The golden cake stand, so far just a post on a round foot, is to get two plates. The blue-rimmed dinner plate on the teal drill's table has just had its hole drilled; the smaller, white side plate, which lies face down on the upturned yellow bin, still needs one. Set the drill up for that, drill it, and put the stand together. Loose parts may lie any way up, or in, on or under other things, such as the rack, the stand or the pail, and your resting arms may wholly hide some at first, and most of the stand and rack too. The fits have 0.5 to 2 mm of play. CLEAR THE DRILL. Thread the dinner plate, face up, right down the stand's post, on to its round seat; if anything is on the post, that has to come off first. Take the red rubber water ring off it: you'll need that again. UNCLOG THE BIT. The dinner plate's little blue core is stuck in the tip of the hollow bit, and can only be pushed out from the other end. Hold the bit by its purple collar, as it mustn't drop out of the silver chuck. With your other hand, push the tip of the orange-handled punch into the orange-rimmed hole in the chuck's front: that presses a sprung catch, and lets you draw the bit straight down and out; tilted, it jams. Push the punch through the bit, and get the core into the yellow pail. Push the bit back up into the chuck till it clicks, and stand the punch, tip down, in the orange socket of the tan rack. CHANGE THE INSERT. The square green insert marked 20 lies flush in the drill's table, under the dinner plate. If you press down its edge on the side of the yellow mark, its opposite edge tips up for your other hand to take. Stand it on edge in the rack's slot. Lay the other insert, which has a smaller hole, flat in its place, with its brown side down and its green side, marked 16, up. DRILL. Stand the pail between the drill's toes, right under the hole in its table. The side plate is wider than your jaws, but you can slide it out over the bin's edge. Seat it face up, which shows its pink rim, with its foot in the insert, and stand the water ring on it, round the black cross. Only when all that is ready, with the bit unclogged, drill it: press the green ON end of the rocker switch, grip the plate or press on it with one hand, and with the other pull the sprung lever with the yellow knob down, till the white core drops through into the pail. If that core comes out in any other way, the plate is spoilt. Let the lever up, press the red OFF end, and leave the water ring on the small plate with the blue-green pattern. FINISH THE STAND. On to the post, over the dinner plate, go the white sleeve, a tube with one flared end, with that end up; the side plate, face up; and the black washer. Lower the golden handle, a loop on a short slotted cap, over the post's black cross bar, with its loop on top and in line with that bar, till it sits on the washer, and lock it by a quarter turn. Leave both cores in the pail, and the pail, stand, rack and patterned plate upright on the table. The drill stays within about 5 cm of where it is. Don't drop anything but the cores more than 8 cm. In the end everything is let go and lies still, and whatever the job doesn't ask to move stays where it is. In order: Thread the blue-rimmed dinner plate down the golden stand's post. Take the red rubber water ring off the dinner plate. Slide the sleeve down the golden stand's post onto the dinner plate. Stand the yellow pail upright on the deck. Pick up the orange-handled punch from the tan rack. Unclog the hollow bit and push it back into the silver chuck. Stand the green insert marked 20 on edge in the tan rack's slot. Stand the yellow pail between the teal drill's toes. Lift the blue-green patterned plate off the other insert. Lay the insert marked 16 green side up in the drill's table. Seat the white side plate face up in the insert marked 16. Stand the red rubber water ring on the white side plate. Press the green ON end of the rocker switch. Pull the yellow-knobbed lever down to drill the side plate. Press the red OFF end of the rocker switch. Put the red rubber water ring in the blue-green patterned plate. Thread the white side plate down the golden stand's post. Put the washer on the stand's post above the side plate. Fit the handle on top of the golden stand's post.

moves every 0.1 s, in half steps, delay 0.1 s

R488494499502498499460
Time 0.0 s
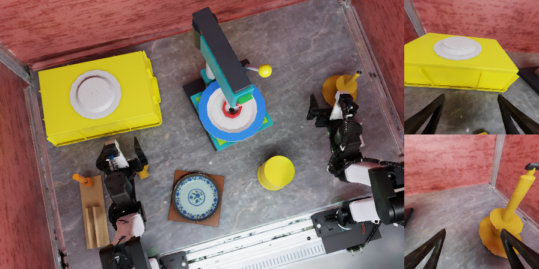C577 R599792355492526596600506507091 L438791312479532592596492525092

R477486498502494499460
R446468491505488497460
R417446486509482495462
R389418476514476497471
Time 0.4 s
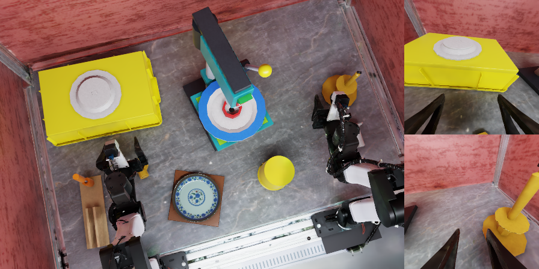C577 R594791354487526596599506512034 L438791312479532592596492525092

R379404469516474496489
R381402455513476500500
R385408446512478501500
R395412434509480504500
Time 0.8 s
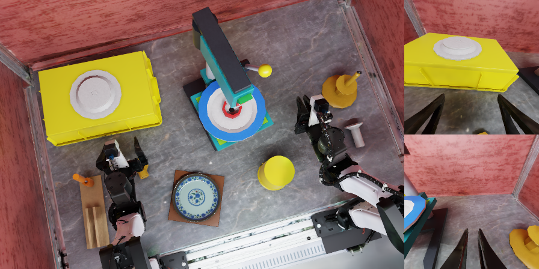C577 R572777347469518593595505531014 L438791312479532592596492525092

R401414429506482508500
R408410421504484516500
R413404416501484524500
R417402412493486535500
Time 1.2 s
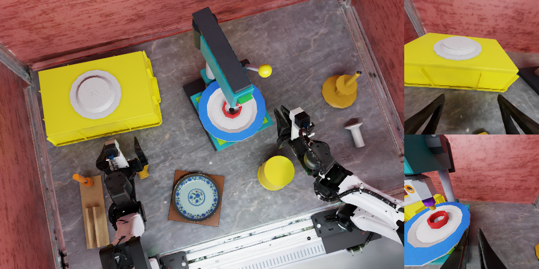C577 R552764334453512587588507547014 L438791312479532592596492525092

R421402410489488544500
R414404411477492561500
R412410415468494574500
R401430420450500592500
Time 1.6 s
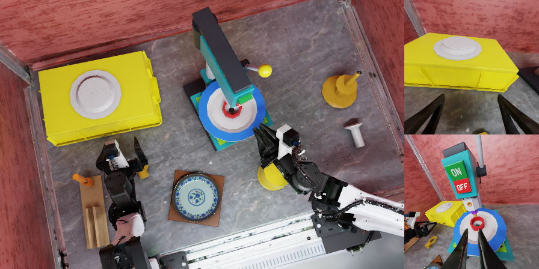C577 R535750317440505580578527557014 L438791312479532592596492525092

R395450426438504608500
R413486439431514616500
R436512454427522622500
R491550491433538615500
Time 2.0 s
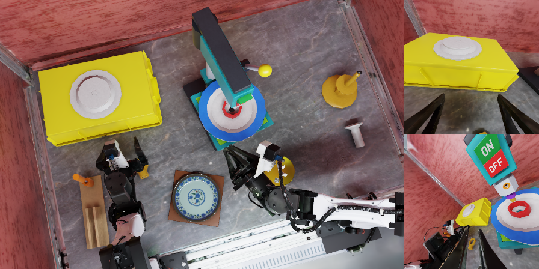C577 R516750302437502578557570544014 L438791312479532592596492525092

R527576518440548607500
R565582539453554593500
R584592542464554579500
R583574536474546565500
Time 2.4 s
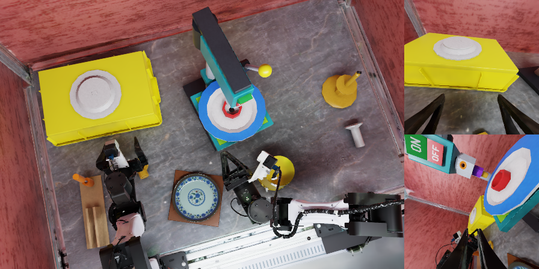C577 R517767303454502589528595513014 L438791312479532592596492525092

R576556531482540556500
R559532524489530544500
R547520521492524533500
R530508514496516522500
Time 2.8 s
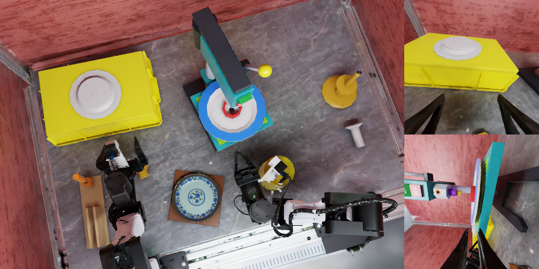C577 R527777307469502595508600501014 L438791312479532592596492525092

R520504508497512515500
R513504507499508507500
R510506506499506503500
R509506504
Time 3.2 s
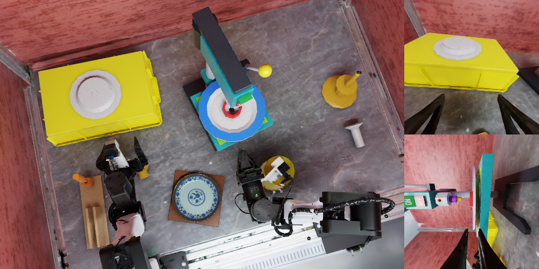C577 R529777308473501596500600499014 L438791312479532592596492525092

R509506504
R506506504
R504506503
R503504501
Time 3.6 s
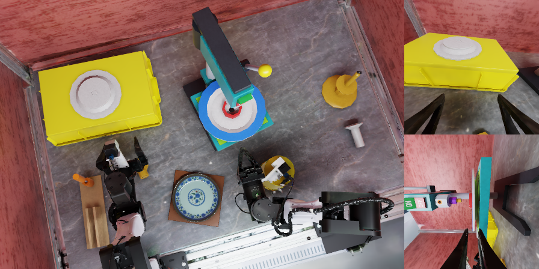C577 R530777308475501597499600499014 L438791312479532592596492525092

hold
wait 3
R496498511
R494498519
R491496527
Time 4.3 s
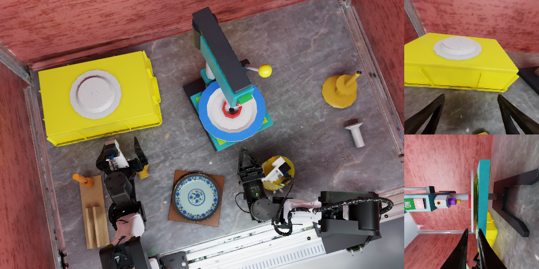C577 R530778309476501597500600499014 L438791312479532592596492525092

R484496526
R480496514501492502500
R479494504501492502500
R481494498501492502500
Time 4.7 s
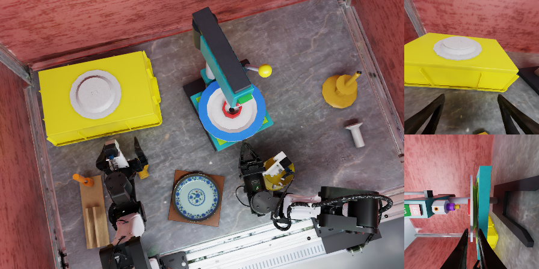C577 R531778313478501597500600499014 L438791312479532592596492525092

R483492497501494502500
R485492497
R486492498
R486494498
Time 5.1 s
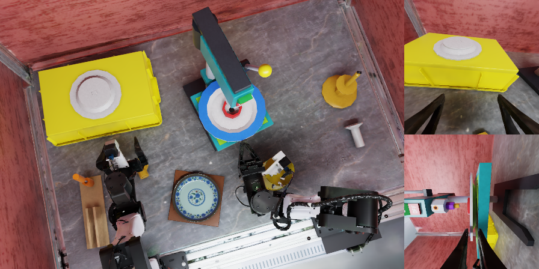C577 R530778313476501597500600499014 L438791312479532592596492525092

R490494498
R495498498
hold
hold
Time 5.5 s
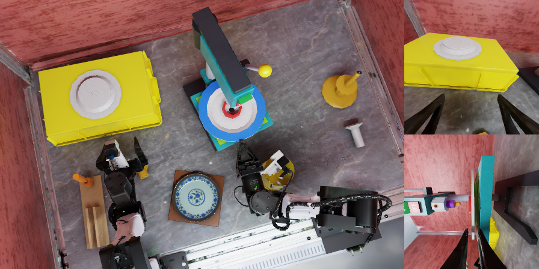C577 R529777313475501597499600499014 L438791312479532592596492525092

R498500505
R497500513
R495500521
R494500528
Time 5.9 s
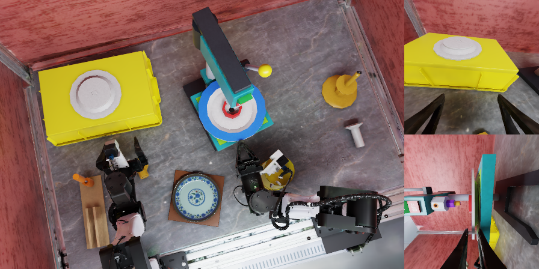C577 R528777314475501597499600499014 L438791312479532592596492525092

R493500526
R494502523
R496504513
R497506508
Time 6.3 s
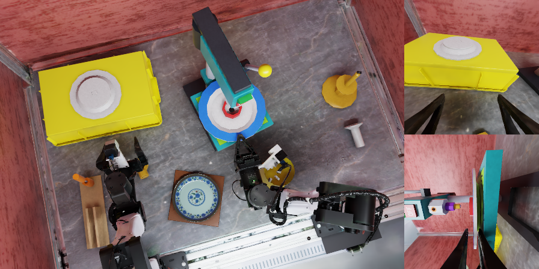C577 R528777317475500597498600499014 L438791312479532592596492525092

R500506504
R499504503
R502504504
R502504504
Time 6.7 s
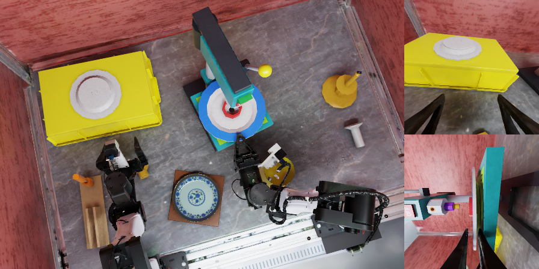C577 R527777318474500597498600499014 L438791312479532592596492525092

R502504504
R501504502
hold
R500502500500500500486
R500502500500500500486
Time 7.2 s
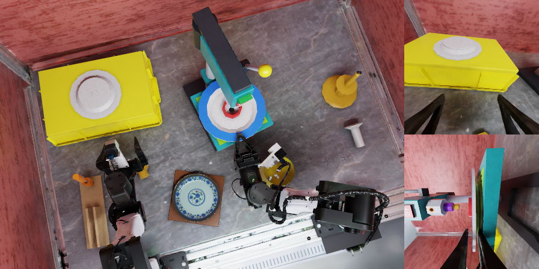C577 R527777318475501597499600499010 L438791312479532592596492525092

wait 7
R502490499
R502482499
R504472500
R505464502
R525464505
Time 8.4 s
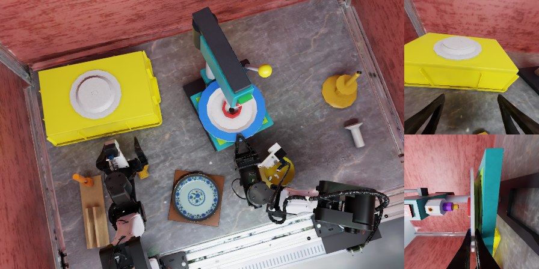C577 R527777318475501597501600499005 L438791312479532592596492525092

R545466509
R570468514502500508496
R585468517503502510496
R590468519503502510496
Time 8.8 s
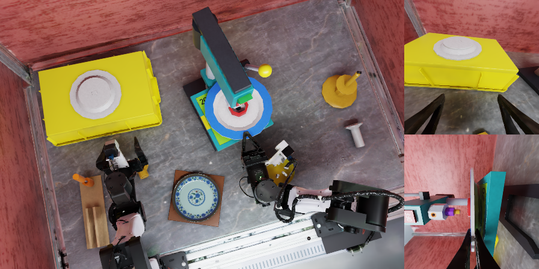C577 R534776320474503597504600498005 L438791312479532592596492525092

R590466519503500510496
R588464518504498512496
R584464516504498512496
R589456524504504512496
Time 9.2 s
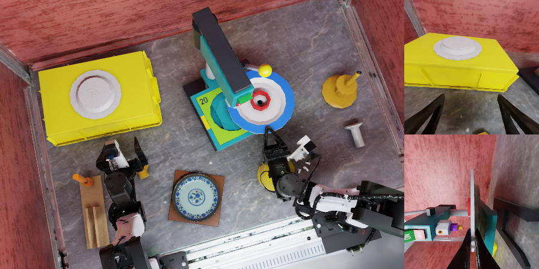C577 R550775324477503597503600497005 L438791312479532592596492525092

R595448532505512509496
R611430542505530509496
R620422547504542507496
R631430550502552504496
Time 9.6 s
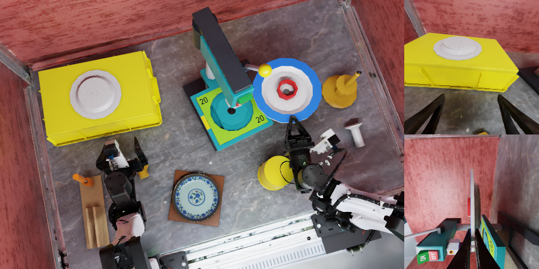C577 R567768331488502599500600498005 L438791312479532592596492525092

R636432556502560504496
R636448556504564503496
R634462553505562504496
R617478544507554505496
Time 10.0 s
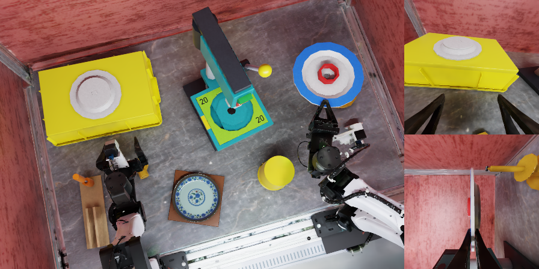C577 R589762341520503598501600496005 L438791312479532592596492525092

R600486537508546507496
R568492524513534509496
R547488517520524512496
R528486506521516514496
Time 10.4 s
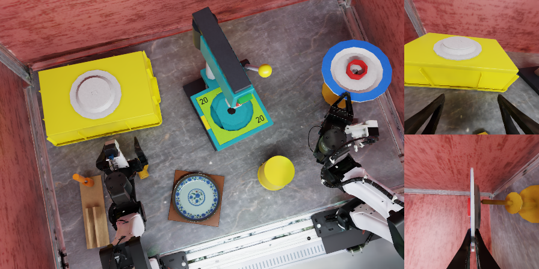C577 R605766347541506591504600492005 L438791312479532592596492525092

R520490499517512512496
R514488493513508509496
R513488491513506507496
R513488491511506508496
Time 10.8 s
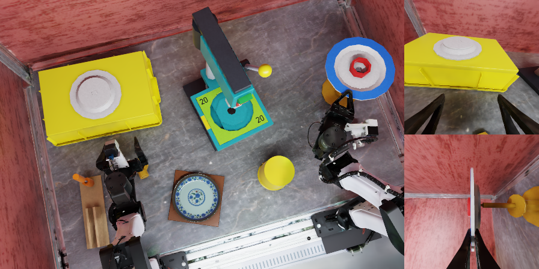C577 R606767348544503590502600495005 L438791312479532592596492525092

R512488492510506506496
R512486492510506506496
R512486492510506506496
R510486493508504507496
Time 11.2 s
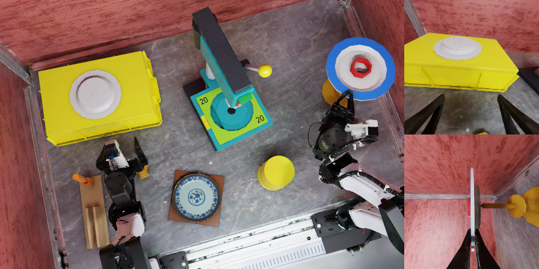C577 R607767348545503589501600496005 L438791312479532592596492525092

R506486495507504505496
R501486497507502505496
R499486498507500505496
R497490499505498504496
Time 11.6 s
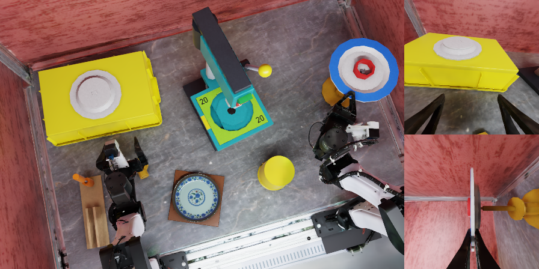C577 R608766347547502588500600498005 L438791312479532592596492525092

R497492499
R496496500
R496500502
R496504502
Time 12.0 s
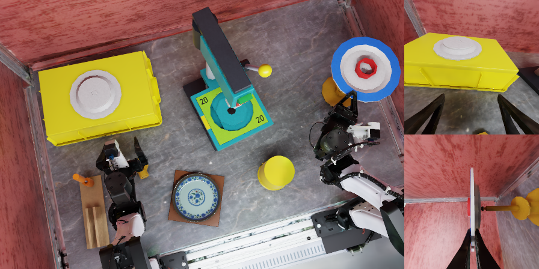C577 R608765347548500588498600501005 L438791312479532592596492525092

R496504502
R496504502
R498504501
hold
hold
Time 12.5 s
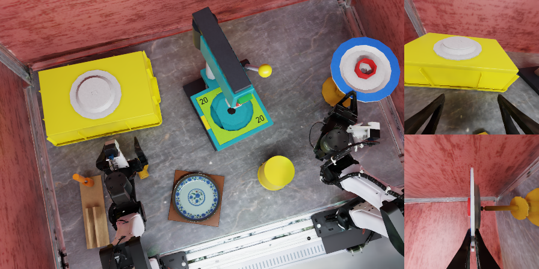C577 R608765347547501588498600500005 L438791312479532592596492525092

hold
hold
hold
hold
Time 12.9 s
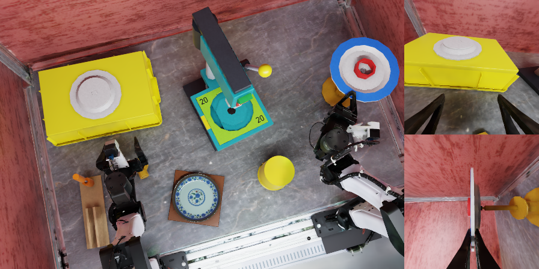C577 R608765347547501588498600499005 L438791312479532592596492525092

R496502502
R493506504
R493506504
R493504504
R495502503
R495500503
R495500503
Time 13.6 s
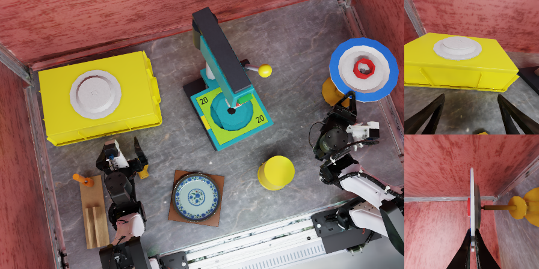C577 R608766347547502588499600499005 L438791312479532592596492525092

R495500503
R496500502
hold
R500496500
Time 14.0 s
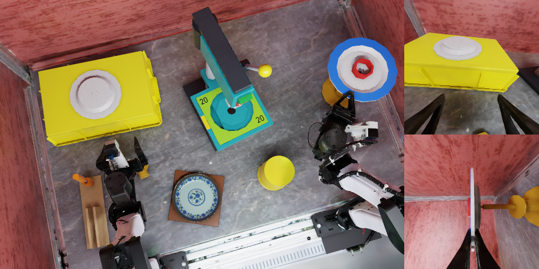C577 R607767347546502589499600499005 L438791312479532592596492525092

R500496500
hold
hold
hold
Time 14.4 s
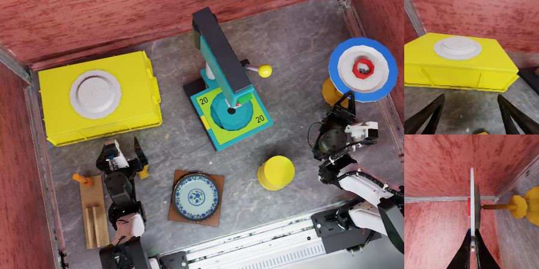C577 R607766347547501588498600500005 L438791312479532592596492525092

R499504503
R499512503499500498496
R499520503
R500524500
R501526497
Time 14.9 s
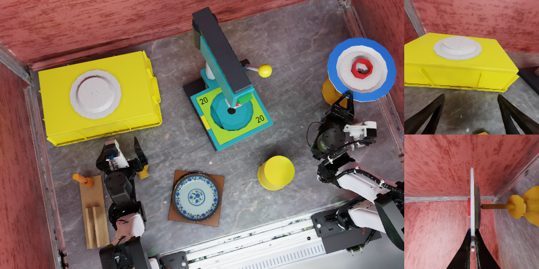C577 R607768348547501588498600500005 L438791312479532592596492525092

R503532496
R502538495494498496496
R504542494491496496496
R504542494489496492496
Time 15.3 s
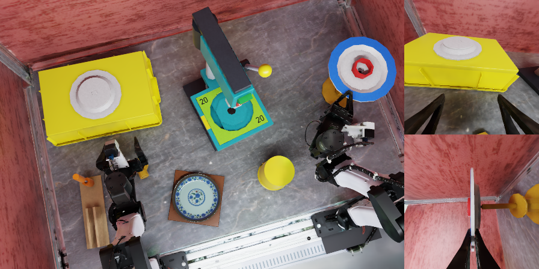C577 R607768348549498587496600504005 L438791312479532592596492525092

R502540495487496491496
R502540495485496492496
R502540495484496490496
R502540495484496490496
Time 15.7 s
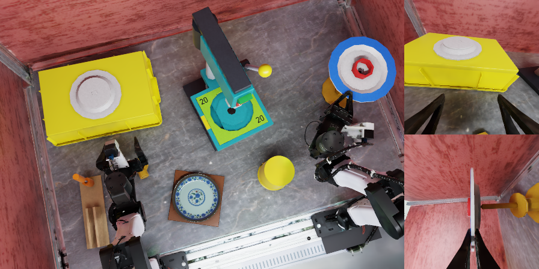C577 R607768348549497587494600506005 L438791312479532592596492525092

R502538495483496488496
R503538496483496488496
R501534497484498490496
R500508500
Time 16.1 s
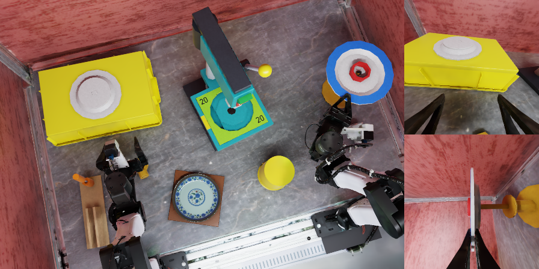C577 R607774347547502588499600499005 L438791312479532592596492525092

R501486502
R501482502509502504496
R501480502509502504496
R501482502509502504496
R501482502509502504496
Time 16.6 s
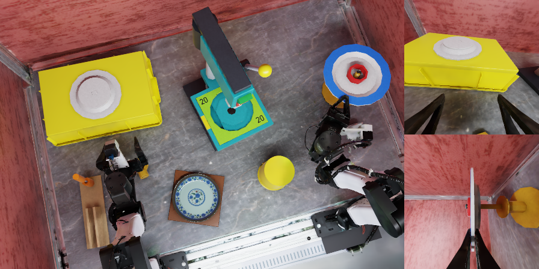C577 R607776347546504589501600495005 L438791312479532592596492525092

R501484502506502504496
R501488502
R501490502
R500492500
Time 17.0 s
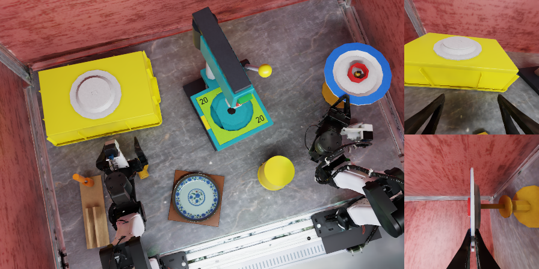C577 R607774347547502588499600498005 L438791312479532592596492525092

R500494500
hold
hold
hold
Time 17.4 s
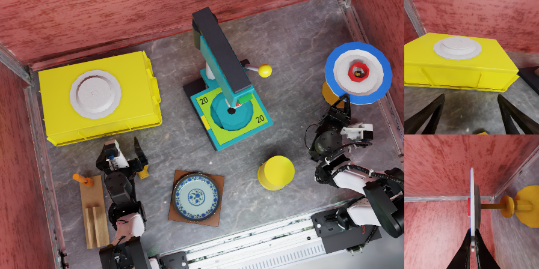C577 R607774347547502588499600499005 L438791312479532592596492525092

hold
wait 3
R500514500
R502526499496500500496
R503546501492500502496
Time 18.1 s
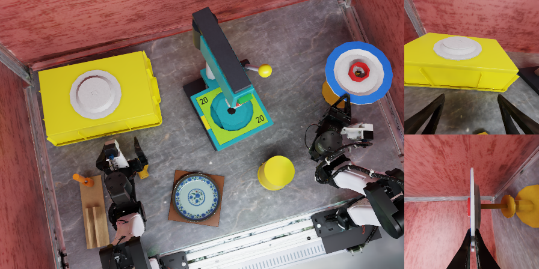C577 R607773348547501588499600499005 L438791312479532592596492525092

R503564501489498505496
R500576500488498506496
R502582499488498508496
R503576496490498507496
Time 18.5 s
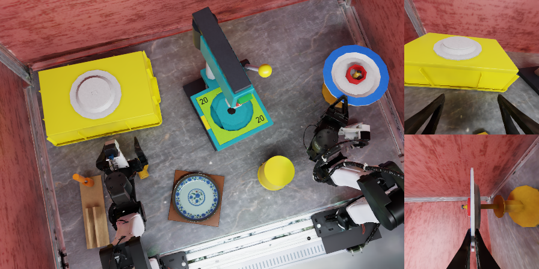C577 R607780348548506588498600495005 L438791312479532592596492525092

R503566496491496509496
R502550495496496509496
R502540495497498508496
R502534495496498506496
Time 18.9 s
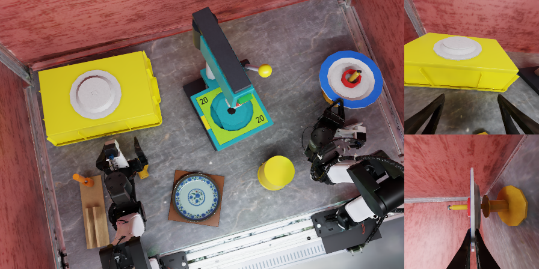C577 R607787348548510587496599491005 L438791312479532592596492525092

R504526494496496505496
R504520494
R504520494
R503520492
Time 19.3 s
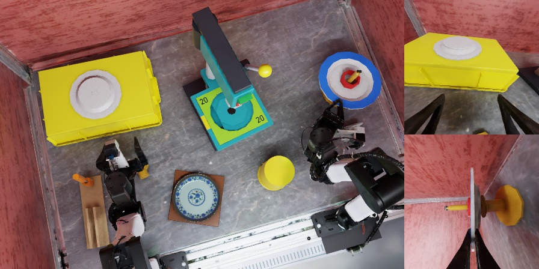C577 R607789348547511587495599490005 L438791312479532592596492525092

R503518492
R502516495
R500512496
R501510497
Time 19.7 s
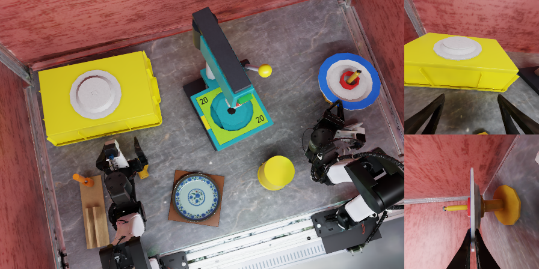C577 R607790348546512588493599490005 L438791312479532592596492525092

R501508497
R501506497
R501504497
R501504497
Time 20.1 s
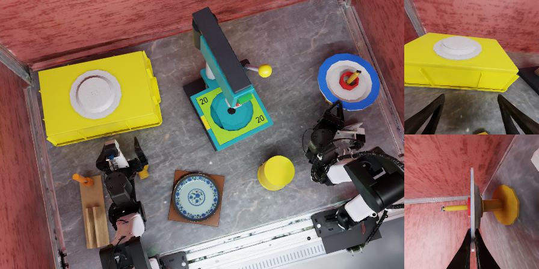C577 R607791348546512588493599490005 L438791312479532592596492525092

R502504499
R502504499
R504504498
R502504499
R502504499
R502504499
R502504499
R502504499
R502504499499502498518
R502504499499502498518
R502502499499502498514
R502496499
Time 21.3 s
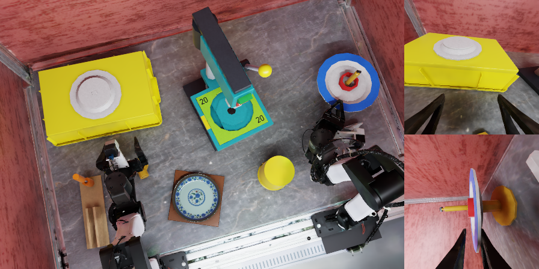C577 R607792348546513588494599489021 L438791312479532592596492525092

R500494500
R500494500
R500494500
R500496500
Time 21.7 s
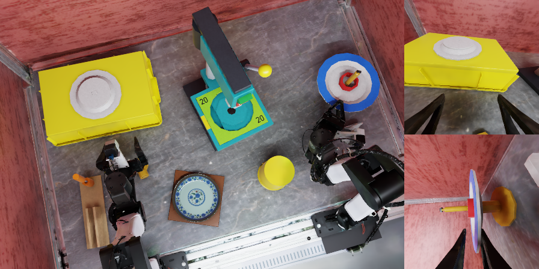C577 R608792347547513587494599489021 L438791312479532592596492525092

R498496501
R498496501
R498496501
R498496501
R498496501
R498496501
R498496501
R498496501
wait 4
R493498490500500500540
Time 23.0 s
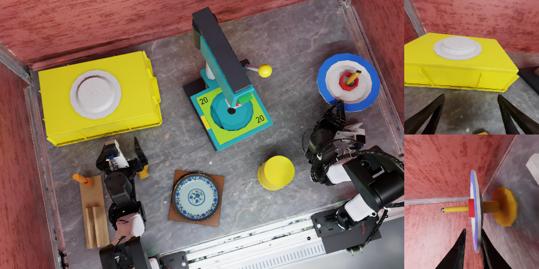C577 R608791347547512587494599489021 L438791312479532592596492525092

R487498480500498500540
R479498459498500501535
R480504443495500498515
R497498445484500486508
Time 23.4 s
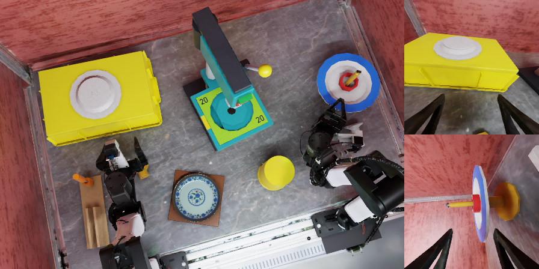C577 R604788345545510589493599492071 L438791312479532592596492525092

R518492455472498472500
R545484470456490448500
R561490478438480426500
R562512493420468404500
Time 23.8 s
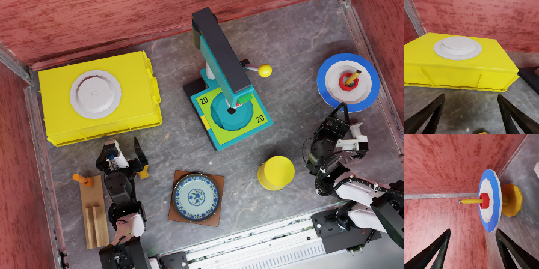C577 R605779339543510590500599489075 L438791312479532592596492525092

R544534507405456389500
R523550522398444383500
R509544531399436385500
R504538534405430391500
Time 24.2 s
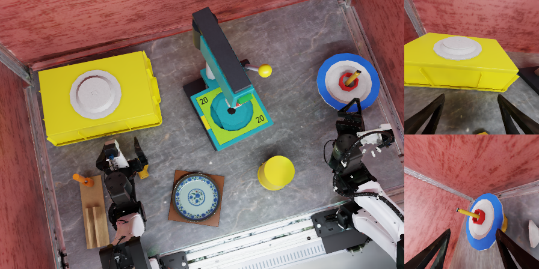C577 R616776340540522589546579459075 L438791312479532592596492525092

R501534533410424398500
R500530531420422408500
R498530530428420415500
R486532539442430435500
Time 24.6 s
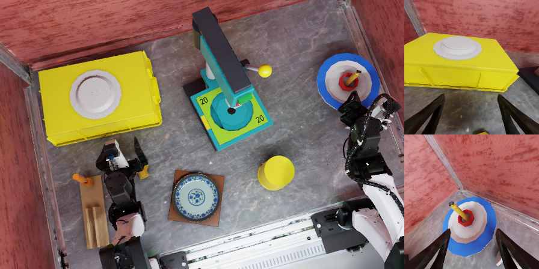C577 R621775346530540586585529457075 L438791312479532592596492525092

R478530549458442452500
R465532560476464474500
R461530565491482491500
R468520557503494501500
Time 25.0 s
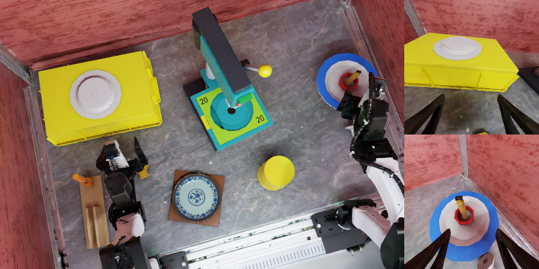C577 R619779353521553582597499476075 L438791312479532592596492525092

R473504549510498506500
R487488536513502507500
R494482528513504507500
R495484521510504506500
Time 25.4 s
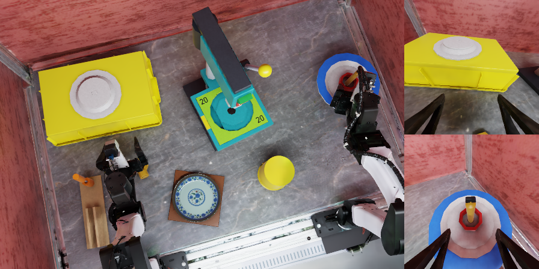C577 R616783358519554582598498479075 L438791312479532592596492525092

R496488518508504507500
R497492515505502506500
R497494515505502506500
R496494511503502505500
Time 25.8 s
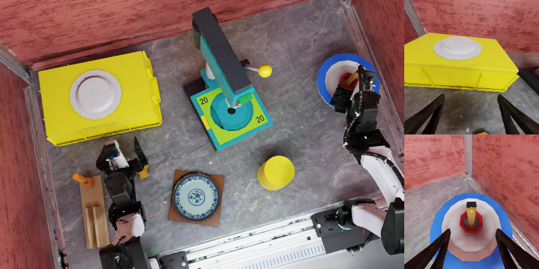C577 R616782359520552583598499478075 L438791312479532592596492525092

R496496506
R497498504
hold
R499504498
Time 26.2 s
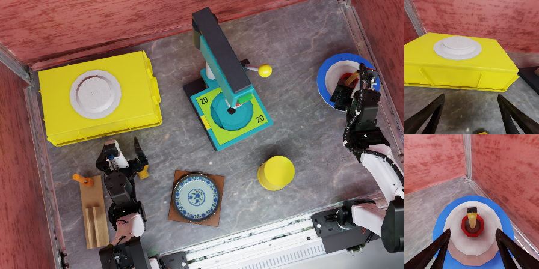C577 R616781360519551584597501477075 L438791312479532592596492525092

hold
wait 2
R500516504500500500500
R501528511500504500500
R505548522
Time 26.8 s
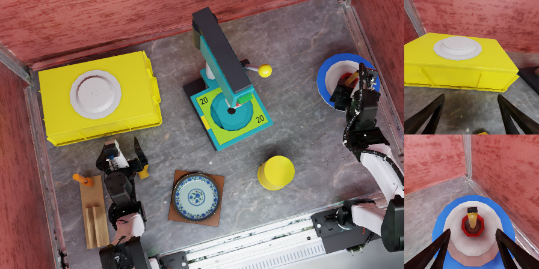C577 R616782361519551584597501477075 L438791312479532592596492525092

R507562528
R511554526
R514542518
R513522507
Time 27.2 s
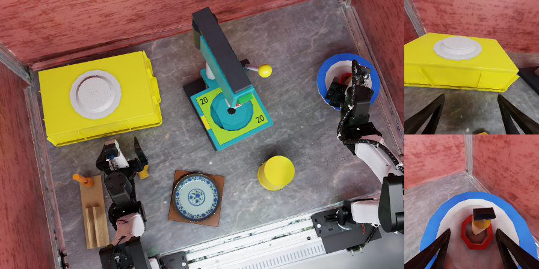C577 R615790365520553583597501477075 L438791312479532592596492525092

R512510501
R511510495
R512514492
R512518489
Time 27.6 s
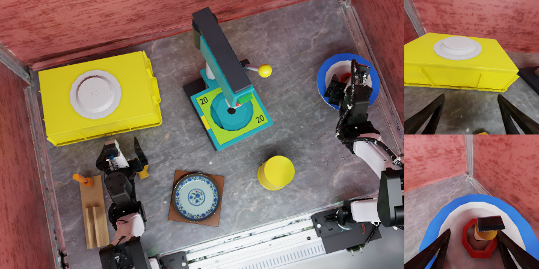C577 R615790367519550585597502477075 L438791312479532592596492525092

R512518489
R511516490
R506510495
R503506496
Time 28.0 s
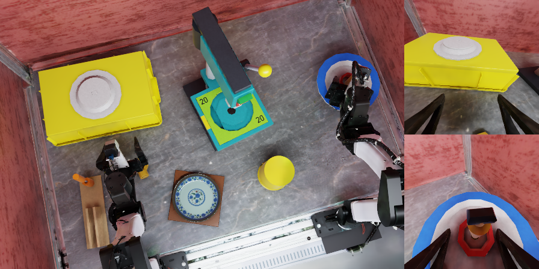C577 R616792366520551584597501476075 L438791312479532592596492525092

hold
hold
hold
hold
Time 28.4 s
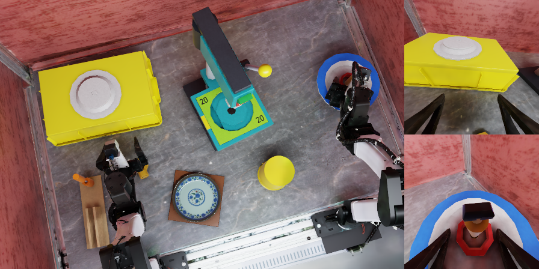C577 R616792366520551584597501476075 L438791312479532592596492525092

R500500500500500500460
R500500500500500500460
R500500500500500500460
R498500501498500501460
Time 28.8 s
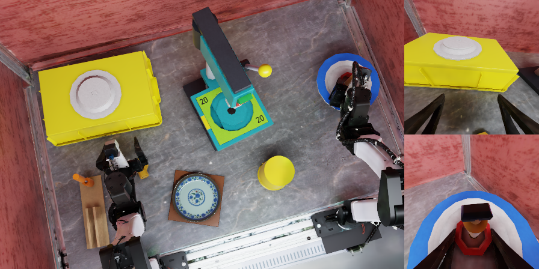C577 R616792366521551584597501475054 L438791312479532592596492525092

R498500501498500501460
R498500501500500500460
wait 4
R500488500
R500474500
R500446500
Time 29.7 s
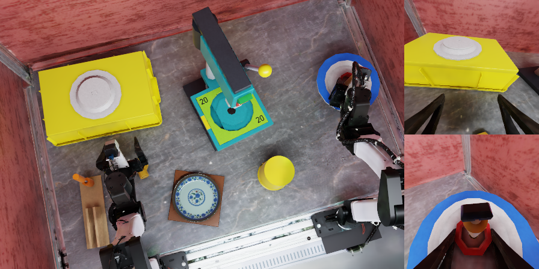C577 R616792366521551584597501475054 L438791312479532592596492525092

R500418500
R500394500
R500386500
R502396495
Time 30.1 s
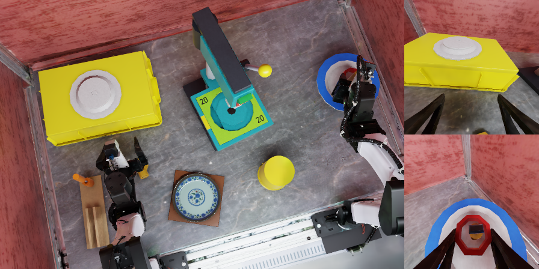C577 R616782367521550584597501475054 L438791312479532592596492525092

R502404490
R497410486495498498490
R494412483
R465436466498486496490
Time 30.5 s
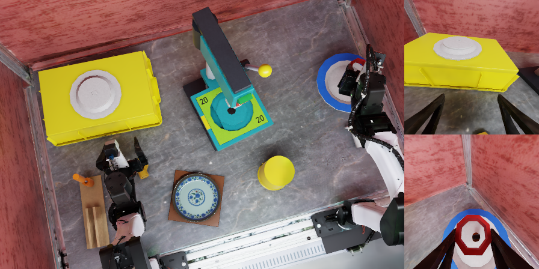C577 R616768367521550584597502475054 L438791312479532592596492525092

R437458451499474494490
R401498434500460491490
R381528424501450488490
R372564433500448487490
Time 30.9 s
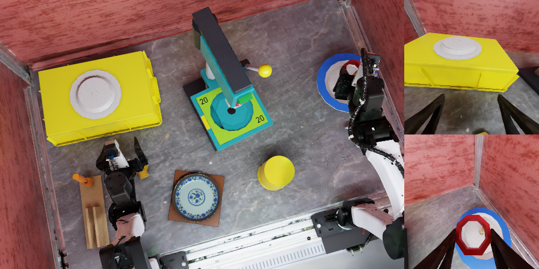C577 R605763361511550586599500488054 L438791312479532592596492525092

R371566453506450490490
R375568483512456496490
R379572505514462502490
R399588522514472506490
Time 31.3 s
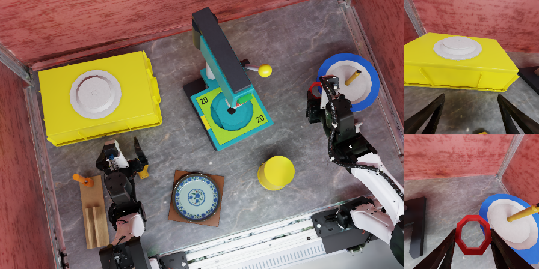C577 R585779352491555583599495514054 L438791312479532592596492525092

R415594527513478512490
R440576528514486515490
R453556531518490518490
R463532525521494519490
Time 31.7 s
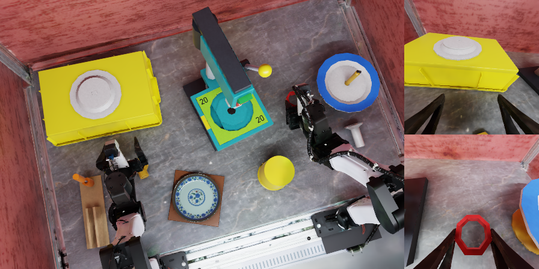C577 R575802353483558579597495524054 L438791312479532592596492525092

R471524519518494518490
R478516514517496516490
R481512512515496512490
R485508510514498511490
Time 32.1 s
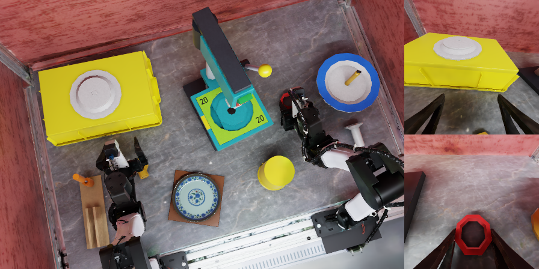C577 R573811355480555581597498526054 L438791312479532592596492525092

R486504507512498510490
R490502503508498507490
R492500497
R495500494
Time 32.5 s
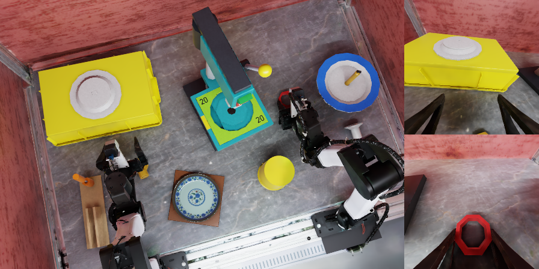C577 R571812357478550583597500526054 L438791312479532592596492525092

R495500494
R495500494
R495500494
R495500496
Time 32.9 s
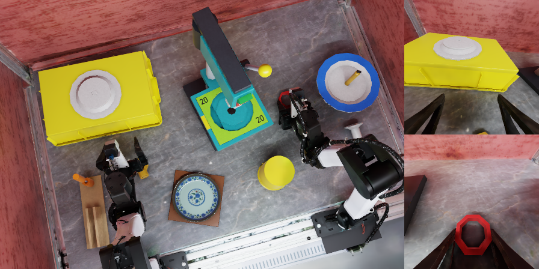C577 R571812357477550584597500526054 L438791312479532592596492525092

R496500497
hold
hold
R497500499500500500519
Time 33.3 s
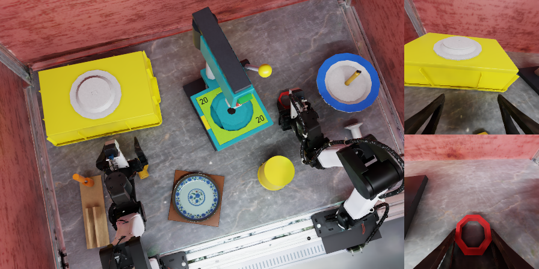C577 R571812356477550584596500526054 L438791312479532592596492525092

R500500500500500500519
R500500500500500500517
hold
hold
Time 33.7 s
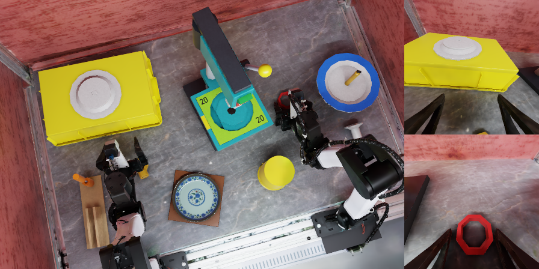C577 R570812356476549584596501527071 L438791312479532592596492525092

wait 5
R504494491
R508488480
R515472459
R517450444
R537432432496502493500
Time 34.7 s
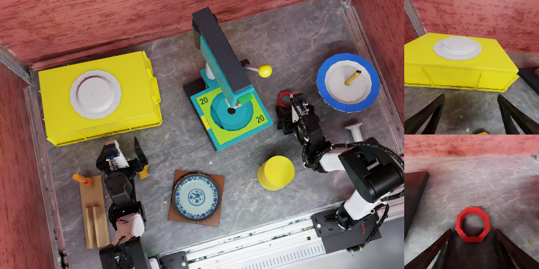C577 R572812352476551583596501528071 L438791312479532592596492525092

R560428424489504483500
R593442414477506472500
R620470401465504462500
R645512388449502452500
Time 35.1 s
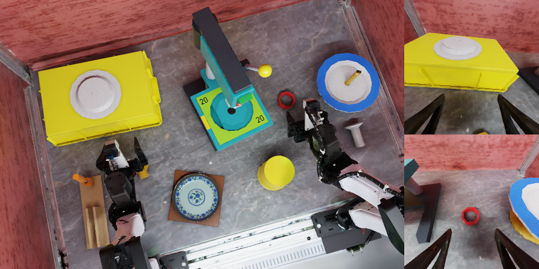C577 R579793342477547585596500527071 L438791312479532592596492525092

R650538379439498450500
R645542379432492458500
R639530385433486469500
R629528405436480485500
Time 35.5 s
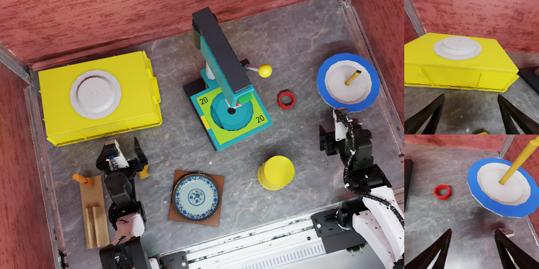C577 R606793330495567574597487519071 L438791312479532592596492525092

R610530421444474499500
R571536450459468512500
R541540475475466517500
R504526494492466515500
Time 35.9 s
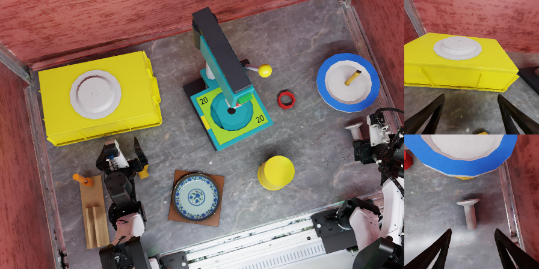C577 R629799320497585552598492518071 L438791312479532592596492525092

R489508510505472509500
R486490516508480503500
R491484513509486500500
R493484508507490501500
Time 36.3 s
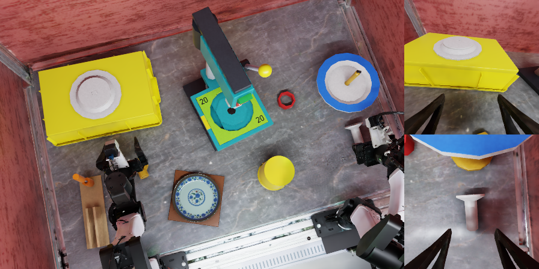C577 R630804319488587549596498527071 L438791312479532592596492525092

R491484505505492502500
R491486505504494503500
R492486502504494503500
R495488503503494501500
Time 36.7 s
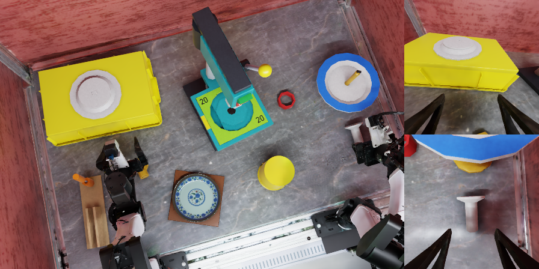C577 R629804320487586550596498529071 L438791312479532592596492525092

R496490500
R496492500
R498496496
hold
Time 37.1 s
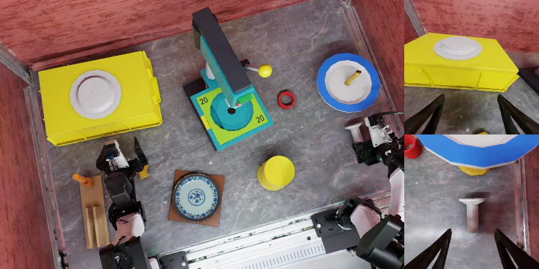C577 R629802320486585550595498531071 L438791312479532592596492525092

hold
hold
hold
hold
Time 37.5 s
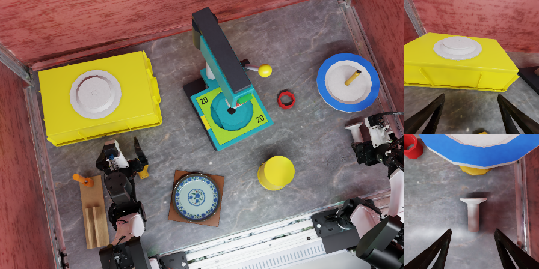C577 R628802320485585550595498531071 L438791312479532592596492525092

R500512509500500500481
R499524516501500502481
R496546527501500502489
R491564536
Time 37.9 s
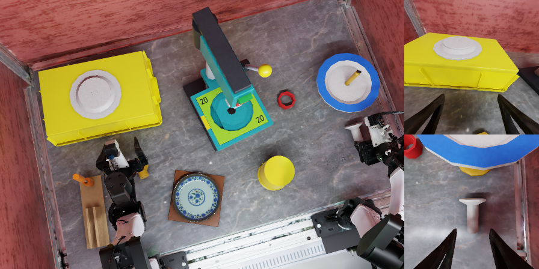C577 R629803321485585550595498532053 L438791312479532592596492525092

R489564530
R494552528
R504528521504506498500
R505518511503506496500
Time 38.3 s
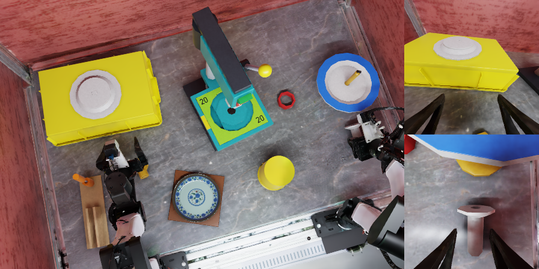C577 R626811326482585550594500534053 L438791312479532592596492525092

R505516502501506497500
R503518496497506499500
R501520493496506500500
R500520491496506500500
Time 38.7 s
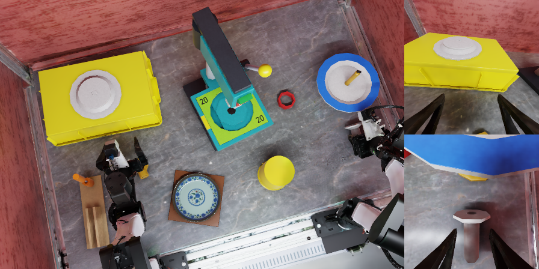C577 R627810328484584552594498533053 L438791312479532592596492525092

R500518491496504500500
R500512496
R502506499
hold
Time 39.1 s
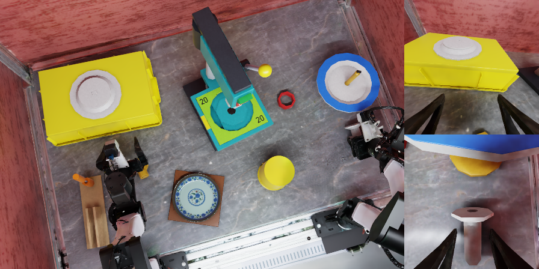C577 R627813326485585551595498531053 L438791312479532592596492525092

hold
R499500498500500500460
R499500498500500500460
R499500498500500500466
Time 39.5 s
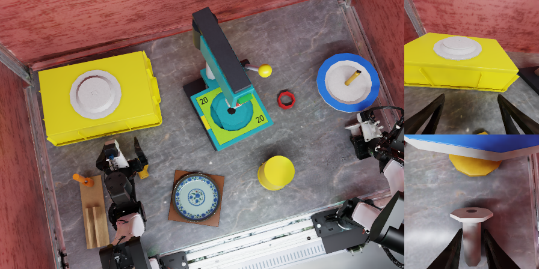C577 R627813327485585551595498531029 L438791312479532592596492525092

R499500498500500500476
R499500498500500500476
R499500498500500500476
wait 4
R499488498
R499478498
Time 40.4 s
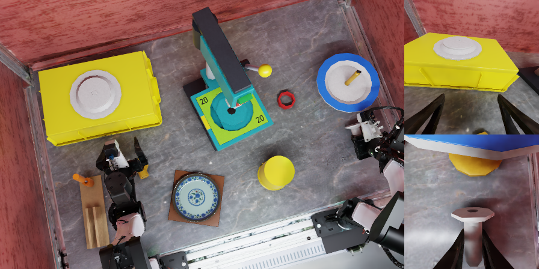C577 R627813326485585551595498531025 L438791312479532592596492525092

R496458497
R498438501
R487434491
R475442472
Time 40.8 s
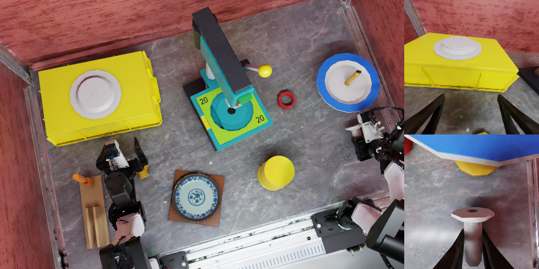C577 R626808325485585551595498531025 L438791312479532592596492525092

R457464446
R446482429
R452516432493502504490
R466536446491504505490
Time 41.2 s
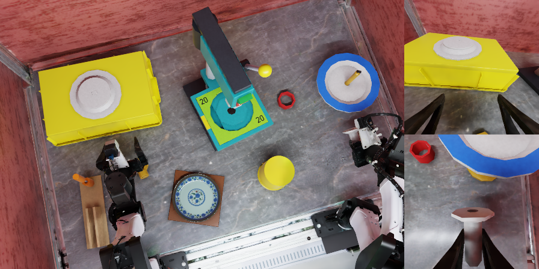C577 R620801319485583554594495533025 L438791312479532592596492525092

R486552469491506505490
R496554488495504503490
R503538505
R507522519508502498490
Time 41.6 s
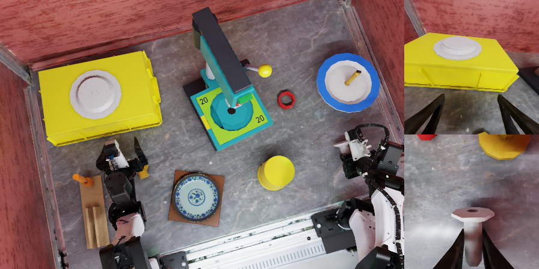C577 R616811311484586548595500532025 L438791312479532592596492525092

R507502523510500497490
R506500517507500496490
R504496512
R505496509
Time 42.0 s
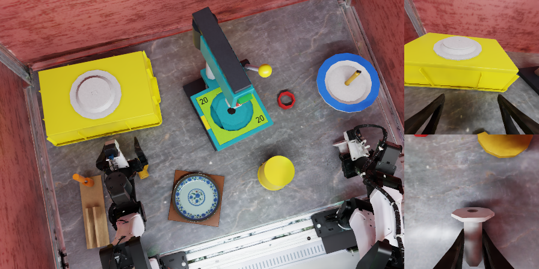C577 R616813312484585550595499532025 L438791312479532592596492525092

R504498507
R504498507
R504498507
R503496505
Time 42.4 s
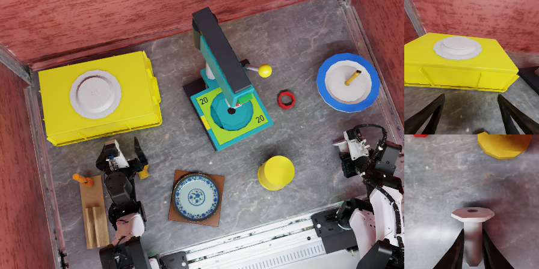C577 R616813313485585551595498532025 L438791312479532592596492525092

R502496504
hold
R501498502500500500519
R501498502500500500519
R501498502502500499517
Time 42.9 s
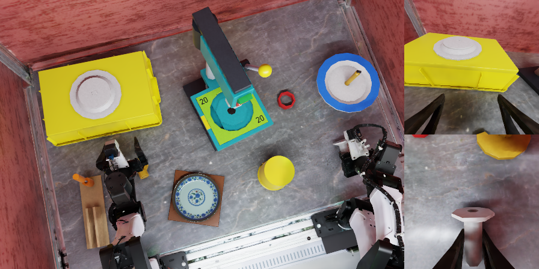C577 R617813313485585551595498532034 L438791312479532592596492525092

R501496502
hold
hold
hold
hold
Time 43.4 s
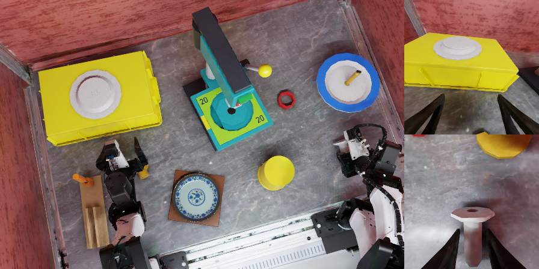C577 R617813313485585551595498531042 L438791312479532592596492525092

hold
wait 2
R498502501493498499500
R498500501485496497500
R497500504472492489500
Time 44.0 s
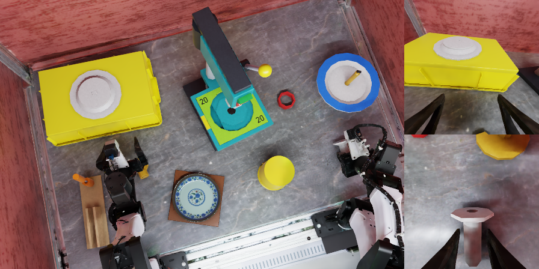C577 R617813313485585551595497532042 L438791312479532592596492525092

R496498505463490485500
R497500499457490481500
R501504493452492482500
R504504489452494480500
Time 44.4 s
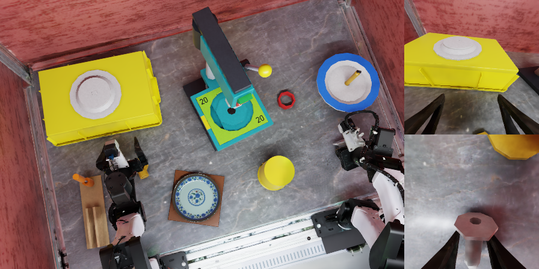C577 R615812315488593535592497539042 L438791312479532592596492525092

R503506485451492478500
R503506479457494481500
R503506476463496485500
R505504475475500490500
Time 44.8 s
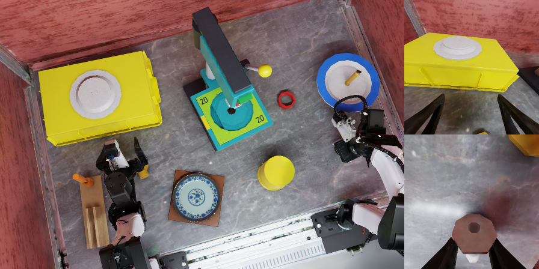C577 R615812317495599516589497545042 L438791312479532592596492525092

R504504478481500494500
R503502480487502496500
R502502486489502496500
R501502488492502497500
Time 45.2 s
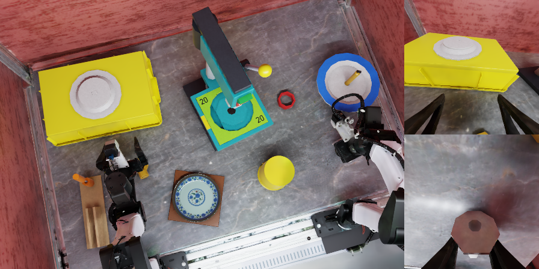C577 R615813315497599510589498545042 L438791312479532592596492525092

R499502489493500499500
R500502491493500499500
R501500493
hold
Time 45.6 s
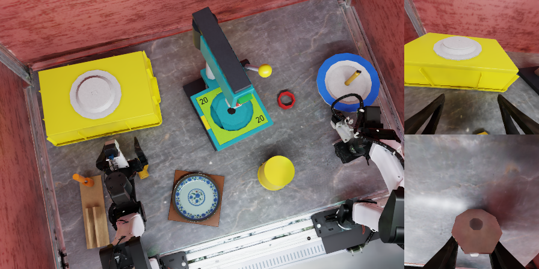C577 R616813314498600507589498545042 L438791312479532592596492525092

hold
R500500500500500500460
R499500503502500499460
R499500503502500499476
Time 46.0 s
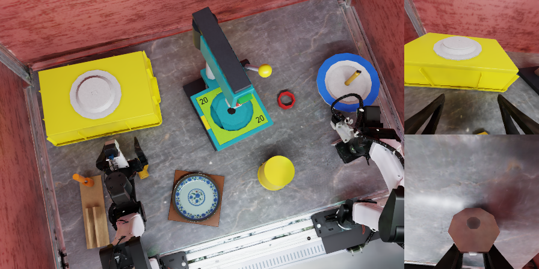C577 R616813313498600506589499545025 L438791312479532592596492525092

R499500503502500499476
R499500503501500502476
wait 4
R498488496
R496476493
R495448480
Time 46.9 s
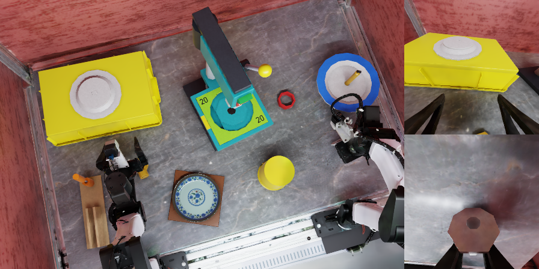C577 R616813313499600506589499545025 L438791312479532592596492525092

R493424472
R491402478511504499490
R491394482517506498490
R495384507538516501490
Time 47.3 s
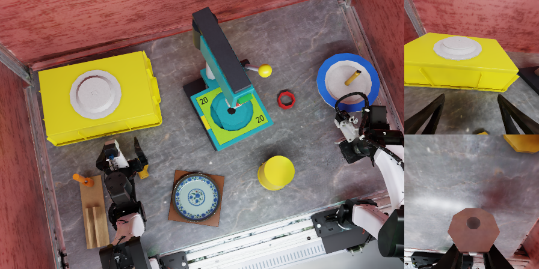C577 R615801313499599513589496545025 L438791312479532592596492525092

R502374530558526500490
R507372562576532504490
R506374587584534507490
R510382621591536512490
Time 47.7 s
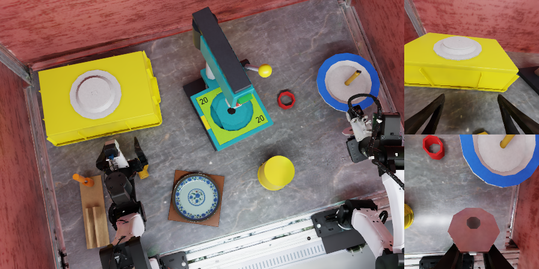C577 R614782318500591541593485533025 L438791312479532592596492525092

R509382646596534516490
R510388665599532522490
R509392673599530524490
R507400673598526524490
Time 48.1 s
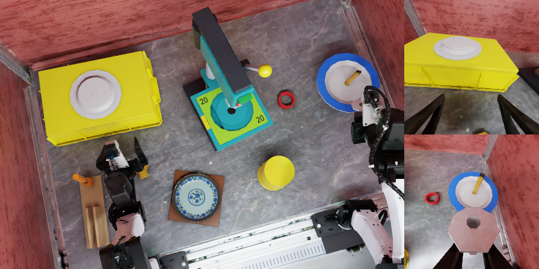C577 R615769337503568573598483512025 L438791312479532592596492525092

R507400669596522525490
R507408642590518524490
R508412617588516523490
R508428572572512517490
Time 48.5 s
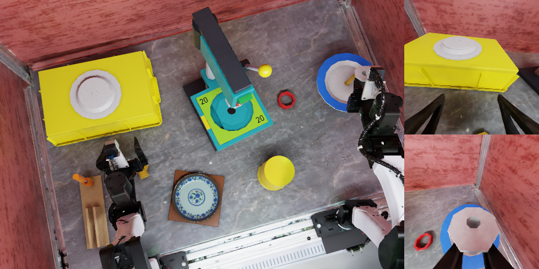C577 R616766360505542591600492498025 L438791312479532592596492525092

R507440544558508513490
R504440521544506507490
R505444513534504505490
R505446509529504503490
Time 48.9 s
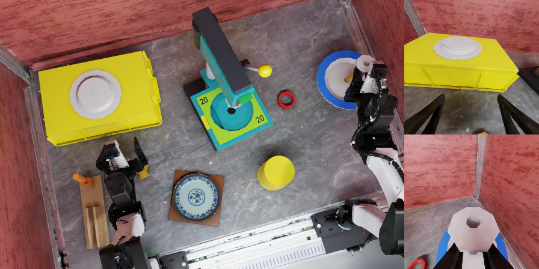C577 R616765367506526596600498494025 L438791312479532592596492525092

R504452507526504503490
R504466503519504502490
R504468503516504501490
R504468503516504501490
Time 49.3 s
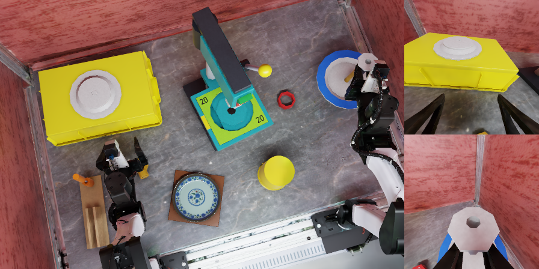C577 R616762367506521598600499494025 L438791312479532592596492525092

R504470503513504500490
R504474503513502500490
R501488502506502499490
hold
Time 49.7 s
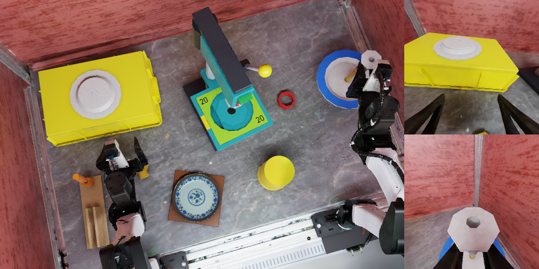C577 R617757368508513599600500492025 L438791312479532592596492525092

R499510498
R499514498
R499514498494498501490
R499512498494498501490
R499514498494498501490
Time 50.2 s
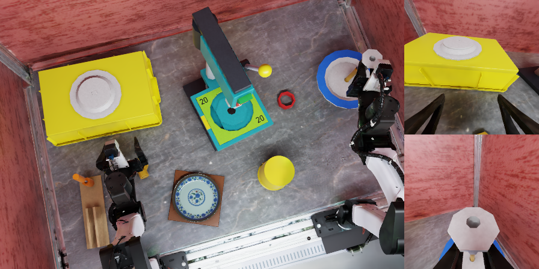C577 R617756368509512599600500491025 L438791312479532592596492525092

R499510498
R499506498
R500504500
hold
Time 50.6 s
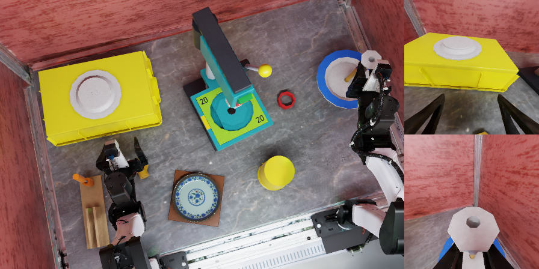C577 R617758368509514599600499491025 L438791312479532592596492525092

hold
hold
hold
hold
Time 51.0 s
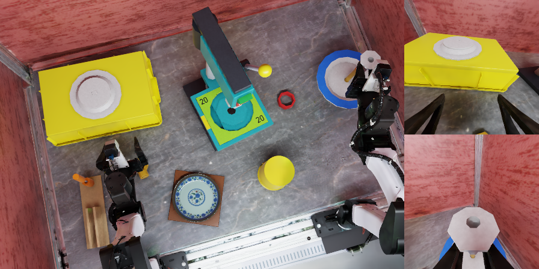C577 R616758368508515599600500492025 L438791312479532592596492525092

R500500504
R501502511
R501504515503500501490
R501502520
R501490515507500501490
R501488511506500499490
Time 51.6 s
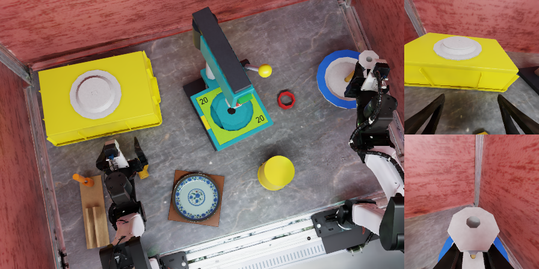C577 R616761369508516598600500492025 L438791312479532592596492525092

R502488508
R502488508
R501488506
R501488506
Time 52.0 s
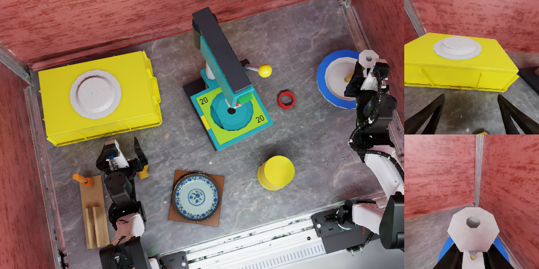C577 R616761369507515599600500492025 L438791312479532592596492525092

R501488506
R501488506
R500488504
R501488502
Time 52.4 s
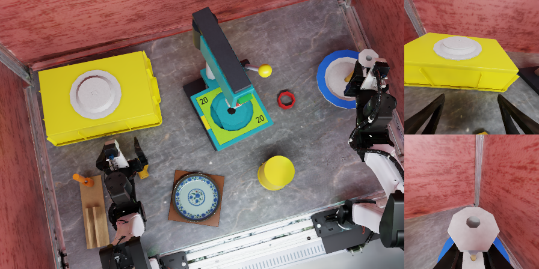C577 R616761370507515599600500493025 L438791312479532592596492525092

R501490502
R501492502
R501494502
hold
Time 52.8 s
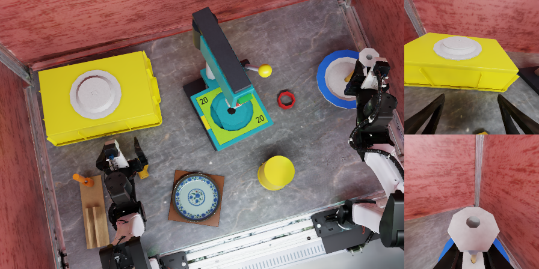C577 R616759370507514599600500493025 L438791312479532592596492525092

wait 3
R504508498
R505512497
R504522498
R501534497
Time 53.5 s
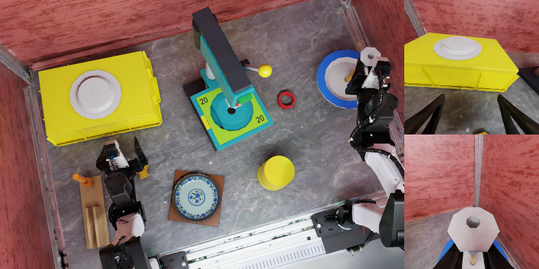C577 R617758371508512599600500492025 L438791312479532592596492525092

R498544496
R499552494
R499546494
R498540492
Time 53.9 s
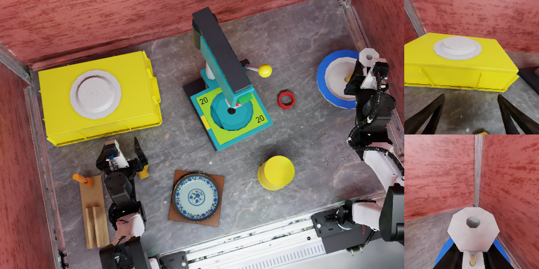C577 R617762371508512599600500492025 L438791312479532592596492525092

R498538492
R498538492493500499490
R498538492491500500490
R498538492489500501490
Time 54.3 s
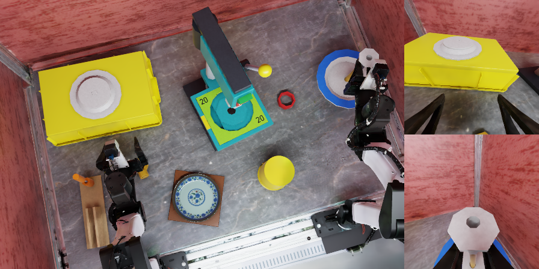C577 R617762371508509599600500492025 L438791312479532592596492525092

R498538492488500499490
R498540492488500499490
R498538492488500499490
R499536494489500501490
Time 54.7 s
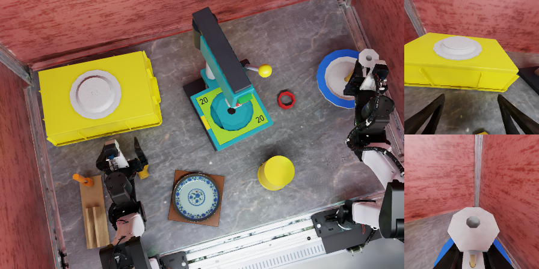C577 R617763371508510599600500492025 L438791312479532592596492525092

R498514496
R501510497
R501510497
R501510497
R501508497
R501508497
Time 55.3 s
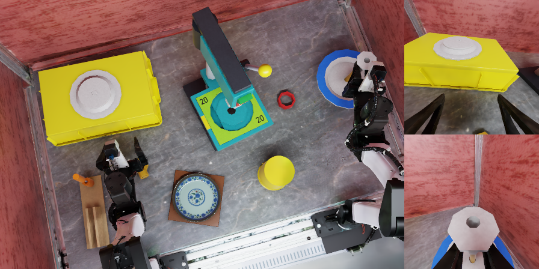C577 R617766370508512599600500492025 L438791312479532592596492525092

R501504497
hold
hold
R502496499
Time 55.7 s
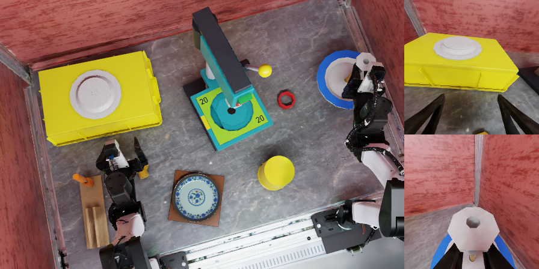C577 R617767370508514599600500492025 L438791312479532592596492525092

R500496500
R500494500
R500496500
R502496499
R502496499
R500496500
R500506500
R500516500
R501536502
R500554504
R498564505
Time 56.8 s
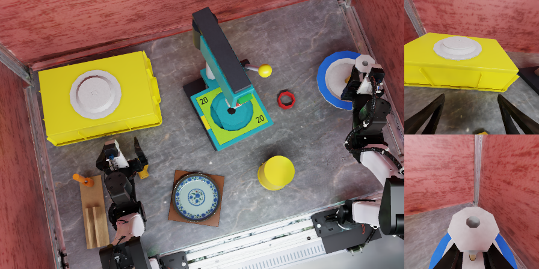C577 R617771370508515599600500492025 L438791312479532592596492525092

R498556505
R498538505508500498490
R496532506508500498490
R496522506506500499490
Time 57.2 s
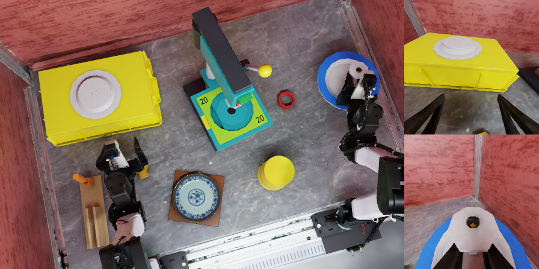C577 R617782369508517598600500492025 L438791312479532592596492525092

R496514506506500499490
R496504506506498499490
R496498506506498499490
R496494506506498499490
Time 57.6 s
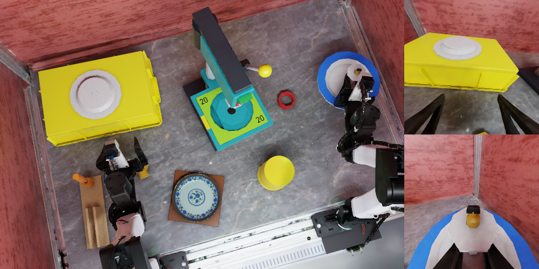C577 R617785369509516598600500491025 L438791312479532592596492525092

R496494506506498499490
R496494506506498499490
R496494506
R496494506
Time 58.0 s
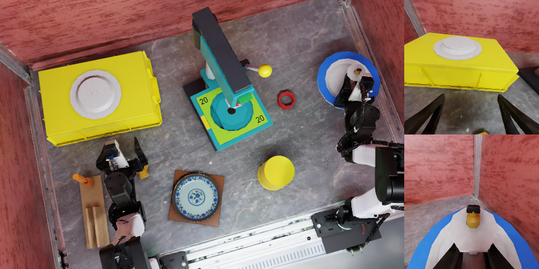C577 R617785369509515598600500491025 L438791312479532592596492525092

R496494506
R498494505
R497494504
R497494504
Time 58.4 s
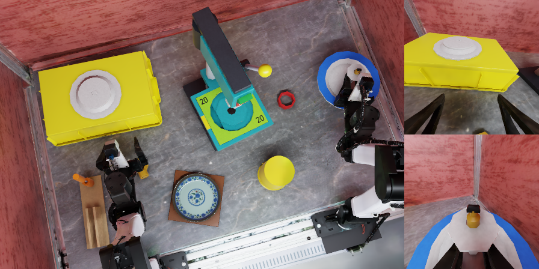C577 R617785369508514599600500491025 L438791312479532592596492525092

R498494505
R500494504
R499494503
R500494504
R499494503
R499494503
R499494503502500499521
R499494503502500499521
R499494503502500499519
hold
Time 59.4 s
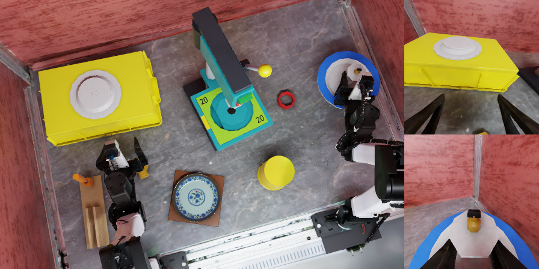C577 R617784370508513599600500492044 L438791312479532592596492525092

R500506496
R500506496
R500506496
R500506496
R500506496
R500506496
R500506496
R501504497
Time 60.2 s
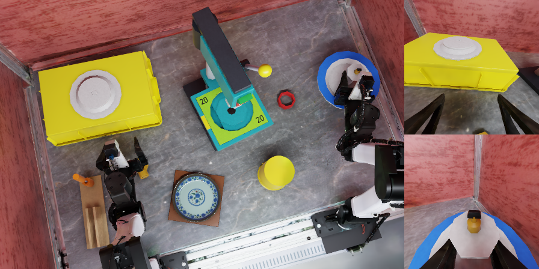C577 R617784370508513599600500492044 L438791312479532592596492525092

hold
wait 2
R500498491 L512498496500504500500
R497498481 L525496492498508501500
R496492466 L562494480496518502500
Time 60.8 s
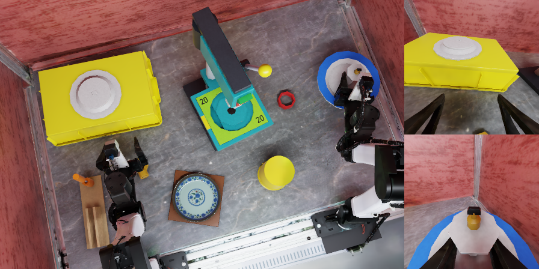C577 R617786369508514599600500492044 L439791312479532592597492525092

R494480454 L593492466495530503500
R496480457 L625498450490542503500
R498482470 L642508439488548504500
R500486487 L653524431484554504500
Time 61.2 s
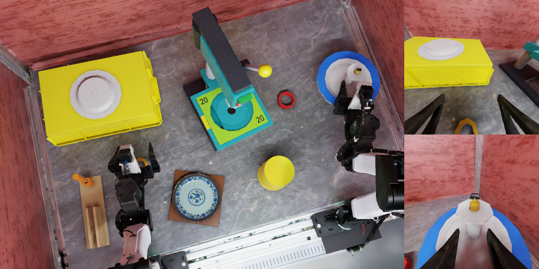C577 R616785363507514599600500493044 L453787308492530595599494510092

R501490493 L655536426480556505500
R501492497 L652542425479556506500
R502492499 L653542427479556508500
R502490499 L653538434480556510500
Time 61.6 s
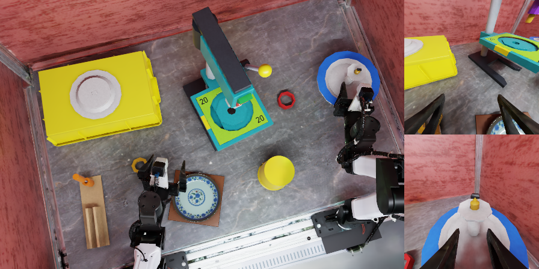C577 R616784362507514599600500493044 L479787298521533592598496479092

R504492498 L647532441481552512500
R502494499 L645522453484550513500
L645504467491548513500
L649490485495546512500
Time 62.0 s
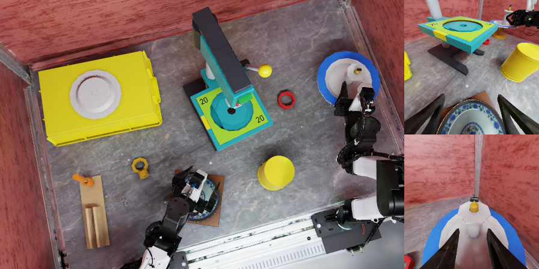C577 R616783361508513599600500492044 L506791288549543576585496447092

L651486493499546512500
L647492497500542509500
L642500497502540508500
L621502499503532505500
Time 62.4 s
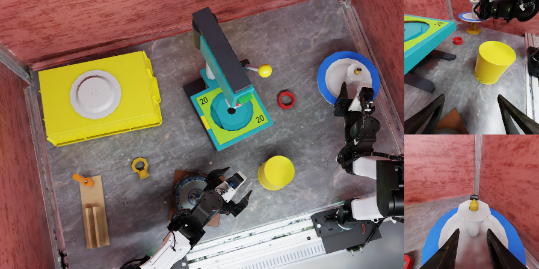C577 R616784361508514599600499492044 L531791286564549559568499427092

L605498503504526503500
L575490507506518499500
L555488510505512497500
L530488507505508497500
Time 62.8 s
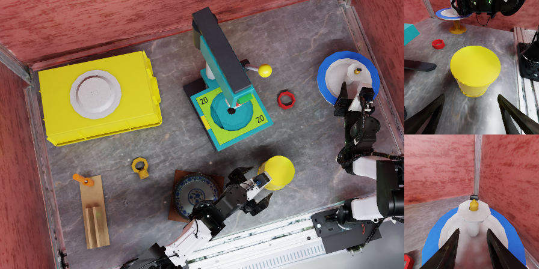C577 R616784361508514599600499492044 L545793286569551551559501419092

L521488505503504496500
L514488502503504496500
L514490502503504496500
L514490502
L514490502
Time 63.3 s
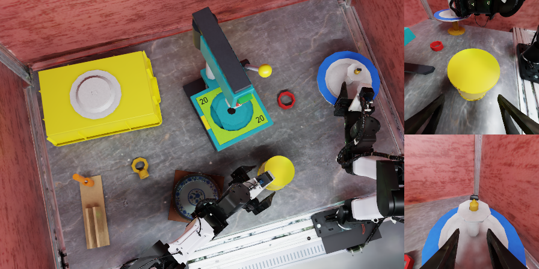C577 R616784361508514599600499492044 L547793287570551550558501419092

L512490501
L507494501
L504498498
L502500499
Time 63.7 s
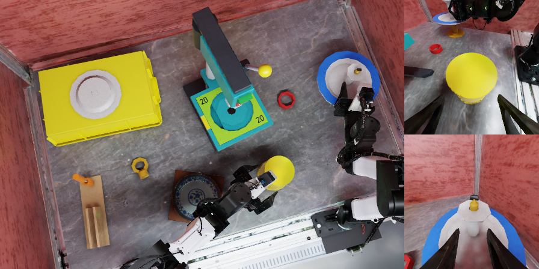C577 R616784361508514599600499492044 L549792287571549550557501418092

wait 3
L505500504
L512500510
L521500514
L524500517
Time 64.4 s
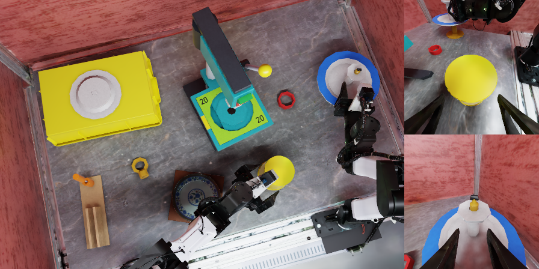C577 R616784361508514599600499492044 L550791288572549550557501418092

L524502517
L522502518
L522504518
L522506518
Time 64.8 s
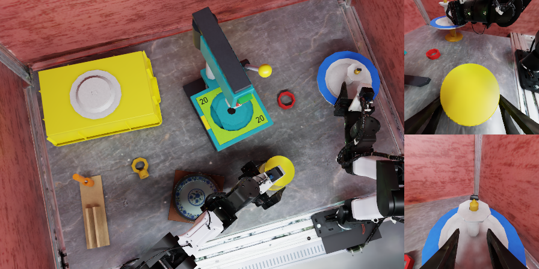C577 R616784361508514599600499492044 L555791291572548549556501417092

L519508515
L515508512
L505510506
L497512504
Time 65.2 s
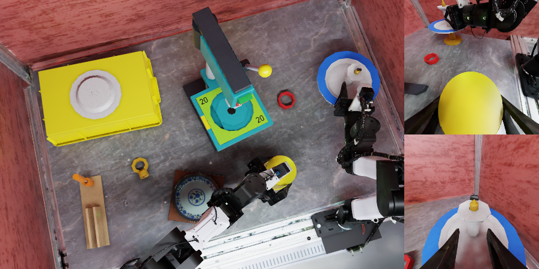C577 R616784361508514599600499492044 L559790293573547549555501417092

L493514499497496504500
L491514500497496504500
L491514500496496505500
L491514500496496505500
L493514499497496504500
L493514499
L494512496
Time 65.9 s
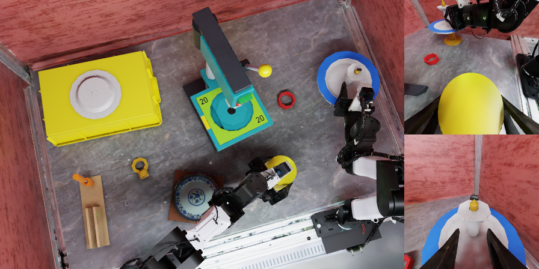C577 R616784361508514599600499492044 L560790294573547550556502417092

L494508496
L494508496
L495508498
L496506497
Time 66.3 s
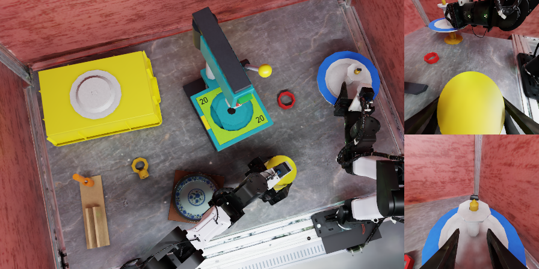C577 R616784361508514599600499492044 L559791293572548550556501417092

hold
hold
hold
hold
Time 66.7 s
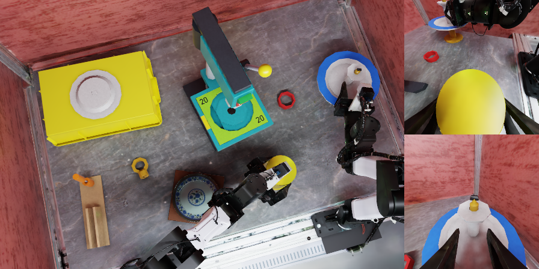C577 R616783361508514599600499492044 L559792293572549550556501417092

hold
L500498500500502500460
L500498500500502500460
L500498500500500500460
L500498500500500500460
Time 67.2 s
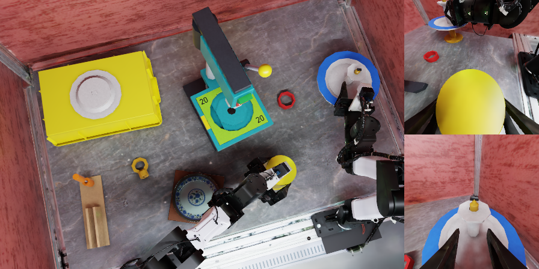C577 R616783361508514599600499492044 L559792293572549550556501417091

L501498502500500500460
hold
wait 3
R500500500500500500485 L500488500
R500500500500500500485 L500478500
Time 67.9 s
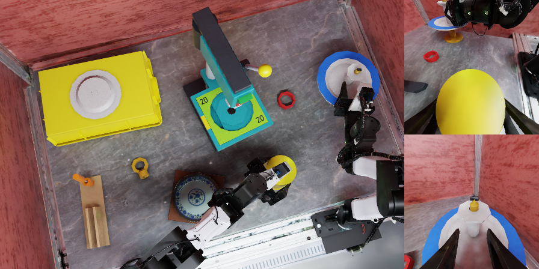C577 R616783361508514599600499492041 L559792293572549550556501417091

R500500500500500500492 L500452500
L500426500
R497492495 L496404502497498495490
R495486487 L498384505496496488490
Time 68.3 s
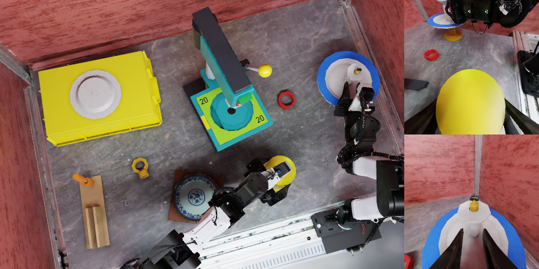C577 R616783361508513599600499492030 L558789293570552549557501418091

R486468469 L482388509473488473490
R481466454494502501500 L465400511451480460490
R473468442487498497500 L446418512425470444490
R474482439481496494500 L441426508408466434490
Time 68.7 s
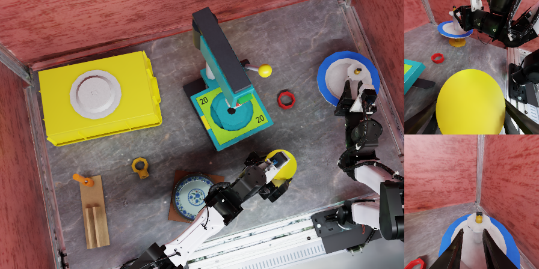C577 R612770358505504600600501495030 L554776295572551547562483424091

R457502432474476475500 L445426499398466428490
R435510425470458459500 L448422495395466426490
R413512412475438441500 L453416495392468425490
R394512406479422432500 L453412495392468425490
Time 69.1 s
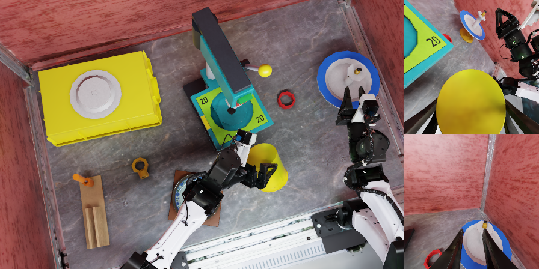C577 R605756347493500600599492507030 L542771298576551540564434461091

R382512401488414428500 L454410494395472426490
R375514395494408427500 L455412491397476429490
R375514391502406429500 L461416489407482435490
R378504387511404434500 L464416487414486441490
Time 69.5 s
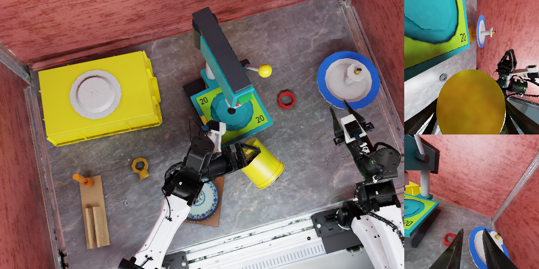C577 R588747332456502590582461541030 L531764301584544532541410516090

R380496384521404440500 L472424485427490449490
R383488380529404447500 L476428483440494457490
R389480379537406454500 L486436482458500465490
R396476383543408460500 L492442484473502473490
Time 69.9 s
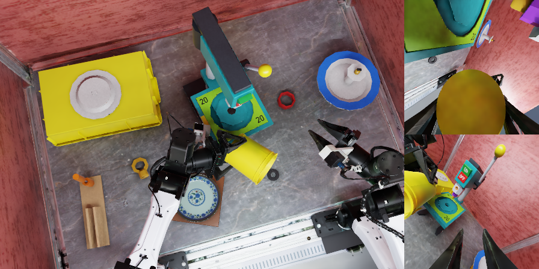C577 R569739315421506561542433562030 L525759301589536526518417553090

R405482398541416470500 L499448485486504482490
R416488410537426477500 L503452487497506486490
R431498430529440483500 L504454489504506489490
R441498445527452486500 L503456492506506490490
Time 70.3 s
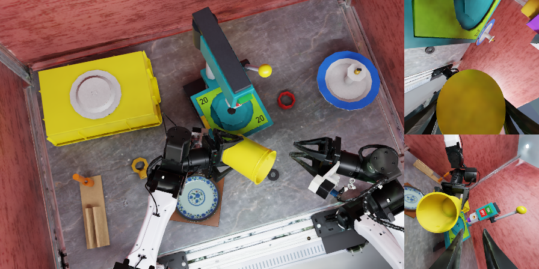C577 R553732298403507524507416553030 L524758300591534523512423563090

R455508469515470490500 L501458493507504492490
R466514486510482493500 L502458495510504493490
R480516497504492494500 L502464495508504494490
R490512503 L501476497507504496490
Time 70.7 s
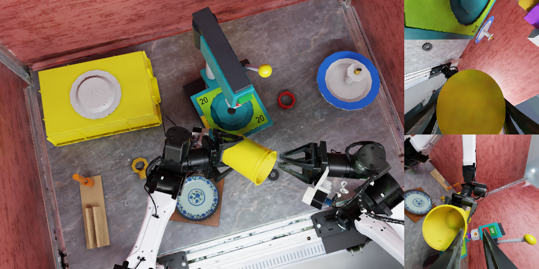C577 R546731291401509507495411545030 L525754300592531522511423562090

R496510506 L500490500
R496510506
R496510506
R496512506495502496500
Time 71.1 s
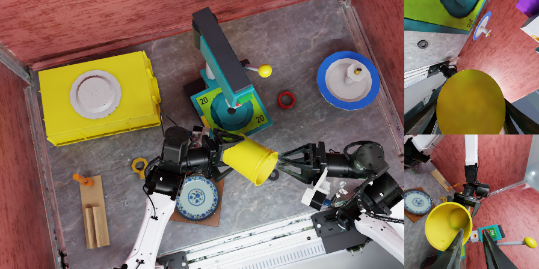C577 R545731291401509506495410543030 L525752299593529522510421561090

R496512506495502496500
R498510505
R499508503
R500506500
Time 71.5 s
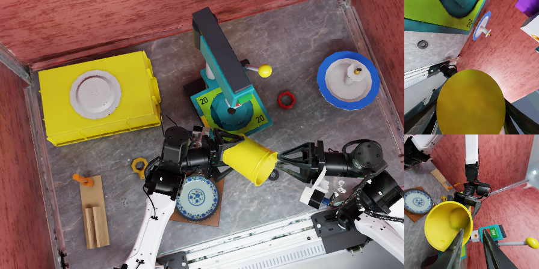C577 R545731292401510506494410544030 L525752299593529522511421560090

R502504499
hold
hold
hold
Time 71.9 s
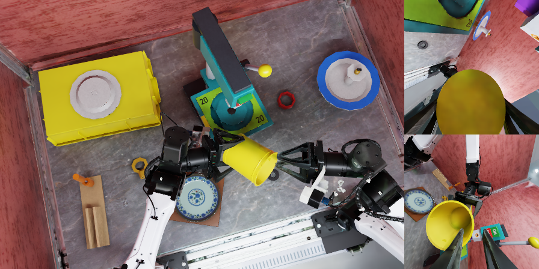C577 R545732292401511506493411545030 L525752299593529522511421560090

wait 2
R490500503
R479502506502502499500
R462506513
R448508522
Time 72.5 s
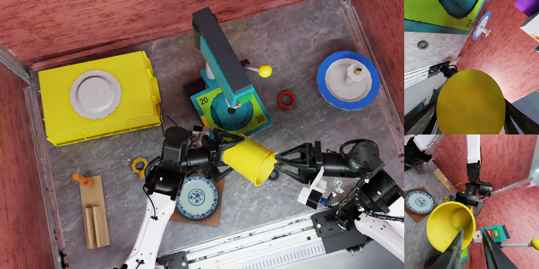C577 R543733291401512506492411545030 L525752299593529522511421560090

R455504525504506503500
R464494523505506504500
R481486516505506506500
R493478508506504508500
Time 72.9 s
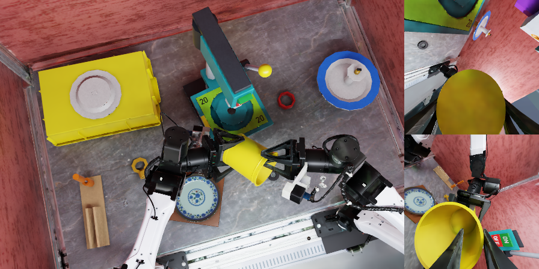C577 R536737294401516506489412546030 L525752299593529522511421560090

R496482505504502507500
R497486504503502505500
R496486502
R498488501
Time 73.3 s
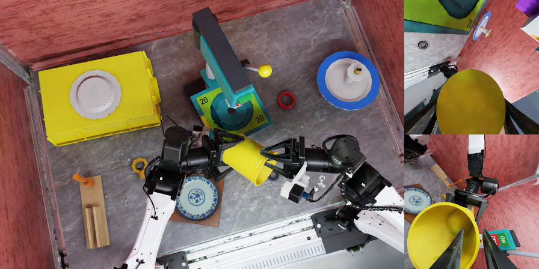C577 R535736295401515508490411545030 L525752299593529522511421560090

R498488501
R498492501
R498496501
hold
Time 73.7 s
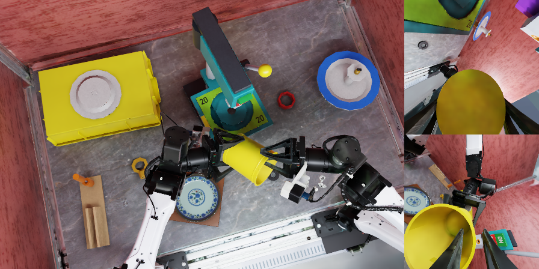C577 R535735295401513508492411544030 L525752300593529522511421560090

hold
R500502500498500501470
R500502500500500500470
R501500502500500500488 L503502496
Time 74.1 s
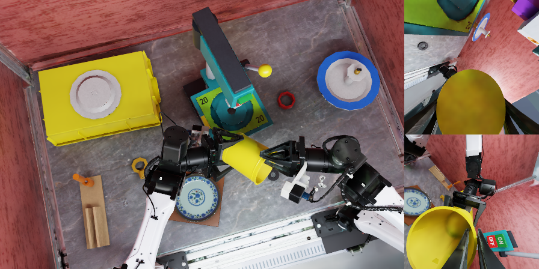C577 R535735295401512508493411545010 L524751300593529523510420560090

R503504501502500499493 L503508492
R503504501502500499493 L501508493
R502504499502500499493 L501508493
R502504499 L501508493
R502504499 L501508493
R502504499 L501508493
R502504499 L501508493
R501504497 L501508493
R501504497 L501508493
R499504498 L501508493
R500504500 L501506493
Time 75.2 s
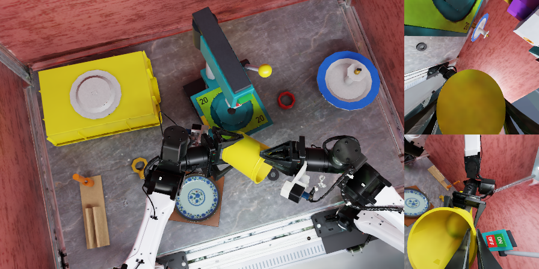C577 R535734295401512508493411546008 L524751301593529524510420559090

L502506495
L502504495
L500504496
L500502496
L501502497
L501502497
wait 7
L501502497497500499514
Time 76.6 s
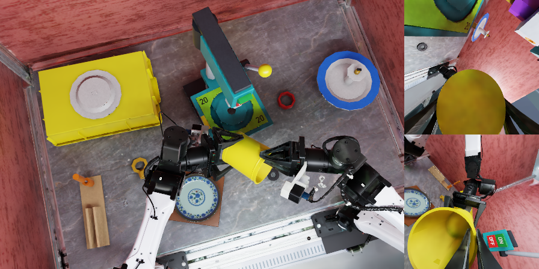C577 R535735295401512508493411546008 L524752300593529523510420559090

hold
hold
R500492504499502503495 L501492506
R501484506498504505494 L501484511508496498500
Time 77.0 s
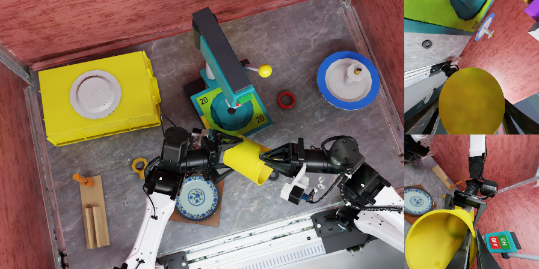C577 R535737294401515506490411544006 L524754299593531521512423563091

R498484505498502505494 L501484511508496498500
R500484504 L501484511508496498500
R500486504 L501486511508496498500
R499488503 L493482504506496499500
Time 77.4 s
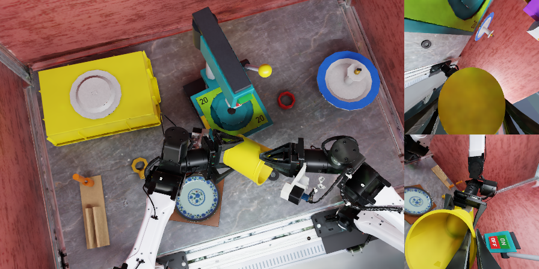C577 R535736294401514507490411544006 L524753299593530521511422562091

R499490503 L485480497
R501494502 L474476484
L462470474
L464474473
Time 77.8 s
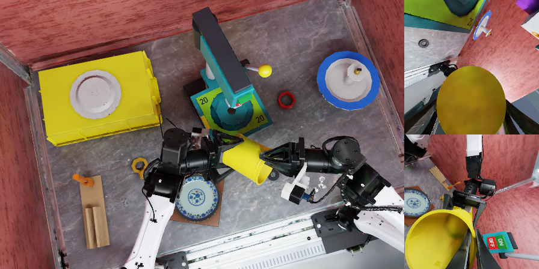C577 R535735294401512506492411544006 L524751298593529522510421560091

L469480478
R498504496 L480492488
R499506494 L487494496
R499506494 L489494501
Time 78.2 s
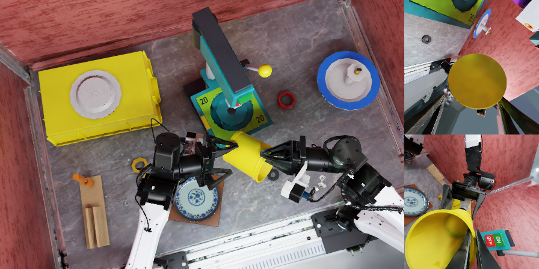C577 R535734295401511508494410544006 L520748294593529522510421561091

R499504494 L490492503
R499504494 L490492503
R500504496 L490490503
R499504498 L491490505
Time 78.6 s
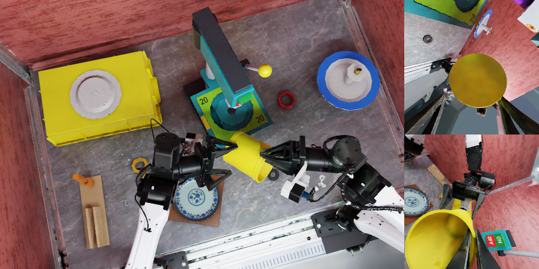C577 R535734295401512508493411544006 L520749294593530521511422562091

L494490505
R499504498 L497490504
R499504498 L499490503
L501492502
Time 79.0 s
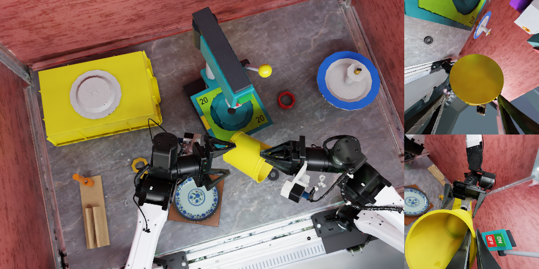C577 R535735295401512508493411544006 L519748294593530522510422561091

L501494502
hold
hold
hold
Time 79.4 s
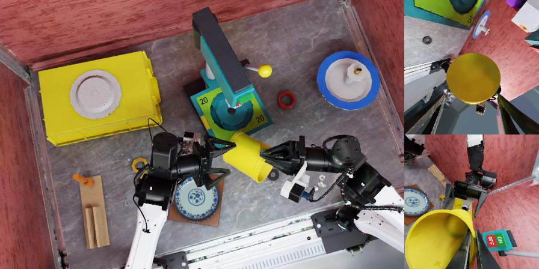C577 R535735295401512508493411545006 L519748294593529523510421560091

L493494495
L487490488
R498508501494502496494 L469484480504498503500
R498516501487504493494 L455480473505494506500
R492536502471506483494 L428494474513482520500
R490552503460510473494 L408510477519470533500
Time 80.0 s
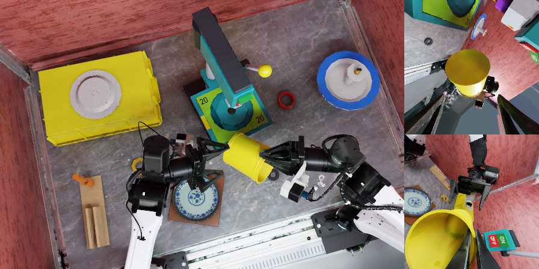C577 R535736295401515508491413548006 L513744292592530527509419558091

R487580502441516458494 L387538481524458551500
R491604500428522447494 L372562486524450564500
R495626496420528435494 L361586487517446577500
R502638495416534428494 L355604488509444583500
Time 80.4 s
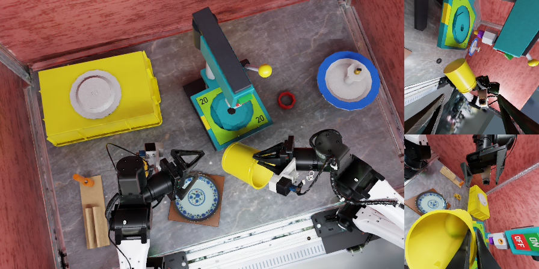C577 R532747295406535506479432570006 L496742289576540552516412544091

R505640493421538424494 L349608489501446587500
R509638491428540420494 L343606488497448591500
R512632489439538423494 L336598487490450595500
R519626488448534428494 L333592484484452596500
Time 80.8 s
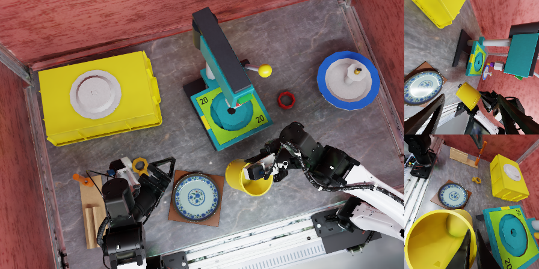C577 R529767295426567499474472592006 L476752287538558572537419545091

R523610488463528445494 L327586482476452598500
R523596488476520458494 L323584478468454597500
R519566488487512475494 L322578476461456596500
R517552489492506484494 L322570476458456593500
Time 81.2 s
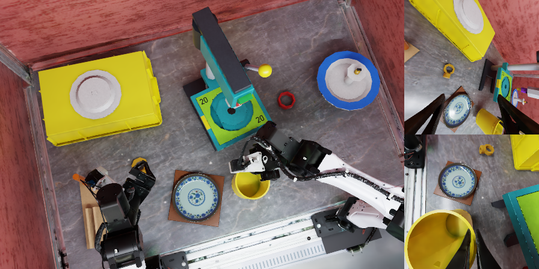C577 R530783295445583493481496598006 L453761284494570571556444560091

R517540489494504488494 L333558477457460587500
R513532491495502491494 L346554475455462579500
R512524492496502493494 L368544475462468566500
R511524490497500495494 L387534477468474557500
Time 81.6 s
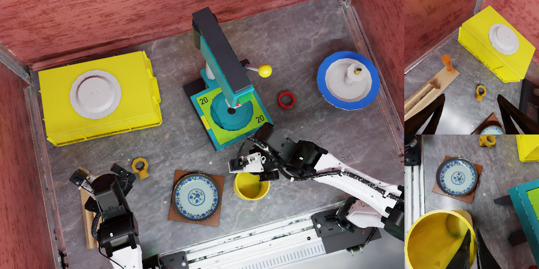C577 R531786294448585493484498599006 L432770282456574552559480578091

R511524490496500493494 L416526484478480540500
R511524490496500493494 L438524493485486528500
R509518491499500494494 L462518495489490519500
R506512495 L474516493493492513500
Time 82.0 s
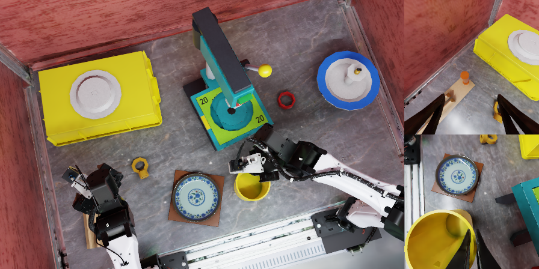C577 R532787294449586493484499599006 L422773281441569542555497583091

R504506498 L482514491493494508500
L486518489492494506500
L487520488492494506500
L488520490492494506500
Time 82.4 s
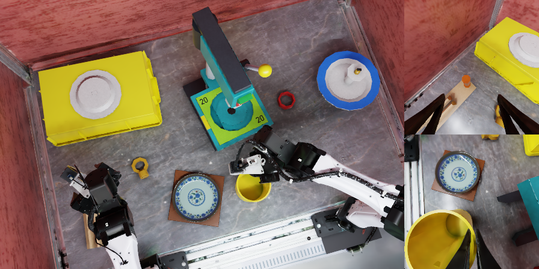C577 R533789293450587493484499599006 L420773281439567542555499583091

L491518491493494504500
L493510495495496503500
L496502497
hold
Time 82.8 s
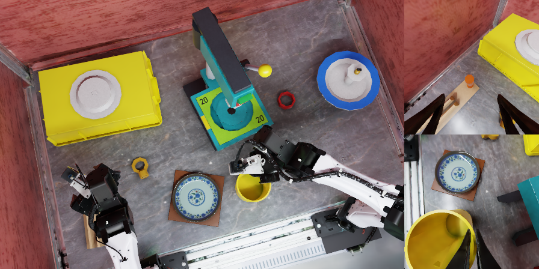C577 R533789293451587493484499599006 L419775280437567538553502585091

hold
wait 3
R500508500
R500516500
R500524500
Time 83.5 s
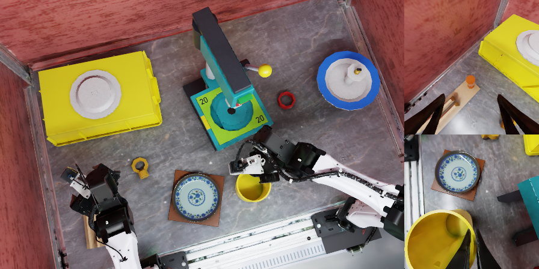C577 R533789293451587493484499599006 L419775280436567537553503585091

R500528500
R498520501
R495508503
R493502504
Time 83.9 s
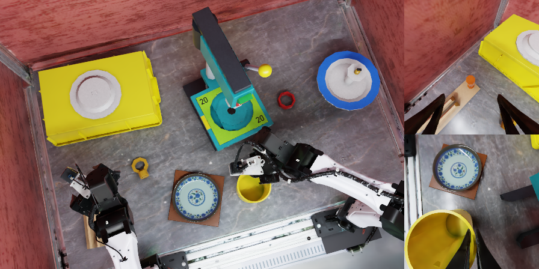C577 R533792293452587492484500599006 L419775280436567537553503585091

R496502502
R496504502
hold
hold
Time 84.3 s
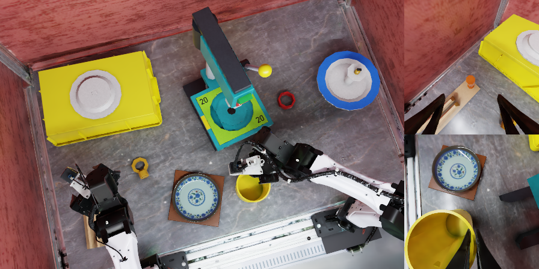C577 R533792293451587492484500599006 L419775280436567537553503585091

hold
hold
R502502499498500501518
R502502499498500501518
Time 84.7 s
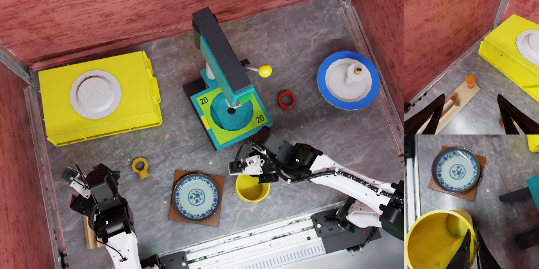C577 R532792293450587493484499599007 L419775280436567537553503585091

R502502499500500500515
hold
hold
hold
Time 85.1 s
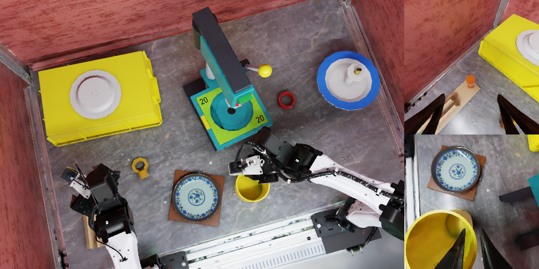C577 R533793293450586493484499599023 L419775280436567537553503585091

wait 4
R502488499 L507492496502500499460
R504476500 L514486493502500499460
R509454500 L512488494502500499471
R508428503 L506486499503498501492
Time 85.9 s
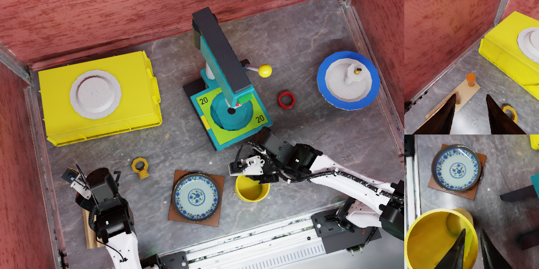C577 R533793293452587492484500599023 L420775279437568537553503585051

R505424502 L495494503
R508436503 L487500509
R511464499 L487500509
R510480497 L489496510505498504500
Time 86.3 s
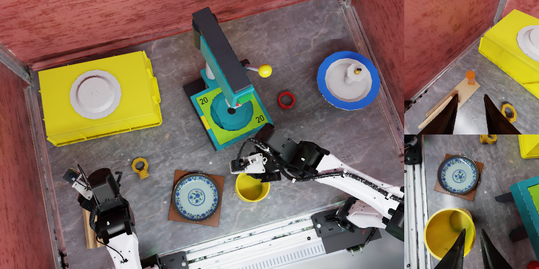C577 R533785293451587493485499599023 L420776279437569536553504585045

R504482498 L492492506506498504500
R501480502 L492492506506498504500
R499478503 L493492504506498504500
R497478504 L493494504
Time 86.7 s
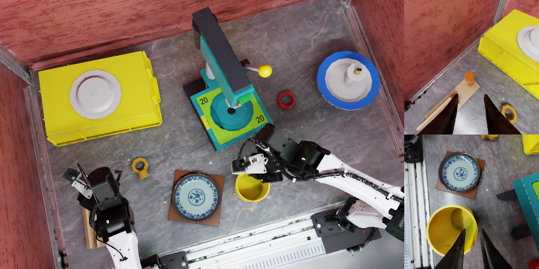C577 R534785293452587492485501599023 L420776280437569537553503585045

R496480502 L495494503
R498486501 L496492502
R500492500 L496492502
L497494499
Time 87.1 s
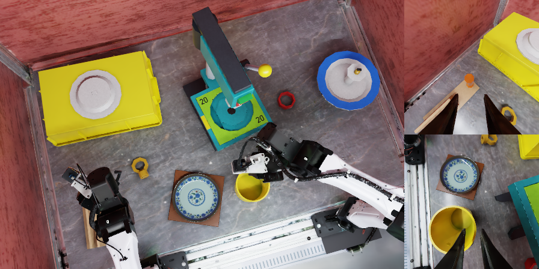C577 R534782293451587492484499599023 L419776281437568538553502585045

L497496499
hold
hold
hold
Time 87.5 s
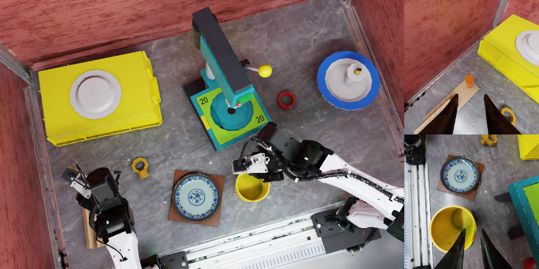C577 R534782293450587492483499599023 L419776281436567538553502585045

hold
L489508501497502499500
L479518506497506499500
L466534517497506499500
L462552531497510499500
L468550534497510499500
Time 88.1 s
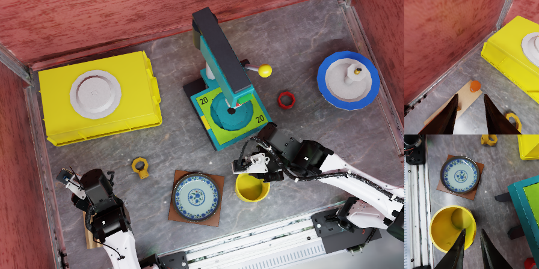C577 R534782293450587492483499599023 L414778280435567536551503586045

L477536534502510499500
L488512529504510500500
L496504522504508500500
L501506515502506499500
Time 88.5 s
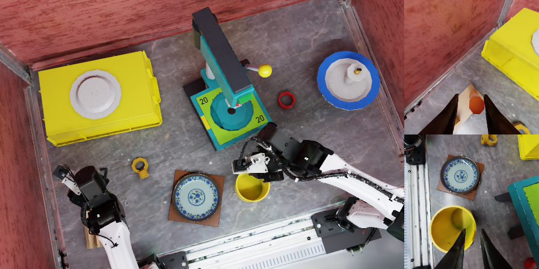C577 R534782293450587492483499599023 L410783283436567537553504585045

L504508512
L505510509498504496500
L505512509498504496500
L505510506
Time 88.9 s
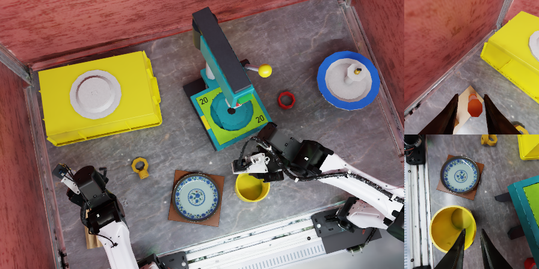C577 R534782293450587492483499599023 L410783284436567538553503585045

L503504505
L502500504
hold
hold
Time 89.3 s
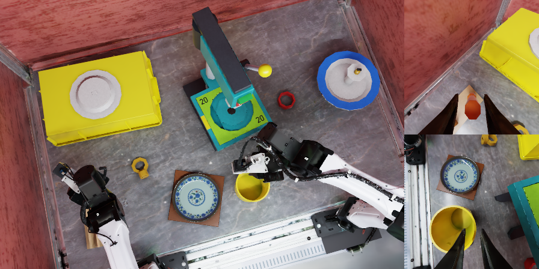C577 R534782293450587492483499599023 L410784284437567539554503584045

L500500500500500500460
L500500500500500500460
L500500500500500500477
L500500500500500500485
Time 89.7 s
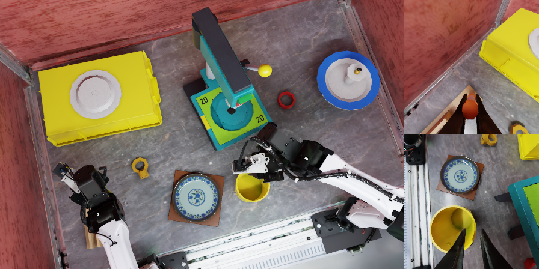C577 R534782293450587492483499599023 L410784284437567539554503584016

L500500500500500500485
L500500500500500500485
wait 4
R504490503499502503523 L500488500
R507480505498506505523 L500474500
R518450513498514514512 L502444499
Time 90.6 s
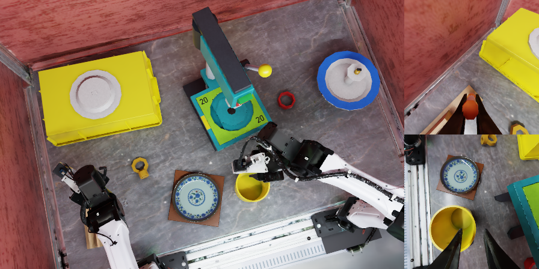C577 R534782294450586493484499599040 L410784284437567539555503584016

R528422515500522522500 L500416500
R546386519500534536500 L504400498501502502490
R556368518499540543500 L508398494
R565364521499546550500 L541408493493516508490
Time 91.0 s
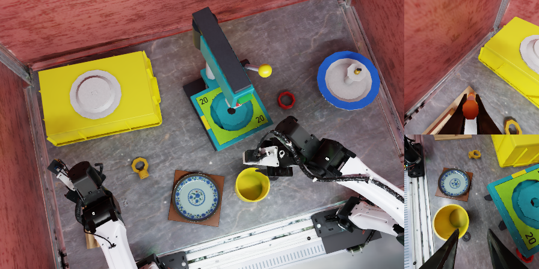C577 R539769298438579503498495600045 L410774285437568539555503584016

R569370521498548553500 L574418491487530514490
R555394537498546557500 L618438476475552526490
R540412556501546560500 L638448459468564534490
R501454594505534563500 L644464443464576548490
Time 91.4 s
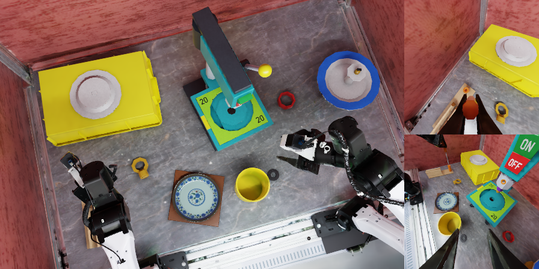C577 R551746305422557526527493596045 L424761287441564550571510570017

R470476623508526563500 L641488428457582556490
R438504635514510563500 L628508435455586566490
R419516631520500562500 L619510446457588574490
R415530602525488559500 L614506469464586579490
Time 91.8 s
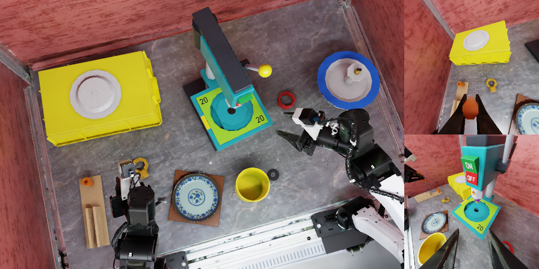C577 R549748323415536538542503591045 L451756280456557569589538525017

R418532573532484558500 L616498486470584582490
R430514538536482553500 L620492506479576582490
R437510516533482548500 L622486519489570580490
R449492501528486537500 L624472531499566572490
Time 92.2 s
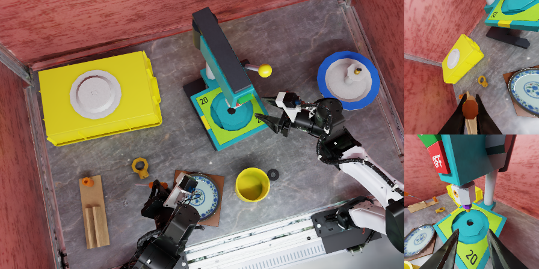C577 R538762336408518535537508593045 L475757279476555580568569474017

R460468491526490529500 L629454542508564563490
R477456489523494522500 L637444554513564556490
R488472490514498515500 L644444559516566553490
R495488494506500508500 L649446563519566551490
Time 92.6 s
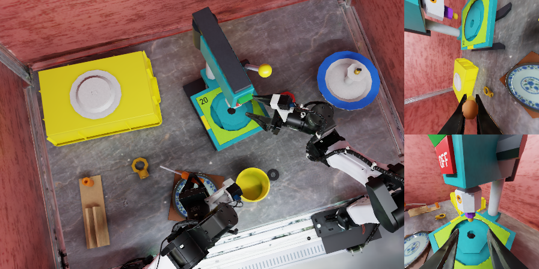C577 R532761336405503531531503595045 L498758285489552585525584452017

R495500494 L654448565521568550490
R495506494 L655450567524568548490
R495508494 L653448568528568546490
R497510495 L634448560531560538490
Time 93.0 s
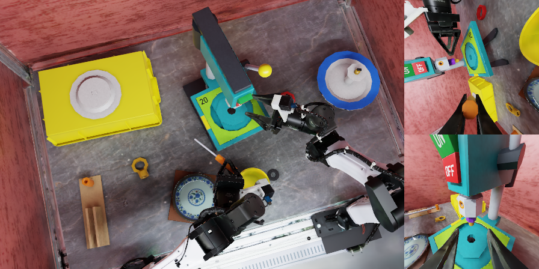C577 R531758336405499530530501595045 L521756295504547588483587455017

R501512497 L618446555532554531490
R503510501 L587446539529540521490
R502506504 L565448530524530512490
L539454519518518504490
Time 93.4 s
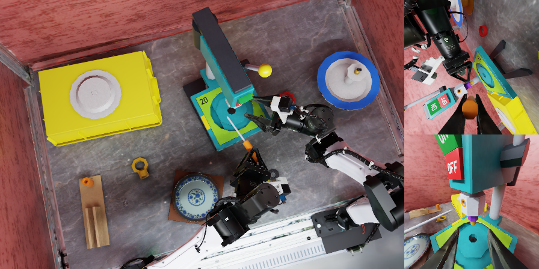C577 R531760335405499530530502595045 L536755302518540590456585471016

L524460512513510498490
L515466508508506494490
L513470507505502493490
L512472505505502493490
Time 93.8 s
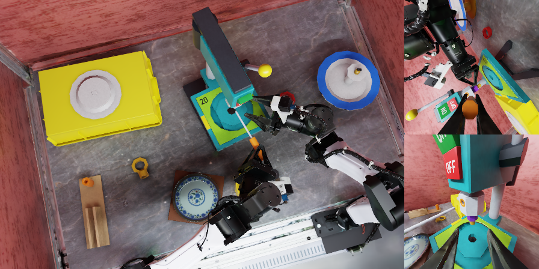C577 R531760335405499531531502595045 L539753303522537590451584477016

L512472505504500491490
L506480504504500494490
L504488503
L503496501
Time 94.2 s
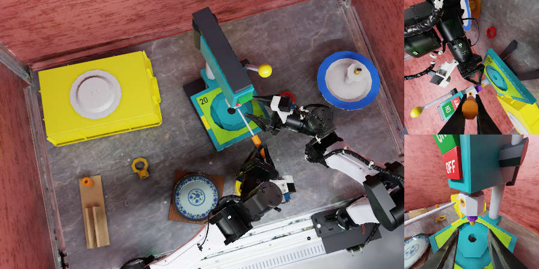C577 R531760335405499531531502595045 L540750303523535591453586479016

hold
hold
hold
hold
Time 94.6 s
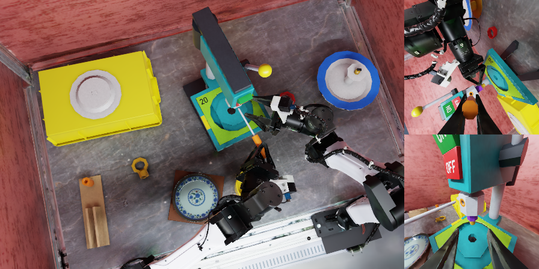C577 R531760335405499531531502595045 L540749304523534591453586479017

R487502502
R476502506
R454500512
R438488520
R444480522
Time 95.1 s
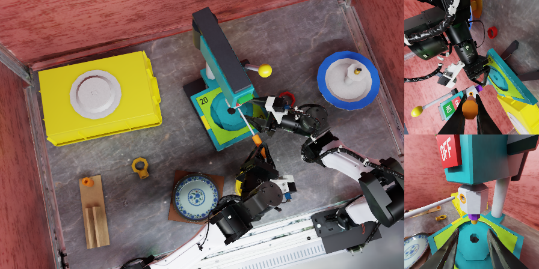C577 R527763335405502530530503595045 L540749304523534591454586479017

R456480520
R479484515
R488486513
R493486508
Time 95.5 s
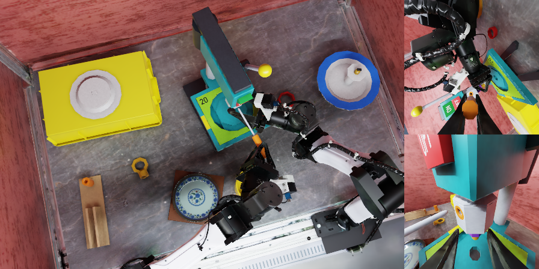C577 R521762337405501530530503595045 L540749304523534591454586479017

R495486507
R494486505
R494486505
R493488504
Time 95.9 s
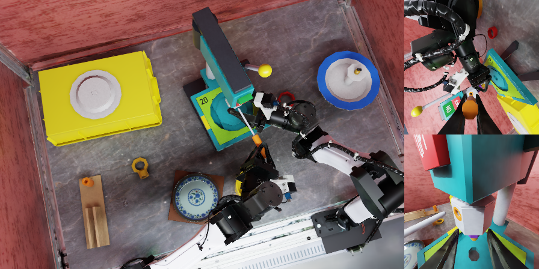C577 R521761338405501531531503595045 L540749304523534591454586479017

R496492502
hold
hold
R500500500500498500495
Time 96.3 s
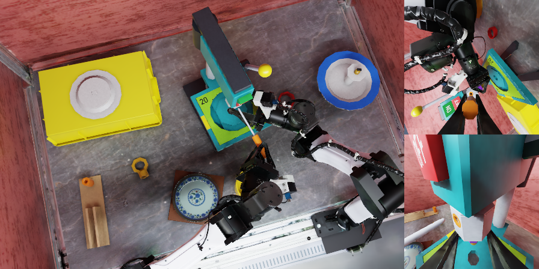C577 R520760338405500531531502595045 L540749304523534591454586479017

R500498500500498500495
R500498500502498499495
R500500500500498500495
R500500500500500500495
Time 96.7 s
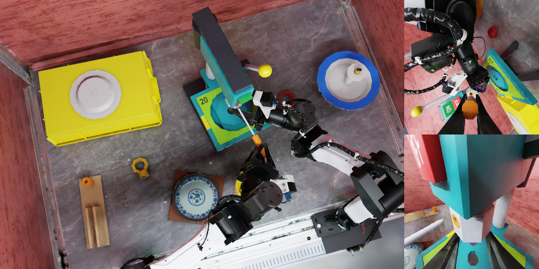C577 R520760338405500531531502595040 L540749304523534591454586479017

R502500499500500500495
R502500499500500500495
R502500499500500500495
R500500500500500500495
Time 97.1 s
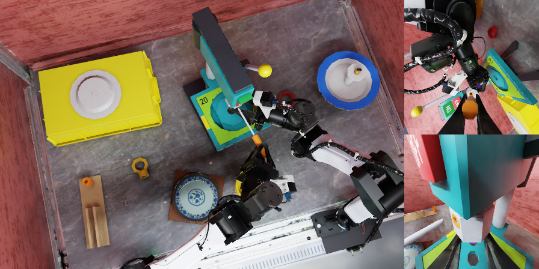C577 R520760338405500531531502595033 L540749304523534591454586479017

R500500500500500500495
R500500500500500500495
R500500500500500500495
R500500500500500500495
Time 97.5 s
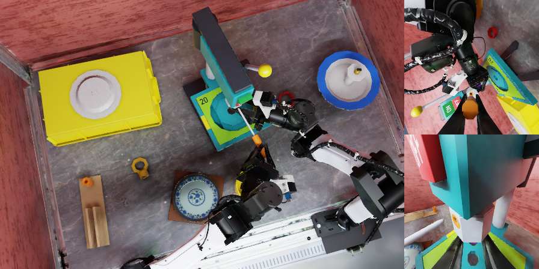C577 R520760338405500531531502595026 L540749304523534591454586479017

R500500500500500500495
R500500500500500500495
R500500500500500500495
R500500500500500500495
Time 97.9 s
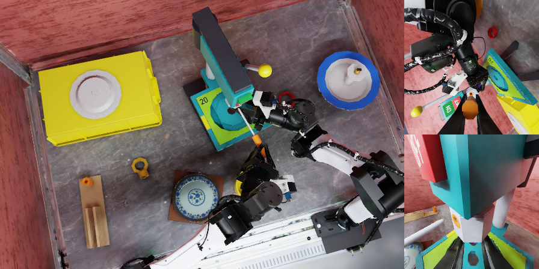C577 R520760338405500531531502595024 L540749304523534591454586479017

R500500500500500500509
hold
hold
hold
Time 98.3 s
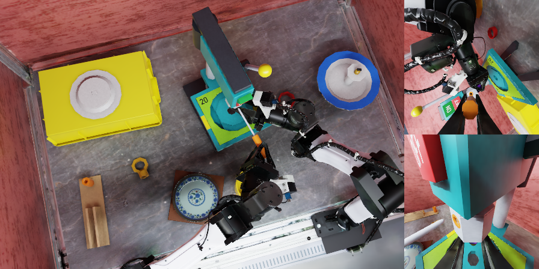C577 R520760338405500531531502595024 L540749304523534591454586479017

L498500501497504499490
L499500503496506497490
L500500504494510496490
L498496505494510496490
L499494503496508497490
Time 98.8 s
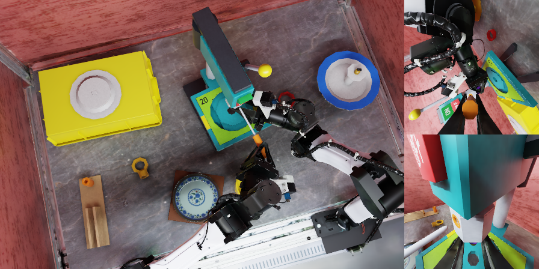C577 R520760338405500531531502595024 L540750304526536589454586478017

L499492498499506498490
L500492496
L496492497
L495492498
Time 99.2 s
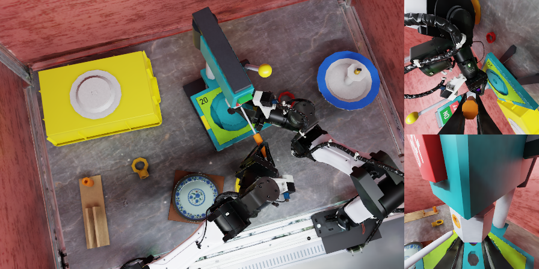C577 R520760338405500531531502595024 L541750304529538588454586478017

L495490498
L495490498
L495492498
L497494499
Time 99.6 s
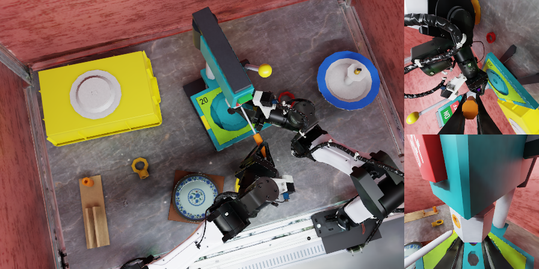C577 R520760338405500531531502595024 L541750304529538588454586479017

hold
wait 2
L496502505
L494502510
L492502515
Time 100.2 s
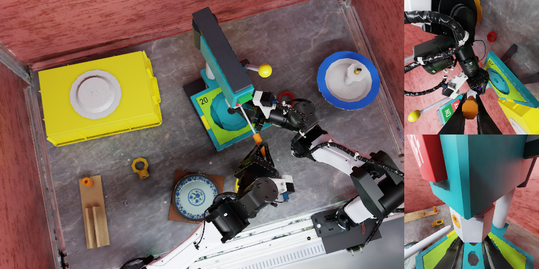C577 R520760338405500531531502595024 L540749305529537588454586479017

L492502515
L495500516
L496500518
L496500518
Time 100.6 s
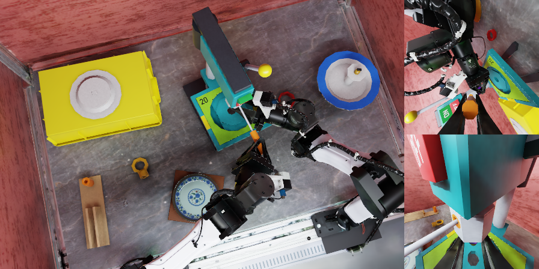C577 R520760338405500531531502595024 L538749307529537588454586479017

L497502517
L500502513
L500500513
L499500512
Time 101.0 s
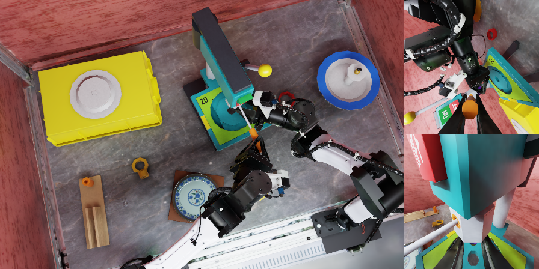C577 R520760338405500531531502595024 L538749308530538588453586479017

L499502512
L501502511
L501502511
L501502511
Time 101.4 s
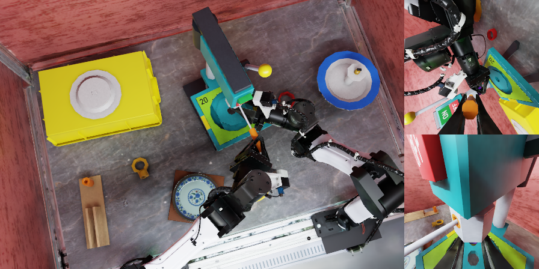C577 R520760338405500531531502595024 L538749308530538588454586479017

L502502508
L502502508
L502502508
L502502508
L502502508
L502502508
L502502508
L501502506
L502502508
L501502506
R500502500 L501502506
R500506500 L501502506
R500510500 L501502506
R500514500 L501502506
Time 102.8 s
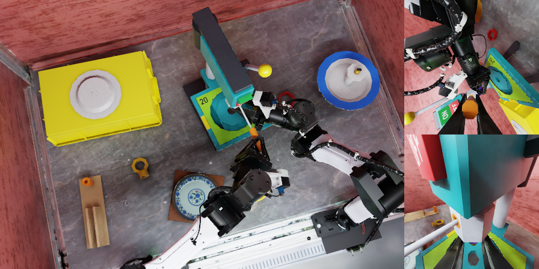C577 R520760338405500530530502595024 L538749308530538588454586479017

R502518499 L501502506
R501522497 L501502506
R501524497 L501502506
R501528497 L501502506
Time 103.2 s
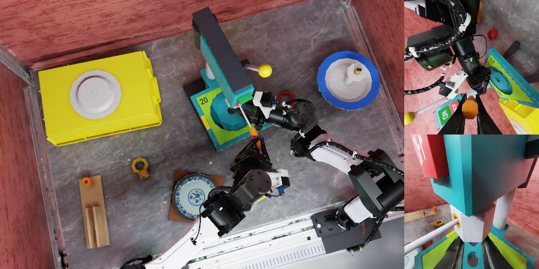C577 R520760338405499530530501595024 L538749308530538588454586479017

R501528497 L501502506
R501528497495500496500 L501502506
R501528497493500495500 L501502506
R501528497493500495500 L501502506
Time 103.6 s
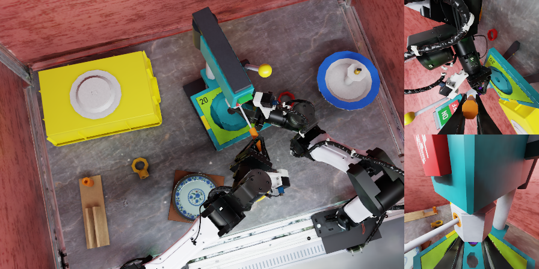C577 R520760338405497530530500595024 L538749308530538588454586479017

R501528497493500495500 L501502506
R501528497493500495500 L501502506
R501526497493500495500 L501502506
R501526497493500495500 L501502506
R501526497493500495500 L501502506
R501506497 L501502506
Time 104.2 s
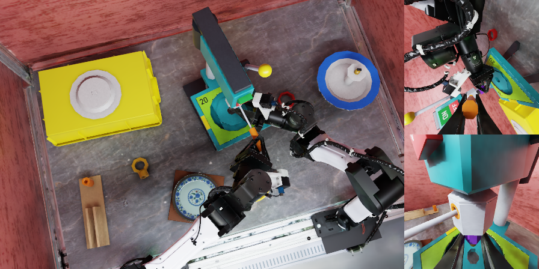C577 R520765338405501530530503595024 L538749308530538588454586479017

R500482500 L501502506
R500476500506502504500 L501502506
R500476500506502504500 L501502506
R500476500506502504500 L501502506
R501478502506500504500 L501502506
R500478500506500504500 L501502506
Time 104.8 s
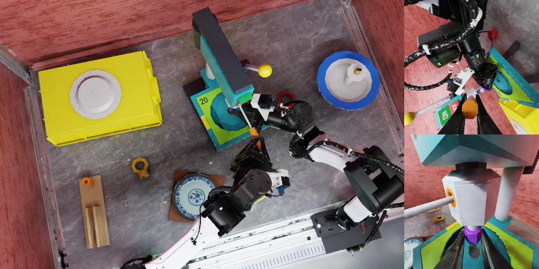C577 R520767338405503530530504595024 L538749308530538588454586479017

R500480500505500504500 L501502506
R498482501505500504500 L501502506
R498486501 L501502506
R498494501 L501502506
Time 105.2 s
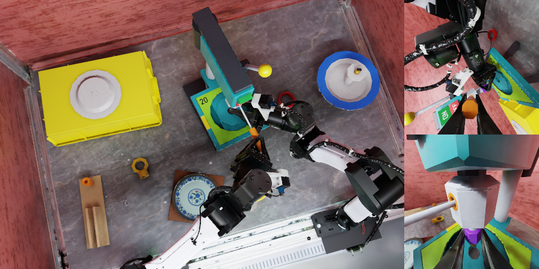C577 R520766338405502530530503595024 L538749308530538588454586479017

R498502501 L501502506
R498512501 L501502506
R498524501 L501502506
R498534501 L501502506
R500544500 L501502506
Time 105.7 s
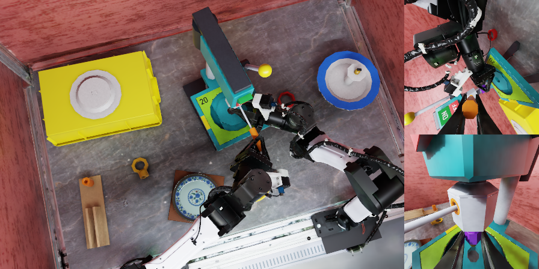C577 R520764338405499531531501595024 L538749308530538588454586479017

R500546500 L499502507
R501544497494498496500 L499502507
R501544497493498495500 L501502506
R503544496492500493500 L501502506
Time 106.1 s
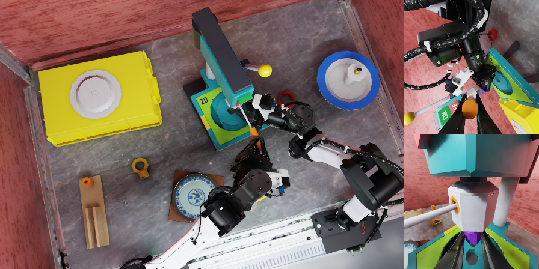C577 R520764339405497530530499595024 L538749308530538588454586479017

R503544496490500494500 L501502506
R503544496490500494500 L501502506
R501538497493498495500 L501502506
R499524498494498496500 L499502507
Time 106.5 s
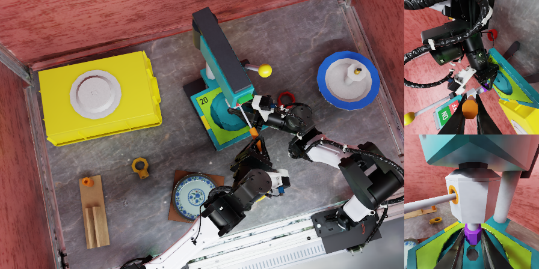C577 R520768338405499531531501595024 L538749308530538588454586479017

R499508498 L499502507
L499502507
L499502507
L501502506
L501500506
R500500500500500500490 L504502495
L511502486
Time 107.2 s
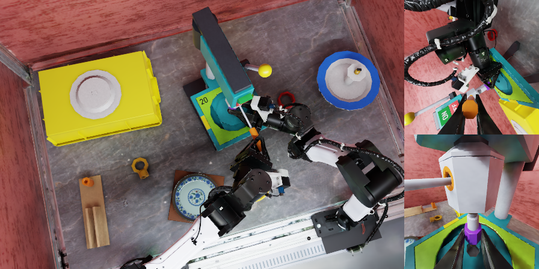C577 R520770338405501530530502595024 L538749308530538588454586479017

R510500497498500496490 L521502462502496499490
R520500495497500490490 L533500441499496498490
R531498491496500488490 L525496429490490480490
R539494489498500487490 L513494428482482464490
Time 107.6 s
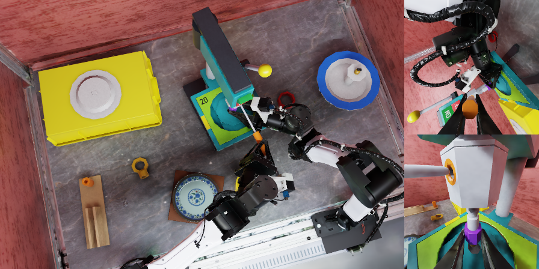C577 R521771337405503530530503595024 L542749304530537588455587479016

R546494490499502489490 L482484442468468438490
R548498489500502491490 L463470449460458417490
R549490486 L448460455454450400490
R550478488 L445462454450446393490
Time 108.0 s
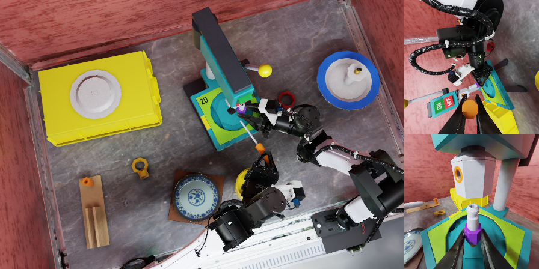C577 R527771335405507530531504595024 L542747298529540587485592463016

R555466485 L445474454447442390490
R557460480 L444484457443440392490
R569468454501492493490 L446488456441440393490
R578478429498486487490 L445486454441438393490
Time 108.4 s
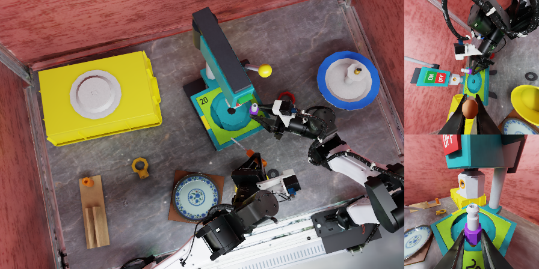C577 R536766333405506531531503595024 L535740294527544586545573448016

R583502393496478484490 L444484452441436393490
R577524369493472481490 L443484450442432395490
R558552349487464480490 L446490451444434403490
R543564341483460480490 L448494450445436409490
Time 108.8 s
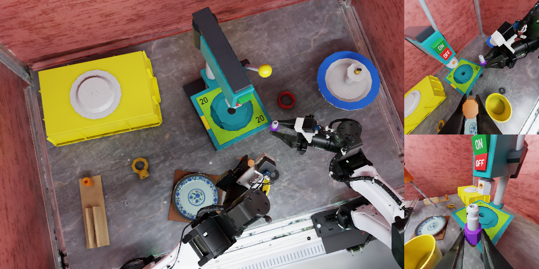C577 R549762318403509524524499597024 L528735292526551582587524458017

R512570351480454479490 L453500452452444423490
R486568361479452477490 L457502455458452436490
R442566386478450475490 L465506457468464454490
R416562406481452476490 L472508463475474468490
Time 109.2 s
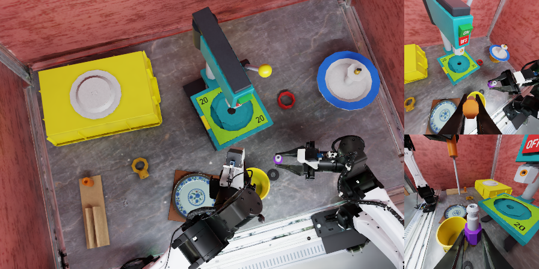C577 R549768296402517501501502600024 L523732289525557578597481484017

R413550439487464480490 L479508468483486484490
R419526469498478487490 L484508472487494493490
R440492492509490500490 L485506474490498498490
R453478501512496505490 L486506476494500501490
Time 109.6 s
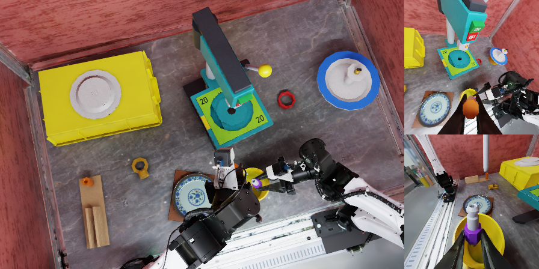C577 R537781282408530475479516596024 L522732287524560576595469494017

R473478509510500506490 L486506478495502503490
R482480509507502505490 L488506481496502505490
R488480511505502504490 L491506487
R490480507505502504490 L496508493
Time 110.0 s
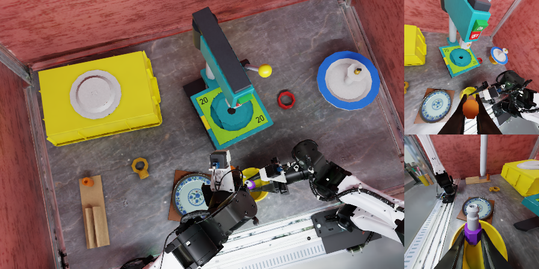C577 R533781281408530475478513597024 L519732285524561576595468496017

R492482506 L500506496
R492482506 L504502498
R494482505
R495488503
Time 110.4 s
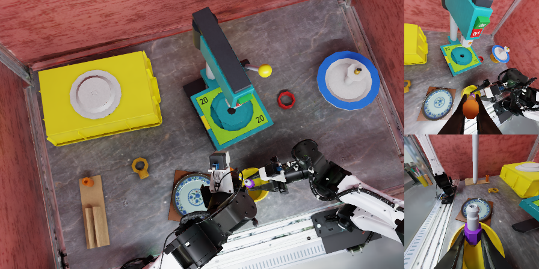C577 R533780282408529476478512597024 L519733285523562575595470496017

R498494501
R502498499
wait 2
L503506501
L504514500502500499490
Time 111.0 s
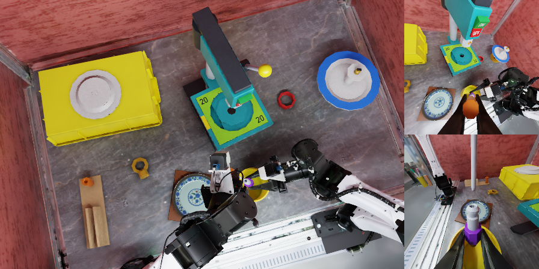C577 R532779283407529476478511597024 L519733284523562575595470496017

L506520499
L504522500504498498490
L503508501504496495490
L500498504506496495490
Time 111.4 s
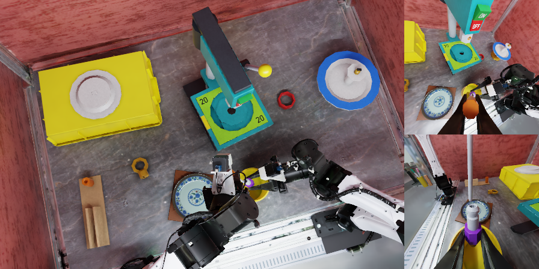C577 R532779282407529476478511597024 L520737284523564574596471495017

L498492505506496495490
L498494505505496497490
L498496505505496497490
L498498505
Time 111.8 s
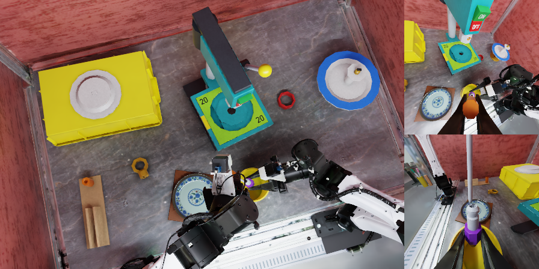C577 R532779282407529476478511597024 L520737284524562575595469495017

L497498504
L499496503
L498496501
hold
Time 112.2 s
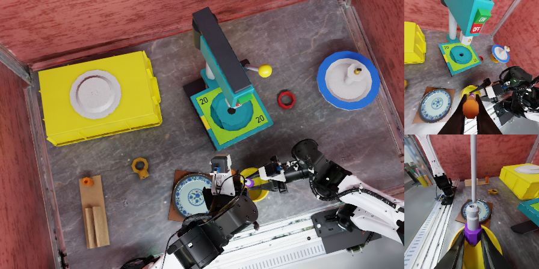C577 R532779282407529476478511597024 L520736284523561576595469496017

hold
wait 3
L502506499
L504510500496502502490
L506516499
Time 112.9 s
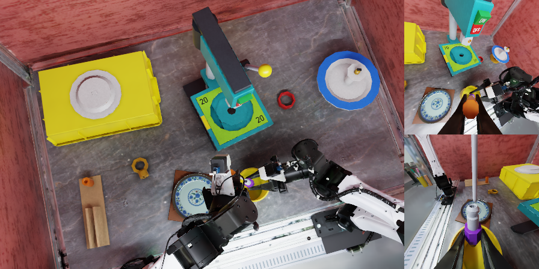C577 R532779282407529476478511597024 L520736284523560576595469496017

L509520500
L511526499
L512524501
L509524500
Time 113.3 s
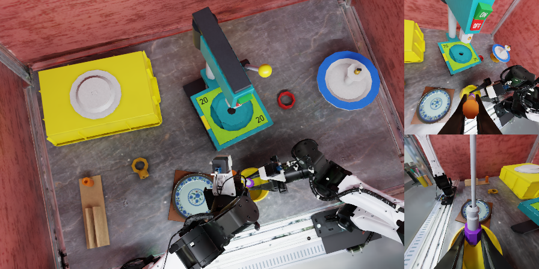C577 R532779282407529476478511597024 L521739284524561576595469496017

L507518501
L504512500
L503504501
hold
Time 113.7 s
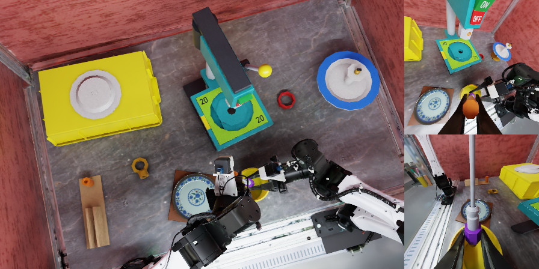C577 R532779282407529476478511597024 L522742284524562575595469496016

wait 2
R502508499 L498500496496502502490
R506516499 L495502496491504505490
R506516499 L499512494493504504490
R507520496 L504520494493504504490
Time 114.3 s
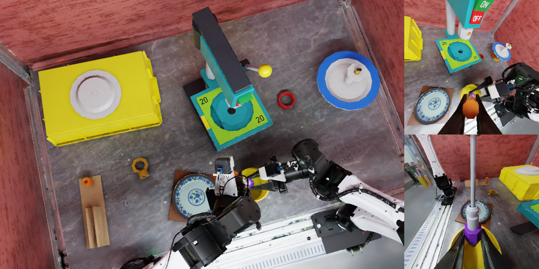C577 R532778282407528476478510597024 L522742284524562575595469495017

R507522496 L508534494494504505490
R507524496495500496490 L511546495494502505490
R507524496495500496490 L512554494494502505490
R507524496495500494490 L513556495494502505490
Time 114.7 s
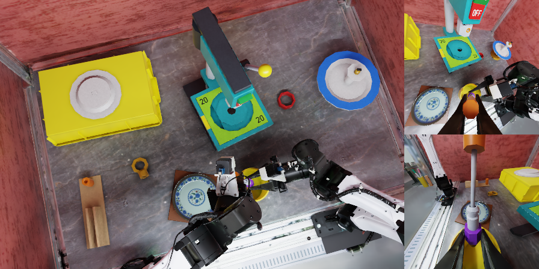C577 R532778282407527475477509597024 L524745284525562574595468495016

R506522499497502495490 L512556496496500505490
R504512503 L514558497
R504508503 L510554493493502508490
R500504504 L504550489489504510490
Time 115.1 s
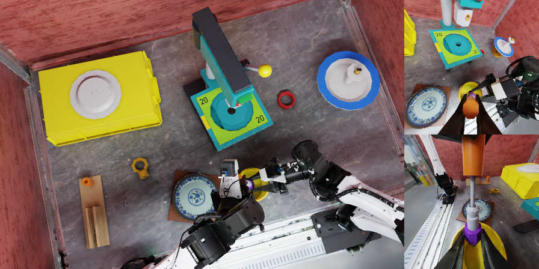C577 R533780281408528474477512597024 L526752283525563574595468495016

R500502504 L500548487486506512490
R500502504 L497554481483506515490
L497550481483506515490
L495548482483506515490
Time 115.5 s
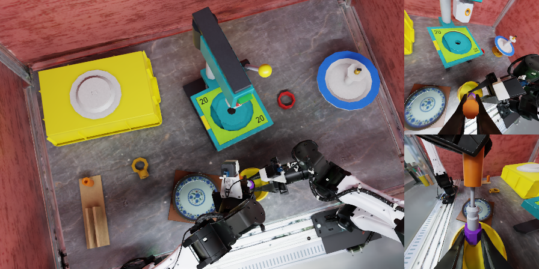C577 R533780281408529474477512597024 L526754283525563573595468495016

L496530488489504510490
L495512496495502507490
R497492504 L501514502499500503490
R495484503 L507516505504496500490
R492476502 L509516509507496496490
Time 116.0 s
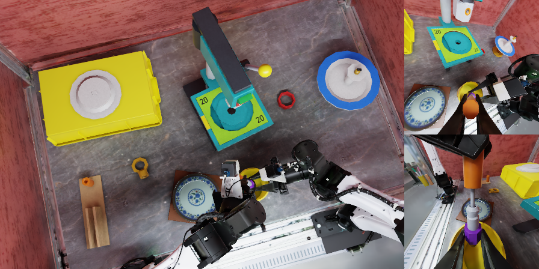C577 R533781282408529475478512597024 L527755283525563574595468495016

R488464499 L513510512511494495490
R487462497 L510504511506496495490
R487460493501494506490 L508502507
R489462492499494507490 L511502504
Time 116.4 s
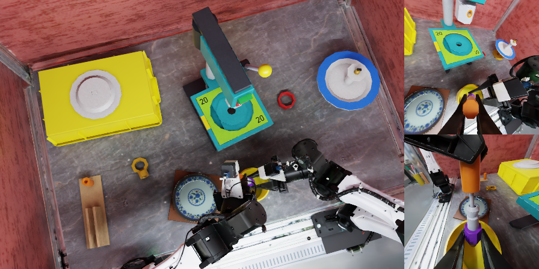C577 R533781284408532478481511598024 L527756284523560577594467497017

R490462489497494508490 L511504504
R490462489497494508490 L513504503
R490462489497494508490 L513504503
R490464489497494508490 L510504502
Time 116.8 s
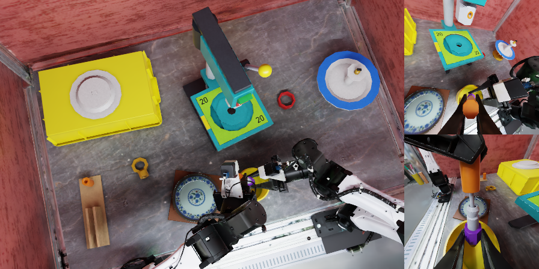C577 R533781284408533479482511598024 L527756284523559577594467497017

R490466489497492508490 L512506501
R490470489497492508490 L512508501
R490472489498492510490 L513512500
R492476488500492509490 L514514497496506500490
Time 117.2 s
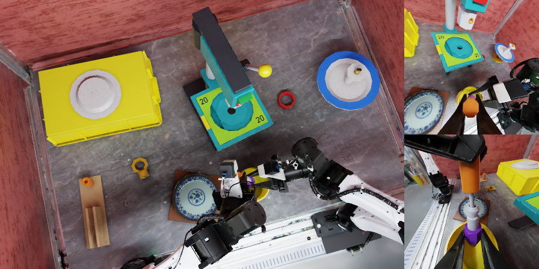C577 R533780284408533479482513598024 L526754285522557579594466498017

R494480488502492508490 L514516497496506500490
R494480492505492509490 L516518496494506501490
R495482491506494508490 L516520496494506501490
R496484493506494508490 L518520495494508501490
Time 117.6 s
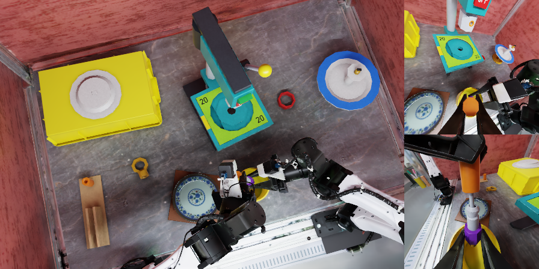C577 R532779284408532478482515597024 L526754285521556580594466499017

R496484493507494510490 L518520495494508501490
R497486495507494510490 L518522495494508501490
R497488495506494508490 L518522495493506499490
R504512500 L511516499493504499490
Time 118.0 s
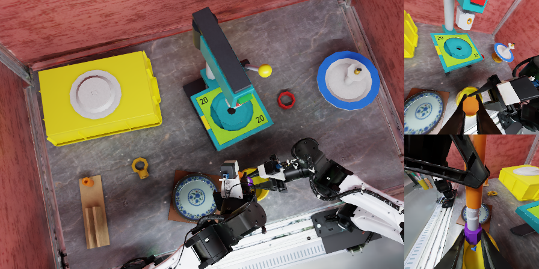C577 R531775283407528476479513597024 L527754285522556579594467497017

R504514500 L511516499493504499490
R504512500 L511516499493504499490
R504512500 L511516499493504499490
R504512500 L511516499493504499490
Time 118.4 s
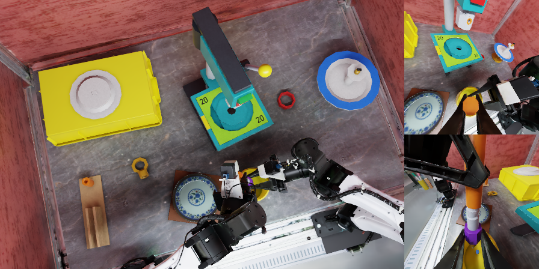C577 R531775283407528476479513597024 L527754285522556579594467497017

R504512500 L511516499493504499490
R504512500 L511516499493504499490
R504512498 L511516499493504499490
R504512498 L511516499493504499490
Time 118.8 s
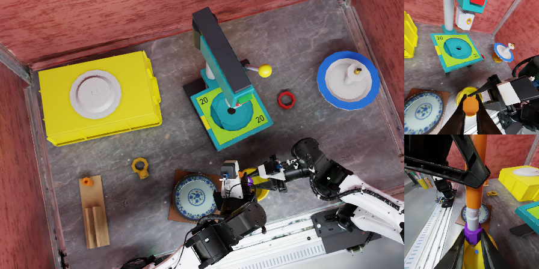C577 R531775283407528476479512597024 L527754285523556579594467497017

R502510499 L510514497495504498490
R501508497 L510512497495504498490
R501506497 L509512495
R501506497 L508510498
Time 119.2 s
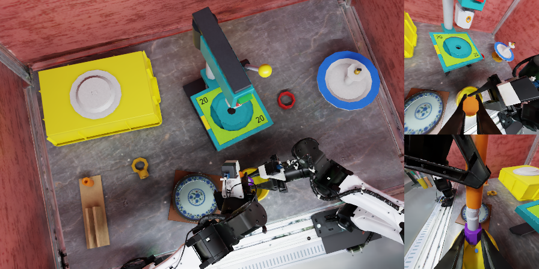C577 R532776283407529476479512597024 L527755285523557579594467496016

R500504500 L508508498
L508508498
L507508496
L507506496
L508506498
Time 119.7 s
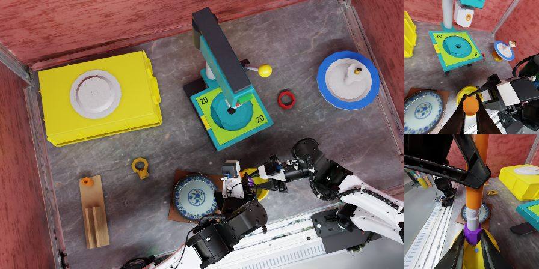C577 R532777283407529476479512597024 L527756285523558579595468496017

L508504498
L506504499
L506506499
L508506498
L507506496
L507504496
R497490499 L507502501503498496490
R495482498497500499490 L505498504511494495490
R496482500 L500490504509494495490
R494478501 L496480506509494495490
R494476501 L493466508506496495490
R494476501 L490458507506496495490
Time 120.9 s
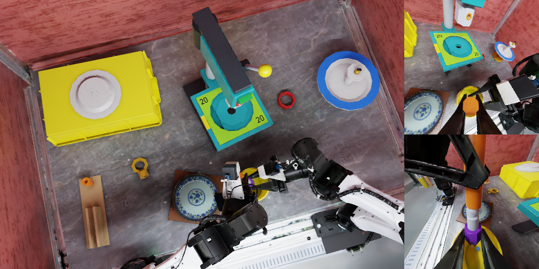C577 R532778282408530475479514597024 L527756285522556580595468497017

R494478501 L488448506504498495490
R494478501 L487440505506498495490
R497486499 L482434505506498495490
R501496497 L482434505504498495490
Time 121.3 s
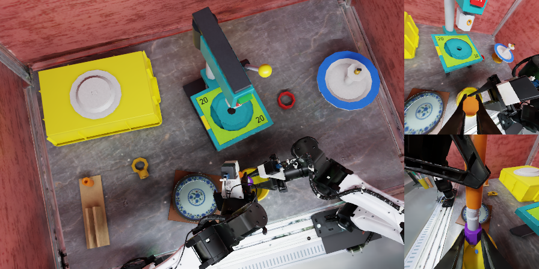C577 R531774283407528475478512597024 L527753285522556580595468497017

R504506498495502496490 L478432505504498495490
R504512500497502495490 L476426506505496493490
R506522504499504494490 L472422507505494493490
R507530505499504494490 L467414510507492492490
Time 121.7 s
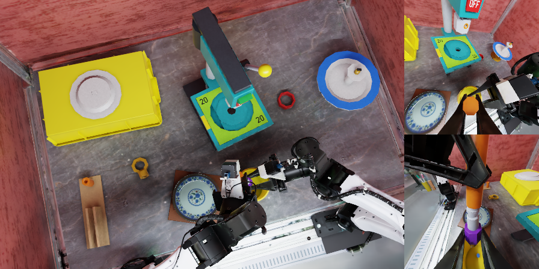C577 R530771282407526474476512596024 L526750284524558578595470494016

R508538507500506491490 L461404511507492492490
R510544506499506489490 L455396509509490491490
R512552505496506488490 L450388512512488492490
R514560506495508485490 L446378514515486490490
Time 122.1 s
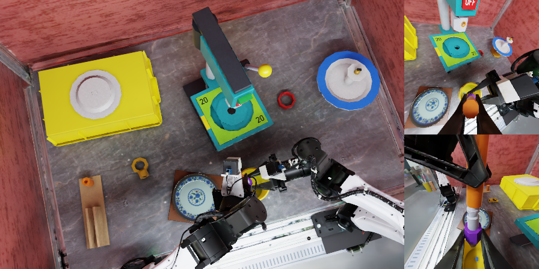C577 R530768282406522473474509596024 L526747283525564573596472492016

R517566507493508481490 L447386516519484488490
R519574506488508477490 L447394516522482486490
R520578503487508475490 L448400517526478485490
R521580505486510473490 L447400520526478485490
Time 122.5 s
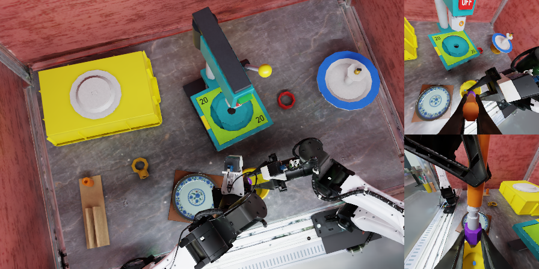C577 R529766282406519473473505596024 L526745283526567569596473490016

R521580505486510473490 L447400520526478485490
R519580506486510473490 L449400519526478485490
R521582505486510473490 L449404519527478486490
R521586505486510471490 L452408520527478486490
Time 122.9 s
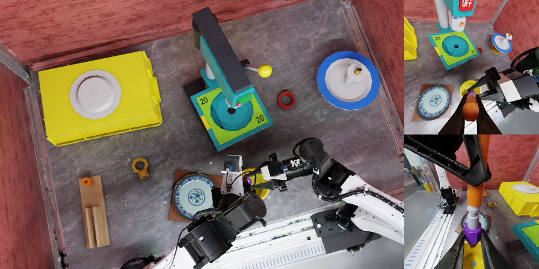C577 R529765282406519473473504596024 L526744283526567569596473490016

R521586505486510471490 L452408520527478486490
R521586505486510471490 L452408520527478486490
R521586505486510471490 L452410520527478486490
R520586503484510472490 L455418518525478487490
R521582501482508473490 L467438519522482491490
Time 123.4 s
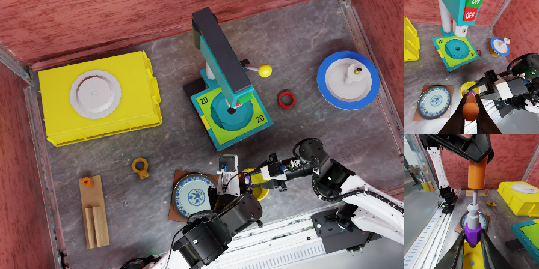C577 R529766282405520475475502597024 L523738283527564572595469492016

R519572502480506474490 L480464522517486498490
R514554502483506480490 L490484521512488501490
R508534503486506487490 L499490516510492502490
R504516503492506493490 L505496509505498502490
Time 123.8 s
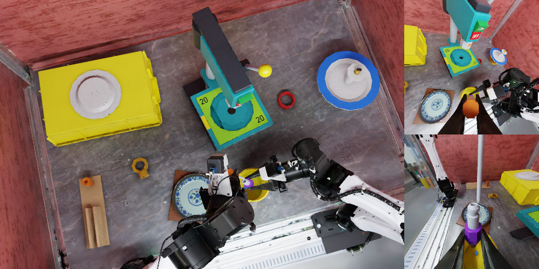C577 R532775281408527474476511596024 L519731285524556579594466496017

R495496512499506498490 L509526491493506508490
R492486515501506502490 L510542484486510512490
R492486515502506504490 L507542483486510512490
R492484515504506503490 L505540484486510512490
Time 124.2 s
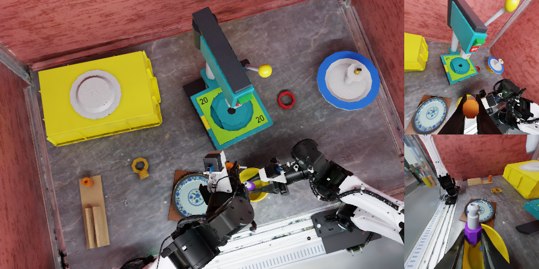C577 R533778280409530472476515596024 L518727288522551583593463498017

R492484515505506504490 L503534485487508509490
R493484513505504504490 L503526487490508507490
R496490509 L503518492494504505490
R498492505 L502508495
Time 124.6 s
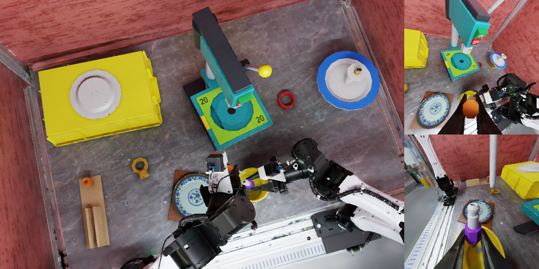C577 R532777282408529474478514596024 L519731286522556580594467497017

R499496503
hold
L499496503
L499496503
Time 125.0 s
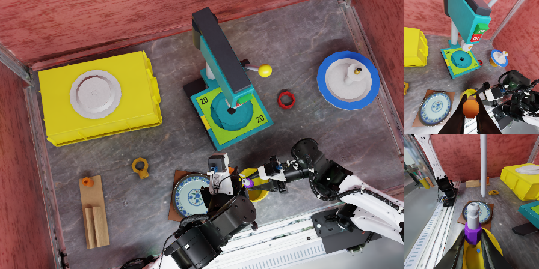C577 R532776282408529475478513597024 L519732285522557579595468497017

L499496503
L499496503
L499496503
L499496503
L499496503
L499496503
L487500505500494500490
L474504506500490500490
L440516510497476504490
L406528514494462505490
R501494511500504500490 L364538511493446508490
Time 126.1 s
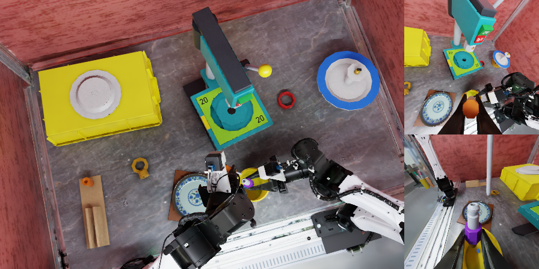C577 R532776282408529475478513597024 L516734287518558579595469502017

R503488523501508502490 L339542505491436509490
R511470557505518504490 L325544495492430511490
R517452586507526505490 L324546489491428513490
R528438618511536508490 L325548481489428514490
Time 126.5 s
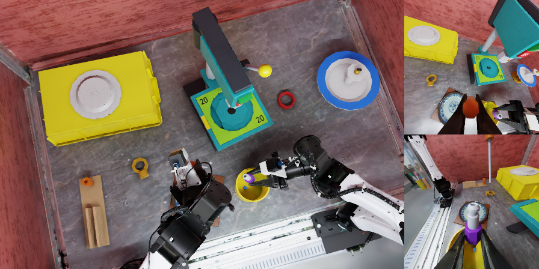C577 R532774288406528481483512598024 L493740290490562578591474533017

R536436632512540510490 L325548479489428514490
R543458642512544510490 L325546479489428514490
R540478646512544510490 L329544477488430513490
R529500636511540508490 L332542478486430512490
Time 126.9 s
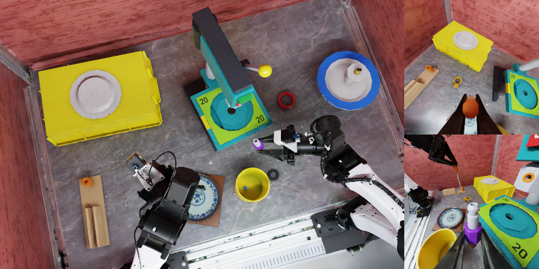C577 R539766311403523506507505600024 L465748289457564564572482567017

R520502629513538509490 L338542481486432512490
R495492597514528511490 L342546488485434510490
R475484574514520511490 L345546491485436510490
R461482547513514509490 L351544488488440511490
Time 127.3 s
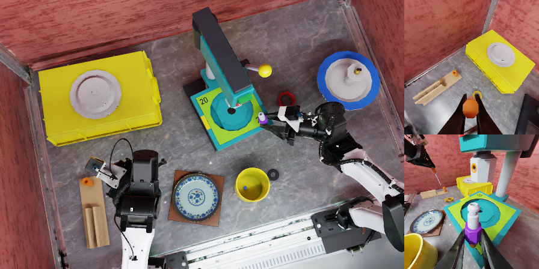C577 R541770329405522523524503597024 L438755287435566537542491590017

R454484532511508508490 L359542484489444510490
R454492524508506507490 L386538484494456510490
R455498523505506506490 L408534482496464509490
R457496522505506509490 L443526489499478507490
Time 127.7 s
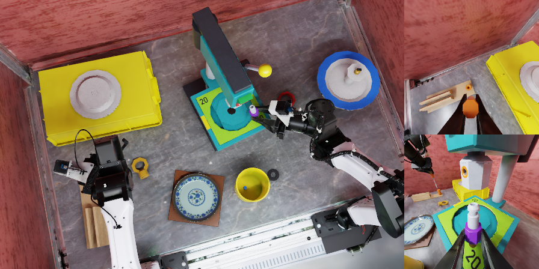C577 R535770333405519526526500596024 L417764285426567510514500599017

R455492521505506511490 L465526489499486507490
R455486521506506512490 L484518490498492505490
R453484522507504514490 L491510491497494504490
R463482519506504517490 L493502490497496504490
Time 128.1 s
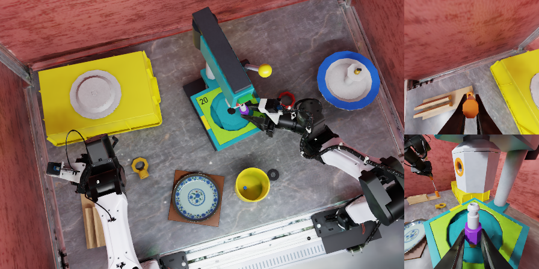C577 R528772335405516526527500596024 L412768285425565506508500600017

R470482515507504519490 L495502489497496504490
R477482512508504521490 L494502488497496504490
R480480510509504522490 L494502488496496502490
R482478509508504521490 L496502488496496502490
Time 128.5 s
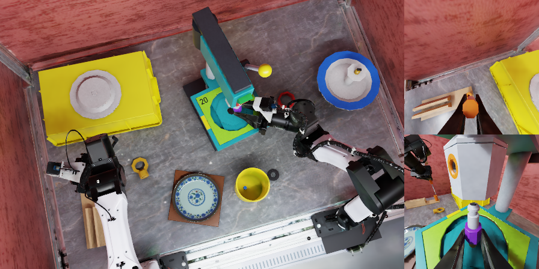C577 R523772337404509526527500596024 L411768285424565506508499600017

R486478507508504521490 L498500492
R488482504505504515490 L501500493
R493484504504502512490 L502502495
R495488503501502506490 L502502495
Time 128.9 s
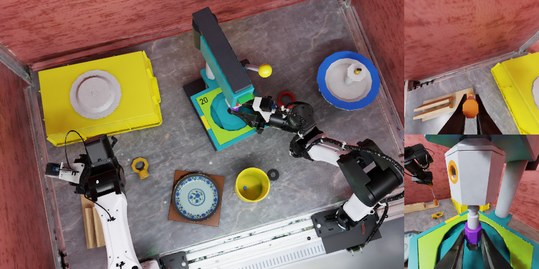C577 R522771338404501527527499596024 L411768284423564505506500600017

R497492504 L503502496
R497494504
R497496504
R497496504
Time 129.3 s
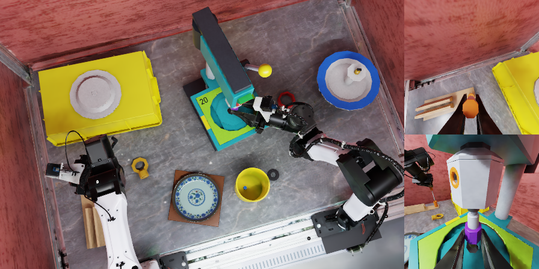C577 R521770338404499527527499596024 L411768284423564504506501600017

hold
hold
hold
hold
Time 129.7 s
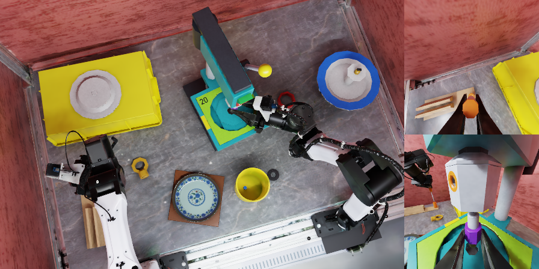C577 R521769338404499528528500596024 L411768284423564504506501600017

hold
R499498498
R499494498
R499490498
R501488497
R503488496
R504488498
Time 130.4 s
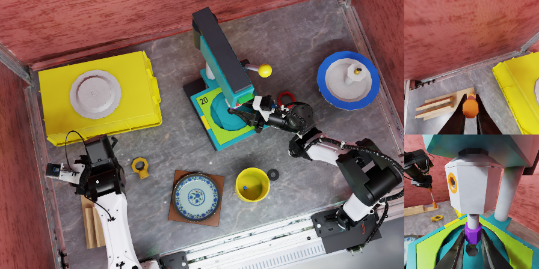C577 R521769338404498528528500596024 L411768284423564504506501600017

R502484499
R500482500
R499478498
R500478496
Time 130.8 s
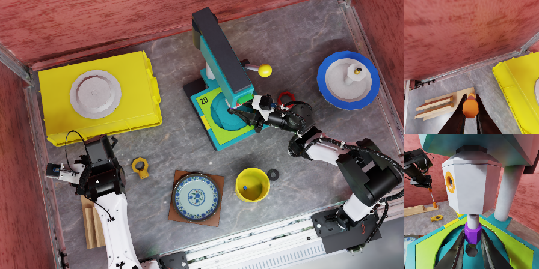C577 R521769339404499528528500596024 L411768284423564504506501600017

R502478495
R506476495
R506476495
R505480497
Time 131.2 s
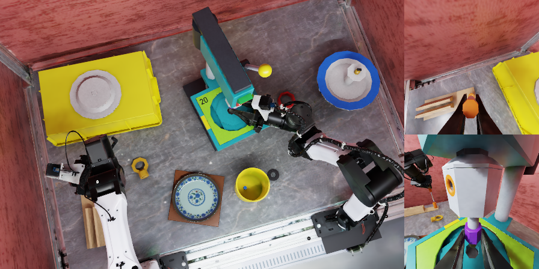C577 R520769338404499528528500596024 L411768284423564504506501600017

R505482497
R505484497
R505484497
R505484497
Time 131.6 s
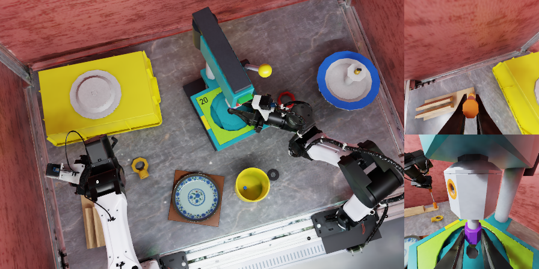C577 R520768338404500528528501596024 L411768284423564504506501600017

R504486498
R504486498505500504490
R502486499505500504490
R501486497505500504490
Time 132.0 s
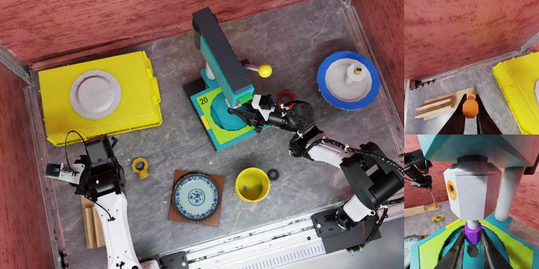C577 R521768338404501528528502596024 L411768284423564504506501600017

R501486497505500504490
R501488497505500504490
R502486499505500504490
R502488499505500504490
R502488499506500504490
R499488498506500504490
R500494500
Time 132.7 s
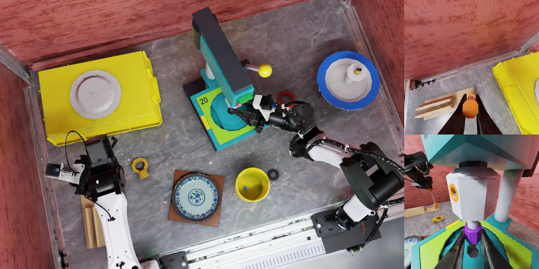C577 R521767338404499528528501596024 L411768284423564504506501600017

R500496500
hold
R498506501
R500506500
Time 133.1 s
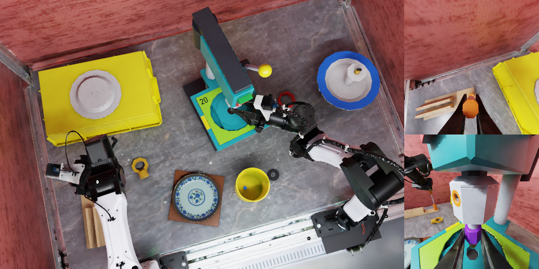C577 R521766338404497528528499596024 L411768284423564504506501600017

R500506500
R500504500
R498506501
R498506501
R498506501
R498504501
R498504501499500503490
R496502502500500504490
R495502503500500509490
R495502503501500511490
R495502503501500511490
R496502502499500507490
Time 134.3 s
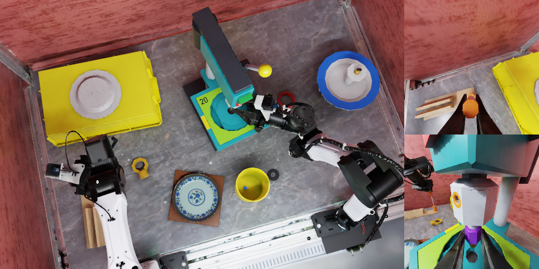C577 R521765338404494528528499596024 L411768284423564504506501600017

R498502501
R498500501
R497500504
R496498502
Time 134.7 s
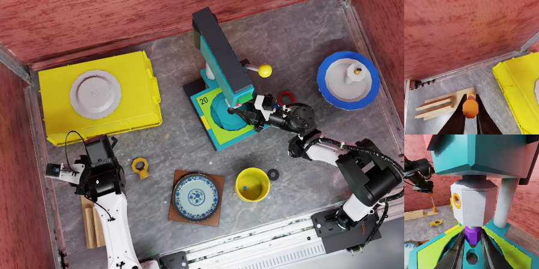C577 R520765338404492528528499596024 L411768284423564504506501600017

R494496501
R496500500
R498500501
R497504499
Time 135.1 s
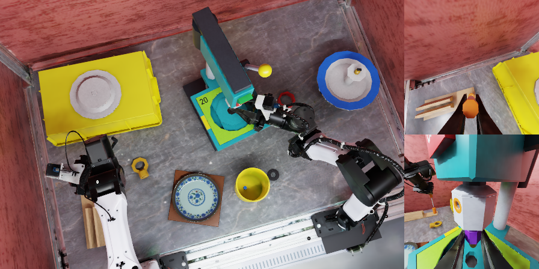C577 R520763338404491528528498596024 L411768284423564504506501600017

R497504499
R497504499
R497504499
R497504499
R497504499
R497506499
R498506501
R498506501
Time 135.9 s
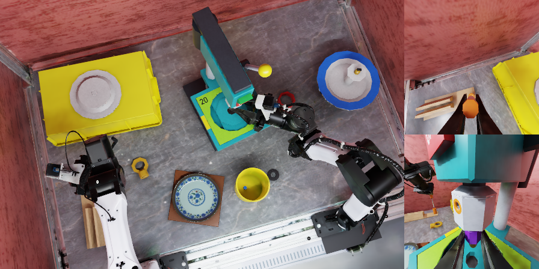C577 R520763338404491528528499596024 L411768284423564504506501600017

R498506501
R500506500
R500506500
R500506500
R500502500500500500490
R500496500504500503490
R500490500
R500482500
R500478500
R502474499
R501468497506500504490
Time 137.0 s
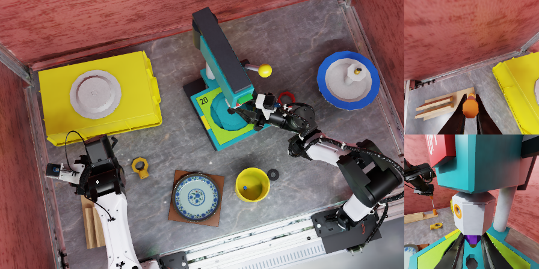C577 R520762338405490528528499596024 L411768284423564504506501600017

R501452497511500508490
R503442496514500511490
R503434496518500513490
R503436496514500513490
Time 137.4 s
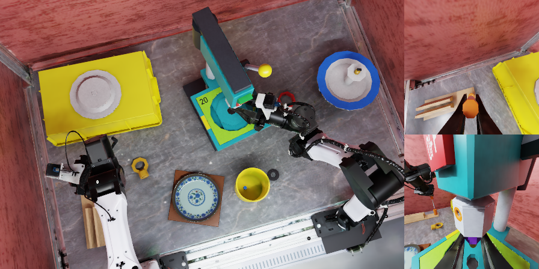C577 R520760338405491528528500596024 L411768284423564504506501600017

R503446496507498514490
R503446496517500512490
R503446496527502509490
R503446496523502511490
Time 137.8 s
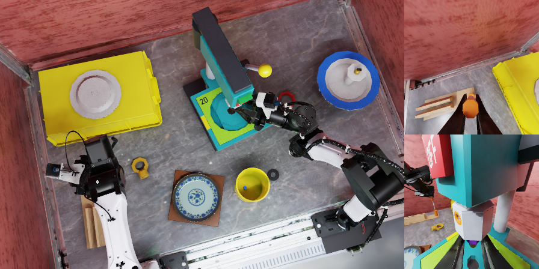C577 R520760338405491528528501596024 L411768284423564504506501600017

R503446496517500512490
R503446496517500512490
R503446496517500512490
R501466497511500508490
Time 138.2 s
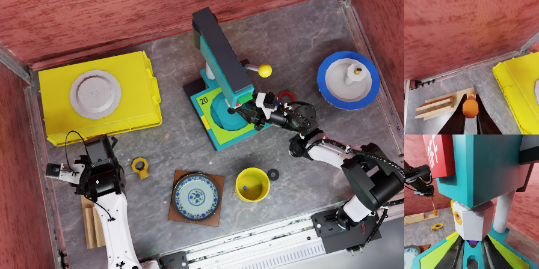C577 R520760338405491528529500596024 L411768284423564504506501600017

R500486500504500503490
R500486500
R500486500
R500486500
R500486500506500504490
R500486500506500504490
R500486500
R500486500
R500486500
R500486500
R500486500
R500486500
R500486500
R500486500
R500492500503500501490
R500498500
R500506500499500498490
R498512501496500497490
R498518501495500496490
R498522501493500495490
R498522501493500495490
R498522501493500495490
R498522501493500495490
R498522501493500495490
R498522501493500495490
R498522501495500494490
R498522501495500496490
R500520500495500496490
R500520500495500496490
R500520500495500496490
R500520500495500496490
R500520500495500496490
R500520500495500496490
R500520500495500496490
R500520500495500496490
R500518500494500496490
R500518500494500496490
R500518500494500496490
R500518500494500496490
R500518500494500496490
R500518500494500496490
R500518500494500496490
R500518500494500496490
R499516498494500496523
R500516500494500496523
R500508500495500496516
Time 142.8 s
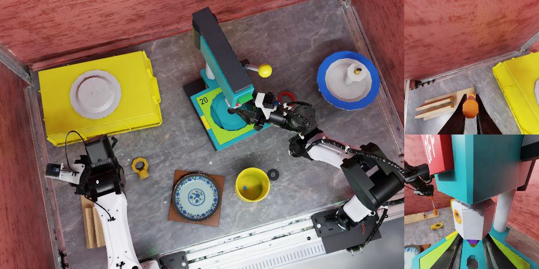C577 R520761338404493528528501596037 L411768284423564504506501600017

R504490500
R504482500
R506474499505500504500
R506470499507500505500
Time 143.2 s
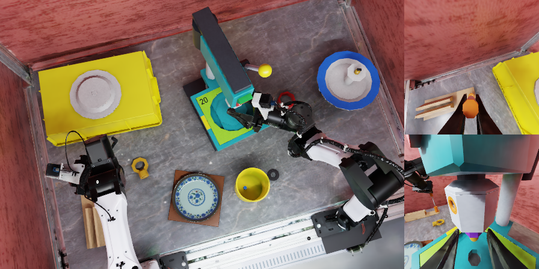C577 R519765338404497528528504596045 L411768284423564504506501600017

R506468499508500507500
R506466499508500507500
R506466499508500507500
R506466499508500507500
R505468497508500507500
R504472498508500507500
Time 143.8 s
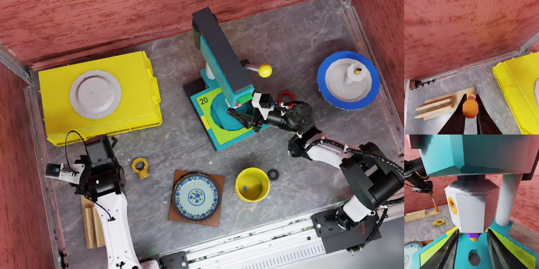C577 R519764338404497528528504596045 L411768284423564504506501600017

R502480499505500504500
R500492500
hold
hold
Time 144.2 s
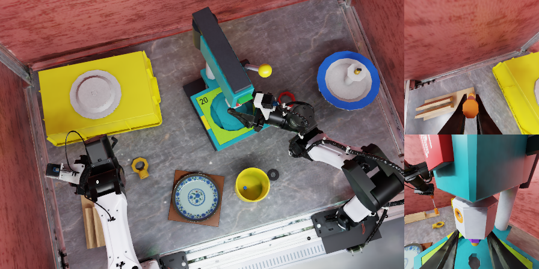C577 R520761338404494528528502596045 L411768284423564504506501600017

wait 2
L500508500
L499514498
L499522498
L501528497
L499530498
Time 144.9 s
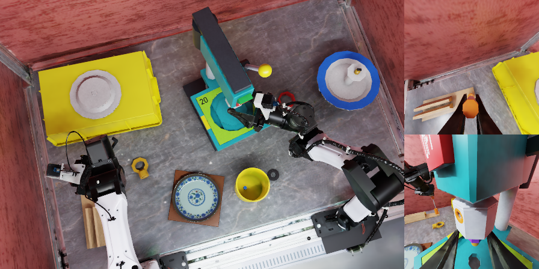C577 R520761338404494528528502596045 L411770284423564504506500600017

L500530500
L500528500
L500528500
L498522501
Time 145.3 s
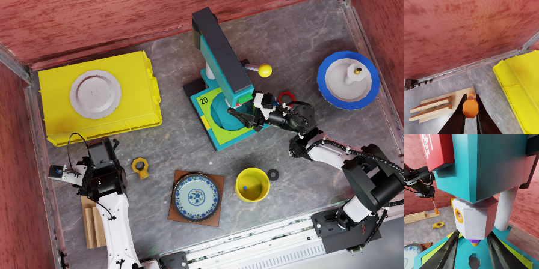C577 R520761338404494528528502596045 L411773283423564505506500600017

L498516501
L498512501
L498512501
L498512501
L498512501
L498510501
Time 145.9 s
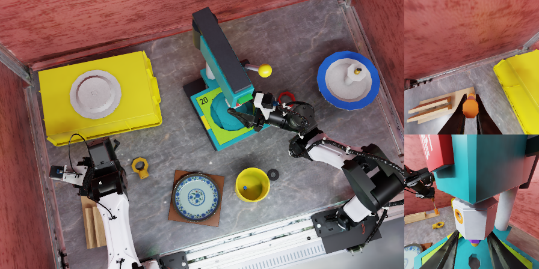C577 R520761338404494528528502596045 L411774283423564505506500600017

L498508501
L498508501
L500506500
hold
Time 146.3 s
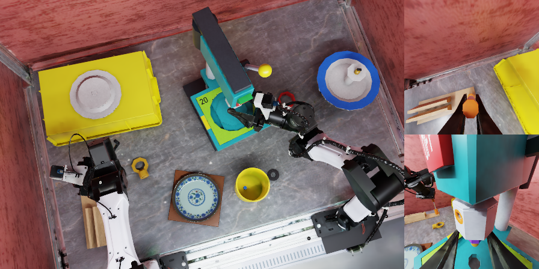C577 R520761338404494528528502596045 L411775284423564504506500600017

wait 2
L500508500
L500518500
L500530500
L500538500
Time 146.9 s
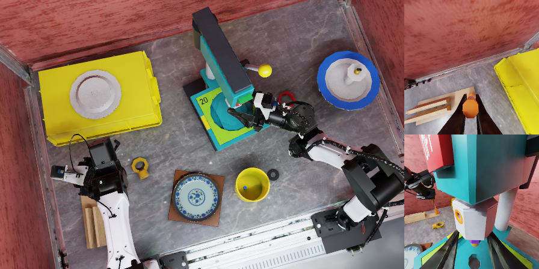C577 R520761338404494528528502596045 L411777284423564504506501600017

L500534500
L501528502
L499512503
L499504503
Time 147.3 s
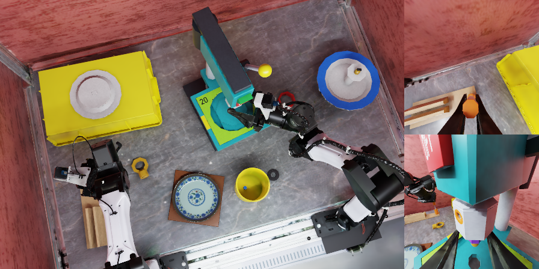C577 R520761338404494528528502596045 L411782284424564504506501600017

L500500500
hold
L500500500500500500521
L500500500500500500521
L500500500500500500517
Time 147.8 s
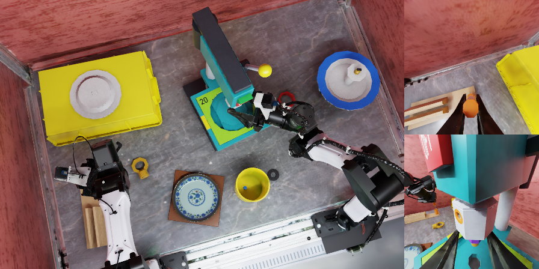C577 R520761338404494528528502596045 L411782284423564505506500600027

L501502497
L503502496
L503502496
L502502495
L502502495
L503502496
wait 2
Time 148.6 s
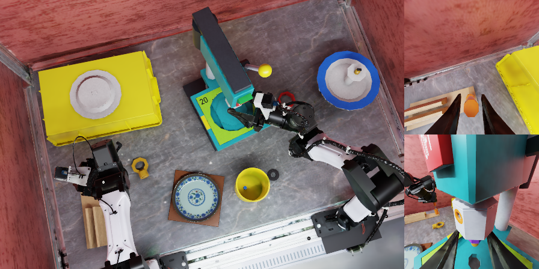C577 R520761338404494528528502596045 L411783284423564505506500600036

hold
hold
hold
hold
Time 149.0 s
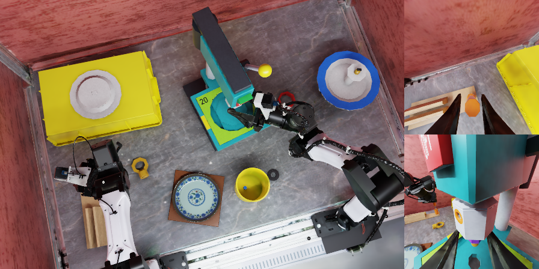C577 R520761338404494528528502596045 L411783284424564504506501600036

hold
R513500498 L509490500
R523498497 L520482499
R548498489 L539462498
R572500479 L556440501
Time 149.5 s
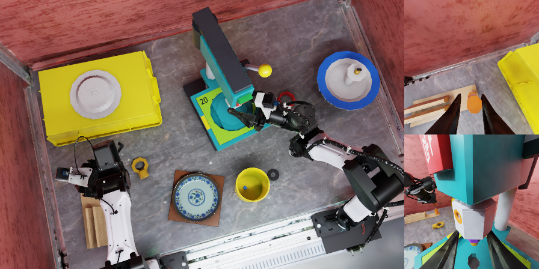C577 R521760338404493528528501596045 L413783283425565503506502600036

R584502475493500499500 L571428511506506504500
R585500477486496498500 L580428516506512504500
R567496491458492497500 L605446530501526502500
R555504501429486493500 L623458543498540501500
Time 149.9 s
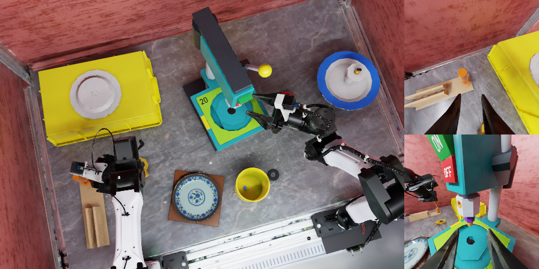C577 R534758337405494530530504595045 L426776287426566511515500599036

R541518510398484493500 L637468554497550499500
R536526518377484493500 L641474556498556496500
R533548517365486495500 L643478562498558496500
R533564512357488496500 L649482568495562496500
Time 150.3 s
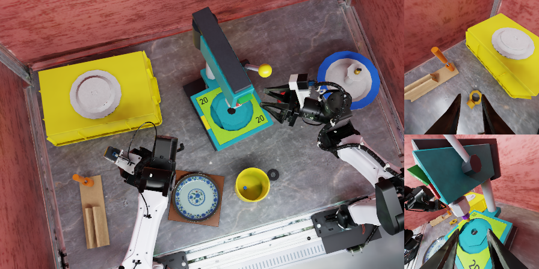C577 R541756341404506526526542587045 L449772296433567532542500591036

R531582509359490500500 L651486572494566496500
R529596512360492502500 L653488575495568496500
R520594508377494502500 L656486578498570496500
R509578504396496503500 L662482581500570496500
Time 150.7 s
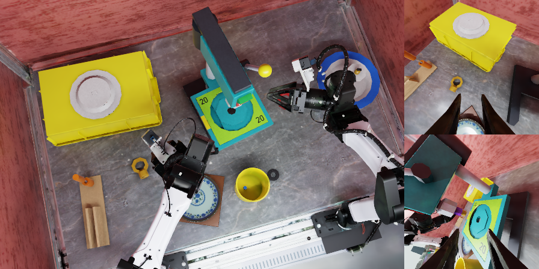C577 R546765345403519516524586546045 L473771305448570549570502571036

R494550496428496505500 L662482581501570497500
R487534496453496504500 L660480580503570496500
R488520495472496503500 L638484569504562498500
R492512497486496503500 L622488559506556499500
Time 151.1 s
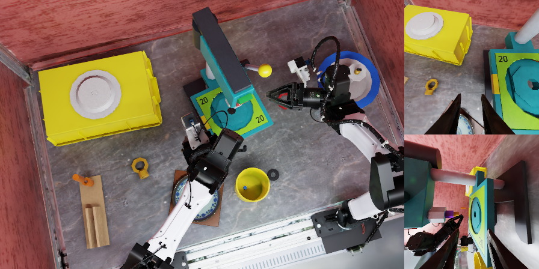C577 R547772345403522510523597512045 L496771315468572562590503543036

R494510496492496502500 L590492544506542499500
R494510496496496502500 L566496534508530498500
R494510496 L543490527507518496500
R494510496 L530486523509512495500
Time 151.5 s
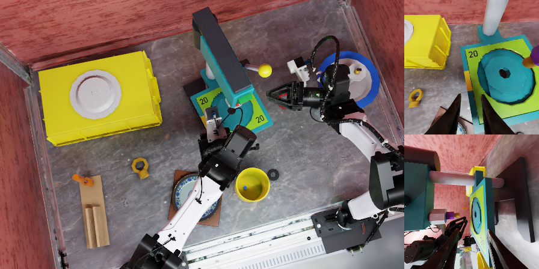C577 R547772346403522509523597508045 L507772319480572566597504526036

R494510496 L523486520507508496500
R495506496 L521484519507506496500
L520486517507506496500
L519486515506506495500
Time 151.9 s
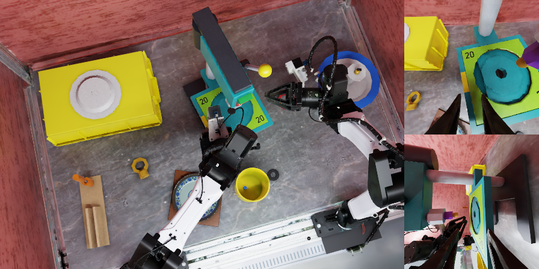C577 R546774345403521508522597508045 L508772320481572567597504524036

L516486514506504495500
L512488510504502495500
R501504497 L507494505
R501504497
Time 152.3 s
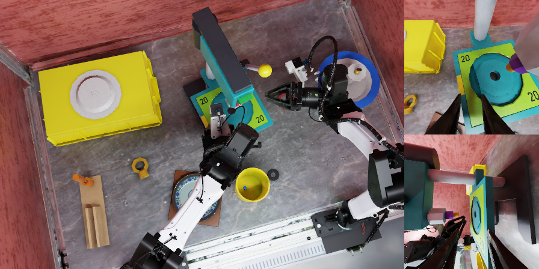C577 R546773345403521507522597509045 L510771322484570569598501522036

R501504497
R501504497
R501504497 L497504499
hold
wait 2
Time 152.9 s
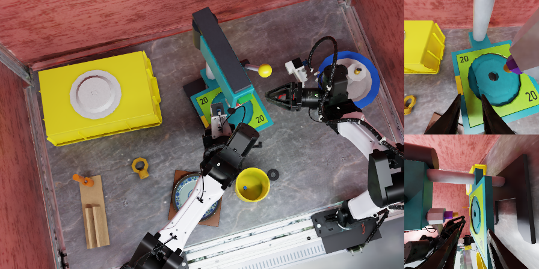C577 R546774345403521507522597508045 L511771322484570570598500522036

hold
hold
L497510499498500501464
L499520498499500503464
L499530498499500503486
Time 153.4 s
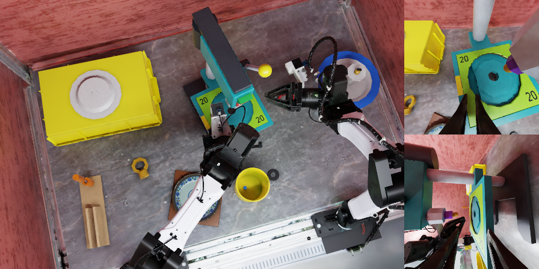C577 R546774345403521507522597508045 L511771322485570570598500522008

L498542496
L498542496
L499536498
L500526500
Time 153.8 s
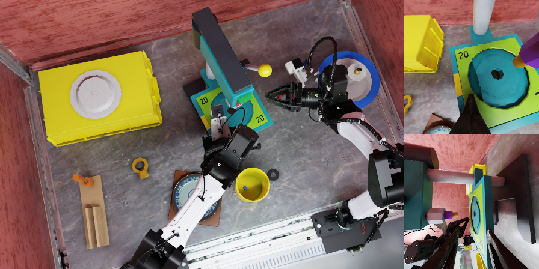C577 R546774345403521507522597508045 L511776322484571569598501521000

L500520500
L499518498
L497518495
L496518493
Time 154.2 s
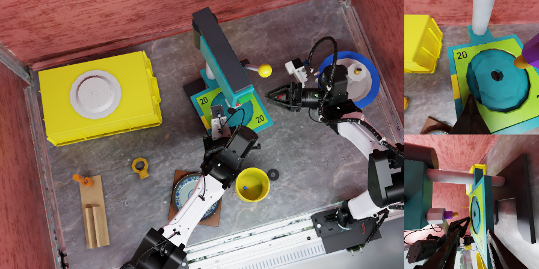C577 R546774345403521507522597508045 L511777323485569570598500522000

L496518493
L496518493
L496518493
L495518491
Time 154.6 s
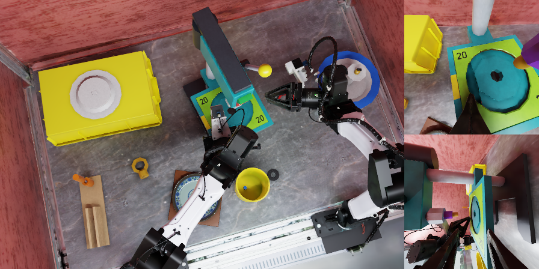C577 R546774345403521507522597508045 L511777323485569571598499522000

L495516491
L496516493
L496512493
L498512492
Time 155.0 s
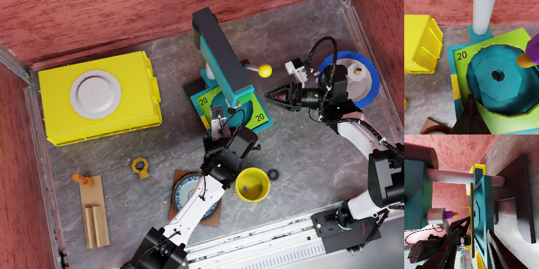C577 R546774345403521507522597508045 L511778323484569571598500522000

L499510494
L497510495
L499510494
L499508494
L500508496
L498508496
L500508496
L500506496
L498506496
L498506496
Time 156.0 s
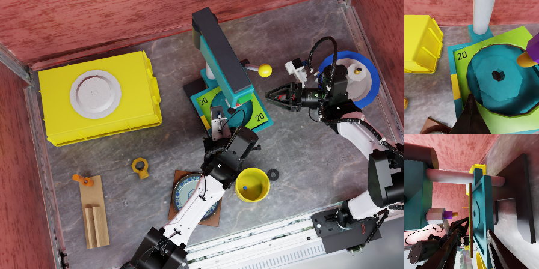C577 R546774345403521507522597508045 L511778323484569571598500522000

L498506496
L498506496
L498506496
L498506496
R488500499500500500485 L498506496
R477500498500498500485 L498506496
R455502500500498500491 L498506496
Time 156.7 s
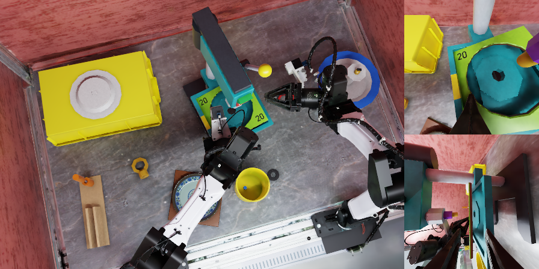C577 R545774344403522507522597508035 L511778323484569571598500522000

R443506507 L498506496
R446508514 L498506496
R457508522 L498506496
R477498525501506502500 L498506496
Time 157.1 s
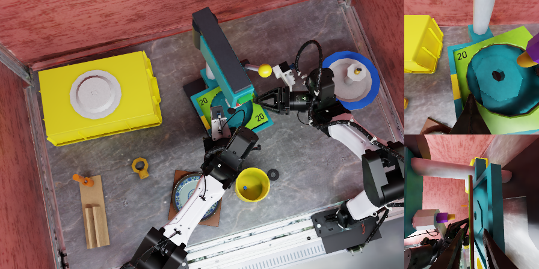C577 R537775342403522504523597509031 L511778323484569571598500522000

R487498522 L498506496
R492500520 L498506496
R494500519 L498506496
R494500519 L498506496
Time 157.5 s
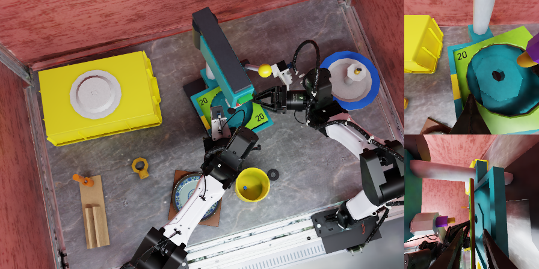C577 R536775343403522505523597509030 L511778323484569571598500522000

R496500513 L498506496
R497500508 L498506496
L498506496
L498506496
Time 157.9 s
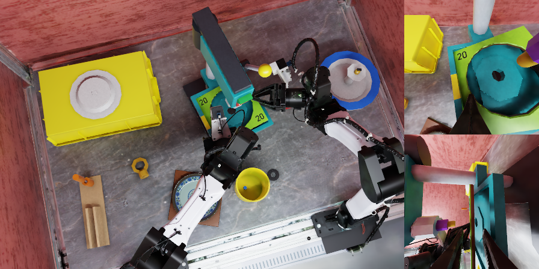C577 R535775345403522506522597509030 L511778323484569571598500522000

L498506496
L498506496
L498506496
L498506496
R502500499500500500470 L498504496
R502500499500500500470 L498506496
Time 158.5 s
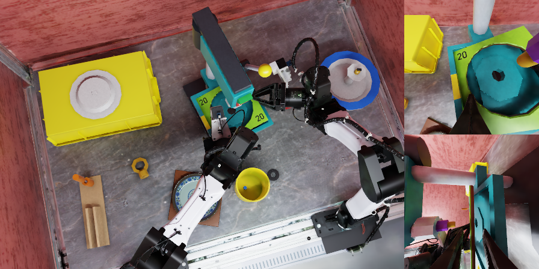C577 R535775345403522507522597508021 L511778323484569571598500522000

R502500499500500500488 L498506496
R502500499500500500494 L498506496
R502500499500500500494 L498504496
R502502499500500500494 L498504496
L499506498
L498506496
L498504496
L498506496
L499506498
L498506496
L498504496
L499504498
L499506498
L498504496
L499504498
L498506496
L498506496
L499492494498502501530
L500480491498502501530
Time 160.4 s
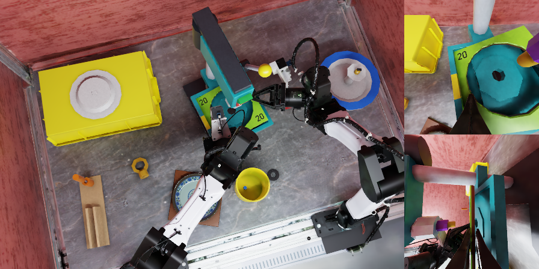C577 R535775345403522506522597509007 L510778323483568571597501523005

L508450485498502496520
L495422478
R503500501496500505494 L493400477
R504498503494500510494 L494384483509494495500
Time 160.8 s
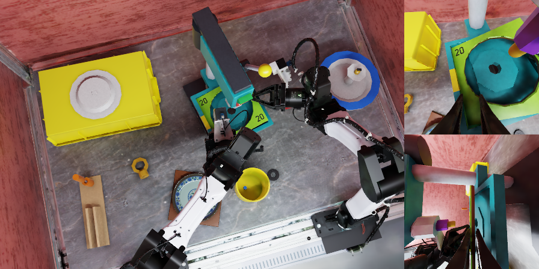C577 R535775345403521506522597509007 L512777319484574565598505518029

R507496505490500516494 L499360498522492477500
R507492505489498522494 L503342505529492460500
R510488506486498525494 L496322500531490433500
R513480507487498527494 L492304493533488407500
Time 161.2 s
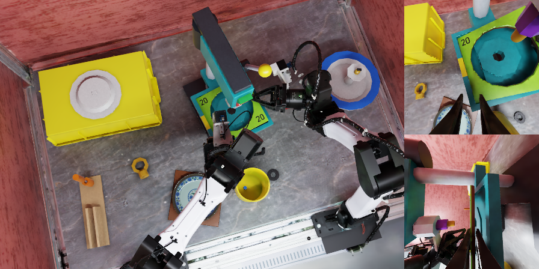C577 R535777345401516506516599505007 L511771312485581557598507517029

R517474507490500525494 L484288490535490388500
R518472504494502523494 L489284483537494378500
R540472495499512516494 L499288476538506375500
R561470487504522512494 L504296469539514377500
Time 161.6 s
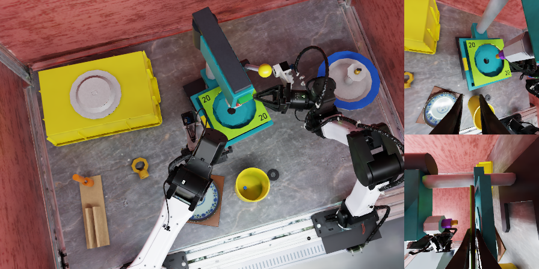C577 R538778346400506507506600496007 L504753307516580558589463525029

R585468482506532508494 L510296470543524386500
R593462480508540507494 L511286470550530396500
R596460482512544505494 L519294475555534414500
R597462489513546504494 L523306475558534428500
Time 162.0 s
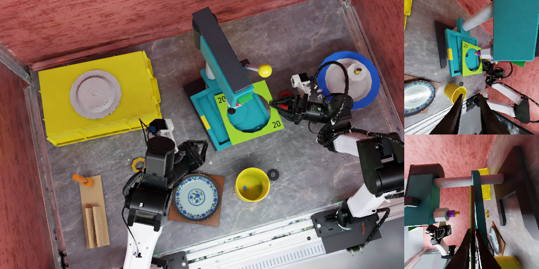C577 R551779341402505522504600492007 L500738301554561558559423525029

R598462490513546504494 L530336485556528451500
R598464490515546503494 L530362494553520467500
R586464492515540503494 L520378499553510480500
R573464494514532502494 L508388503550502488500
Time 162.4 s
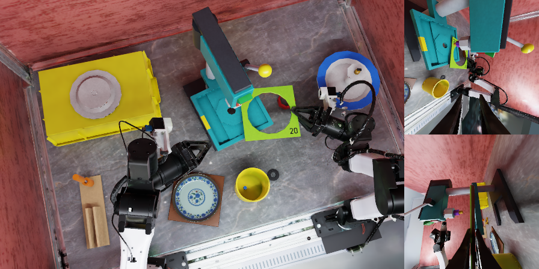C577 R567778337410506544502600492007 L503729299573543553540410516029

R562448484515520503494 L502394504550498493500
R560436472514510506494 L499394503549498495500
R550412439513500509494 L498396501549498495500
R537398409510492511494 L498398501547498496500
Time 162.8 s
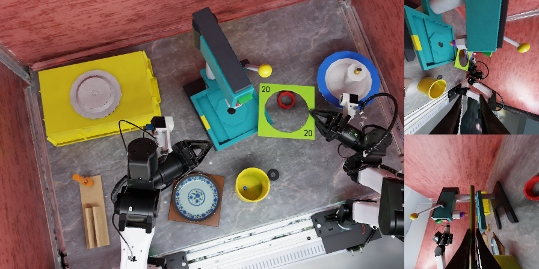C577 R579772334417501555500600498007 L504728299575540553538409515029

R510394378508484512494 L498402501546498497500
R491406368504480512494 L498416505541498497500
R462420371494478514494 L497436513532498497500
R443424383488478520494 L499458516524498499500
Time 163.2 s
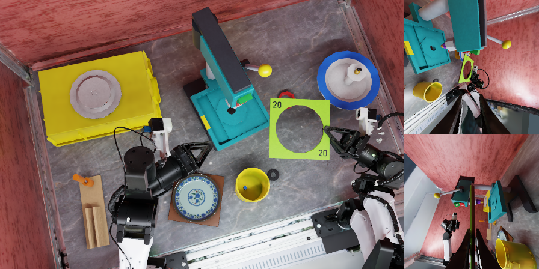C577 R581753316414490550496599513007 L504720297575532557537407504029

R420416417484476531494 L499472516515498499500
R408406455480480539494 L499482512512498501500
R402412505473492540494 L498490510507498501500
R400418533481506537494 L499500507
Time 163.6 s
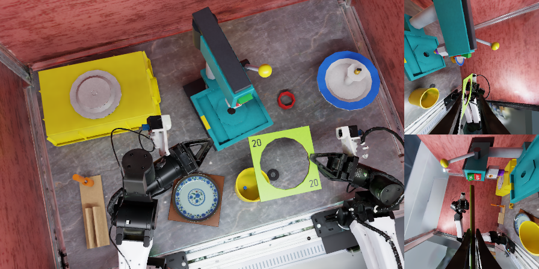C577 R564741295406480526482598510007 L504715299575527560536407496029

R414436548489520530494 L498506505
R430442542498526528494 L500508504
R463426525510526529494 L499508503
R487408514518522531494 L501508502
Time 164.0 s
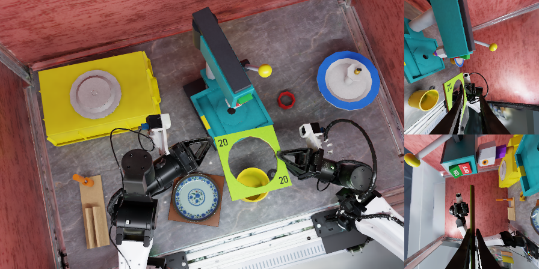C577 R545744298405482526479597491007 L504715299575526561536407495029

R507404510522518529494 L500508500
R512414505520514526494 L500506500
R514426502517510520494 L500506500
R513430498516508519494 L500506500
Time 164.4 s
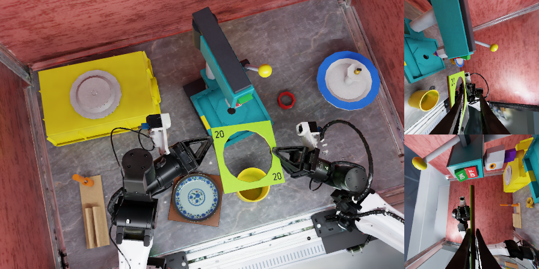C577 R543741300408477532474596495007 L504715299575526561536407495029

R512434496515506517494 L500504500
R511434495515504517494 L499504498
R510442493514502515494 L499504498
R508462494510502511494 L499504498
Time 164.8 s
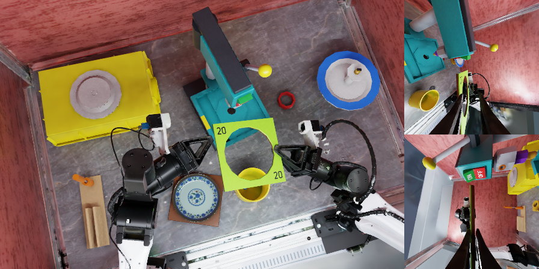C577 R543735300410472533470595499007 L504715300575526561536407496029

R504484495505500504494 L499504498
R501496497 L499504498
R500502500
hold
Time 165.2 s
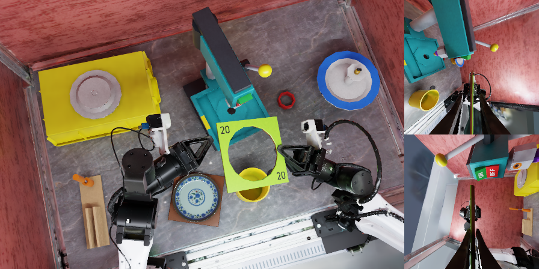C577 R544731299411467532466594503007 L504715299575527561537407496029

R498506501
R498506501
R498506501
R498506501
R498506501
R498504501
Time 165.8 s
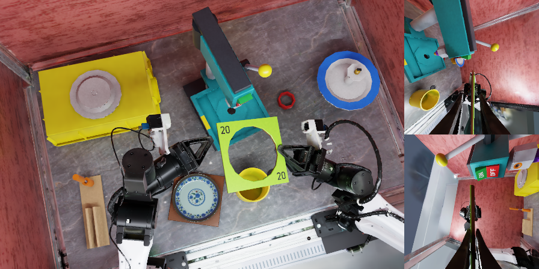C577 R544731299411467532466594503007 L504715299575527561537407496029

hold
hold
hold
hold
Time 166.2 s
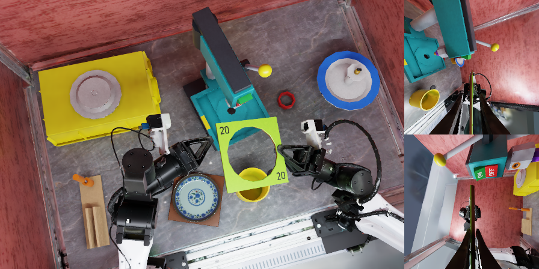C577 R544732299411468532467594502007 L504716299575527561537407496029

L510504506
L519506515501498497500
L532510528
L542510544503496496500
L535506547505494497500
L524500544505492497500
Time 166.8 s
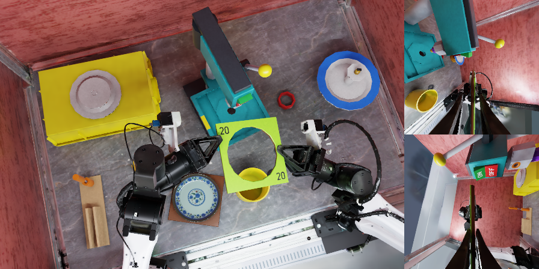C577 R544732299411468532467594502007 L510719301577528558536407497029

L509492531505490497500
L502484521505492497500
L498484514505492497500
L497486513505494497500
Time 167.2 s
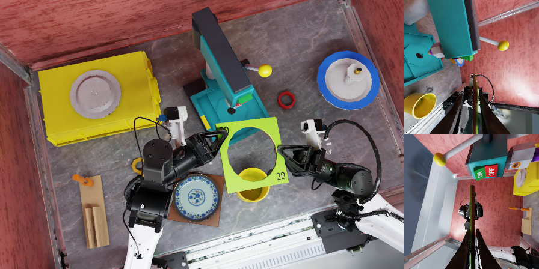C577 R544732299411468532467594502007 L512720304576528559536407497029

L497486513505494497500
L499486512505494497500
L500490509504496498500
L501492506
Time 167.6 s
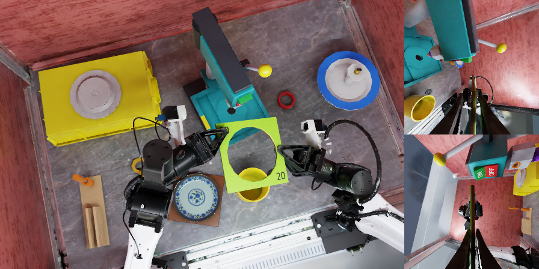C577 R544732299411468532467594502007 L512719305575526561536407496029

L500496504
hold
hold
L499496498
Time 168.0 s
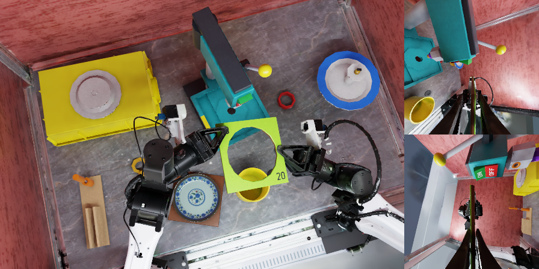C577 R544732299411468532467594502007 L512719306575526561535407497029

L499496498
L499496498
L499496498
L499496498
L499496498
L499496498
L501496497502500499471
L501496497502500499471
L501496497502500499489
L499498498500500500494
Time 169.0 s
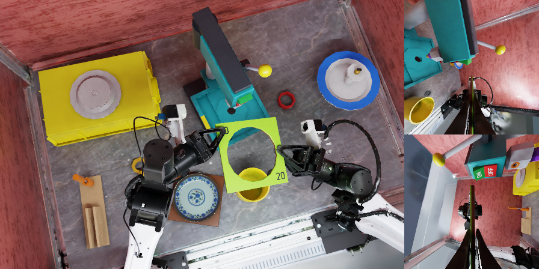C577 R544732299411468532467594502007 L512719306575526561535406496007

L499498498500500500494
L499498498500500500494
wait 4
R502498499501502502515
R502498499501502502515
R503500501501502502512
R498506501
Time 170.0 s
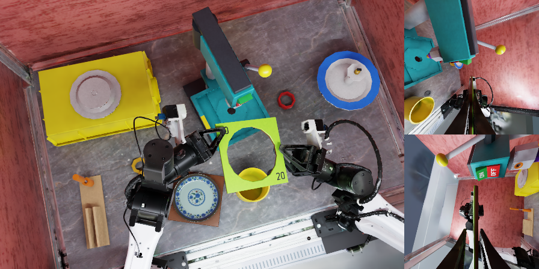C577 R544731299411466532465594503020 L512719306575526561535406496007

R498510501
R498510501
R498510501
R498510501
R498510501
R498510501
R498510501
R498510501
R498510501
R498510501
R498510501
R498508501
R498506501
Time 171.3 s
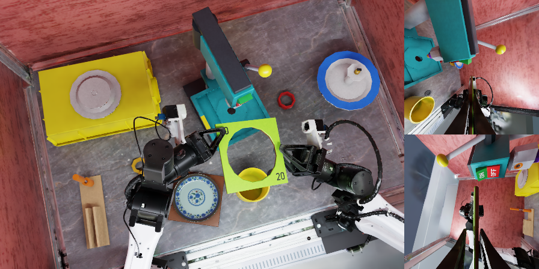C577 R545731299412466532465594503020 L512719306575526561535407497007

hold
hold
R507506496
R517508494
R539516485
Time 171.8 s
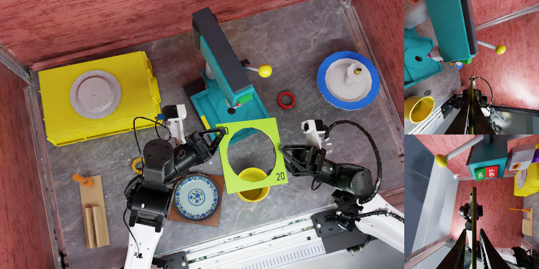C577 R545732299411467532466594503020 L512719306575526561535407497007

R559520479
R566526484503504492500 L491502500502498504494
R562530489504506487500 L483504497504494507494
R547536510513518469500 L458514492506488517494
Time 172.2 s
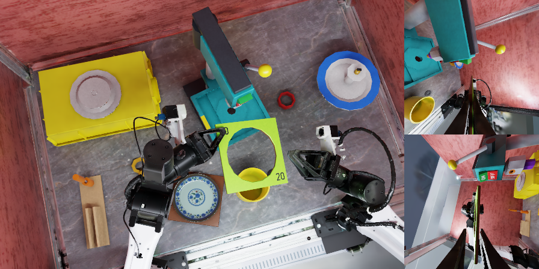C577 R555733297414463535464593509020 L512719306575526561536407496007

R539548527520530452500 L434526489506482526494
R535552543532542430500 L400548484507472539494
R541538544544548419500 L381572477503468550494
R545530544552546408500 L367596467495468561494
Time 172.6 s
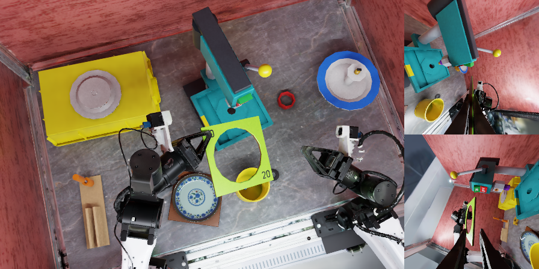C577 R564738302415477548488596525020 L501717303565528571547412492007

R549538544552544399500 L361608461490468568494
R551544548548538391500 L363616451484472571494
R551548552543532386500 L363620442478476572494
R555548555537522383500 L363618437471482571494
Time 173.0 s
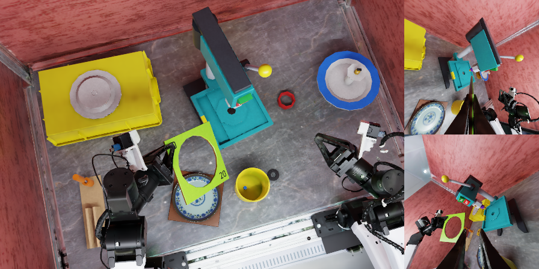C577 R573740311424500565539580546020 L479726296539542582572430502007

R558548553534516382500 L364614435466486569494
R557540545529508389500 L367614433458492564494
R552534536523500396500 L370612429456496558494
R548526527518496412500 L371608427450502552494
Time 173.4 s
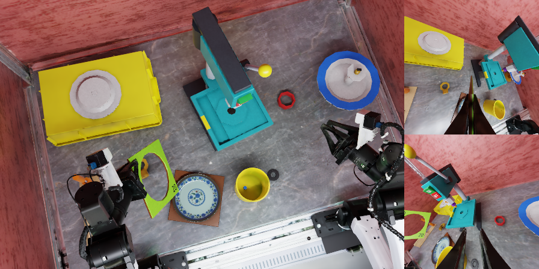C577 R581746320438528573577540550020 L456736287511559580589459519007

R545520522514494426500 L373608427445508546494
R535512511510494445500 L377604430442514536494
R525504505508494462500 L383594429446518530494
R515494499506496477500 L399580433454520524494
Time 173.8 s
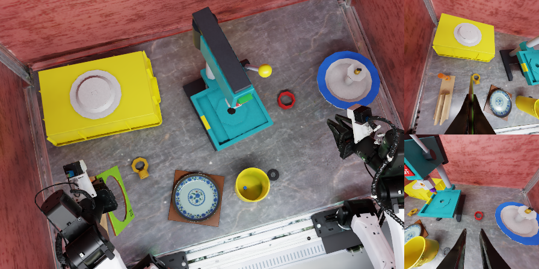C577 R587750324449544574584508553020 L433749278492576565595485529007

R511488499505498488500 L417570434458520519494
R506484499504500495500 L441560442465520511494
R504482500 L454556449469518505494
R504482500 L476550461478514500494
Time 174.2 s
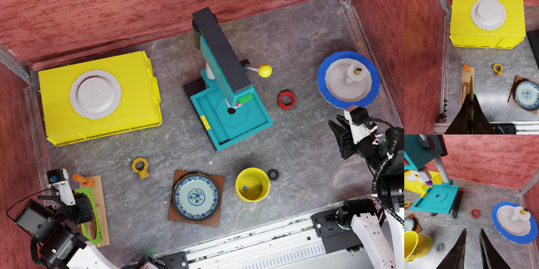C577 R588751324451547574583501555020 L418757269486584552597501525007

R504482500 L490544471482512496494
R504484500 L503536483486508494494
R502490499 L507534487488504490494
L510534488488502490494
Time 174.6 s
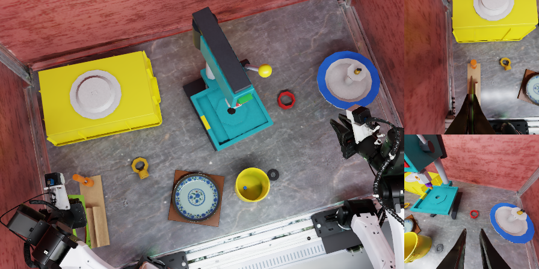C577 R588749325452546575584500554020 L414759266485586549598506520007

L510534488489500488494
L510532488489500488494
L510532488489500488494
L511530490490500489494
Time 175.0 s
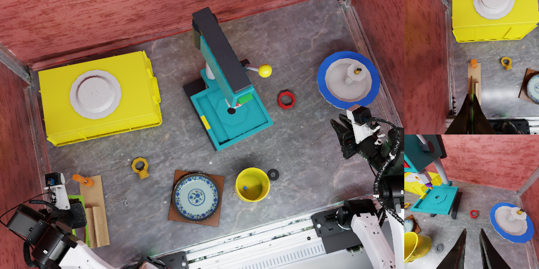C577 R588749324452546575584500554020 L414760266485587548598506520007

L511524490493500490494
L508512494496500493494
L505504497
hold
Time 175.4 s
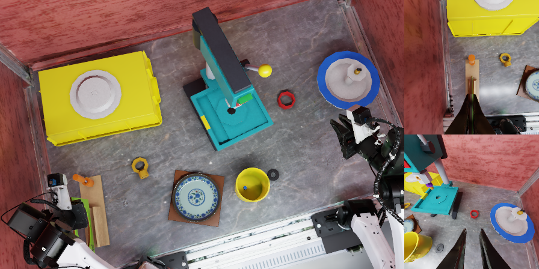C577 R588749324451546574584500555020 L415763265489589544598502519007

hold
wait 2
L503506501
L504514500499502498494
L503524501
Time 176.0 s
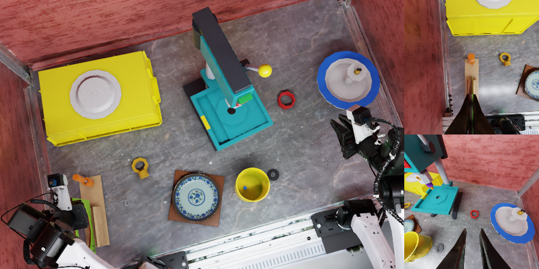C577 R588749324451546574584501555020 L416764265490589544598501519007

L499526503
L496528505
L494538505
L492548506
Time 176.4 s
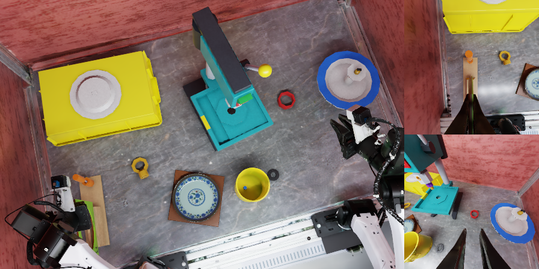C577 R588749324451546574584501555020 L417766264490589544598501519007

L489560505
L487564505
L487568505494500496494
L484566504492500497494
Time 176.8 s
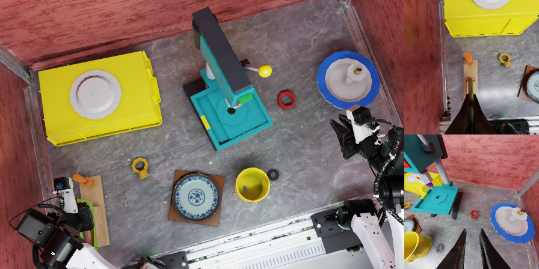C577 R588749324451546574584501555020 L418766265488587548598503519007

L486562503489500496494
L486562498487500496494
L485562497487500496494
L487562496487500496494
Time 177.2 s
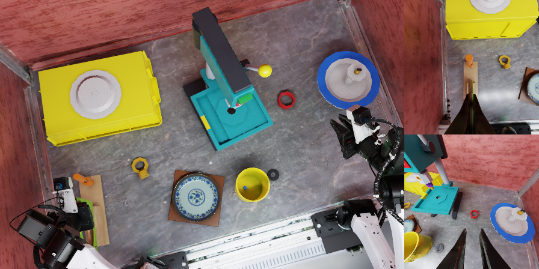C577 R588749324451546574584501555020 L417766265487585551598504519007

L487562496485500497494
L487562493484498495494
L487562493484498495494
L488562490482498496494
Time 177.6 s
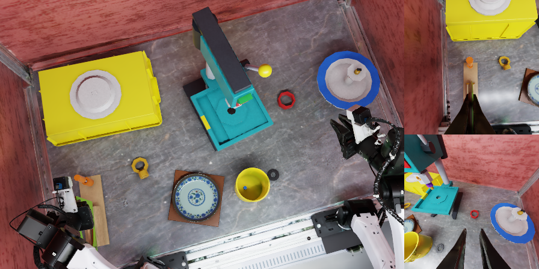C577 R588749324451546574584501555020 L417766266487584552598503519007

L488564490481498494494
L489564488481498494494
L491566487479498495494
L491566487479498495494
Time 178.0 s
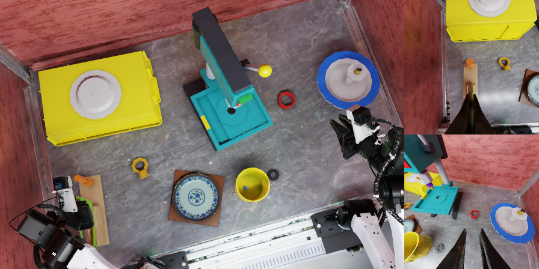C577 R588749324451546574584501555020 L417766267487584553598503519007

L500500500500500500494
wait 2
L500510500
L500510500
L500510500
L498510501
L497510499
L497510499
L497510499
L499512498
L500514496495500498494
L499516494492500497494
L497518490492500497494
L495520489491500496494
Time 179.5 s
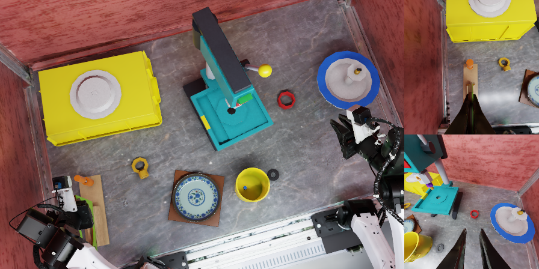C577 R588749324451546574584501555020 L417766267487584553598503519007

L492520488489500496494
L492522493489500496494
L492520493488498499494
L495524494488498499494
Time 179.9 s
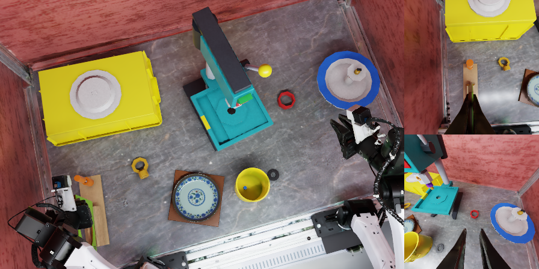C577 R588749324451546574584501555020 L417766267488584552598502518007

L495526496487498497494
L495528491486498498494
L498528487486496498494
L496530484485496497494
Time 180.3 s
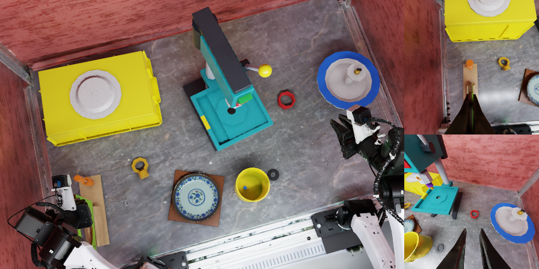C577 R588749324451546574584501555020 L417766267489585552598502518007

L495532482485496497494
L493534481482496496494
L491536482480496497494
L491546482480496497494
L493558481481496498494
L493564481481496498494
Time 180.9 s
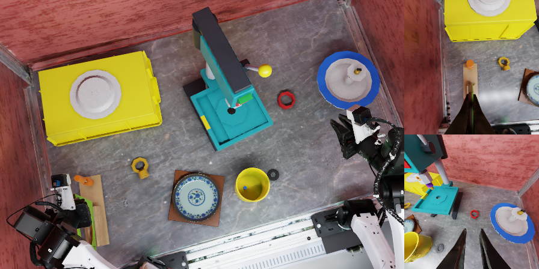C577 R588749324451546574584501555020 L416766267489585552598502518007

L492574479481496498494
L488568481481496498494
L488568481480498497494
L488568481480498497494
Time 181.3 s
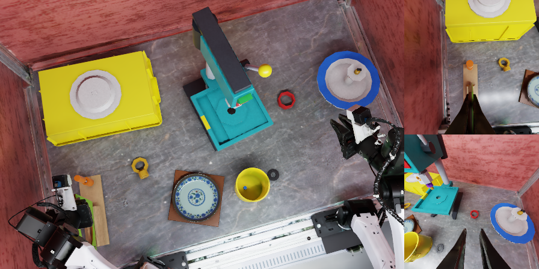C577 R588749324451546574584501555020 L417766268488584553598503518007

L490568480478498496494
L489568479478498496494
L489568479478496496494
L488568477478496496494
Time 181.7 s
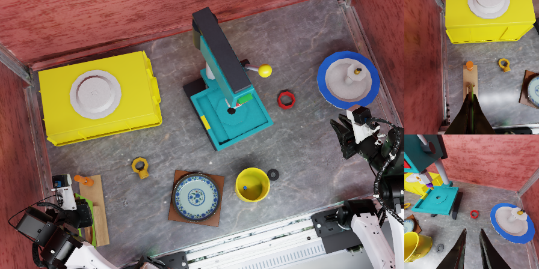C577 R588749324451546574584501555020 L417766268488583554598503518007

L490568476478496496494
L490568476476496497494
L490568476476496497494
L491568473475496495494
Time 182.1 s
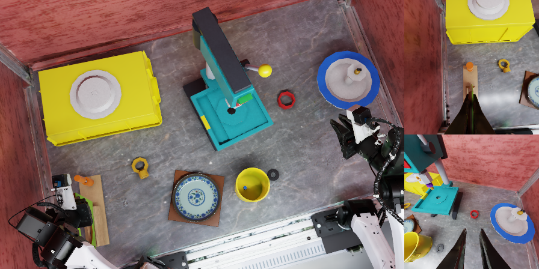C577 R588749324451546574584501555020 L416766268488583554598503518007

L491568473475496495494
L491568473475496495494
L500500500500500500494
hold
L501506497
L499512498
L499514498
L499514498
L499514498
L499514498
L499514498
L498510492492498497494
L496506488489498496494
L495502482482498496494
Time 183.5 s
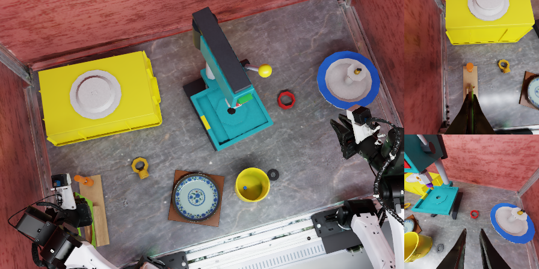C577 R588749324451546574584501555020 L416766269488583555598502518007

L496496475477496494494
L499492471476496497494
L502490468477496498494
L505482479489498501494
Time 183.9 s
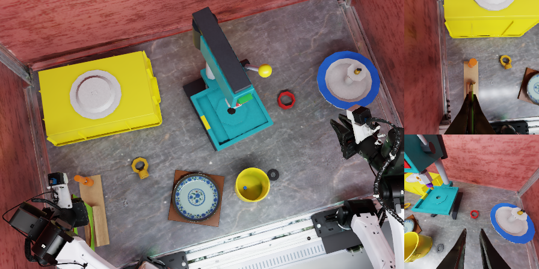C577 R588749324451546574584501555020 L415768267491588546598500519007

L504480491
L503480496
L502480499
L500480500
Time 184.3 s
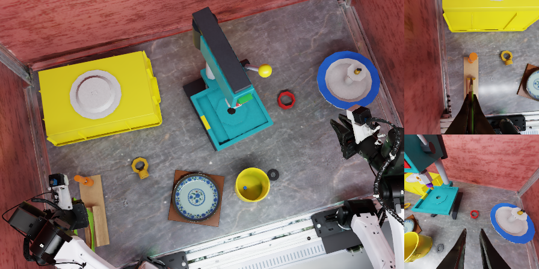C577 R588749324451546574584501555020 L415768265492590542598500520007

L501480502
L501480502
L499484503
L499488503
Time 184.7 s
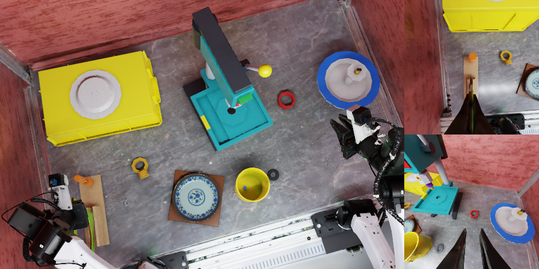C577 R588749324451546574584501555020 L415767265492590542598500520007

L498490501
L498494501
L499496503
hold
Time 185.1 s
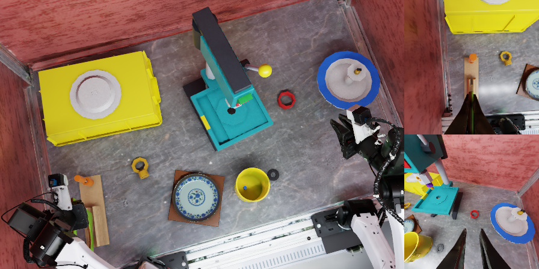C577 R588749324451546574584501555020 L415766265491590543598501520007

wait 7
L498500501505500502494
L498498501508500503494
L498500501511500504494
L501506502513502500494
L503512501513500498494
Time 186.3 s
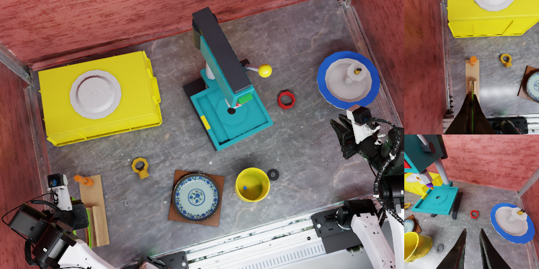C577 R588749324451546574584501555020 L415764265488588546598503520007

L503514501513502498494
L502510504513502500494
L502508504516502501494
L500508504516504501494
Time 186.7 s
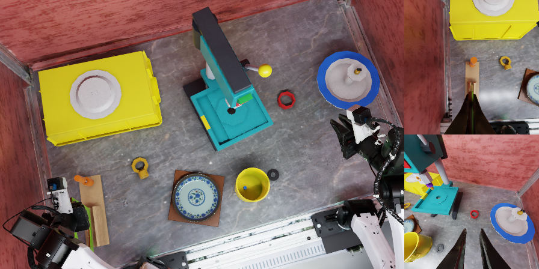C577 R588749324451546574584501555020 L415764265487585551598503521007

L500510504516504501494
L501508506516504501494
L501510506516504501494
L501508506516504501494
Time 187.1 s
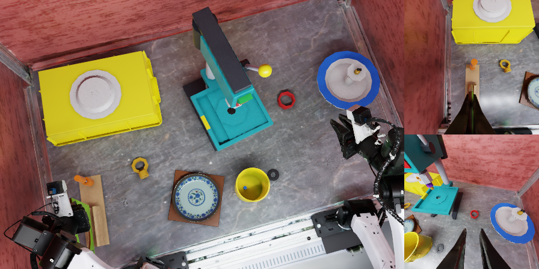C577 R588749324451546574584501555020 L415764265485581557598503522007

L500508504514504502494
L500508504512504501494
L501508506509504500494
L503508505506504499494
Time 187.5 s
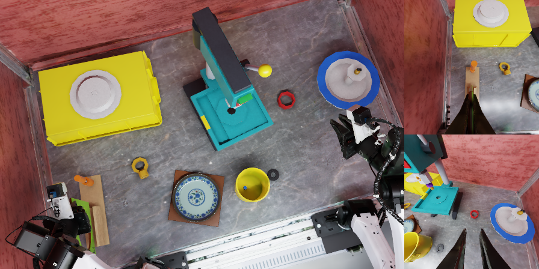C577 R588749324451546574584501555020 L415764265484577561598503522007

L502510504
L503510501
L503510501
L501506502
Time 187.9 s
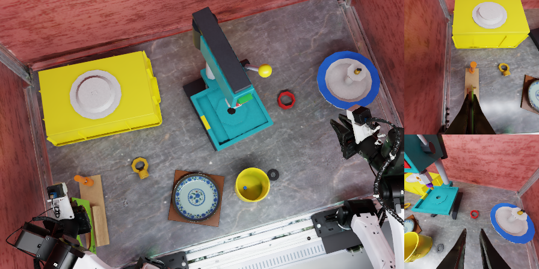C577 R588749324451546574584501555020 L415764265485576563598502521007

hold
hold
hold
hold
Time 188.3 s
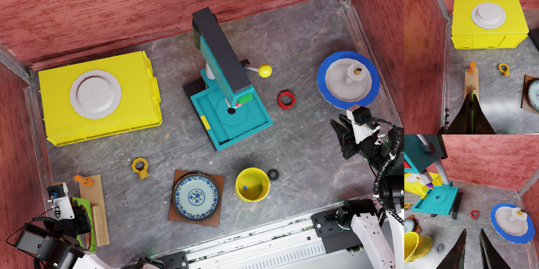C577 R588749324451546574584501555020 L415765266485576563598502520007

hold
L500508500
L500516500
L500526500
L498530501
L496528500
L498528501
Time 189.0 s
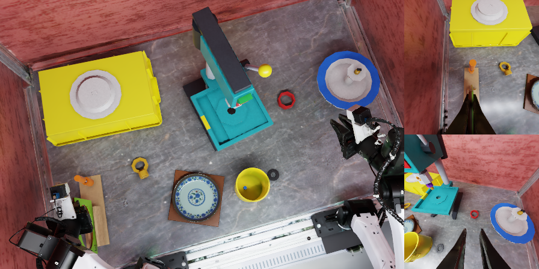C577 R588749324451546574584501555020 L415769266486576563598501520007

L498528501
L498528501
L498524501
L498518501
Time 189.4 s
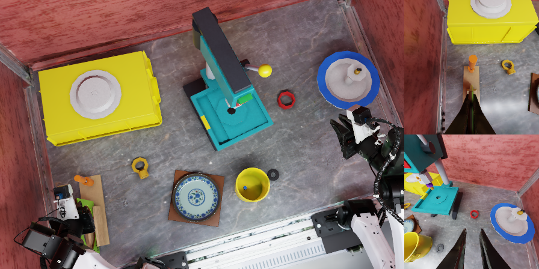C577 R588749324451546574584501555020 L415775265486577563598501520007

L498508501
L500504500
L498504501
L498504501
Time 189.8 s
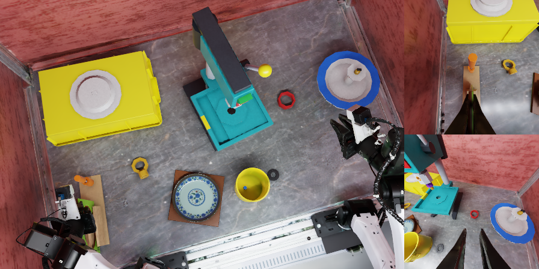C577 R588749324451546574584501555020 L415776265486576563598502520007

L498504501
L498504501
L498504501
L498504501
L498504501
L500504500
L500504500
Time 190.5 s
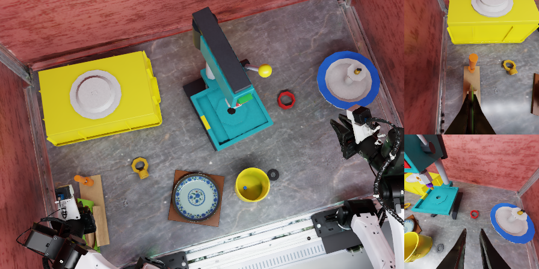C577 R588749324451546574584501555020 L415776266485576563598502520007

L500504500
hold
L500504500497500499520
L500504500497500499520
L501502497497500499516
L500496496
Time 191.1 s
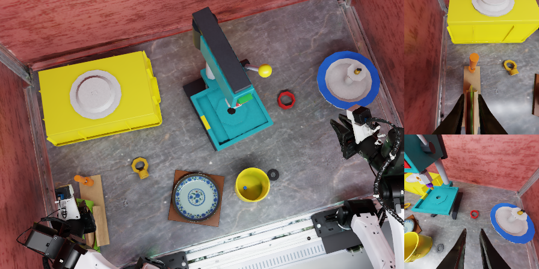C577 R588749324451546574584501555020 L415777266485576563598502521025

L501494497
L501494497
L501494497
L501494497
L501494497
L499494498
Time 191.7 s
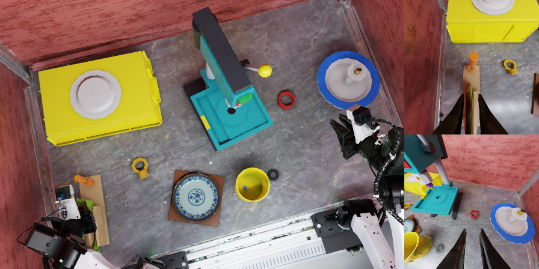C577 R588749324451546574584501555020 L415778265486576563598501521026

L497494499
L498494501
L498496501
hold
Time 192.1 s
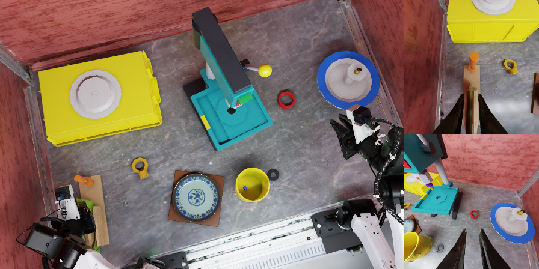C577 R588749324451546574584501555020 L415777265485577563598501521026

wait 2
R490506494496494497507 L503490492
R481512485495488496507 L504482487
R454528463490472489505 L509464473
R431544439485456483500 L511452461
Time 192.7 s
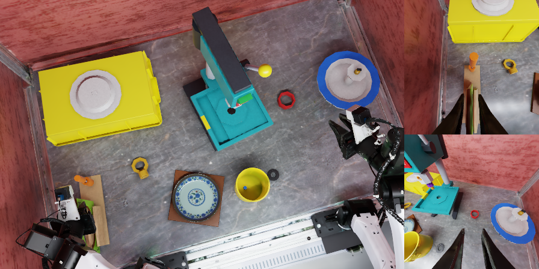C577 R587749324450546573583500556027 L415775264484577562598503521026

R411562408478438475500 L514458466
R406574391475428468500 L521472476503506492500
R407580379476420461500 L524492490502508490500
R409582374478418457500 L521500496504506489500
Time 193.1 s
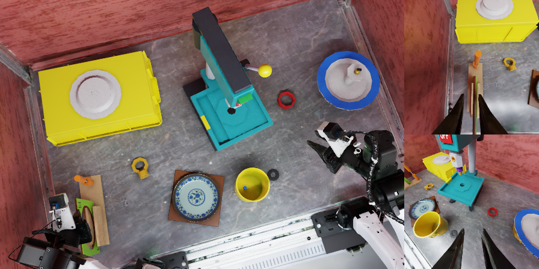C577 R571757310434557549559499581027 L415768259481577561597506522026

R413578374484418454500 L515502503504504491500
R414576375490416454500 L510502506505502493500
R421572385495420455500 L507500505504502495500
R426570394500424460500 L505500506504502495500
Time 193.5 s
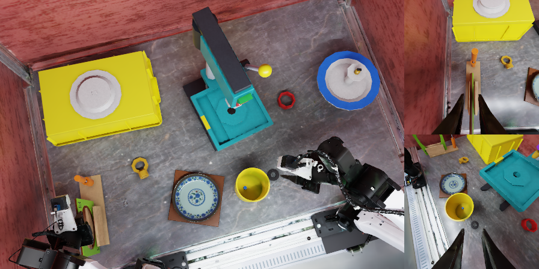C577 R553769289434574510514500599027 L416768258484577561598504521026

R445564414503438467500 L505500504504502495500
R458556430505450475500 L504502503
R474540457506470486500
R481532476505482493500
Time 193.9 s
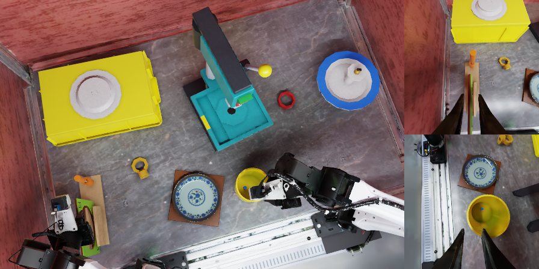C577 R544780274449585489481502598027 L417768259485576563598502520026

R491516491504490498500 L500504500
R497514495503494496500
R504516494500494496500
R507516492499494494500
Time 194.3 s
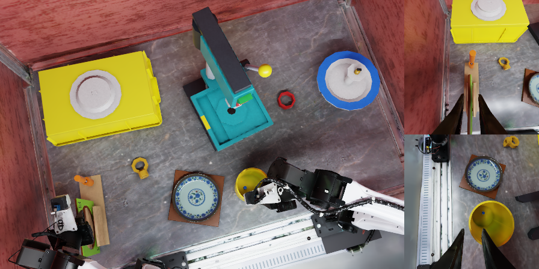C577 R541781273449585489478499597027 L417768259486576563598502520026

R507516492499494494500
R509518491499494494500
R509516491499496494500
R509514491499496494500
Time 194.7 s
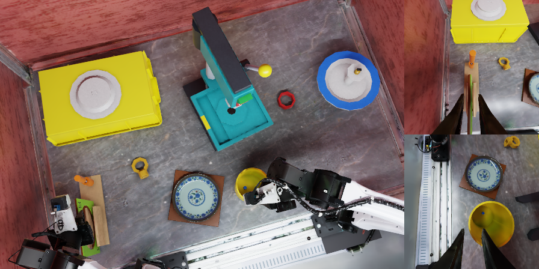C577 R541782273449586489476499597027 L417768259486576563598502520026

R506510495
R505506497
R505504497
R505504497
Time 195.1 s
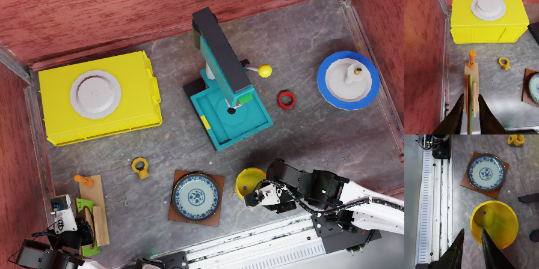C577 R541783272451586488475500597027 L417768259486576563598502520026

R504502498
hold
hold
hold
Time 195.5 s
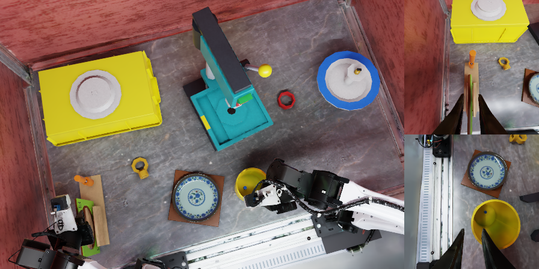C577 R542783272452587487475500597027 L417768259486576563598502520026

hold
R496510502
R495520498
R487538497
R479548499
R474540502501502506500
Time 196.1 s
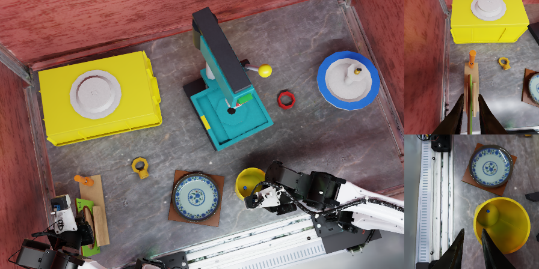C577 R543788271454588486474501596027 L417768259486576563598502520026

R473526505500504509500
R476508506500504509500
R480500505500504509500
R487498505500504504500
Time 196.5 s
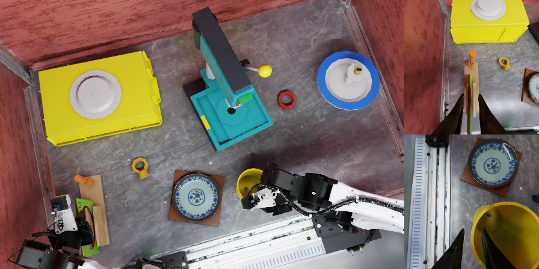C577 R541793271454588487474501596027 L417768259486576563598501520026

R488496504
R490496503
R490494503
R490496503
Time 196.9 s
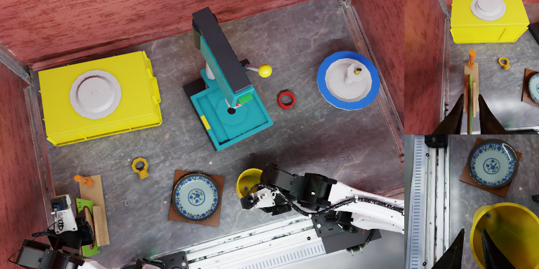C577 R540793271453587487474501597027 L417768259486576563598501520026

R494496501
R496498502
hold
R498498501501500502472
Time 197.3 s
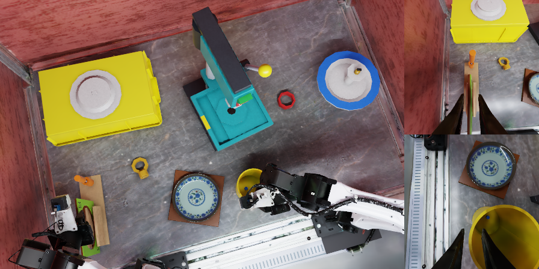C577 R540793271452587487475500597027 L417768259486576563598501520026

R500498500500500500472
R500498500500500500490
R502500499500498500494
R502500499500498500494
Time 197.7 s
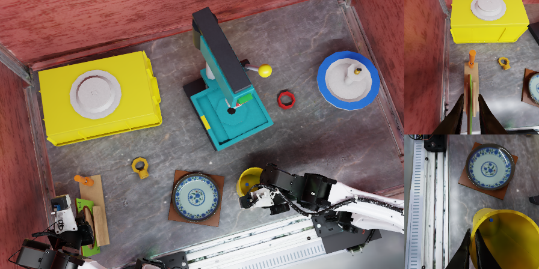C577 R539793271451586488476500597007 L417768259486576563598501520026

R502500499500498500494
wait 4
R502492499
R502484499
R502460499
R502436499
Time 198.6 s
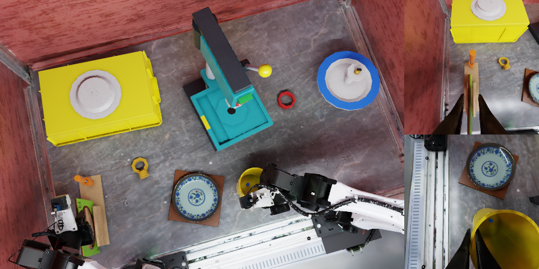C577 R540793271452587487475500597007 L417768259486576563598501520026

R496412509501502502494
R494402514502506504494
R498422532501514502494
R504446552499522498494
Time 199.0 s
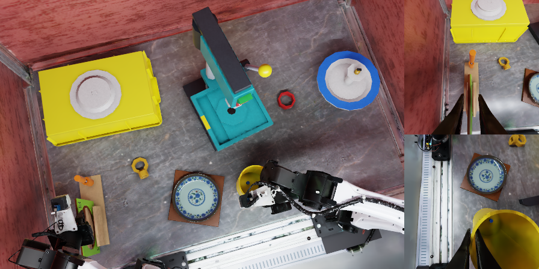C577 R538781272451586488476500597007 L417768259486576563598501520026

R505494567500530496494
R498526571500532496494
R492552564500528496494
R487562563502524499494
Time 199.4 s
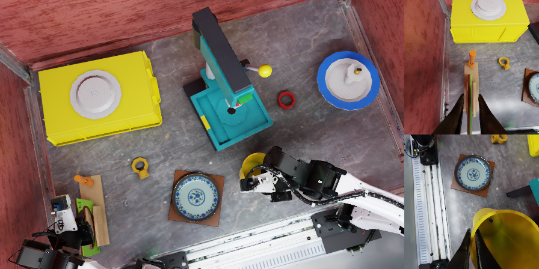C577 R539780281452588493488501599007 L417768259486576563598501520026

R482552556504518503494
R474538554505512506494
R471518544505508509494
R475512535505506509494
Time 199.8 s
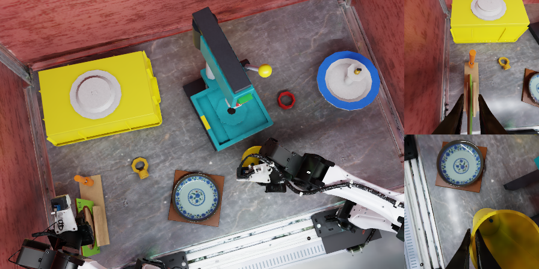C577 R539790288455589496496502600007 L417768259486576563598501520026

R482504522504504507494
R487500514503502505494
R490498512
R493498508
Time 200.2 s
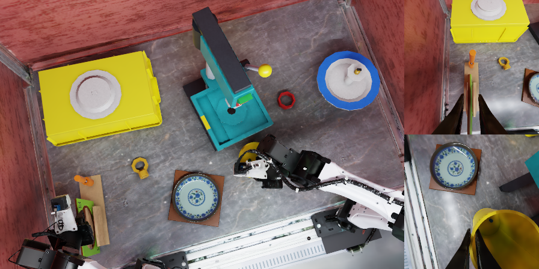C577 R537791291454589498498501600007 L417768259486576563598501520026

R491498509
R493498508
R493498508
R496498506
R497498504
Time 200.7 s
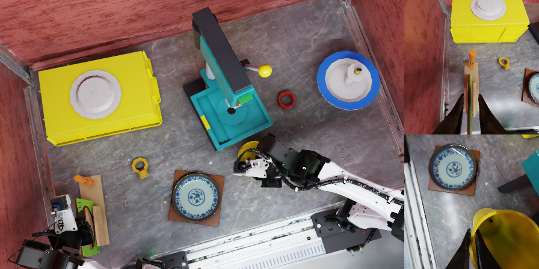C577 R536791292453588499498501600007 L417768259486576563598501520026

hold
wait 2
R496500506
R493504513
R488504524
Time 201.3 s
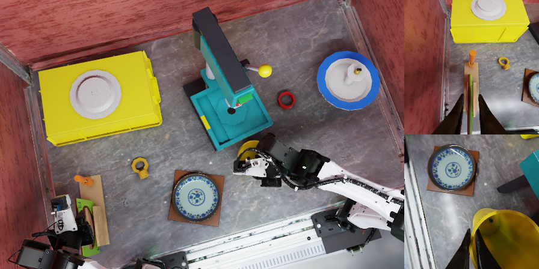C577 R536791292453588499498501600007 L417768259486576563598501520026

R481498532
R470490542
R468490548
R467490550
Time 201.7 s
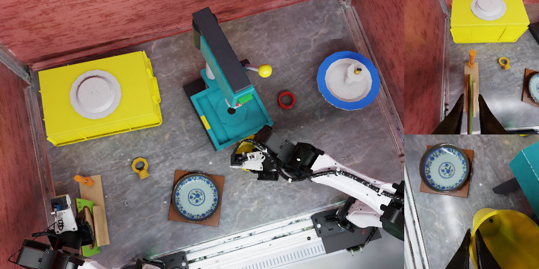C577 R534793298453588499499501600007 L417768259486576563598501520026

R468490552
R472492546
R475492540
R486498521
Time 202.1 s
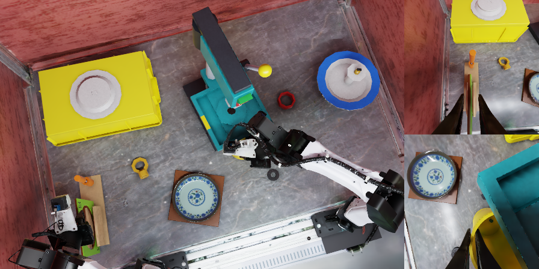C577 R529793306452588499500501600007 L417768259486576563598501520026

R491500509
R497502499
hold
hold
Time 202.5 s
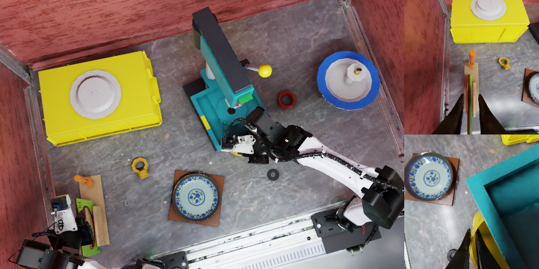C577 R528793308452588499499500600007 L417768259486576563598501520026

hold
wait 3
R497500499499500498518
R499500498499500498518
R501500497499500498515
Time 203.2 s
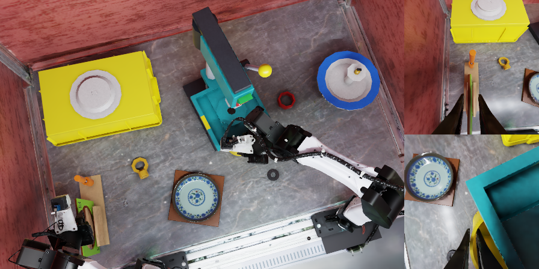C577 R528793308452588498498501600016 L417768259486576563598501520026

R500498504
R501500506
R501500506
R501498506
R500498504
R500498504
R500498504
hold
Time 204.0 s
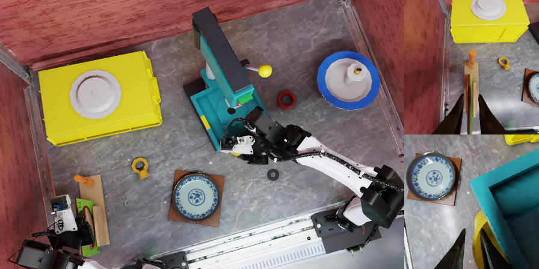C577 R528793307452588497497502600023 L417768259486576563598501520026

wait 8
R501486502
R504474503
R510448502
R514426502
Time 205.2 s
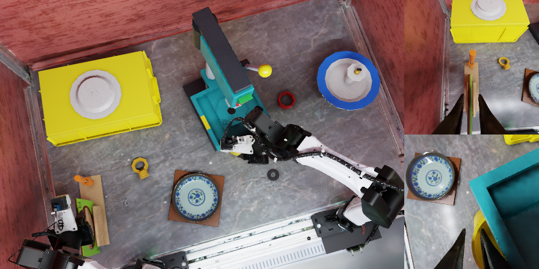C577 R528792308454589498498501600023 L417768259486576563598501520026

R519420497
R523420493
R529430481502496504500
R533440472503494501500
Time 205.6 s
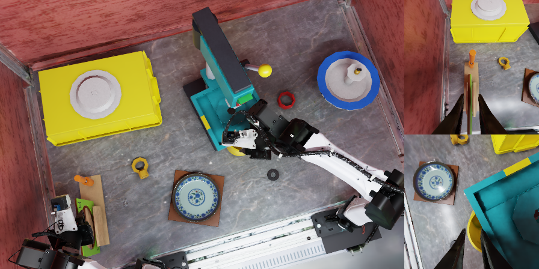C577 R529782311453588501500499600023 L417768259486576563598501520026

R544442458505492497500
R553442446505490493500
R576432428513486491500
R594422412519484488500
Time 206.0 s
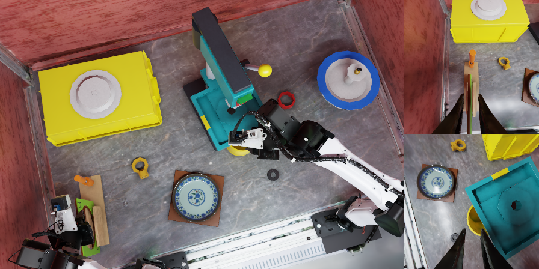C577 R533772310452587508501491600023 L417768259486576563598501520026

R618424397529480486500
R637436394534480483500
R634480407540478477500
R626522421545474473500
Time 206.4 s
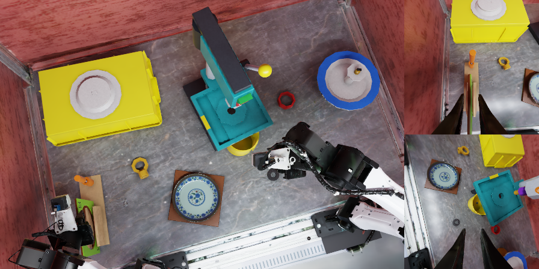C577 R547754298449583524495470595023 L417768259486576563598501520026

R572578448553470471500
R522610473559468475500
R464628505561474483500
R425620529562482493500
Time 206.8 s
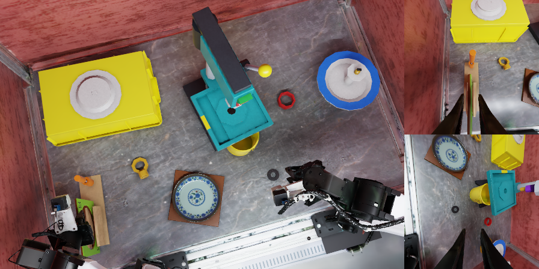C577 R557763288453580537475448581023 L417768259486576563598501520026

R402610545558494504500
R394604552555502510500
R410600552549508513500
R429592550545512518500
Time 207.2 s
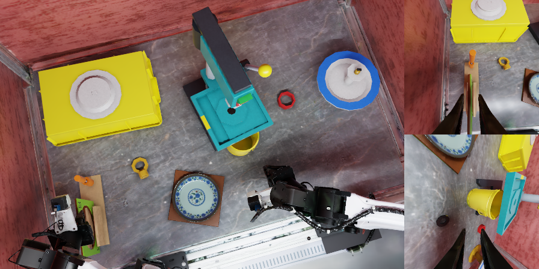C577 R545786294458572556466431564023 L417768259486576563598501520026

R452566542538512521500
R468552534532510519500
R483536529527508518500
R492532524522506513500
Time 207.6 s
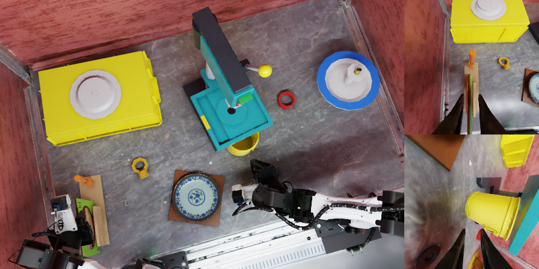C577 R539801302461559571472419552023 L417768259486576563598501520026

R497524521516504510500
R499518521512502505500
R502510513506500504500
R510510506
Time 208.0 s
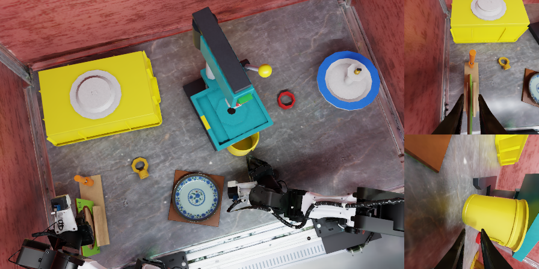C577 R536803305460550577479414546023 L417768259486576563598501520026

R513512498
R517516494499496494500
R520520495498496492500
R521522494500496491500
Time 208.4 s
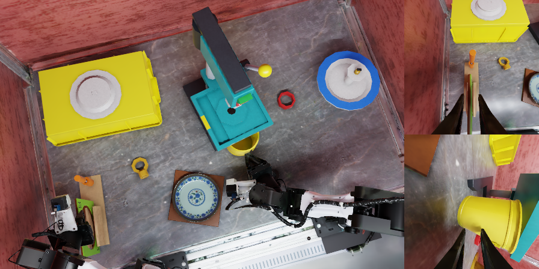C577 R535802306459548577482412544023 L417768259486576563598501520026

R517518494498496492500
R506510495
R500502496
R498502496
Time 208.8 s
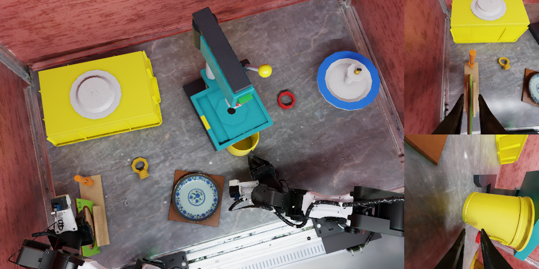C577 R538805306460549577478413544023 L417768259486576563598501520026

hold
hold
hold
hold
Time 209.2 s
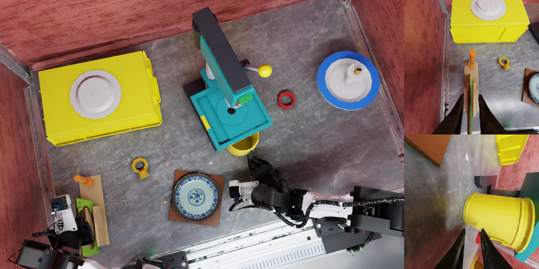C577 R537805306459550576478413545023 L417768259486576563598501520026

hold
R499500507500500500476
R497498513503502501476
R493498522503502501492
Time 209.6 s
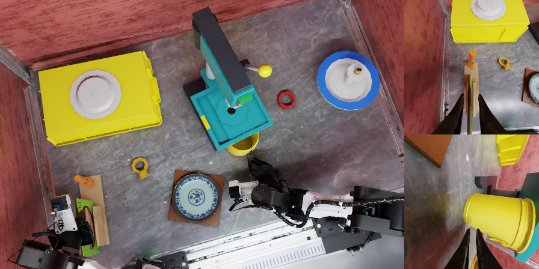C577 R538805306459550576477413545004 L417768259486576563598501520026

R486498525
R480498531504500503500
R472498532505498504500
R463490537506498508500
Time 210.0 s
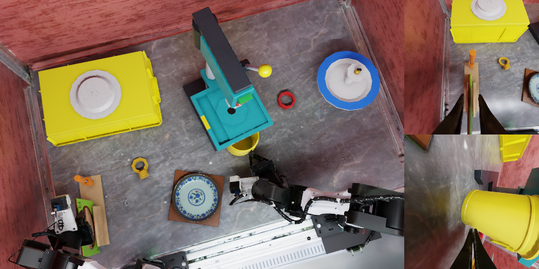C577 R538806310461550577477414545000 L417768259486576563598501520026

R457488540507498510500
R455484543510498511500
R455484543510498511500
R457484544510496511500
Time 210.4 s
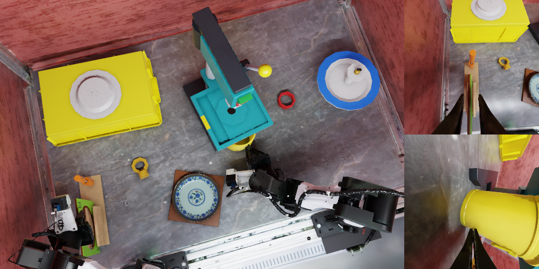C577 R535807315461548578477413543000 L417768259486576563598501520026

R457484544510496511500
R457486544510496511500
R456486545510496511500
R459486539507498510500
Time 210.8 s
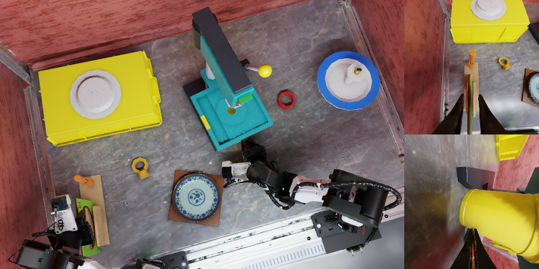C577 R532807322460545580479411540000 L417768259486576563598501520026

R463484532507498510500
R471486522506498508500
R478490514504498507500
R482492509503498505500
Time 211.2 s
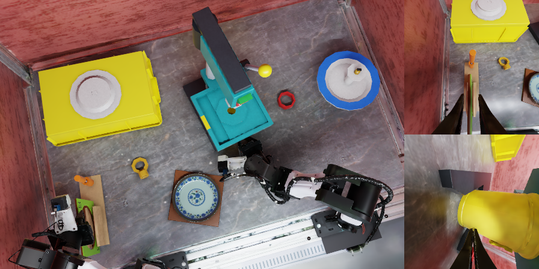C577 R529806326459543580480410538000 L417768259486576563598501520026

R482492509503498505500
R484492508503500505500
R484492508504500507500
R486494507503500505500
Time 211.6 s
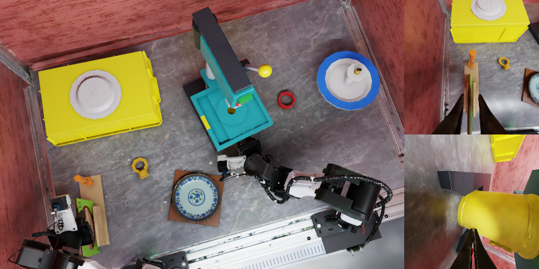C577 R528806326458542580480409538000 L417768259486576563598501520026

R491496505
R496496502
hold
hold
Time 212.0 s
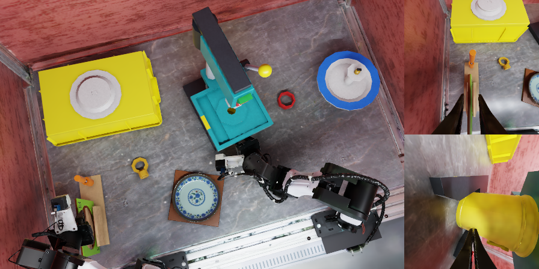C577 R527805327457541581482409537000 L417768259486576563598501520026

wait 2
R507498487
R513496478497500499500
R529490447494500496500
R547484420488502495500
R554480403486502494500
R561486404485506492500
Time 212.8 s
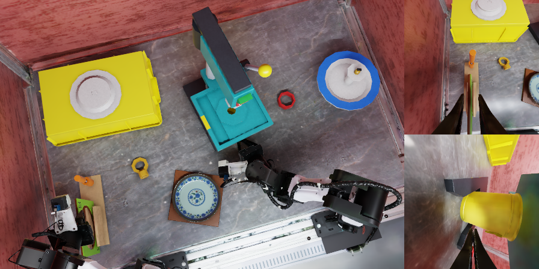C577 R529802320455542579482409538000 L417768259486576563598501520026

R567498412475510504500
R567506416467514515500
R562508428446520539500
R550506434430524556500
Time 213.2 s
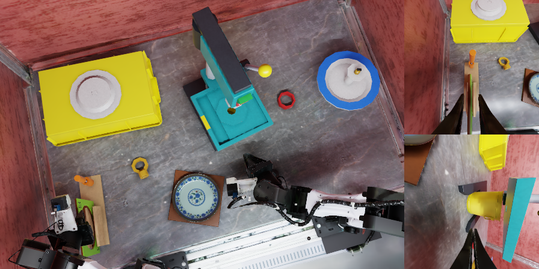C577 R534796306451546574489413547000 L417768259486576563598501520026

R538512438411526568500
R526518433401526570500
R515528432390526567500
R506534432385526565500
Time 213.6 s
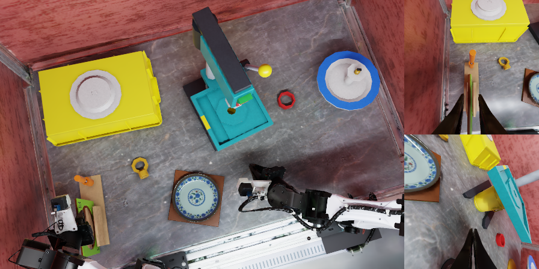C577 R537793298440552561524439575000 L417768259486576563598501520026

R497538437380528559500
R490538436376528556500
R475534438373530551500
R467530438370530548500
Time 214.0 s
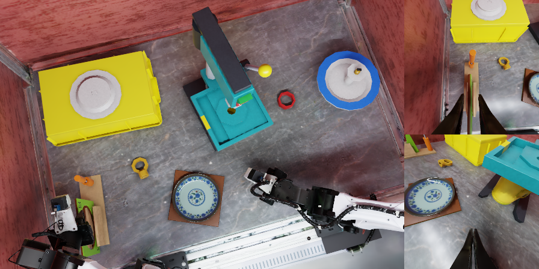C577 R535796291430559540547496588000 L417768259486576563598501520026

R453530443367530543500
R442524447368530540500
R435520452371526534500
R428510456379524532500
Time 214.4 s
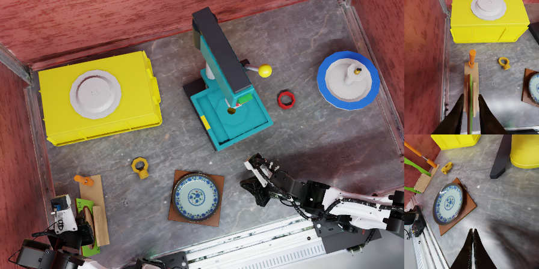C577 R530805284425564515558554562000 L417768259486576563598501520026

R433498465397520527500
R439492468413516524500
R453488474438510518500
R461490480455506514500
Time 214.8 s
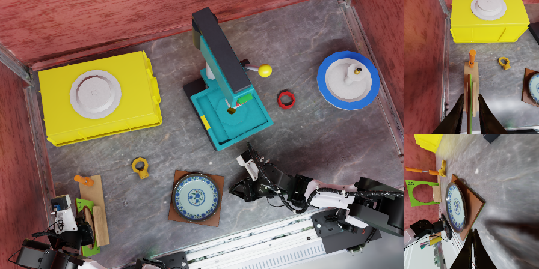C577 R522810279420559495557579521000 L417768259486576563598501520026

R475488486474504511500
R484488490484502508500
R492488493491500505500
R496492493495500503500
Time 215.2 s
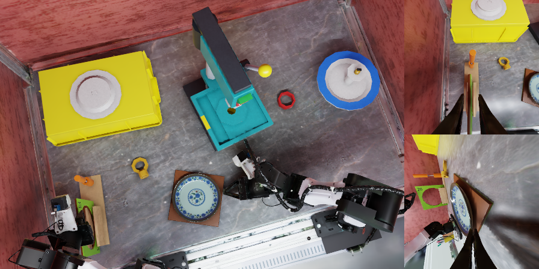C577 R518809278417554490554584508000 L417768259486576563598501520026

R499496494
R499498494
R499498494
R500498496
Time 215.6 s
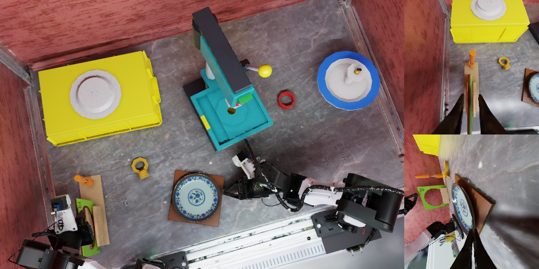C577 R517809278416554489553584506000 L417768259486576563598501520026

hold
R501500497500498500516
R501500497500498500516
R501500497500498500512
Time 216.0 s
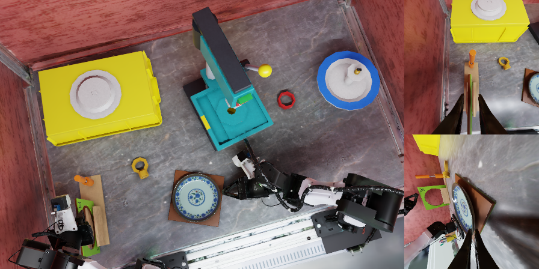C577 R517808278416553489553585506009 L417768259486576563598501520026

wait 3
R497504499
R492506497
R487510496
R480514492
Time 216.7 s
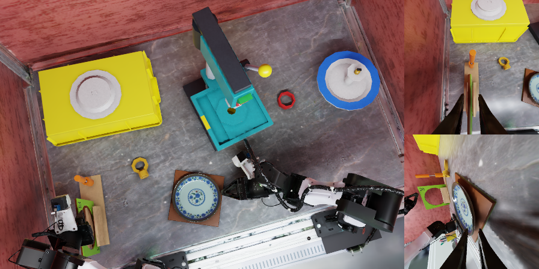C577 R517809277416553488553585506015 L417768259486576563598501520026

R477514494
R476512497500500500500
R477510498
R479510499
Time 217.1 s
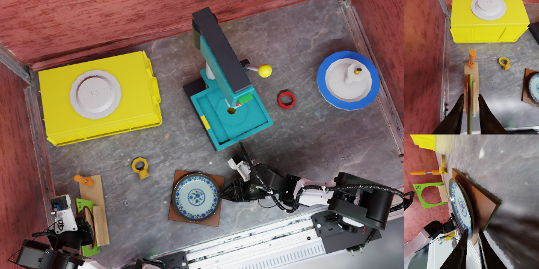C577 R515811275417554486553584507015 L417768259486576563598501520026

R486508498
R490506503
R494504505
R494504505
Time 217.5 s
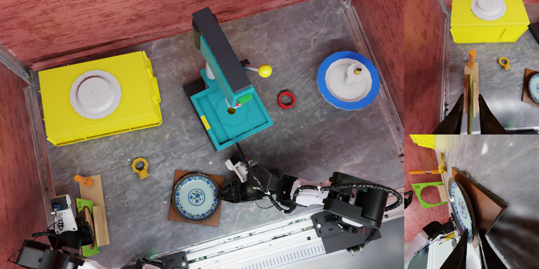C577 R513811275417553486553584507015 L417768259486576563598501520026

R496506505
R496506505
R497504504
hold
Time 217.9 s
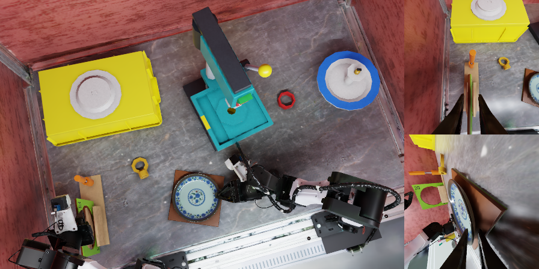C577 R513812275417554486553584507015 L417768259486576563598501520026

hold
hold
R499500498500500500485
R499500498500498500485
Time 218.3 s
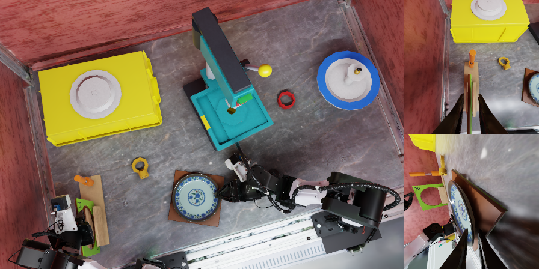C577 R512812276417554487553584506010 L417768259486576563598501520026

R499500498500498500495
hold
R500496500
R500496500
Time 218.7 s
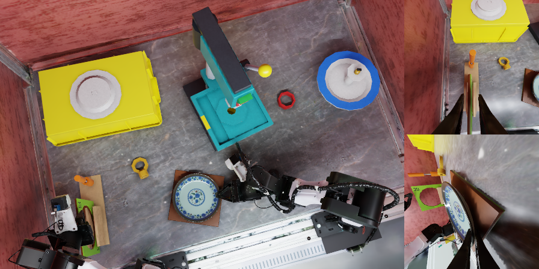C577 R513813276417554488554584506004 L417768259486576563598501520026

R499496498
R500496500
R500496500
hold
R497496499
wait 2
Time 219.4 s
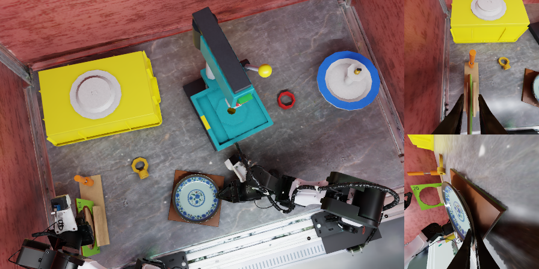C577 R512812275417554487554584507004 L417768259486576563598501520026

hold
hold
hold
R501490502 L506492504498504501526
R501482502 L512486505499510503526
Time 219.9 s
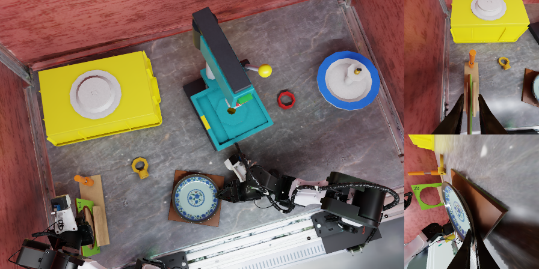C577 R512812275417554487554584507004 L417768259486576563598501520032

R500464500 L530466514496526505514
R499446498 L547446521495540507500
R504444491500496500496 L579426532492560511500
R512452485500494496496 L608422532490574512500
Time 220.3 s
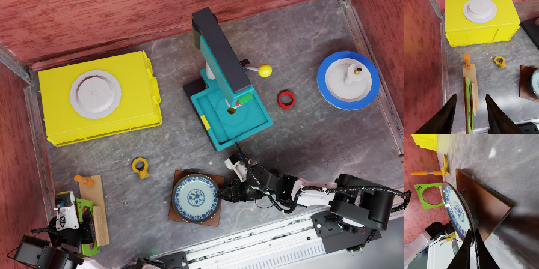C577 R512807275417554487553584507004 L420763261491577564600505508051

R533458468498486487496 L641430530488590508500
R549456455499480480496 L658440520488600506500
R571442437498472479496 L671474514483604502500
R589434423497466477496 L674500512481604498500
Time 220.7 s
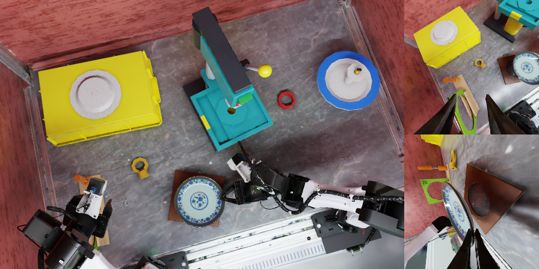C577 R516798272419555483554583511004 L439750269514578561591513462051

R614440424495466473496 L662540519479598497500
R630452429494468470496 L641564530479592499500
R644468461492480466496 L616590547482582505500
R649476489489492465496 L596608561488574506500
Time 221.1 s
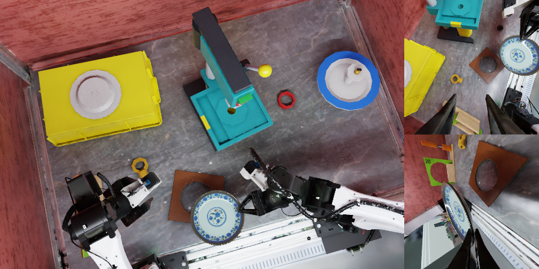C577 R529783263425559471556581520004 L467756275544583535556506417051

R653486532486516469496 L581616571496566509500
R654488552486532471496 L573620573502562508500
R650496565482550478496 L571622565505556506500
R641498570479558481496 L571622556507554505500
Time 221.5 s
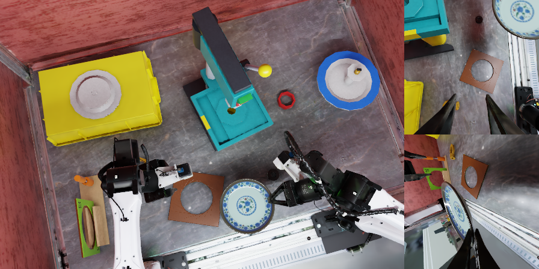C577 R551776273426565481565576509004 L482775284552585510522499402051

R633502572478568489496 L565612539509546504500
R627502570479574495496 L560602530511540504500
R624504563483576502496 L545584518510532502500
R619506558486574507496 L536572513508526503500
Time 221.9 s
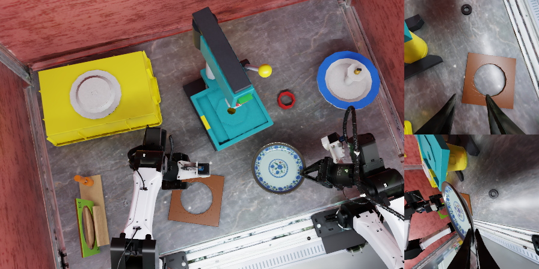C577 R574776291429569514564572473004 L493793289552586498498499400051

R607516556492560511496 L522552507505518502500
R593524556497544513496 L514538502504512503500
R567546556499518512496 L506522499503506501500
R546564555504500512496 L504514495
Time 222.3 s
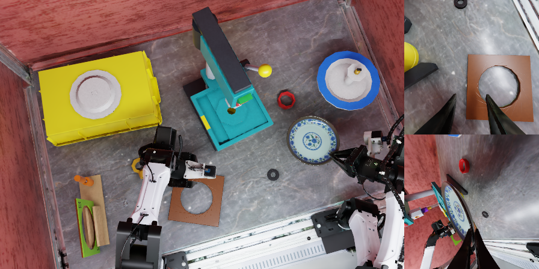C577 R595778305439568541547572449004 L496800291551586497490503401051

R516586554509480509496 L503512492
R501598555514470506496 L504510489496504502500
R488600547518468504496 L503510487495504503500
R481596537521468505496 L503508487494504501500
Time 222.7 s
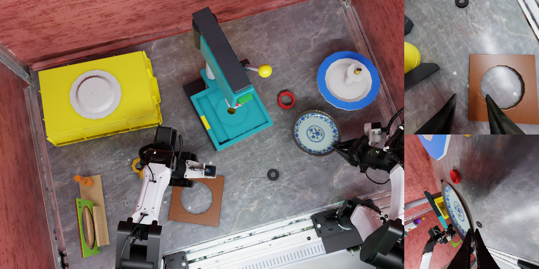C577 R600793313435567535548572451004 L497801292551586499489505401051

R476580523519472506496 L503508487494504501500
R476566514517476507496 L501506488494502501500
R478544505513482507496 L500502491
R480530497508488507496 L500500491
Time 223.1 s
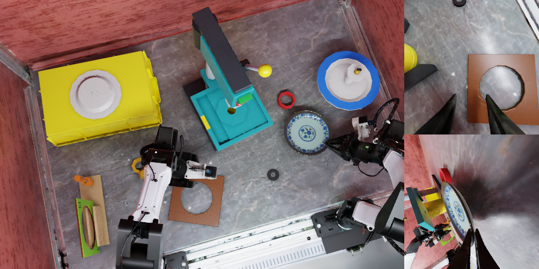C577 R599806318432566531555575463004 L497802291551586497488504401051

R482516491503492510496 L499500494
R481508485498494510496
R478506480495496512496
R479504477493496513496
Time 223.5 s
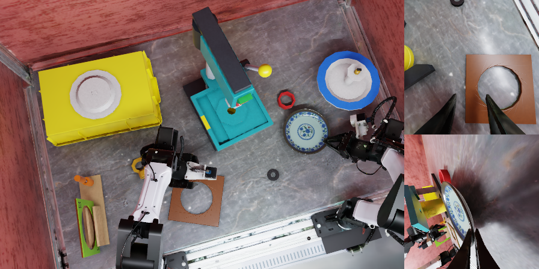C577 R599809320432565533558576469004 L497802290551586496488502401051

R478504475491498513496
R477504473489498514496
R481504476490498512496
R487502484491498509496
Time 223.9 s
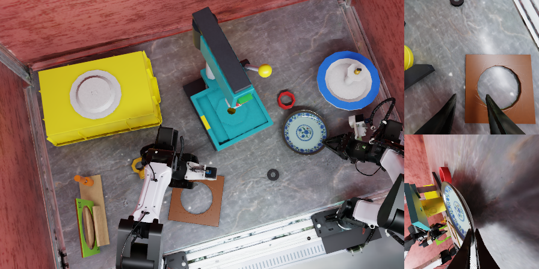C577 R598809319430564532556577470004 L497802290551586496488502401051

R492502488494500505496
R496502493
R498500496
hold
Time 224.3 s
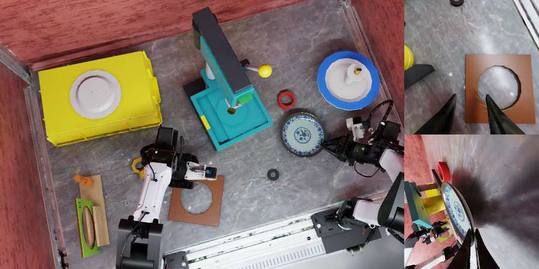C577 R596809317428562530554578468004 L497802290551586496488502401051

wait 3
R501508502
R501514502
R501522502
R502526504502500499496
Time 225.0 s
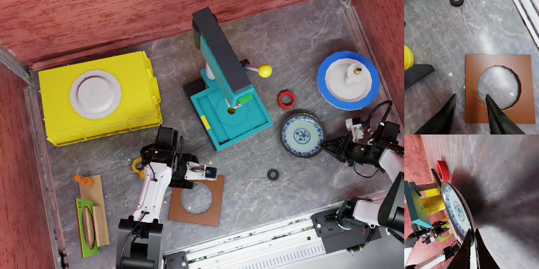C577 R596810317427562530553578467004 L497802290551586496488502401051

R503520505
R504510507
R504504507506500499496
R504504507
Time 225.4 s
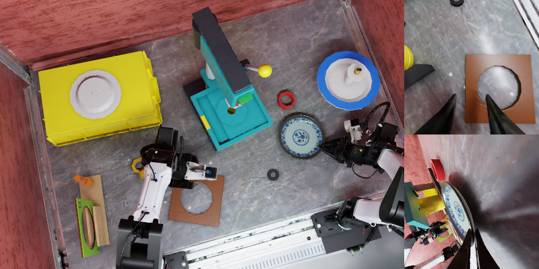C577 R596812316427562529553578467004 L497802290551586496488502401051

R503504505
R503502505
R504502503
hold
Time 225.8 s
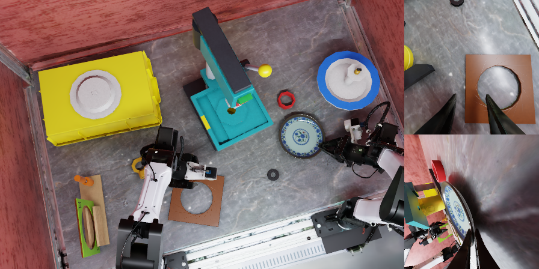C577 R596813317427562530553578468004 L497802290551586496488502401051

hold
R500500500500500500514
R500500500500500500511
R500500500499500498509
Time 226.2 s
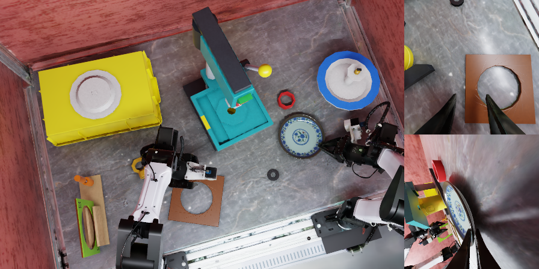C577 R596813317427561530553579469011 L497802290551586496488502401051

R502504499
R504504498
R504504500
R504504500
R504504500
R504504500
R504502500
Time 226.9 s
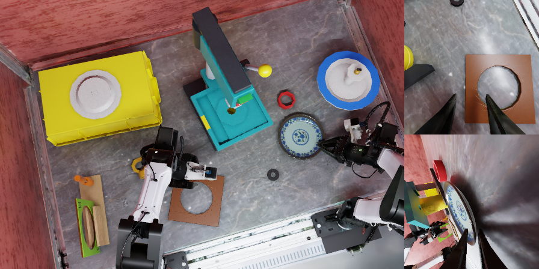C577 R596813317427561530553579469015 L497802290551586496488502401051

hold
hold
hold
hold
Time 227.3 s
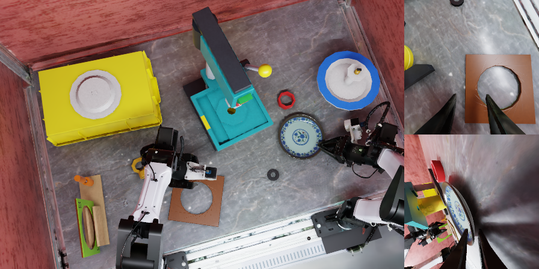C577 R596813317428562530554578468015 L497802290551586496488502401051

hold
hold
hold
hold
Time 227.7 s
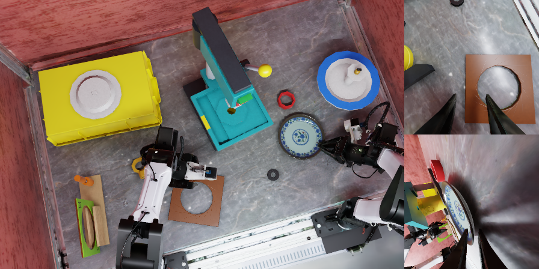C577 R596813316428562530554578468015 L497802290551586496488502401051

R504494500 L503510501
R511490499 L505522502
R520482495 L512542501
R527476491 L516560496
R523478488 L515556495
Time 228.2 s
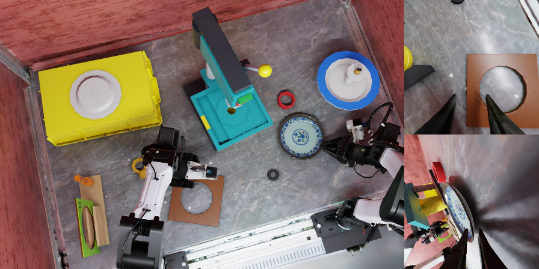C577 R598812317428562530553578467015 L498805291551586496487503401051

R515482486 L513544498
R504490487 L507522505
R499494489 L504512503
R499498494 L502508499
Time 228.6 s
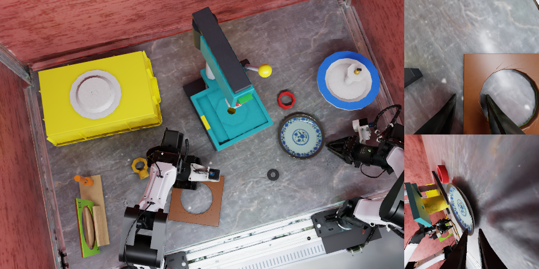C577 R601809316428562531554578468015 L499811291551586496487503401051

R500498496 L502508495
L501508493
L500508491
L501506493
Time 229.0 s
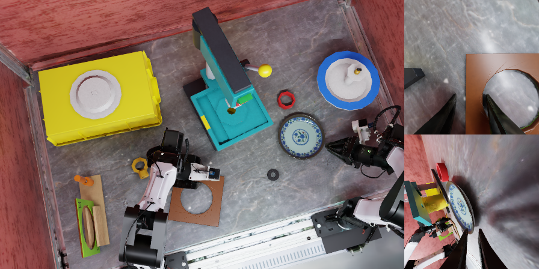C577 R601809315428562530554578468015 L500811291551586496487503401051

L500504496
hold
hold
L499500498500500500460
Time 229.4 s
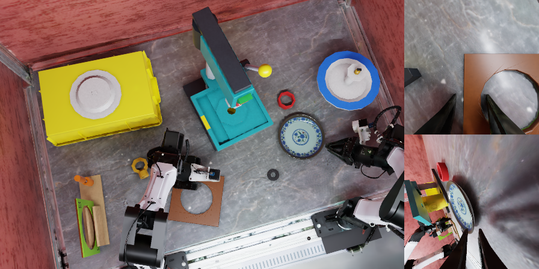C577 R601809315428562530554578469015 L500812290551586496488502401051

L500500500500500500460
L500500500501500502467
L500500500501500502472
L500500500501500502472
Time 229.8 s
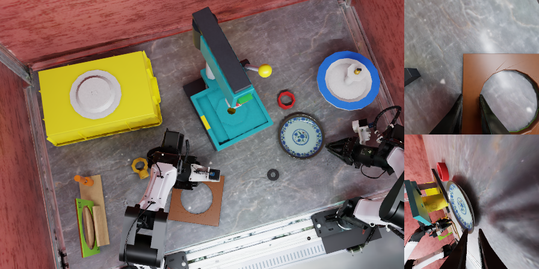C577 R601809315428562530554578469015 L500812290551586496488502401029

L500500500501500502472
hold
hold
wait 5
R508492507500508500537 L497488499
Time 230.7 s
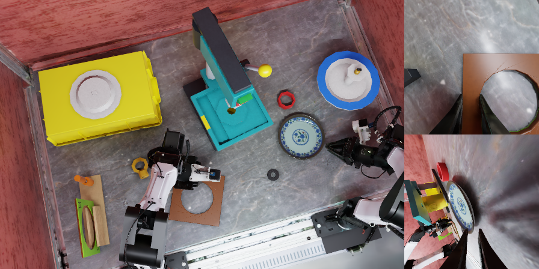C577 R601809315428562530554578469015 L500812290551586496488502401029

R515484512500516500537 L497478499
R532460524498534501520 L498450501
R546442533496550505500 L498422501502500499490
R538414535494560510500 L503382510516496492490
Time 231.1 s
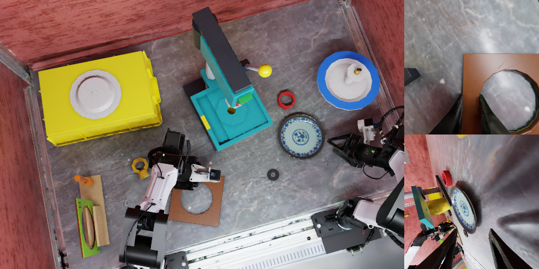C577 R604805317432562538552578465051 L499811290548587495488502401029

R523394536493564517500 L509352518531490482490
R474392524492544524500 L512330519551484472490
R436400515491524527500 L513322520562480464490
R391418497489496530500 L516322519569480454490
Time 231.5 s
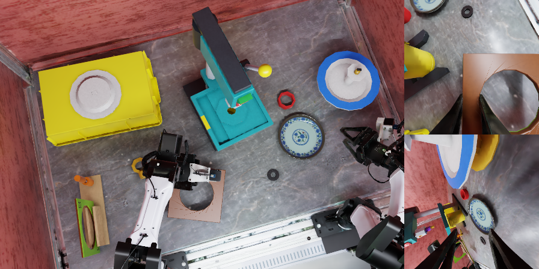C577 R605789321441558556538581456051 L499791292551585515492522403029

R370426487488482529500 L519324524573482449490
R364424484491472527500 L522318534577488448490
R361420487493468526500 L524308539581494448490
R361416492495466525500 L524298542586500449490
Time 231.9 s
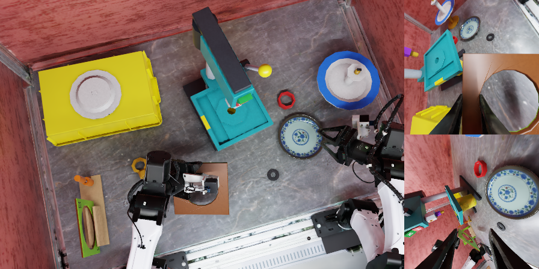C577 R583778316426552542534584457051 L500769292561564547508553416029

R360414495495464525500 L523292540589504450490
R356418495495462525500 L520294530587510456490
R351422495493462526500 L516294519586512458490
R348426483493460526500 L512312505579514466490
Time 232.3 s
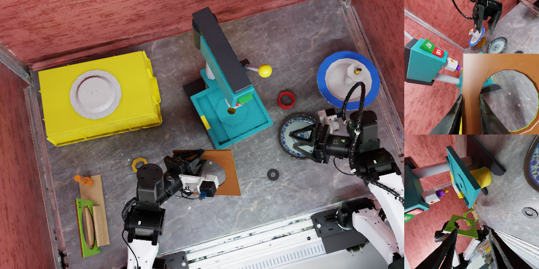C577 R560768311413545518536585461051 L501747297568532566523576439029

R345428473493460526500 L509330491573514472490
R352432461495462525500 L508360485560514481490
R357436452494464523500 L504384482549512486490
R379444452495472521500 L503410483538510490490
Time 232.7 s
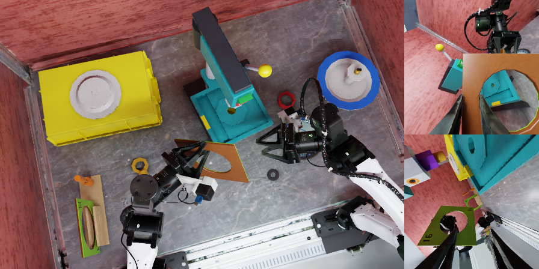C577 R536761303408538493538585463051 L503732299573506568531585458029

R397452456497478520500 L501428484530506494490
R427462472499488516500 L499440485524506494490
R445470485502496513500 L499448485521504496490
R464474500505502511500 L499450485519504497490
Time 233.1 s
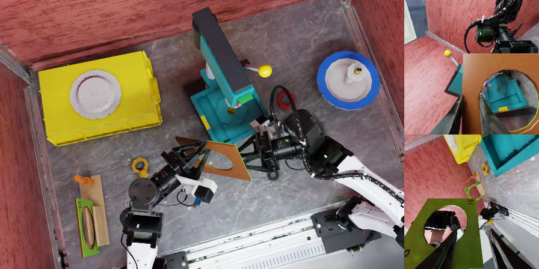C577 R523757294408533478539585464051 L503728299574501567533587463029

R475478508507504510500 L497452486520504499490
R480480513506504508500 L498456487519504497490
R481482512506504508500 L498464492515502499490
R483484511506502508500 L500474496509502500490
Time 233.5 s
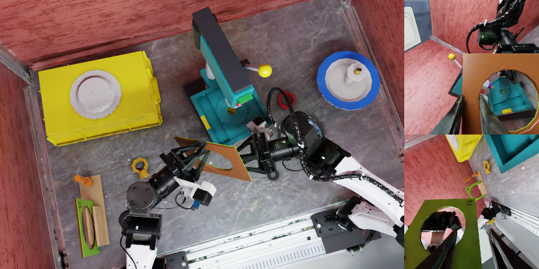C577 R521756293408532478538585464051 L503724297575496566533588467029

R483484511506502508500 L499484498
R484486508506502508500 L500488500
R489488505505502504500 L499494503
R495492503
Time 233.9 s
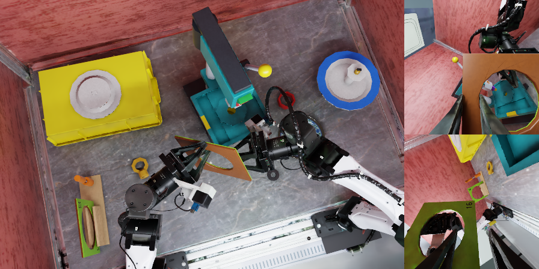C577 R519755295407530479535587465051 L503721296576494565533589470029

R496496502
L499504503
L499504503
L499504503
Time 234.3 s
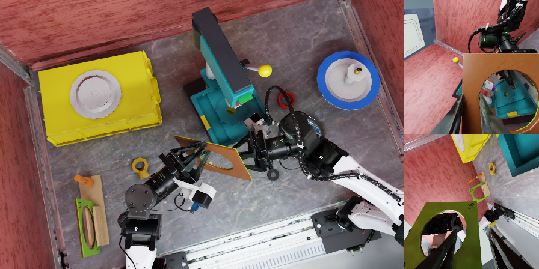C577 R519754295406529480534587466051 L503721296576494565533589470029

L499504503
L499506503
L499506503
L501506502
L501504502
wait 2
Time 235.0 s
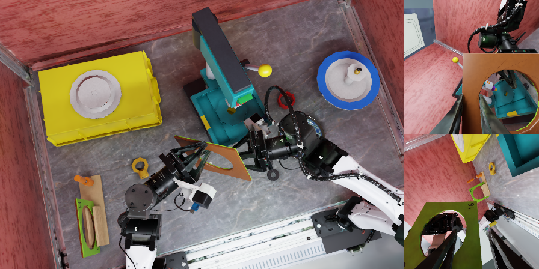C577 R519754295406529480534587466051 L503721296576494565533589470029

hold
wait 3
R495500491501498502500
R488498481
R471500470
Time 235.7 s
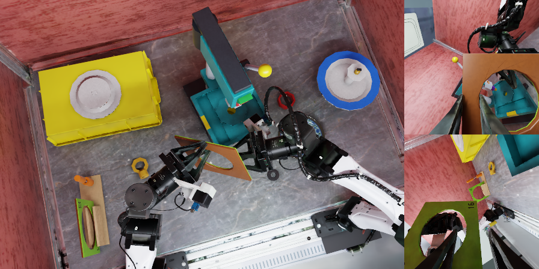C577 R518754294407529479535587466051 L503721297576494565533589469029

R460500464
R462500474
R470500489504506503500
R482498500504506503500
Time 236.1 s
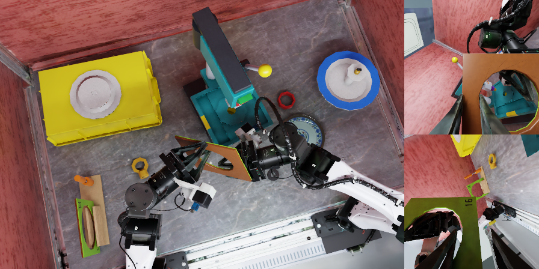C577 R513755288407530478537587466051 L503722296576495565533589469029

R488494499503504505500
R493492499503500505500
R495492498503500505500
R495492498503498505500
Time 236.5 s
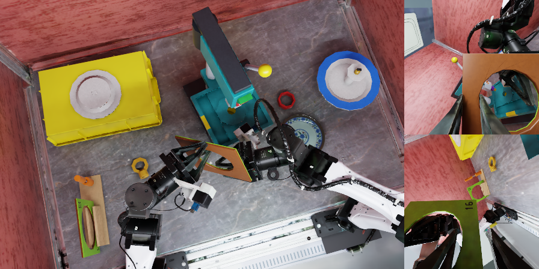C577 R512755288407531480536587466051 L503722296576495565533589469029

R496492497503498505500
R496492497
R498494496
R499496494
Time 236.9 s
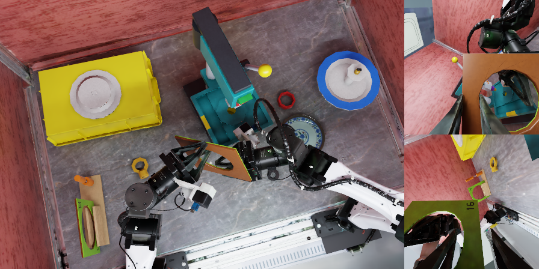C577 R511755289407530481535587466051 L503722296576495565533589469029

R499498494
R500498496
R502500495
R502500495
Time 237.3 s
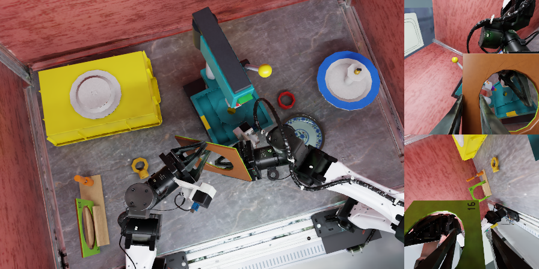C577 R511754289406529481534588467051 L503721297576495565533589469029

R501500493
R502500495
R502500495
R502500495
R502502495
R502502495500498500460
R500502496500498500460
R502504495499498498466
R501500493502498499471 L497506504
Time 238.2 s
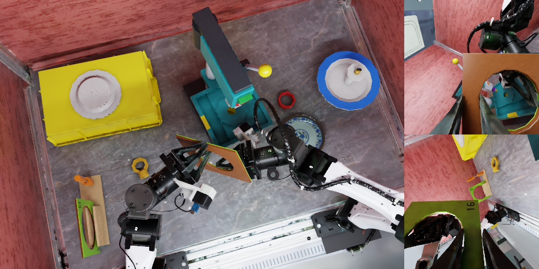C577 R511754289406529481534588466030 L503721296576494564533590470029

R502500495500498500471 L497506504
R502500495500498500471 L497506504
R500500496 L497506504
R500500496 L497506504
R500500496 L497506504
R500500496 L497504504
R500500496 L497504504
R500500496 L497504504
R500500496 L497504504
R500500496 L497504504
R500500496 L497504504
R500500496 L499504503
R500500496 L499504503
R500500496 L499504503
R500500496 L499504503
R500500496 L499504503499498498515
R500500496 L499504503499498498515
L499504503500498500513
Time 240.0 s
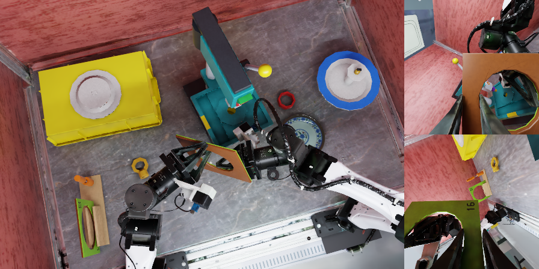C577 R511754288406529481534588466029 L503721296576494565533589470036

R505500509 L503502496
R505500509 L504500494
R505498509 L504498494
R503498510 L504498495
R503498510 L503498496
R504498507 L503498496
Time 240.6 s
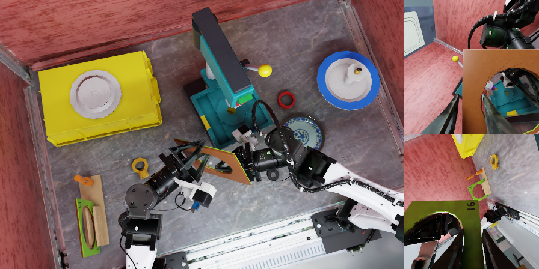C577 R511755287407529480535587466029 L503722297575494566534589470043

R502498508 L503498496
R501498506 L503498496
R501498506 L503498496
R501498506
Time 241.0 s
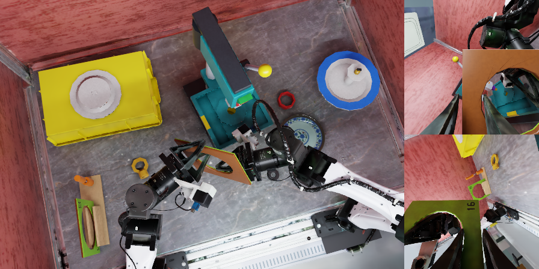C577 R511755287407529479535588467029 L503722297575494566534589470043

R501500506
R501500506
R501498506
R501498506
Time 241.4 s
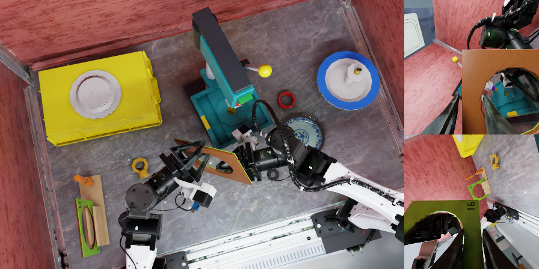C577 R511755287407529479535588467029 L503722297575494565533590470043

R500498504
R500498504
hold
R500498504
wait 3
R497500504
hold
R497500504 L501498497499500498460
R498500505 L501498497499500498460
R499504503 L498496501502498499467
R499504503 L498496501502498499467
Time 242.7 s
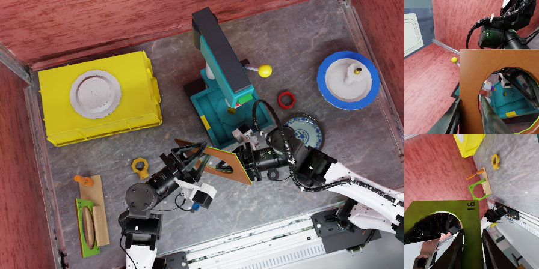C577 R511754287406528479534588467029 L503722296576494565533589469034

R499504503 L498496501502498499467
R500504504 L498496501
R499504503 L498496501
L498496501
L498496501
L498496501
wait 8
R501502502499500498514
R501502502499500498508
R500502500499500498507
R500502496 L504504495
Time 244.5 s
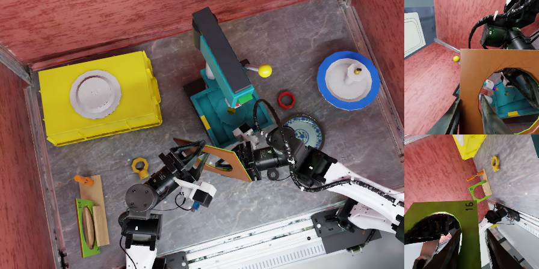C577 R511754288406529481534588466038 L503721297574493567534589471034

R501502493 L504506495
R502502495 L504506495
R502502495 L504506495
R502502495 L504506495
R502502495 L504504495
R501498488 L504504495
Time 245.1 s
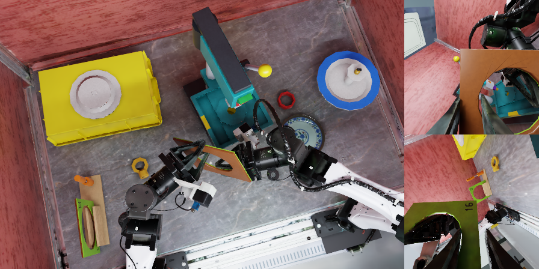C577 R511754288406529481534588466038 L503721297574493566534589471034

R501496484 L503504496
R501496488 L501502497
R499494489
R500494491
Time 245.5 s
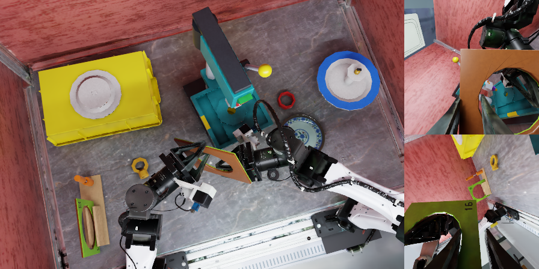C577 R511755287407530480535587466038 L503721297575493565534589470034

R498494492
R499494494
R499494494
R499494494
R500496496
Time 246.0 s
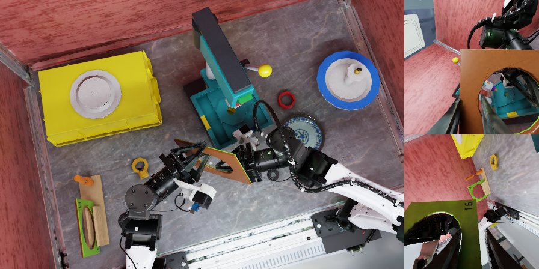C577 R511754287407530480535587466038 L503721296576493565533589470034

R498496496 L499502503
L500504504
R499496498 L500504504
R499496498 L500502504
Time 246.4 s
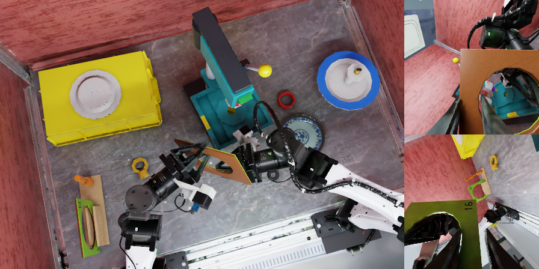C577 R511754287407530481535587466038 L503721296576493565533589470034

R499496498 L500502504
L499502503
R499496498 L499502503
L499502503
L499502503
L499502503
R499496498501498502508
R499498498501498502508
R499496498501498502506
hold
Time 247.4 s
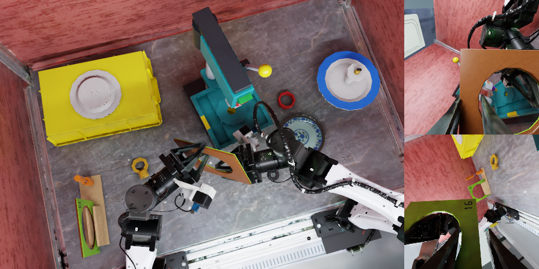C577 R511754287407530481535587466045 L503721296575493565534589470034

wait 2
R500492500
R502488499
R502488495
R500486491
R500486491
R500486491
R500486491
R501486493
R502488495
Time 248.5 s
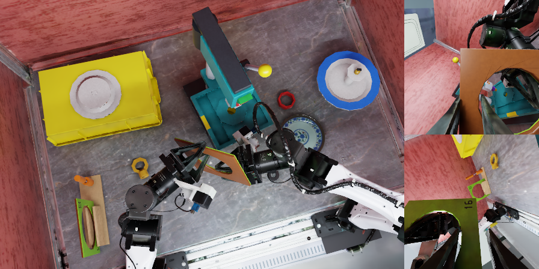C577 R511754286407530480535587466045 L503721296575493565534589470034

R501490497
hold
R501504502
R499506503
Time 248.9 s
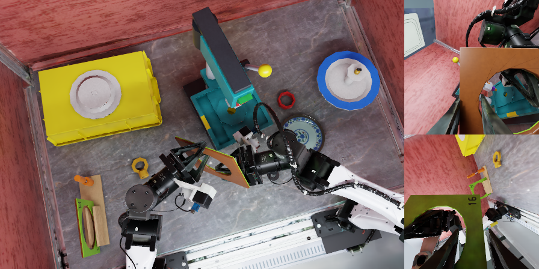C577 R511752285406529480534588467045 L503721296575494565534589470033

R499506503
R499506503
R501506502
R501506502
R499506503
R499506503
R499504503
R501506502499502498460
R500508500499502498460
R500506500503500501468
R500504500504500503468
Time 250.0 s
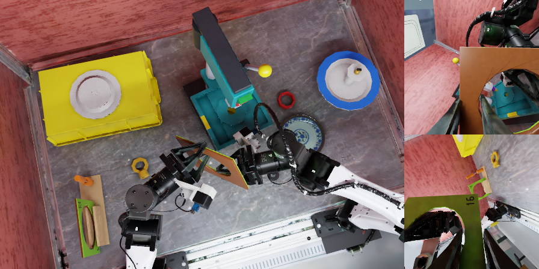C577 R511752285407530480535587465033 L503721296576493565533590470033

R500504500504500503468
R500504500
R500504500
hold
hold
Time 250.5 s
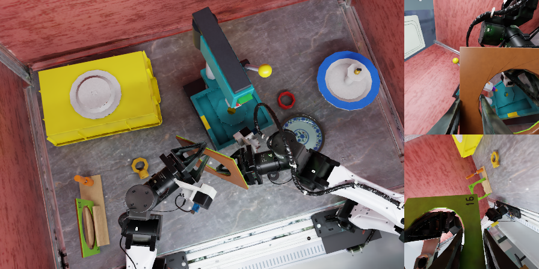C577 R511753285406529480535587465032 L503721296576493565533590471033

hold
hold
hold
hold
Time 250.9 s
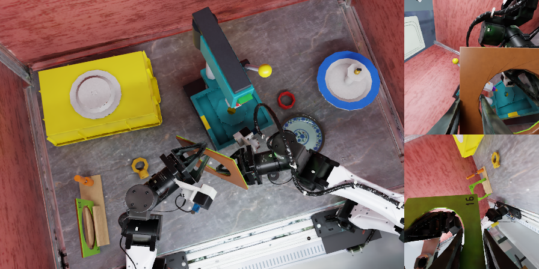C577 R511753285406529481534587465032 L503721296576493565532590471033

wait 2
R502500499502498499514
R502502499502498499511
R502500499502498499509
L505498497
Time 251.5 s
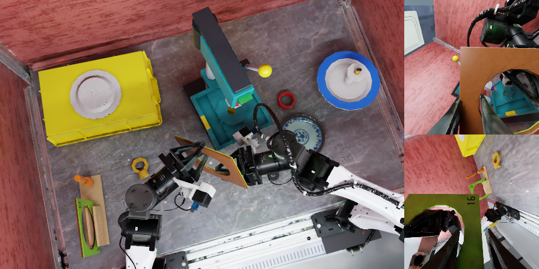C577 R511753285406529480534589469043 L502722297575494566535588468033

R502502499494502496500 L504494495507504505490
R502502499494502496500 L506494495509504504490
R495504503494502496500 L504494495509504504490
R488506504494502496500 L504494495506504504490
R488504504495502498500 L504494495506504504490
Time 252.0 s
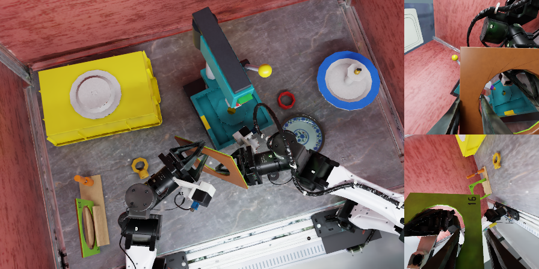C577 R511753285406529480534589469042 L502722297575495566535588468033

R488504504 L505494497505504502490
R491504505 L505494497
R491502505 L503494496
R490502503 L501494497
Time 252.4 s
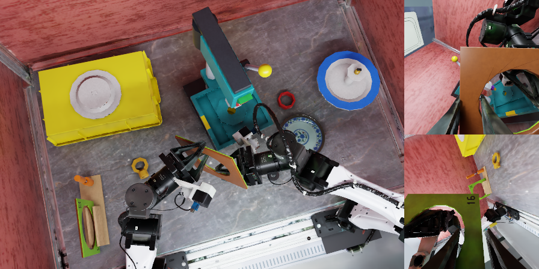C577 R511753285406529480534589468042 L503722297575494565533589469033

R491502505 L501494497
R493500504 L501494497
R496496505 L500496500
R497494504 L500496500
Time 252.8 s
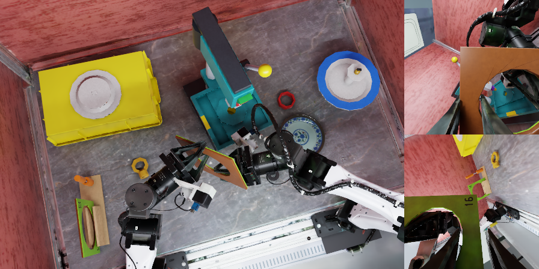C577 R510754285407529480535588467042 L503722297576494565533589470033

R497496504
R499498503
hold
hold
hold
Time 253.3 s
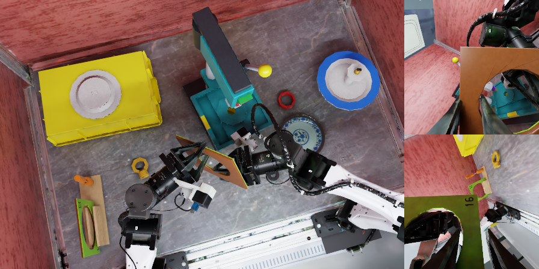C577 R510754285406529480534588467042 L503722297576494565533589470033

hold
hold
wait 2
R499500507500500500460
R498502510500500500460
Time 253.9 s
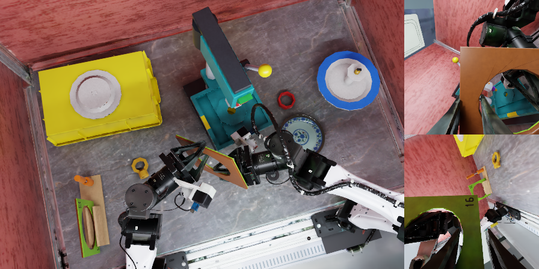C577 R510753285406529480534588467037 L503721296576494565533589470033

R501504506502498499468
R503504505502498499469
R503504505502498499469
R503504505
R503504505
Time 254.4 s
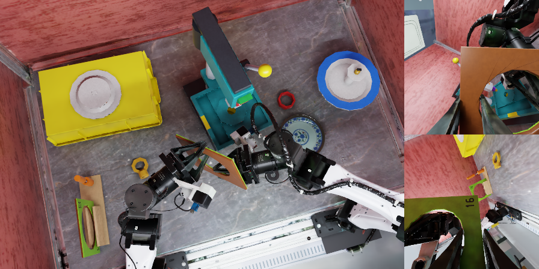C577 R509753286406529480534588466032 L503721296576493565533590470033

R504504503
R503504501
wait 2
R502504499
R502504499
R501504497
R501504497
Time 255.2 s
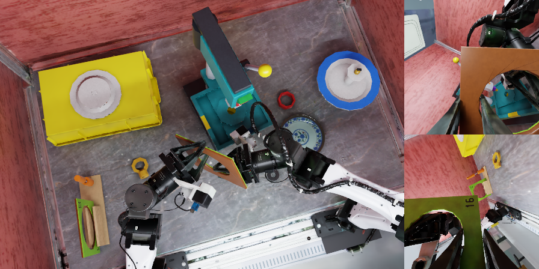C577 R509753286406529480534588466031 L503721297576493565533590471033

R501504497
R501504497
R501504497 L500504500498500501516
R501502497 L500504500498500501516
L499504498498500501515
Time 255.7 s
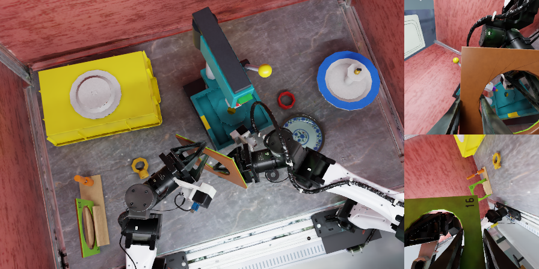C577 R510754286407529480535588468031 L503721297576493565534589470040

R499496503 L501504497
R497492504495504503490
R497492504495504503490
R497492504495504503490
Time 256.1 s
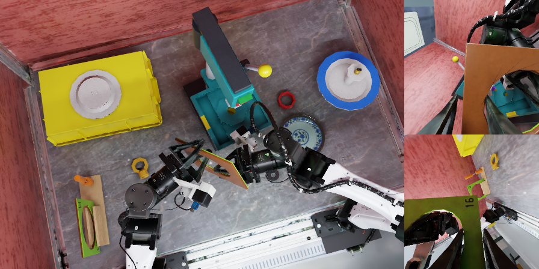C577 R510755286407531479536588469031 L503722297575494566534589469048

R497492504496504502490 L503500496
R497492504 L503498496
R499494503
R499494503
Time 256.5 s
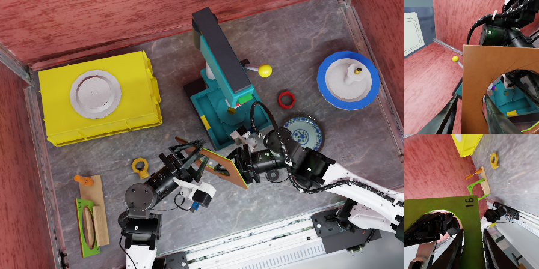C577 R510754286407530479536587467031 L503722297575494566534589470048

R499496503
hold
hold
hold
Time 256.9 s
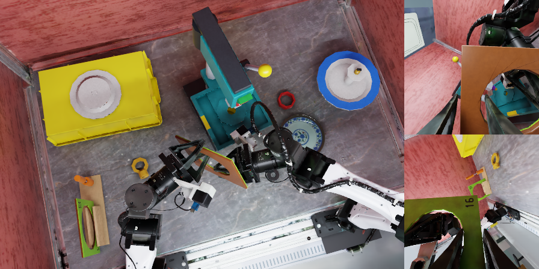C577 R510754286407530480535587467031 L503721297575494566533589470048

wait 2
L494502492
L486502487
L467504470
L453512456
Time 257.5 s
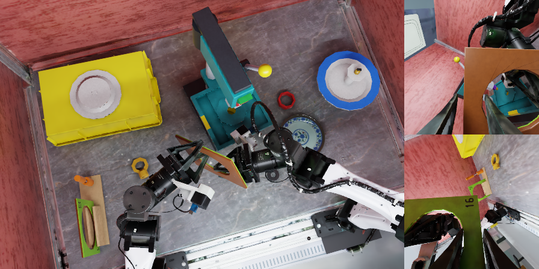C577 R510754287407530480535588467031 L501720295575493566533590472048

R505500502507502501490 L442524448490500498500
R510506506513504500490 L442532447486500494500
R527512518532510497490 L440552461464490482500
R540518527549514495490 L435568474443480468500
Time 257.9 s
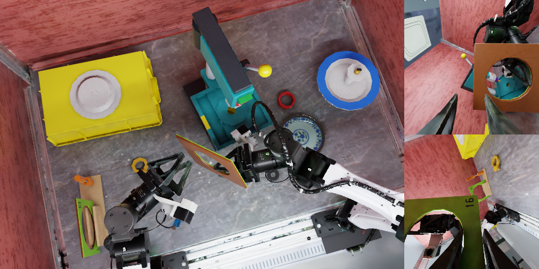C577 R510754287406530482534589469031 L490718288571491570535591477048

R561528541572518488490 L430582491425466453500
R575542554590522479490 L424596500414454441500
R589556565604522465490 L419604508410442433500
R598566574610524455490 L410608512410432429500
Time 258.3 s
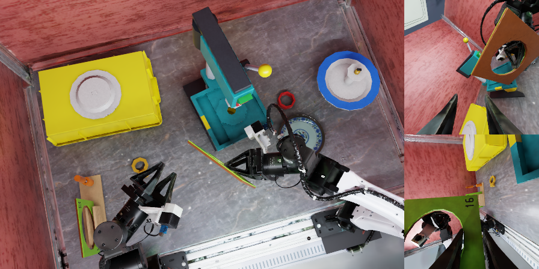C577 R518756291406535500535594499031 L480724283557500582555575463048

R602570576612520443490 L406602510415426429500
R604572577611518432490 L404594506422422430500
R604568577607514423490 L409584501432426436500
R609568577601512417490 L414580499439428441500
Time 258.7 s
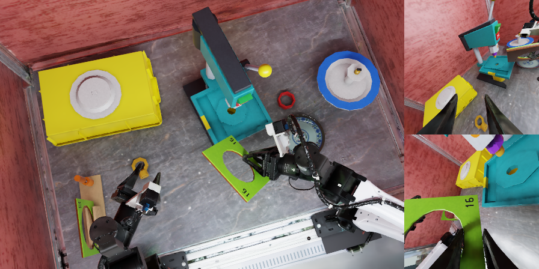C577 R532763301416546530555572542031 L467736285529520593586537465048

R599562575587508415490 L427570497449438452500
R592554575576508416490 L439562495458446461500
R563540580559506430490 L453546495470458472500
R541534585543504442490 L464534496478468480500
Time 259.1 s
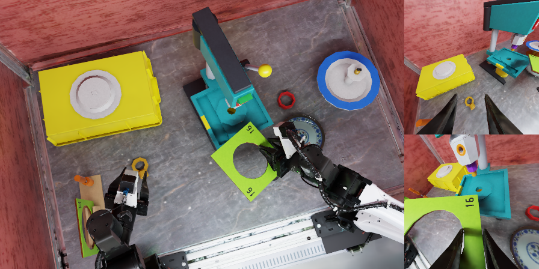C577 R545768312435553555574525563031 L458744284510539592598510485048

R514528585523508461490 L477522498486480487500
R492508581514510479490 L485514501492486493500
R467480586512516496490 L488510504495492496500
R456466599511522504490 L490506503496494497500
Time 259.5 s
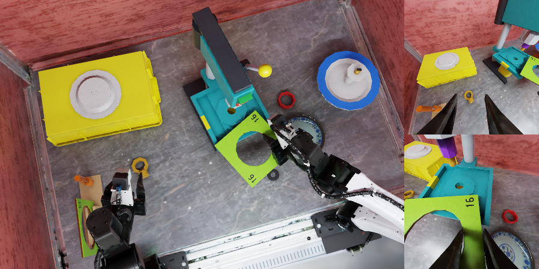C577 R548776322450561562578501562031 L455747283503544590600504495048

R453468607510528506490 L493506504
R458474611507532505490 L494504505
R464480601504534507490 L496504505
R469482594504534507490 L495502503
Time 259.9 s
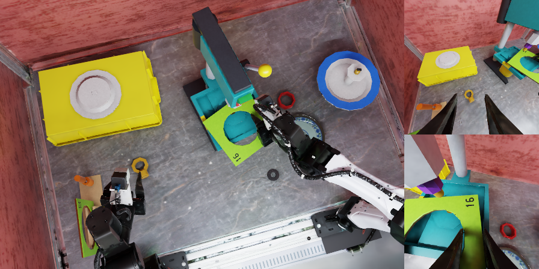C577 R540775337457559568584498555031 L455747283502545589600503496048

R481486573502528508490
R490492555502522508490
R501502538501518506490
R505508527501514506490
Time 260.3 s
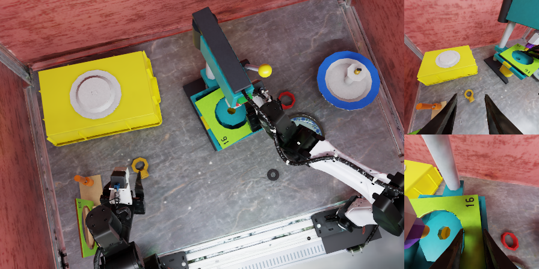C577 R536774346463558572588498547031 L454748284502546589600502497048

R504506521501512506490
R505502518501510506490
R505504515500510504490
R507508514499508503490
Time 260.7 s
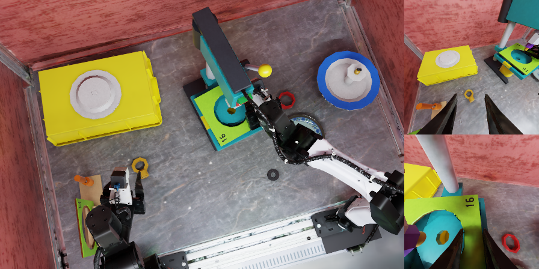C577 R535774347464557574589499545031 L454748284502546589600502497048

R507508514498508501490
R509510513496508502490
R507508510496508502490
R504502507498506501490
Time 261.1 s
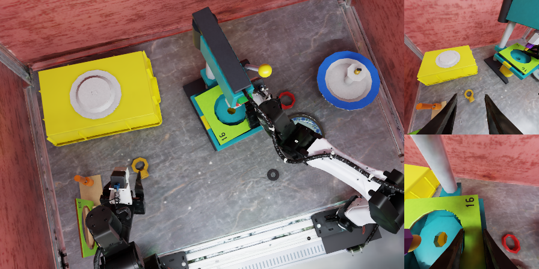C577 R536775348465557574590499543031 L454748284502546589600502497048

R502498504
R499496503
R498496501
R498494501
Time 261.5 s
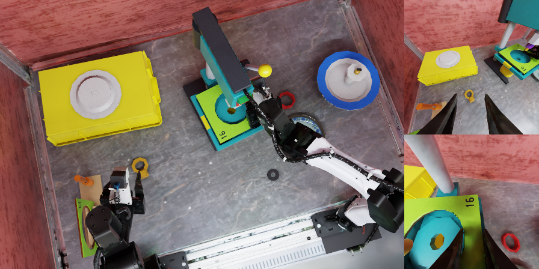C577 R536776349466557575591500541031 L454748284502545589600502497048

R498496501
hold
hold
R501504497
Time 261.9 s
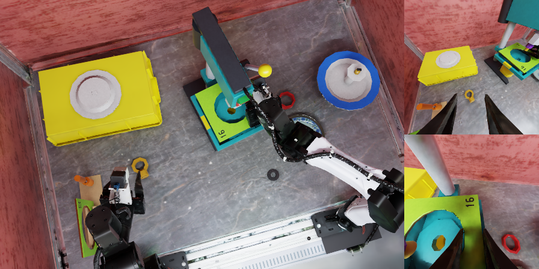C577 R536775349466557575591500541031 L454747284502545589600502497048

R501504497
hold
hold
hold
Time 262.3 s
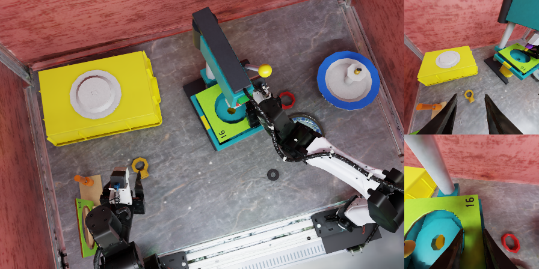C577 R536775349466557575591500541031 L454747284502545589600502497048

hold
R503506501497500499490
R504512503494500501490
R504516503
R501516502
R498514496
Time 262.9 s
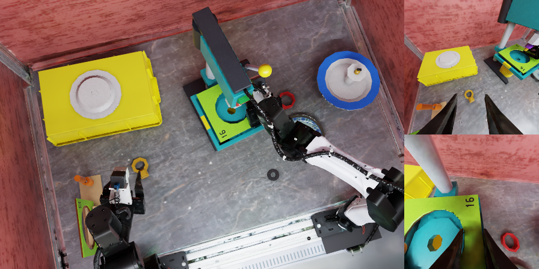C577 R537776349467559574591499541031 L454747284502545589600502497048

R495514494
R495514489496498502490
R493514486
R495514485
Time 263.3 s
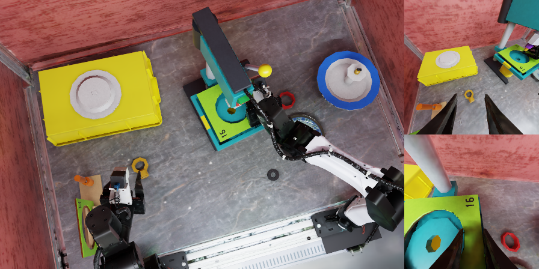C577 R537777349468559574592500540031 L454747284502545589600502497048

R495514482494498501490
R496516484492498502490
R497518486489498501490
R498518487489498501490
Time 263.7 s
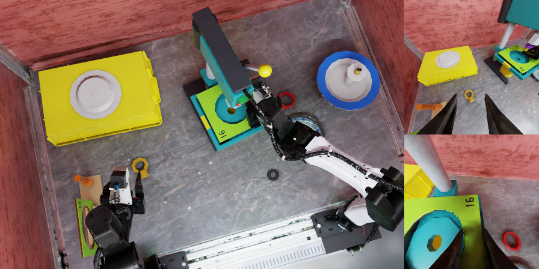C577 R537777349468560573592501540031 L454747284502545589600502497048

R496516488489498501490
R495510491492498502490
R494508492495498503490
R495508494
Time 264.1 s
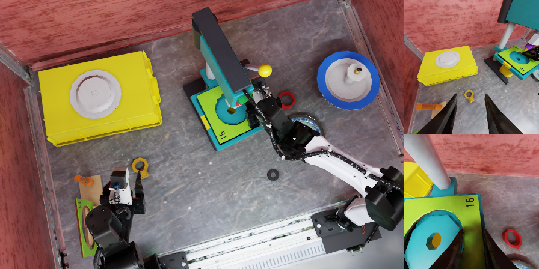C577 R537779348468562572592502539031 L454747284502545589600502497048

R495508494
R495508494
R497506495
R497506495
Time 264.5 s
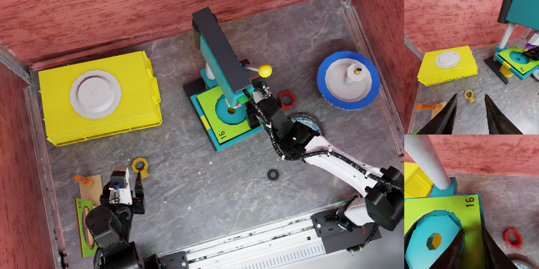C577 R537779348468562572592502539031 L454747284502545589600502497048

R497506495
R497506495
R499506494
R500508496
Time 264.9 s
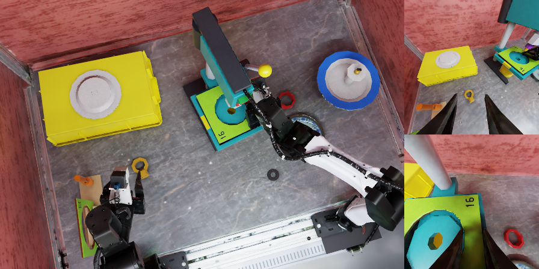C577 R536779348467562572592503539031 L454747284502545589600502497048

R500508496
R501506497
R501506497
R501506497
R501506497
R501504497500498496490
R501502497
R500498500502496495490
R501494502504496494490
R500496500504496494490
R500500500504496495490
R499500498504498495490
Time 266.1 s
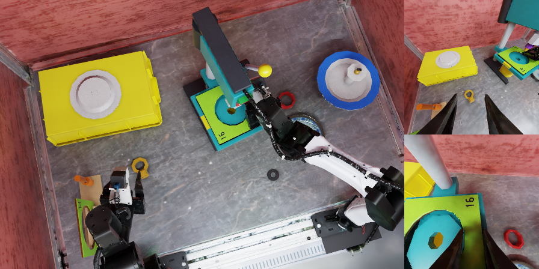C577 R536779348467562571591503540031 L454747284502545589600502497048

R498500496
R499500494
R499500494
R501500493
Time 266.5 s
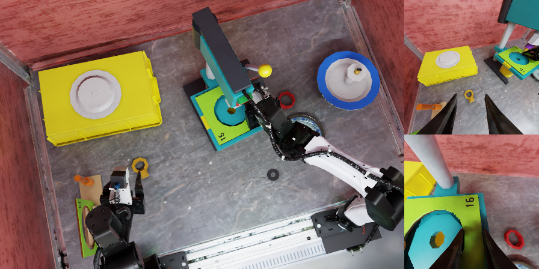C577 R536779347466562571591502541031 L454747284502545589600502497048

R502500495
R502500495
R502500495
R502500495
R501500493
R499500494
R499500494
R497502495
R497502495
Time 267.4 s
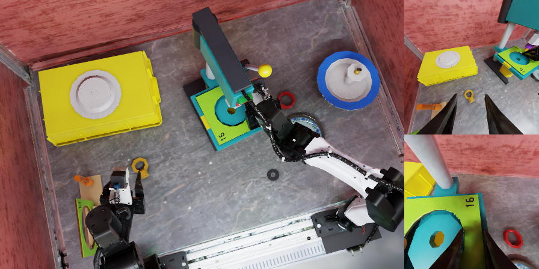C577 R536778347467561572592501540031 L454747284502545589600502497048

R497504495
R497504495
R497504495
R497504495501498497514
R498504496499498498512
R496504497499498498511
R507500510
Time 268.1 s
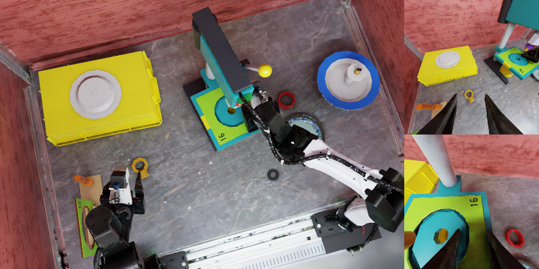C577 R534779345466561572591501542042 L454747284502545589600502497048

R514500513
R511500512
R510500511
R509500509
R506500508
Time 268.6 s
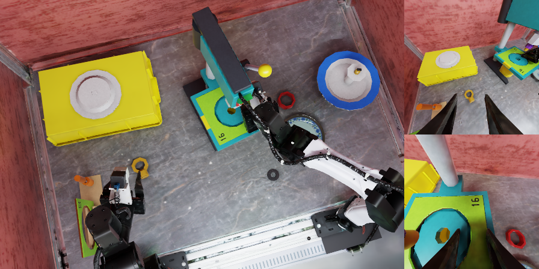C577 R535779345466561572590501543042 L454747284502545589600502497048

R502500504
hold
hold
hold
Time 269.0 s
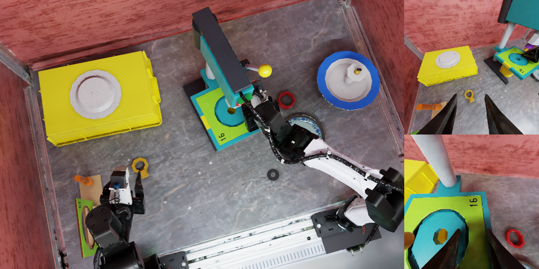C577 R535779346466561572591501542042 L454747284502545589600502497048

hold
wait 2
R507492492 L495500512
R513484486 L489500522500498500500
R522478473 L472504555497496499500
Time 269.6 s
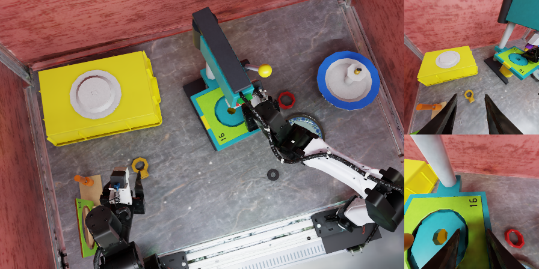C577 R535779346467561572591501542042 L454748284502545589600502497048

R534472460 L455506583495492498500
R547466442 L437508615493488499500
R556462433 L429508635494484501500
R559460427505500504500 L425510644497484504500
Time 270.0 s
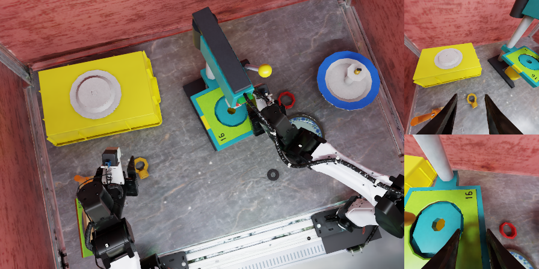C577 R541777341468563571591499542042 L448753297501553585600499499048

R558462424505500504500 L424516646498482505500
R581454434503498505500 L423512644501482506500
R602446444501496506500 L424514646500482504500
R626434461503490510500 L424518646498482505500
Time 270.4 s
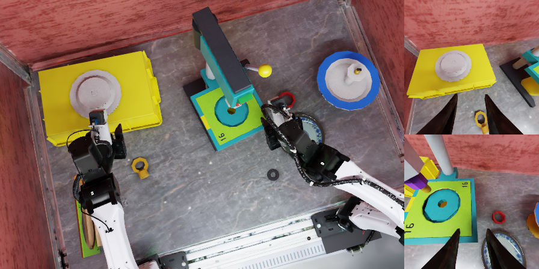C577 R551771331467562571591500542042 L436760320496559581600498506048

R636430471505484511500 L424520646497482504500
R628438473510476506500 L426524645495482503500
R609448467513466503500 L427528643492482502500
R578460463516462501500 L434540630489482501500
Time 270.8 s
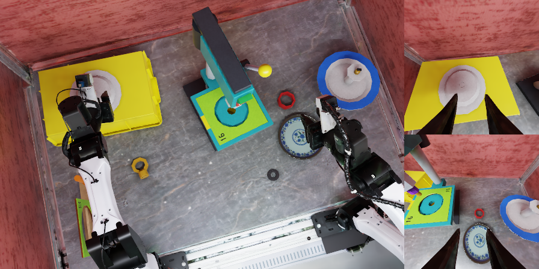C577 R577757330466556576592505538042 L424763345490560580599500513048

R552462460520460499500 L440556616484482499500
R517466462521462501500 L456572585481484498500
R496468466519466502500 L467582564480486497500
R483476475514472502500 L483580529480490497500
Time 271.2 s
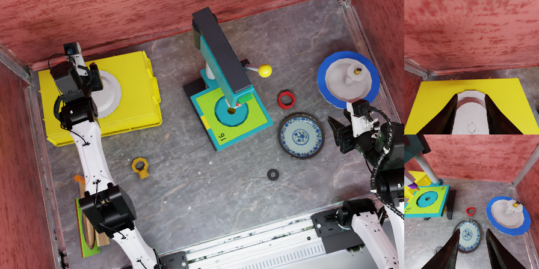C577 R591752328460552576589503545042 L413768366484561578598501520048

R479480481512478501500 L491566513485492497500
R482482487512484501500 L499546503487494497500
R486480489512488501500 L501528502493496499500
R489480492512490501500 L504522503493498499500
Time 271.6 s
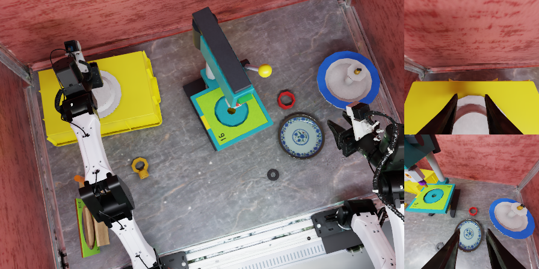C577 R590752326455551573586503551042 L412775368482565574598501522048

R489480492510492502500 L503522501493498499500
R493482495510494502500 L503522501493498499500
R495486498507496501500 L504524500493498499500
R496490502 L504526500493498499500
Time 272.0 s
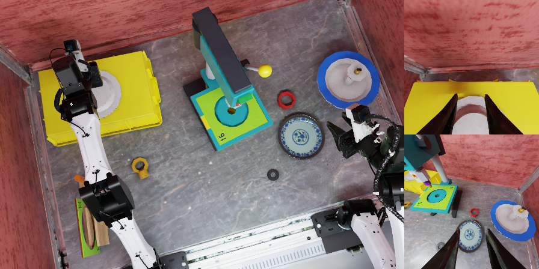C577 R589751325452548573584502554042 L411775369482565574597502522048

R499494503 L504520500
R499494503 L502510499
R499496503
L498492501
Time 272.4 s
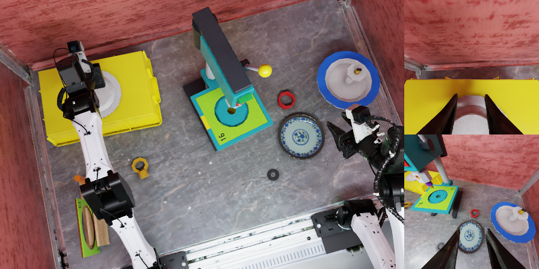C577 R588750325451547573584501555042 L412779369482568572597501522048

L498492501
L498494501
L498496501
hold
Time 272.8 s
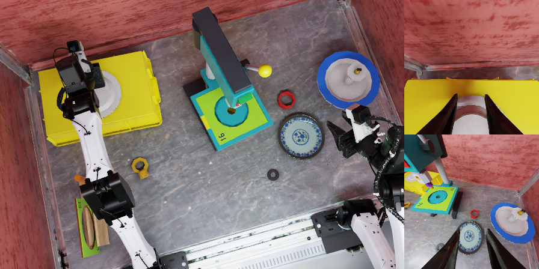C577 R588749325451547574584501555042 L412778369482567572597502523048

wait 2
L500506500
L500514500
L500528500
L502542499
L504542498503500501500
L503532501
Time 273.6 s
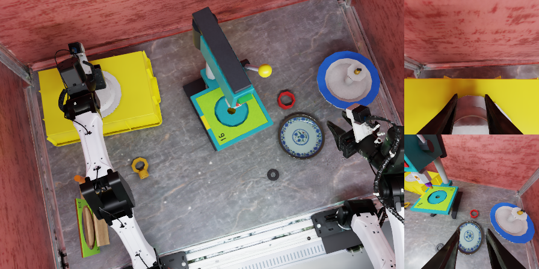C577 R588749325452547574584500555042 L412782368482568571597501523048

L502512504505500502500
hold
L505502488
L509502478
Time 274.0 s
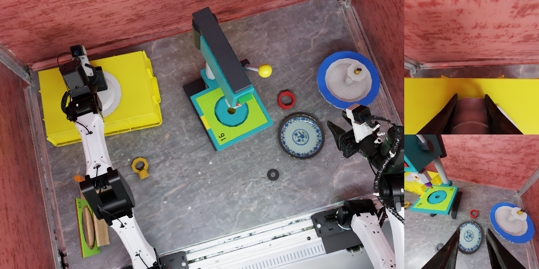C577 R588749325452547574584500555042 L412785369482567572597501523048

L512502462
L514504448
L516504443
L516504443
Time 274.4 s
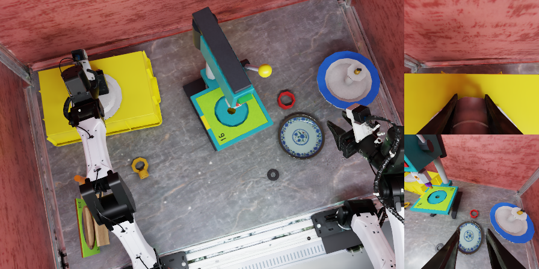C577 R588749325452547574584500555042 L414785366482565574597501523048

L516506443
L515506441
L511506443
L510508448
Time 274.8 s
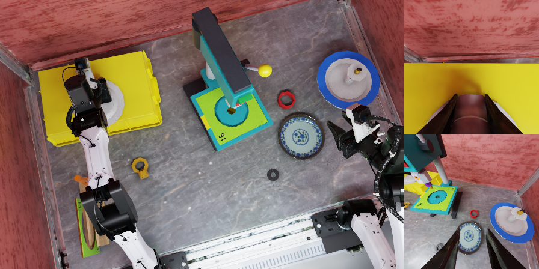C577 R588749325452547574584500555042 L416784359481565574597501523048

L505508462
L503508471
L503496479
L502484481
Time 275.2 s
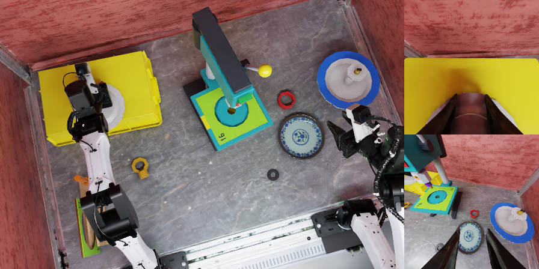C577 R588749325452547574584500555042 L417784356481564574597502523048

L500460487
L500438491
L498430496
L498440496
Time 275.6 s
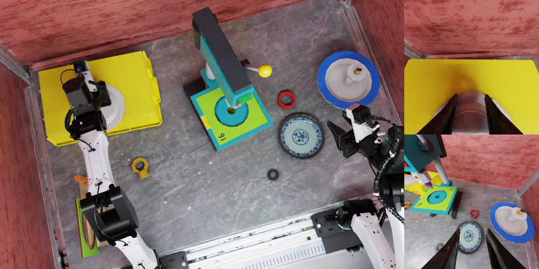C577 R588749325452547574584500555042 L416780356482566573597501523048

L501470488
L503490485
L502494486
L502492490
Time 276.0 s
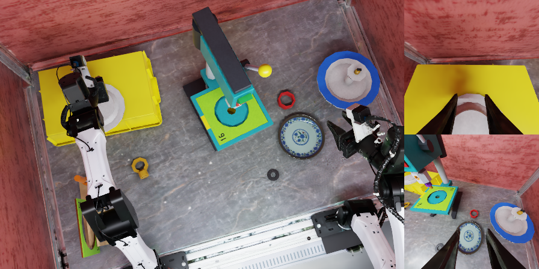C577 R588749325452547574584500555042 L416775357482566573597501523048

L500488491
L501488493
L499486494
L499486494
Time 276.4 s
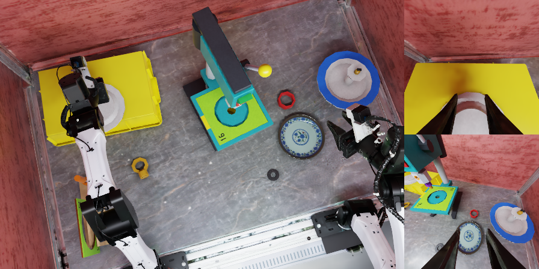C577 R588749325452547574584500554042 L416776356482567572597501523048

L500486496
L503486496
L504490500
L504498500
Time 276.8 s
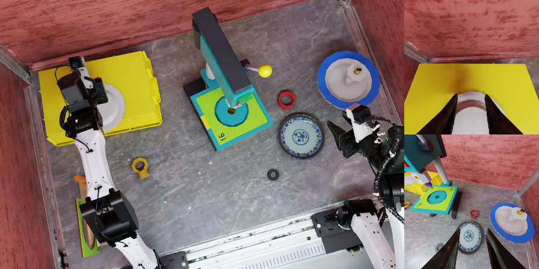C577 R588749325452547574584500554042 L416774356481566572597502523048

L503506501
L503508501
L502508499
L502508499
L502508499
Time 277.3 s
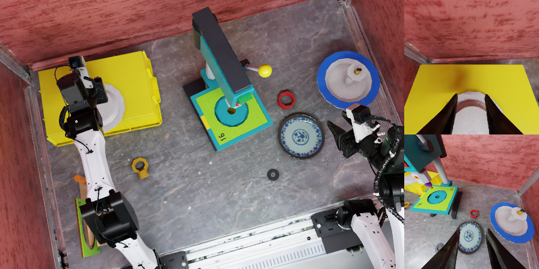C577 R588749325452547574584500554042 L416773356482566573597502523048

L500504500
hold
hold
L503494492501504506478
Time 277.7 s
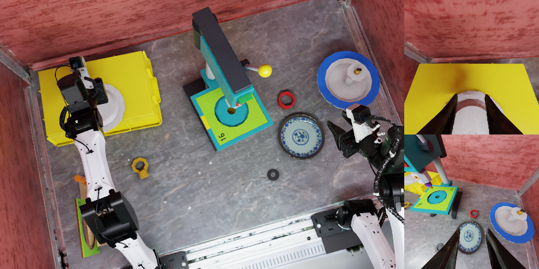C577 R588749325452547574584500554042 L416774355482566573597502523048

L505488484504508512478
L514468457506518529488
L520442438513528543500
L528426409517538565500
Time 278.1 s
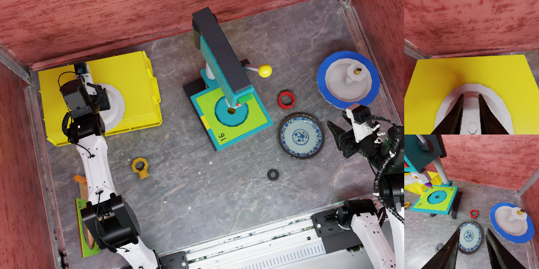C577 R588749325452547574584500554042 L419776350482568572598507517027

L532418394522546583500
L530440386522550601500
L526458388523552612500
L516498411521548622500
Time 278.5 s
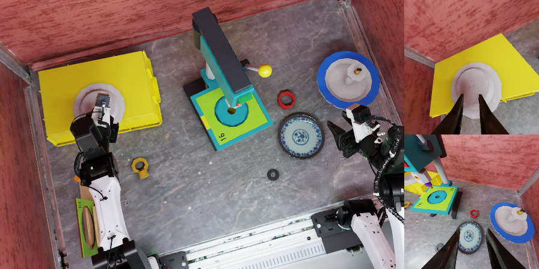C577 R588749325452547574584500554042 L427770328479556580591541496027

L507522434520544627500
L497542459520538627500
L492546471519532625500
L489520483523522612500
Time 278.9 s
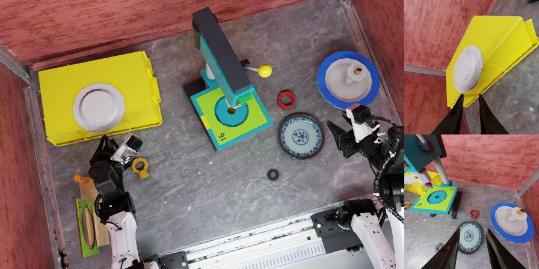C577 R588749325452547574584500554042 L431783312475541588554581478027

L489500492525516597500
L485468510525510572500
L482454522524504553500
L482452522522500534500
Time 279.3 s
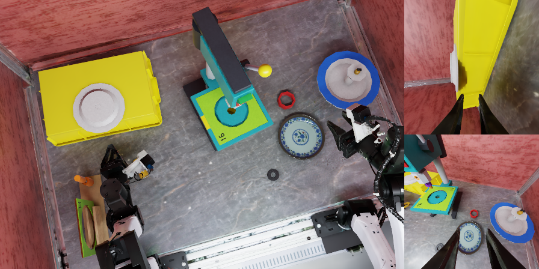C577 R588749325452547574584500554042 L432791309472527592515596477027

L485468514514498520500
L489480510510496511500
L490488507507496505500
L490494507
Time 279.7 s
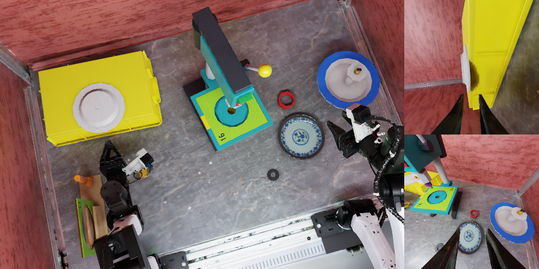C577 R588749325452547574584500554042 L431787311471517594504598483027

L489500505
L494500505
L494496505
L496494505
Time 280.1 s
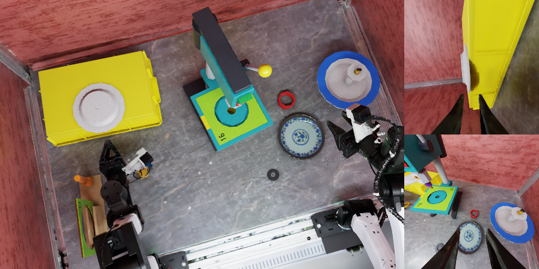C577 R588749325452547574584500554042 L431787311470516594503599484027

L496496502
hold
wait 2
L496504511
L491506522
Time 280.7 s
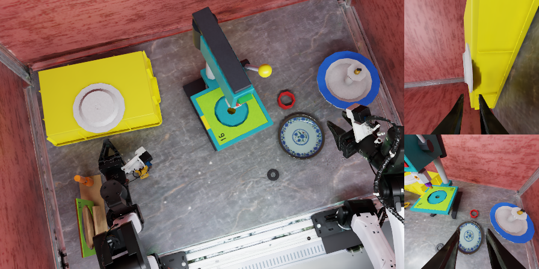C577 R588749325452547574584500554042 L430786312470515594503599485027

L486510543
L482510554
L484510548
L489506537
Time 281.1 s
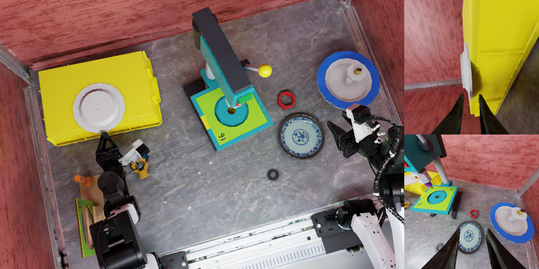C577 R588749325452547574584500554042 L427787318469515594503599485027

L497506517
L504508507
L505508502
L507510501
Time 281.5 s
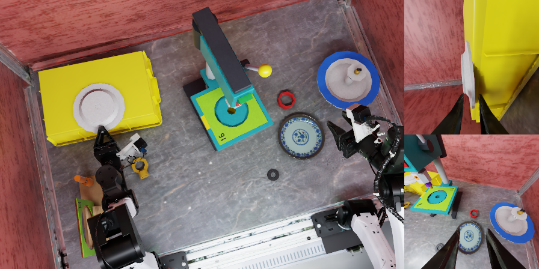C577 R588749325452547574584500554042 L426787322469514594503599486027

L507508501
L505508502
L504508500
L502508499
L502506499
L502504499
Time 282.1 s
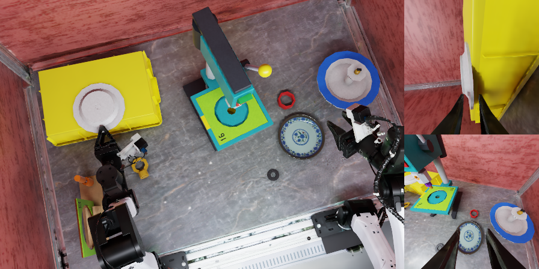C577 R588749325452547574584500554042 L426788322469515594503599486027

L502504499
hold
hold
L500500500499500498474
L500500500500500500474
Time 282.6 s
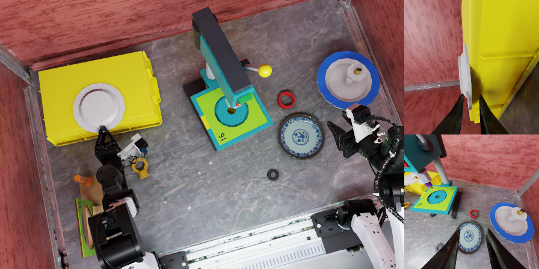C577 R588749325452547574584500554042 L426788322469516594504599485018

L500498500500500500490
L501506497497500499495
L501506497497500499495
L501506497497500499495
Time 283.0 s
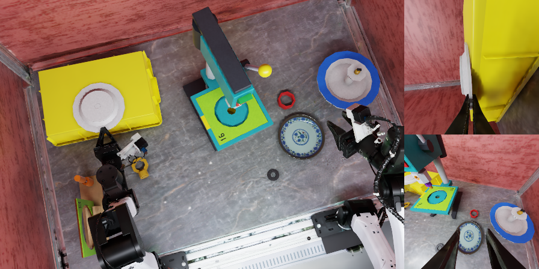C577 R588749325452547574584500554042 L426787322469515594503599486006

L501506497
L501506497
L501506497
L501506497
L501506497
L501506497
L501506497
L501506497
L501506497
L501506497
L501506497
L501506497
L501506497
R503508510497502499534 L501492497503500501495
R503516519494504496534 L500480496508500503495
R503540541486510489518 L502456495516500505495
R505562563478516484500 L502430495527498509495
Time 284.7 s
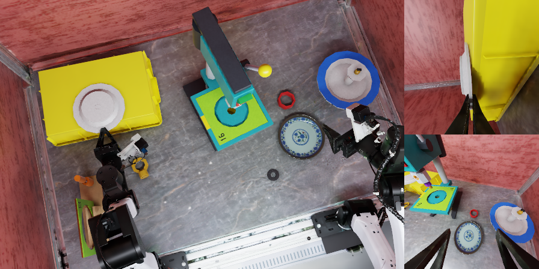C577 R589750326453548574584501554075 L426787321469515594503599486006

R502594580469524475500 L500414496531500509495
R504610588468530467500 L499398498534500510495
R500610567469530466500 L505378484537506497495
R502606548473530469500 L512364467537512484496
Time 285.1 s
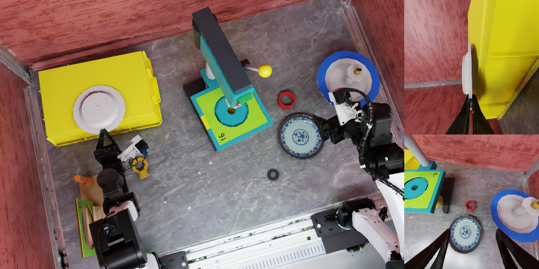C577 R587768335465569563588501548075 L427783320469511594503599489005

R482592545473530478500 L536362434537526459496
R461592551468532485500 L552354413543536442496
R443592565469532491500 L580380397538546425496
R436586568473532496500 L602414392531554415496
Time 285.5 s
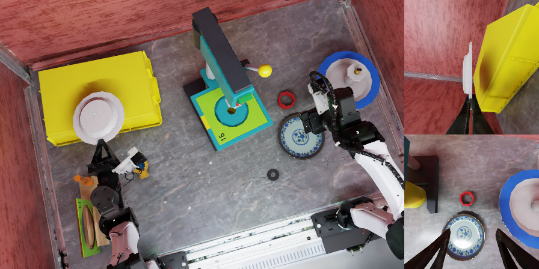C577 R582786341481585550592498539075 L430769307477506597525597500005

R449574559481526498500 L624452399521562404496
R460566549488522499500 L638474405513566397496
R478550531495516498500 L645484424502568394496
R487538522499510498500 L648486434495568393496
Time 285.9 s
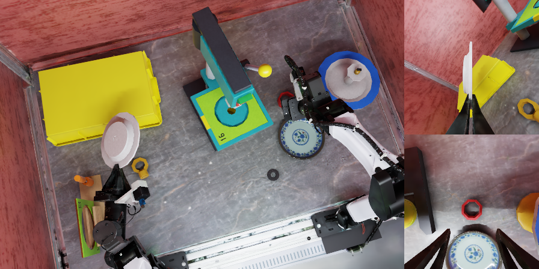C577 R573798350487591540596501529075 L446764289501503600567574497005

R494522514502506499500 L644482447486566393496
R498512510 L638482454478564395496
R501508506 L634474463467564396496
R502510504 L628460469463560400496
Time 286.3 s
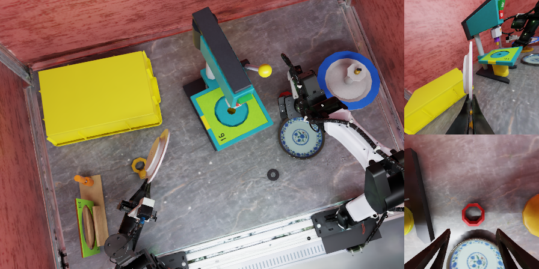C577 R572801352487590541597502526075 L467766281533502594591528468005

R501512502 L617438479456558405496
R503512501 L610416487455554411496
R502512499 L599390506452550419496
R501510497 L595374519452548423496
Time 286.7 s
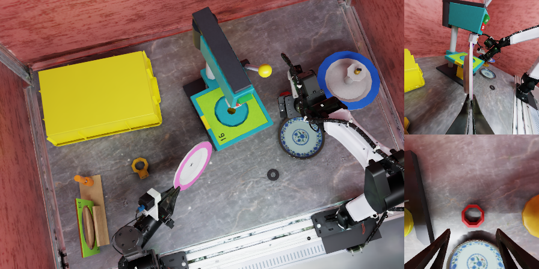C577 R572801352488590542597501525075 L486767277562507578575466444005

R501508497 L596368539450546429496
R501506497 L598368551449546431496
R503504496 L610378567450544438496
R503504496 L619388576450544440496
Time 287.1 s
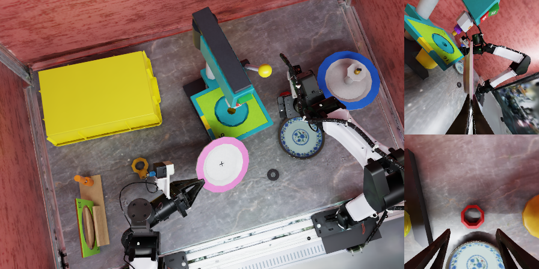C577 R572802352489590542597500525075 L503761283582512556540418459005

R501504497 L624408572458540447496
R501502497 L619420567466536455496
R501502497 L599428553481530463496
R501502497 L583432545490524467496
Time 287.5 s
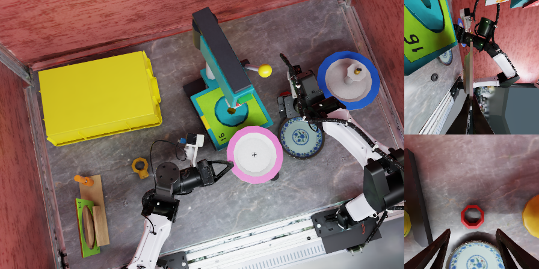C577 R572802352489590542597500525075 L522763294593513534515401497005

R501504497 L557430529506518472496
R501502497 L543428519516514478496
R501502497 L526422511527510482496
L516420510532508484496
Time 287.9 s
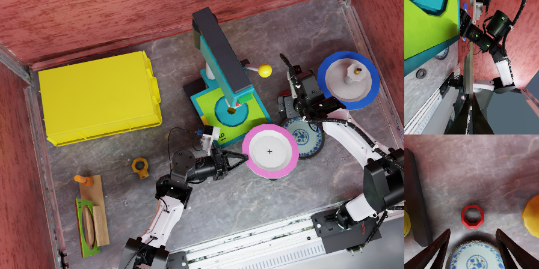C577 R572802352489590541597500525075 L531765298596511526508401514005

L509422509536506486496
L509428509537506488496
L509430509537506488496
L509430509537506488496
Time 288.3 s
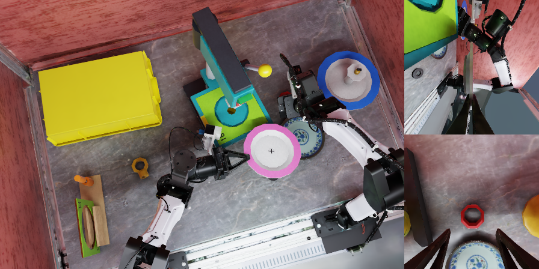C577 R572802352489590541597500525075 L532764298596510526506401515005

L506434508535506489496
L504450503529504492496
L502466499521502494496
L500480500515500495496
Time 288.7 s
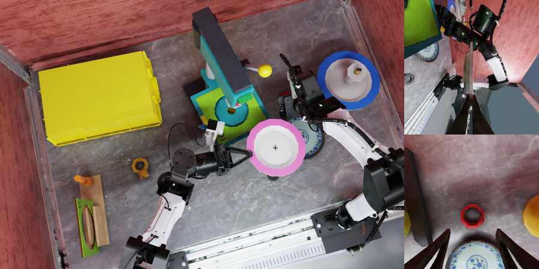C577 R572802352489590541597500525075 L533757300597504524503400505005

L498486501510500497496
L498492501506498499496
hold
hold
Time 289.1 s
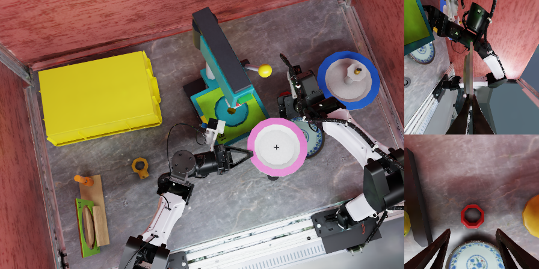C577 R572802352489590541597500525075 L533755299597501523501400500005

hold
R499514503
R497528508
R494548519
R489558530
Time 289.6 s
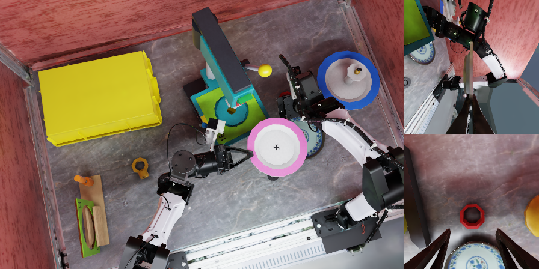C577 R573805352490591540597500525075 L533755299597501523501400499005

R489548535
R488534533506498504500
R491510527508498503500
R493498522508498503500
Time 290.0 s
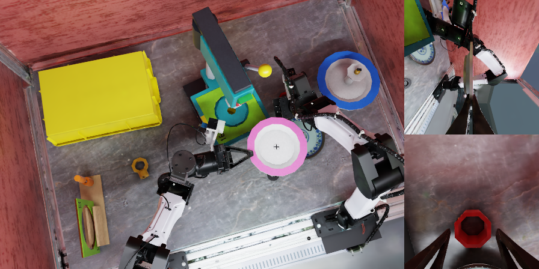C577 R572814354491592538597499525075 L533755300597501524501400499005

R496492518506498504500
R497492517506500504500
R497492515505498502500
R496494513
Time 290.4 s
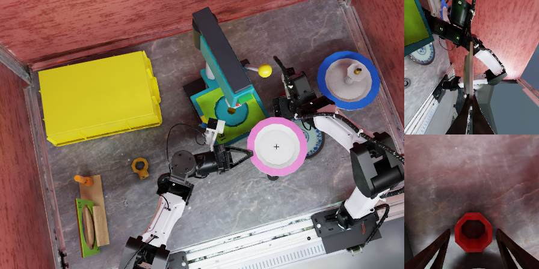C577 R571814355490592539597500525075 L533755300597501524501400499005

R496494511 L500504500
R496496509
R496496506
R498496505
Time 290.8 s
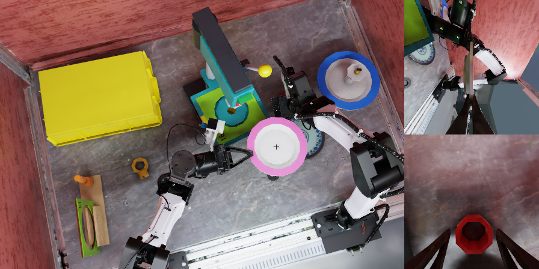C577 R571814356490591540597499526075 L533755299597501524501400499005

R498496505
R498496505
R500496504
R499496503
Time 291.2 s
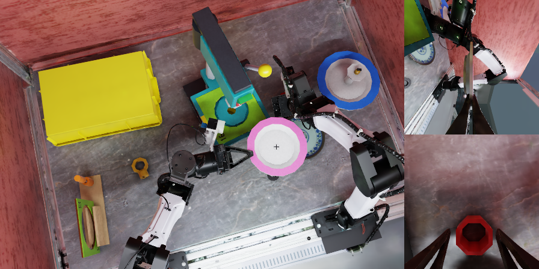C577 R571814356489591540596499527075 L533755299597501524501400499005

hold
hold
R502500499500502500460
R502500499500502500460
R501500497500502500460
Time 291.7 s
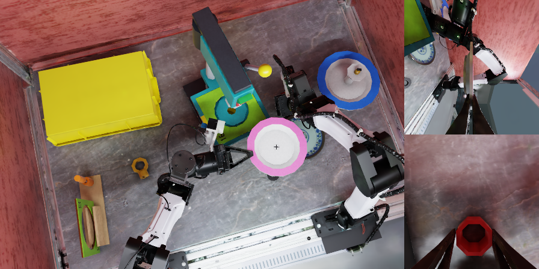C577 R570813357490591541596499526055 L533755299597501524501400499005

R501500497498500501460
R501500497498500501460
R501500497498500501460
hold
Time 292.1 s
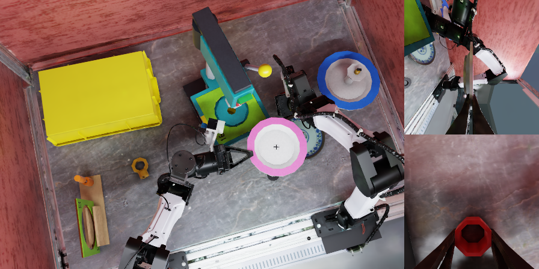C577 R570813357489591541596499527053 L533755299597501524501400499005

hold
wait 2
R502488499
R502474499
R500440500
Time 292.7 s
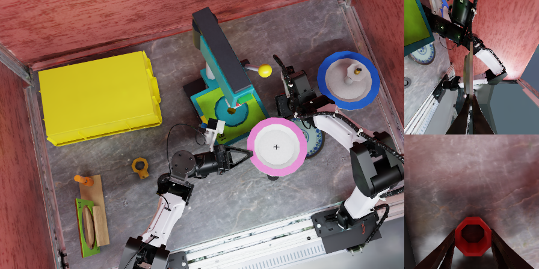C577 R571813356490591540596499526053 L533755299597501524501400499005

R500410500
R503368496505490502490
R506342490505482502490
R510334475502472499490
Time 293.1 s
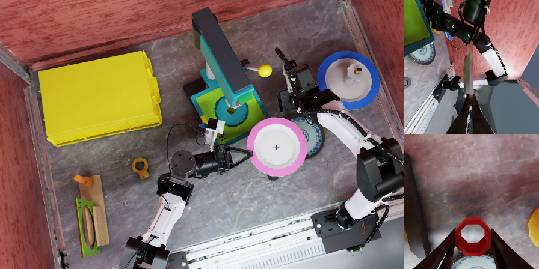C577 R570801357488591541596500527053 L533755299597501524501400499005

R511338461498464496490
R512350440495460494490
R513358424492458493490
R505370403492456493490
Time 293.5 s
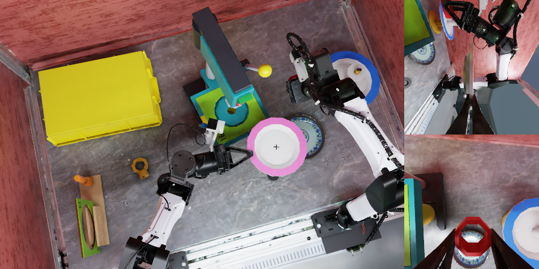C577 R570774357482589542591500541053 L533755299597501524501400499005

R497376387492456493490
R479396365493456495490
R462412351493456495490
R443440338491456496490
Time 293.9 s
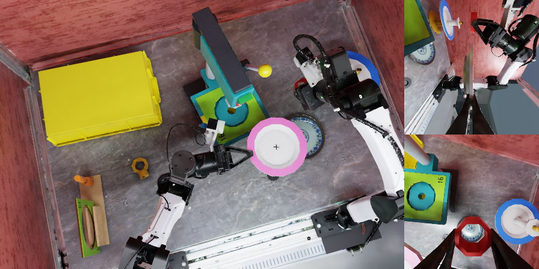C577 R569754344475589538582498557053 L533755299597501524501400499005

R437458341494458496490
R437482355494464496490
R442498368496470497490
R456518397496484497490
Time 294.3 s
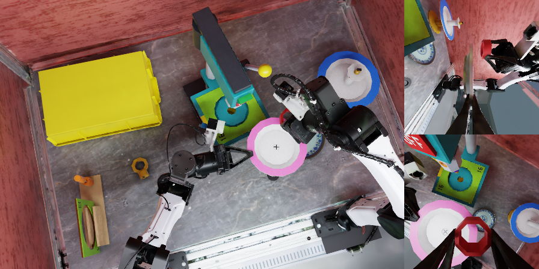C577 R556746320467590529565499576053 L533755299597501524501400499005

R468536420
R484534454
R486524478504508503490
R492506497507508505490
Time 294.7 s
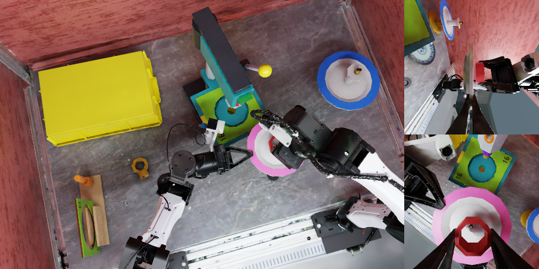C577 R551752307469592523559500580053 L533755299597501524501400499005

R494498501507506505490
R496492502507504505490
R497494499505502506490
R497494499505502504490
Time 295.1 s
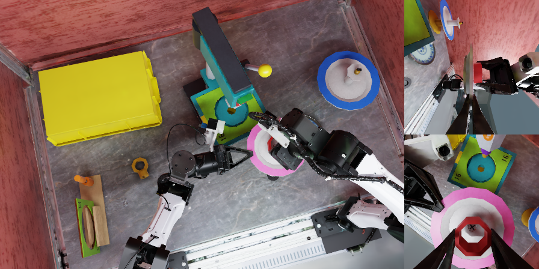C577 R550753307469592524562500579053 L533755299597501524501400499005

R496496497505500504490
R497496499
hold
hold
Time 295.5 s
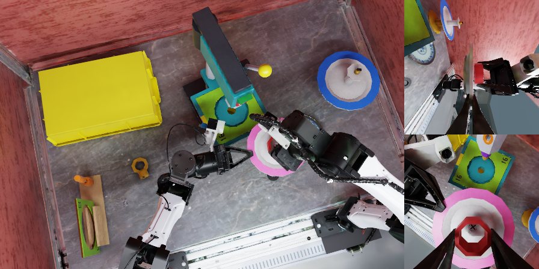C577 R550752306467591526562500579053 L533755299597501524502400499005

hold
hold
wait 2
R501506497
R501512497
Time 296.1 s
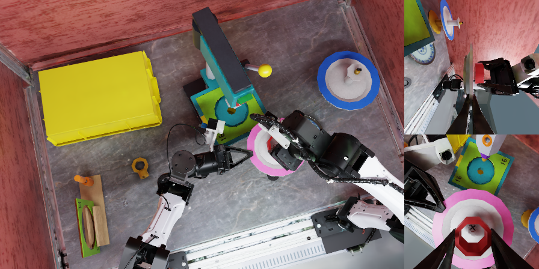C577 R550752307467591526562500579053 L533755299597501524502400499005

R501518497
R500518500
R498516501
R496512502
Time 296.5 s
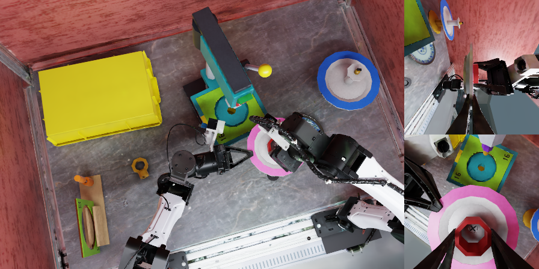C577 R550756306468591526562500579053 L533755299597501524502400499005

R496506502
R496502502
hold
hold
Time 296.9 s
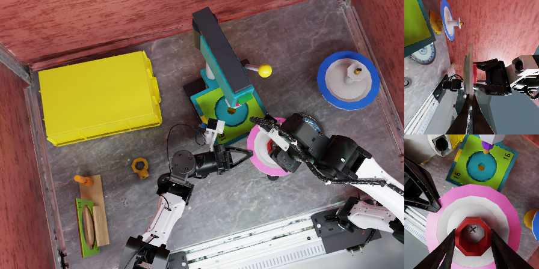C577 R550757306467591526562499579053 L533756300597502524502400500005

hold
hold
hold
R500502500499500498519
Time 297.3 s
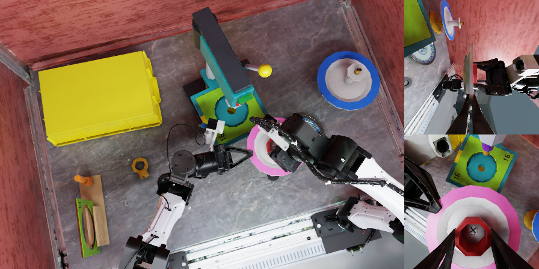C577 R550757306467591527562499579053 L533756300597501524502400500005

R500502500499500498519
R500500500499500498518
hold
hold
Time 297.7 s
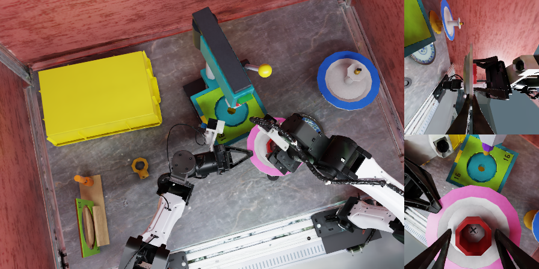C577 R550757306467591527562499579071 L533756300597501524502400500005

hold
hold
hold
hold
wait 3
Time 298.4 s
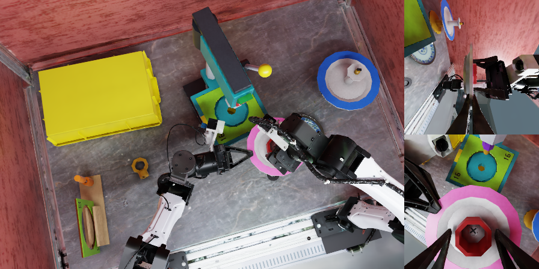C577 R550757306468591526562499579071 L533756300597501524502400500005

hold
hold
R500492500
R500484500
R500460500
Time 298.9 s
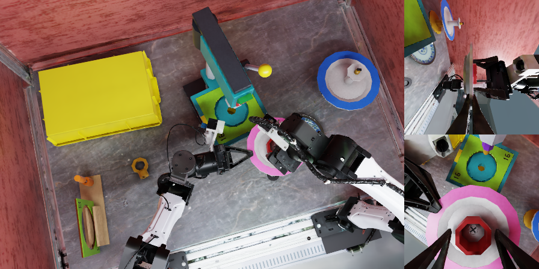C577 R550756306468591526562499579071 L533756300597501524502400500005

R502442499
R504430495508500503500 L496496493
R509428491517500503500 L492496488502498499496
R517436485534502510500 L479496468500494500496
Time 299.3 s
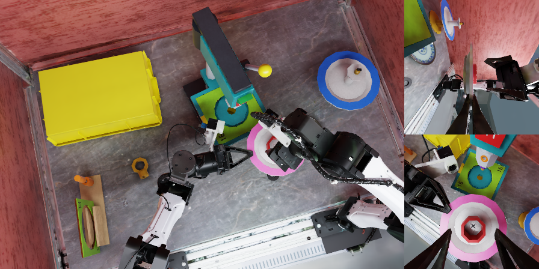C577 R548745307464589530561498579071 L533756299597501524502400499005

R520434483552504518500 L468496451500490500496
R519430493566510534500 L459502438502484499496
R506422508575516547500 L453514439500480500496
R483428529574524557500 L463544458496476500496
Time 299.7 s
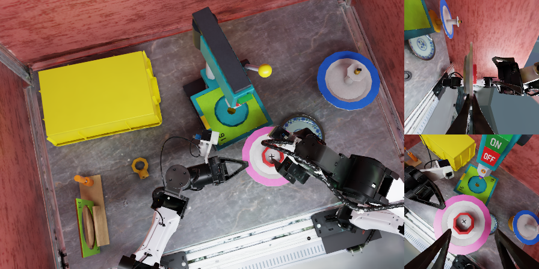C577 R551737301457577547559485579071 L529755291596500528501400497005

R464434540569530561500 L474560480496474500496
R443440551562536569500 L490574507497474499496
R430438556558538578500 L501576524500474500496
R433440554548538581500 L501560542504480498496
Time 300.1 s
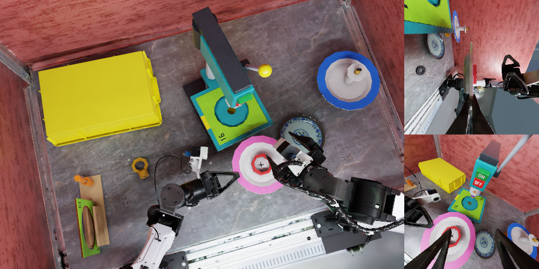C577 R546734304448547571569475568071 L525765286592503538502400501005

R446438548542536582500 L490540552508484498496
R464440539535532574500 L478510558512488496496
R479450529529528566500 L472492559513492495496
R493456522522522552500 L467478568514496497496
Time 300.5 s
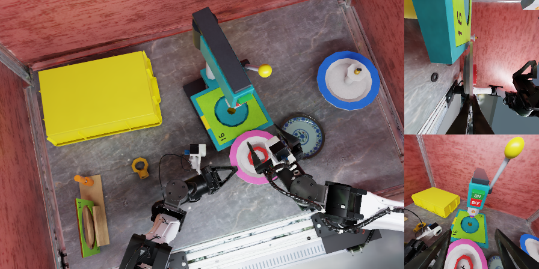C577 R536733310449517585584487553071 L523775293589505546503400505005

R503460514515516542500 L467478568513502498496
R507466510511510530500 L460482581511498499496
R509478504507506519500 L459492579506502499496
R506492504505504511500 L467502568503506501496
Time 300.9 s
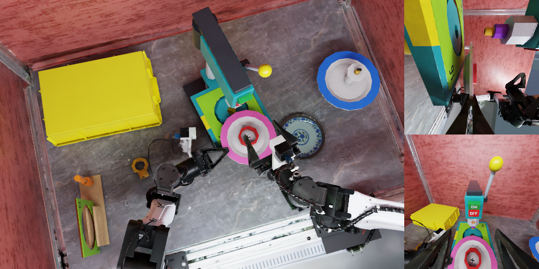C577 R535728312454503589589499546071 L517772306587501549502400500005

R505498502505502504500 L468504565501508502496
R504502500 L467506564498508501496
L466510566496508502496
L471516557494508501496
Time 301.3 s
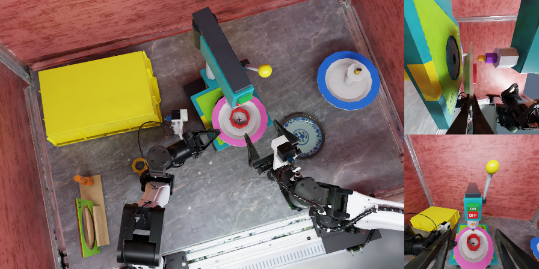C577 R536728312455500589589501545071 L511770319587499549501400496005

L477520548492506502496
L486522530489506501496
L492520520489506501496
L496520511491506500496
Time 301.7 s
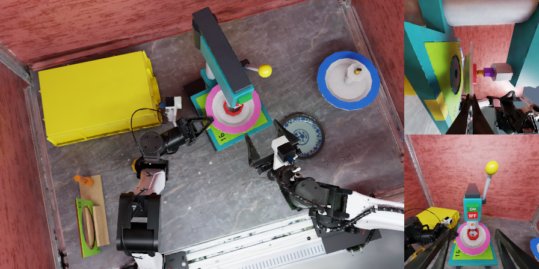C577 R536727312455500589589501545071 L507770327587499548502400495005

L496520506491504500496
L497520504491504500496
L499518503492502502496
L497518504492502502496
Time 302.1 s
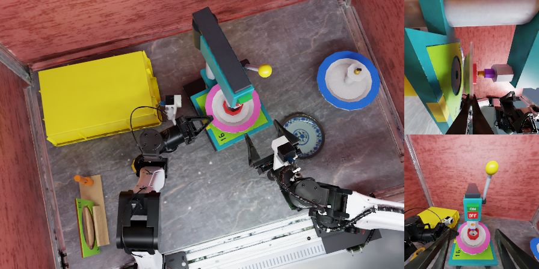C577 R536727312455499589589501545071 L506770327588499547502400496005

L497516504494502501496
L497514504
L499510503
L500506500
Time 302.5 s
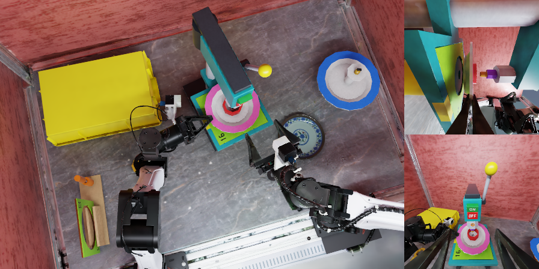C577 R536727312455499589589501545071 L506772328588501547502400499005

hold
hold
hold
hold
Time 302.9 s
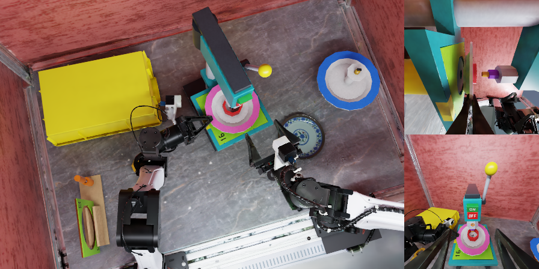C577 R536727312455499589589501545071 L506773328589501546502400499005

R498502501500500500460 L499500498499500503496
R498502501500500500460 L496502497496500506496
R498502501500500500460 L495502496495498507496
R498502501500500500468 L495498494496498509496
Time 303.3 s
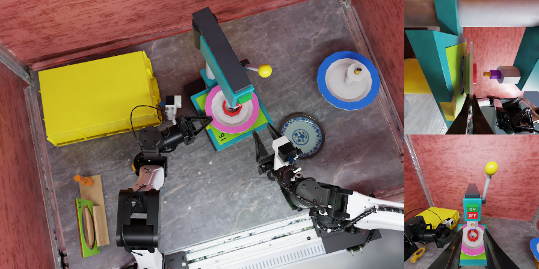C577 R536727312455499589589501545028 L506774328589503546504400500005

R498500501500500500477 L496494493496498506496
L497498495
L498500496
L501502497
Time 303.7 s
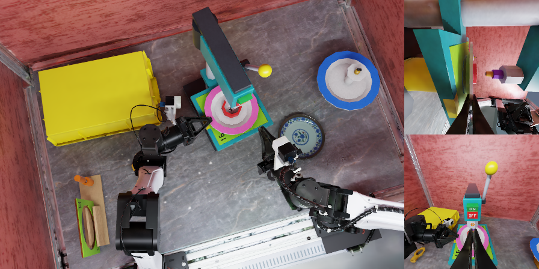C577 R536727312455499589589501545000 L506774327589506546506400501005

L504504500
L505504502
L504508503499498498496
L502510504500498496496
L501512502502498495496
L504512498501498493496
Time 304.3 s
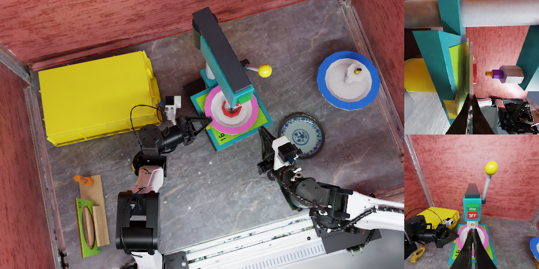C577 R536727312455499589589501545000 L506775328589505546506400500005

L503512496499498494496
L500512496498498492496
L500510496497498495496
L502510495495498496496
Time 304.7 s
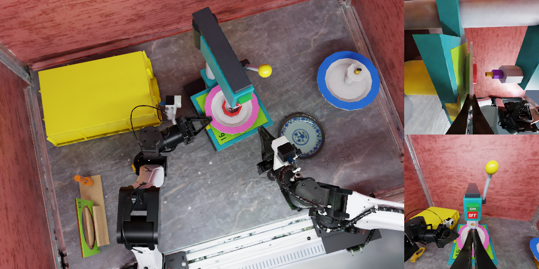C577 R536728312455500589589501545000 L506775328589502546504400498005

L501510493495498496496
L501510493
L501510493
L502508495
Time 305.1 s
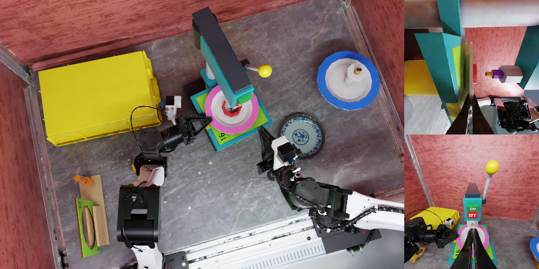C577 R536728312455500589589501545000 L506776328589501546502400498005

L501506497
L502504499
L500504500
L500504500
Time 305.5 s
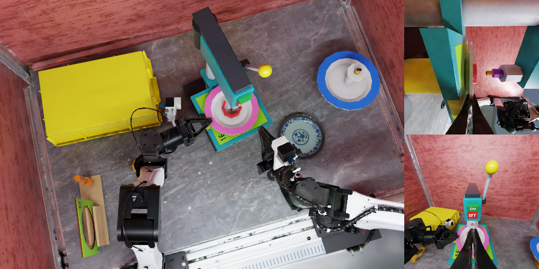C577 R536728312455500589589501545000 L506776327589501546502400498005

L498504501
L500504500
L500504500
L500504500
L498504501
L500504500
L500504500
R495498512
R489498523
R478498540
R473494552
R467492555
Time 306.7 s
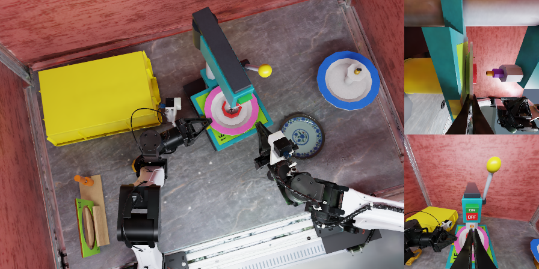C577 R534729316456501590590499544000 L506776327589501547501400499005

R464490552500494504500
R469490540500494504500
R473488531501494506500
R479488524501494506500
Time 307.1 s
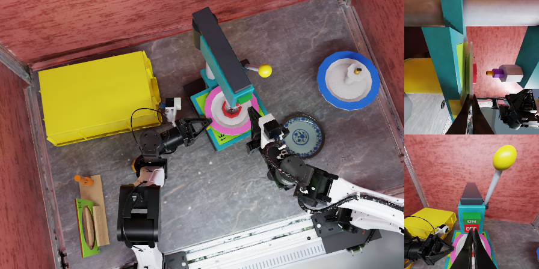C577 R530729325457501590590499543000 L506776327589501547501400499005

R483488524501496506500
R485490523501496506500
R486490521
R489492514
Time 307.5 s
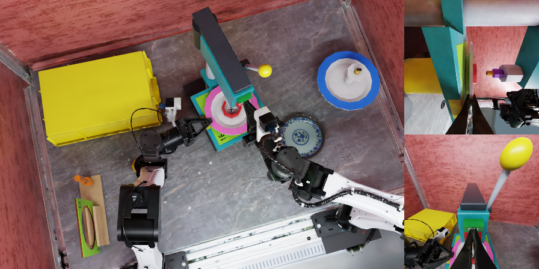C577 R527729329456501590590499545000 L506776327589501547501400499005

R494492510
R496494505
R497494504
R497494504
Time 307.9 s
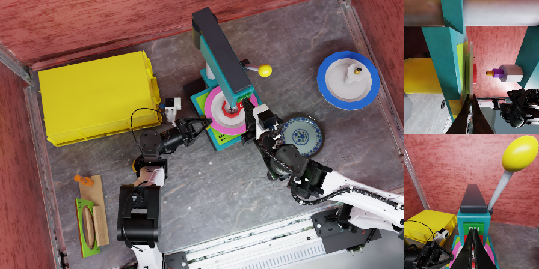C577 R526729330455501589589500545000 L506776327589501547501400499005

R497494504
R497494504
R497494504
R497494504
R497494504
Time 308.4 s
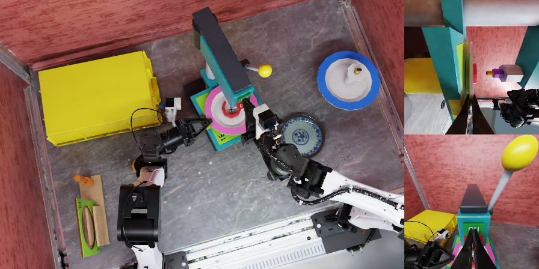C577 R526729330455501589589500545000 L506776327589501547501400499005

R497494504
R497494504
R497494504
R503494496501500502540
R508494489501500502540
R519494466501500502540
R531496442500500500519
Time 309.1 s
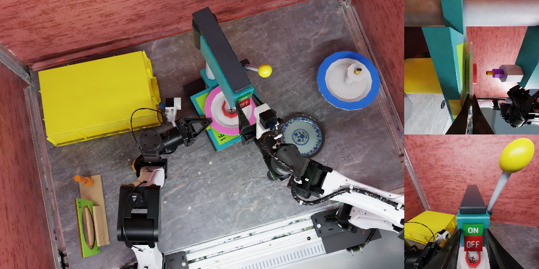C577 R527728330455500589589501545042 L506776327588501547501400499005

R543482438494504496512
R547470447487508491500
R548444484474516484500
R547420510464520478500
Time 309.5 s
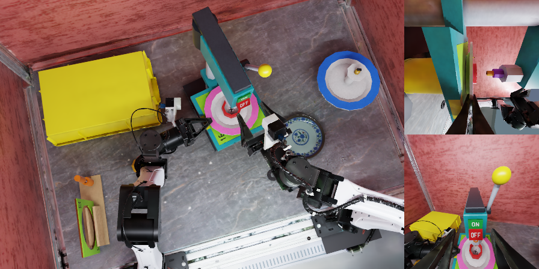C577 R530721322454500589589505546057 L506776327588501547501400499005

R548416520459524472500
R547446526453526461500
R539504532453524452500
R537538533455522451500
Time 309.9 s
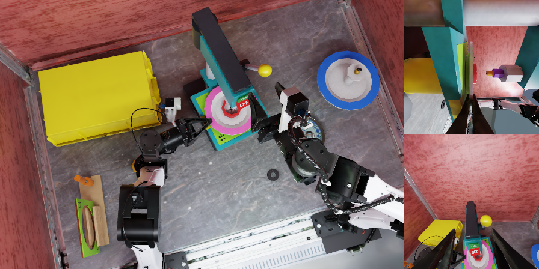C577 R533693326460511591591514538057 L506776327588501547501400499005

R534568528466516455500
R525572519475508463500
R520564503483504471500
R514542497490502480500
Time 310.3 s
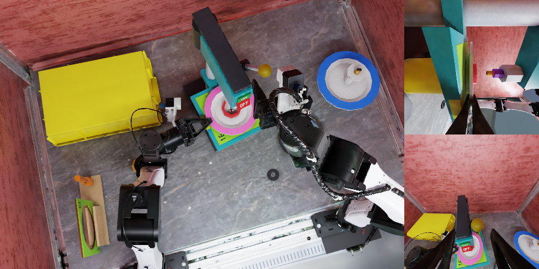C577 R536696332470529591595507530057 L506776327588501547501400499005

R511528495495502485500
R511520495496502488500
R511518495497502490500
R512518496497502490500
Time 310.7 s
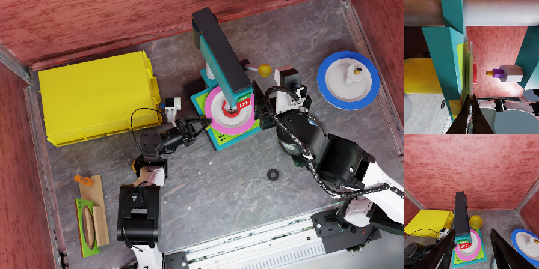C577 R536699332470532590595504530057 L506776327589501547501400499005

R510514497498502492500
R510512497498502492500
R508506498
R507502496
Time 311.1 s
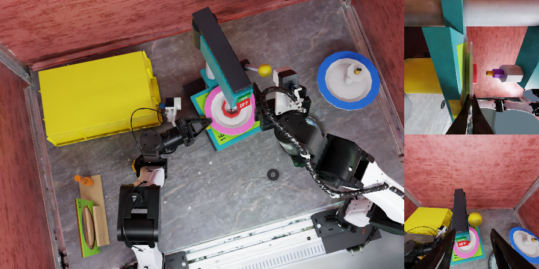C577 R537701332472535589595502530057 L506776327589501547501400499005

R506498499
R504496500
R504494500
R504492498
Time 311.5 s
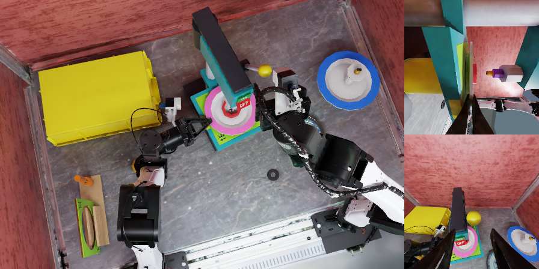C577 R537702332473535590596500529057 L506776327589501547501400499005

R504492498
R502494499
R502494499
R499496498
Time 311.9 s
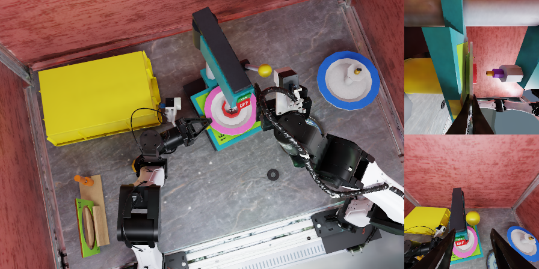C577 R538701332473535590596500528057 L506776327589501547501400499005

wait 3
R497500513
R492504524
R483512542
R474520558
R465528556
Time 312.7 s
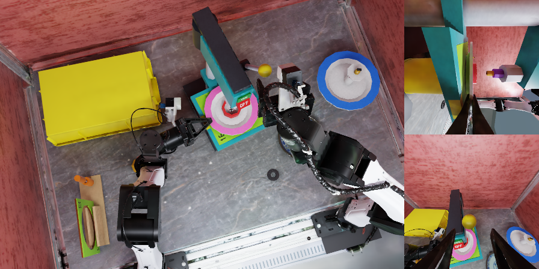C577 R539700335475534591596502526057 L506776327589501547501400499005

R456536547499494498500
R457534531498492496500
R465524520499492498500
R471518514499494498500
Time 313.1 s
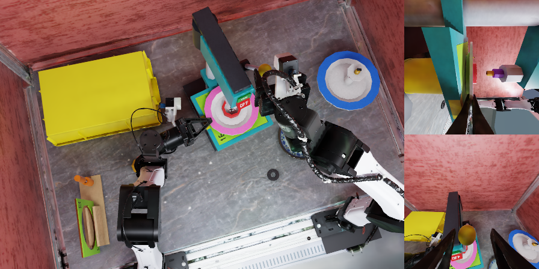C577 R538702340475533591596502526057 L506776327589501547501400499005

R475520513498494496500
R477520512498496496500
R479522511498496496500
R480522510498496496500
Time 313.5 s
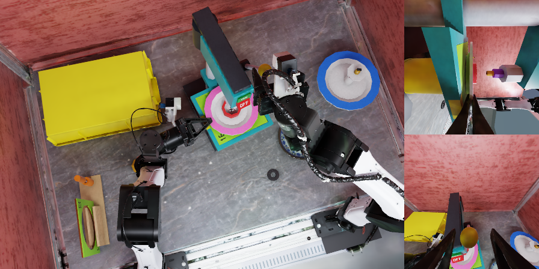C577 R536702341473532591596502527057 L506776327589501547501400499005

R486516507
R493506504
hold
R502496499
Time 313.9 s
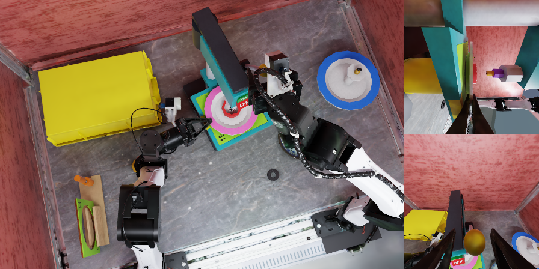C577 R534705342472534590596501529057 L506776327589501547501400499005

R504496498
R504498498
R504498498
R504498498
R504498498
R504498498
R504498498
hold
R504498498500500500494
R504498498500500500494
R502498499500500500487
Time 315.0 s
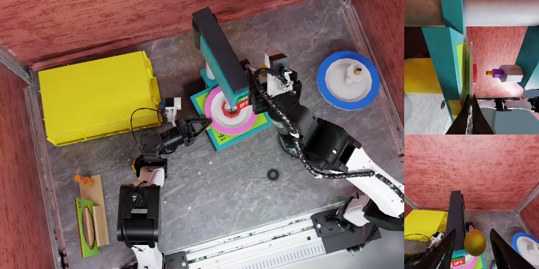C577 R534705342472534590596501529054 L506776327589501547501400499005

R502498499500500500487
R502498499500500500487
R502498499500500500487
R504498498500500500487
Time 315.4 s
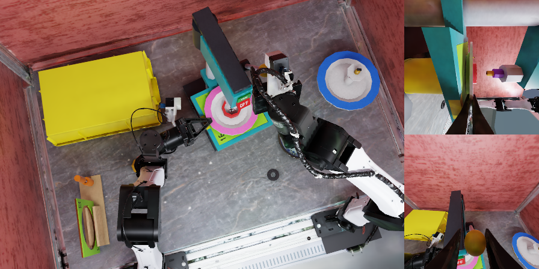C577 R534705342472534590596501529035 L506776327589501547501400499005

R501498497500500500487
R498498496498498501487
R498498496498498501494
R498498496498500501494
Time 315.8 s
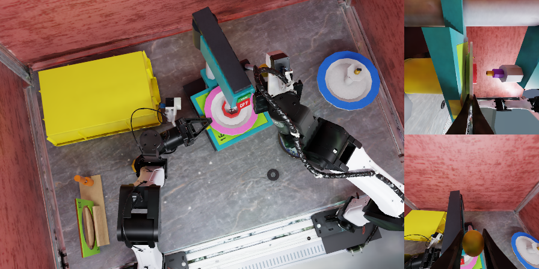C577 R534705342473534590596501528029 L506776327589501547501400499005

R498498496500498500494
R499498498500500500504
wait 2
R504508494495500496500
R507518487492498493500
R513538478486498485500
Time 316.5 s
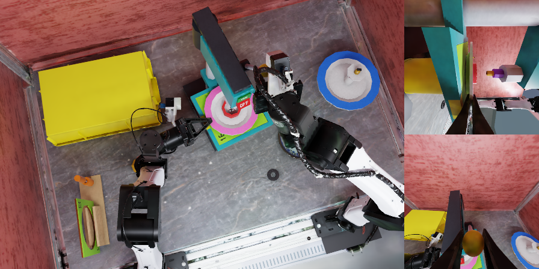C577 R535705342473534590596501528029 L506776327589501547501400499005

R519558466480496479500
R526576453473496473500
R530594440469496471500
R535610433465494466500
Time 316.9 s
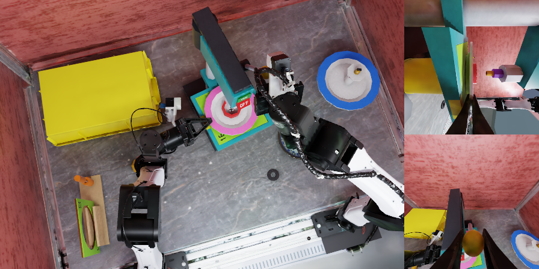C577 R535706341473537589596502529030 L506776327589501547501400499005

R537624427460494462500
R538634429458494456500
R538644429456492453500
R538656429452492450500
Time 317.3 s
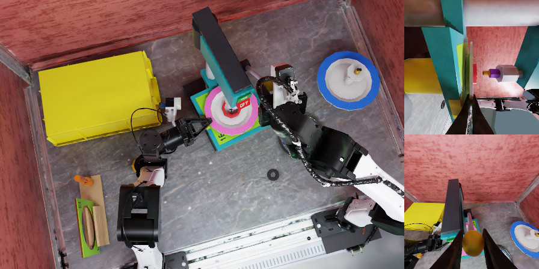C577 R538712335473544586596503528030 L506776327589501547501400499005

R540664428450490447500
R541674430448490446500
R541684430446490442500
R540688433439490441500
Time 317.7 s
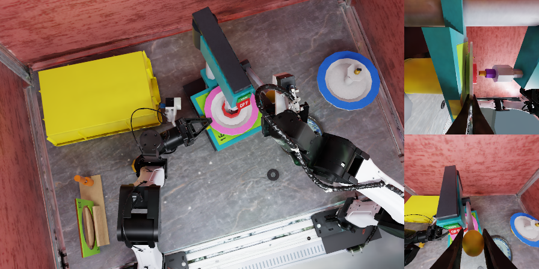C577 R540720330474551582596504528030 L506776327589501547501400499005

R539690435431492439500
R535692442424492440500
R533696445418494441500
R525688456421494446500
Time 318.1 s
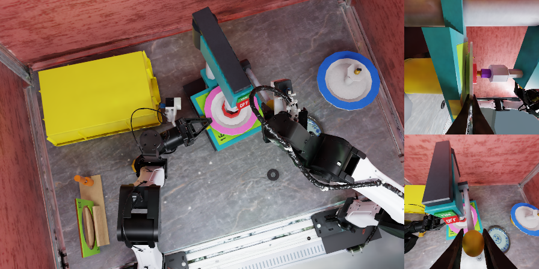C577 R542729327477564573596503528030 L506776327589501547501400499005

R516676465426496452500
R506658481436496458500
R497642495443498466500
R495624503452498471500
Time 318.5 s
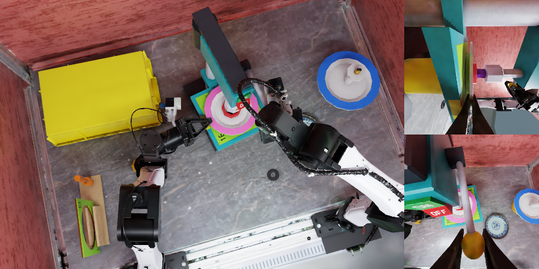C577 R543740325483580557596501528029 L506776327589501547501400499005

R491610509460500475500
R493594508471500479500
R493584508477498480500
R494576505482498482500
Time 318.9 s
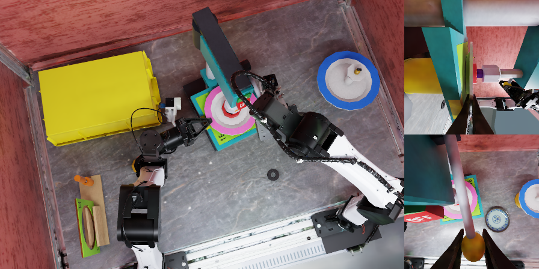C577 R543746325486587547596501528029 L506776327589501547501400499005

R494570505485498483500
R494568505486498482500
R494568505486498482500
R497554504490498485500
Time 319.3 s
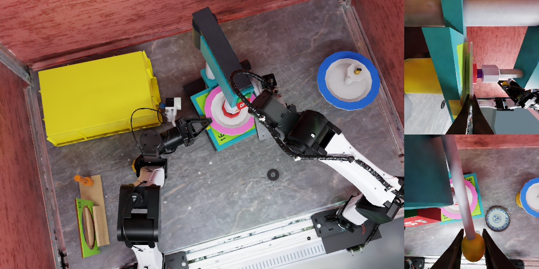C577 R542748325487588545596500528029 L506776327589501547501400499005

R498540501495498489500
R500522496501498493500
R503506492505498497500
R504500491508498498500
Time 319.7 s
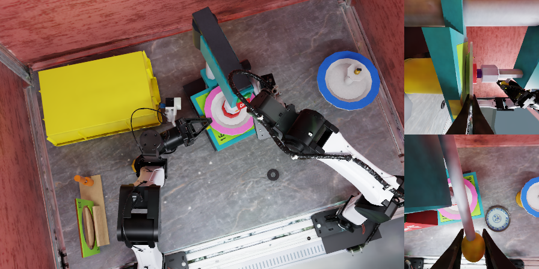C577 R542749326487588545596500527029 L506776327589501547501400499005

R507494492508498498500
R507494492506498499500
R506494490
R507496492
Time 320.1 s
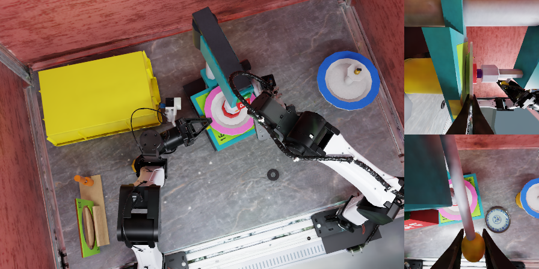C577 R542749326487587547596500527029 L506776327589501547501400499005

R507498492
R507498492
R507498492
R507498492
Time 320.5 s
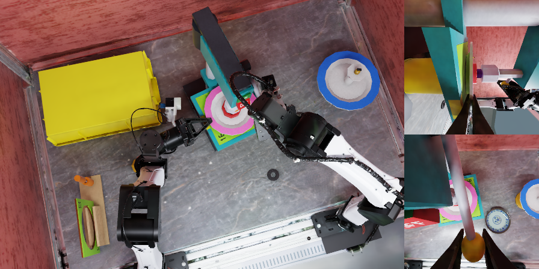C577 R542748326486587548596500528029 L506776327589501547501400499005

R505500493
R505502493
R505506493
R505506493
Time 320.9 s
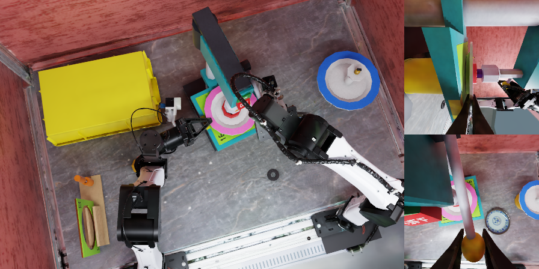C577 R542747326486586549596500528029 L506776327589501547501400499005

R505508493
R505508493
R504508494
R500500500499500498500
R496494506500500500500
R498476505509500504500
R499460503519500506500
R501436502533502512500
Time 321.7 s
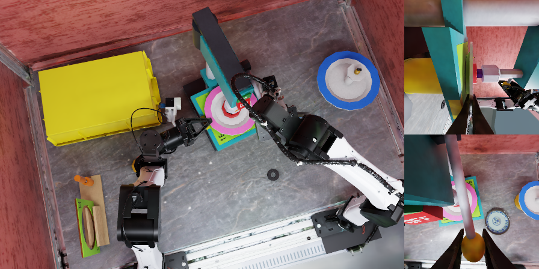C577 R543747325485585550596500528029 L506776327589501547501400499005

R503416501544502516500
R500404504550502519500
R498400510553502520500
R495402516548502520500
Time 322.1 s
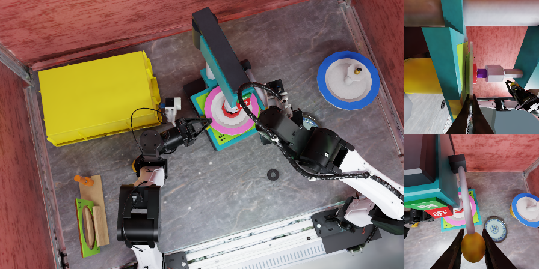C577 R543737326481572567596499529029 L506776327589501547501400499005

R492400520543502519500
R489394526539502519500
R485386532537502519500
R478378545538502521500
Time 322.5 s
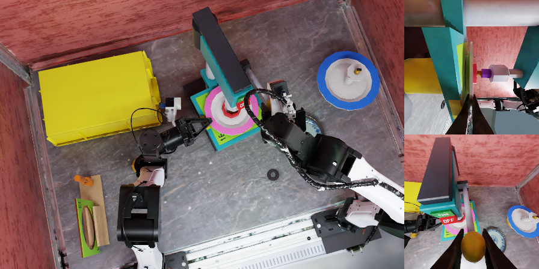C577 R542727328478559578596497529029 L506776327589501547501400499005

R474378554536504522500
R470384560536504522500
R466390566535504525500
R468406561531504527500
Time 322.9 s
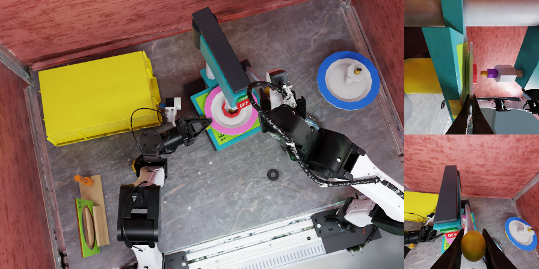C577 R539716334476549584595494531029 L506776327589501547501400499005

R471420553529504526500
R477434539522506525500
R480444531519506524500
R484450526514506524500
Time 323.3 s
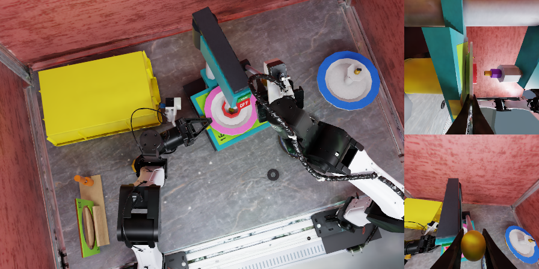C577 R537711339474542587595493531029 L506776327589501547501400499005

R487454522514506522500
R488454520512506523500
R488456520512506523500
R489458519511506521500
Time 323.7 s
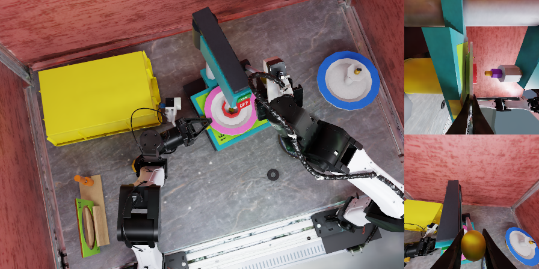C577 R536710340475541588595493531029 L506776327589501547501400499005

R491460513511504521500
R492464511510504520500
R495468507507504519500
R496470505506502517500
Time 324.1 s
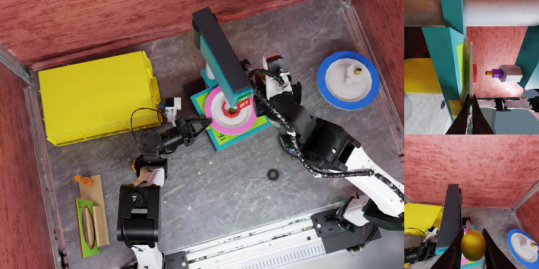C577 R535709341475539589595495529029 L506776327589501547501400499005

R498474501505502513500
R499476498504500512500
R500478496504500512500
R502478495503500510500
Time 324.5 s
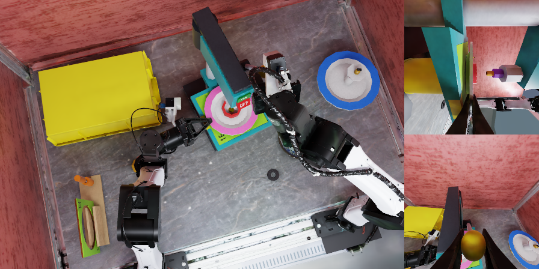C577 R535708342475537589596497528029 L506776327589501547501400499005

R502480495504500507500
R502480495504500507500
R502480495505498504500
R502482495
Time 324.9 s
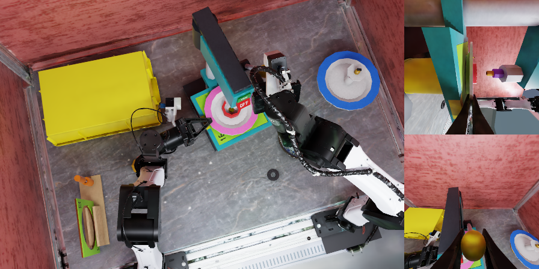C577 R535708342475537589596499528029 L506776327589501547501400499005

R502482495
R502482495
R502482495
R502482495
R502482495
R502482495
R502482495504498503522
R502482495504498503522
R506494495503498496514
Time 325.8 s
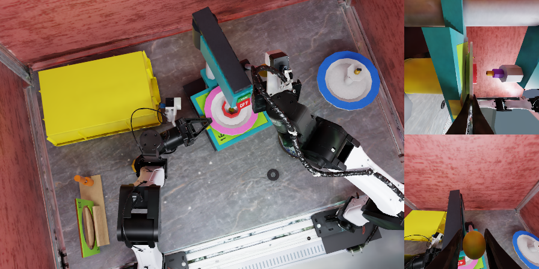C577 R534703342472532590596505528043 L506776327589501547501400499005

R507538501495500480500
R498564510490500471500
R493572513487500471500
R496562509488500472500
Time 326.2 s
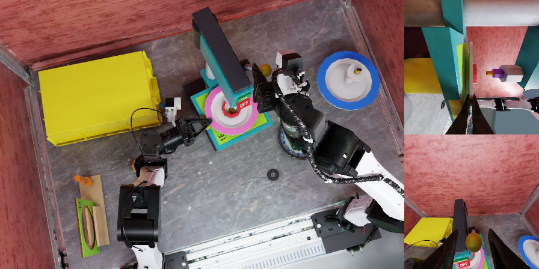C577 R535698341470527591595510529049 L506776327589501547501400499005

R496548506491500478500
R500532504493500486500
R504514503497500495500
hold
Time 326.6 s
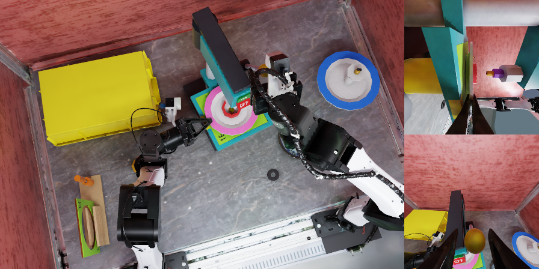C577 R534705341473534590596501529049 L506776327589501547501400499005

hold
R502490499
R502488499
R502488499
R502488499
R502488499
R502488499
R502488499
R502490499
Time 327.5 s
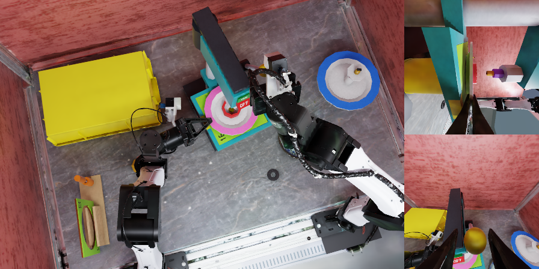C577 R534706341473536589596500529049 L506776327589501547501400499005

R502490499
R502492499
R504494498
R504494498
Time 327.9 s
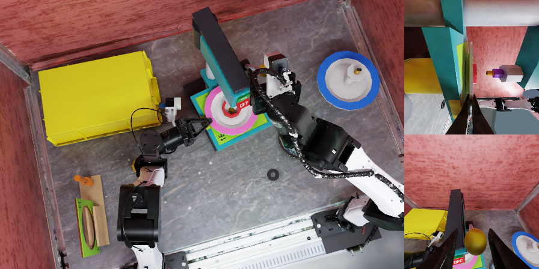C577 R534706342472535590596500529049 L506776327589501547501400499005

R502496499
hold
hold
hold
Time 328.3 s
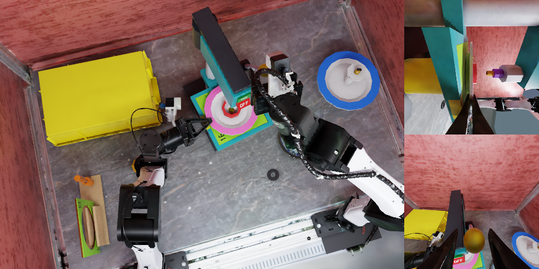C577 R534705341472534590596501529049 L506776327589501547501400499005

R503498496
R508496494500502500500
R514486470
R522478446
R527474426
R528476414502500499500
R520514429509498500500
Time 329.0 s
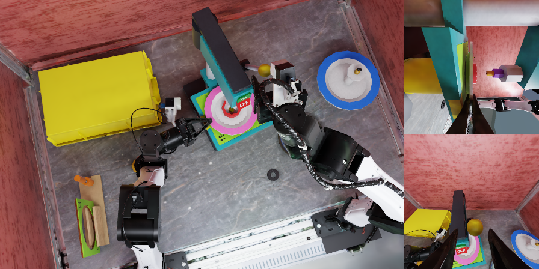C577 R536701334470533590595503531049 L506776327589501547501400499005

R511552447513496500500
R494604465523494502500
R473614473532488511500
R462614474540486518500
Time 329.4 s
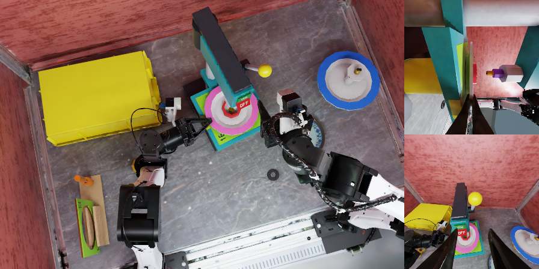C577 R539713324466529590594500535049 L506776327589501547501400499005

R459594476544486525500
R464558482542488530500
R471534488539490532500
R479498499530494528500
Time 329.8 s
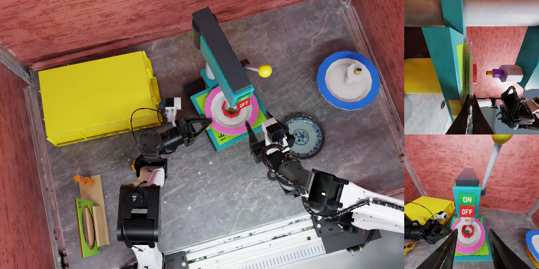C577 R535737321458514590590496543049 L506776327589501547501400499005

R481482507521496523500
R481480507514496513500
R484500504506498504500
R487514502
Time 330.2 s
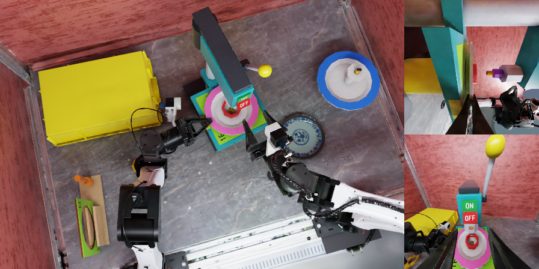C577 R533733321456499590590504544049 L506776327589501547501400499005

R489522501501498493500
R491524500500498491500
R491526500500498491500
R491526500500498491500
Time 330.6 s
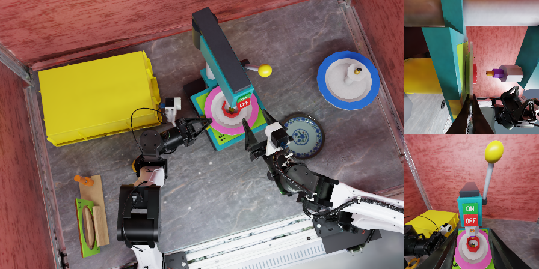C577 R532733321456497590590505544049 L506776327589501547501400499005

R493522499500498491500
R497510499
hold
hold
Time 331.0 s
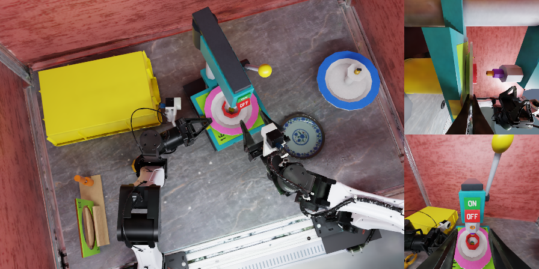C577 R531736321455499589589501545049 L506776327589501547501400499005

hold
R502500499498502501460
R502500499498502501460
R502500499498502501469
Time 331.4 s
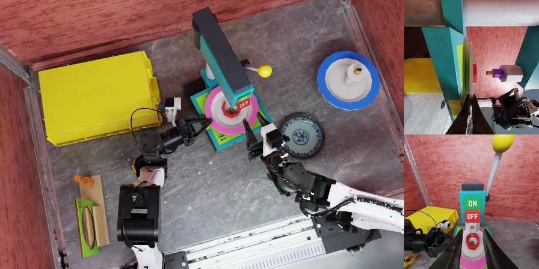C577 R531736321455499589589501545021 L506776327589501547501400499005

R500500500498500501490
hold
hold
hold
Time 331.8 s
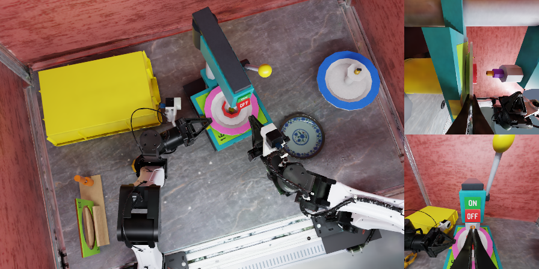C577 R531736321455500589589500545000 L506776327589501547501400499005

hold
R495496512
R488494524
R481494532
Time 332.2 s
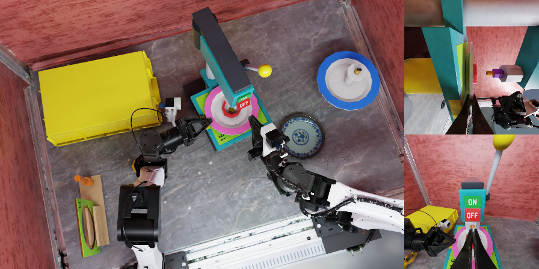C577 R531737322455500589589501545000 L506776327589501547501400499005

R476492537
R475488531
R478486527503496505500
R479482524503496505500
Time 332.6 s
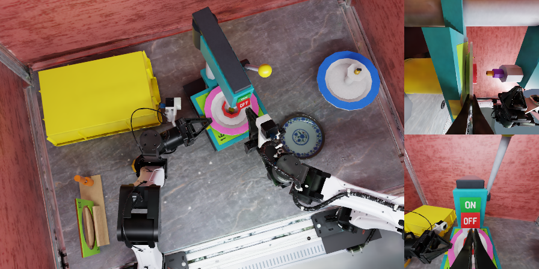C577 R529738327456502590590499544000 L506776327589501547501400499005

R480482523504498507500
R484480517504498507500
R488478511505498509500
R491476505505498509500
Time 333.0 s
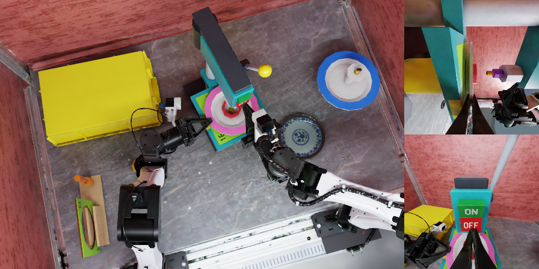C577 R528739330456503590590499544000 L506776327589501547501400499005

R491476505505498509500
R493478504504498507500
R494478505504498507500
R494480505504498507500
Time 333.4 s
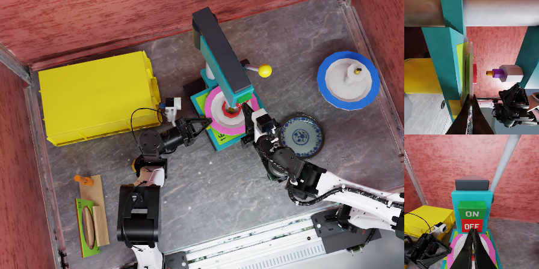C577 R527738330456502590590500545000 L506776327589501547501400499005

R497486504
R497490504
R497490504
R496490502
R496492502
R497490504
R497492504
R497490504
R497492504
R497490504
R497492504
R503492492
R507492483
R516492469
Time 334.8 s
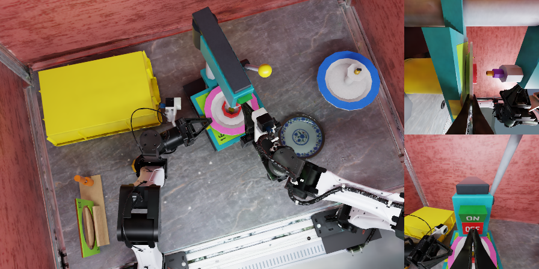C577 R527737330455501589589501545000 L506776327589501547501400499005

R525494456
R529486452 L500492500
R530478458 L500484500
R531470464496504493500 L500476500
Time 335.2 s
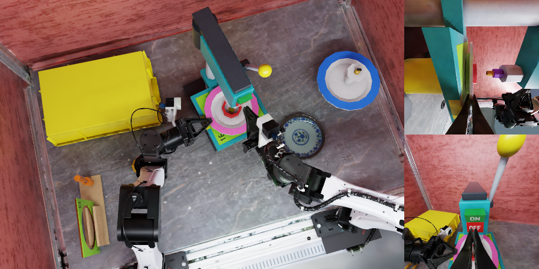C577 R528732325453497588588504547000 L506776327589501547502400499005

R531464464496504488500 L500468500
R526466467496504488500 L500470500
R523478475496504488500 L500470500
R517504485495504487500 L502474499
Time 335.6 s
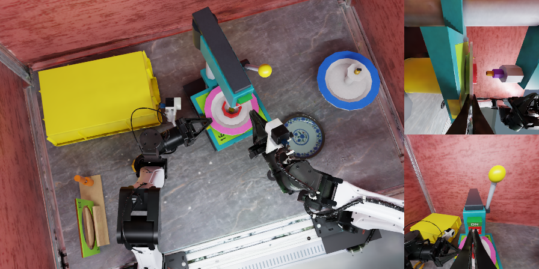C577 R531723321454495588588506547000 L506776327588502547503400500005

R512520489495504485500 L502472499
R511522490495504487500 L502472499
R511516490497502490500 L500472500
R511512490498502492500 L500474500
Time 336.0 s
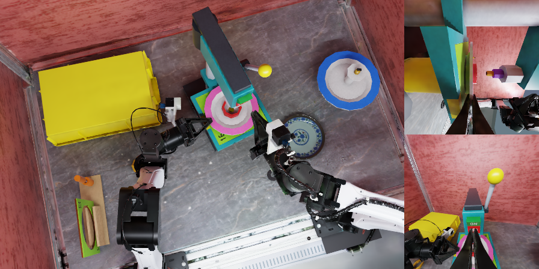C577 R531723320455497589589504545000 L506776327588503547503400500005

R511512490498502492500 L501476502
R510510493498502492500 L501476502
R507510496499502494500 L501478502506500499496
R504510500 L501478502506500499496
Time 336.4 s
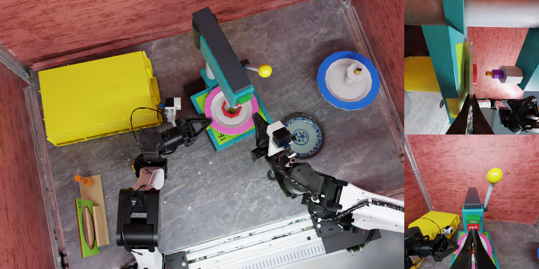C577 R532723319455499589589503545000 L506775327588503547502400502005

R500510500 L501480502507500501496
R499508498 L499480503509500500496
R499506498 L499482503509500500496
R500506500 L501482502510500502496
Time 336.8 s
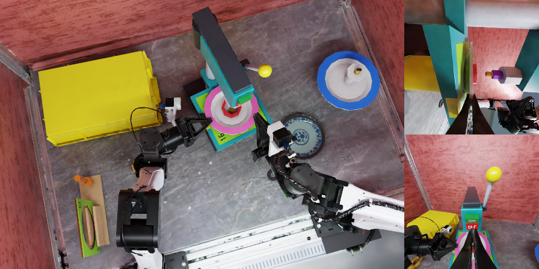C577 R533724319456499590590502544000 L506775327588504547502400504005

L501482502512500501496
L501484502510500502496
L498486501510500502496
L500488500509500500496
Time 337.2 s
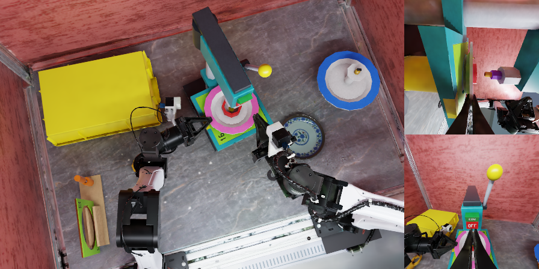C577 R533725319456500590590501544000 L506774327588503547502400504005

L500492500507500501496
L500496500
hold
hold
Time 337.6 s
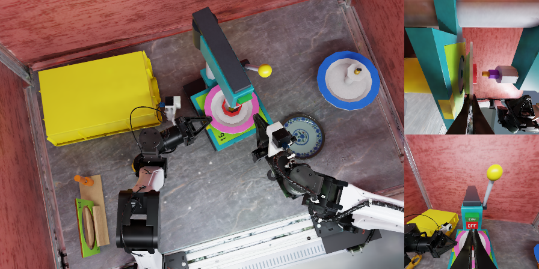C577 R533725319456500590590501544000 L506773327588502547502400500005

hold
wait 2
R500498500501500502540 L503502492
R500498500500500500540 L503502483
R500498500500500500540 L505502462
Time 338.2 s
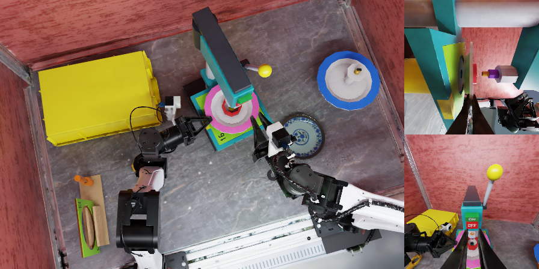C577 R533725319456500590590501544026 L506773327588502547502400500005

R500498500501500502537 L507506438
R500498500501500502530 L510512419
R500498500501500502512 L514512412
L515512410
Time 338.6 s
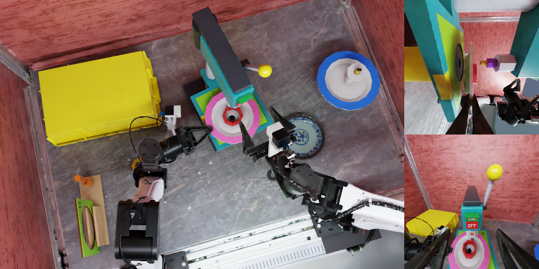C577 R533725319456500590590501544075 L507772318588501547502400499005

L515512410
L513512410
L513514410
R498504496498496496500 L511512420
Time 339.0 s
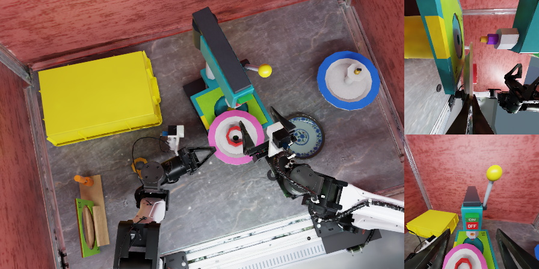C577 R533724319456499590590502544075 L509771303589501546502400498005

R497506490495494494500 L508514428
R497518477488486486500 L503508436496500500496
R497530468484478477500 L500504437494500501496
R500546446473468469500 L495490433491504500496
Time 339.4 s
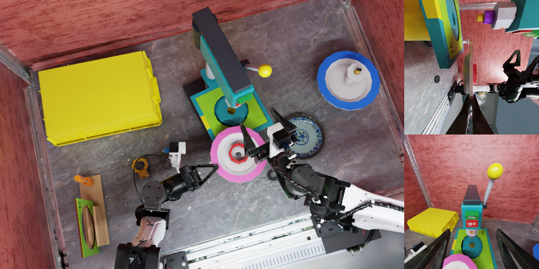C577 R533726318453502588588499547075 L510769291589499546502400495005

R502558429465460462500 L492484430487510502496
R509574412452454455500 L495490437483514502496
R515592402443452446500 L500506446477518503496
R521602400439458441500 L516530474470520502496
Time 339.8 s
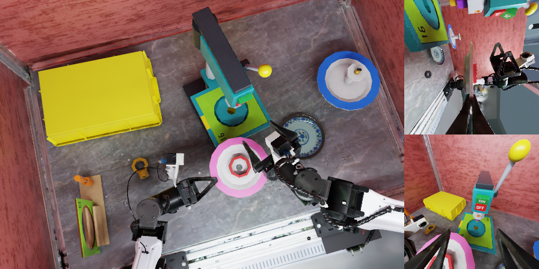C577 R534732309440523576577494563075 L509759281591495542501401486005

R524608401436462440500 L530540498470522502496
R528602409440472443500 L539542520476520501496
R529598420443478446500 L544540529483518502496
R528588432452484455500 L534530523491512500496
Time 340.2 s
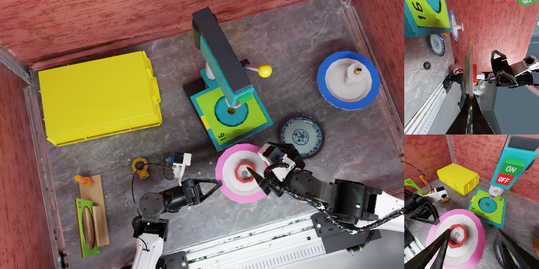C577 R536743296437556554563496578075 L514762281594500533502400495005

R527576443461490464500 L524520517496508500496
R522556460472494476500 L512510510
R513540473481498485500 L506508508
R508526485488500490500 L503512505
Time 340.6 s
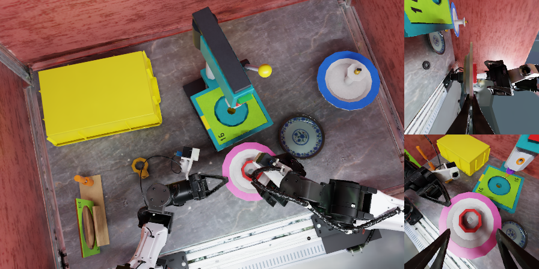C577 R539753289444572540558499582075 L517764283596500528502400496005

R505522488491500491500 L502514504494500501496
R506520490494502492500 L502516504493500499496
R505518493495502491500 L502518504491500500496
R506518495495502491500 L504516503491500500496
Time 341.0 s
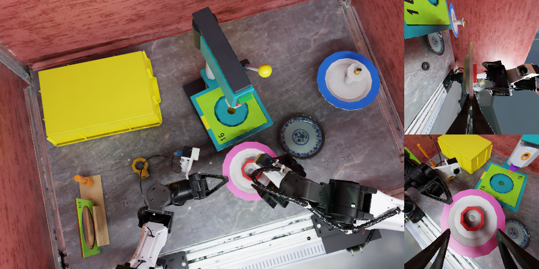C577 R539753288444573538557501582075 L517764283596500528501400495005

R506518495495502491500 L503510501494500501496
R504516495496502493500 L502506499
R503510496 L500506500
R502506499 L500506500
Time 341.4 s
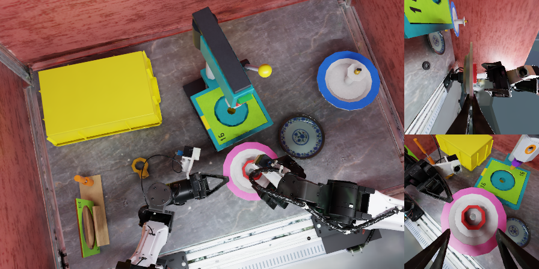C577 R540755287446576537558501582075 L517765283596500528501400496005

L500506500
L500506500
hold
hold
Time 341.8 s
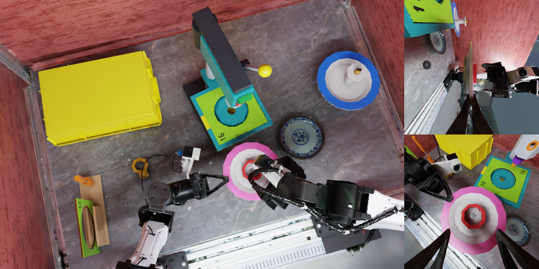C577 R540756287447576537558501581075 L517765283596501528502400497005

hold
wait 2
R492508506
R484518513504500500500
R471534522
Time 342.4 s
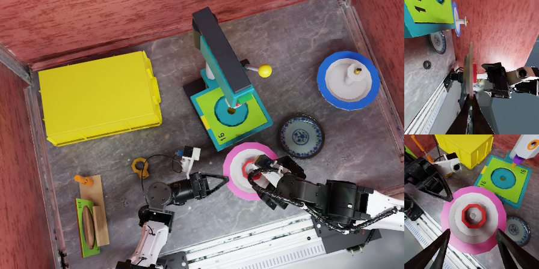C577 R540757287448577537558500581075 L517765283596501528502400498005

R459542530505500504500
R459532530505500506500
R462518526505500509500
R471498517505498511500
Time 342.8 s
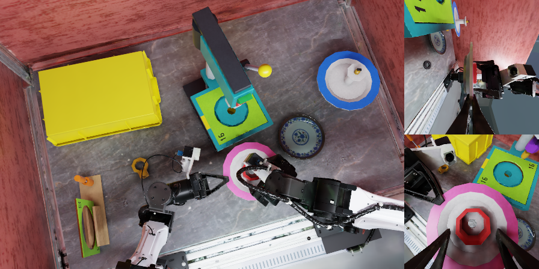C577 R537766290451578538559498581075 L518765283596501528502400498005

R479488511503498510500
R487488509504498507500
R490490507503498505500
R490490507503498505500
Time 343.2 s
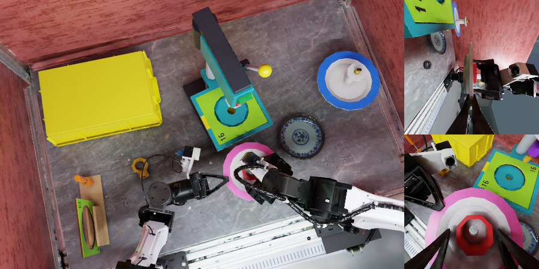C577 R535766291449577538559499581075 L518765283596501528502400498005

R492490506503498505500
R494492505
R495494503
R498496501
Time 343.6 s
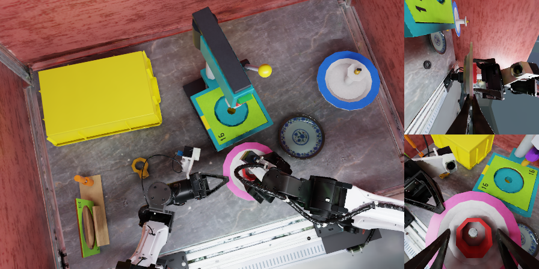C577 R534765291448576539559499581075 L517765283596501528502400498005

hold
hold
R502500499500500500460
R502500499500500500460
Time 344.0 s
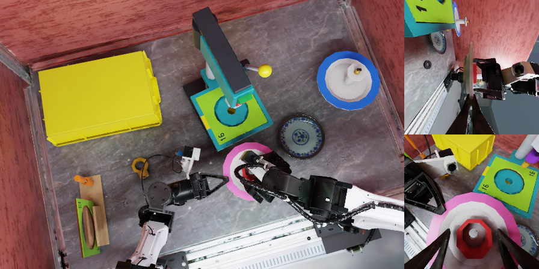C577 R533765291447575539558499581066 L517766283596501528502400498005

R502500499500500500460
R502500499500500500460
R502500499500500500460
R502500499500500500460
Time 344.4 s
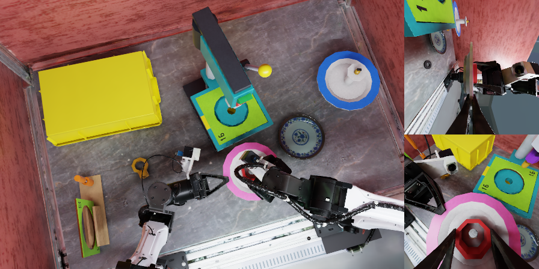C577 R533765292447575539558499581053 L517766283596501528502400498005

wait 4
R500486500
R500474500
R503444501
R504416503498502501490
R536406513498516501490
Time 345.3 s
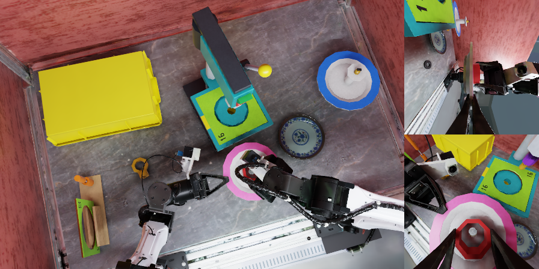C577 R533761291446575539558499581053 L517766283596501528502400498005

R570420523495528496490
R620458538495548489490
R652472548495564489490
R661510562496574493490
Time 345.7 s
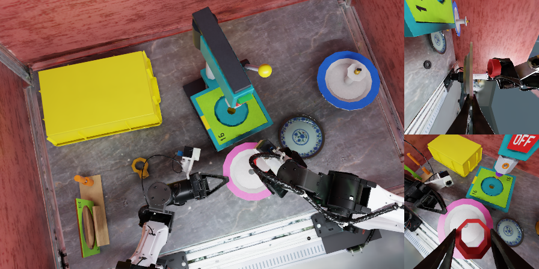C577 R542748295451574545568501573053 L517766283596501528502400498005

R653544572497576495490
R620592582497572495490
R588618585496566493490
R549624587502556499490
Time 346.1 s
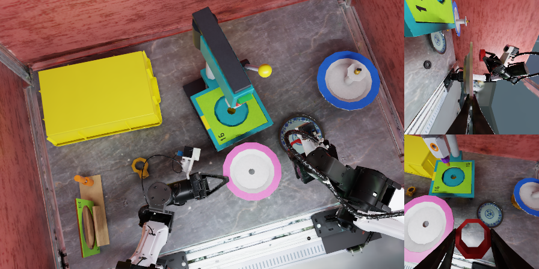C577 R566757306473577558590499543053 L517766283596501528502400498005

R527618592507550505490
R519616591511544508490
R519616591512542510490
R524610578514536511490
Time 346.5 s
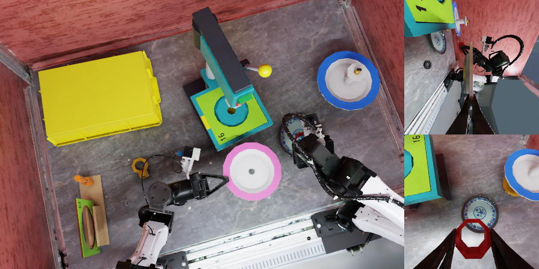C577 R576781317492580559598495519053 L517766283596501528502400498005

R525604568515534512490
R517584552515526512490
R510570542516520510490
R499550534516512510490
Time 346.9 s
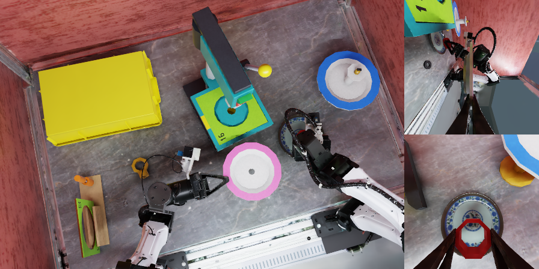C577 R582802323500580560600496505053 L517766283596501528502400498005

R496540527513510509490
R495526525513508507490
R493518522510508506490
R497508517509508504490
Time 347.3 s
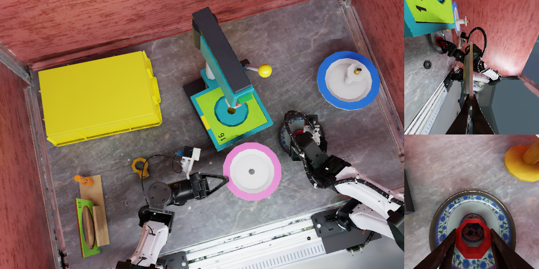C577 R582810324499578563600498503053 L517766283596501528502400498005

R500502513507506501490
R504500512504506500490
R506500508504506498490
R507502505501506497490
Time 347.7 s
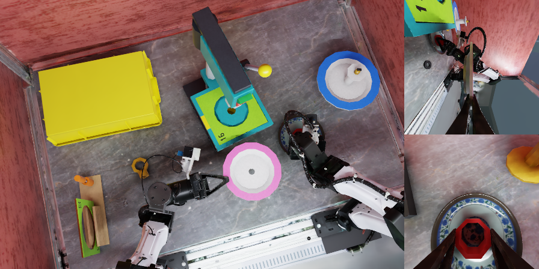C577 R581810326498576565600501503053 L517766283596501528502400498005

R507504505501506497490
R506504504501506497490
R505500504
R504498503
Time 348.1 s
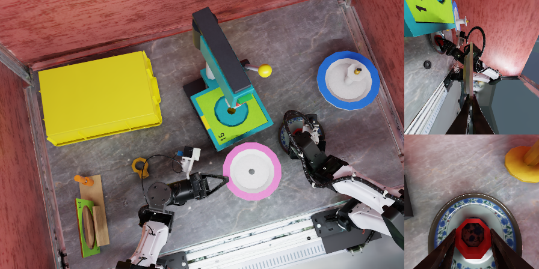C577 R582811326500576565600499501053 L517766283596501528502400498005

hold
hold
R498498501500500500519
R498498501500500500519
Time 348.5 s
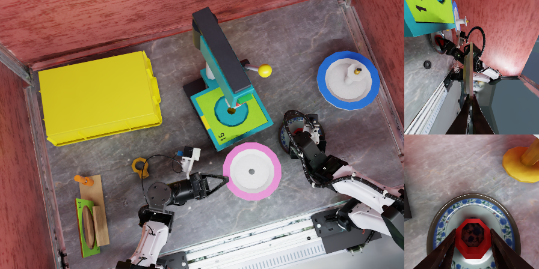C577 R582811326501576565600499500054 L517766283596501528502400498005

R498498501500500500518
hold
hold
hold
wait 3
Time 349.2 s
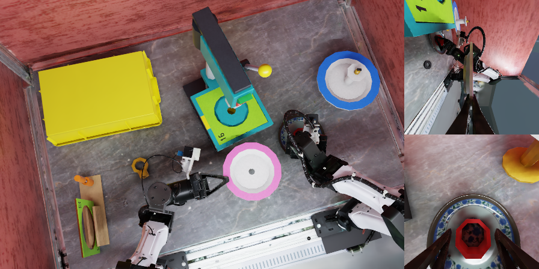C577 R582810326501576566600499499071 L517766283596501528502400498005

hold
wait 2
R501492497 L500492504
R500484496 L500484509
R499462498 L502460517499498498496
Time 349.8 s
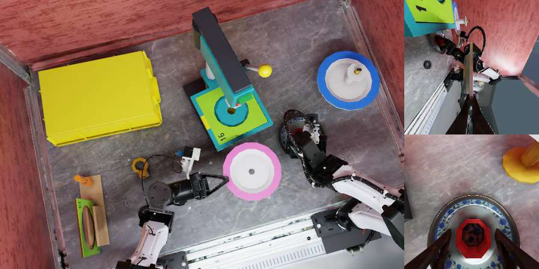C577 R582810326501576565600499499071 L518766283596501528502400498005

R499442498 L504438525499496498496
R501434497499498507500 L503416532499492498496
R503440492496498509500 L504408534496490500496
R508436480491494518500 L503432541490488498496
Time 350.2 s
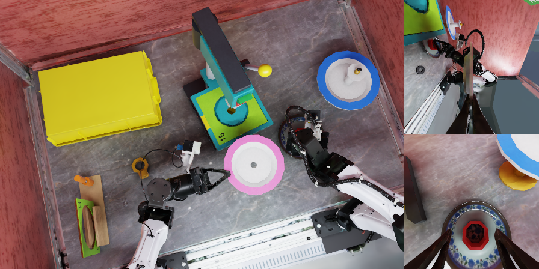C577 R581801328500575567600501499071 L518756287596499530501400493005

R508424471487492527500 L504460547487486500496
R502410459485490546500 L503492541484486499496
R493406447483486560500 L503506537484488499496
R480426438479484578500 L501508524487492500496
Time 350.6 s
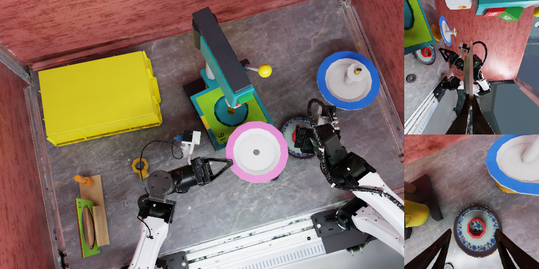C577 R583787326488574566598519498071 L519748293594499535501400494005

R466442437475482591500 L500500518491496500496
R449450439476476602500 L501494511
R439448441479472609500 L501492506
R437444433485462611500 L501494506
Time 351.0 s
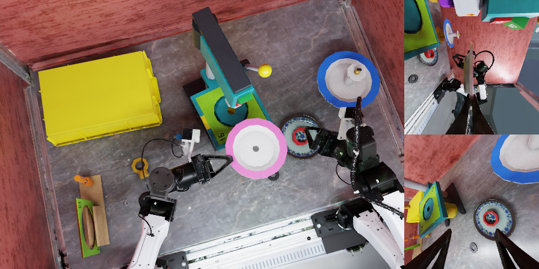C577 R583776321457566562581558495071 L519749295593500537501400497005

R436430432492456612500 L501494506
R439412419498448606500 L500494504
R441402406503442599500 L499496503
R436398400501440582500
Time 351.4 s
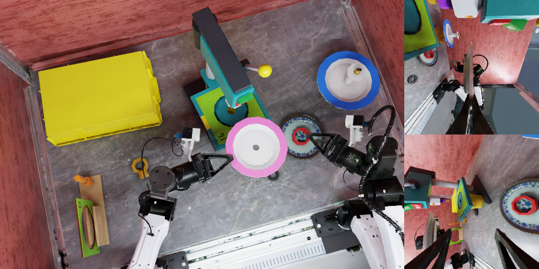C577 R577769313425538554542591495071 L519748295593501537501400498005

R430402398500442565500
R435412412498452548500
R442428426497464538500
R462450452496478527500
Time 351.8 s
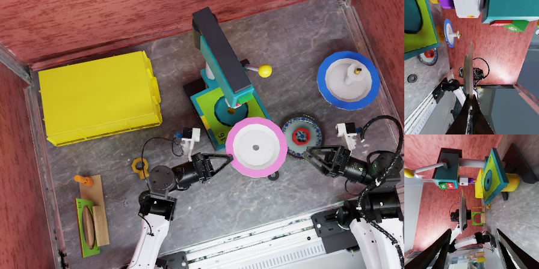C577 R567755301407510535511599500071 L519749295593501537501400499005

R474464471498488519500
R488482490499496512500
R495492494504498507500
R498496496506498504500
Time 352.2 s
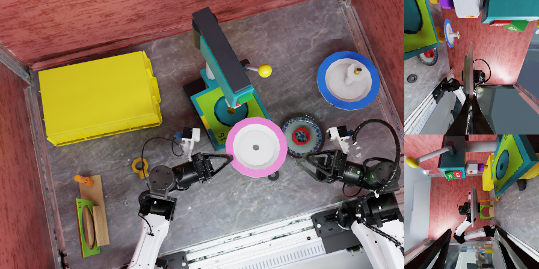C577 R563750296404503528502600496071 L519749295593501537501400499005

R499500494506498504500
R498502492508496503500
R498502492508496503500
R498500492507496501500
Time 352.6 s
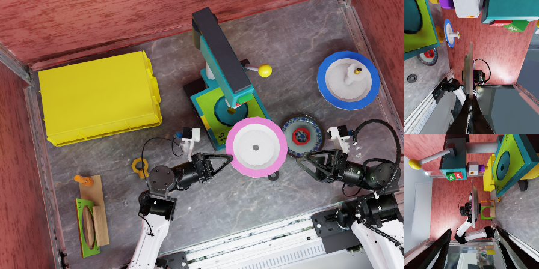C577 R563750297404502529500600496071 L519749295593501537501400499005

R498498492505496502500
R499498494
R498500496
hold
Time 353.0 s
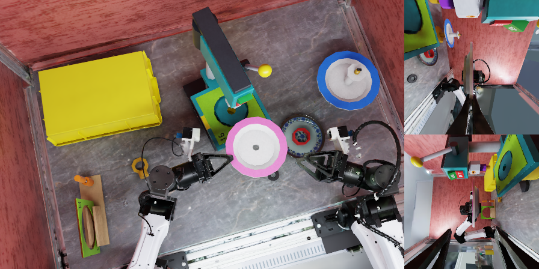C577 R563749296404500528500600499071 L519749295593501537501400499005

hold
hold
hold
R500502500499500498460
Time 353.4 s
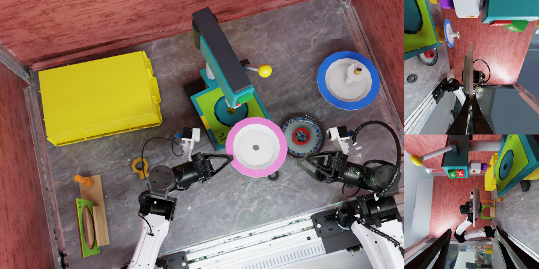C577 R563749296404500527499600500071 L519749295593501537501400499005

R500502500499500498460
R500502500499500498473
R500502500499500498493
hold
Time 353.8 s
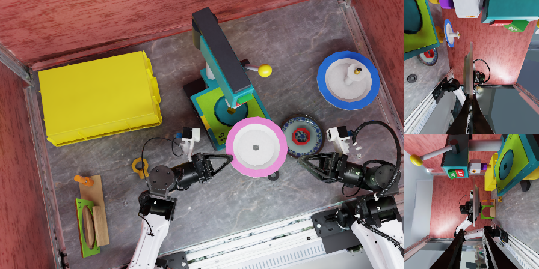C577 R563749296404500527500600499028 L519749295593501537501400499005

hold
hold
hold
R489496505
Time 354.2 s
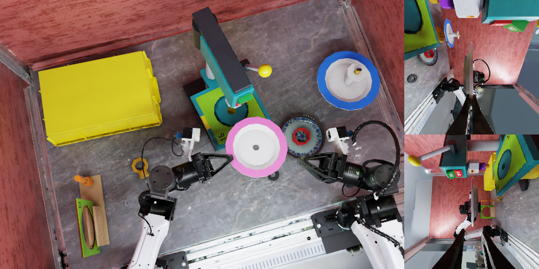C577 R563750296404501527500600498026 L519749295593501537501400499005

R476496510501500497500
R456494515
R444488526504506500500
R453484531508510503500
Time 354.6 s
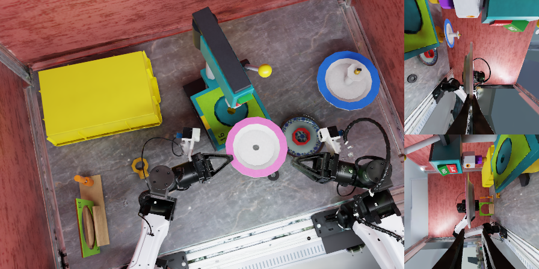C577 R557752295402504521503600494026 L519749295593501537501400499005

R468478534510514506500
R488468529513514507500
R495468516513510507500 L509500491
R498468510511506508500 L512500487500508500496
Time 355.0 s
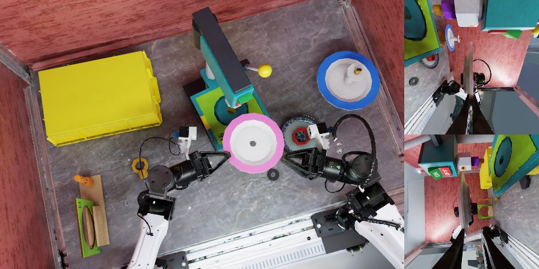C577 R552754298403507524505600493026 L517749297591501541501400499005

R498470505511504508500 L512500487500508500496
R500470504511502508500 L511502486500508500496
R500472504510502506500 L511502486500508500496
R499474503508502507500 L511506486498508501496
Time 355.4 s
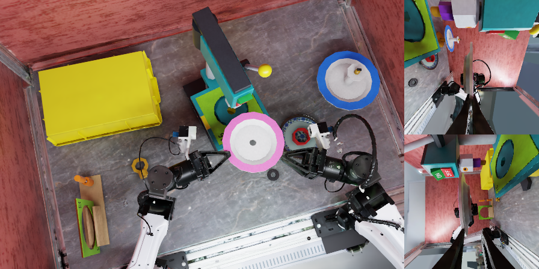C577 R552753298403506525504600495026 L517748297591500542501400498005

R499478503507502505500 L509508487496508500496
R499482503506502504500 L510510488496508500496
R499484503 L509512487494508501496
R499486503 L509512487494508501496
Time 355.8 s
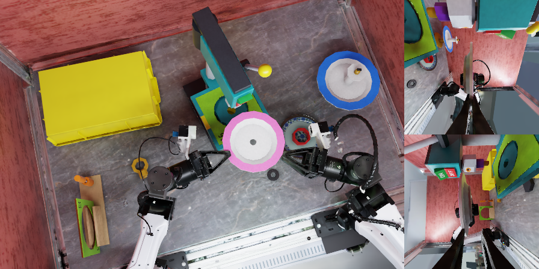C577 R552752299403504526503600496026 L517747298591499542500400496005

R501488502 L509514487495508503496
R500488500 L511514486495508503496
R500488500 L511514486495508503496
R500488500 L509514487495508503496
R500488500 L509514487495508503496
R500488500 L509514487495508503496
R500488500 L511516486495508503496
R500490500 L511516486495508503496
R500488500 L509516487495508503496
R500490500 L511516486495508503496
R500490500504500503474 L511516486495508503496
R500490500504500503474 L511516486495508503496
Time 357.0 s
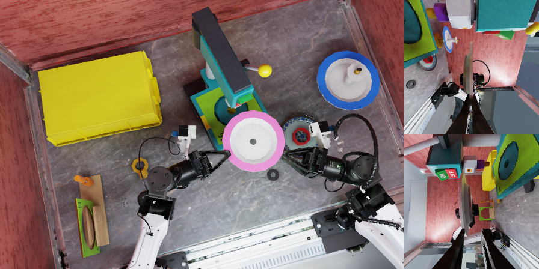C577 R552751299404503526503600497018 L517747298591499542500400497005

R500500500500500500491 L509512487495508503496
R499510498 L509510487496508502496
R499510498 L509510487496508502496
R499510498 L509510487496508502496
R499510498 L509510487496508502496
R499510498 L509510487496508502496
R499510498 L509510487496508502496
R499510498 L509510487496508502496
R499510498 L509510487496508502496
R499510498 L509510487496508502496
R499510498 L509510487496508502496
R499510498 L509510487496508502496
R499510498 L509510487496508502496
R499510498 L509510487496508502496
R499510498 L509510487496508502496
R499510498 L509510487496508502496
R499510498 L509510487496508502496
R499510498495498498540 L509510487496508502496
R499510498495500498540 L509510487496508502496
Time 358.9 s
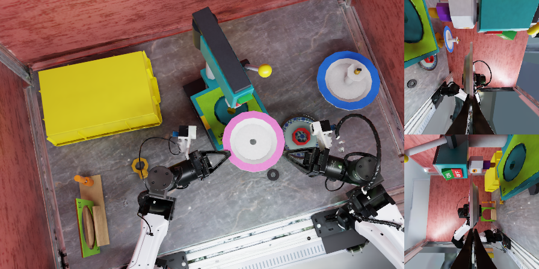C577 R552749299404501527501600500007 L517747298591499542501400497005

R499510498496498497526 L508512485496508502496
R502510499 L486508512498492501496
R503510501 L472506530498482501496
R503510501 L476504528498482501496
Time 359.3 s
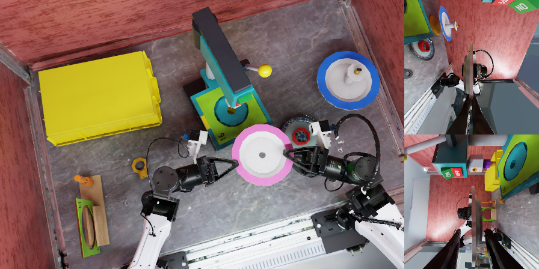C577 R551749299403501526501600500039 L522748292595500530501400498005

R502510499 L484504522497484499496
R502510499 L492502515499490498496
R502508499 L496500509500494500496
R502506499 L497500504
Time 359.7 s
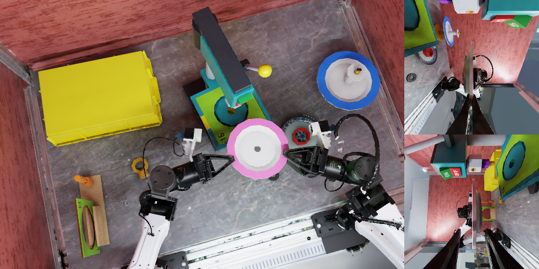C577 R551749299403502526502600499039 L520748295593501536501400499005

hold
hold
hold
hold
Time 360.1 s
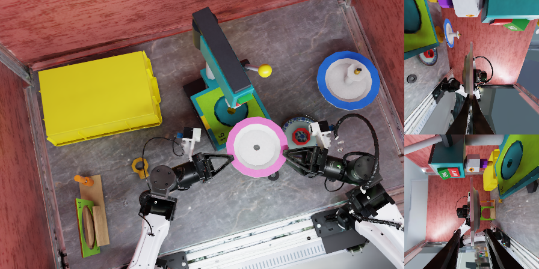C577 R551750299403503526502600498039 L519748295593501537501400499005

R503502501500500500460
R506502499500500500460
R506502499500500500483
R504504498
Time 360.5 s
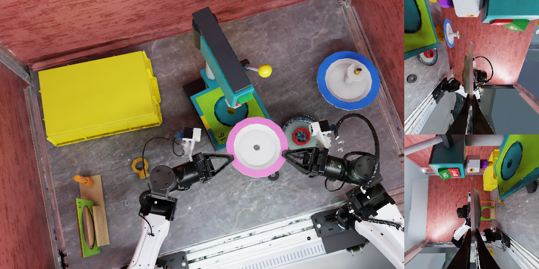C577 R551750299403503526502600498005 L520749295593501537501400499005

R502504499
R502504499
R502504499
R502504499
R502504499
R502504499
R502504499
R502504499
R502504499
R502504499
R502504499
R502504499 L498500501500500500520
R500504500 L498500501500500500520
R501506502 L498500501500498500515
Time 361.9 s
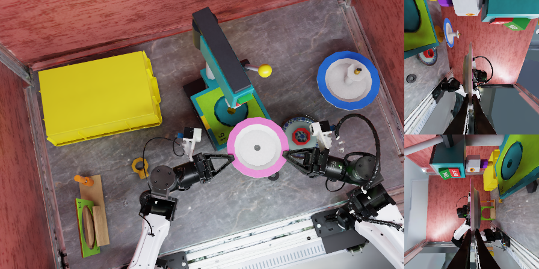C577 R552750299403503526503600497005 L519748295593501537501400499016

L503502496
R499496498 L504502495
R499496498 L505502497
R497496499 L504502498
R498496501
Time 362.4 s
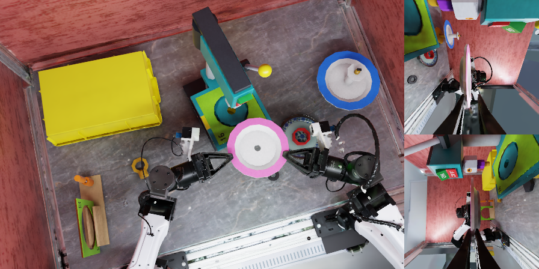C577 R552751299404504526503600496005 L519748296593501538501400499023

R500496500
R501494502
R500494500
R498496501
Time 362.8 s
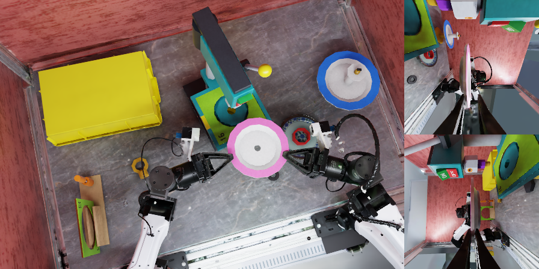C577 R552751299403504526503600497005 L519748295593500538501400498023

R500496500
R501496502
R501496502
hold
hold
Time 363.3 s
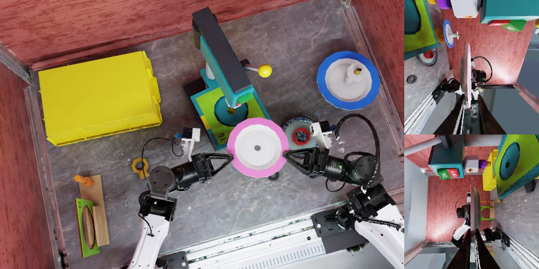C577 R552751299403503526503600497005 L519748295593501538501400498023

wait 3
R507500505498502501496 L492502497
R513502512 L483502493
R531506527497506504496 L460502482
R546510537496506505496 L440498474
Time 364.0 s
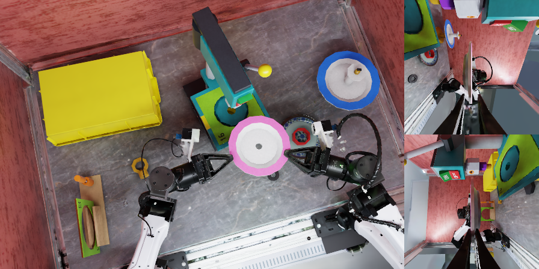C577 R554750300404502528502600498005 L518749295592501538501400499023

R568512551491508505496 L425496471506498504500
R582514555489506505496 L423494467510498506500
R595512559491506505496 L416496471524482521500
R601512558494504505496 L411498476535468534500
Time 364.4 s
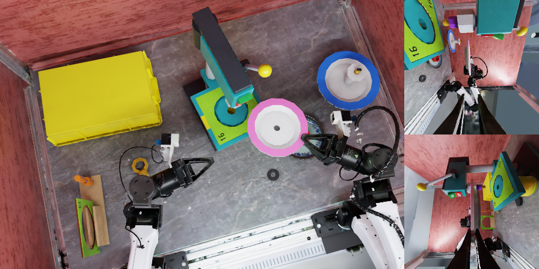C577 R567752313409501540499600495005 L505748292589501545504400495023

R591506564497504504496 L409504479544454552500
R579504567501506502496 L406516487546448564500
R560496588505524502496 L402530496538444575500
R554480611512544501496 L397534501532442585500
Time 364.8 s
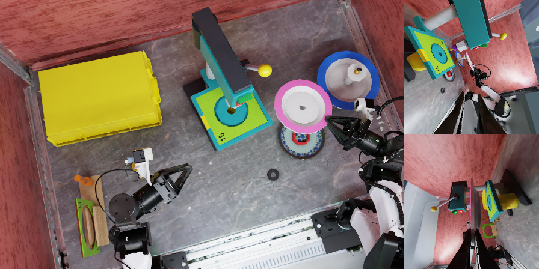C577 R584758326413502550495599488005 L490744288575505566530409473023

R550472625515568499496 L395526502523446594500
R555476636512588501496 L394514498519450603500
R554482620509598500496 L393512496509456605500
R566486612506604499496 L394516491500460606500
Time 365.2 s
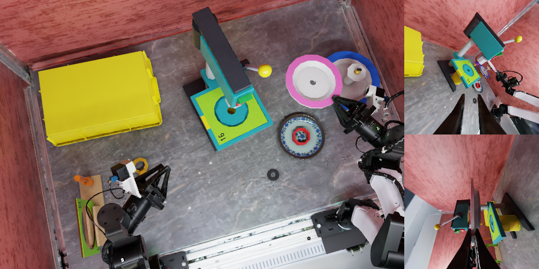C577 R589757342430499571493600494005 L475745288546520586573437476023

R579490590502610499496 L405520485491468597500
R590496571499614498496 L412518482486474588500
R594502544496612497496 L427512481486482574500
R599504522497608495496 L439506482485486564500
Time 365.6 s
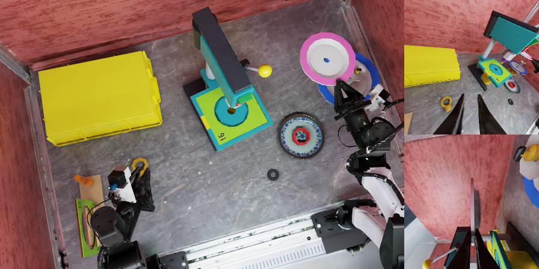C577 R594757354468499595493600498005 L462747286518536592597477491023

R595512501496600493496 L455502487488492547500
R589518486496590493496 L466498490489494532500
R575534480495574494496 L478494496494496519500
R563546475495560494496 L486492498496498511500
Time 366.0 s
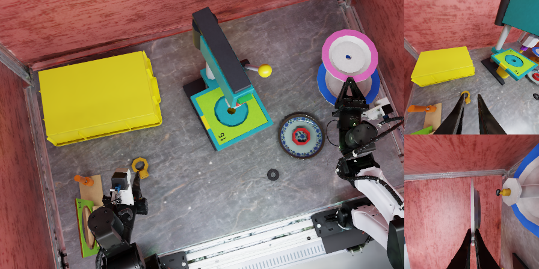C577 R604759355510500600496600500005 L456749284504544590600499496023

R547542478495542496496 L491488500
R532530484499528498496 L493484504
R520508490502516499496 L493482504
R509502495502510499496 L494482505
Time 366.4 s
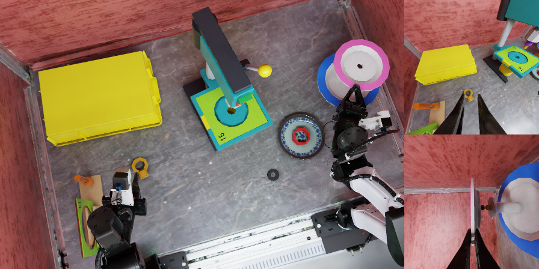C577 R611765352529502596498600498005 L455749283503546589600502496023

R503502496 L495484503
R501506497 L498492501
R499508498 L500496500
R500510500
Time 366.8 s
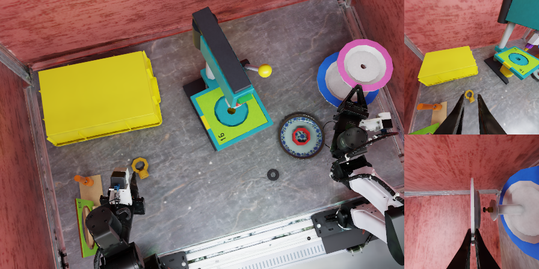C577 R612764351532500595498600500005 L454747284502545589600503497023

R500510500
R500510500
R500506500
R500506500
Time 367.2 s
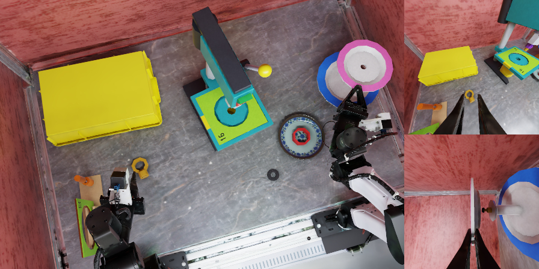C577 R612765351533501595499600499005 L454747284502545589600503497023

hold
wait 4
R496506500
R493512499497500499496
R493518499
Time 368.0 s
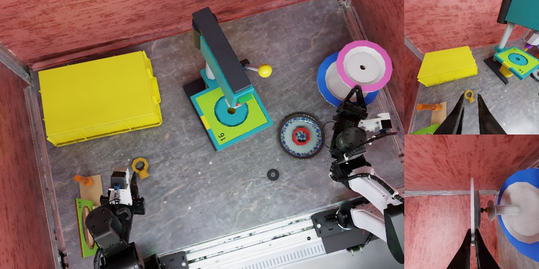C577 R611766351532502595499600498005 L455747284502545589600503496023

R497518499
R502516499
R500514500
R500508500506500504496
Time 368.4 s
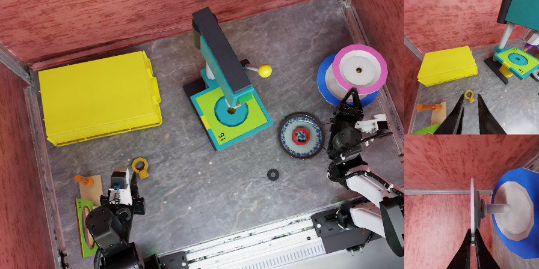C577 R611771351532505594501600495005 L455747284502545589600503496023

R500508500506500504496
R499510498506500504496
R499512498
R499508498
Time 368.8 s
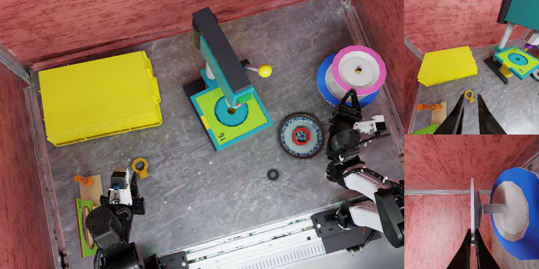C577 R611773351533503595500600497005 L455747284502545589600503496023

R499506498
R499504498
R499504498
R499504498
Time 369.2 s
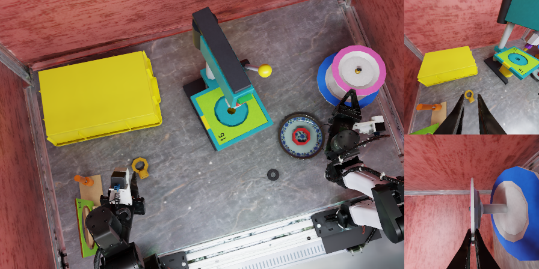C577 R611773351533502595499600498005 L455747284502545589600503496023

R500504500
R500504500
R500504500
R500504500
R500504500
R500504500
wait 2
R500506500497500499524
R500508500497500499524
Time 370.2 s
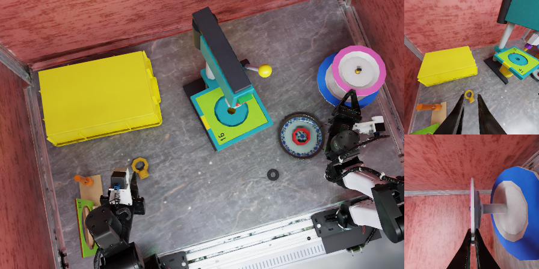C577 R611773351533502595499600499007 L455747284502545589600503496023

R500508500497500499518
R500506500
hold
hold
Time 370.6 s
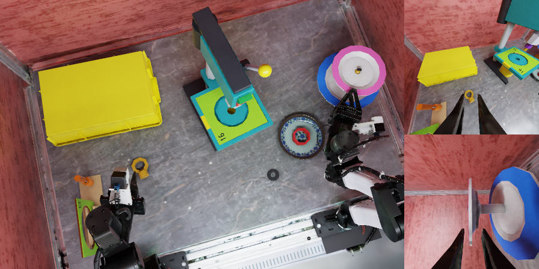C577 R611774351533503594499600498027 L455747284502545589600503496023

hold
R495500487500500500534
R492500475500500500534
R484496452500500500518
R484488437
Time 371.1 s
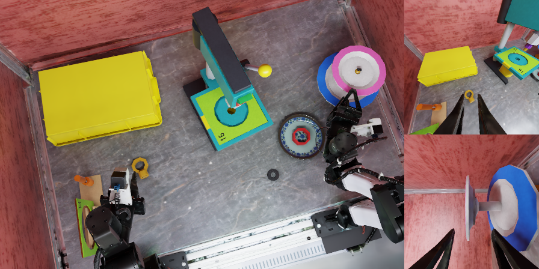C577 R609775349531503595500600497060 L455747284502545589600503496023

R460484444491492487500
R443488459477484469500
R422486475462468443500
R407484484451454422500
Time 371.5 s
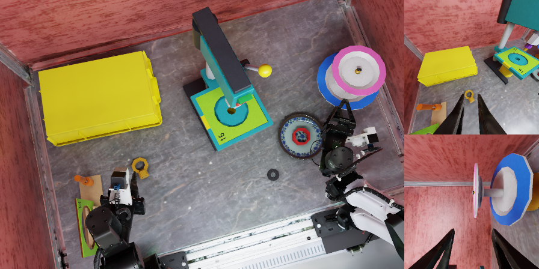C577 R600771340522503598503600497061 L455747284502545589600503496023

R402488476448442407500
R402504458446432397500
R408534434446424393500
R415550420449420391500
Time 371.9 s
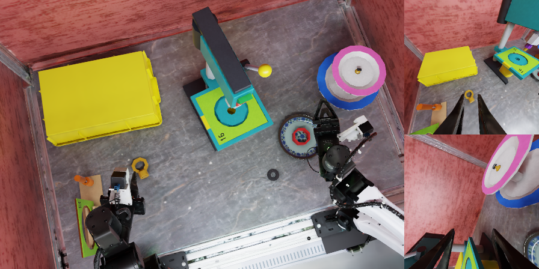C577 R584763337497516599540591487061 L455747284502545589600503496023

R421564406455416393500
R426572398461412396500
R436582391468408402500
R446584389475406407500
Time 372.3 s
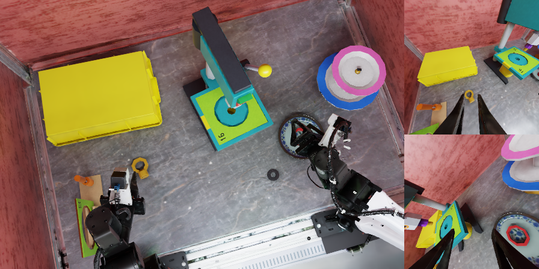C577 R570770323471543585581559498061 L455747284502545589600503496023

R458596387477404411500
R469602386479402414500
R485606391481404422500
R495610393482404429500
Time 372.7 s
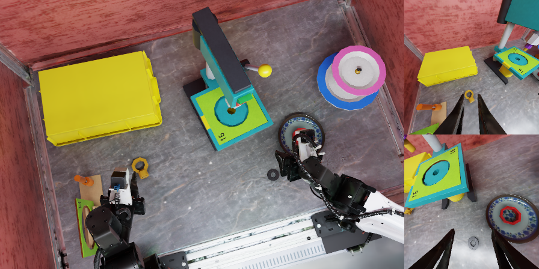C577 R562786307460569560591523535061 L455747284502545589600503496023

R506602410484418443500
R510598423486428451500
R508570449490450467500
R501546470495466480500
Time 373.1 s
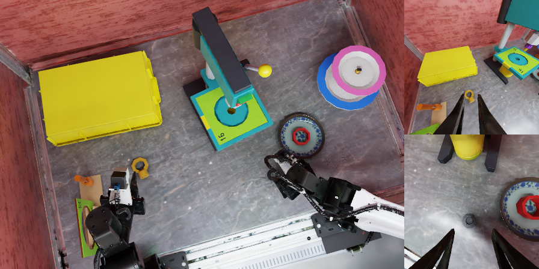C577 R562802294464586537574503567061 L455747284502545589600503496023

R497520486498480492500
R496506493499488498500
R496498497501492502500
R496498497
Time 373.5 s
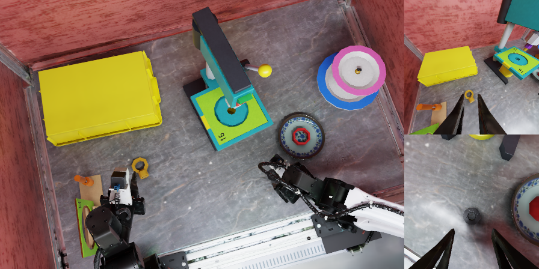C577 R562806291466588532568500574061 L455747284502545589600503496023

hold
R499496498
hold
hold
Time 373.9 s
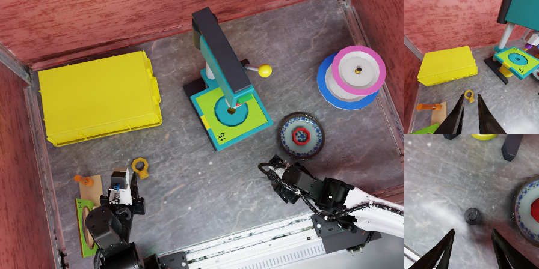C577 R562807291465588531566500575061 L455747284502545589600503496023

hold
hold
hold
hold
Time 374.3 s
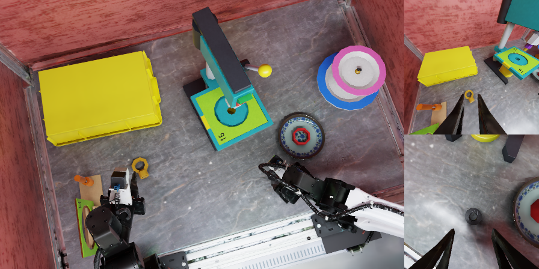C577 R561806291464588531566500575061 L455747284502545589600503496023

hold
R497510504
R491518509500498500500
R483536515
R476548519
R474540520
R473526518503500505500
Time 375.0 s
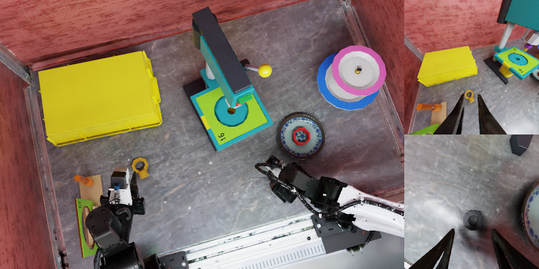C577 R561813291467590529565499576061 L455747284502545589600503496023

R475506517505500509500
R482502514504500507500
R491500509
R496502506
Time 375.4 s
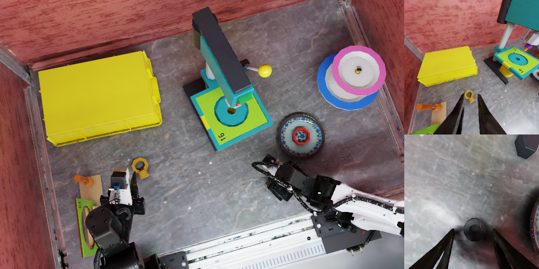C577 R558814293464588530564500577061 L455747284502545589600503496023

R498504505
R500504504
R499504503
hold
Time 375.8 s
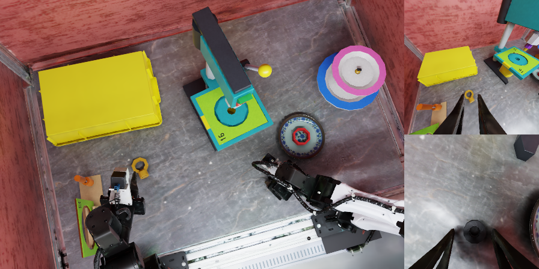C577 R558814293463588530564500577061 L455747284502545589600503496023

hold
R500502500500500500460
R500502500500500500460
R500500500500500500460
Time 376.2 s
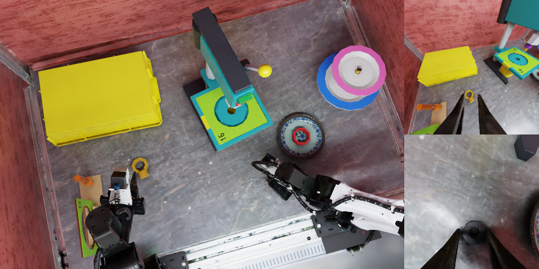C577 R557814294463588530564500577040 L455747284502545589600503496023

R500500500500500500464
R502500499500500500464
R500500500500500500464
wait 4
R502488499
R502476499
R502448504
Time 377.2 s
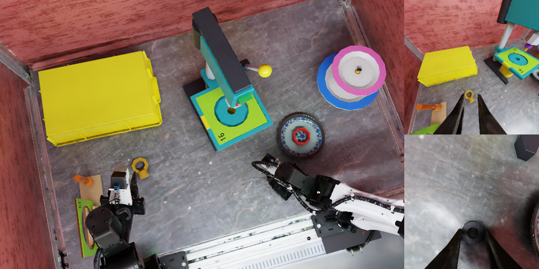C577 R558815293464588530564500577037 L455747284502545589600503496023

R499420507500502500490
R505390536501512502490
R521382554499520498490
R551386575497530495490
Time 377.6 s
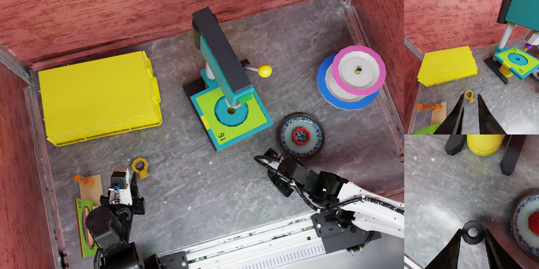C577 R557802298462587533568501574037 L455747284502545589600503496023

R568394577495532491490
R584400576494534492490
R589402574495534494490
R591408573493536495490
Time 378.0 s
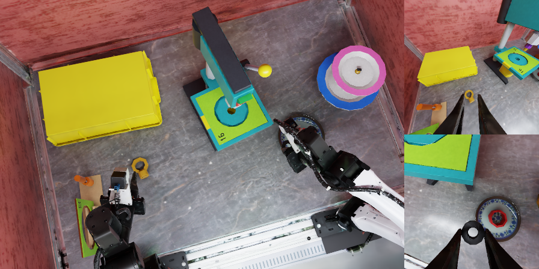C577 R567784314471586542583501556037 L455747284502545589600503496023

R591414573492538493490
R589424578491540496490
R590430584492542497490
R593444590492544497490
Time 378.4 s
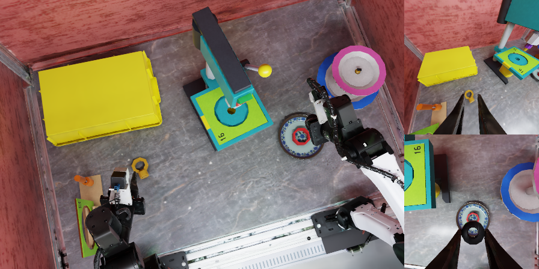C577 R582770330483587547594500533037 L455747284502545589600503496023

R592450597493544499490
R592462601495546498490
R594470605496550500490
R589486601498550501490
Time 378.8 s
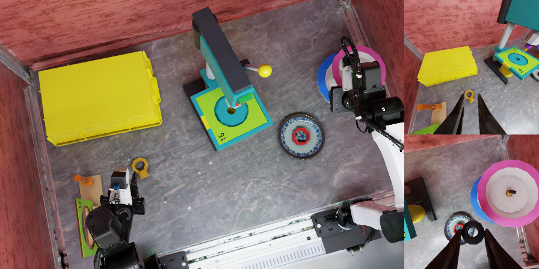C577 R598764348496588548600500508037 L455747284502545589600503496023

R590498598498552501490
R577512576500544500490
R564518564502538499490
R541518537504526500490
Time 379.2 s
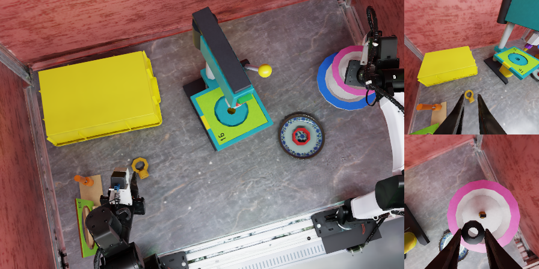C577 R612766363507589545599500485037 L455747284502545589600503496023

R523508528506518499490
R513496520509512500490
R506496512506508499490
R506498508504506498490
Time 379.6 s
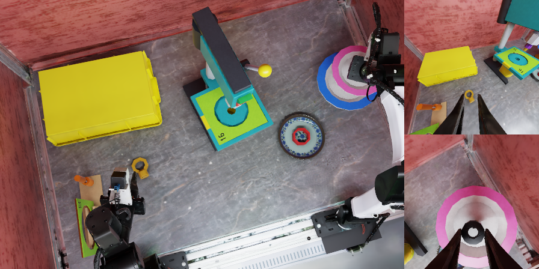C577 R615769366510589545598501478037 L455747284502545589600503496023

R506500504
R506500504
R506502504
R504500503
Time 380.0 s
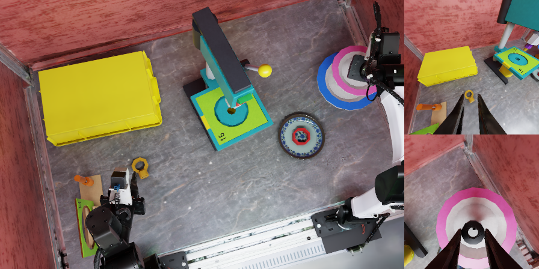C577 R616768367510588546597500477037 L455747284502545589600503496023

hold
hold
hold
hold
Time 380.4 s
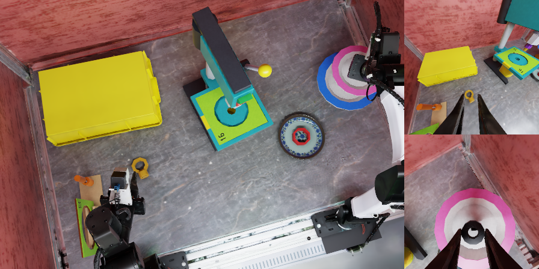C577 R616768367512588546597500475037 L455747284502545589600503496023

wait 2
R500504500
R504510498498498501490
R504518498
R504524498
R502528499
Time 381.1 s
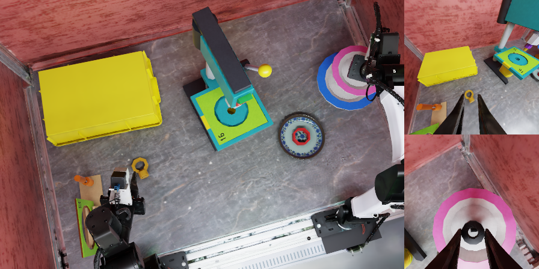C577 R617770367512588545597500475037 L455747284502545589600503496023

R500526500
R500524500
R501520502
R501510502
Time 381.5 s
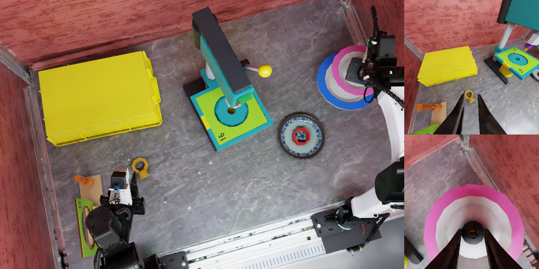C577 R617774367512589545597499475037 L455747284502545589600503496023

R499508498
R499508498
R499508498
R499508498
R499508498
R499508498
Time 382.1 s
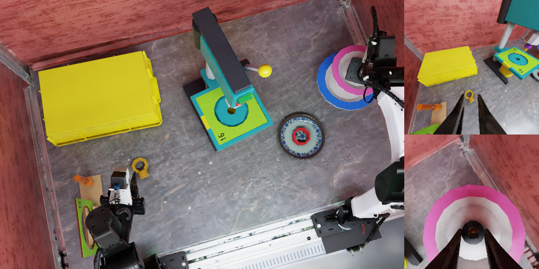C577 R617774367512588545597500475037 L455747284502545589600503496023

R499508498
R501508497
R501508497
R501508497
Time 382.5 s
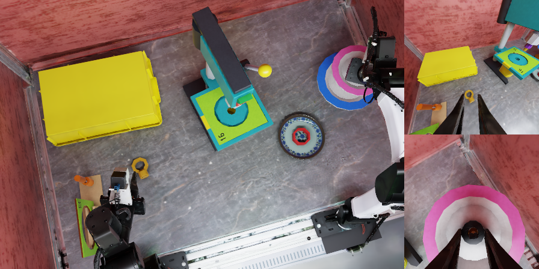C577 R617774367512588546597500475037 L455747284502545589600503496023

R501508497
R501508497
R501508497498500501518
R501508497498500501518
R501508497498500501516
R502508490494500501500
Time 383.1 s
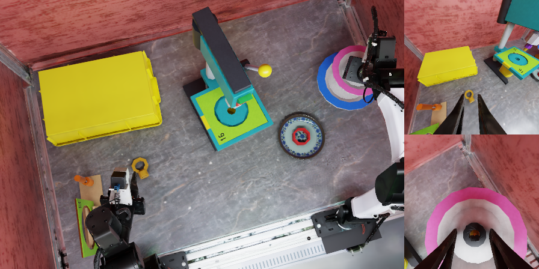C577 R617774368511587548597501476053 L455747284502545589600503496023

R501510488493500499500
R501508488493500499500
R501508488493500499500
R501508488493500499500
R501508488494502501500
R501508488494502501500
R500508491494502501500
R500508491
R500508491
R500506491
R501506493
R501506493
R499506494
R499506494
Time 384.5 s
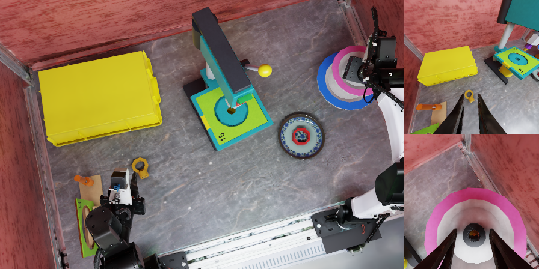C577 R617774368511587547597501476053 L455747284502545589600503496023

R500506496
R500506496
R500506496
R500506496
R500506496
R500506496
R500506496
R500506496
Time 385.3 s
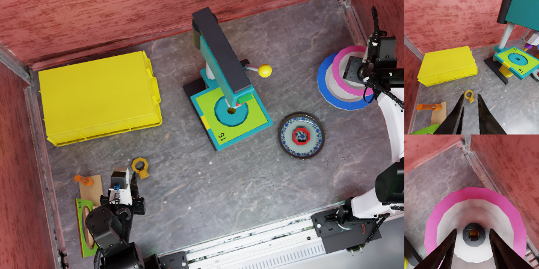C577 R617774368511588547597501475053 L455747284502545589600503496023

R500506496
R497494490 L499510503495498496525
R496482484 L500522504489496492525
R493458472 L500552509474488484513
R488432463 L498580510460480475500
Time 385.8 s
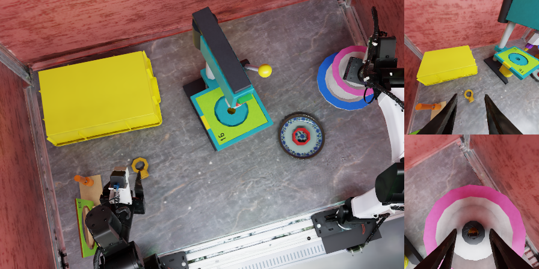C577 R617774366512589545597500475053 L455749284502547588600501497047

R459420451501500515500 L497612508443470471500
R433408444506502529500 L493634504431460470500
R395406434506508551500 L494648501421454477500
R367414419500512567500 L490648498419450485500
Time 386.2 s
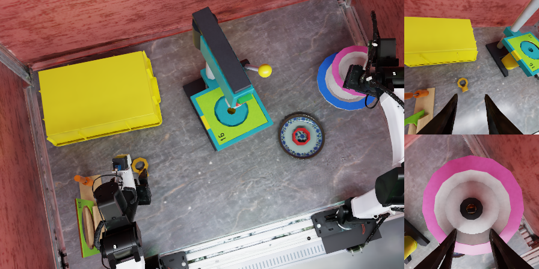C577 R613772355506595531595503470053 L456766287504571571599487508048

R350426412489518575500 L487638496425450498500
R345432415484524580500 L483628493430452508500
R340438415474528576500 L483602493448460513500
R341440412466530574500 L481584494463468515500
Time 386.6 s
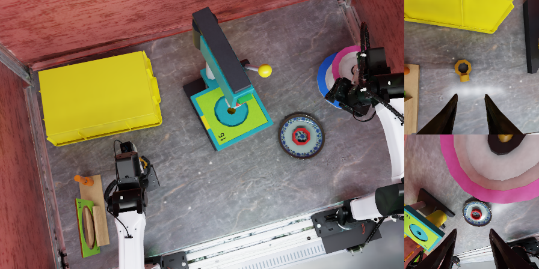C577 R593769338479597514586525456053 L457790289498594535595491531048

R338442412457530569500 L481554494480478513500
R339446409449532564500 L483536497490486512500
R346444410444532558500 L487520497496490509500
R355444412440530550500 L490516494496494506500
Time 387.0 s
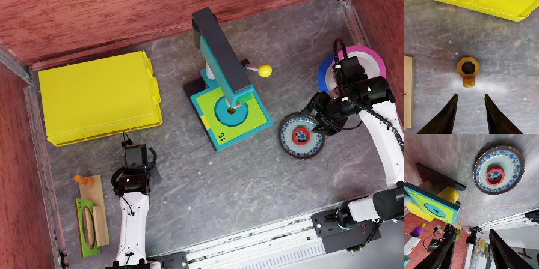C577 R571767321454588488569527432053 L456799290491597524591498541048

R375444427447526542500 L494514488494496505500
R392448438453522535500 L495514485493496504500
R419454460469516527500 L495516482491498505500
R439460477482510522500 L495516482491498505500
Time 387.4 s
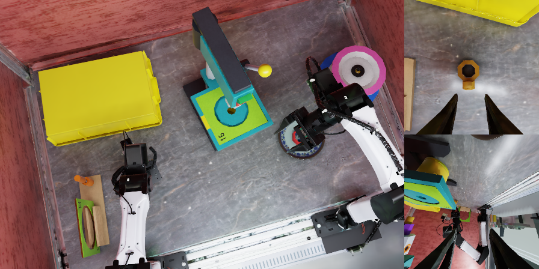C577 R554763306441573467555507417053 L456799291490596525591499542048

R458466497499504521500 L496516484492498502500
R469470505510500520500 L497512486494498501500
R474474511516498519500 L500506491
R476474510520496517500 L499502494
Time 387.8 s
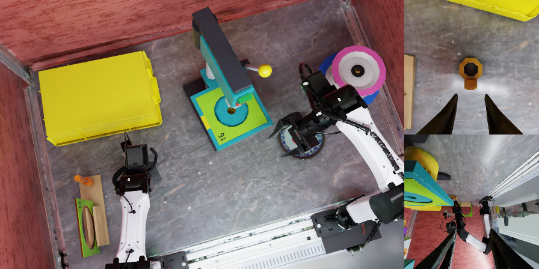C577 R550762303437568462550498414053 L455800289488597523590501543048

R477474512521496519500 L500500496
R477474512522494518500
R480476513522494516500
R486478512521496514500
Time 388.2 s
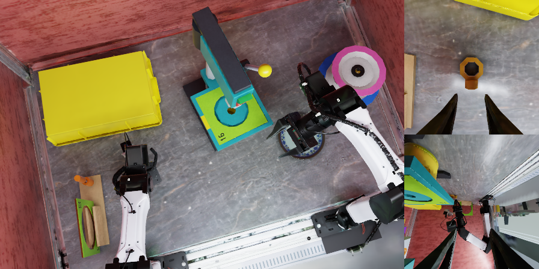C577 R549761303436567462550499414053 L455801289488597522590501543048

R490480512517498512500
R494484510513498509500
R496492506508498503500
R498498505
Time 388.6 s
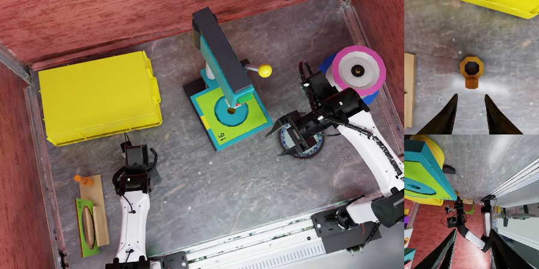C577 R548759304433566465551507414053 L455801289488597521590501543048

hold
hold
hold
R502504499
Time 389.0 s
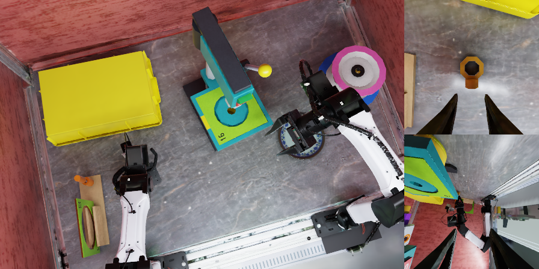C577 R547758305433566466551509415053 L455801289488597521590502543048

R502504499
R502506499
R503504501
R503504501
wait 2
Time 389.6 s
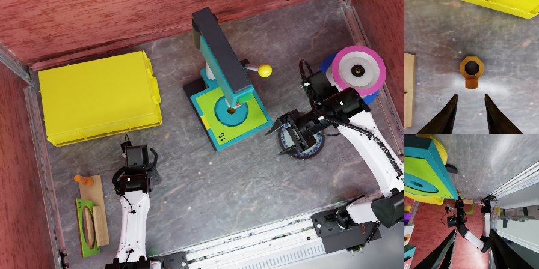C577 R547758305433566467552509415053 L455801289488597521590502543048

hold
L500510504
L497522508
L496542513
L494558519
L496554522
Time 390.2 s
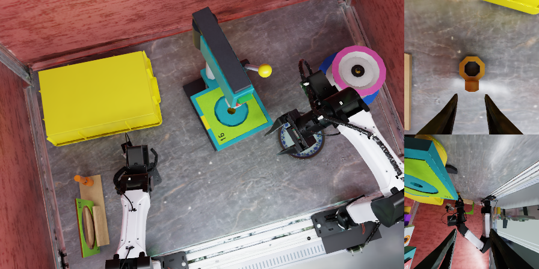C577 R547759305433567466552509415053 L455804288488597520590502543048

L495540525507502501500
L495518525510502502500
L495508521510500502500
L495504516
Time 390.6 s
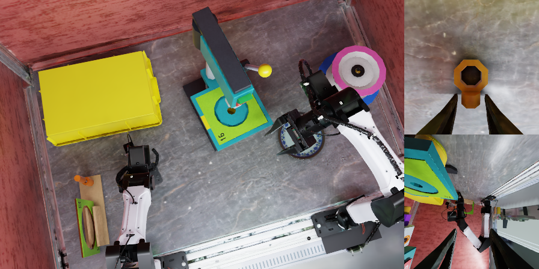C577 R547759305433567466552509415053 L455810290488597520590502543048

L496504511
L496504506
L496504506
L497504504
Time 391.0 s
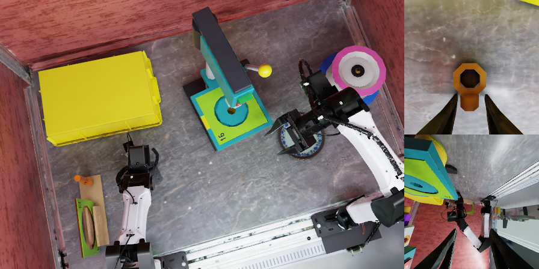C577 R547759305433567466552509415053 L455810291488597522590501543048

L497502504
hold
hold
L498500501498502501460
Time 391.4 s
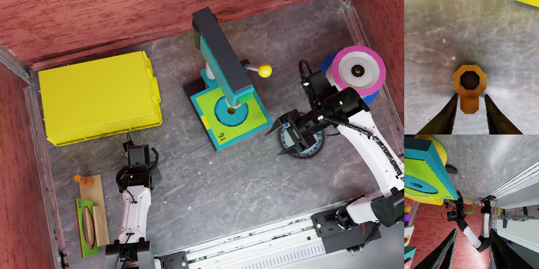C577 R547759305433567466552509415053 L455811291488597523590501543048

L499500498498502501460
L500500500500502500472
L500500500500500500473
L500500500500500500473
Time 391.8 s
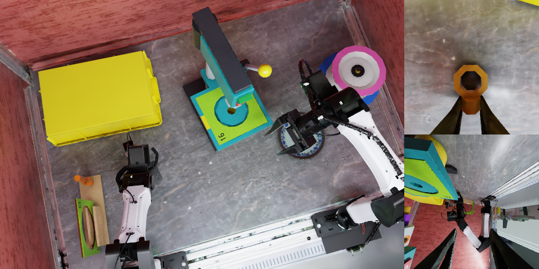C577 R547759305433567466552509415053 L454811291488597523591501543028

L500500500500500500473
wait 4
R500500500498500501523 L500486500
R500500500499500503523 L500472500
R499500498501500502512 L503442501
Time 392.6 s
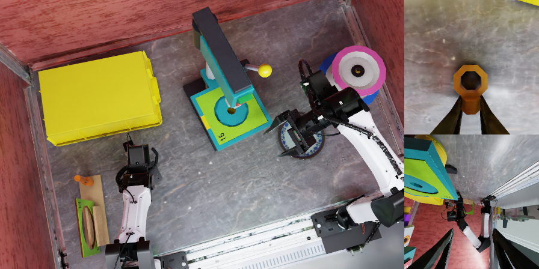C577 R547759305434567466552509415069 L454811291488597522591501542028

L505414506502504499490
L539386516509522500490
L573376517513540500490
L615384509513560500490
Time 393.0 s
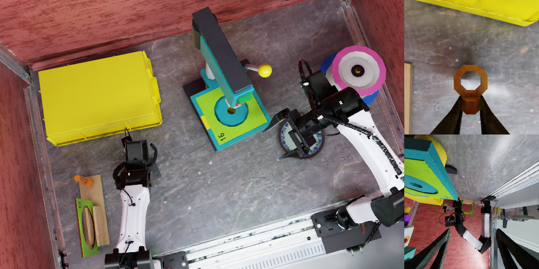C577 R547759305434567466552509415075 L456800294488596525592501539028

L634394504513572498490
L644404501514578497490
L646406500519582497490
R500496500 L652410504523584497490
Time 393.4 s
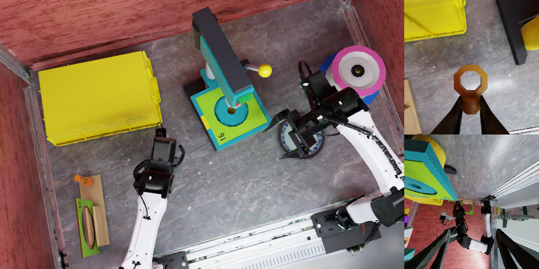C577 R548759304434566466552508415075 L477785296499594534600500502028

R500496500 L656412506525586496490
R500496500 L661418512529588494490
L663428516529590494490
L663444516529590494490
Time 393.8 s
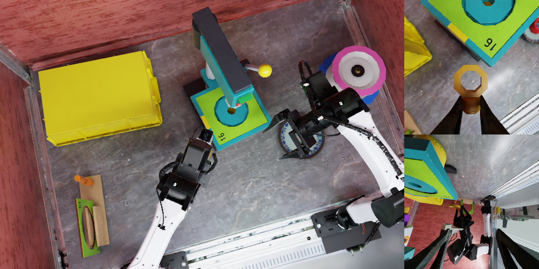C577 R548759304433566466552509415075 L501774297517590541591502458028

L663448516530588494490
L643450513530578489490
L627448512531568486490
L595454510525550487490
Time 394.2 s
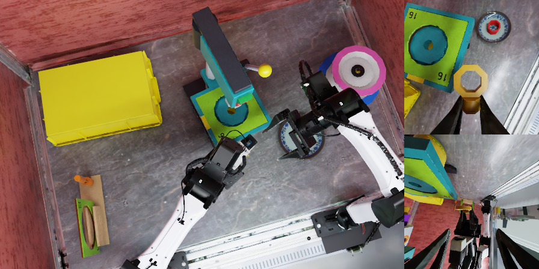C577 R548759304433566466552509415075 L523770298534586539566508425028

L575460507521538489490
L550464506517524489490
L536468504512514489490
L528470506510508488490
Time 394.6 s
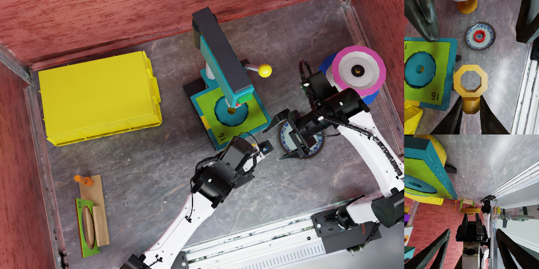C577 R548759304433566466552509415075 L531769298541583538553512416028

L525470505508506489490
L525470505508506489490
L524472503506506490490
L522474504506506490490
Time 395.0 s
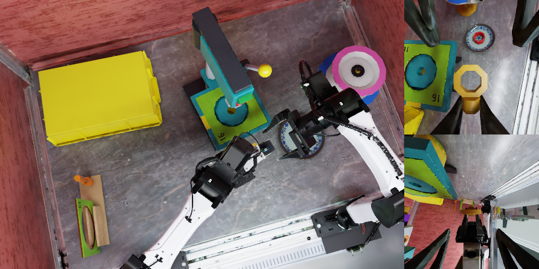C577 R548759304433566466552509415075 L532768299542582539552513416028

L515480503505504493490
L507490501
hold
hold
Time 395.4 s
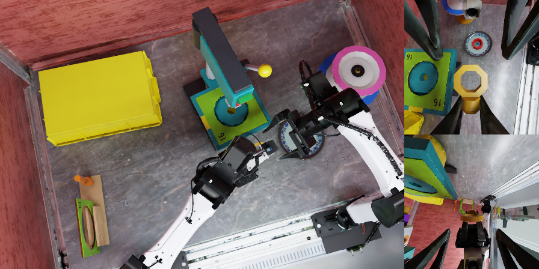C577 R548759304433566466552509415075 L534765299546580539551513415028

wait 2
R491508496
R481516494
R468532485499500498500
R456540480
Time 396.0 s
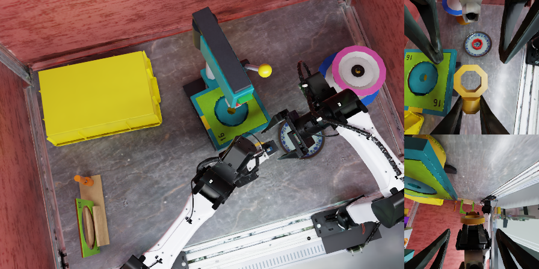C577 R546760304433566466552508415075 L534765299546579539551513415028

R461536484
R468526494
R480512505505504502500
R490506507507504501500
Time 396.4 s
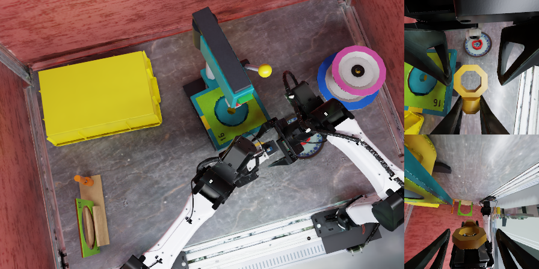C577 R541766300434566464553506415075 L534765299546579539551513415028

R496502506
R499504503
R498504501
R500506500
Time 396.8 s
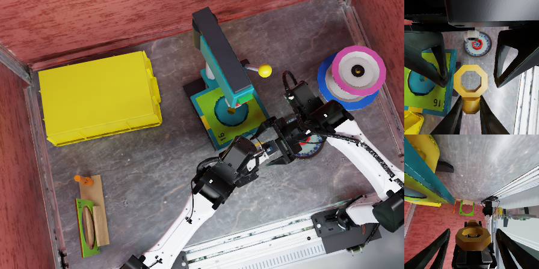C577 R540766301433565465551508414075 L534765299546579539551513415028

R500504500
hold
hold
hold
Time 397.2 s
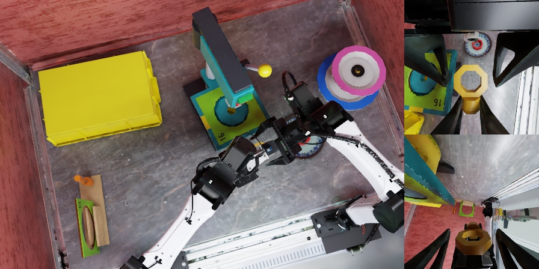C577 R540766301433567466551508415075 L534765299546579540551513415028

hold
R502500499498500501460
R502500499498500501460
R502500499498500501460
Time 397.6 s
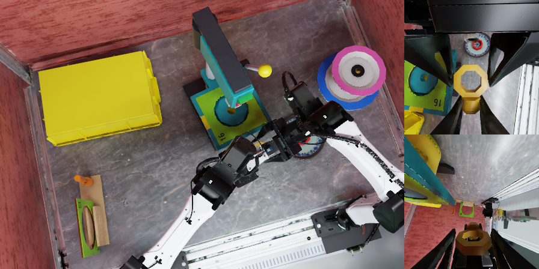C577 R540766301433567467551508415053 L534765299546579540551513415028

R500500500498500501460
R500500500498500501460
R500500500498500501460
hold
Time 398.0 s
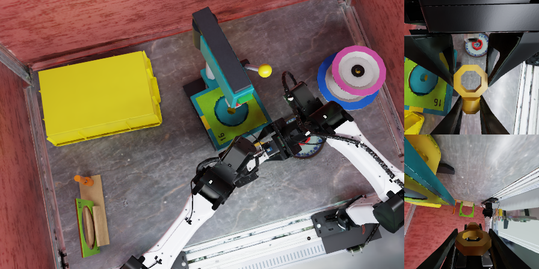C577 R540767301433567467551508415049 L534765299546579540551513415028

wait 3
L498502501498500501516
L498502501498500501516
L498502501498500501514
hold
hold
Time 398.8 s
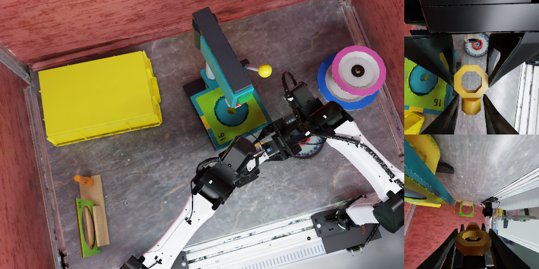C577 R540766301433566466551508415049 L534765299546579540551513415042

hold
hold
hold
hold
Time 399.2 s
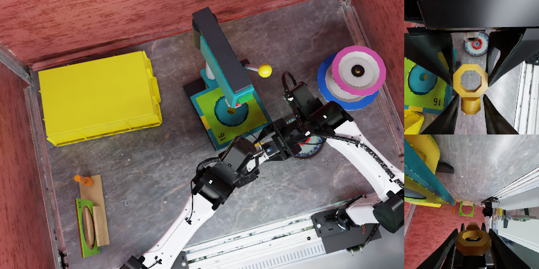C577 R540766301433566466551508415049 L534765299546580539550513415042

hold
hold
L503504501
L502504499
L502504499
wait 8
L495492496
L489484492
L477462480
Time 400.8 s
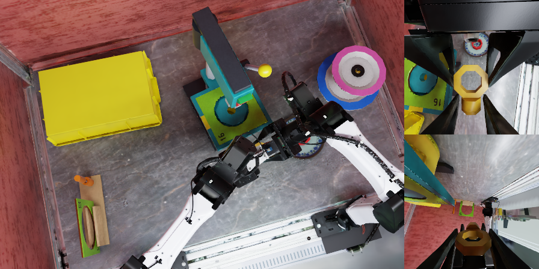C577 R540766301433566466551508415049 L534765299546580539550513415042

L468440472
R507498510506500499490 L443420466504494495500
R514496518513498500490 L422408466507486492500
R533492544530496498490 L386426466510470484500
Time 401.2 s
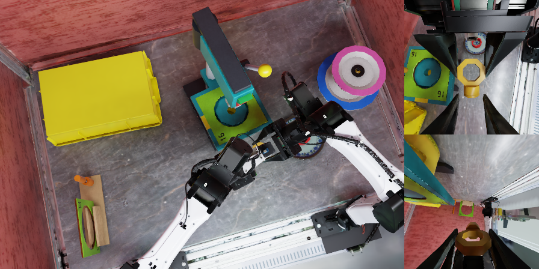C577 R540767301433566466552508415049 L529759296546580539552512415042

R553486569548496498490 L365446468510456479500
R581482593568490492490 L347476468511446477500
R600480604579486487490 L350490475511442474500
R616474605585480477490 L356492481518440473500
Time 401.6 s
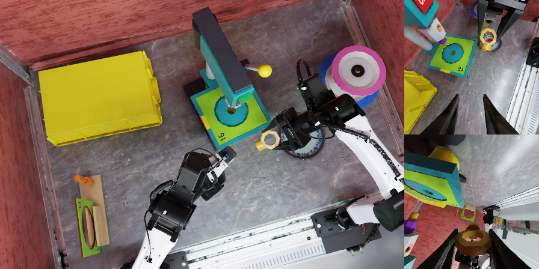C577 R548766312434573480553525419049 L507751291542573554571511430042

R625470600588474471490 L359488488522440473500
R629468596586470461490 L360482490526442476500
R633466594583470456490 L360480495528444477500
R632464597577468449490 L370482492529448481500
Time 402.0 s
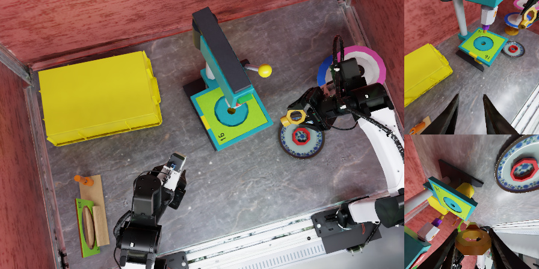C577 R567763330444583505563546438049 L481750288526563573592507461042

R631466599572470443490 L382484488528454484500
R631468604564470436490 L406484487526466489500
R630474607557472431490 L425484489525472492500
R632476610550472425490 L453486492521484496500
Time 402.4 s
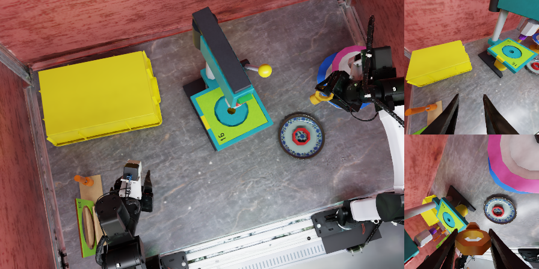C577 R586757345463588529581546463049 L459749285507553584599503490042

R634474609544474424490 L472486494517490498500
R627478604539478426490 L488488499513498500500
R619486597534480431490 L496490502510500502500
R594502575526486444490 L501494502507502501500
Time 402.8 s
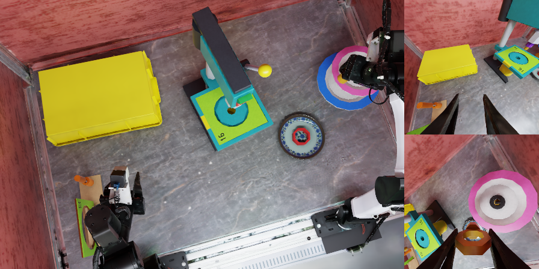C577 R605756360487590541596522481049 L454747283502547588600502497042

R574512561522490455490
R549514544519494470490
R532518531515498481490
R523504524514500488490
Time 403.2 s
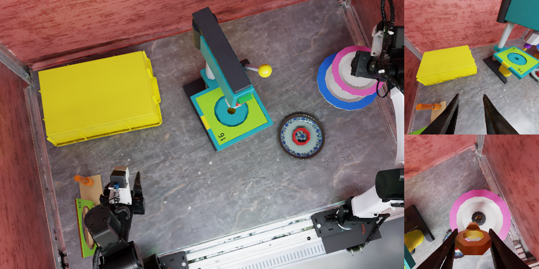C577 R614760366501589545599505488049 L455747284503546589600502496042

R517490520515502490490
R515482517514504493490
R514482515512504494490
R513482512512504496490
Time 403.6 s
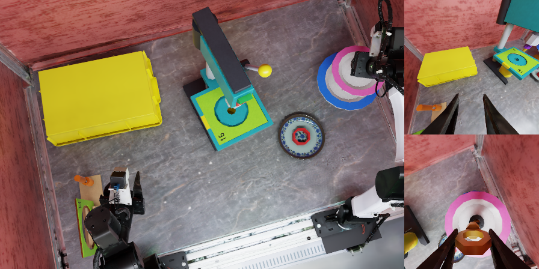C577 R615762367502589546599503490049 L455747284503545589600502496042

R513482512512504496490
R512484510510504497490
R509486504508504498490
R504486503506502499490
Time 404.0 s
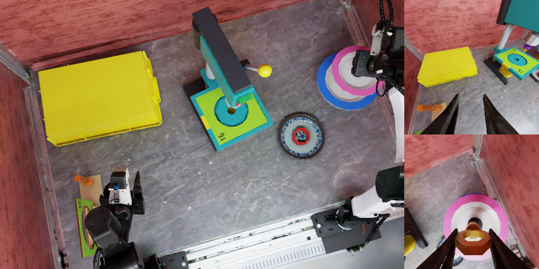C577 R616761369504587548599502489049 L455747284503544590600503496042

R502488499
R500494500
hold
hold
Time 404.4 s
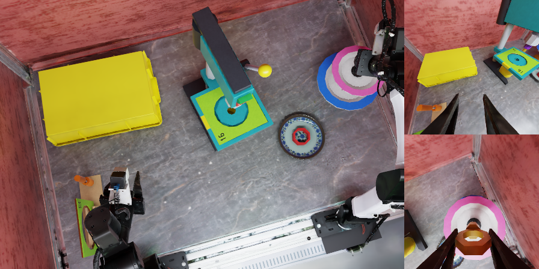C577 R617760369505586551599501488049 L455747284503544590600503496042

hold
R501506497499498498490
R504512494499494498490
R504510494
R500506496
hold
R496498500
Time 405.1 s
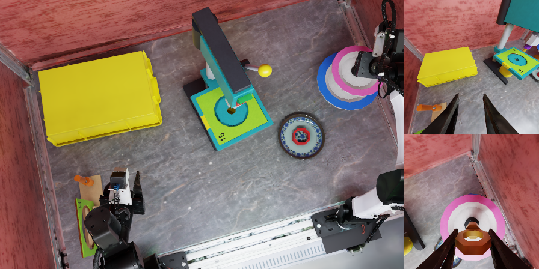C577 R618761368505586550599500489049 L455747284503544590600503496042

R495500498
R495500498
R495500498
R496500500
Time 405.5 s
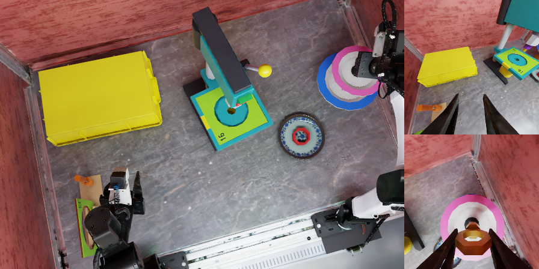C577 R618761368505586550599500490049 L455747284503544590600503496042

hold
hold
R496506500
R494510501
R496514502
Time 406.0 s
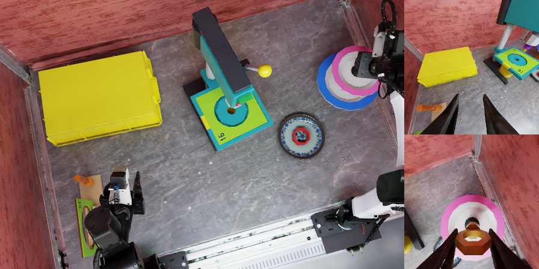C577 R617761368505586550600500490049 L455747284503544590600503496042

R499514503
R499514503
R498516501
R499516498
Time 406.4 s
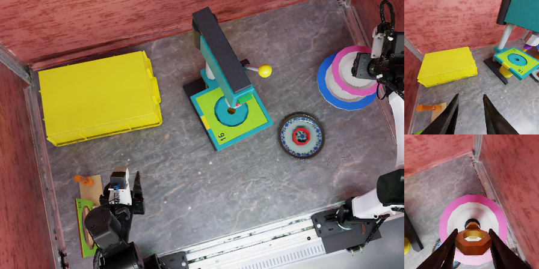C577 R617763369504586551600500491049 L455747284503544590600503496042

R499516498
R499508498
R499506498
R500506500
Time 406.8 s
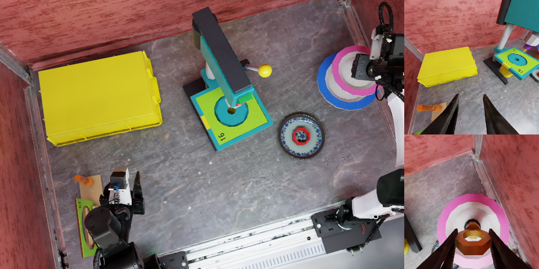C577 R617765369504586551600500491049 L455747284503544590600503496042

R500506500
R499506498
R500506500
R499506498
R499506498
R499506498
R499506498
R499506498
R499506498
R499506498
R499508498
R499512498
R499512498
R500512500
R498512501496492502490
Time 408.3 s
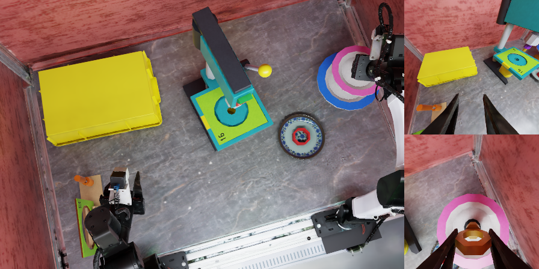C577 R617765368505585552600500491049 L455747284503545589600502496042

R497512499496484502490
R497512499497466499490
R496512500496448500490
R495512498496434500490
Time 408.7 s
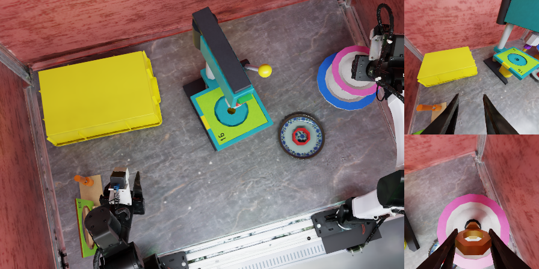C577 R617765369501585553600499499049 L455747284503545589600502496042

R495512498496426500490
R494512496495424498490
R494512496495422498490
R495512496495424498490
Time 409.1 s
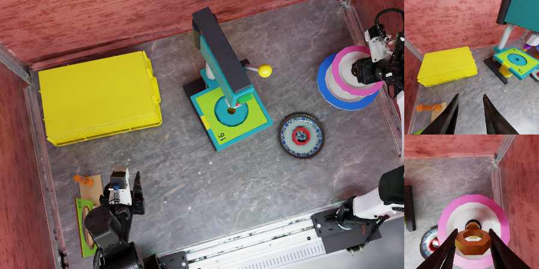C577 R616765369484585550595500530049 L455747284503545589600502496042

R495512496495426498490
R495512496497440499490
R497510495497452499490
R498510496498468501490
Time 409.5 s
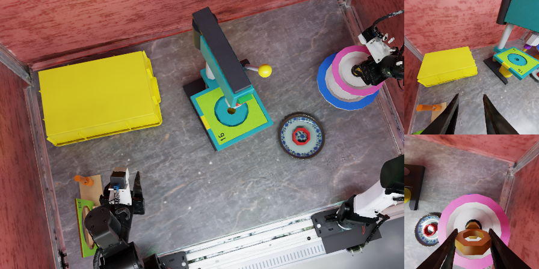C577 R615765369470586542582500557049 L455747284503545589600502496042

R501510497496480502490
R501510497497488504490
R502510499497492504490
R502510499496494505490
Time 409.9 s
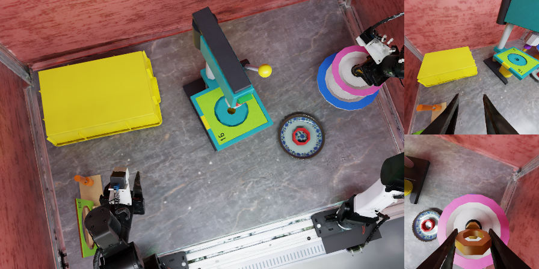C577 R614765369468586540576498564049 L455747284503545589600502496042

R502510499496496505490
R502510499495496503490
R500510500
R500510500
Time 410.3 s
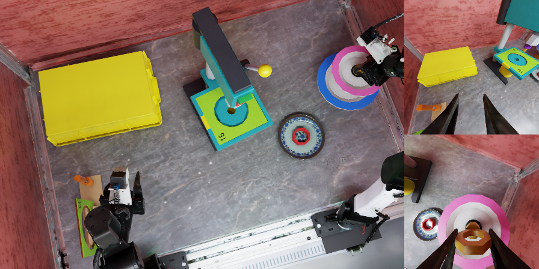C577 R614765369466585539575500566049 L455747284503545589600502496042

R500510500
R500510500
R502510499
R502510499
R500510500498502501531
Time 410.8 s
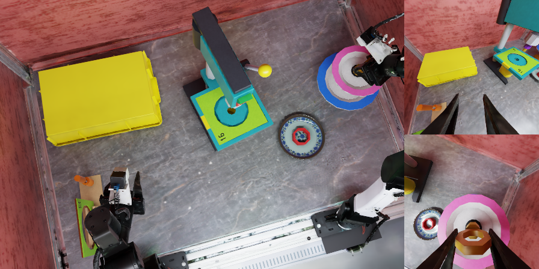C577 R614765369465585539575500567049 L455747284503545589600502496042

R500510500497502499531
R502508499497502499527
R502488499
R502474499508502498500
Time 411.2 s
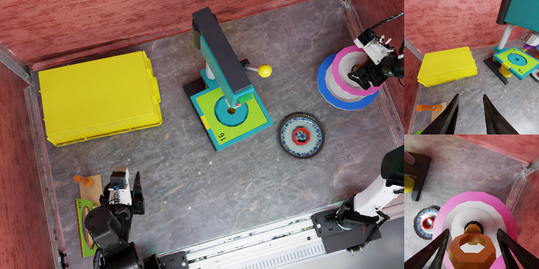C577 R615770369465587535575504566079 L455747284503545589600502496042

R499472498508502498500
R499474498508502498500
R499474498508500498500
R502478499506508499500
R503488501503516501500
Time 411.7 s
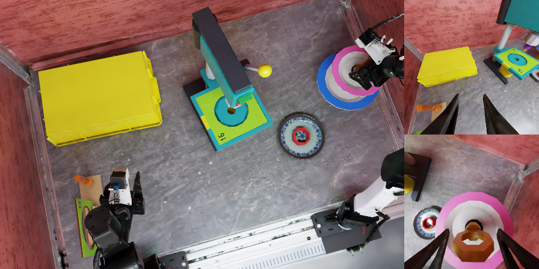C577 R615767368466586537575501566079 L455747284503545589600502496042

R505494502501536502500
R507494501501554502500
R507488501504570503500
R507480505505580502500
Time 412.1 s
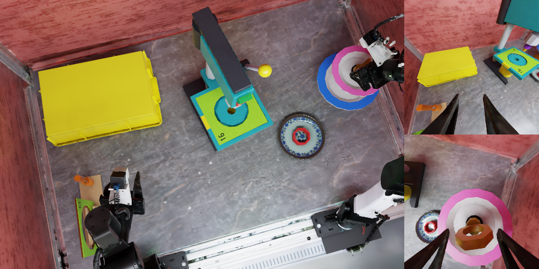C577 R616766366473587542585502552079 L455747284503545589600502496042

R509480509508588503500
R512482510505592502500
R512490510505594502500
R513492512505596502500
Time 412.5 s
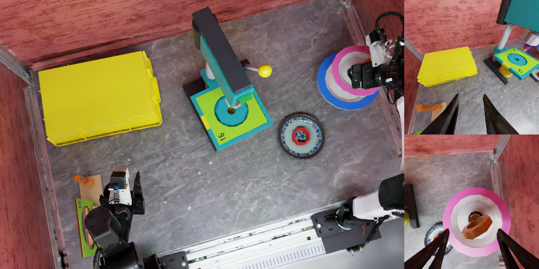C577 R615763364491586550599500517079 L455747284503545589600502496042

R513498512505598502500
R514500511504600500500
R517500512504600500500
R518502513502598499500
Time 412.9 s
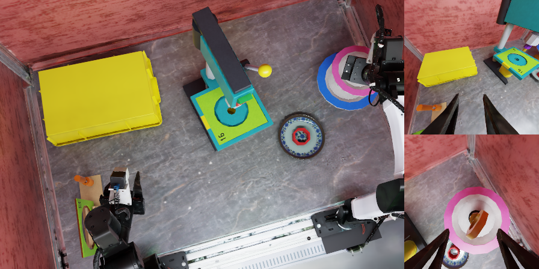C577 R614762364512586550597501474079 L455747284503545589600502496042

R521510510499590498500
R520514503496582497500
R519514497495564496500
R516512496497550495500
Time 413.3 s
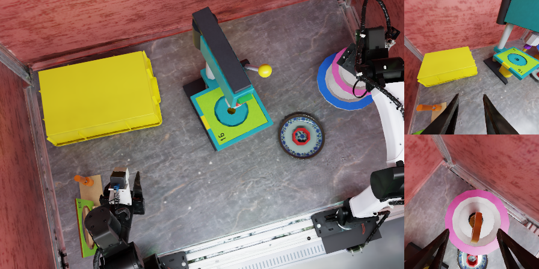C577 R615761366530586542579503439079 L455747284503545589600502496042

R513512495496532493500
R511512499496520493500
R508510503496510493500
R507510505496506493500
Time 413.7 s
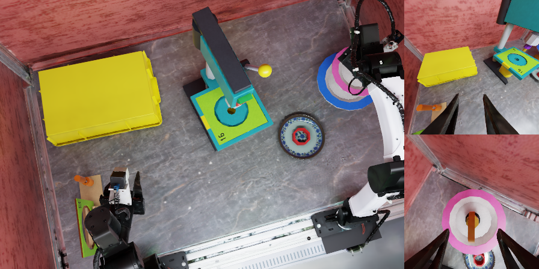C577 R616761364536586537568503427079 L455747284503545589600502496042

R506510508496504493500
R505510509496504493500
R504510507496502493500
R502506504
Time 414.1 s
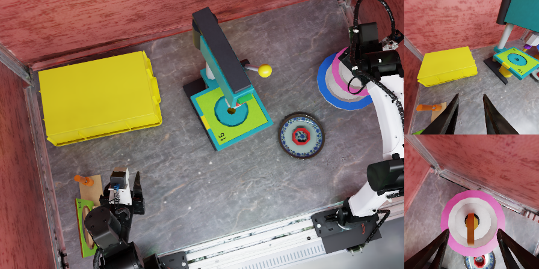C577 R616762365538585536567501426079 L455747284503545589600502496042

hold
hold
hold
hold
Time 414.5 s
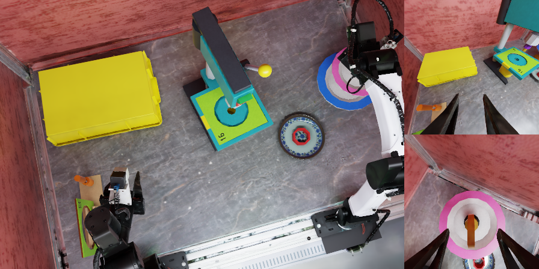C577 R617762365540585535567499426079 L455747284503545589600502496042

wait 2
R496502502498500501493
R496502505498500501493
R496502505500500500486
R497502499500500500486
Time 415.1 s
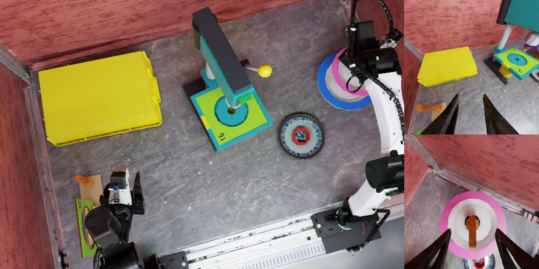C577 R617762366540585535567499426071 L455747284503545589600502496042

R499500498501500502486
R501500497501500502486
R501500497501500502486
R501500497501500502486
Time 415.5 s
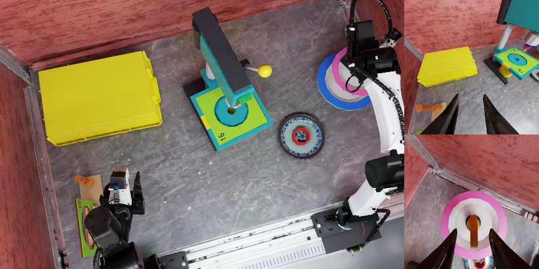C577 R616762366540585535567499426049 L455747284503545589600502496042

R501500497500500500486
R499500498500500500486
R501500497501500502486
R499500498501500502486
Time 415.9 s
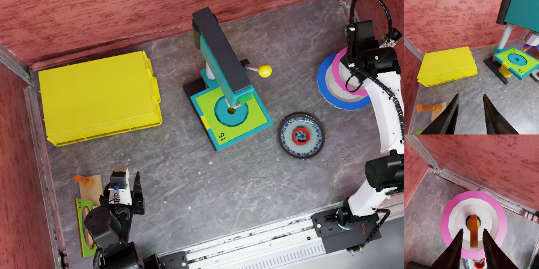C577 R616763366540585534567499426028 L455747284503545589600502496042

R500498500501500502486
R498494501503500501488
R498492501503500501490
R499494503503500501493
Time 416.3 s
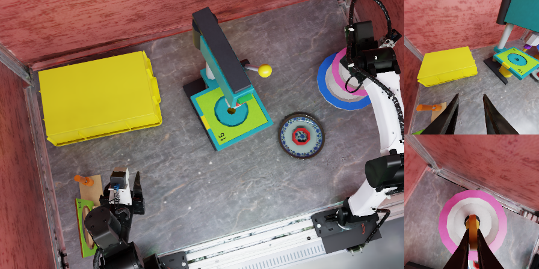C577 R616763365540585534567498426010 L455747284503545589600502496042

R501494502503500501495
R500494500503500501495
R498494501
R498494501
R498494501
R498494501
R500494500
R499496503
R499496503
R499496503
R499496503
R499496503
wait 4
R500498500501494502491
R501498502501486502491
R498498501502468499491
R496500502502452499491
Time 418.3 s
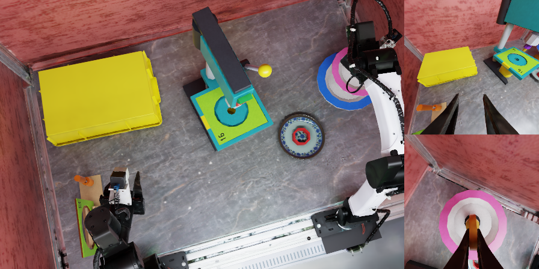C577 R616763365538585535569499427010 L455747284503545589600502496042

R496500502501440497491
R495498503501432497491
R496498505500428496491
R494498505500424496491
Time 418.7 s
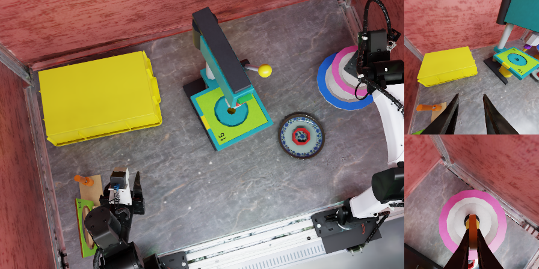C577 R617763365528585544584501446010 L455747284503545589600502496042

R492498506500428496491
R491500505502430495491
R491498505502444495491
R491500505503456496491
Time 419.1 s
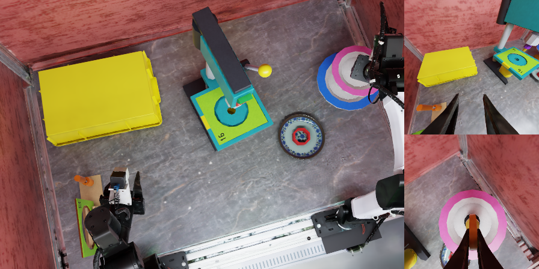C577 R617763365513586550597501474010 L455747284503545589600502496042

R491500505503470496491
R493500504504480498491
R493500504502486499491
R495500503503490501491
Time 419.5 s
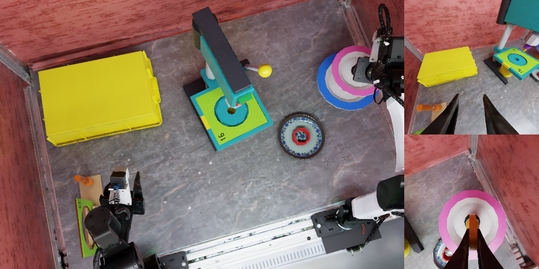C577 R617763366508586551599499486010 L455747284503545589600502496042

R495500503503492501491
R495500503504494503491
R495500503
R495500503
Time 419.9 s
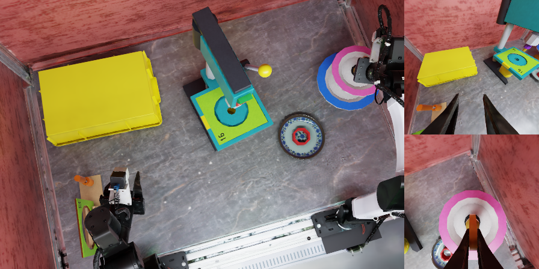C577 R617763366507585552599499489010 L455747284503545589600502496042

R495500503
R497500504
hold
hold
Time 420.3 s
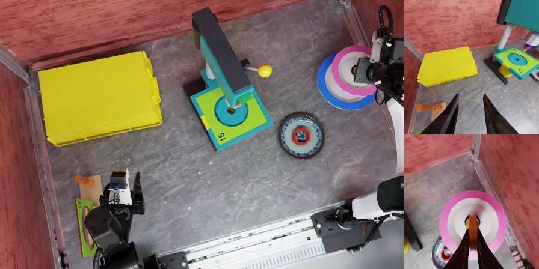C577 R617763366506585552599500490010 L455747284503545589600502496042

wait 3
R499500503500500500531
R499498503500500500531
R500502500499502498523
R504508491494504496500
R505510488491504496500
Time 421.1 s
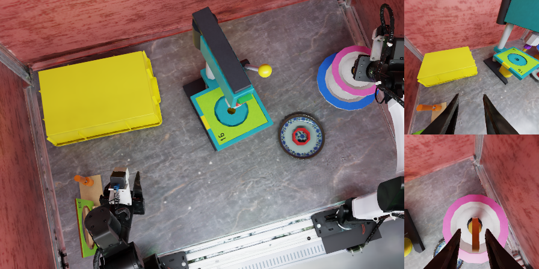C577 R616762368504583555600502491039 L455747284503545589600502496042

R505510488492502497500
R505510488492502497500
R504508491494502496500
R504506494
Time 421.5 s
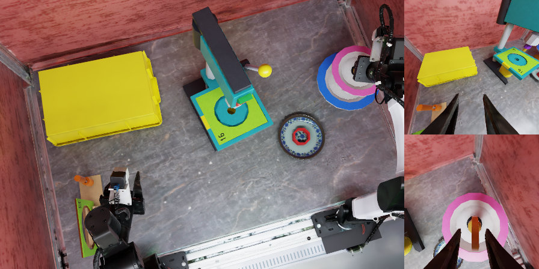C577 R616762367504584554600501490039 L455747284503545589600502496042

R502504499
hold
hold
R501504502
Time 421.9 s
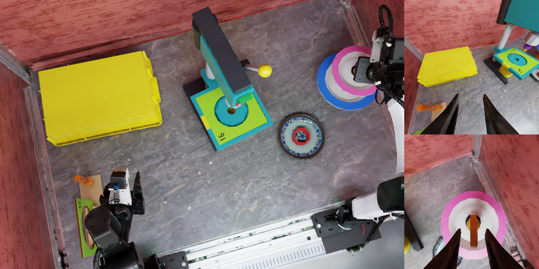C577 R616762366506585553599500490039 L455747284503545589600502496042

R501506502
R499506503
R499506503
R499506503
R498506501
R500504500
R500504500
hold
R500494496
R499484489
R496462475
R496440462
R491422446504498503500
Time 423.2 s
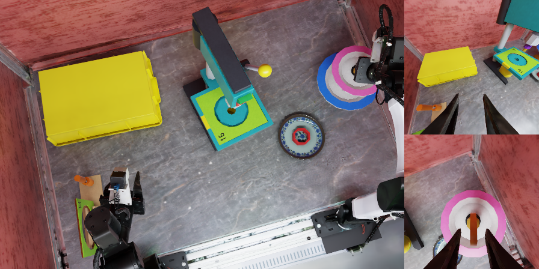C577 R616761365506585552599499490039 L455747284503545589600502496042

R486412433506494504500
R462428407518478509500
R440446391530460514500
R416476374541442515500
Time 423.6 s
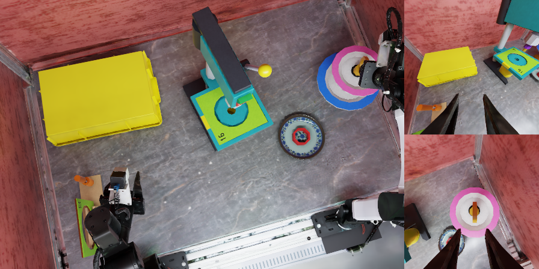C577 R614751356502583556600502493039 L455747284503545589600502496042

R402486382553430516500
R397486400561426514500
R400480414563426513500
R413476434559434510500
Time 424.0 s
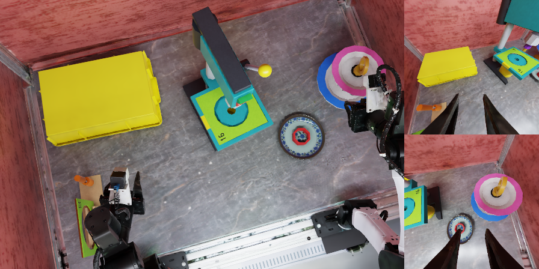C577 R601753335478570568597509523039 L455747284503545589600502496042

R425478444553442507500
R443480462542456503500
R457482473532466502500
R474482489523478502500
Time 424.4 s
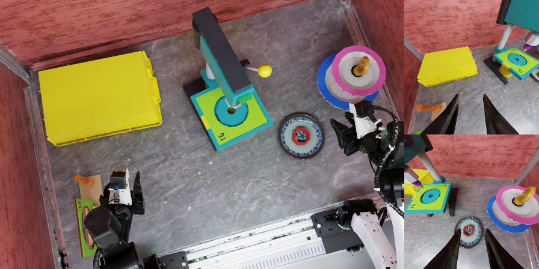C577 R591752325458553573588505547039 L455747284503545589600502496042

R484486495516486501500
R487490497512490501500
R492494497511492499500
R492496497509492500500
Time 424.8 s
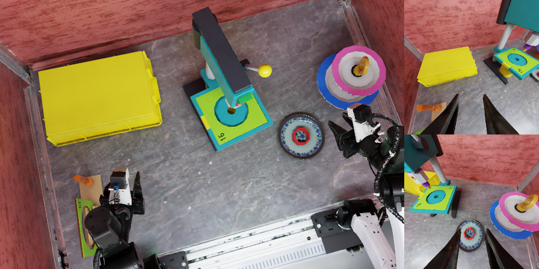C577 R589750325454549574586503552039 L455747284503545589600502496042

R492496497509492500500
R495496498506494499500
R497494499504496500500
R499494498
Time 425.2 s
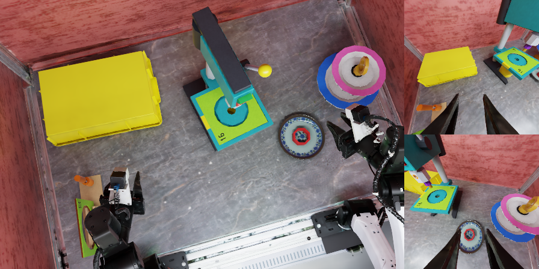C577 R588751325452548573584502554039 L455747284503545589600502496042

hold
hold
hold
hold
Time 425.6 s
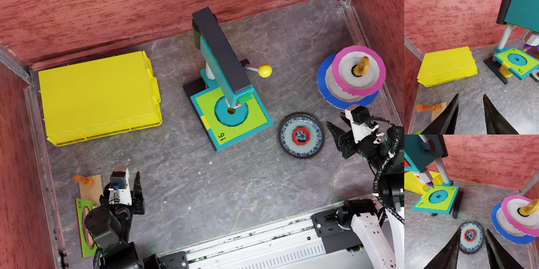C577 R588750324451547573583501555039 L455747284503545589600502496042

hold
hold
hold
hold
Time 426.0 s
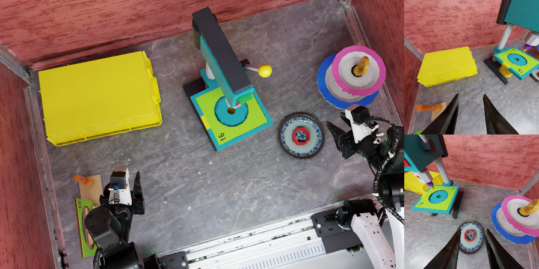C577 R588750324451547573583501555039 L455747284503545589600502496042

hold
hold
hold
hold
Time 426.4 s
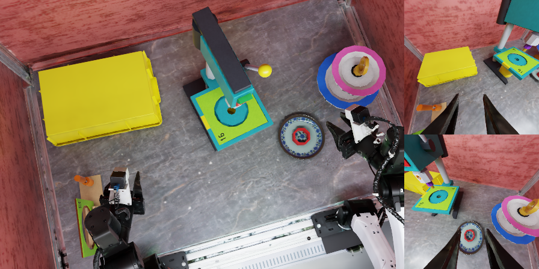C577 R588750324451547573583501555039 L455747284503545589600502496042

hold
hold
hold
hold
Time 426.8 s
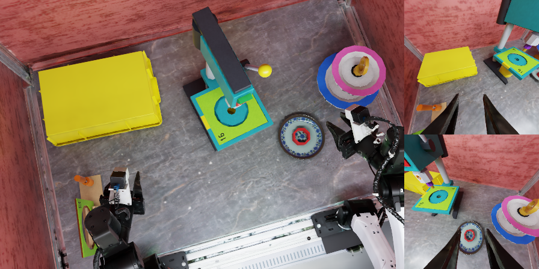C577 R588750324451547573583501555039 L455747284503545589600502496042

done
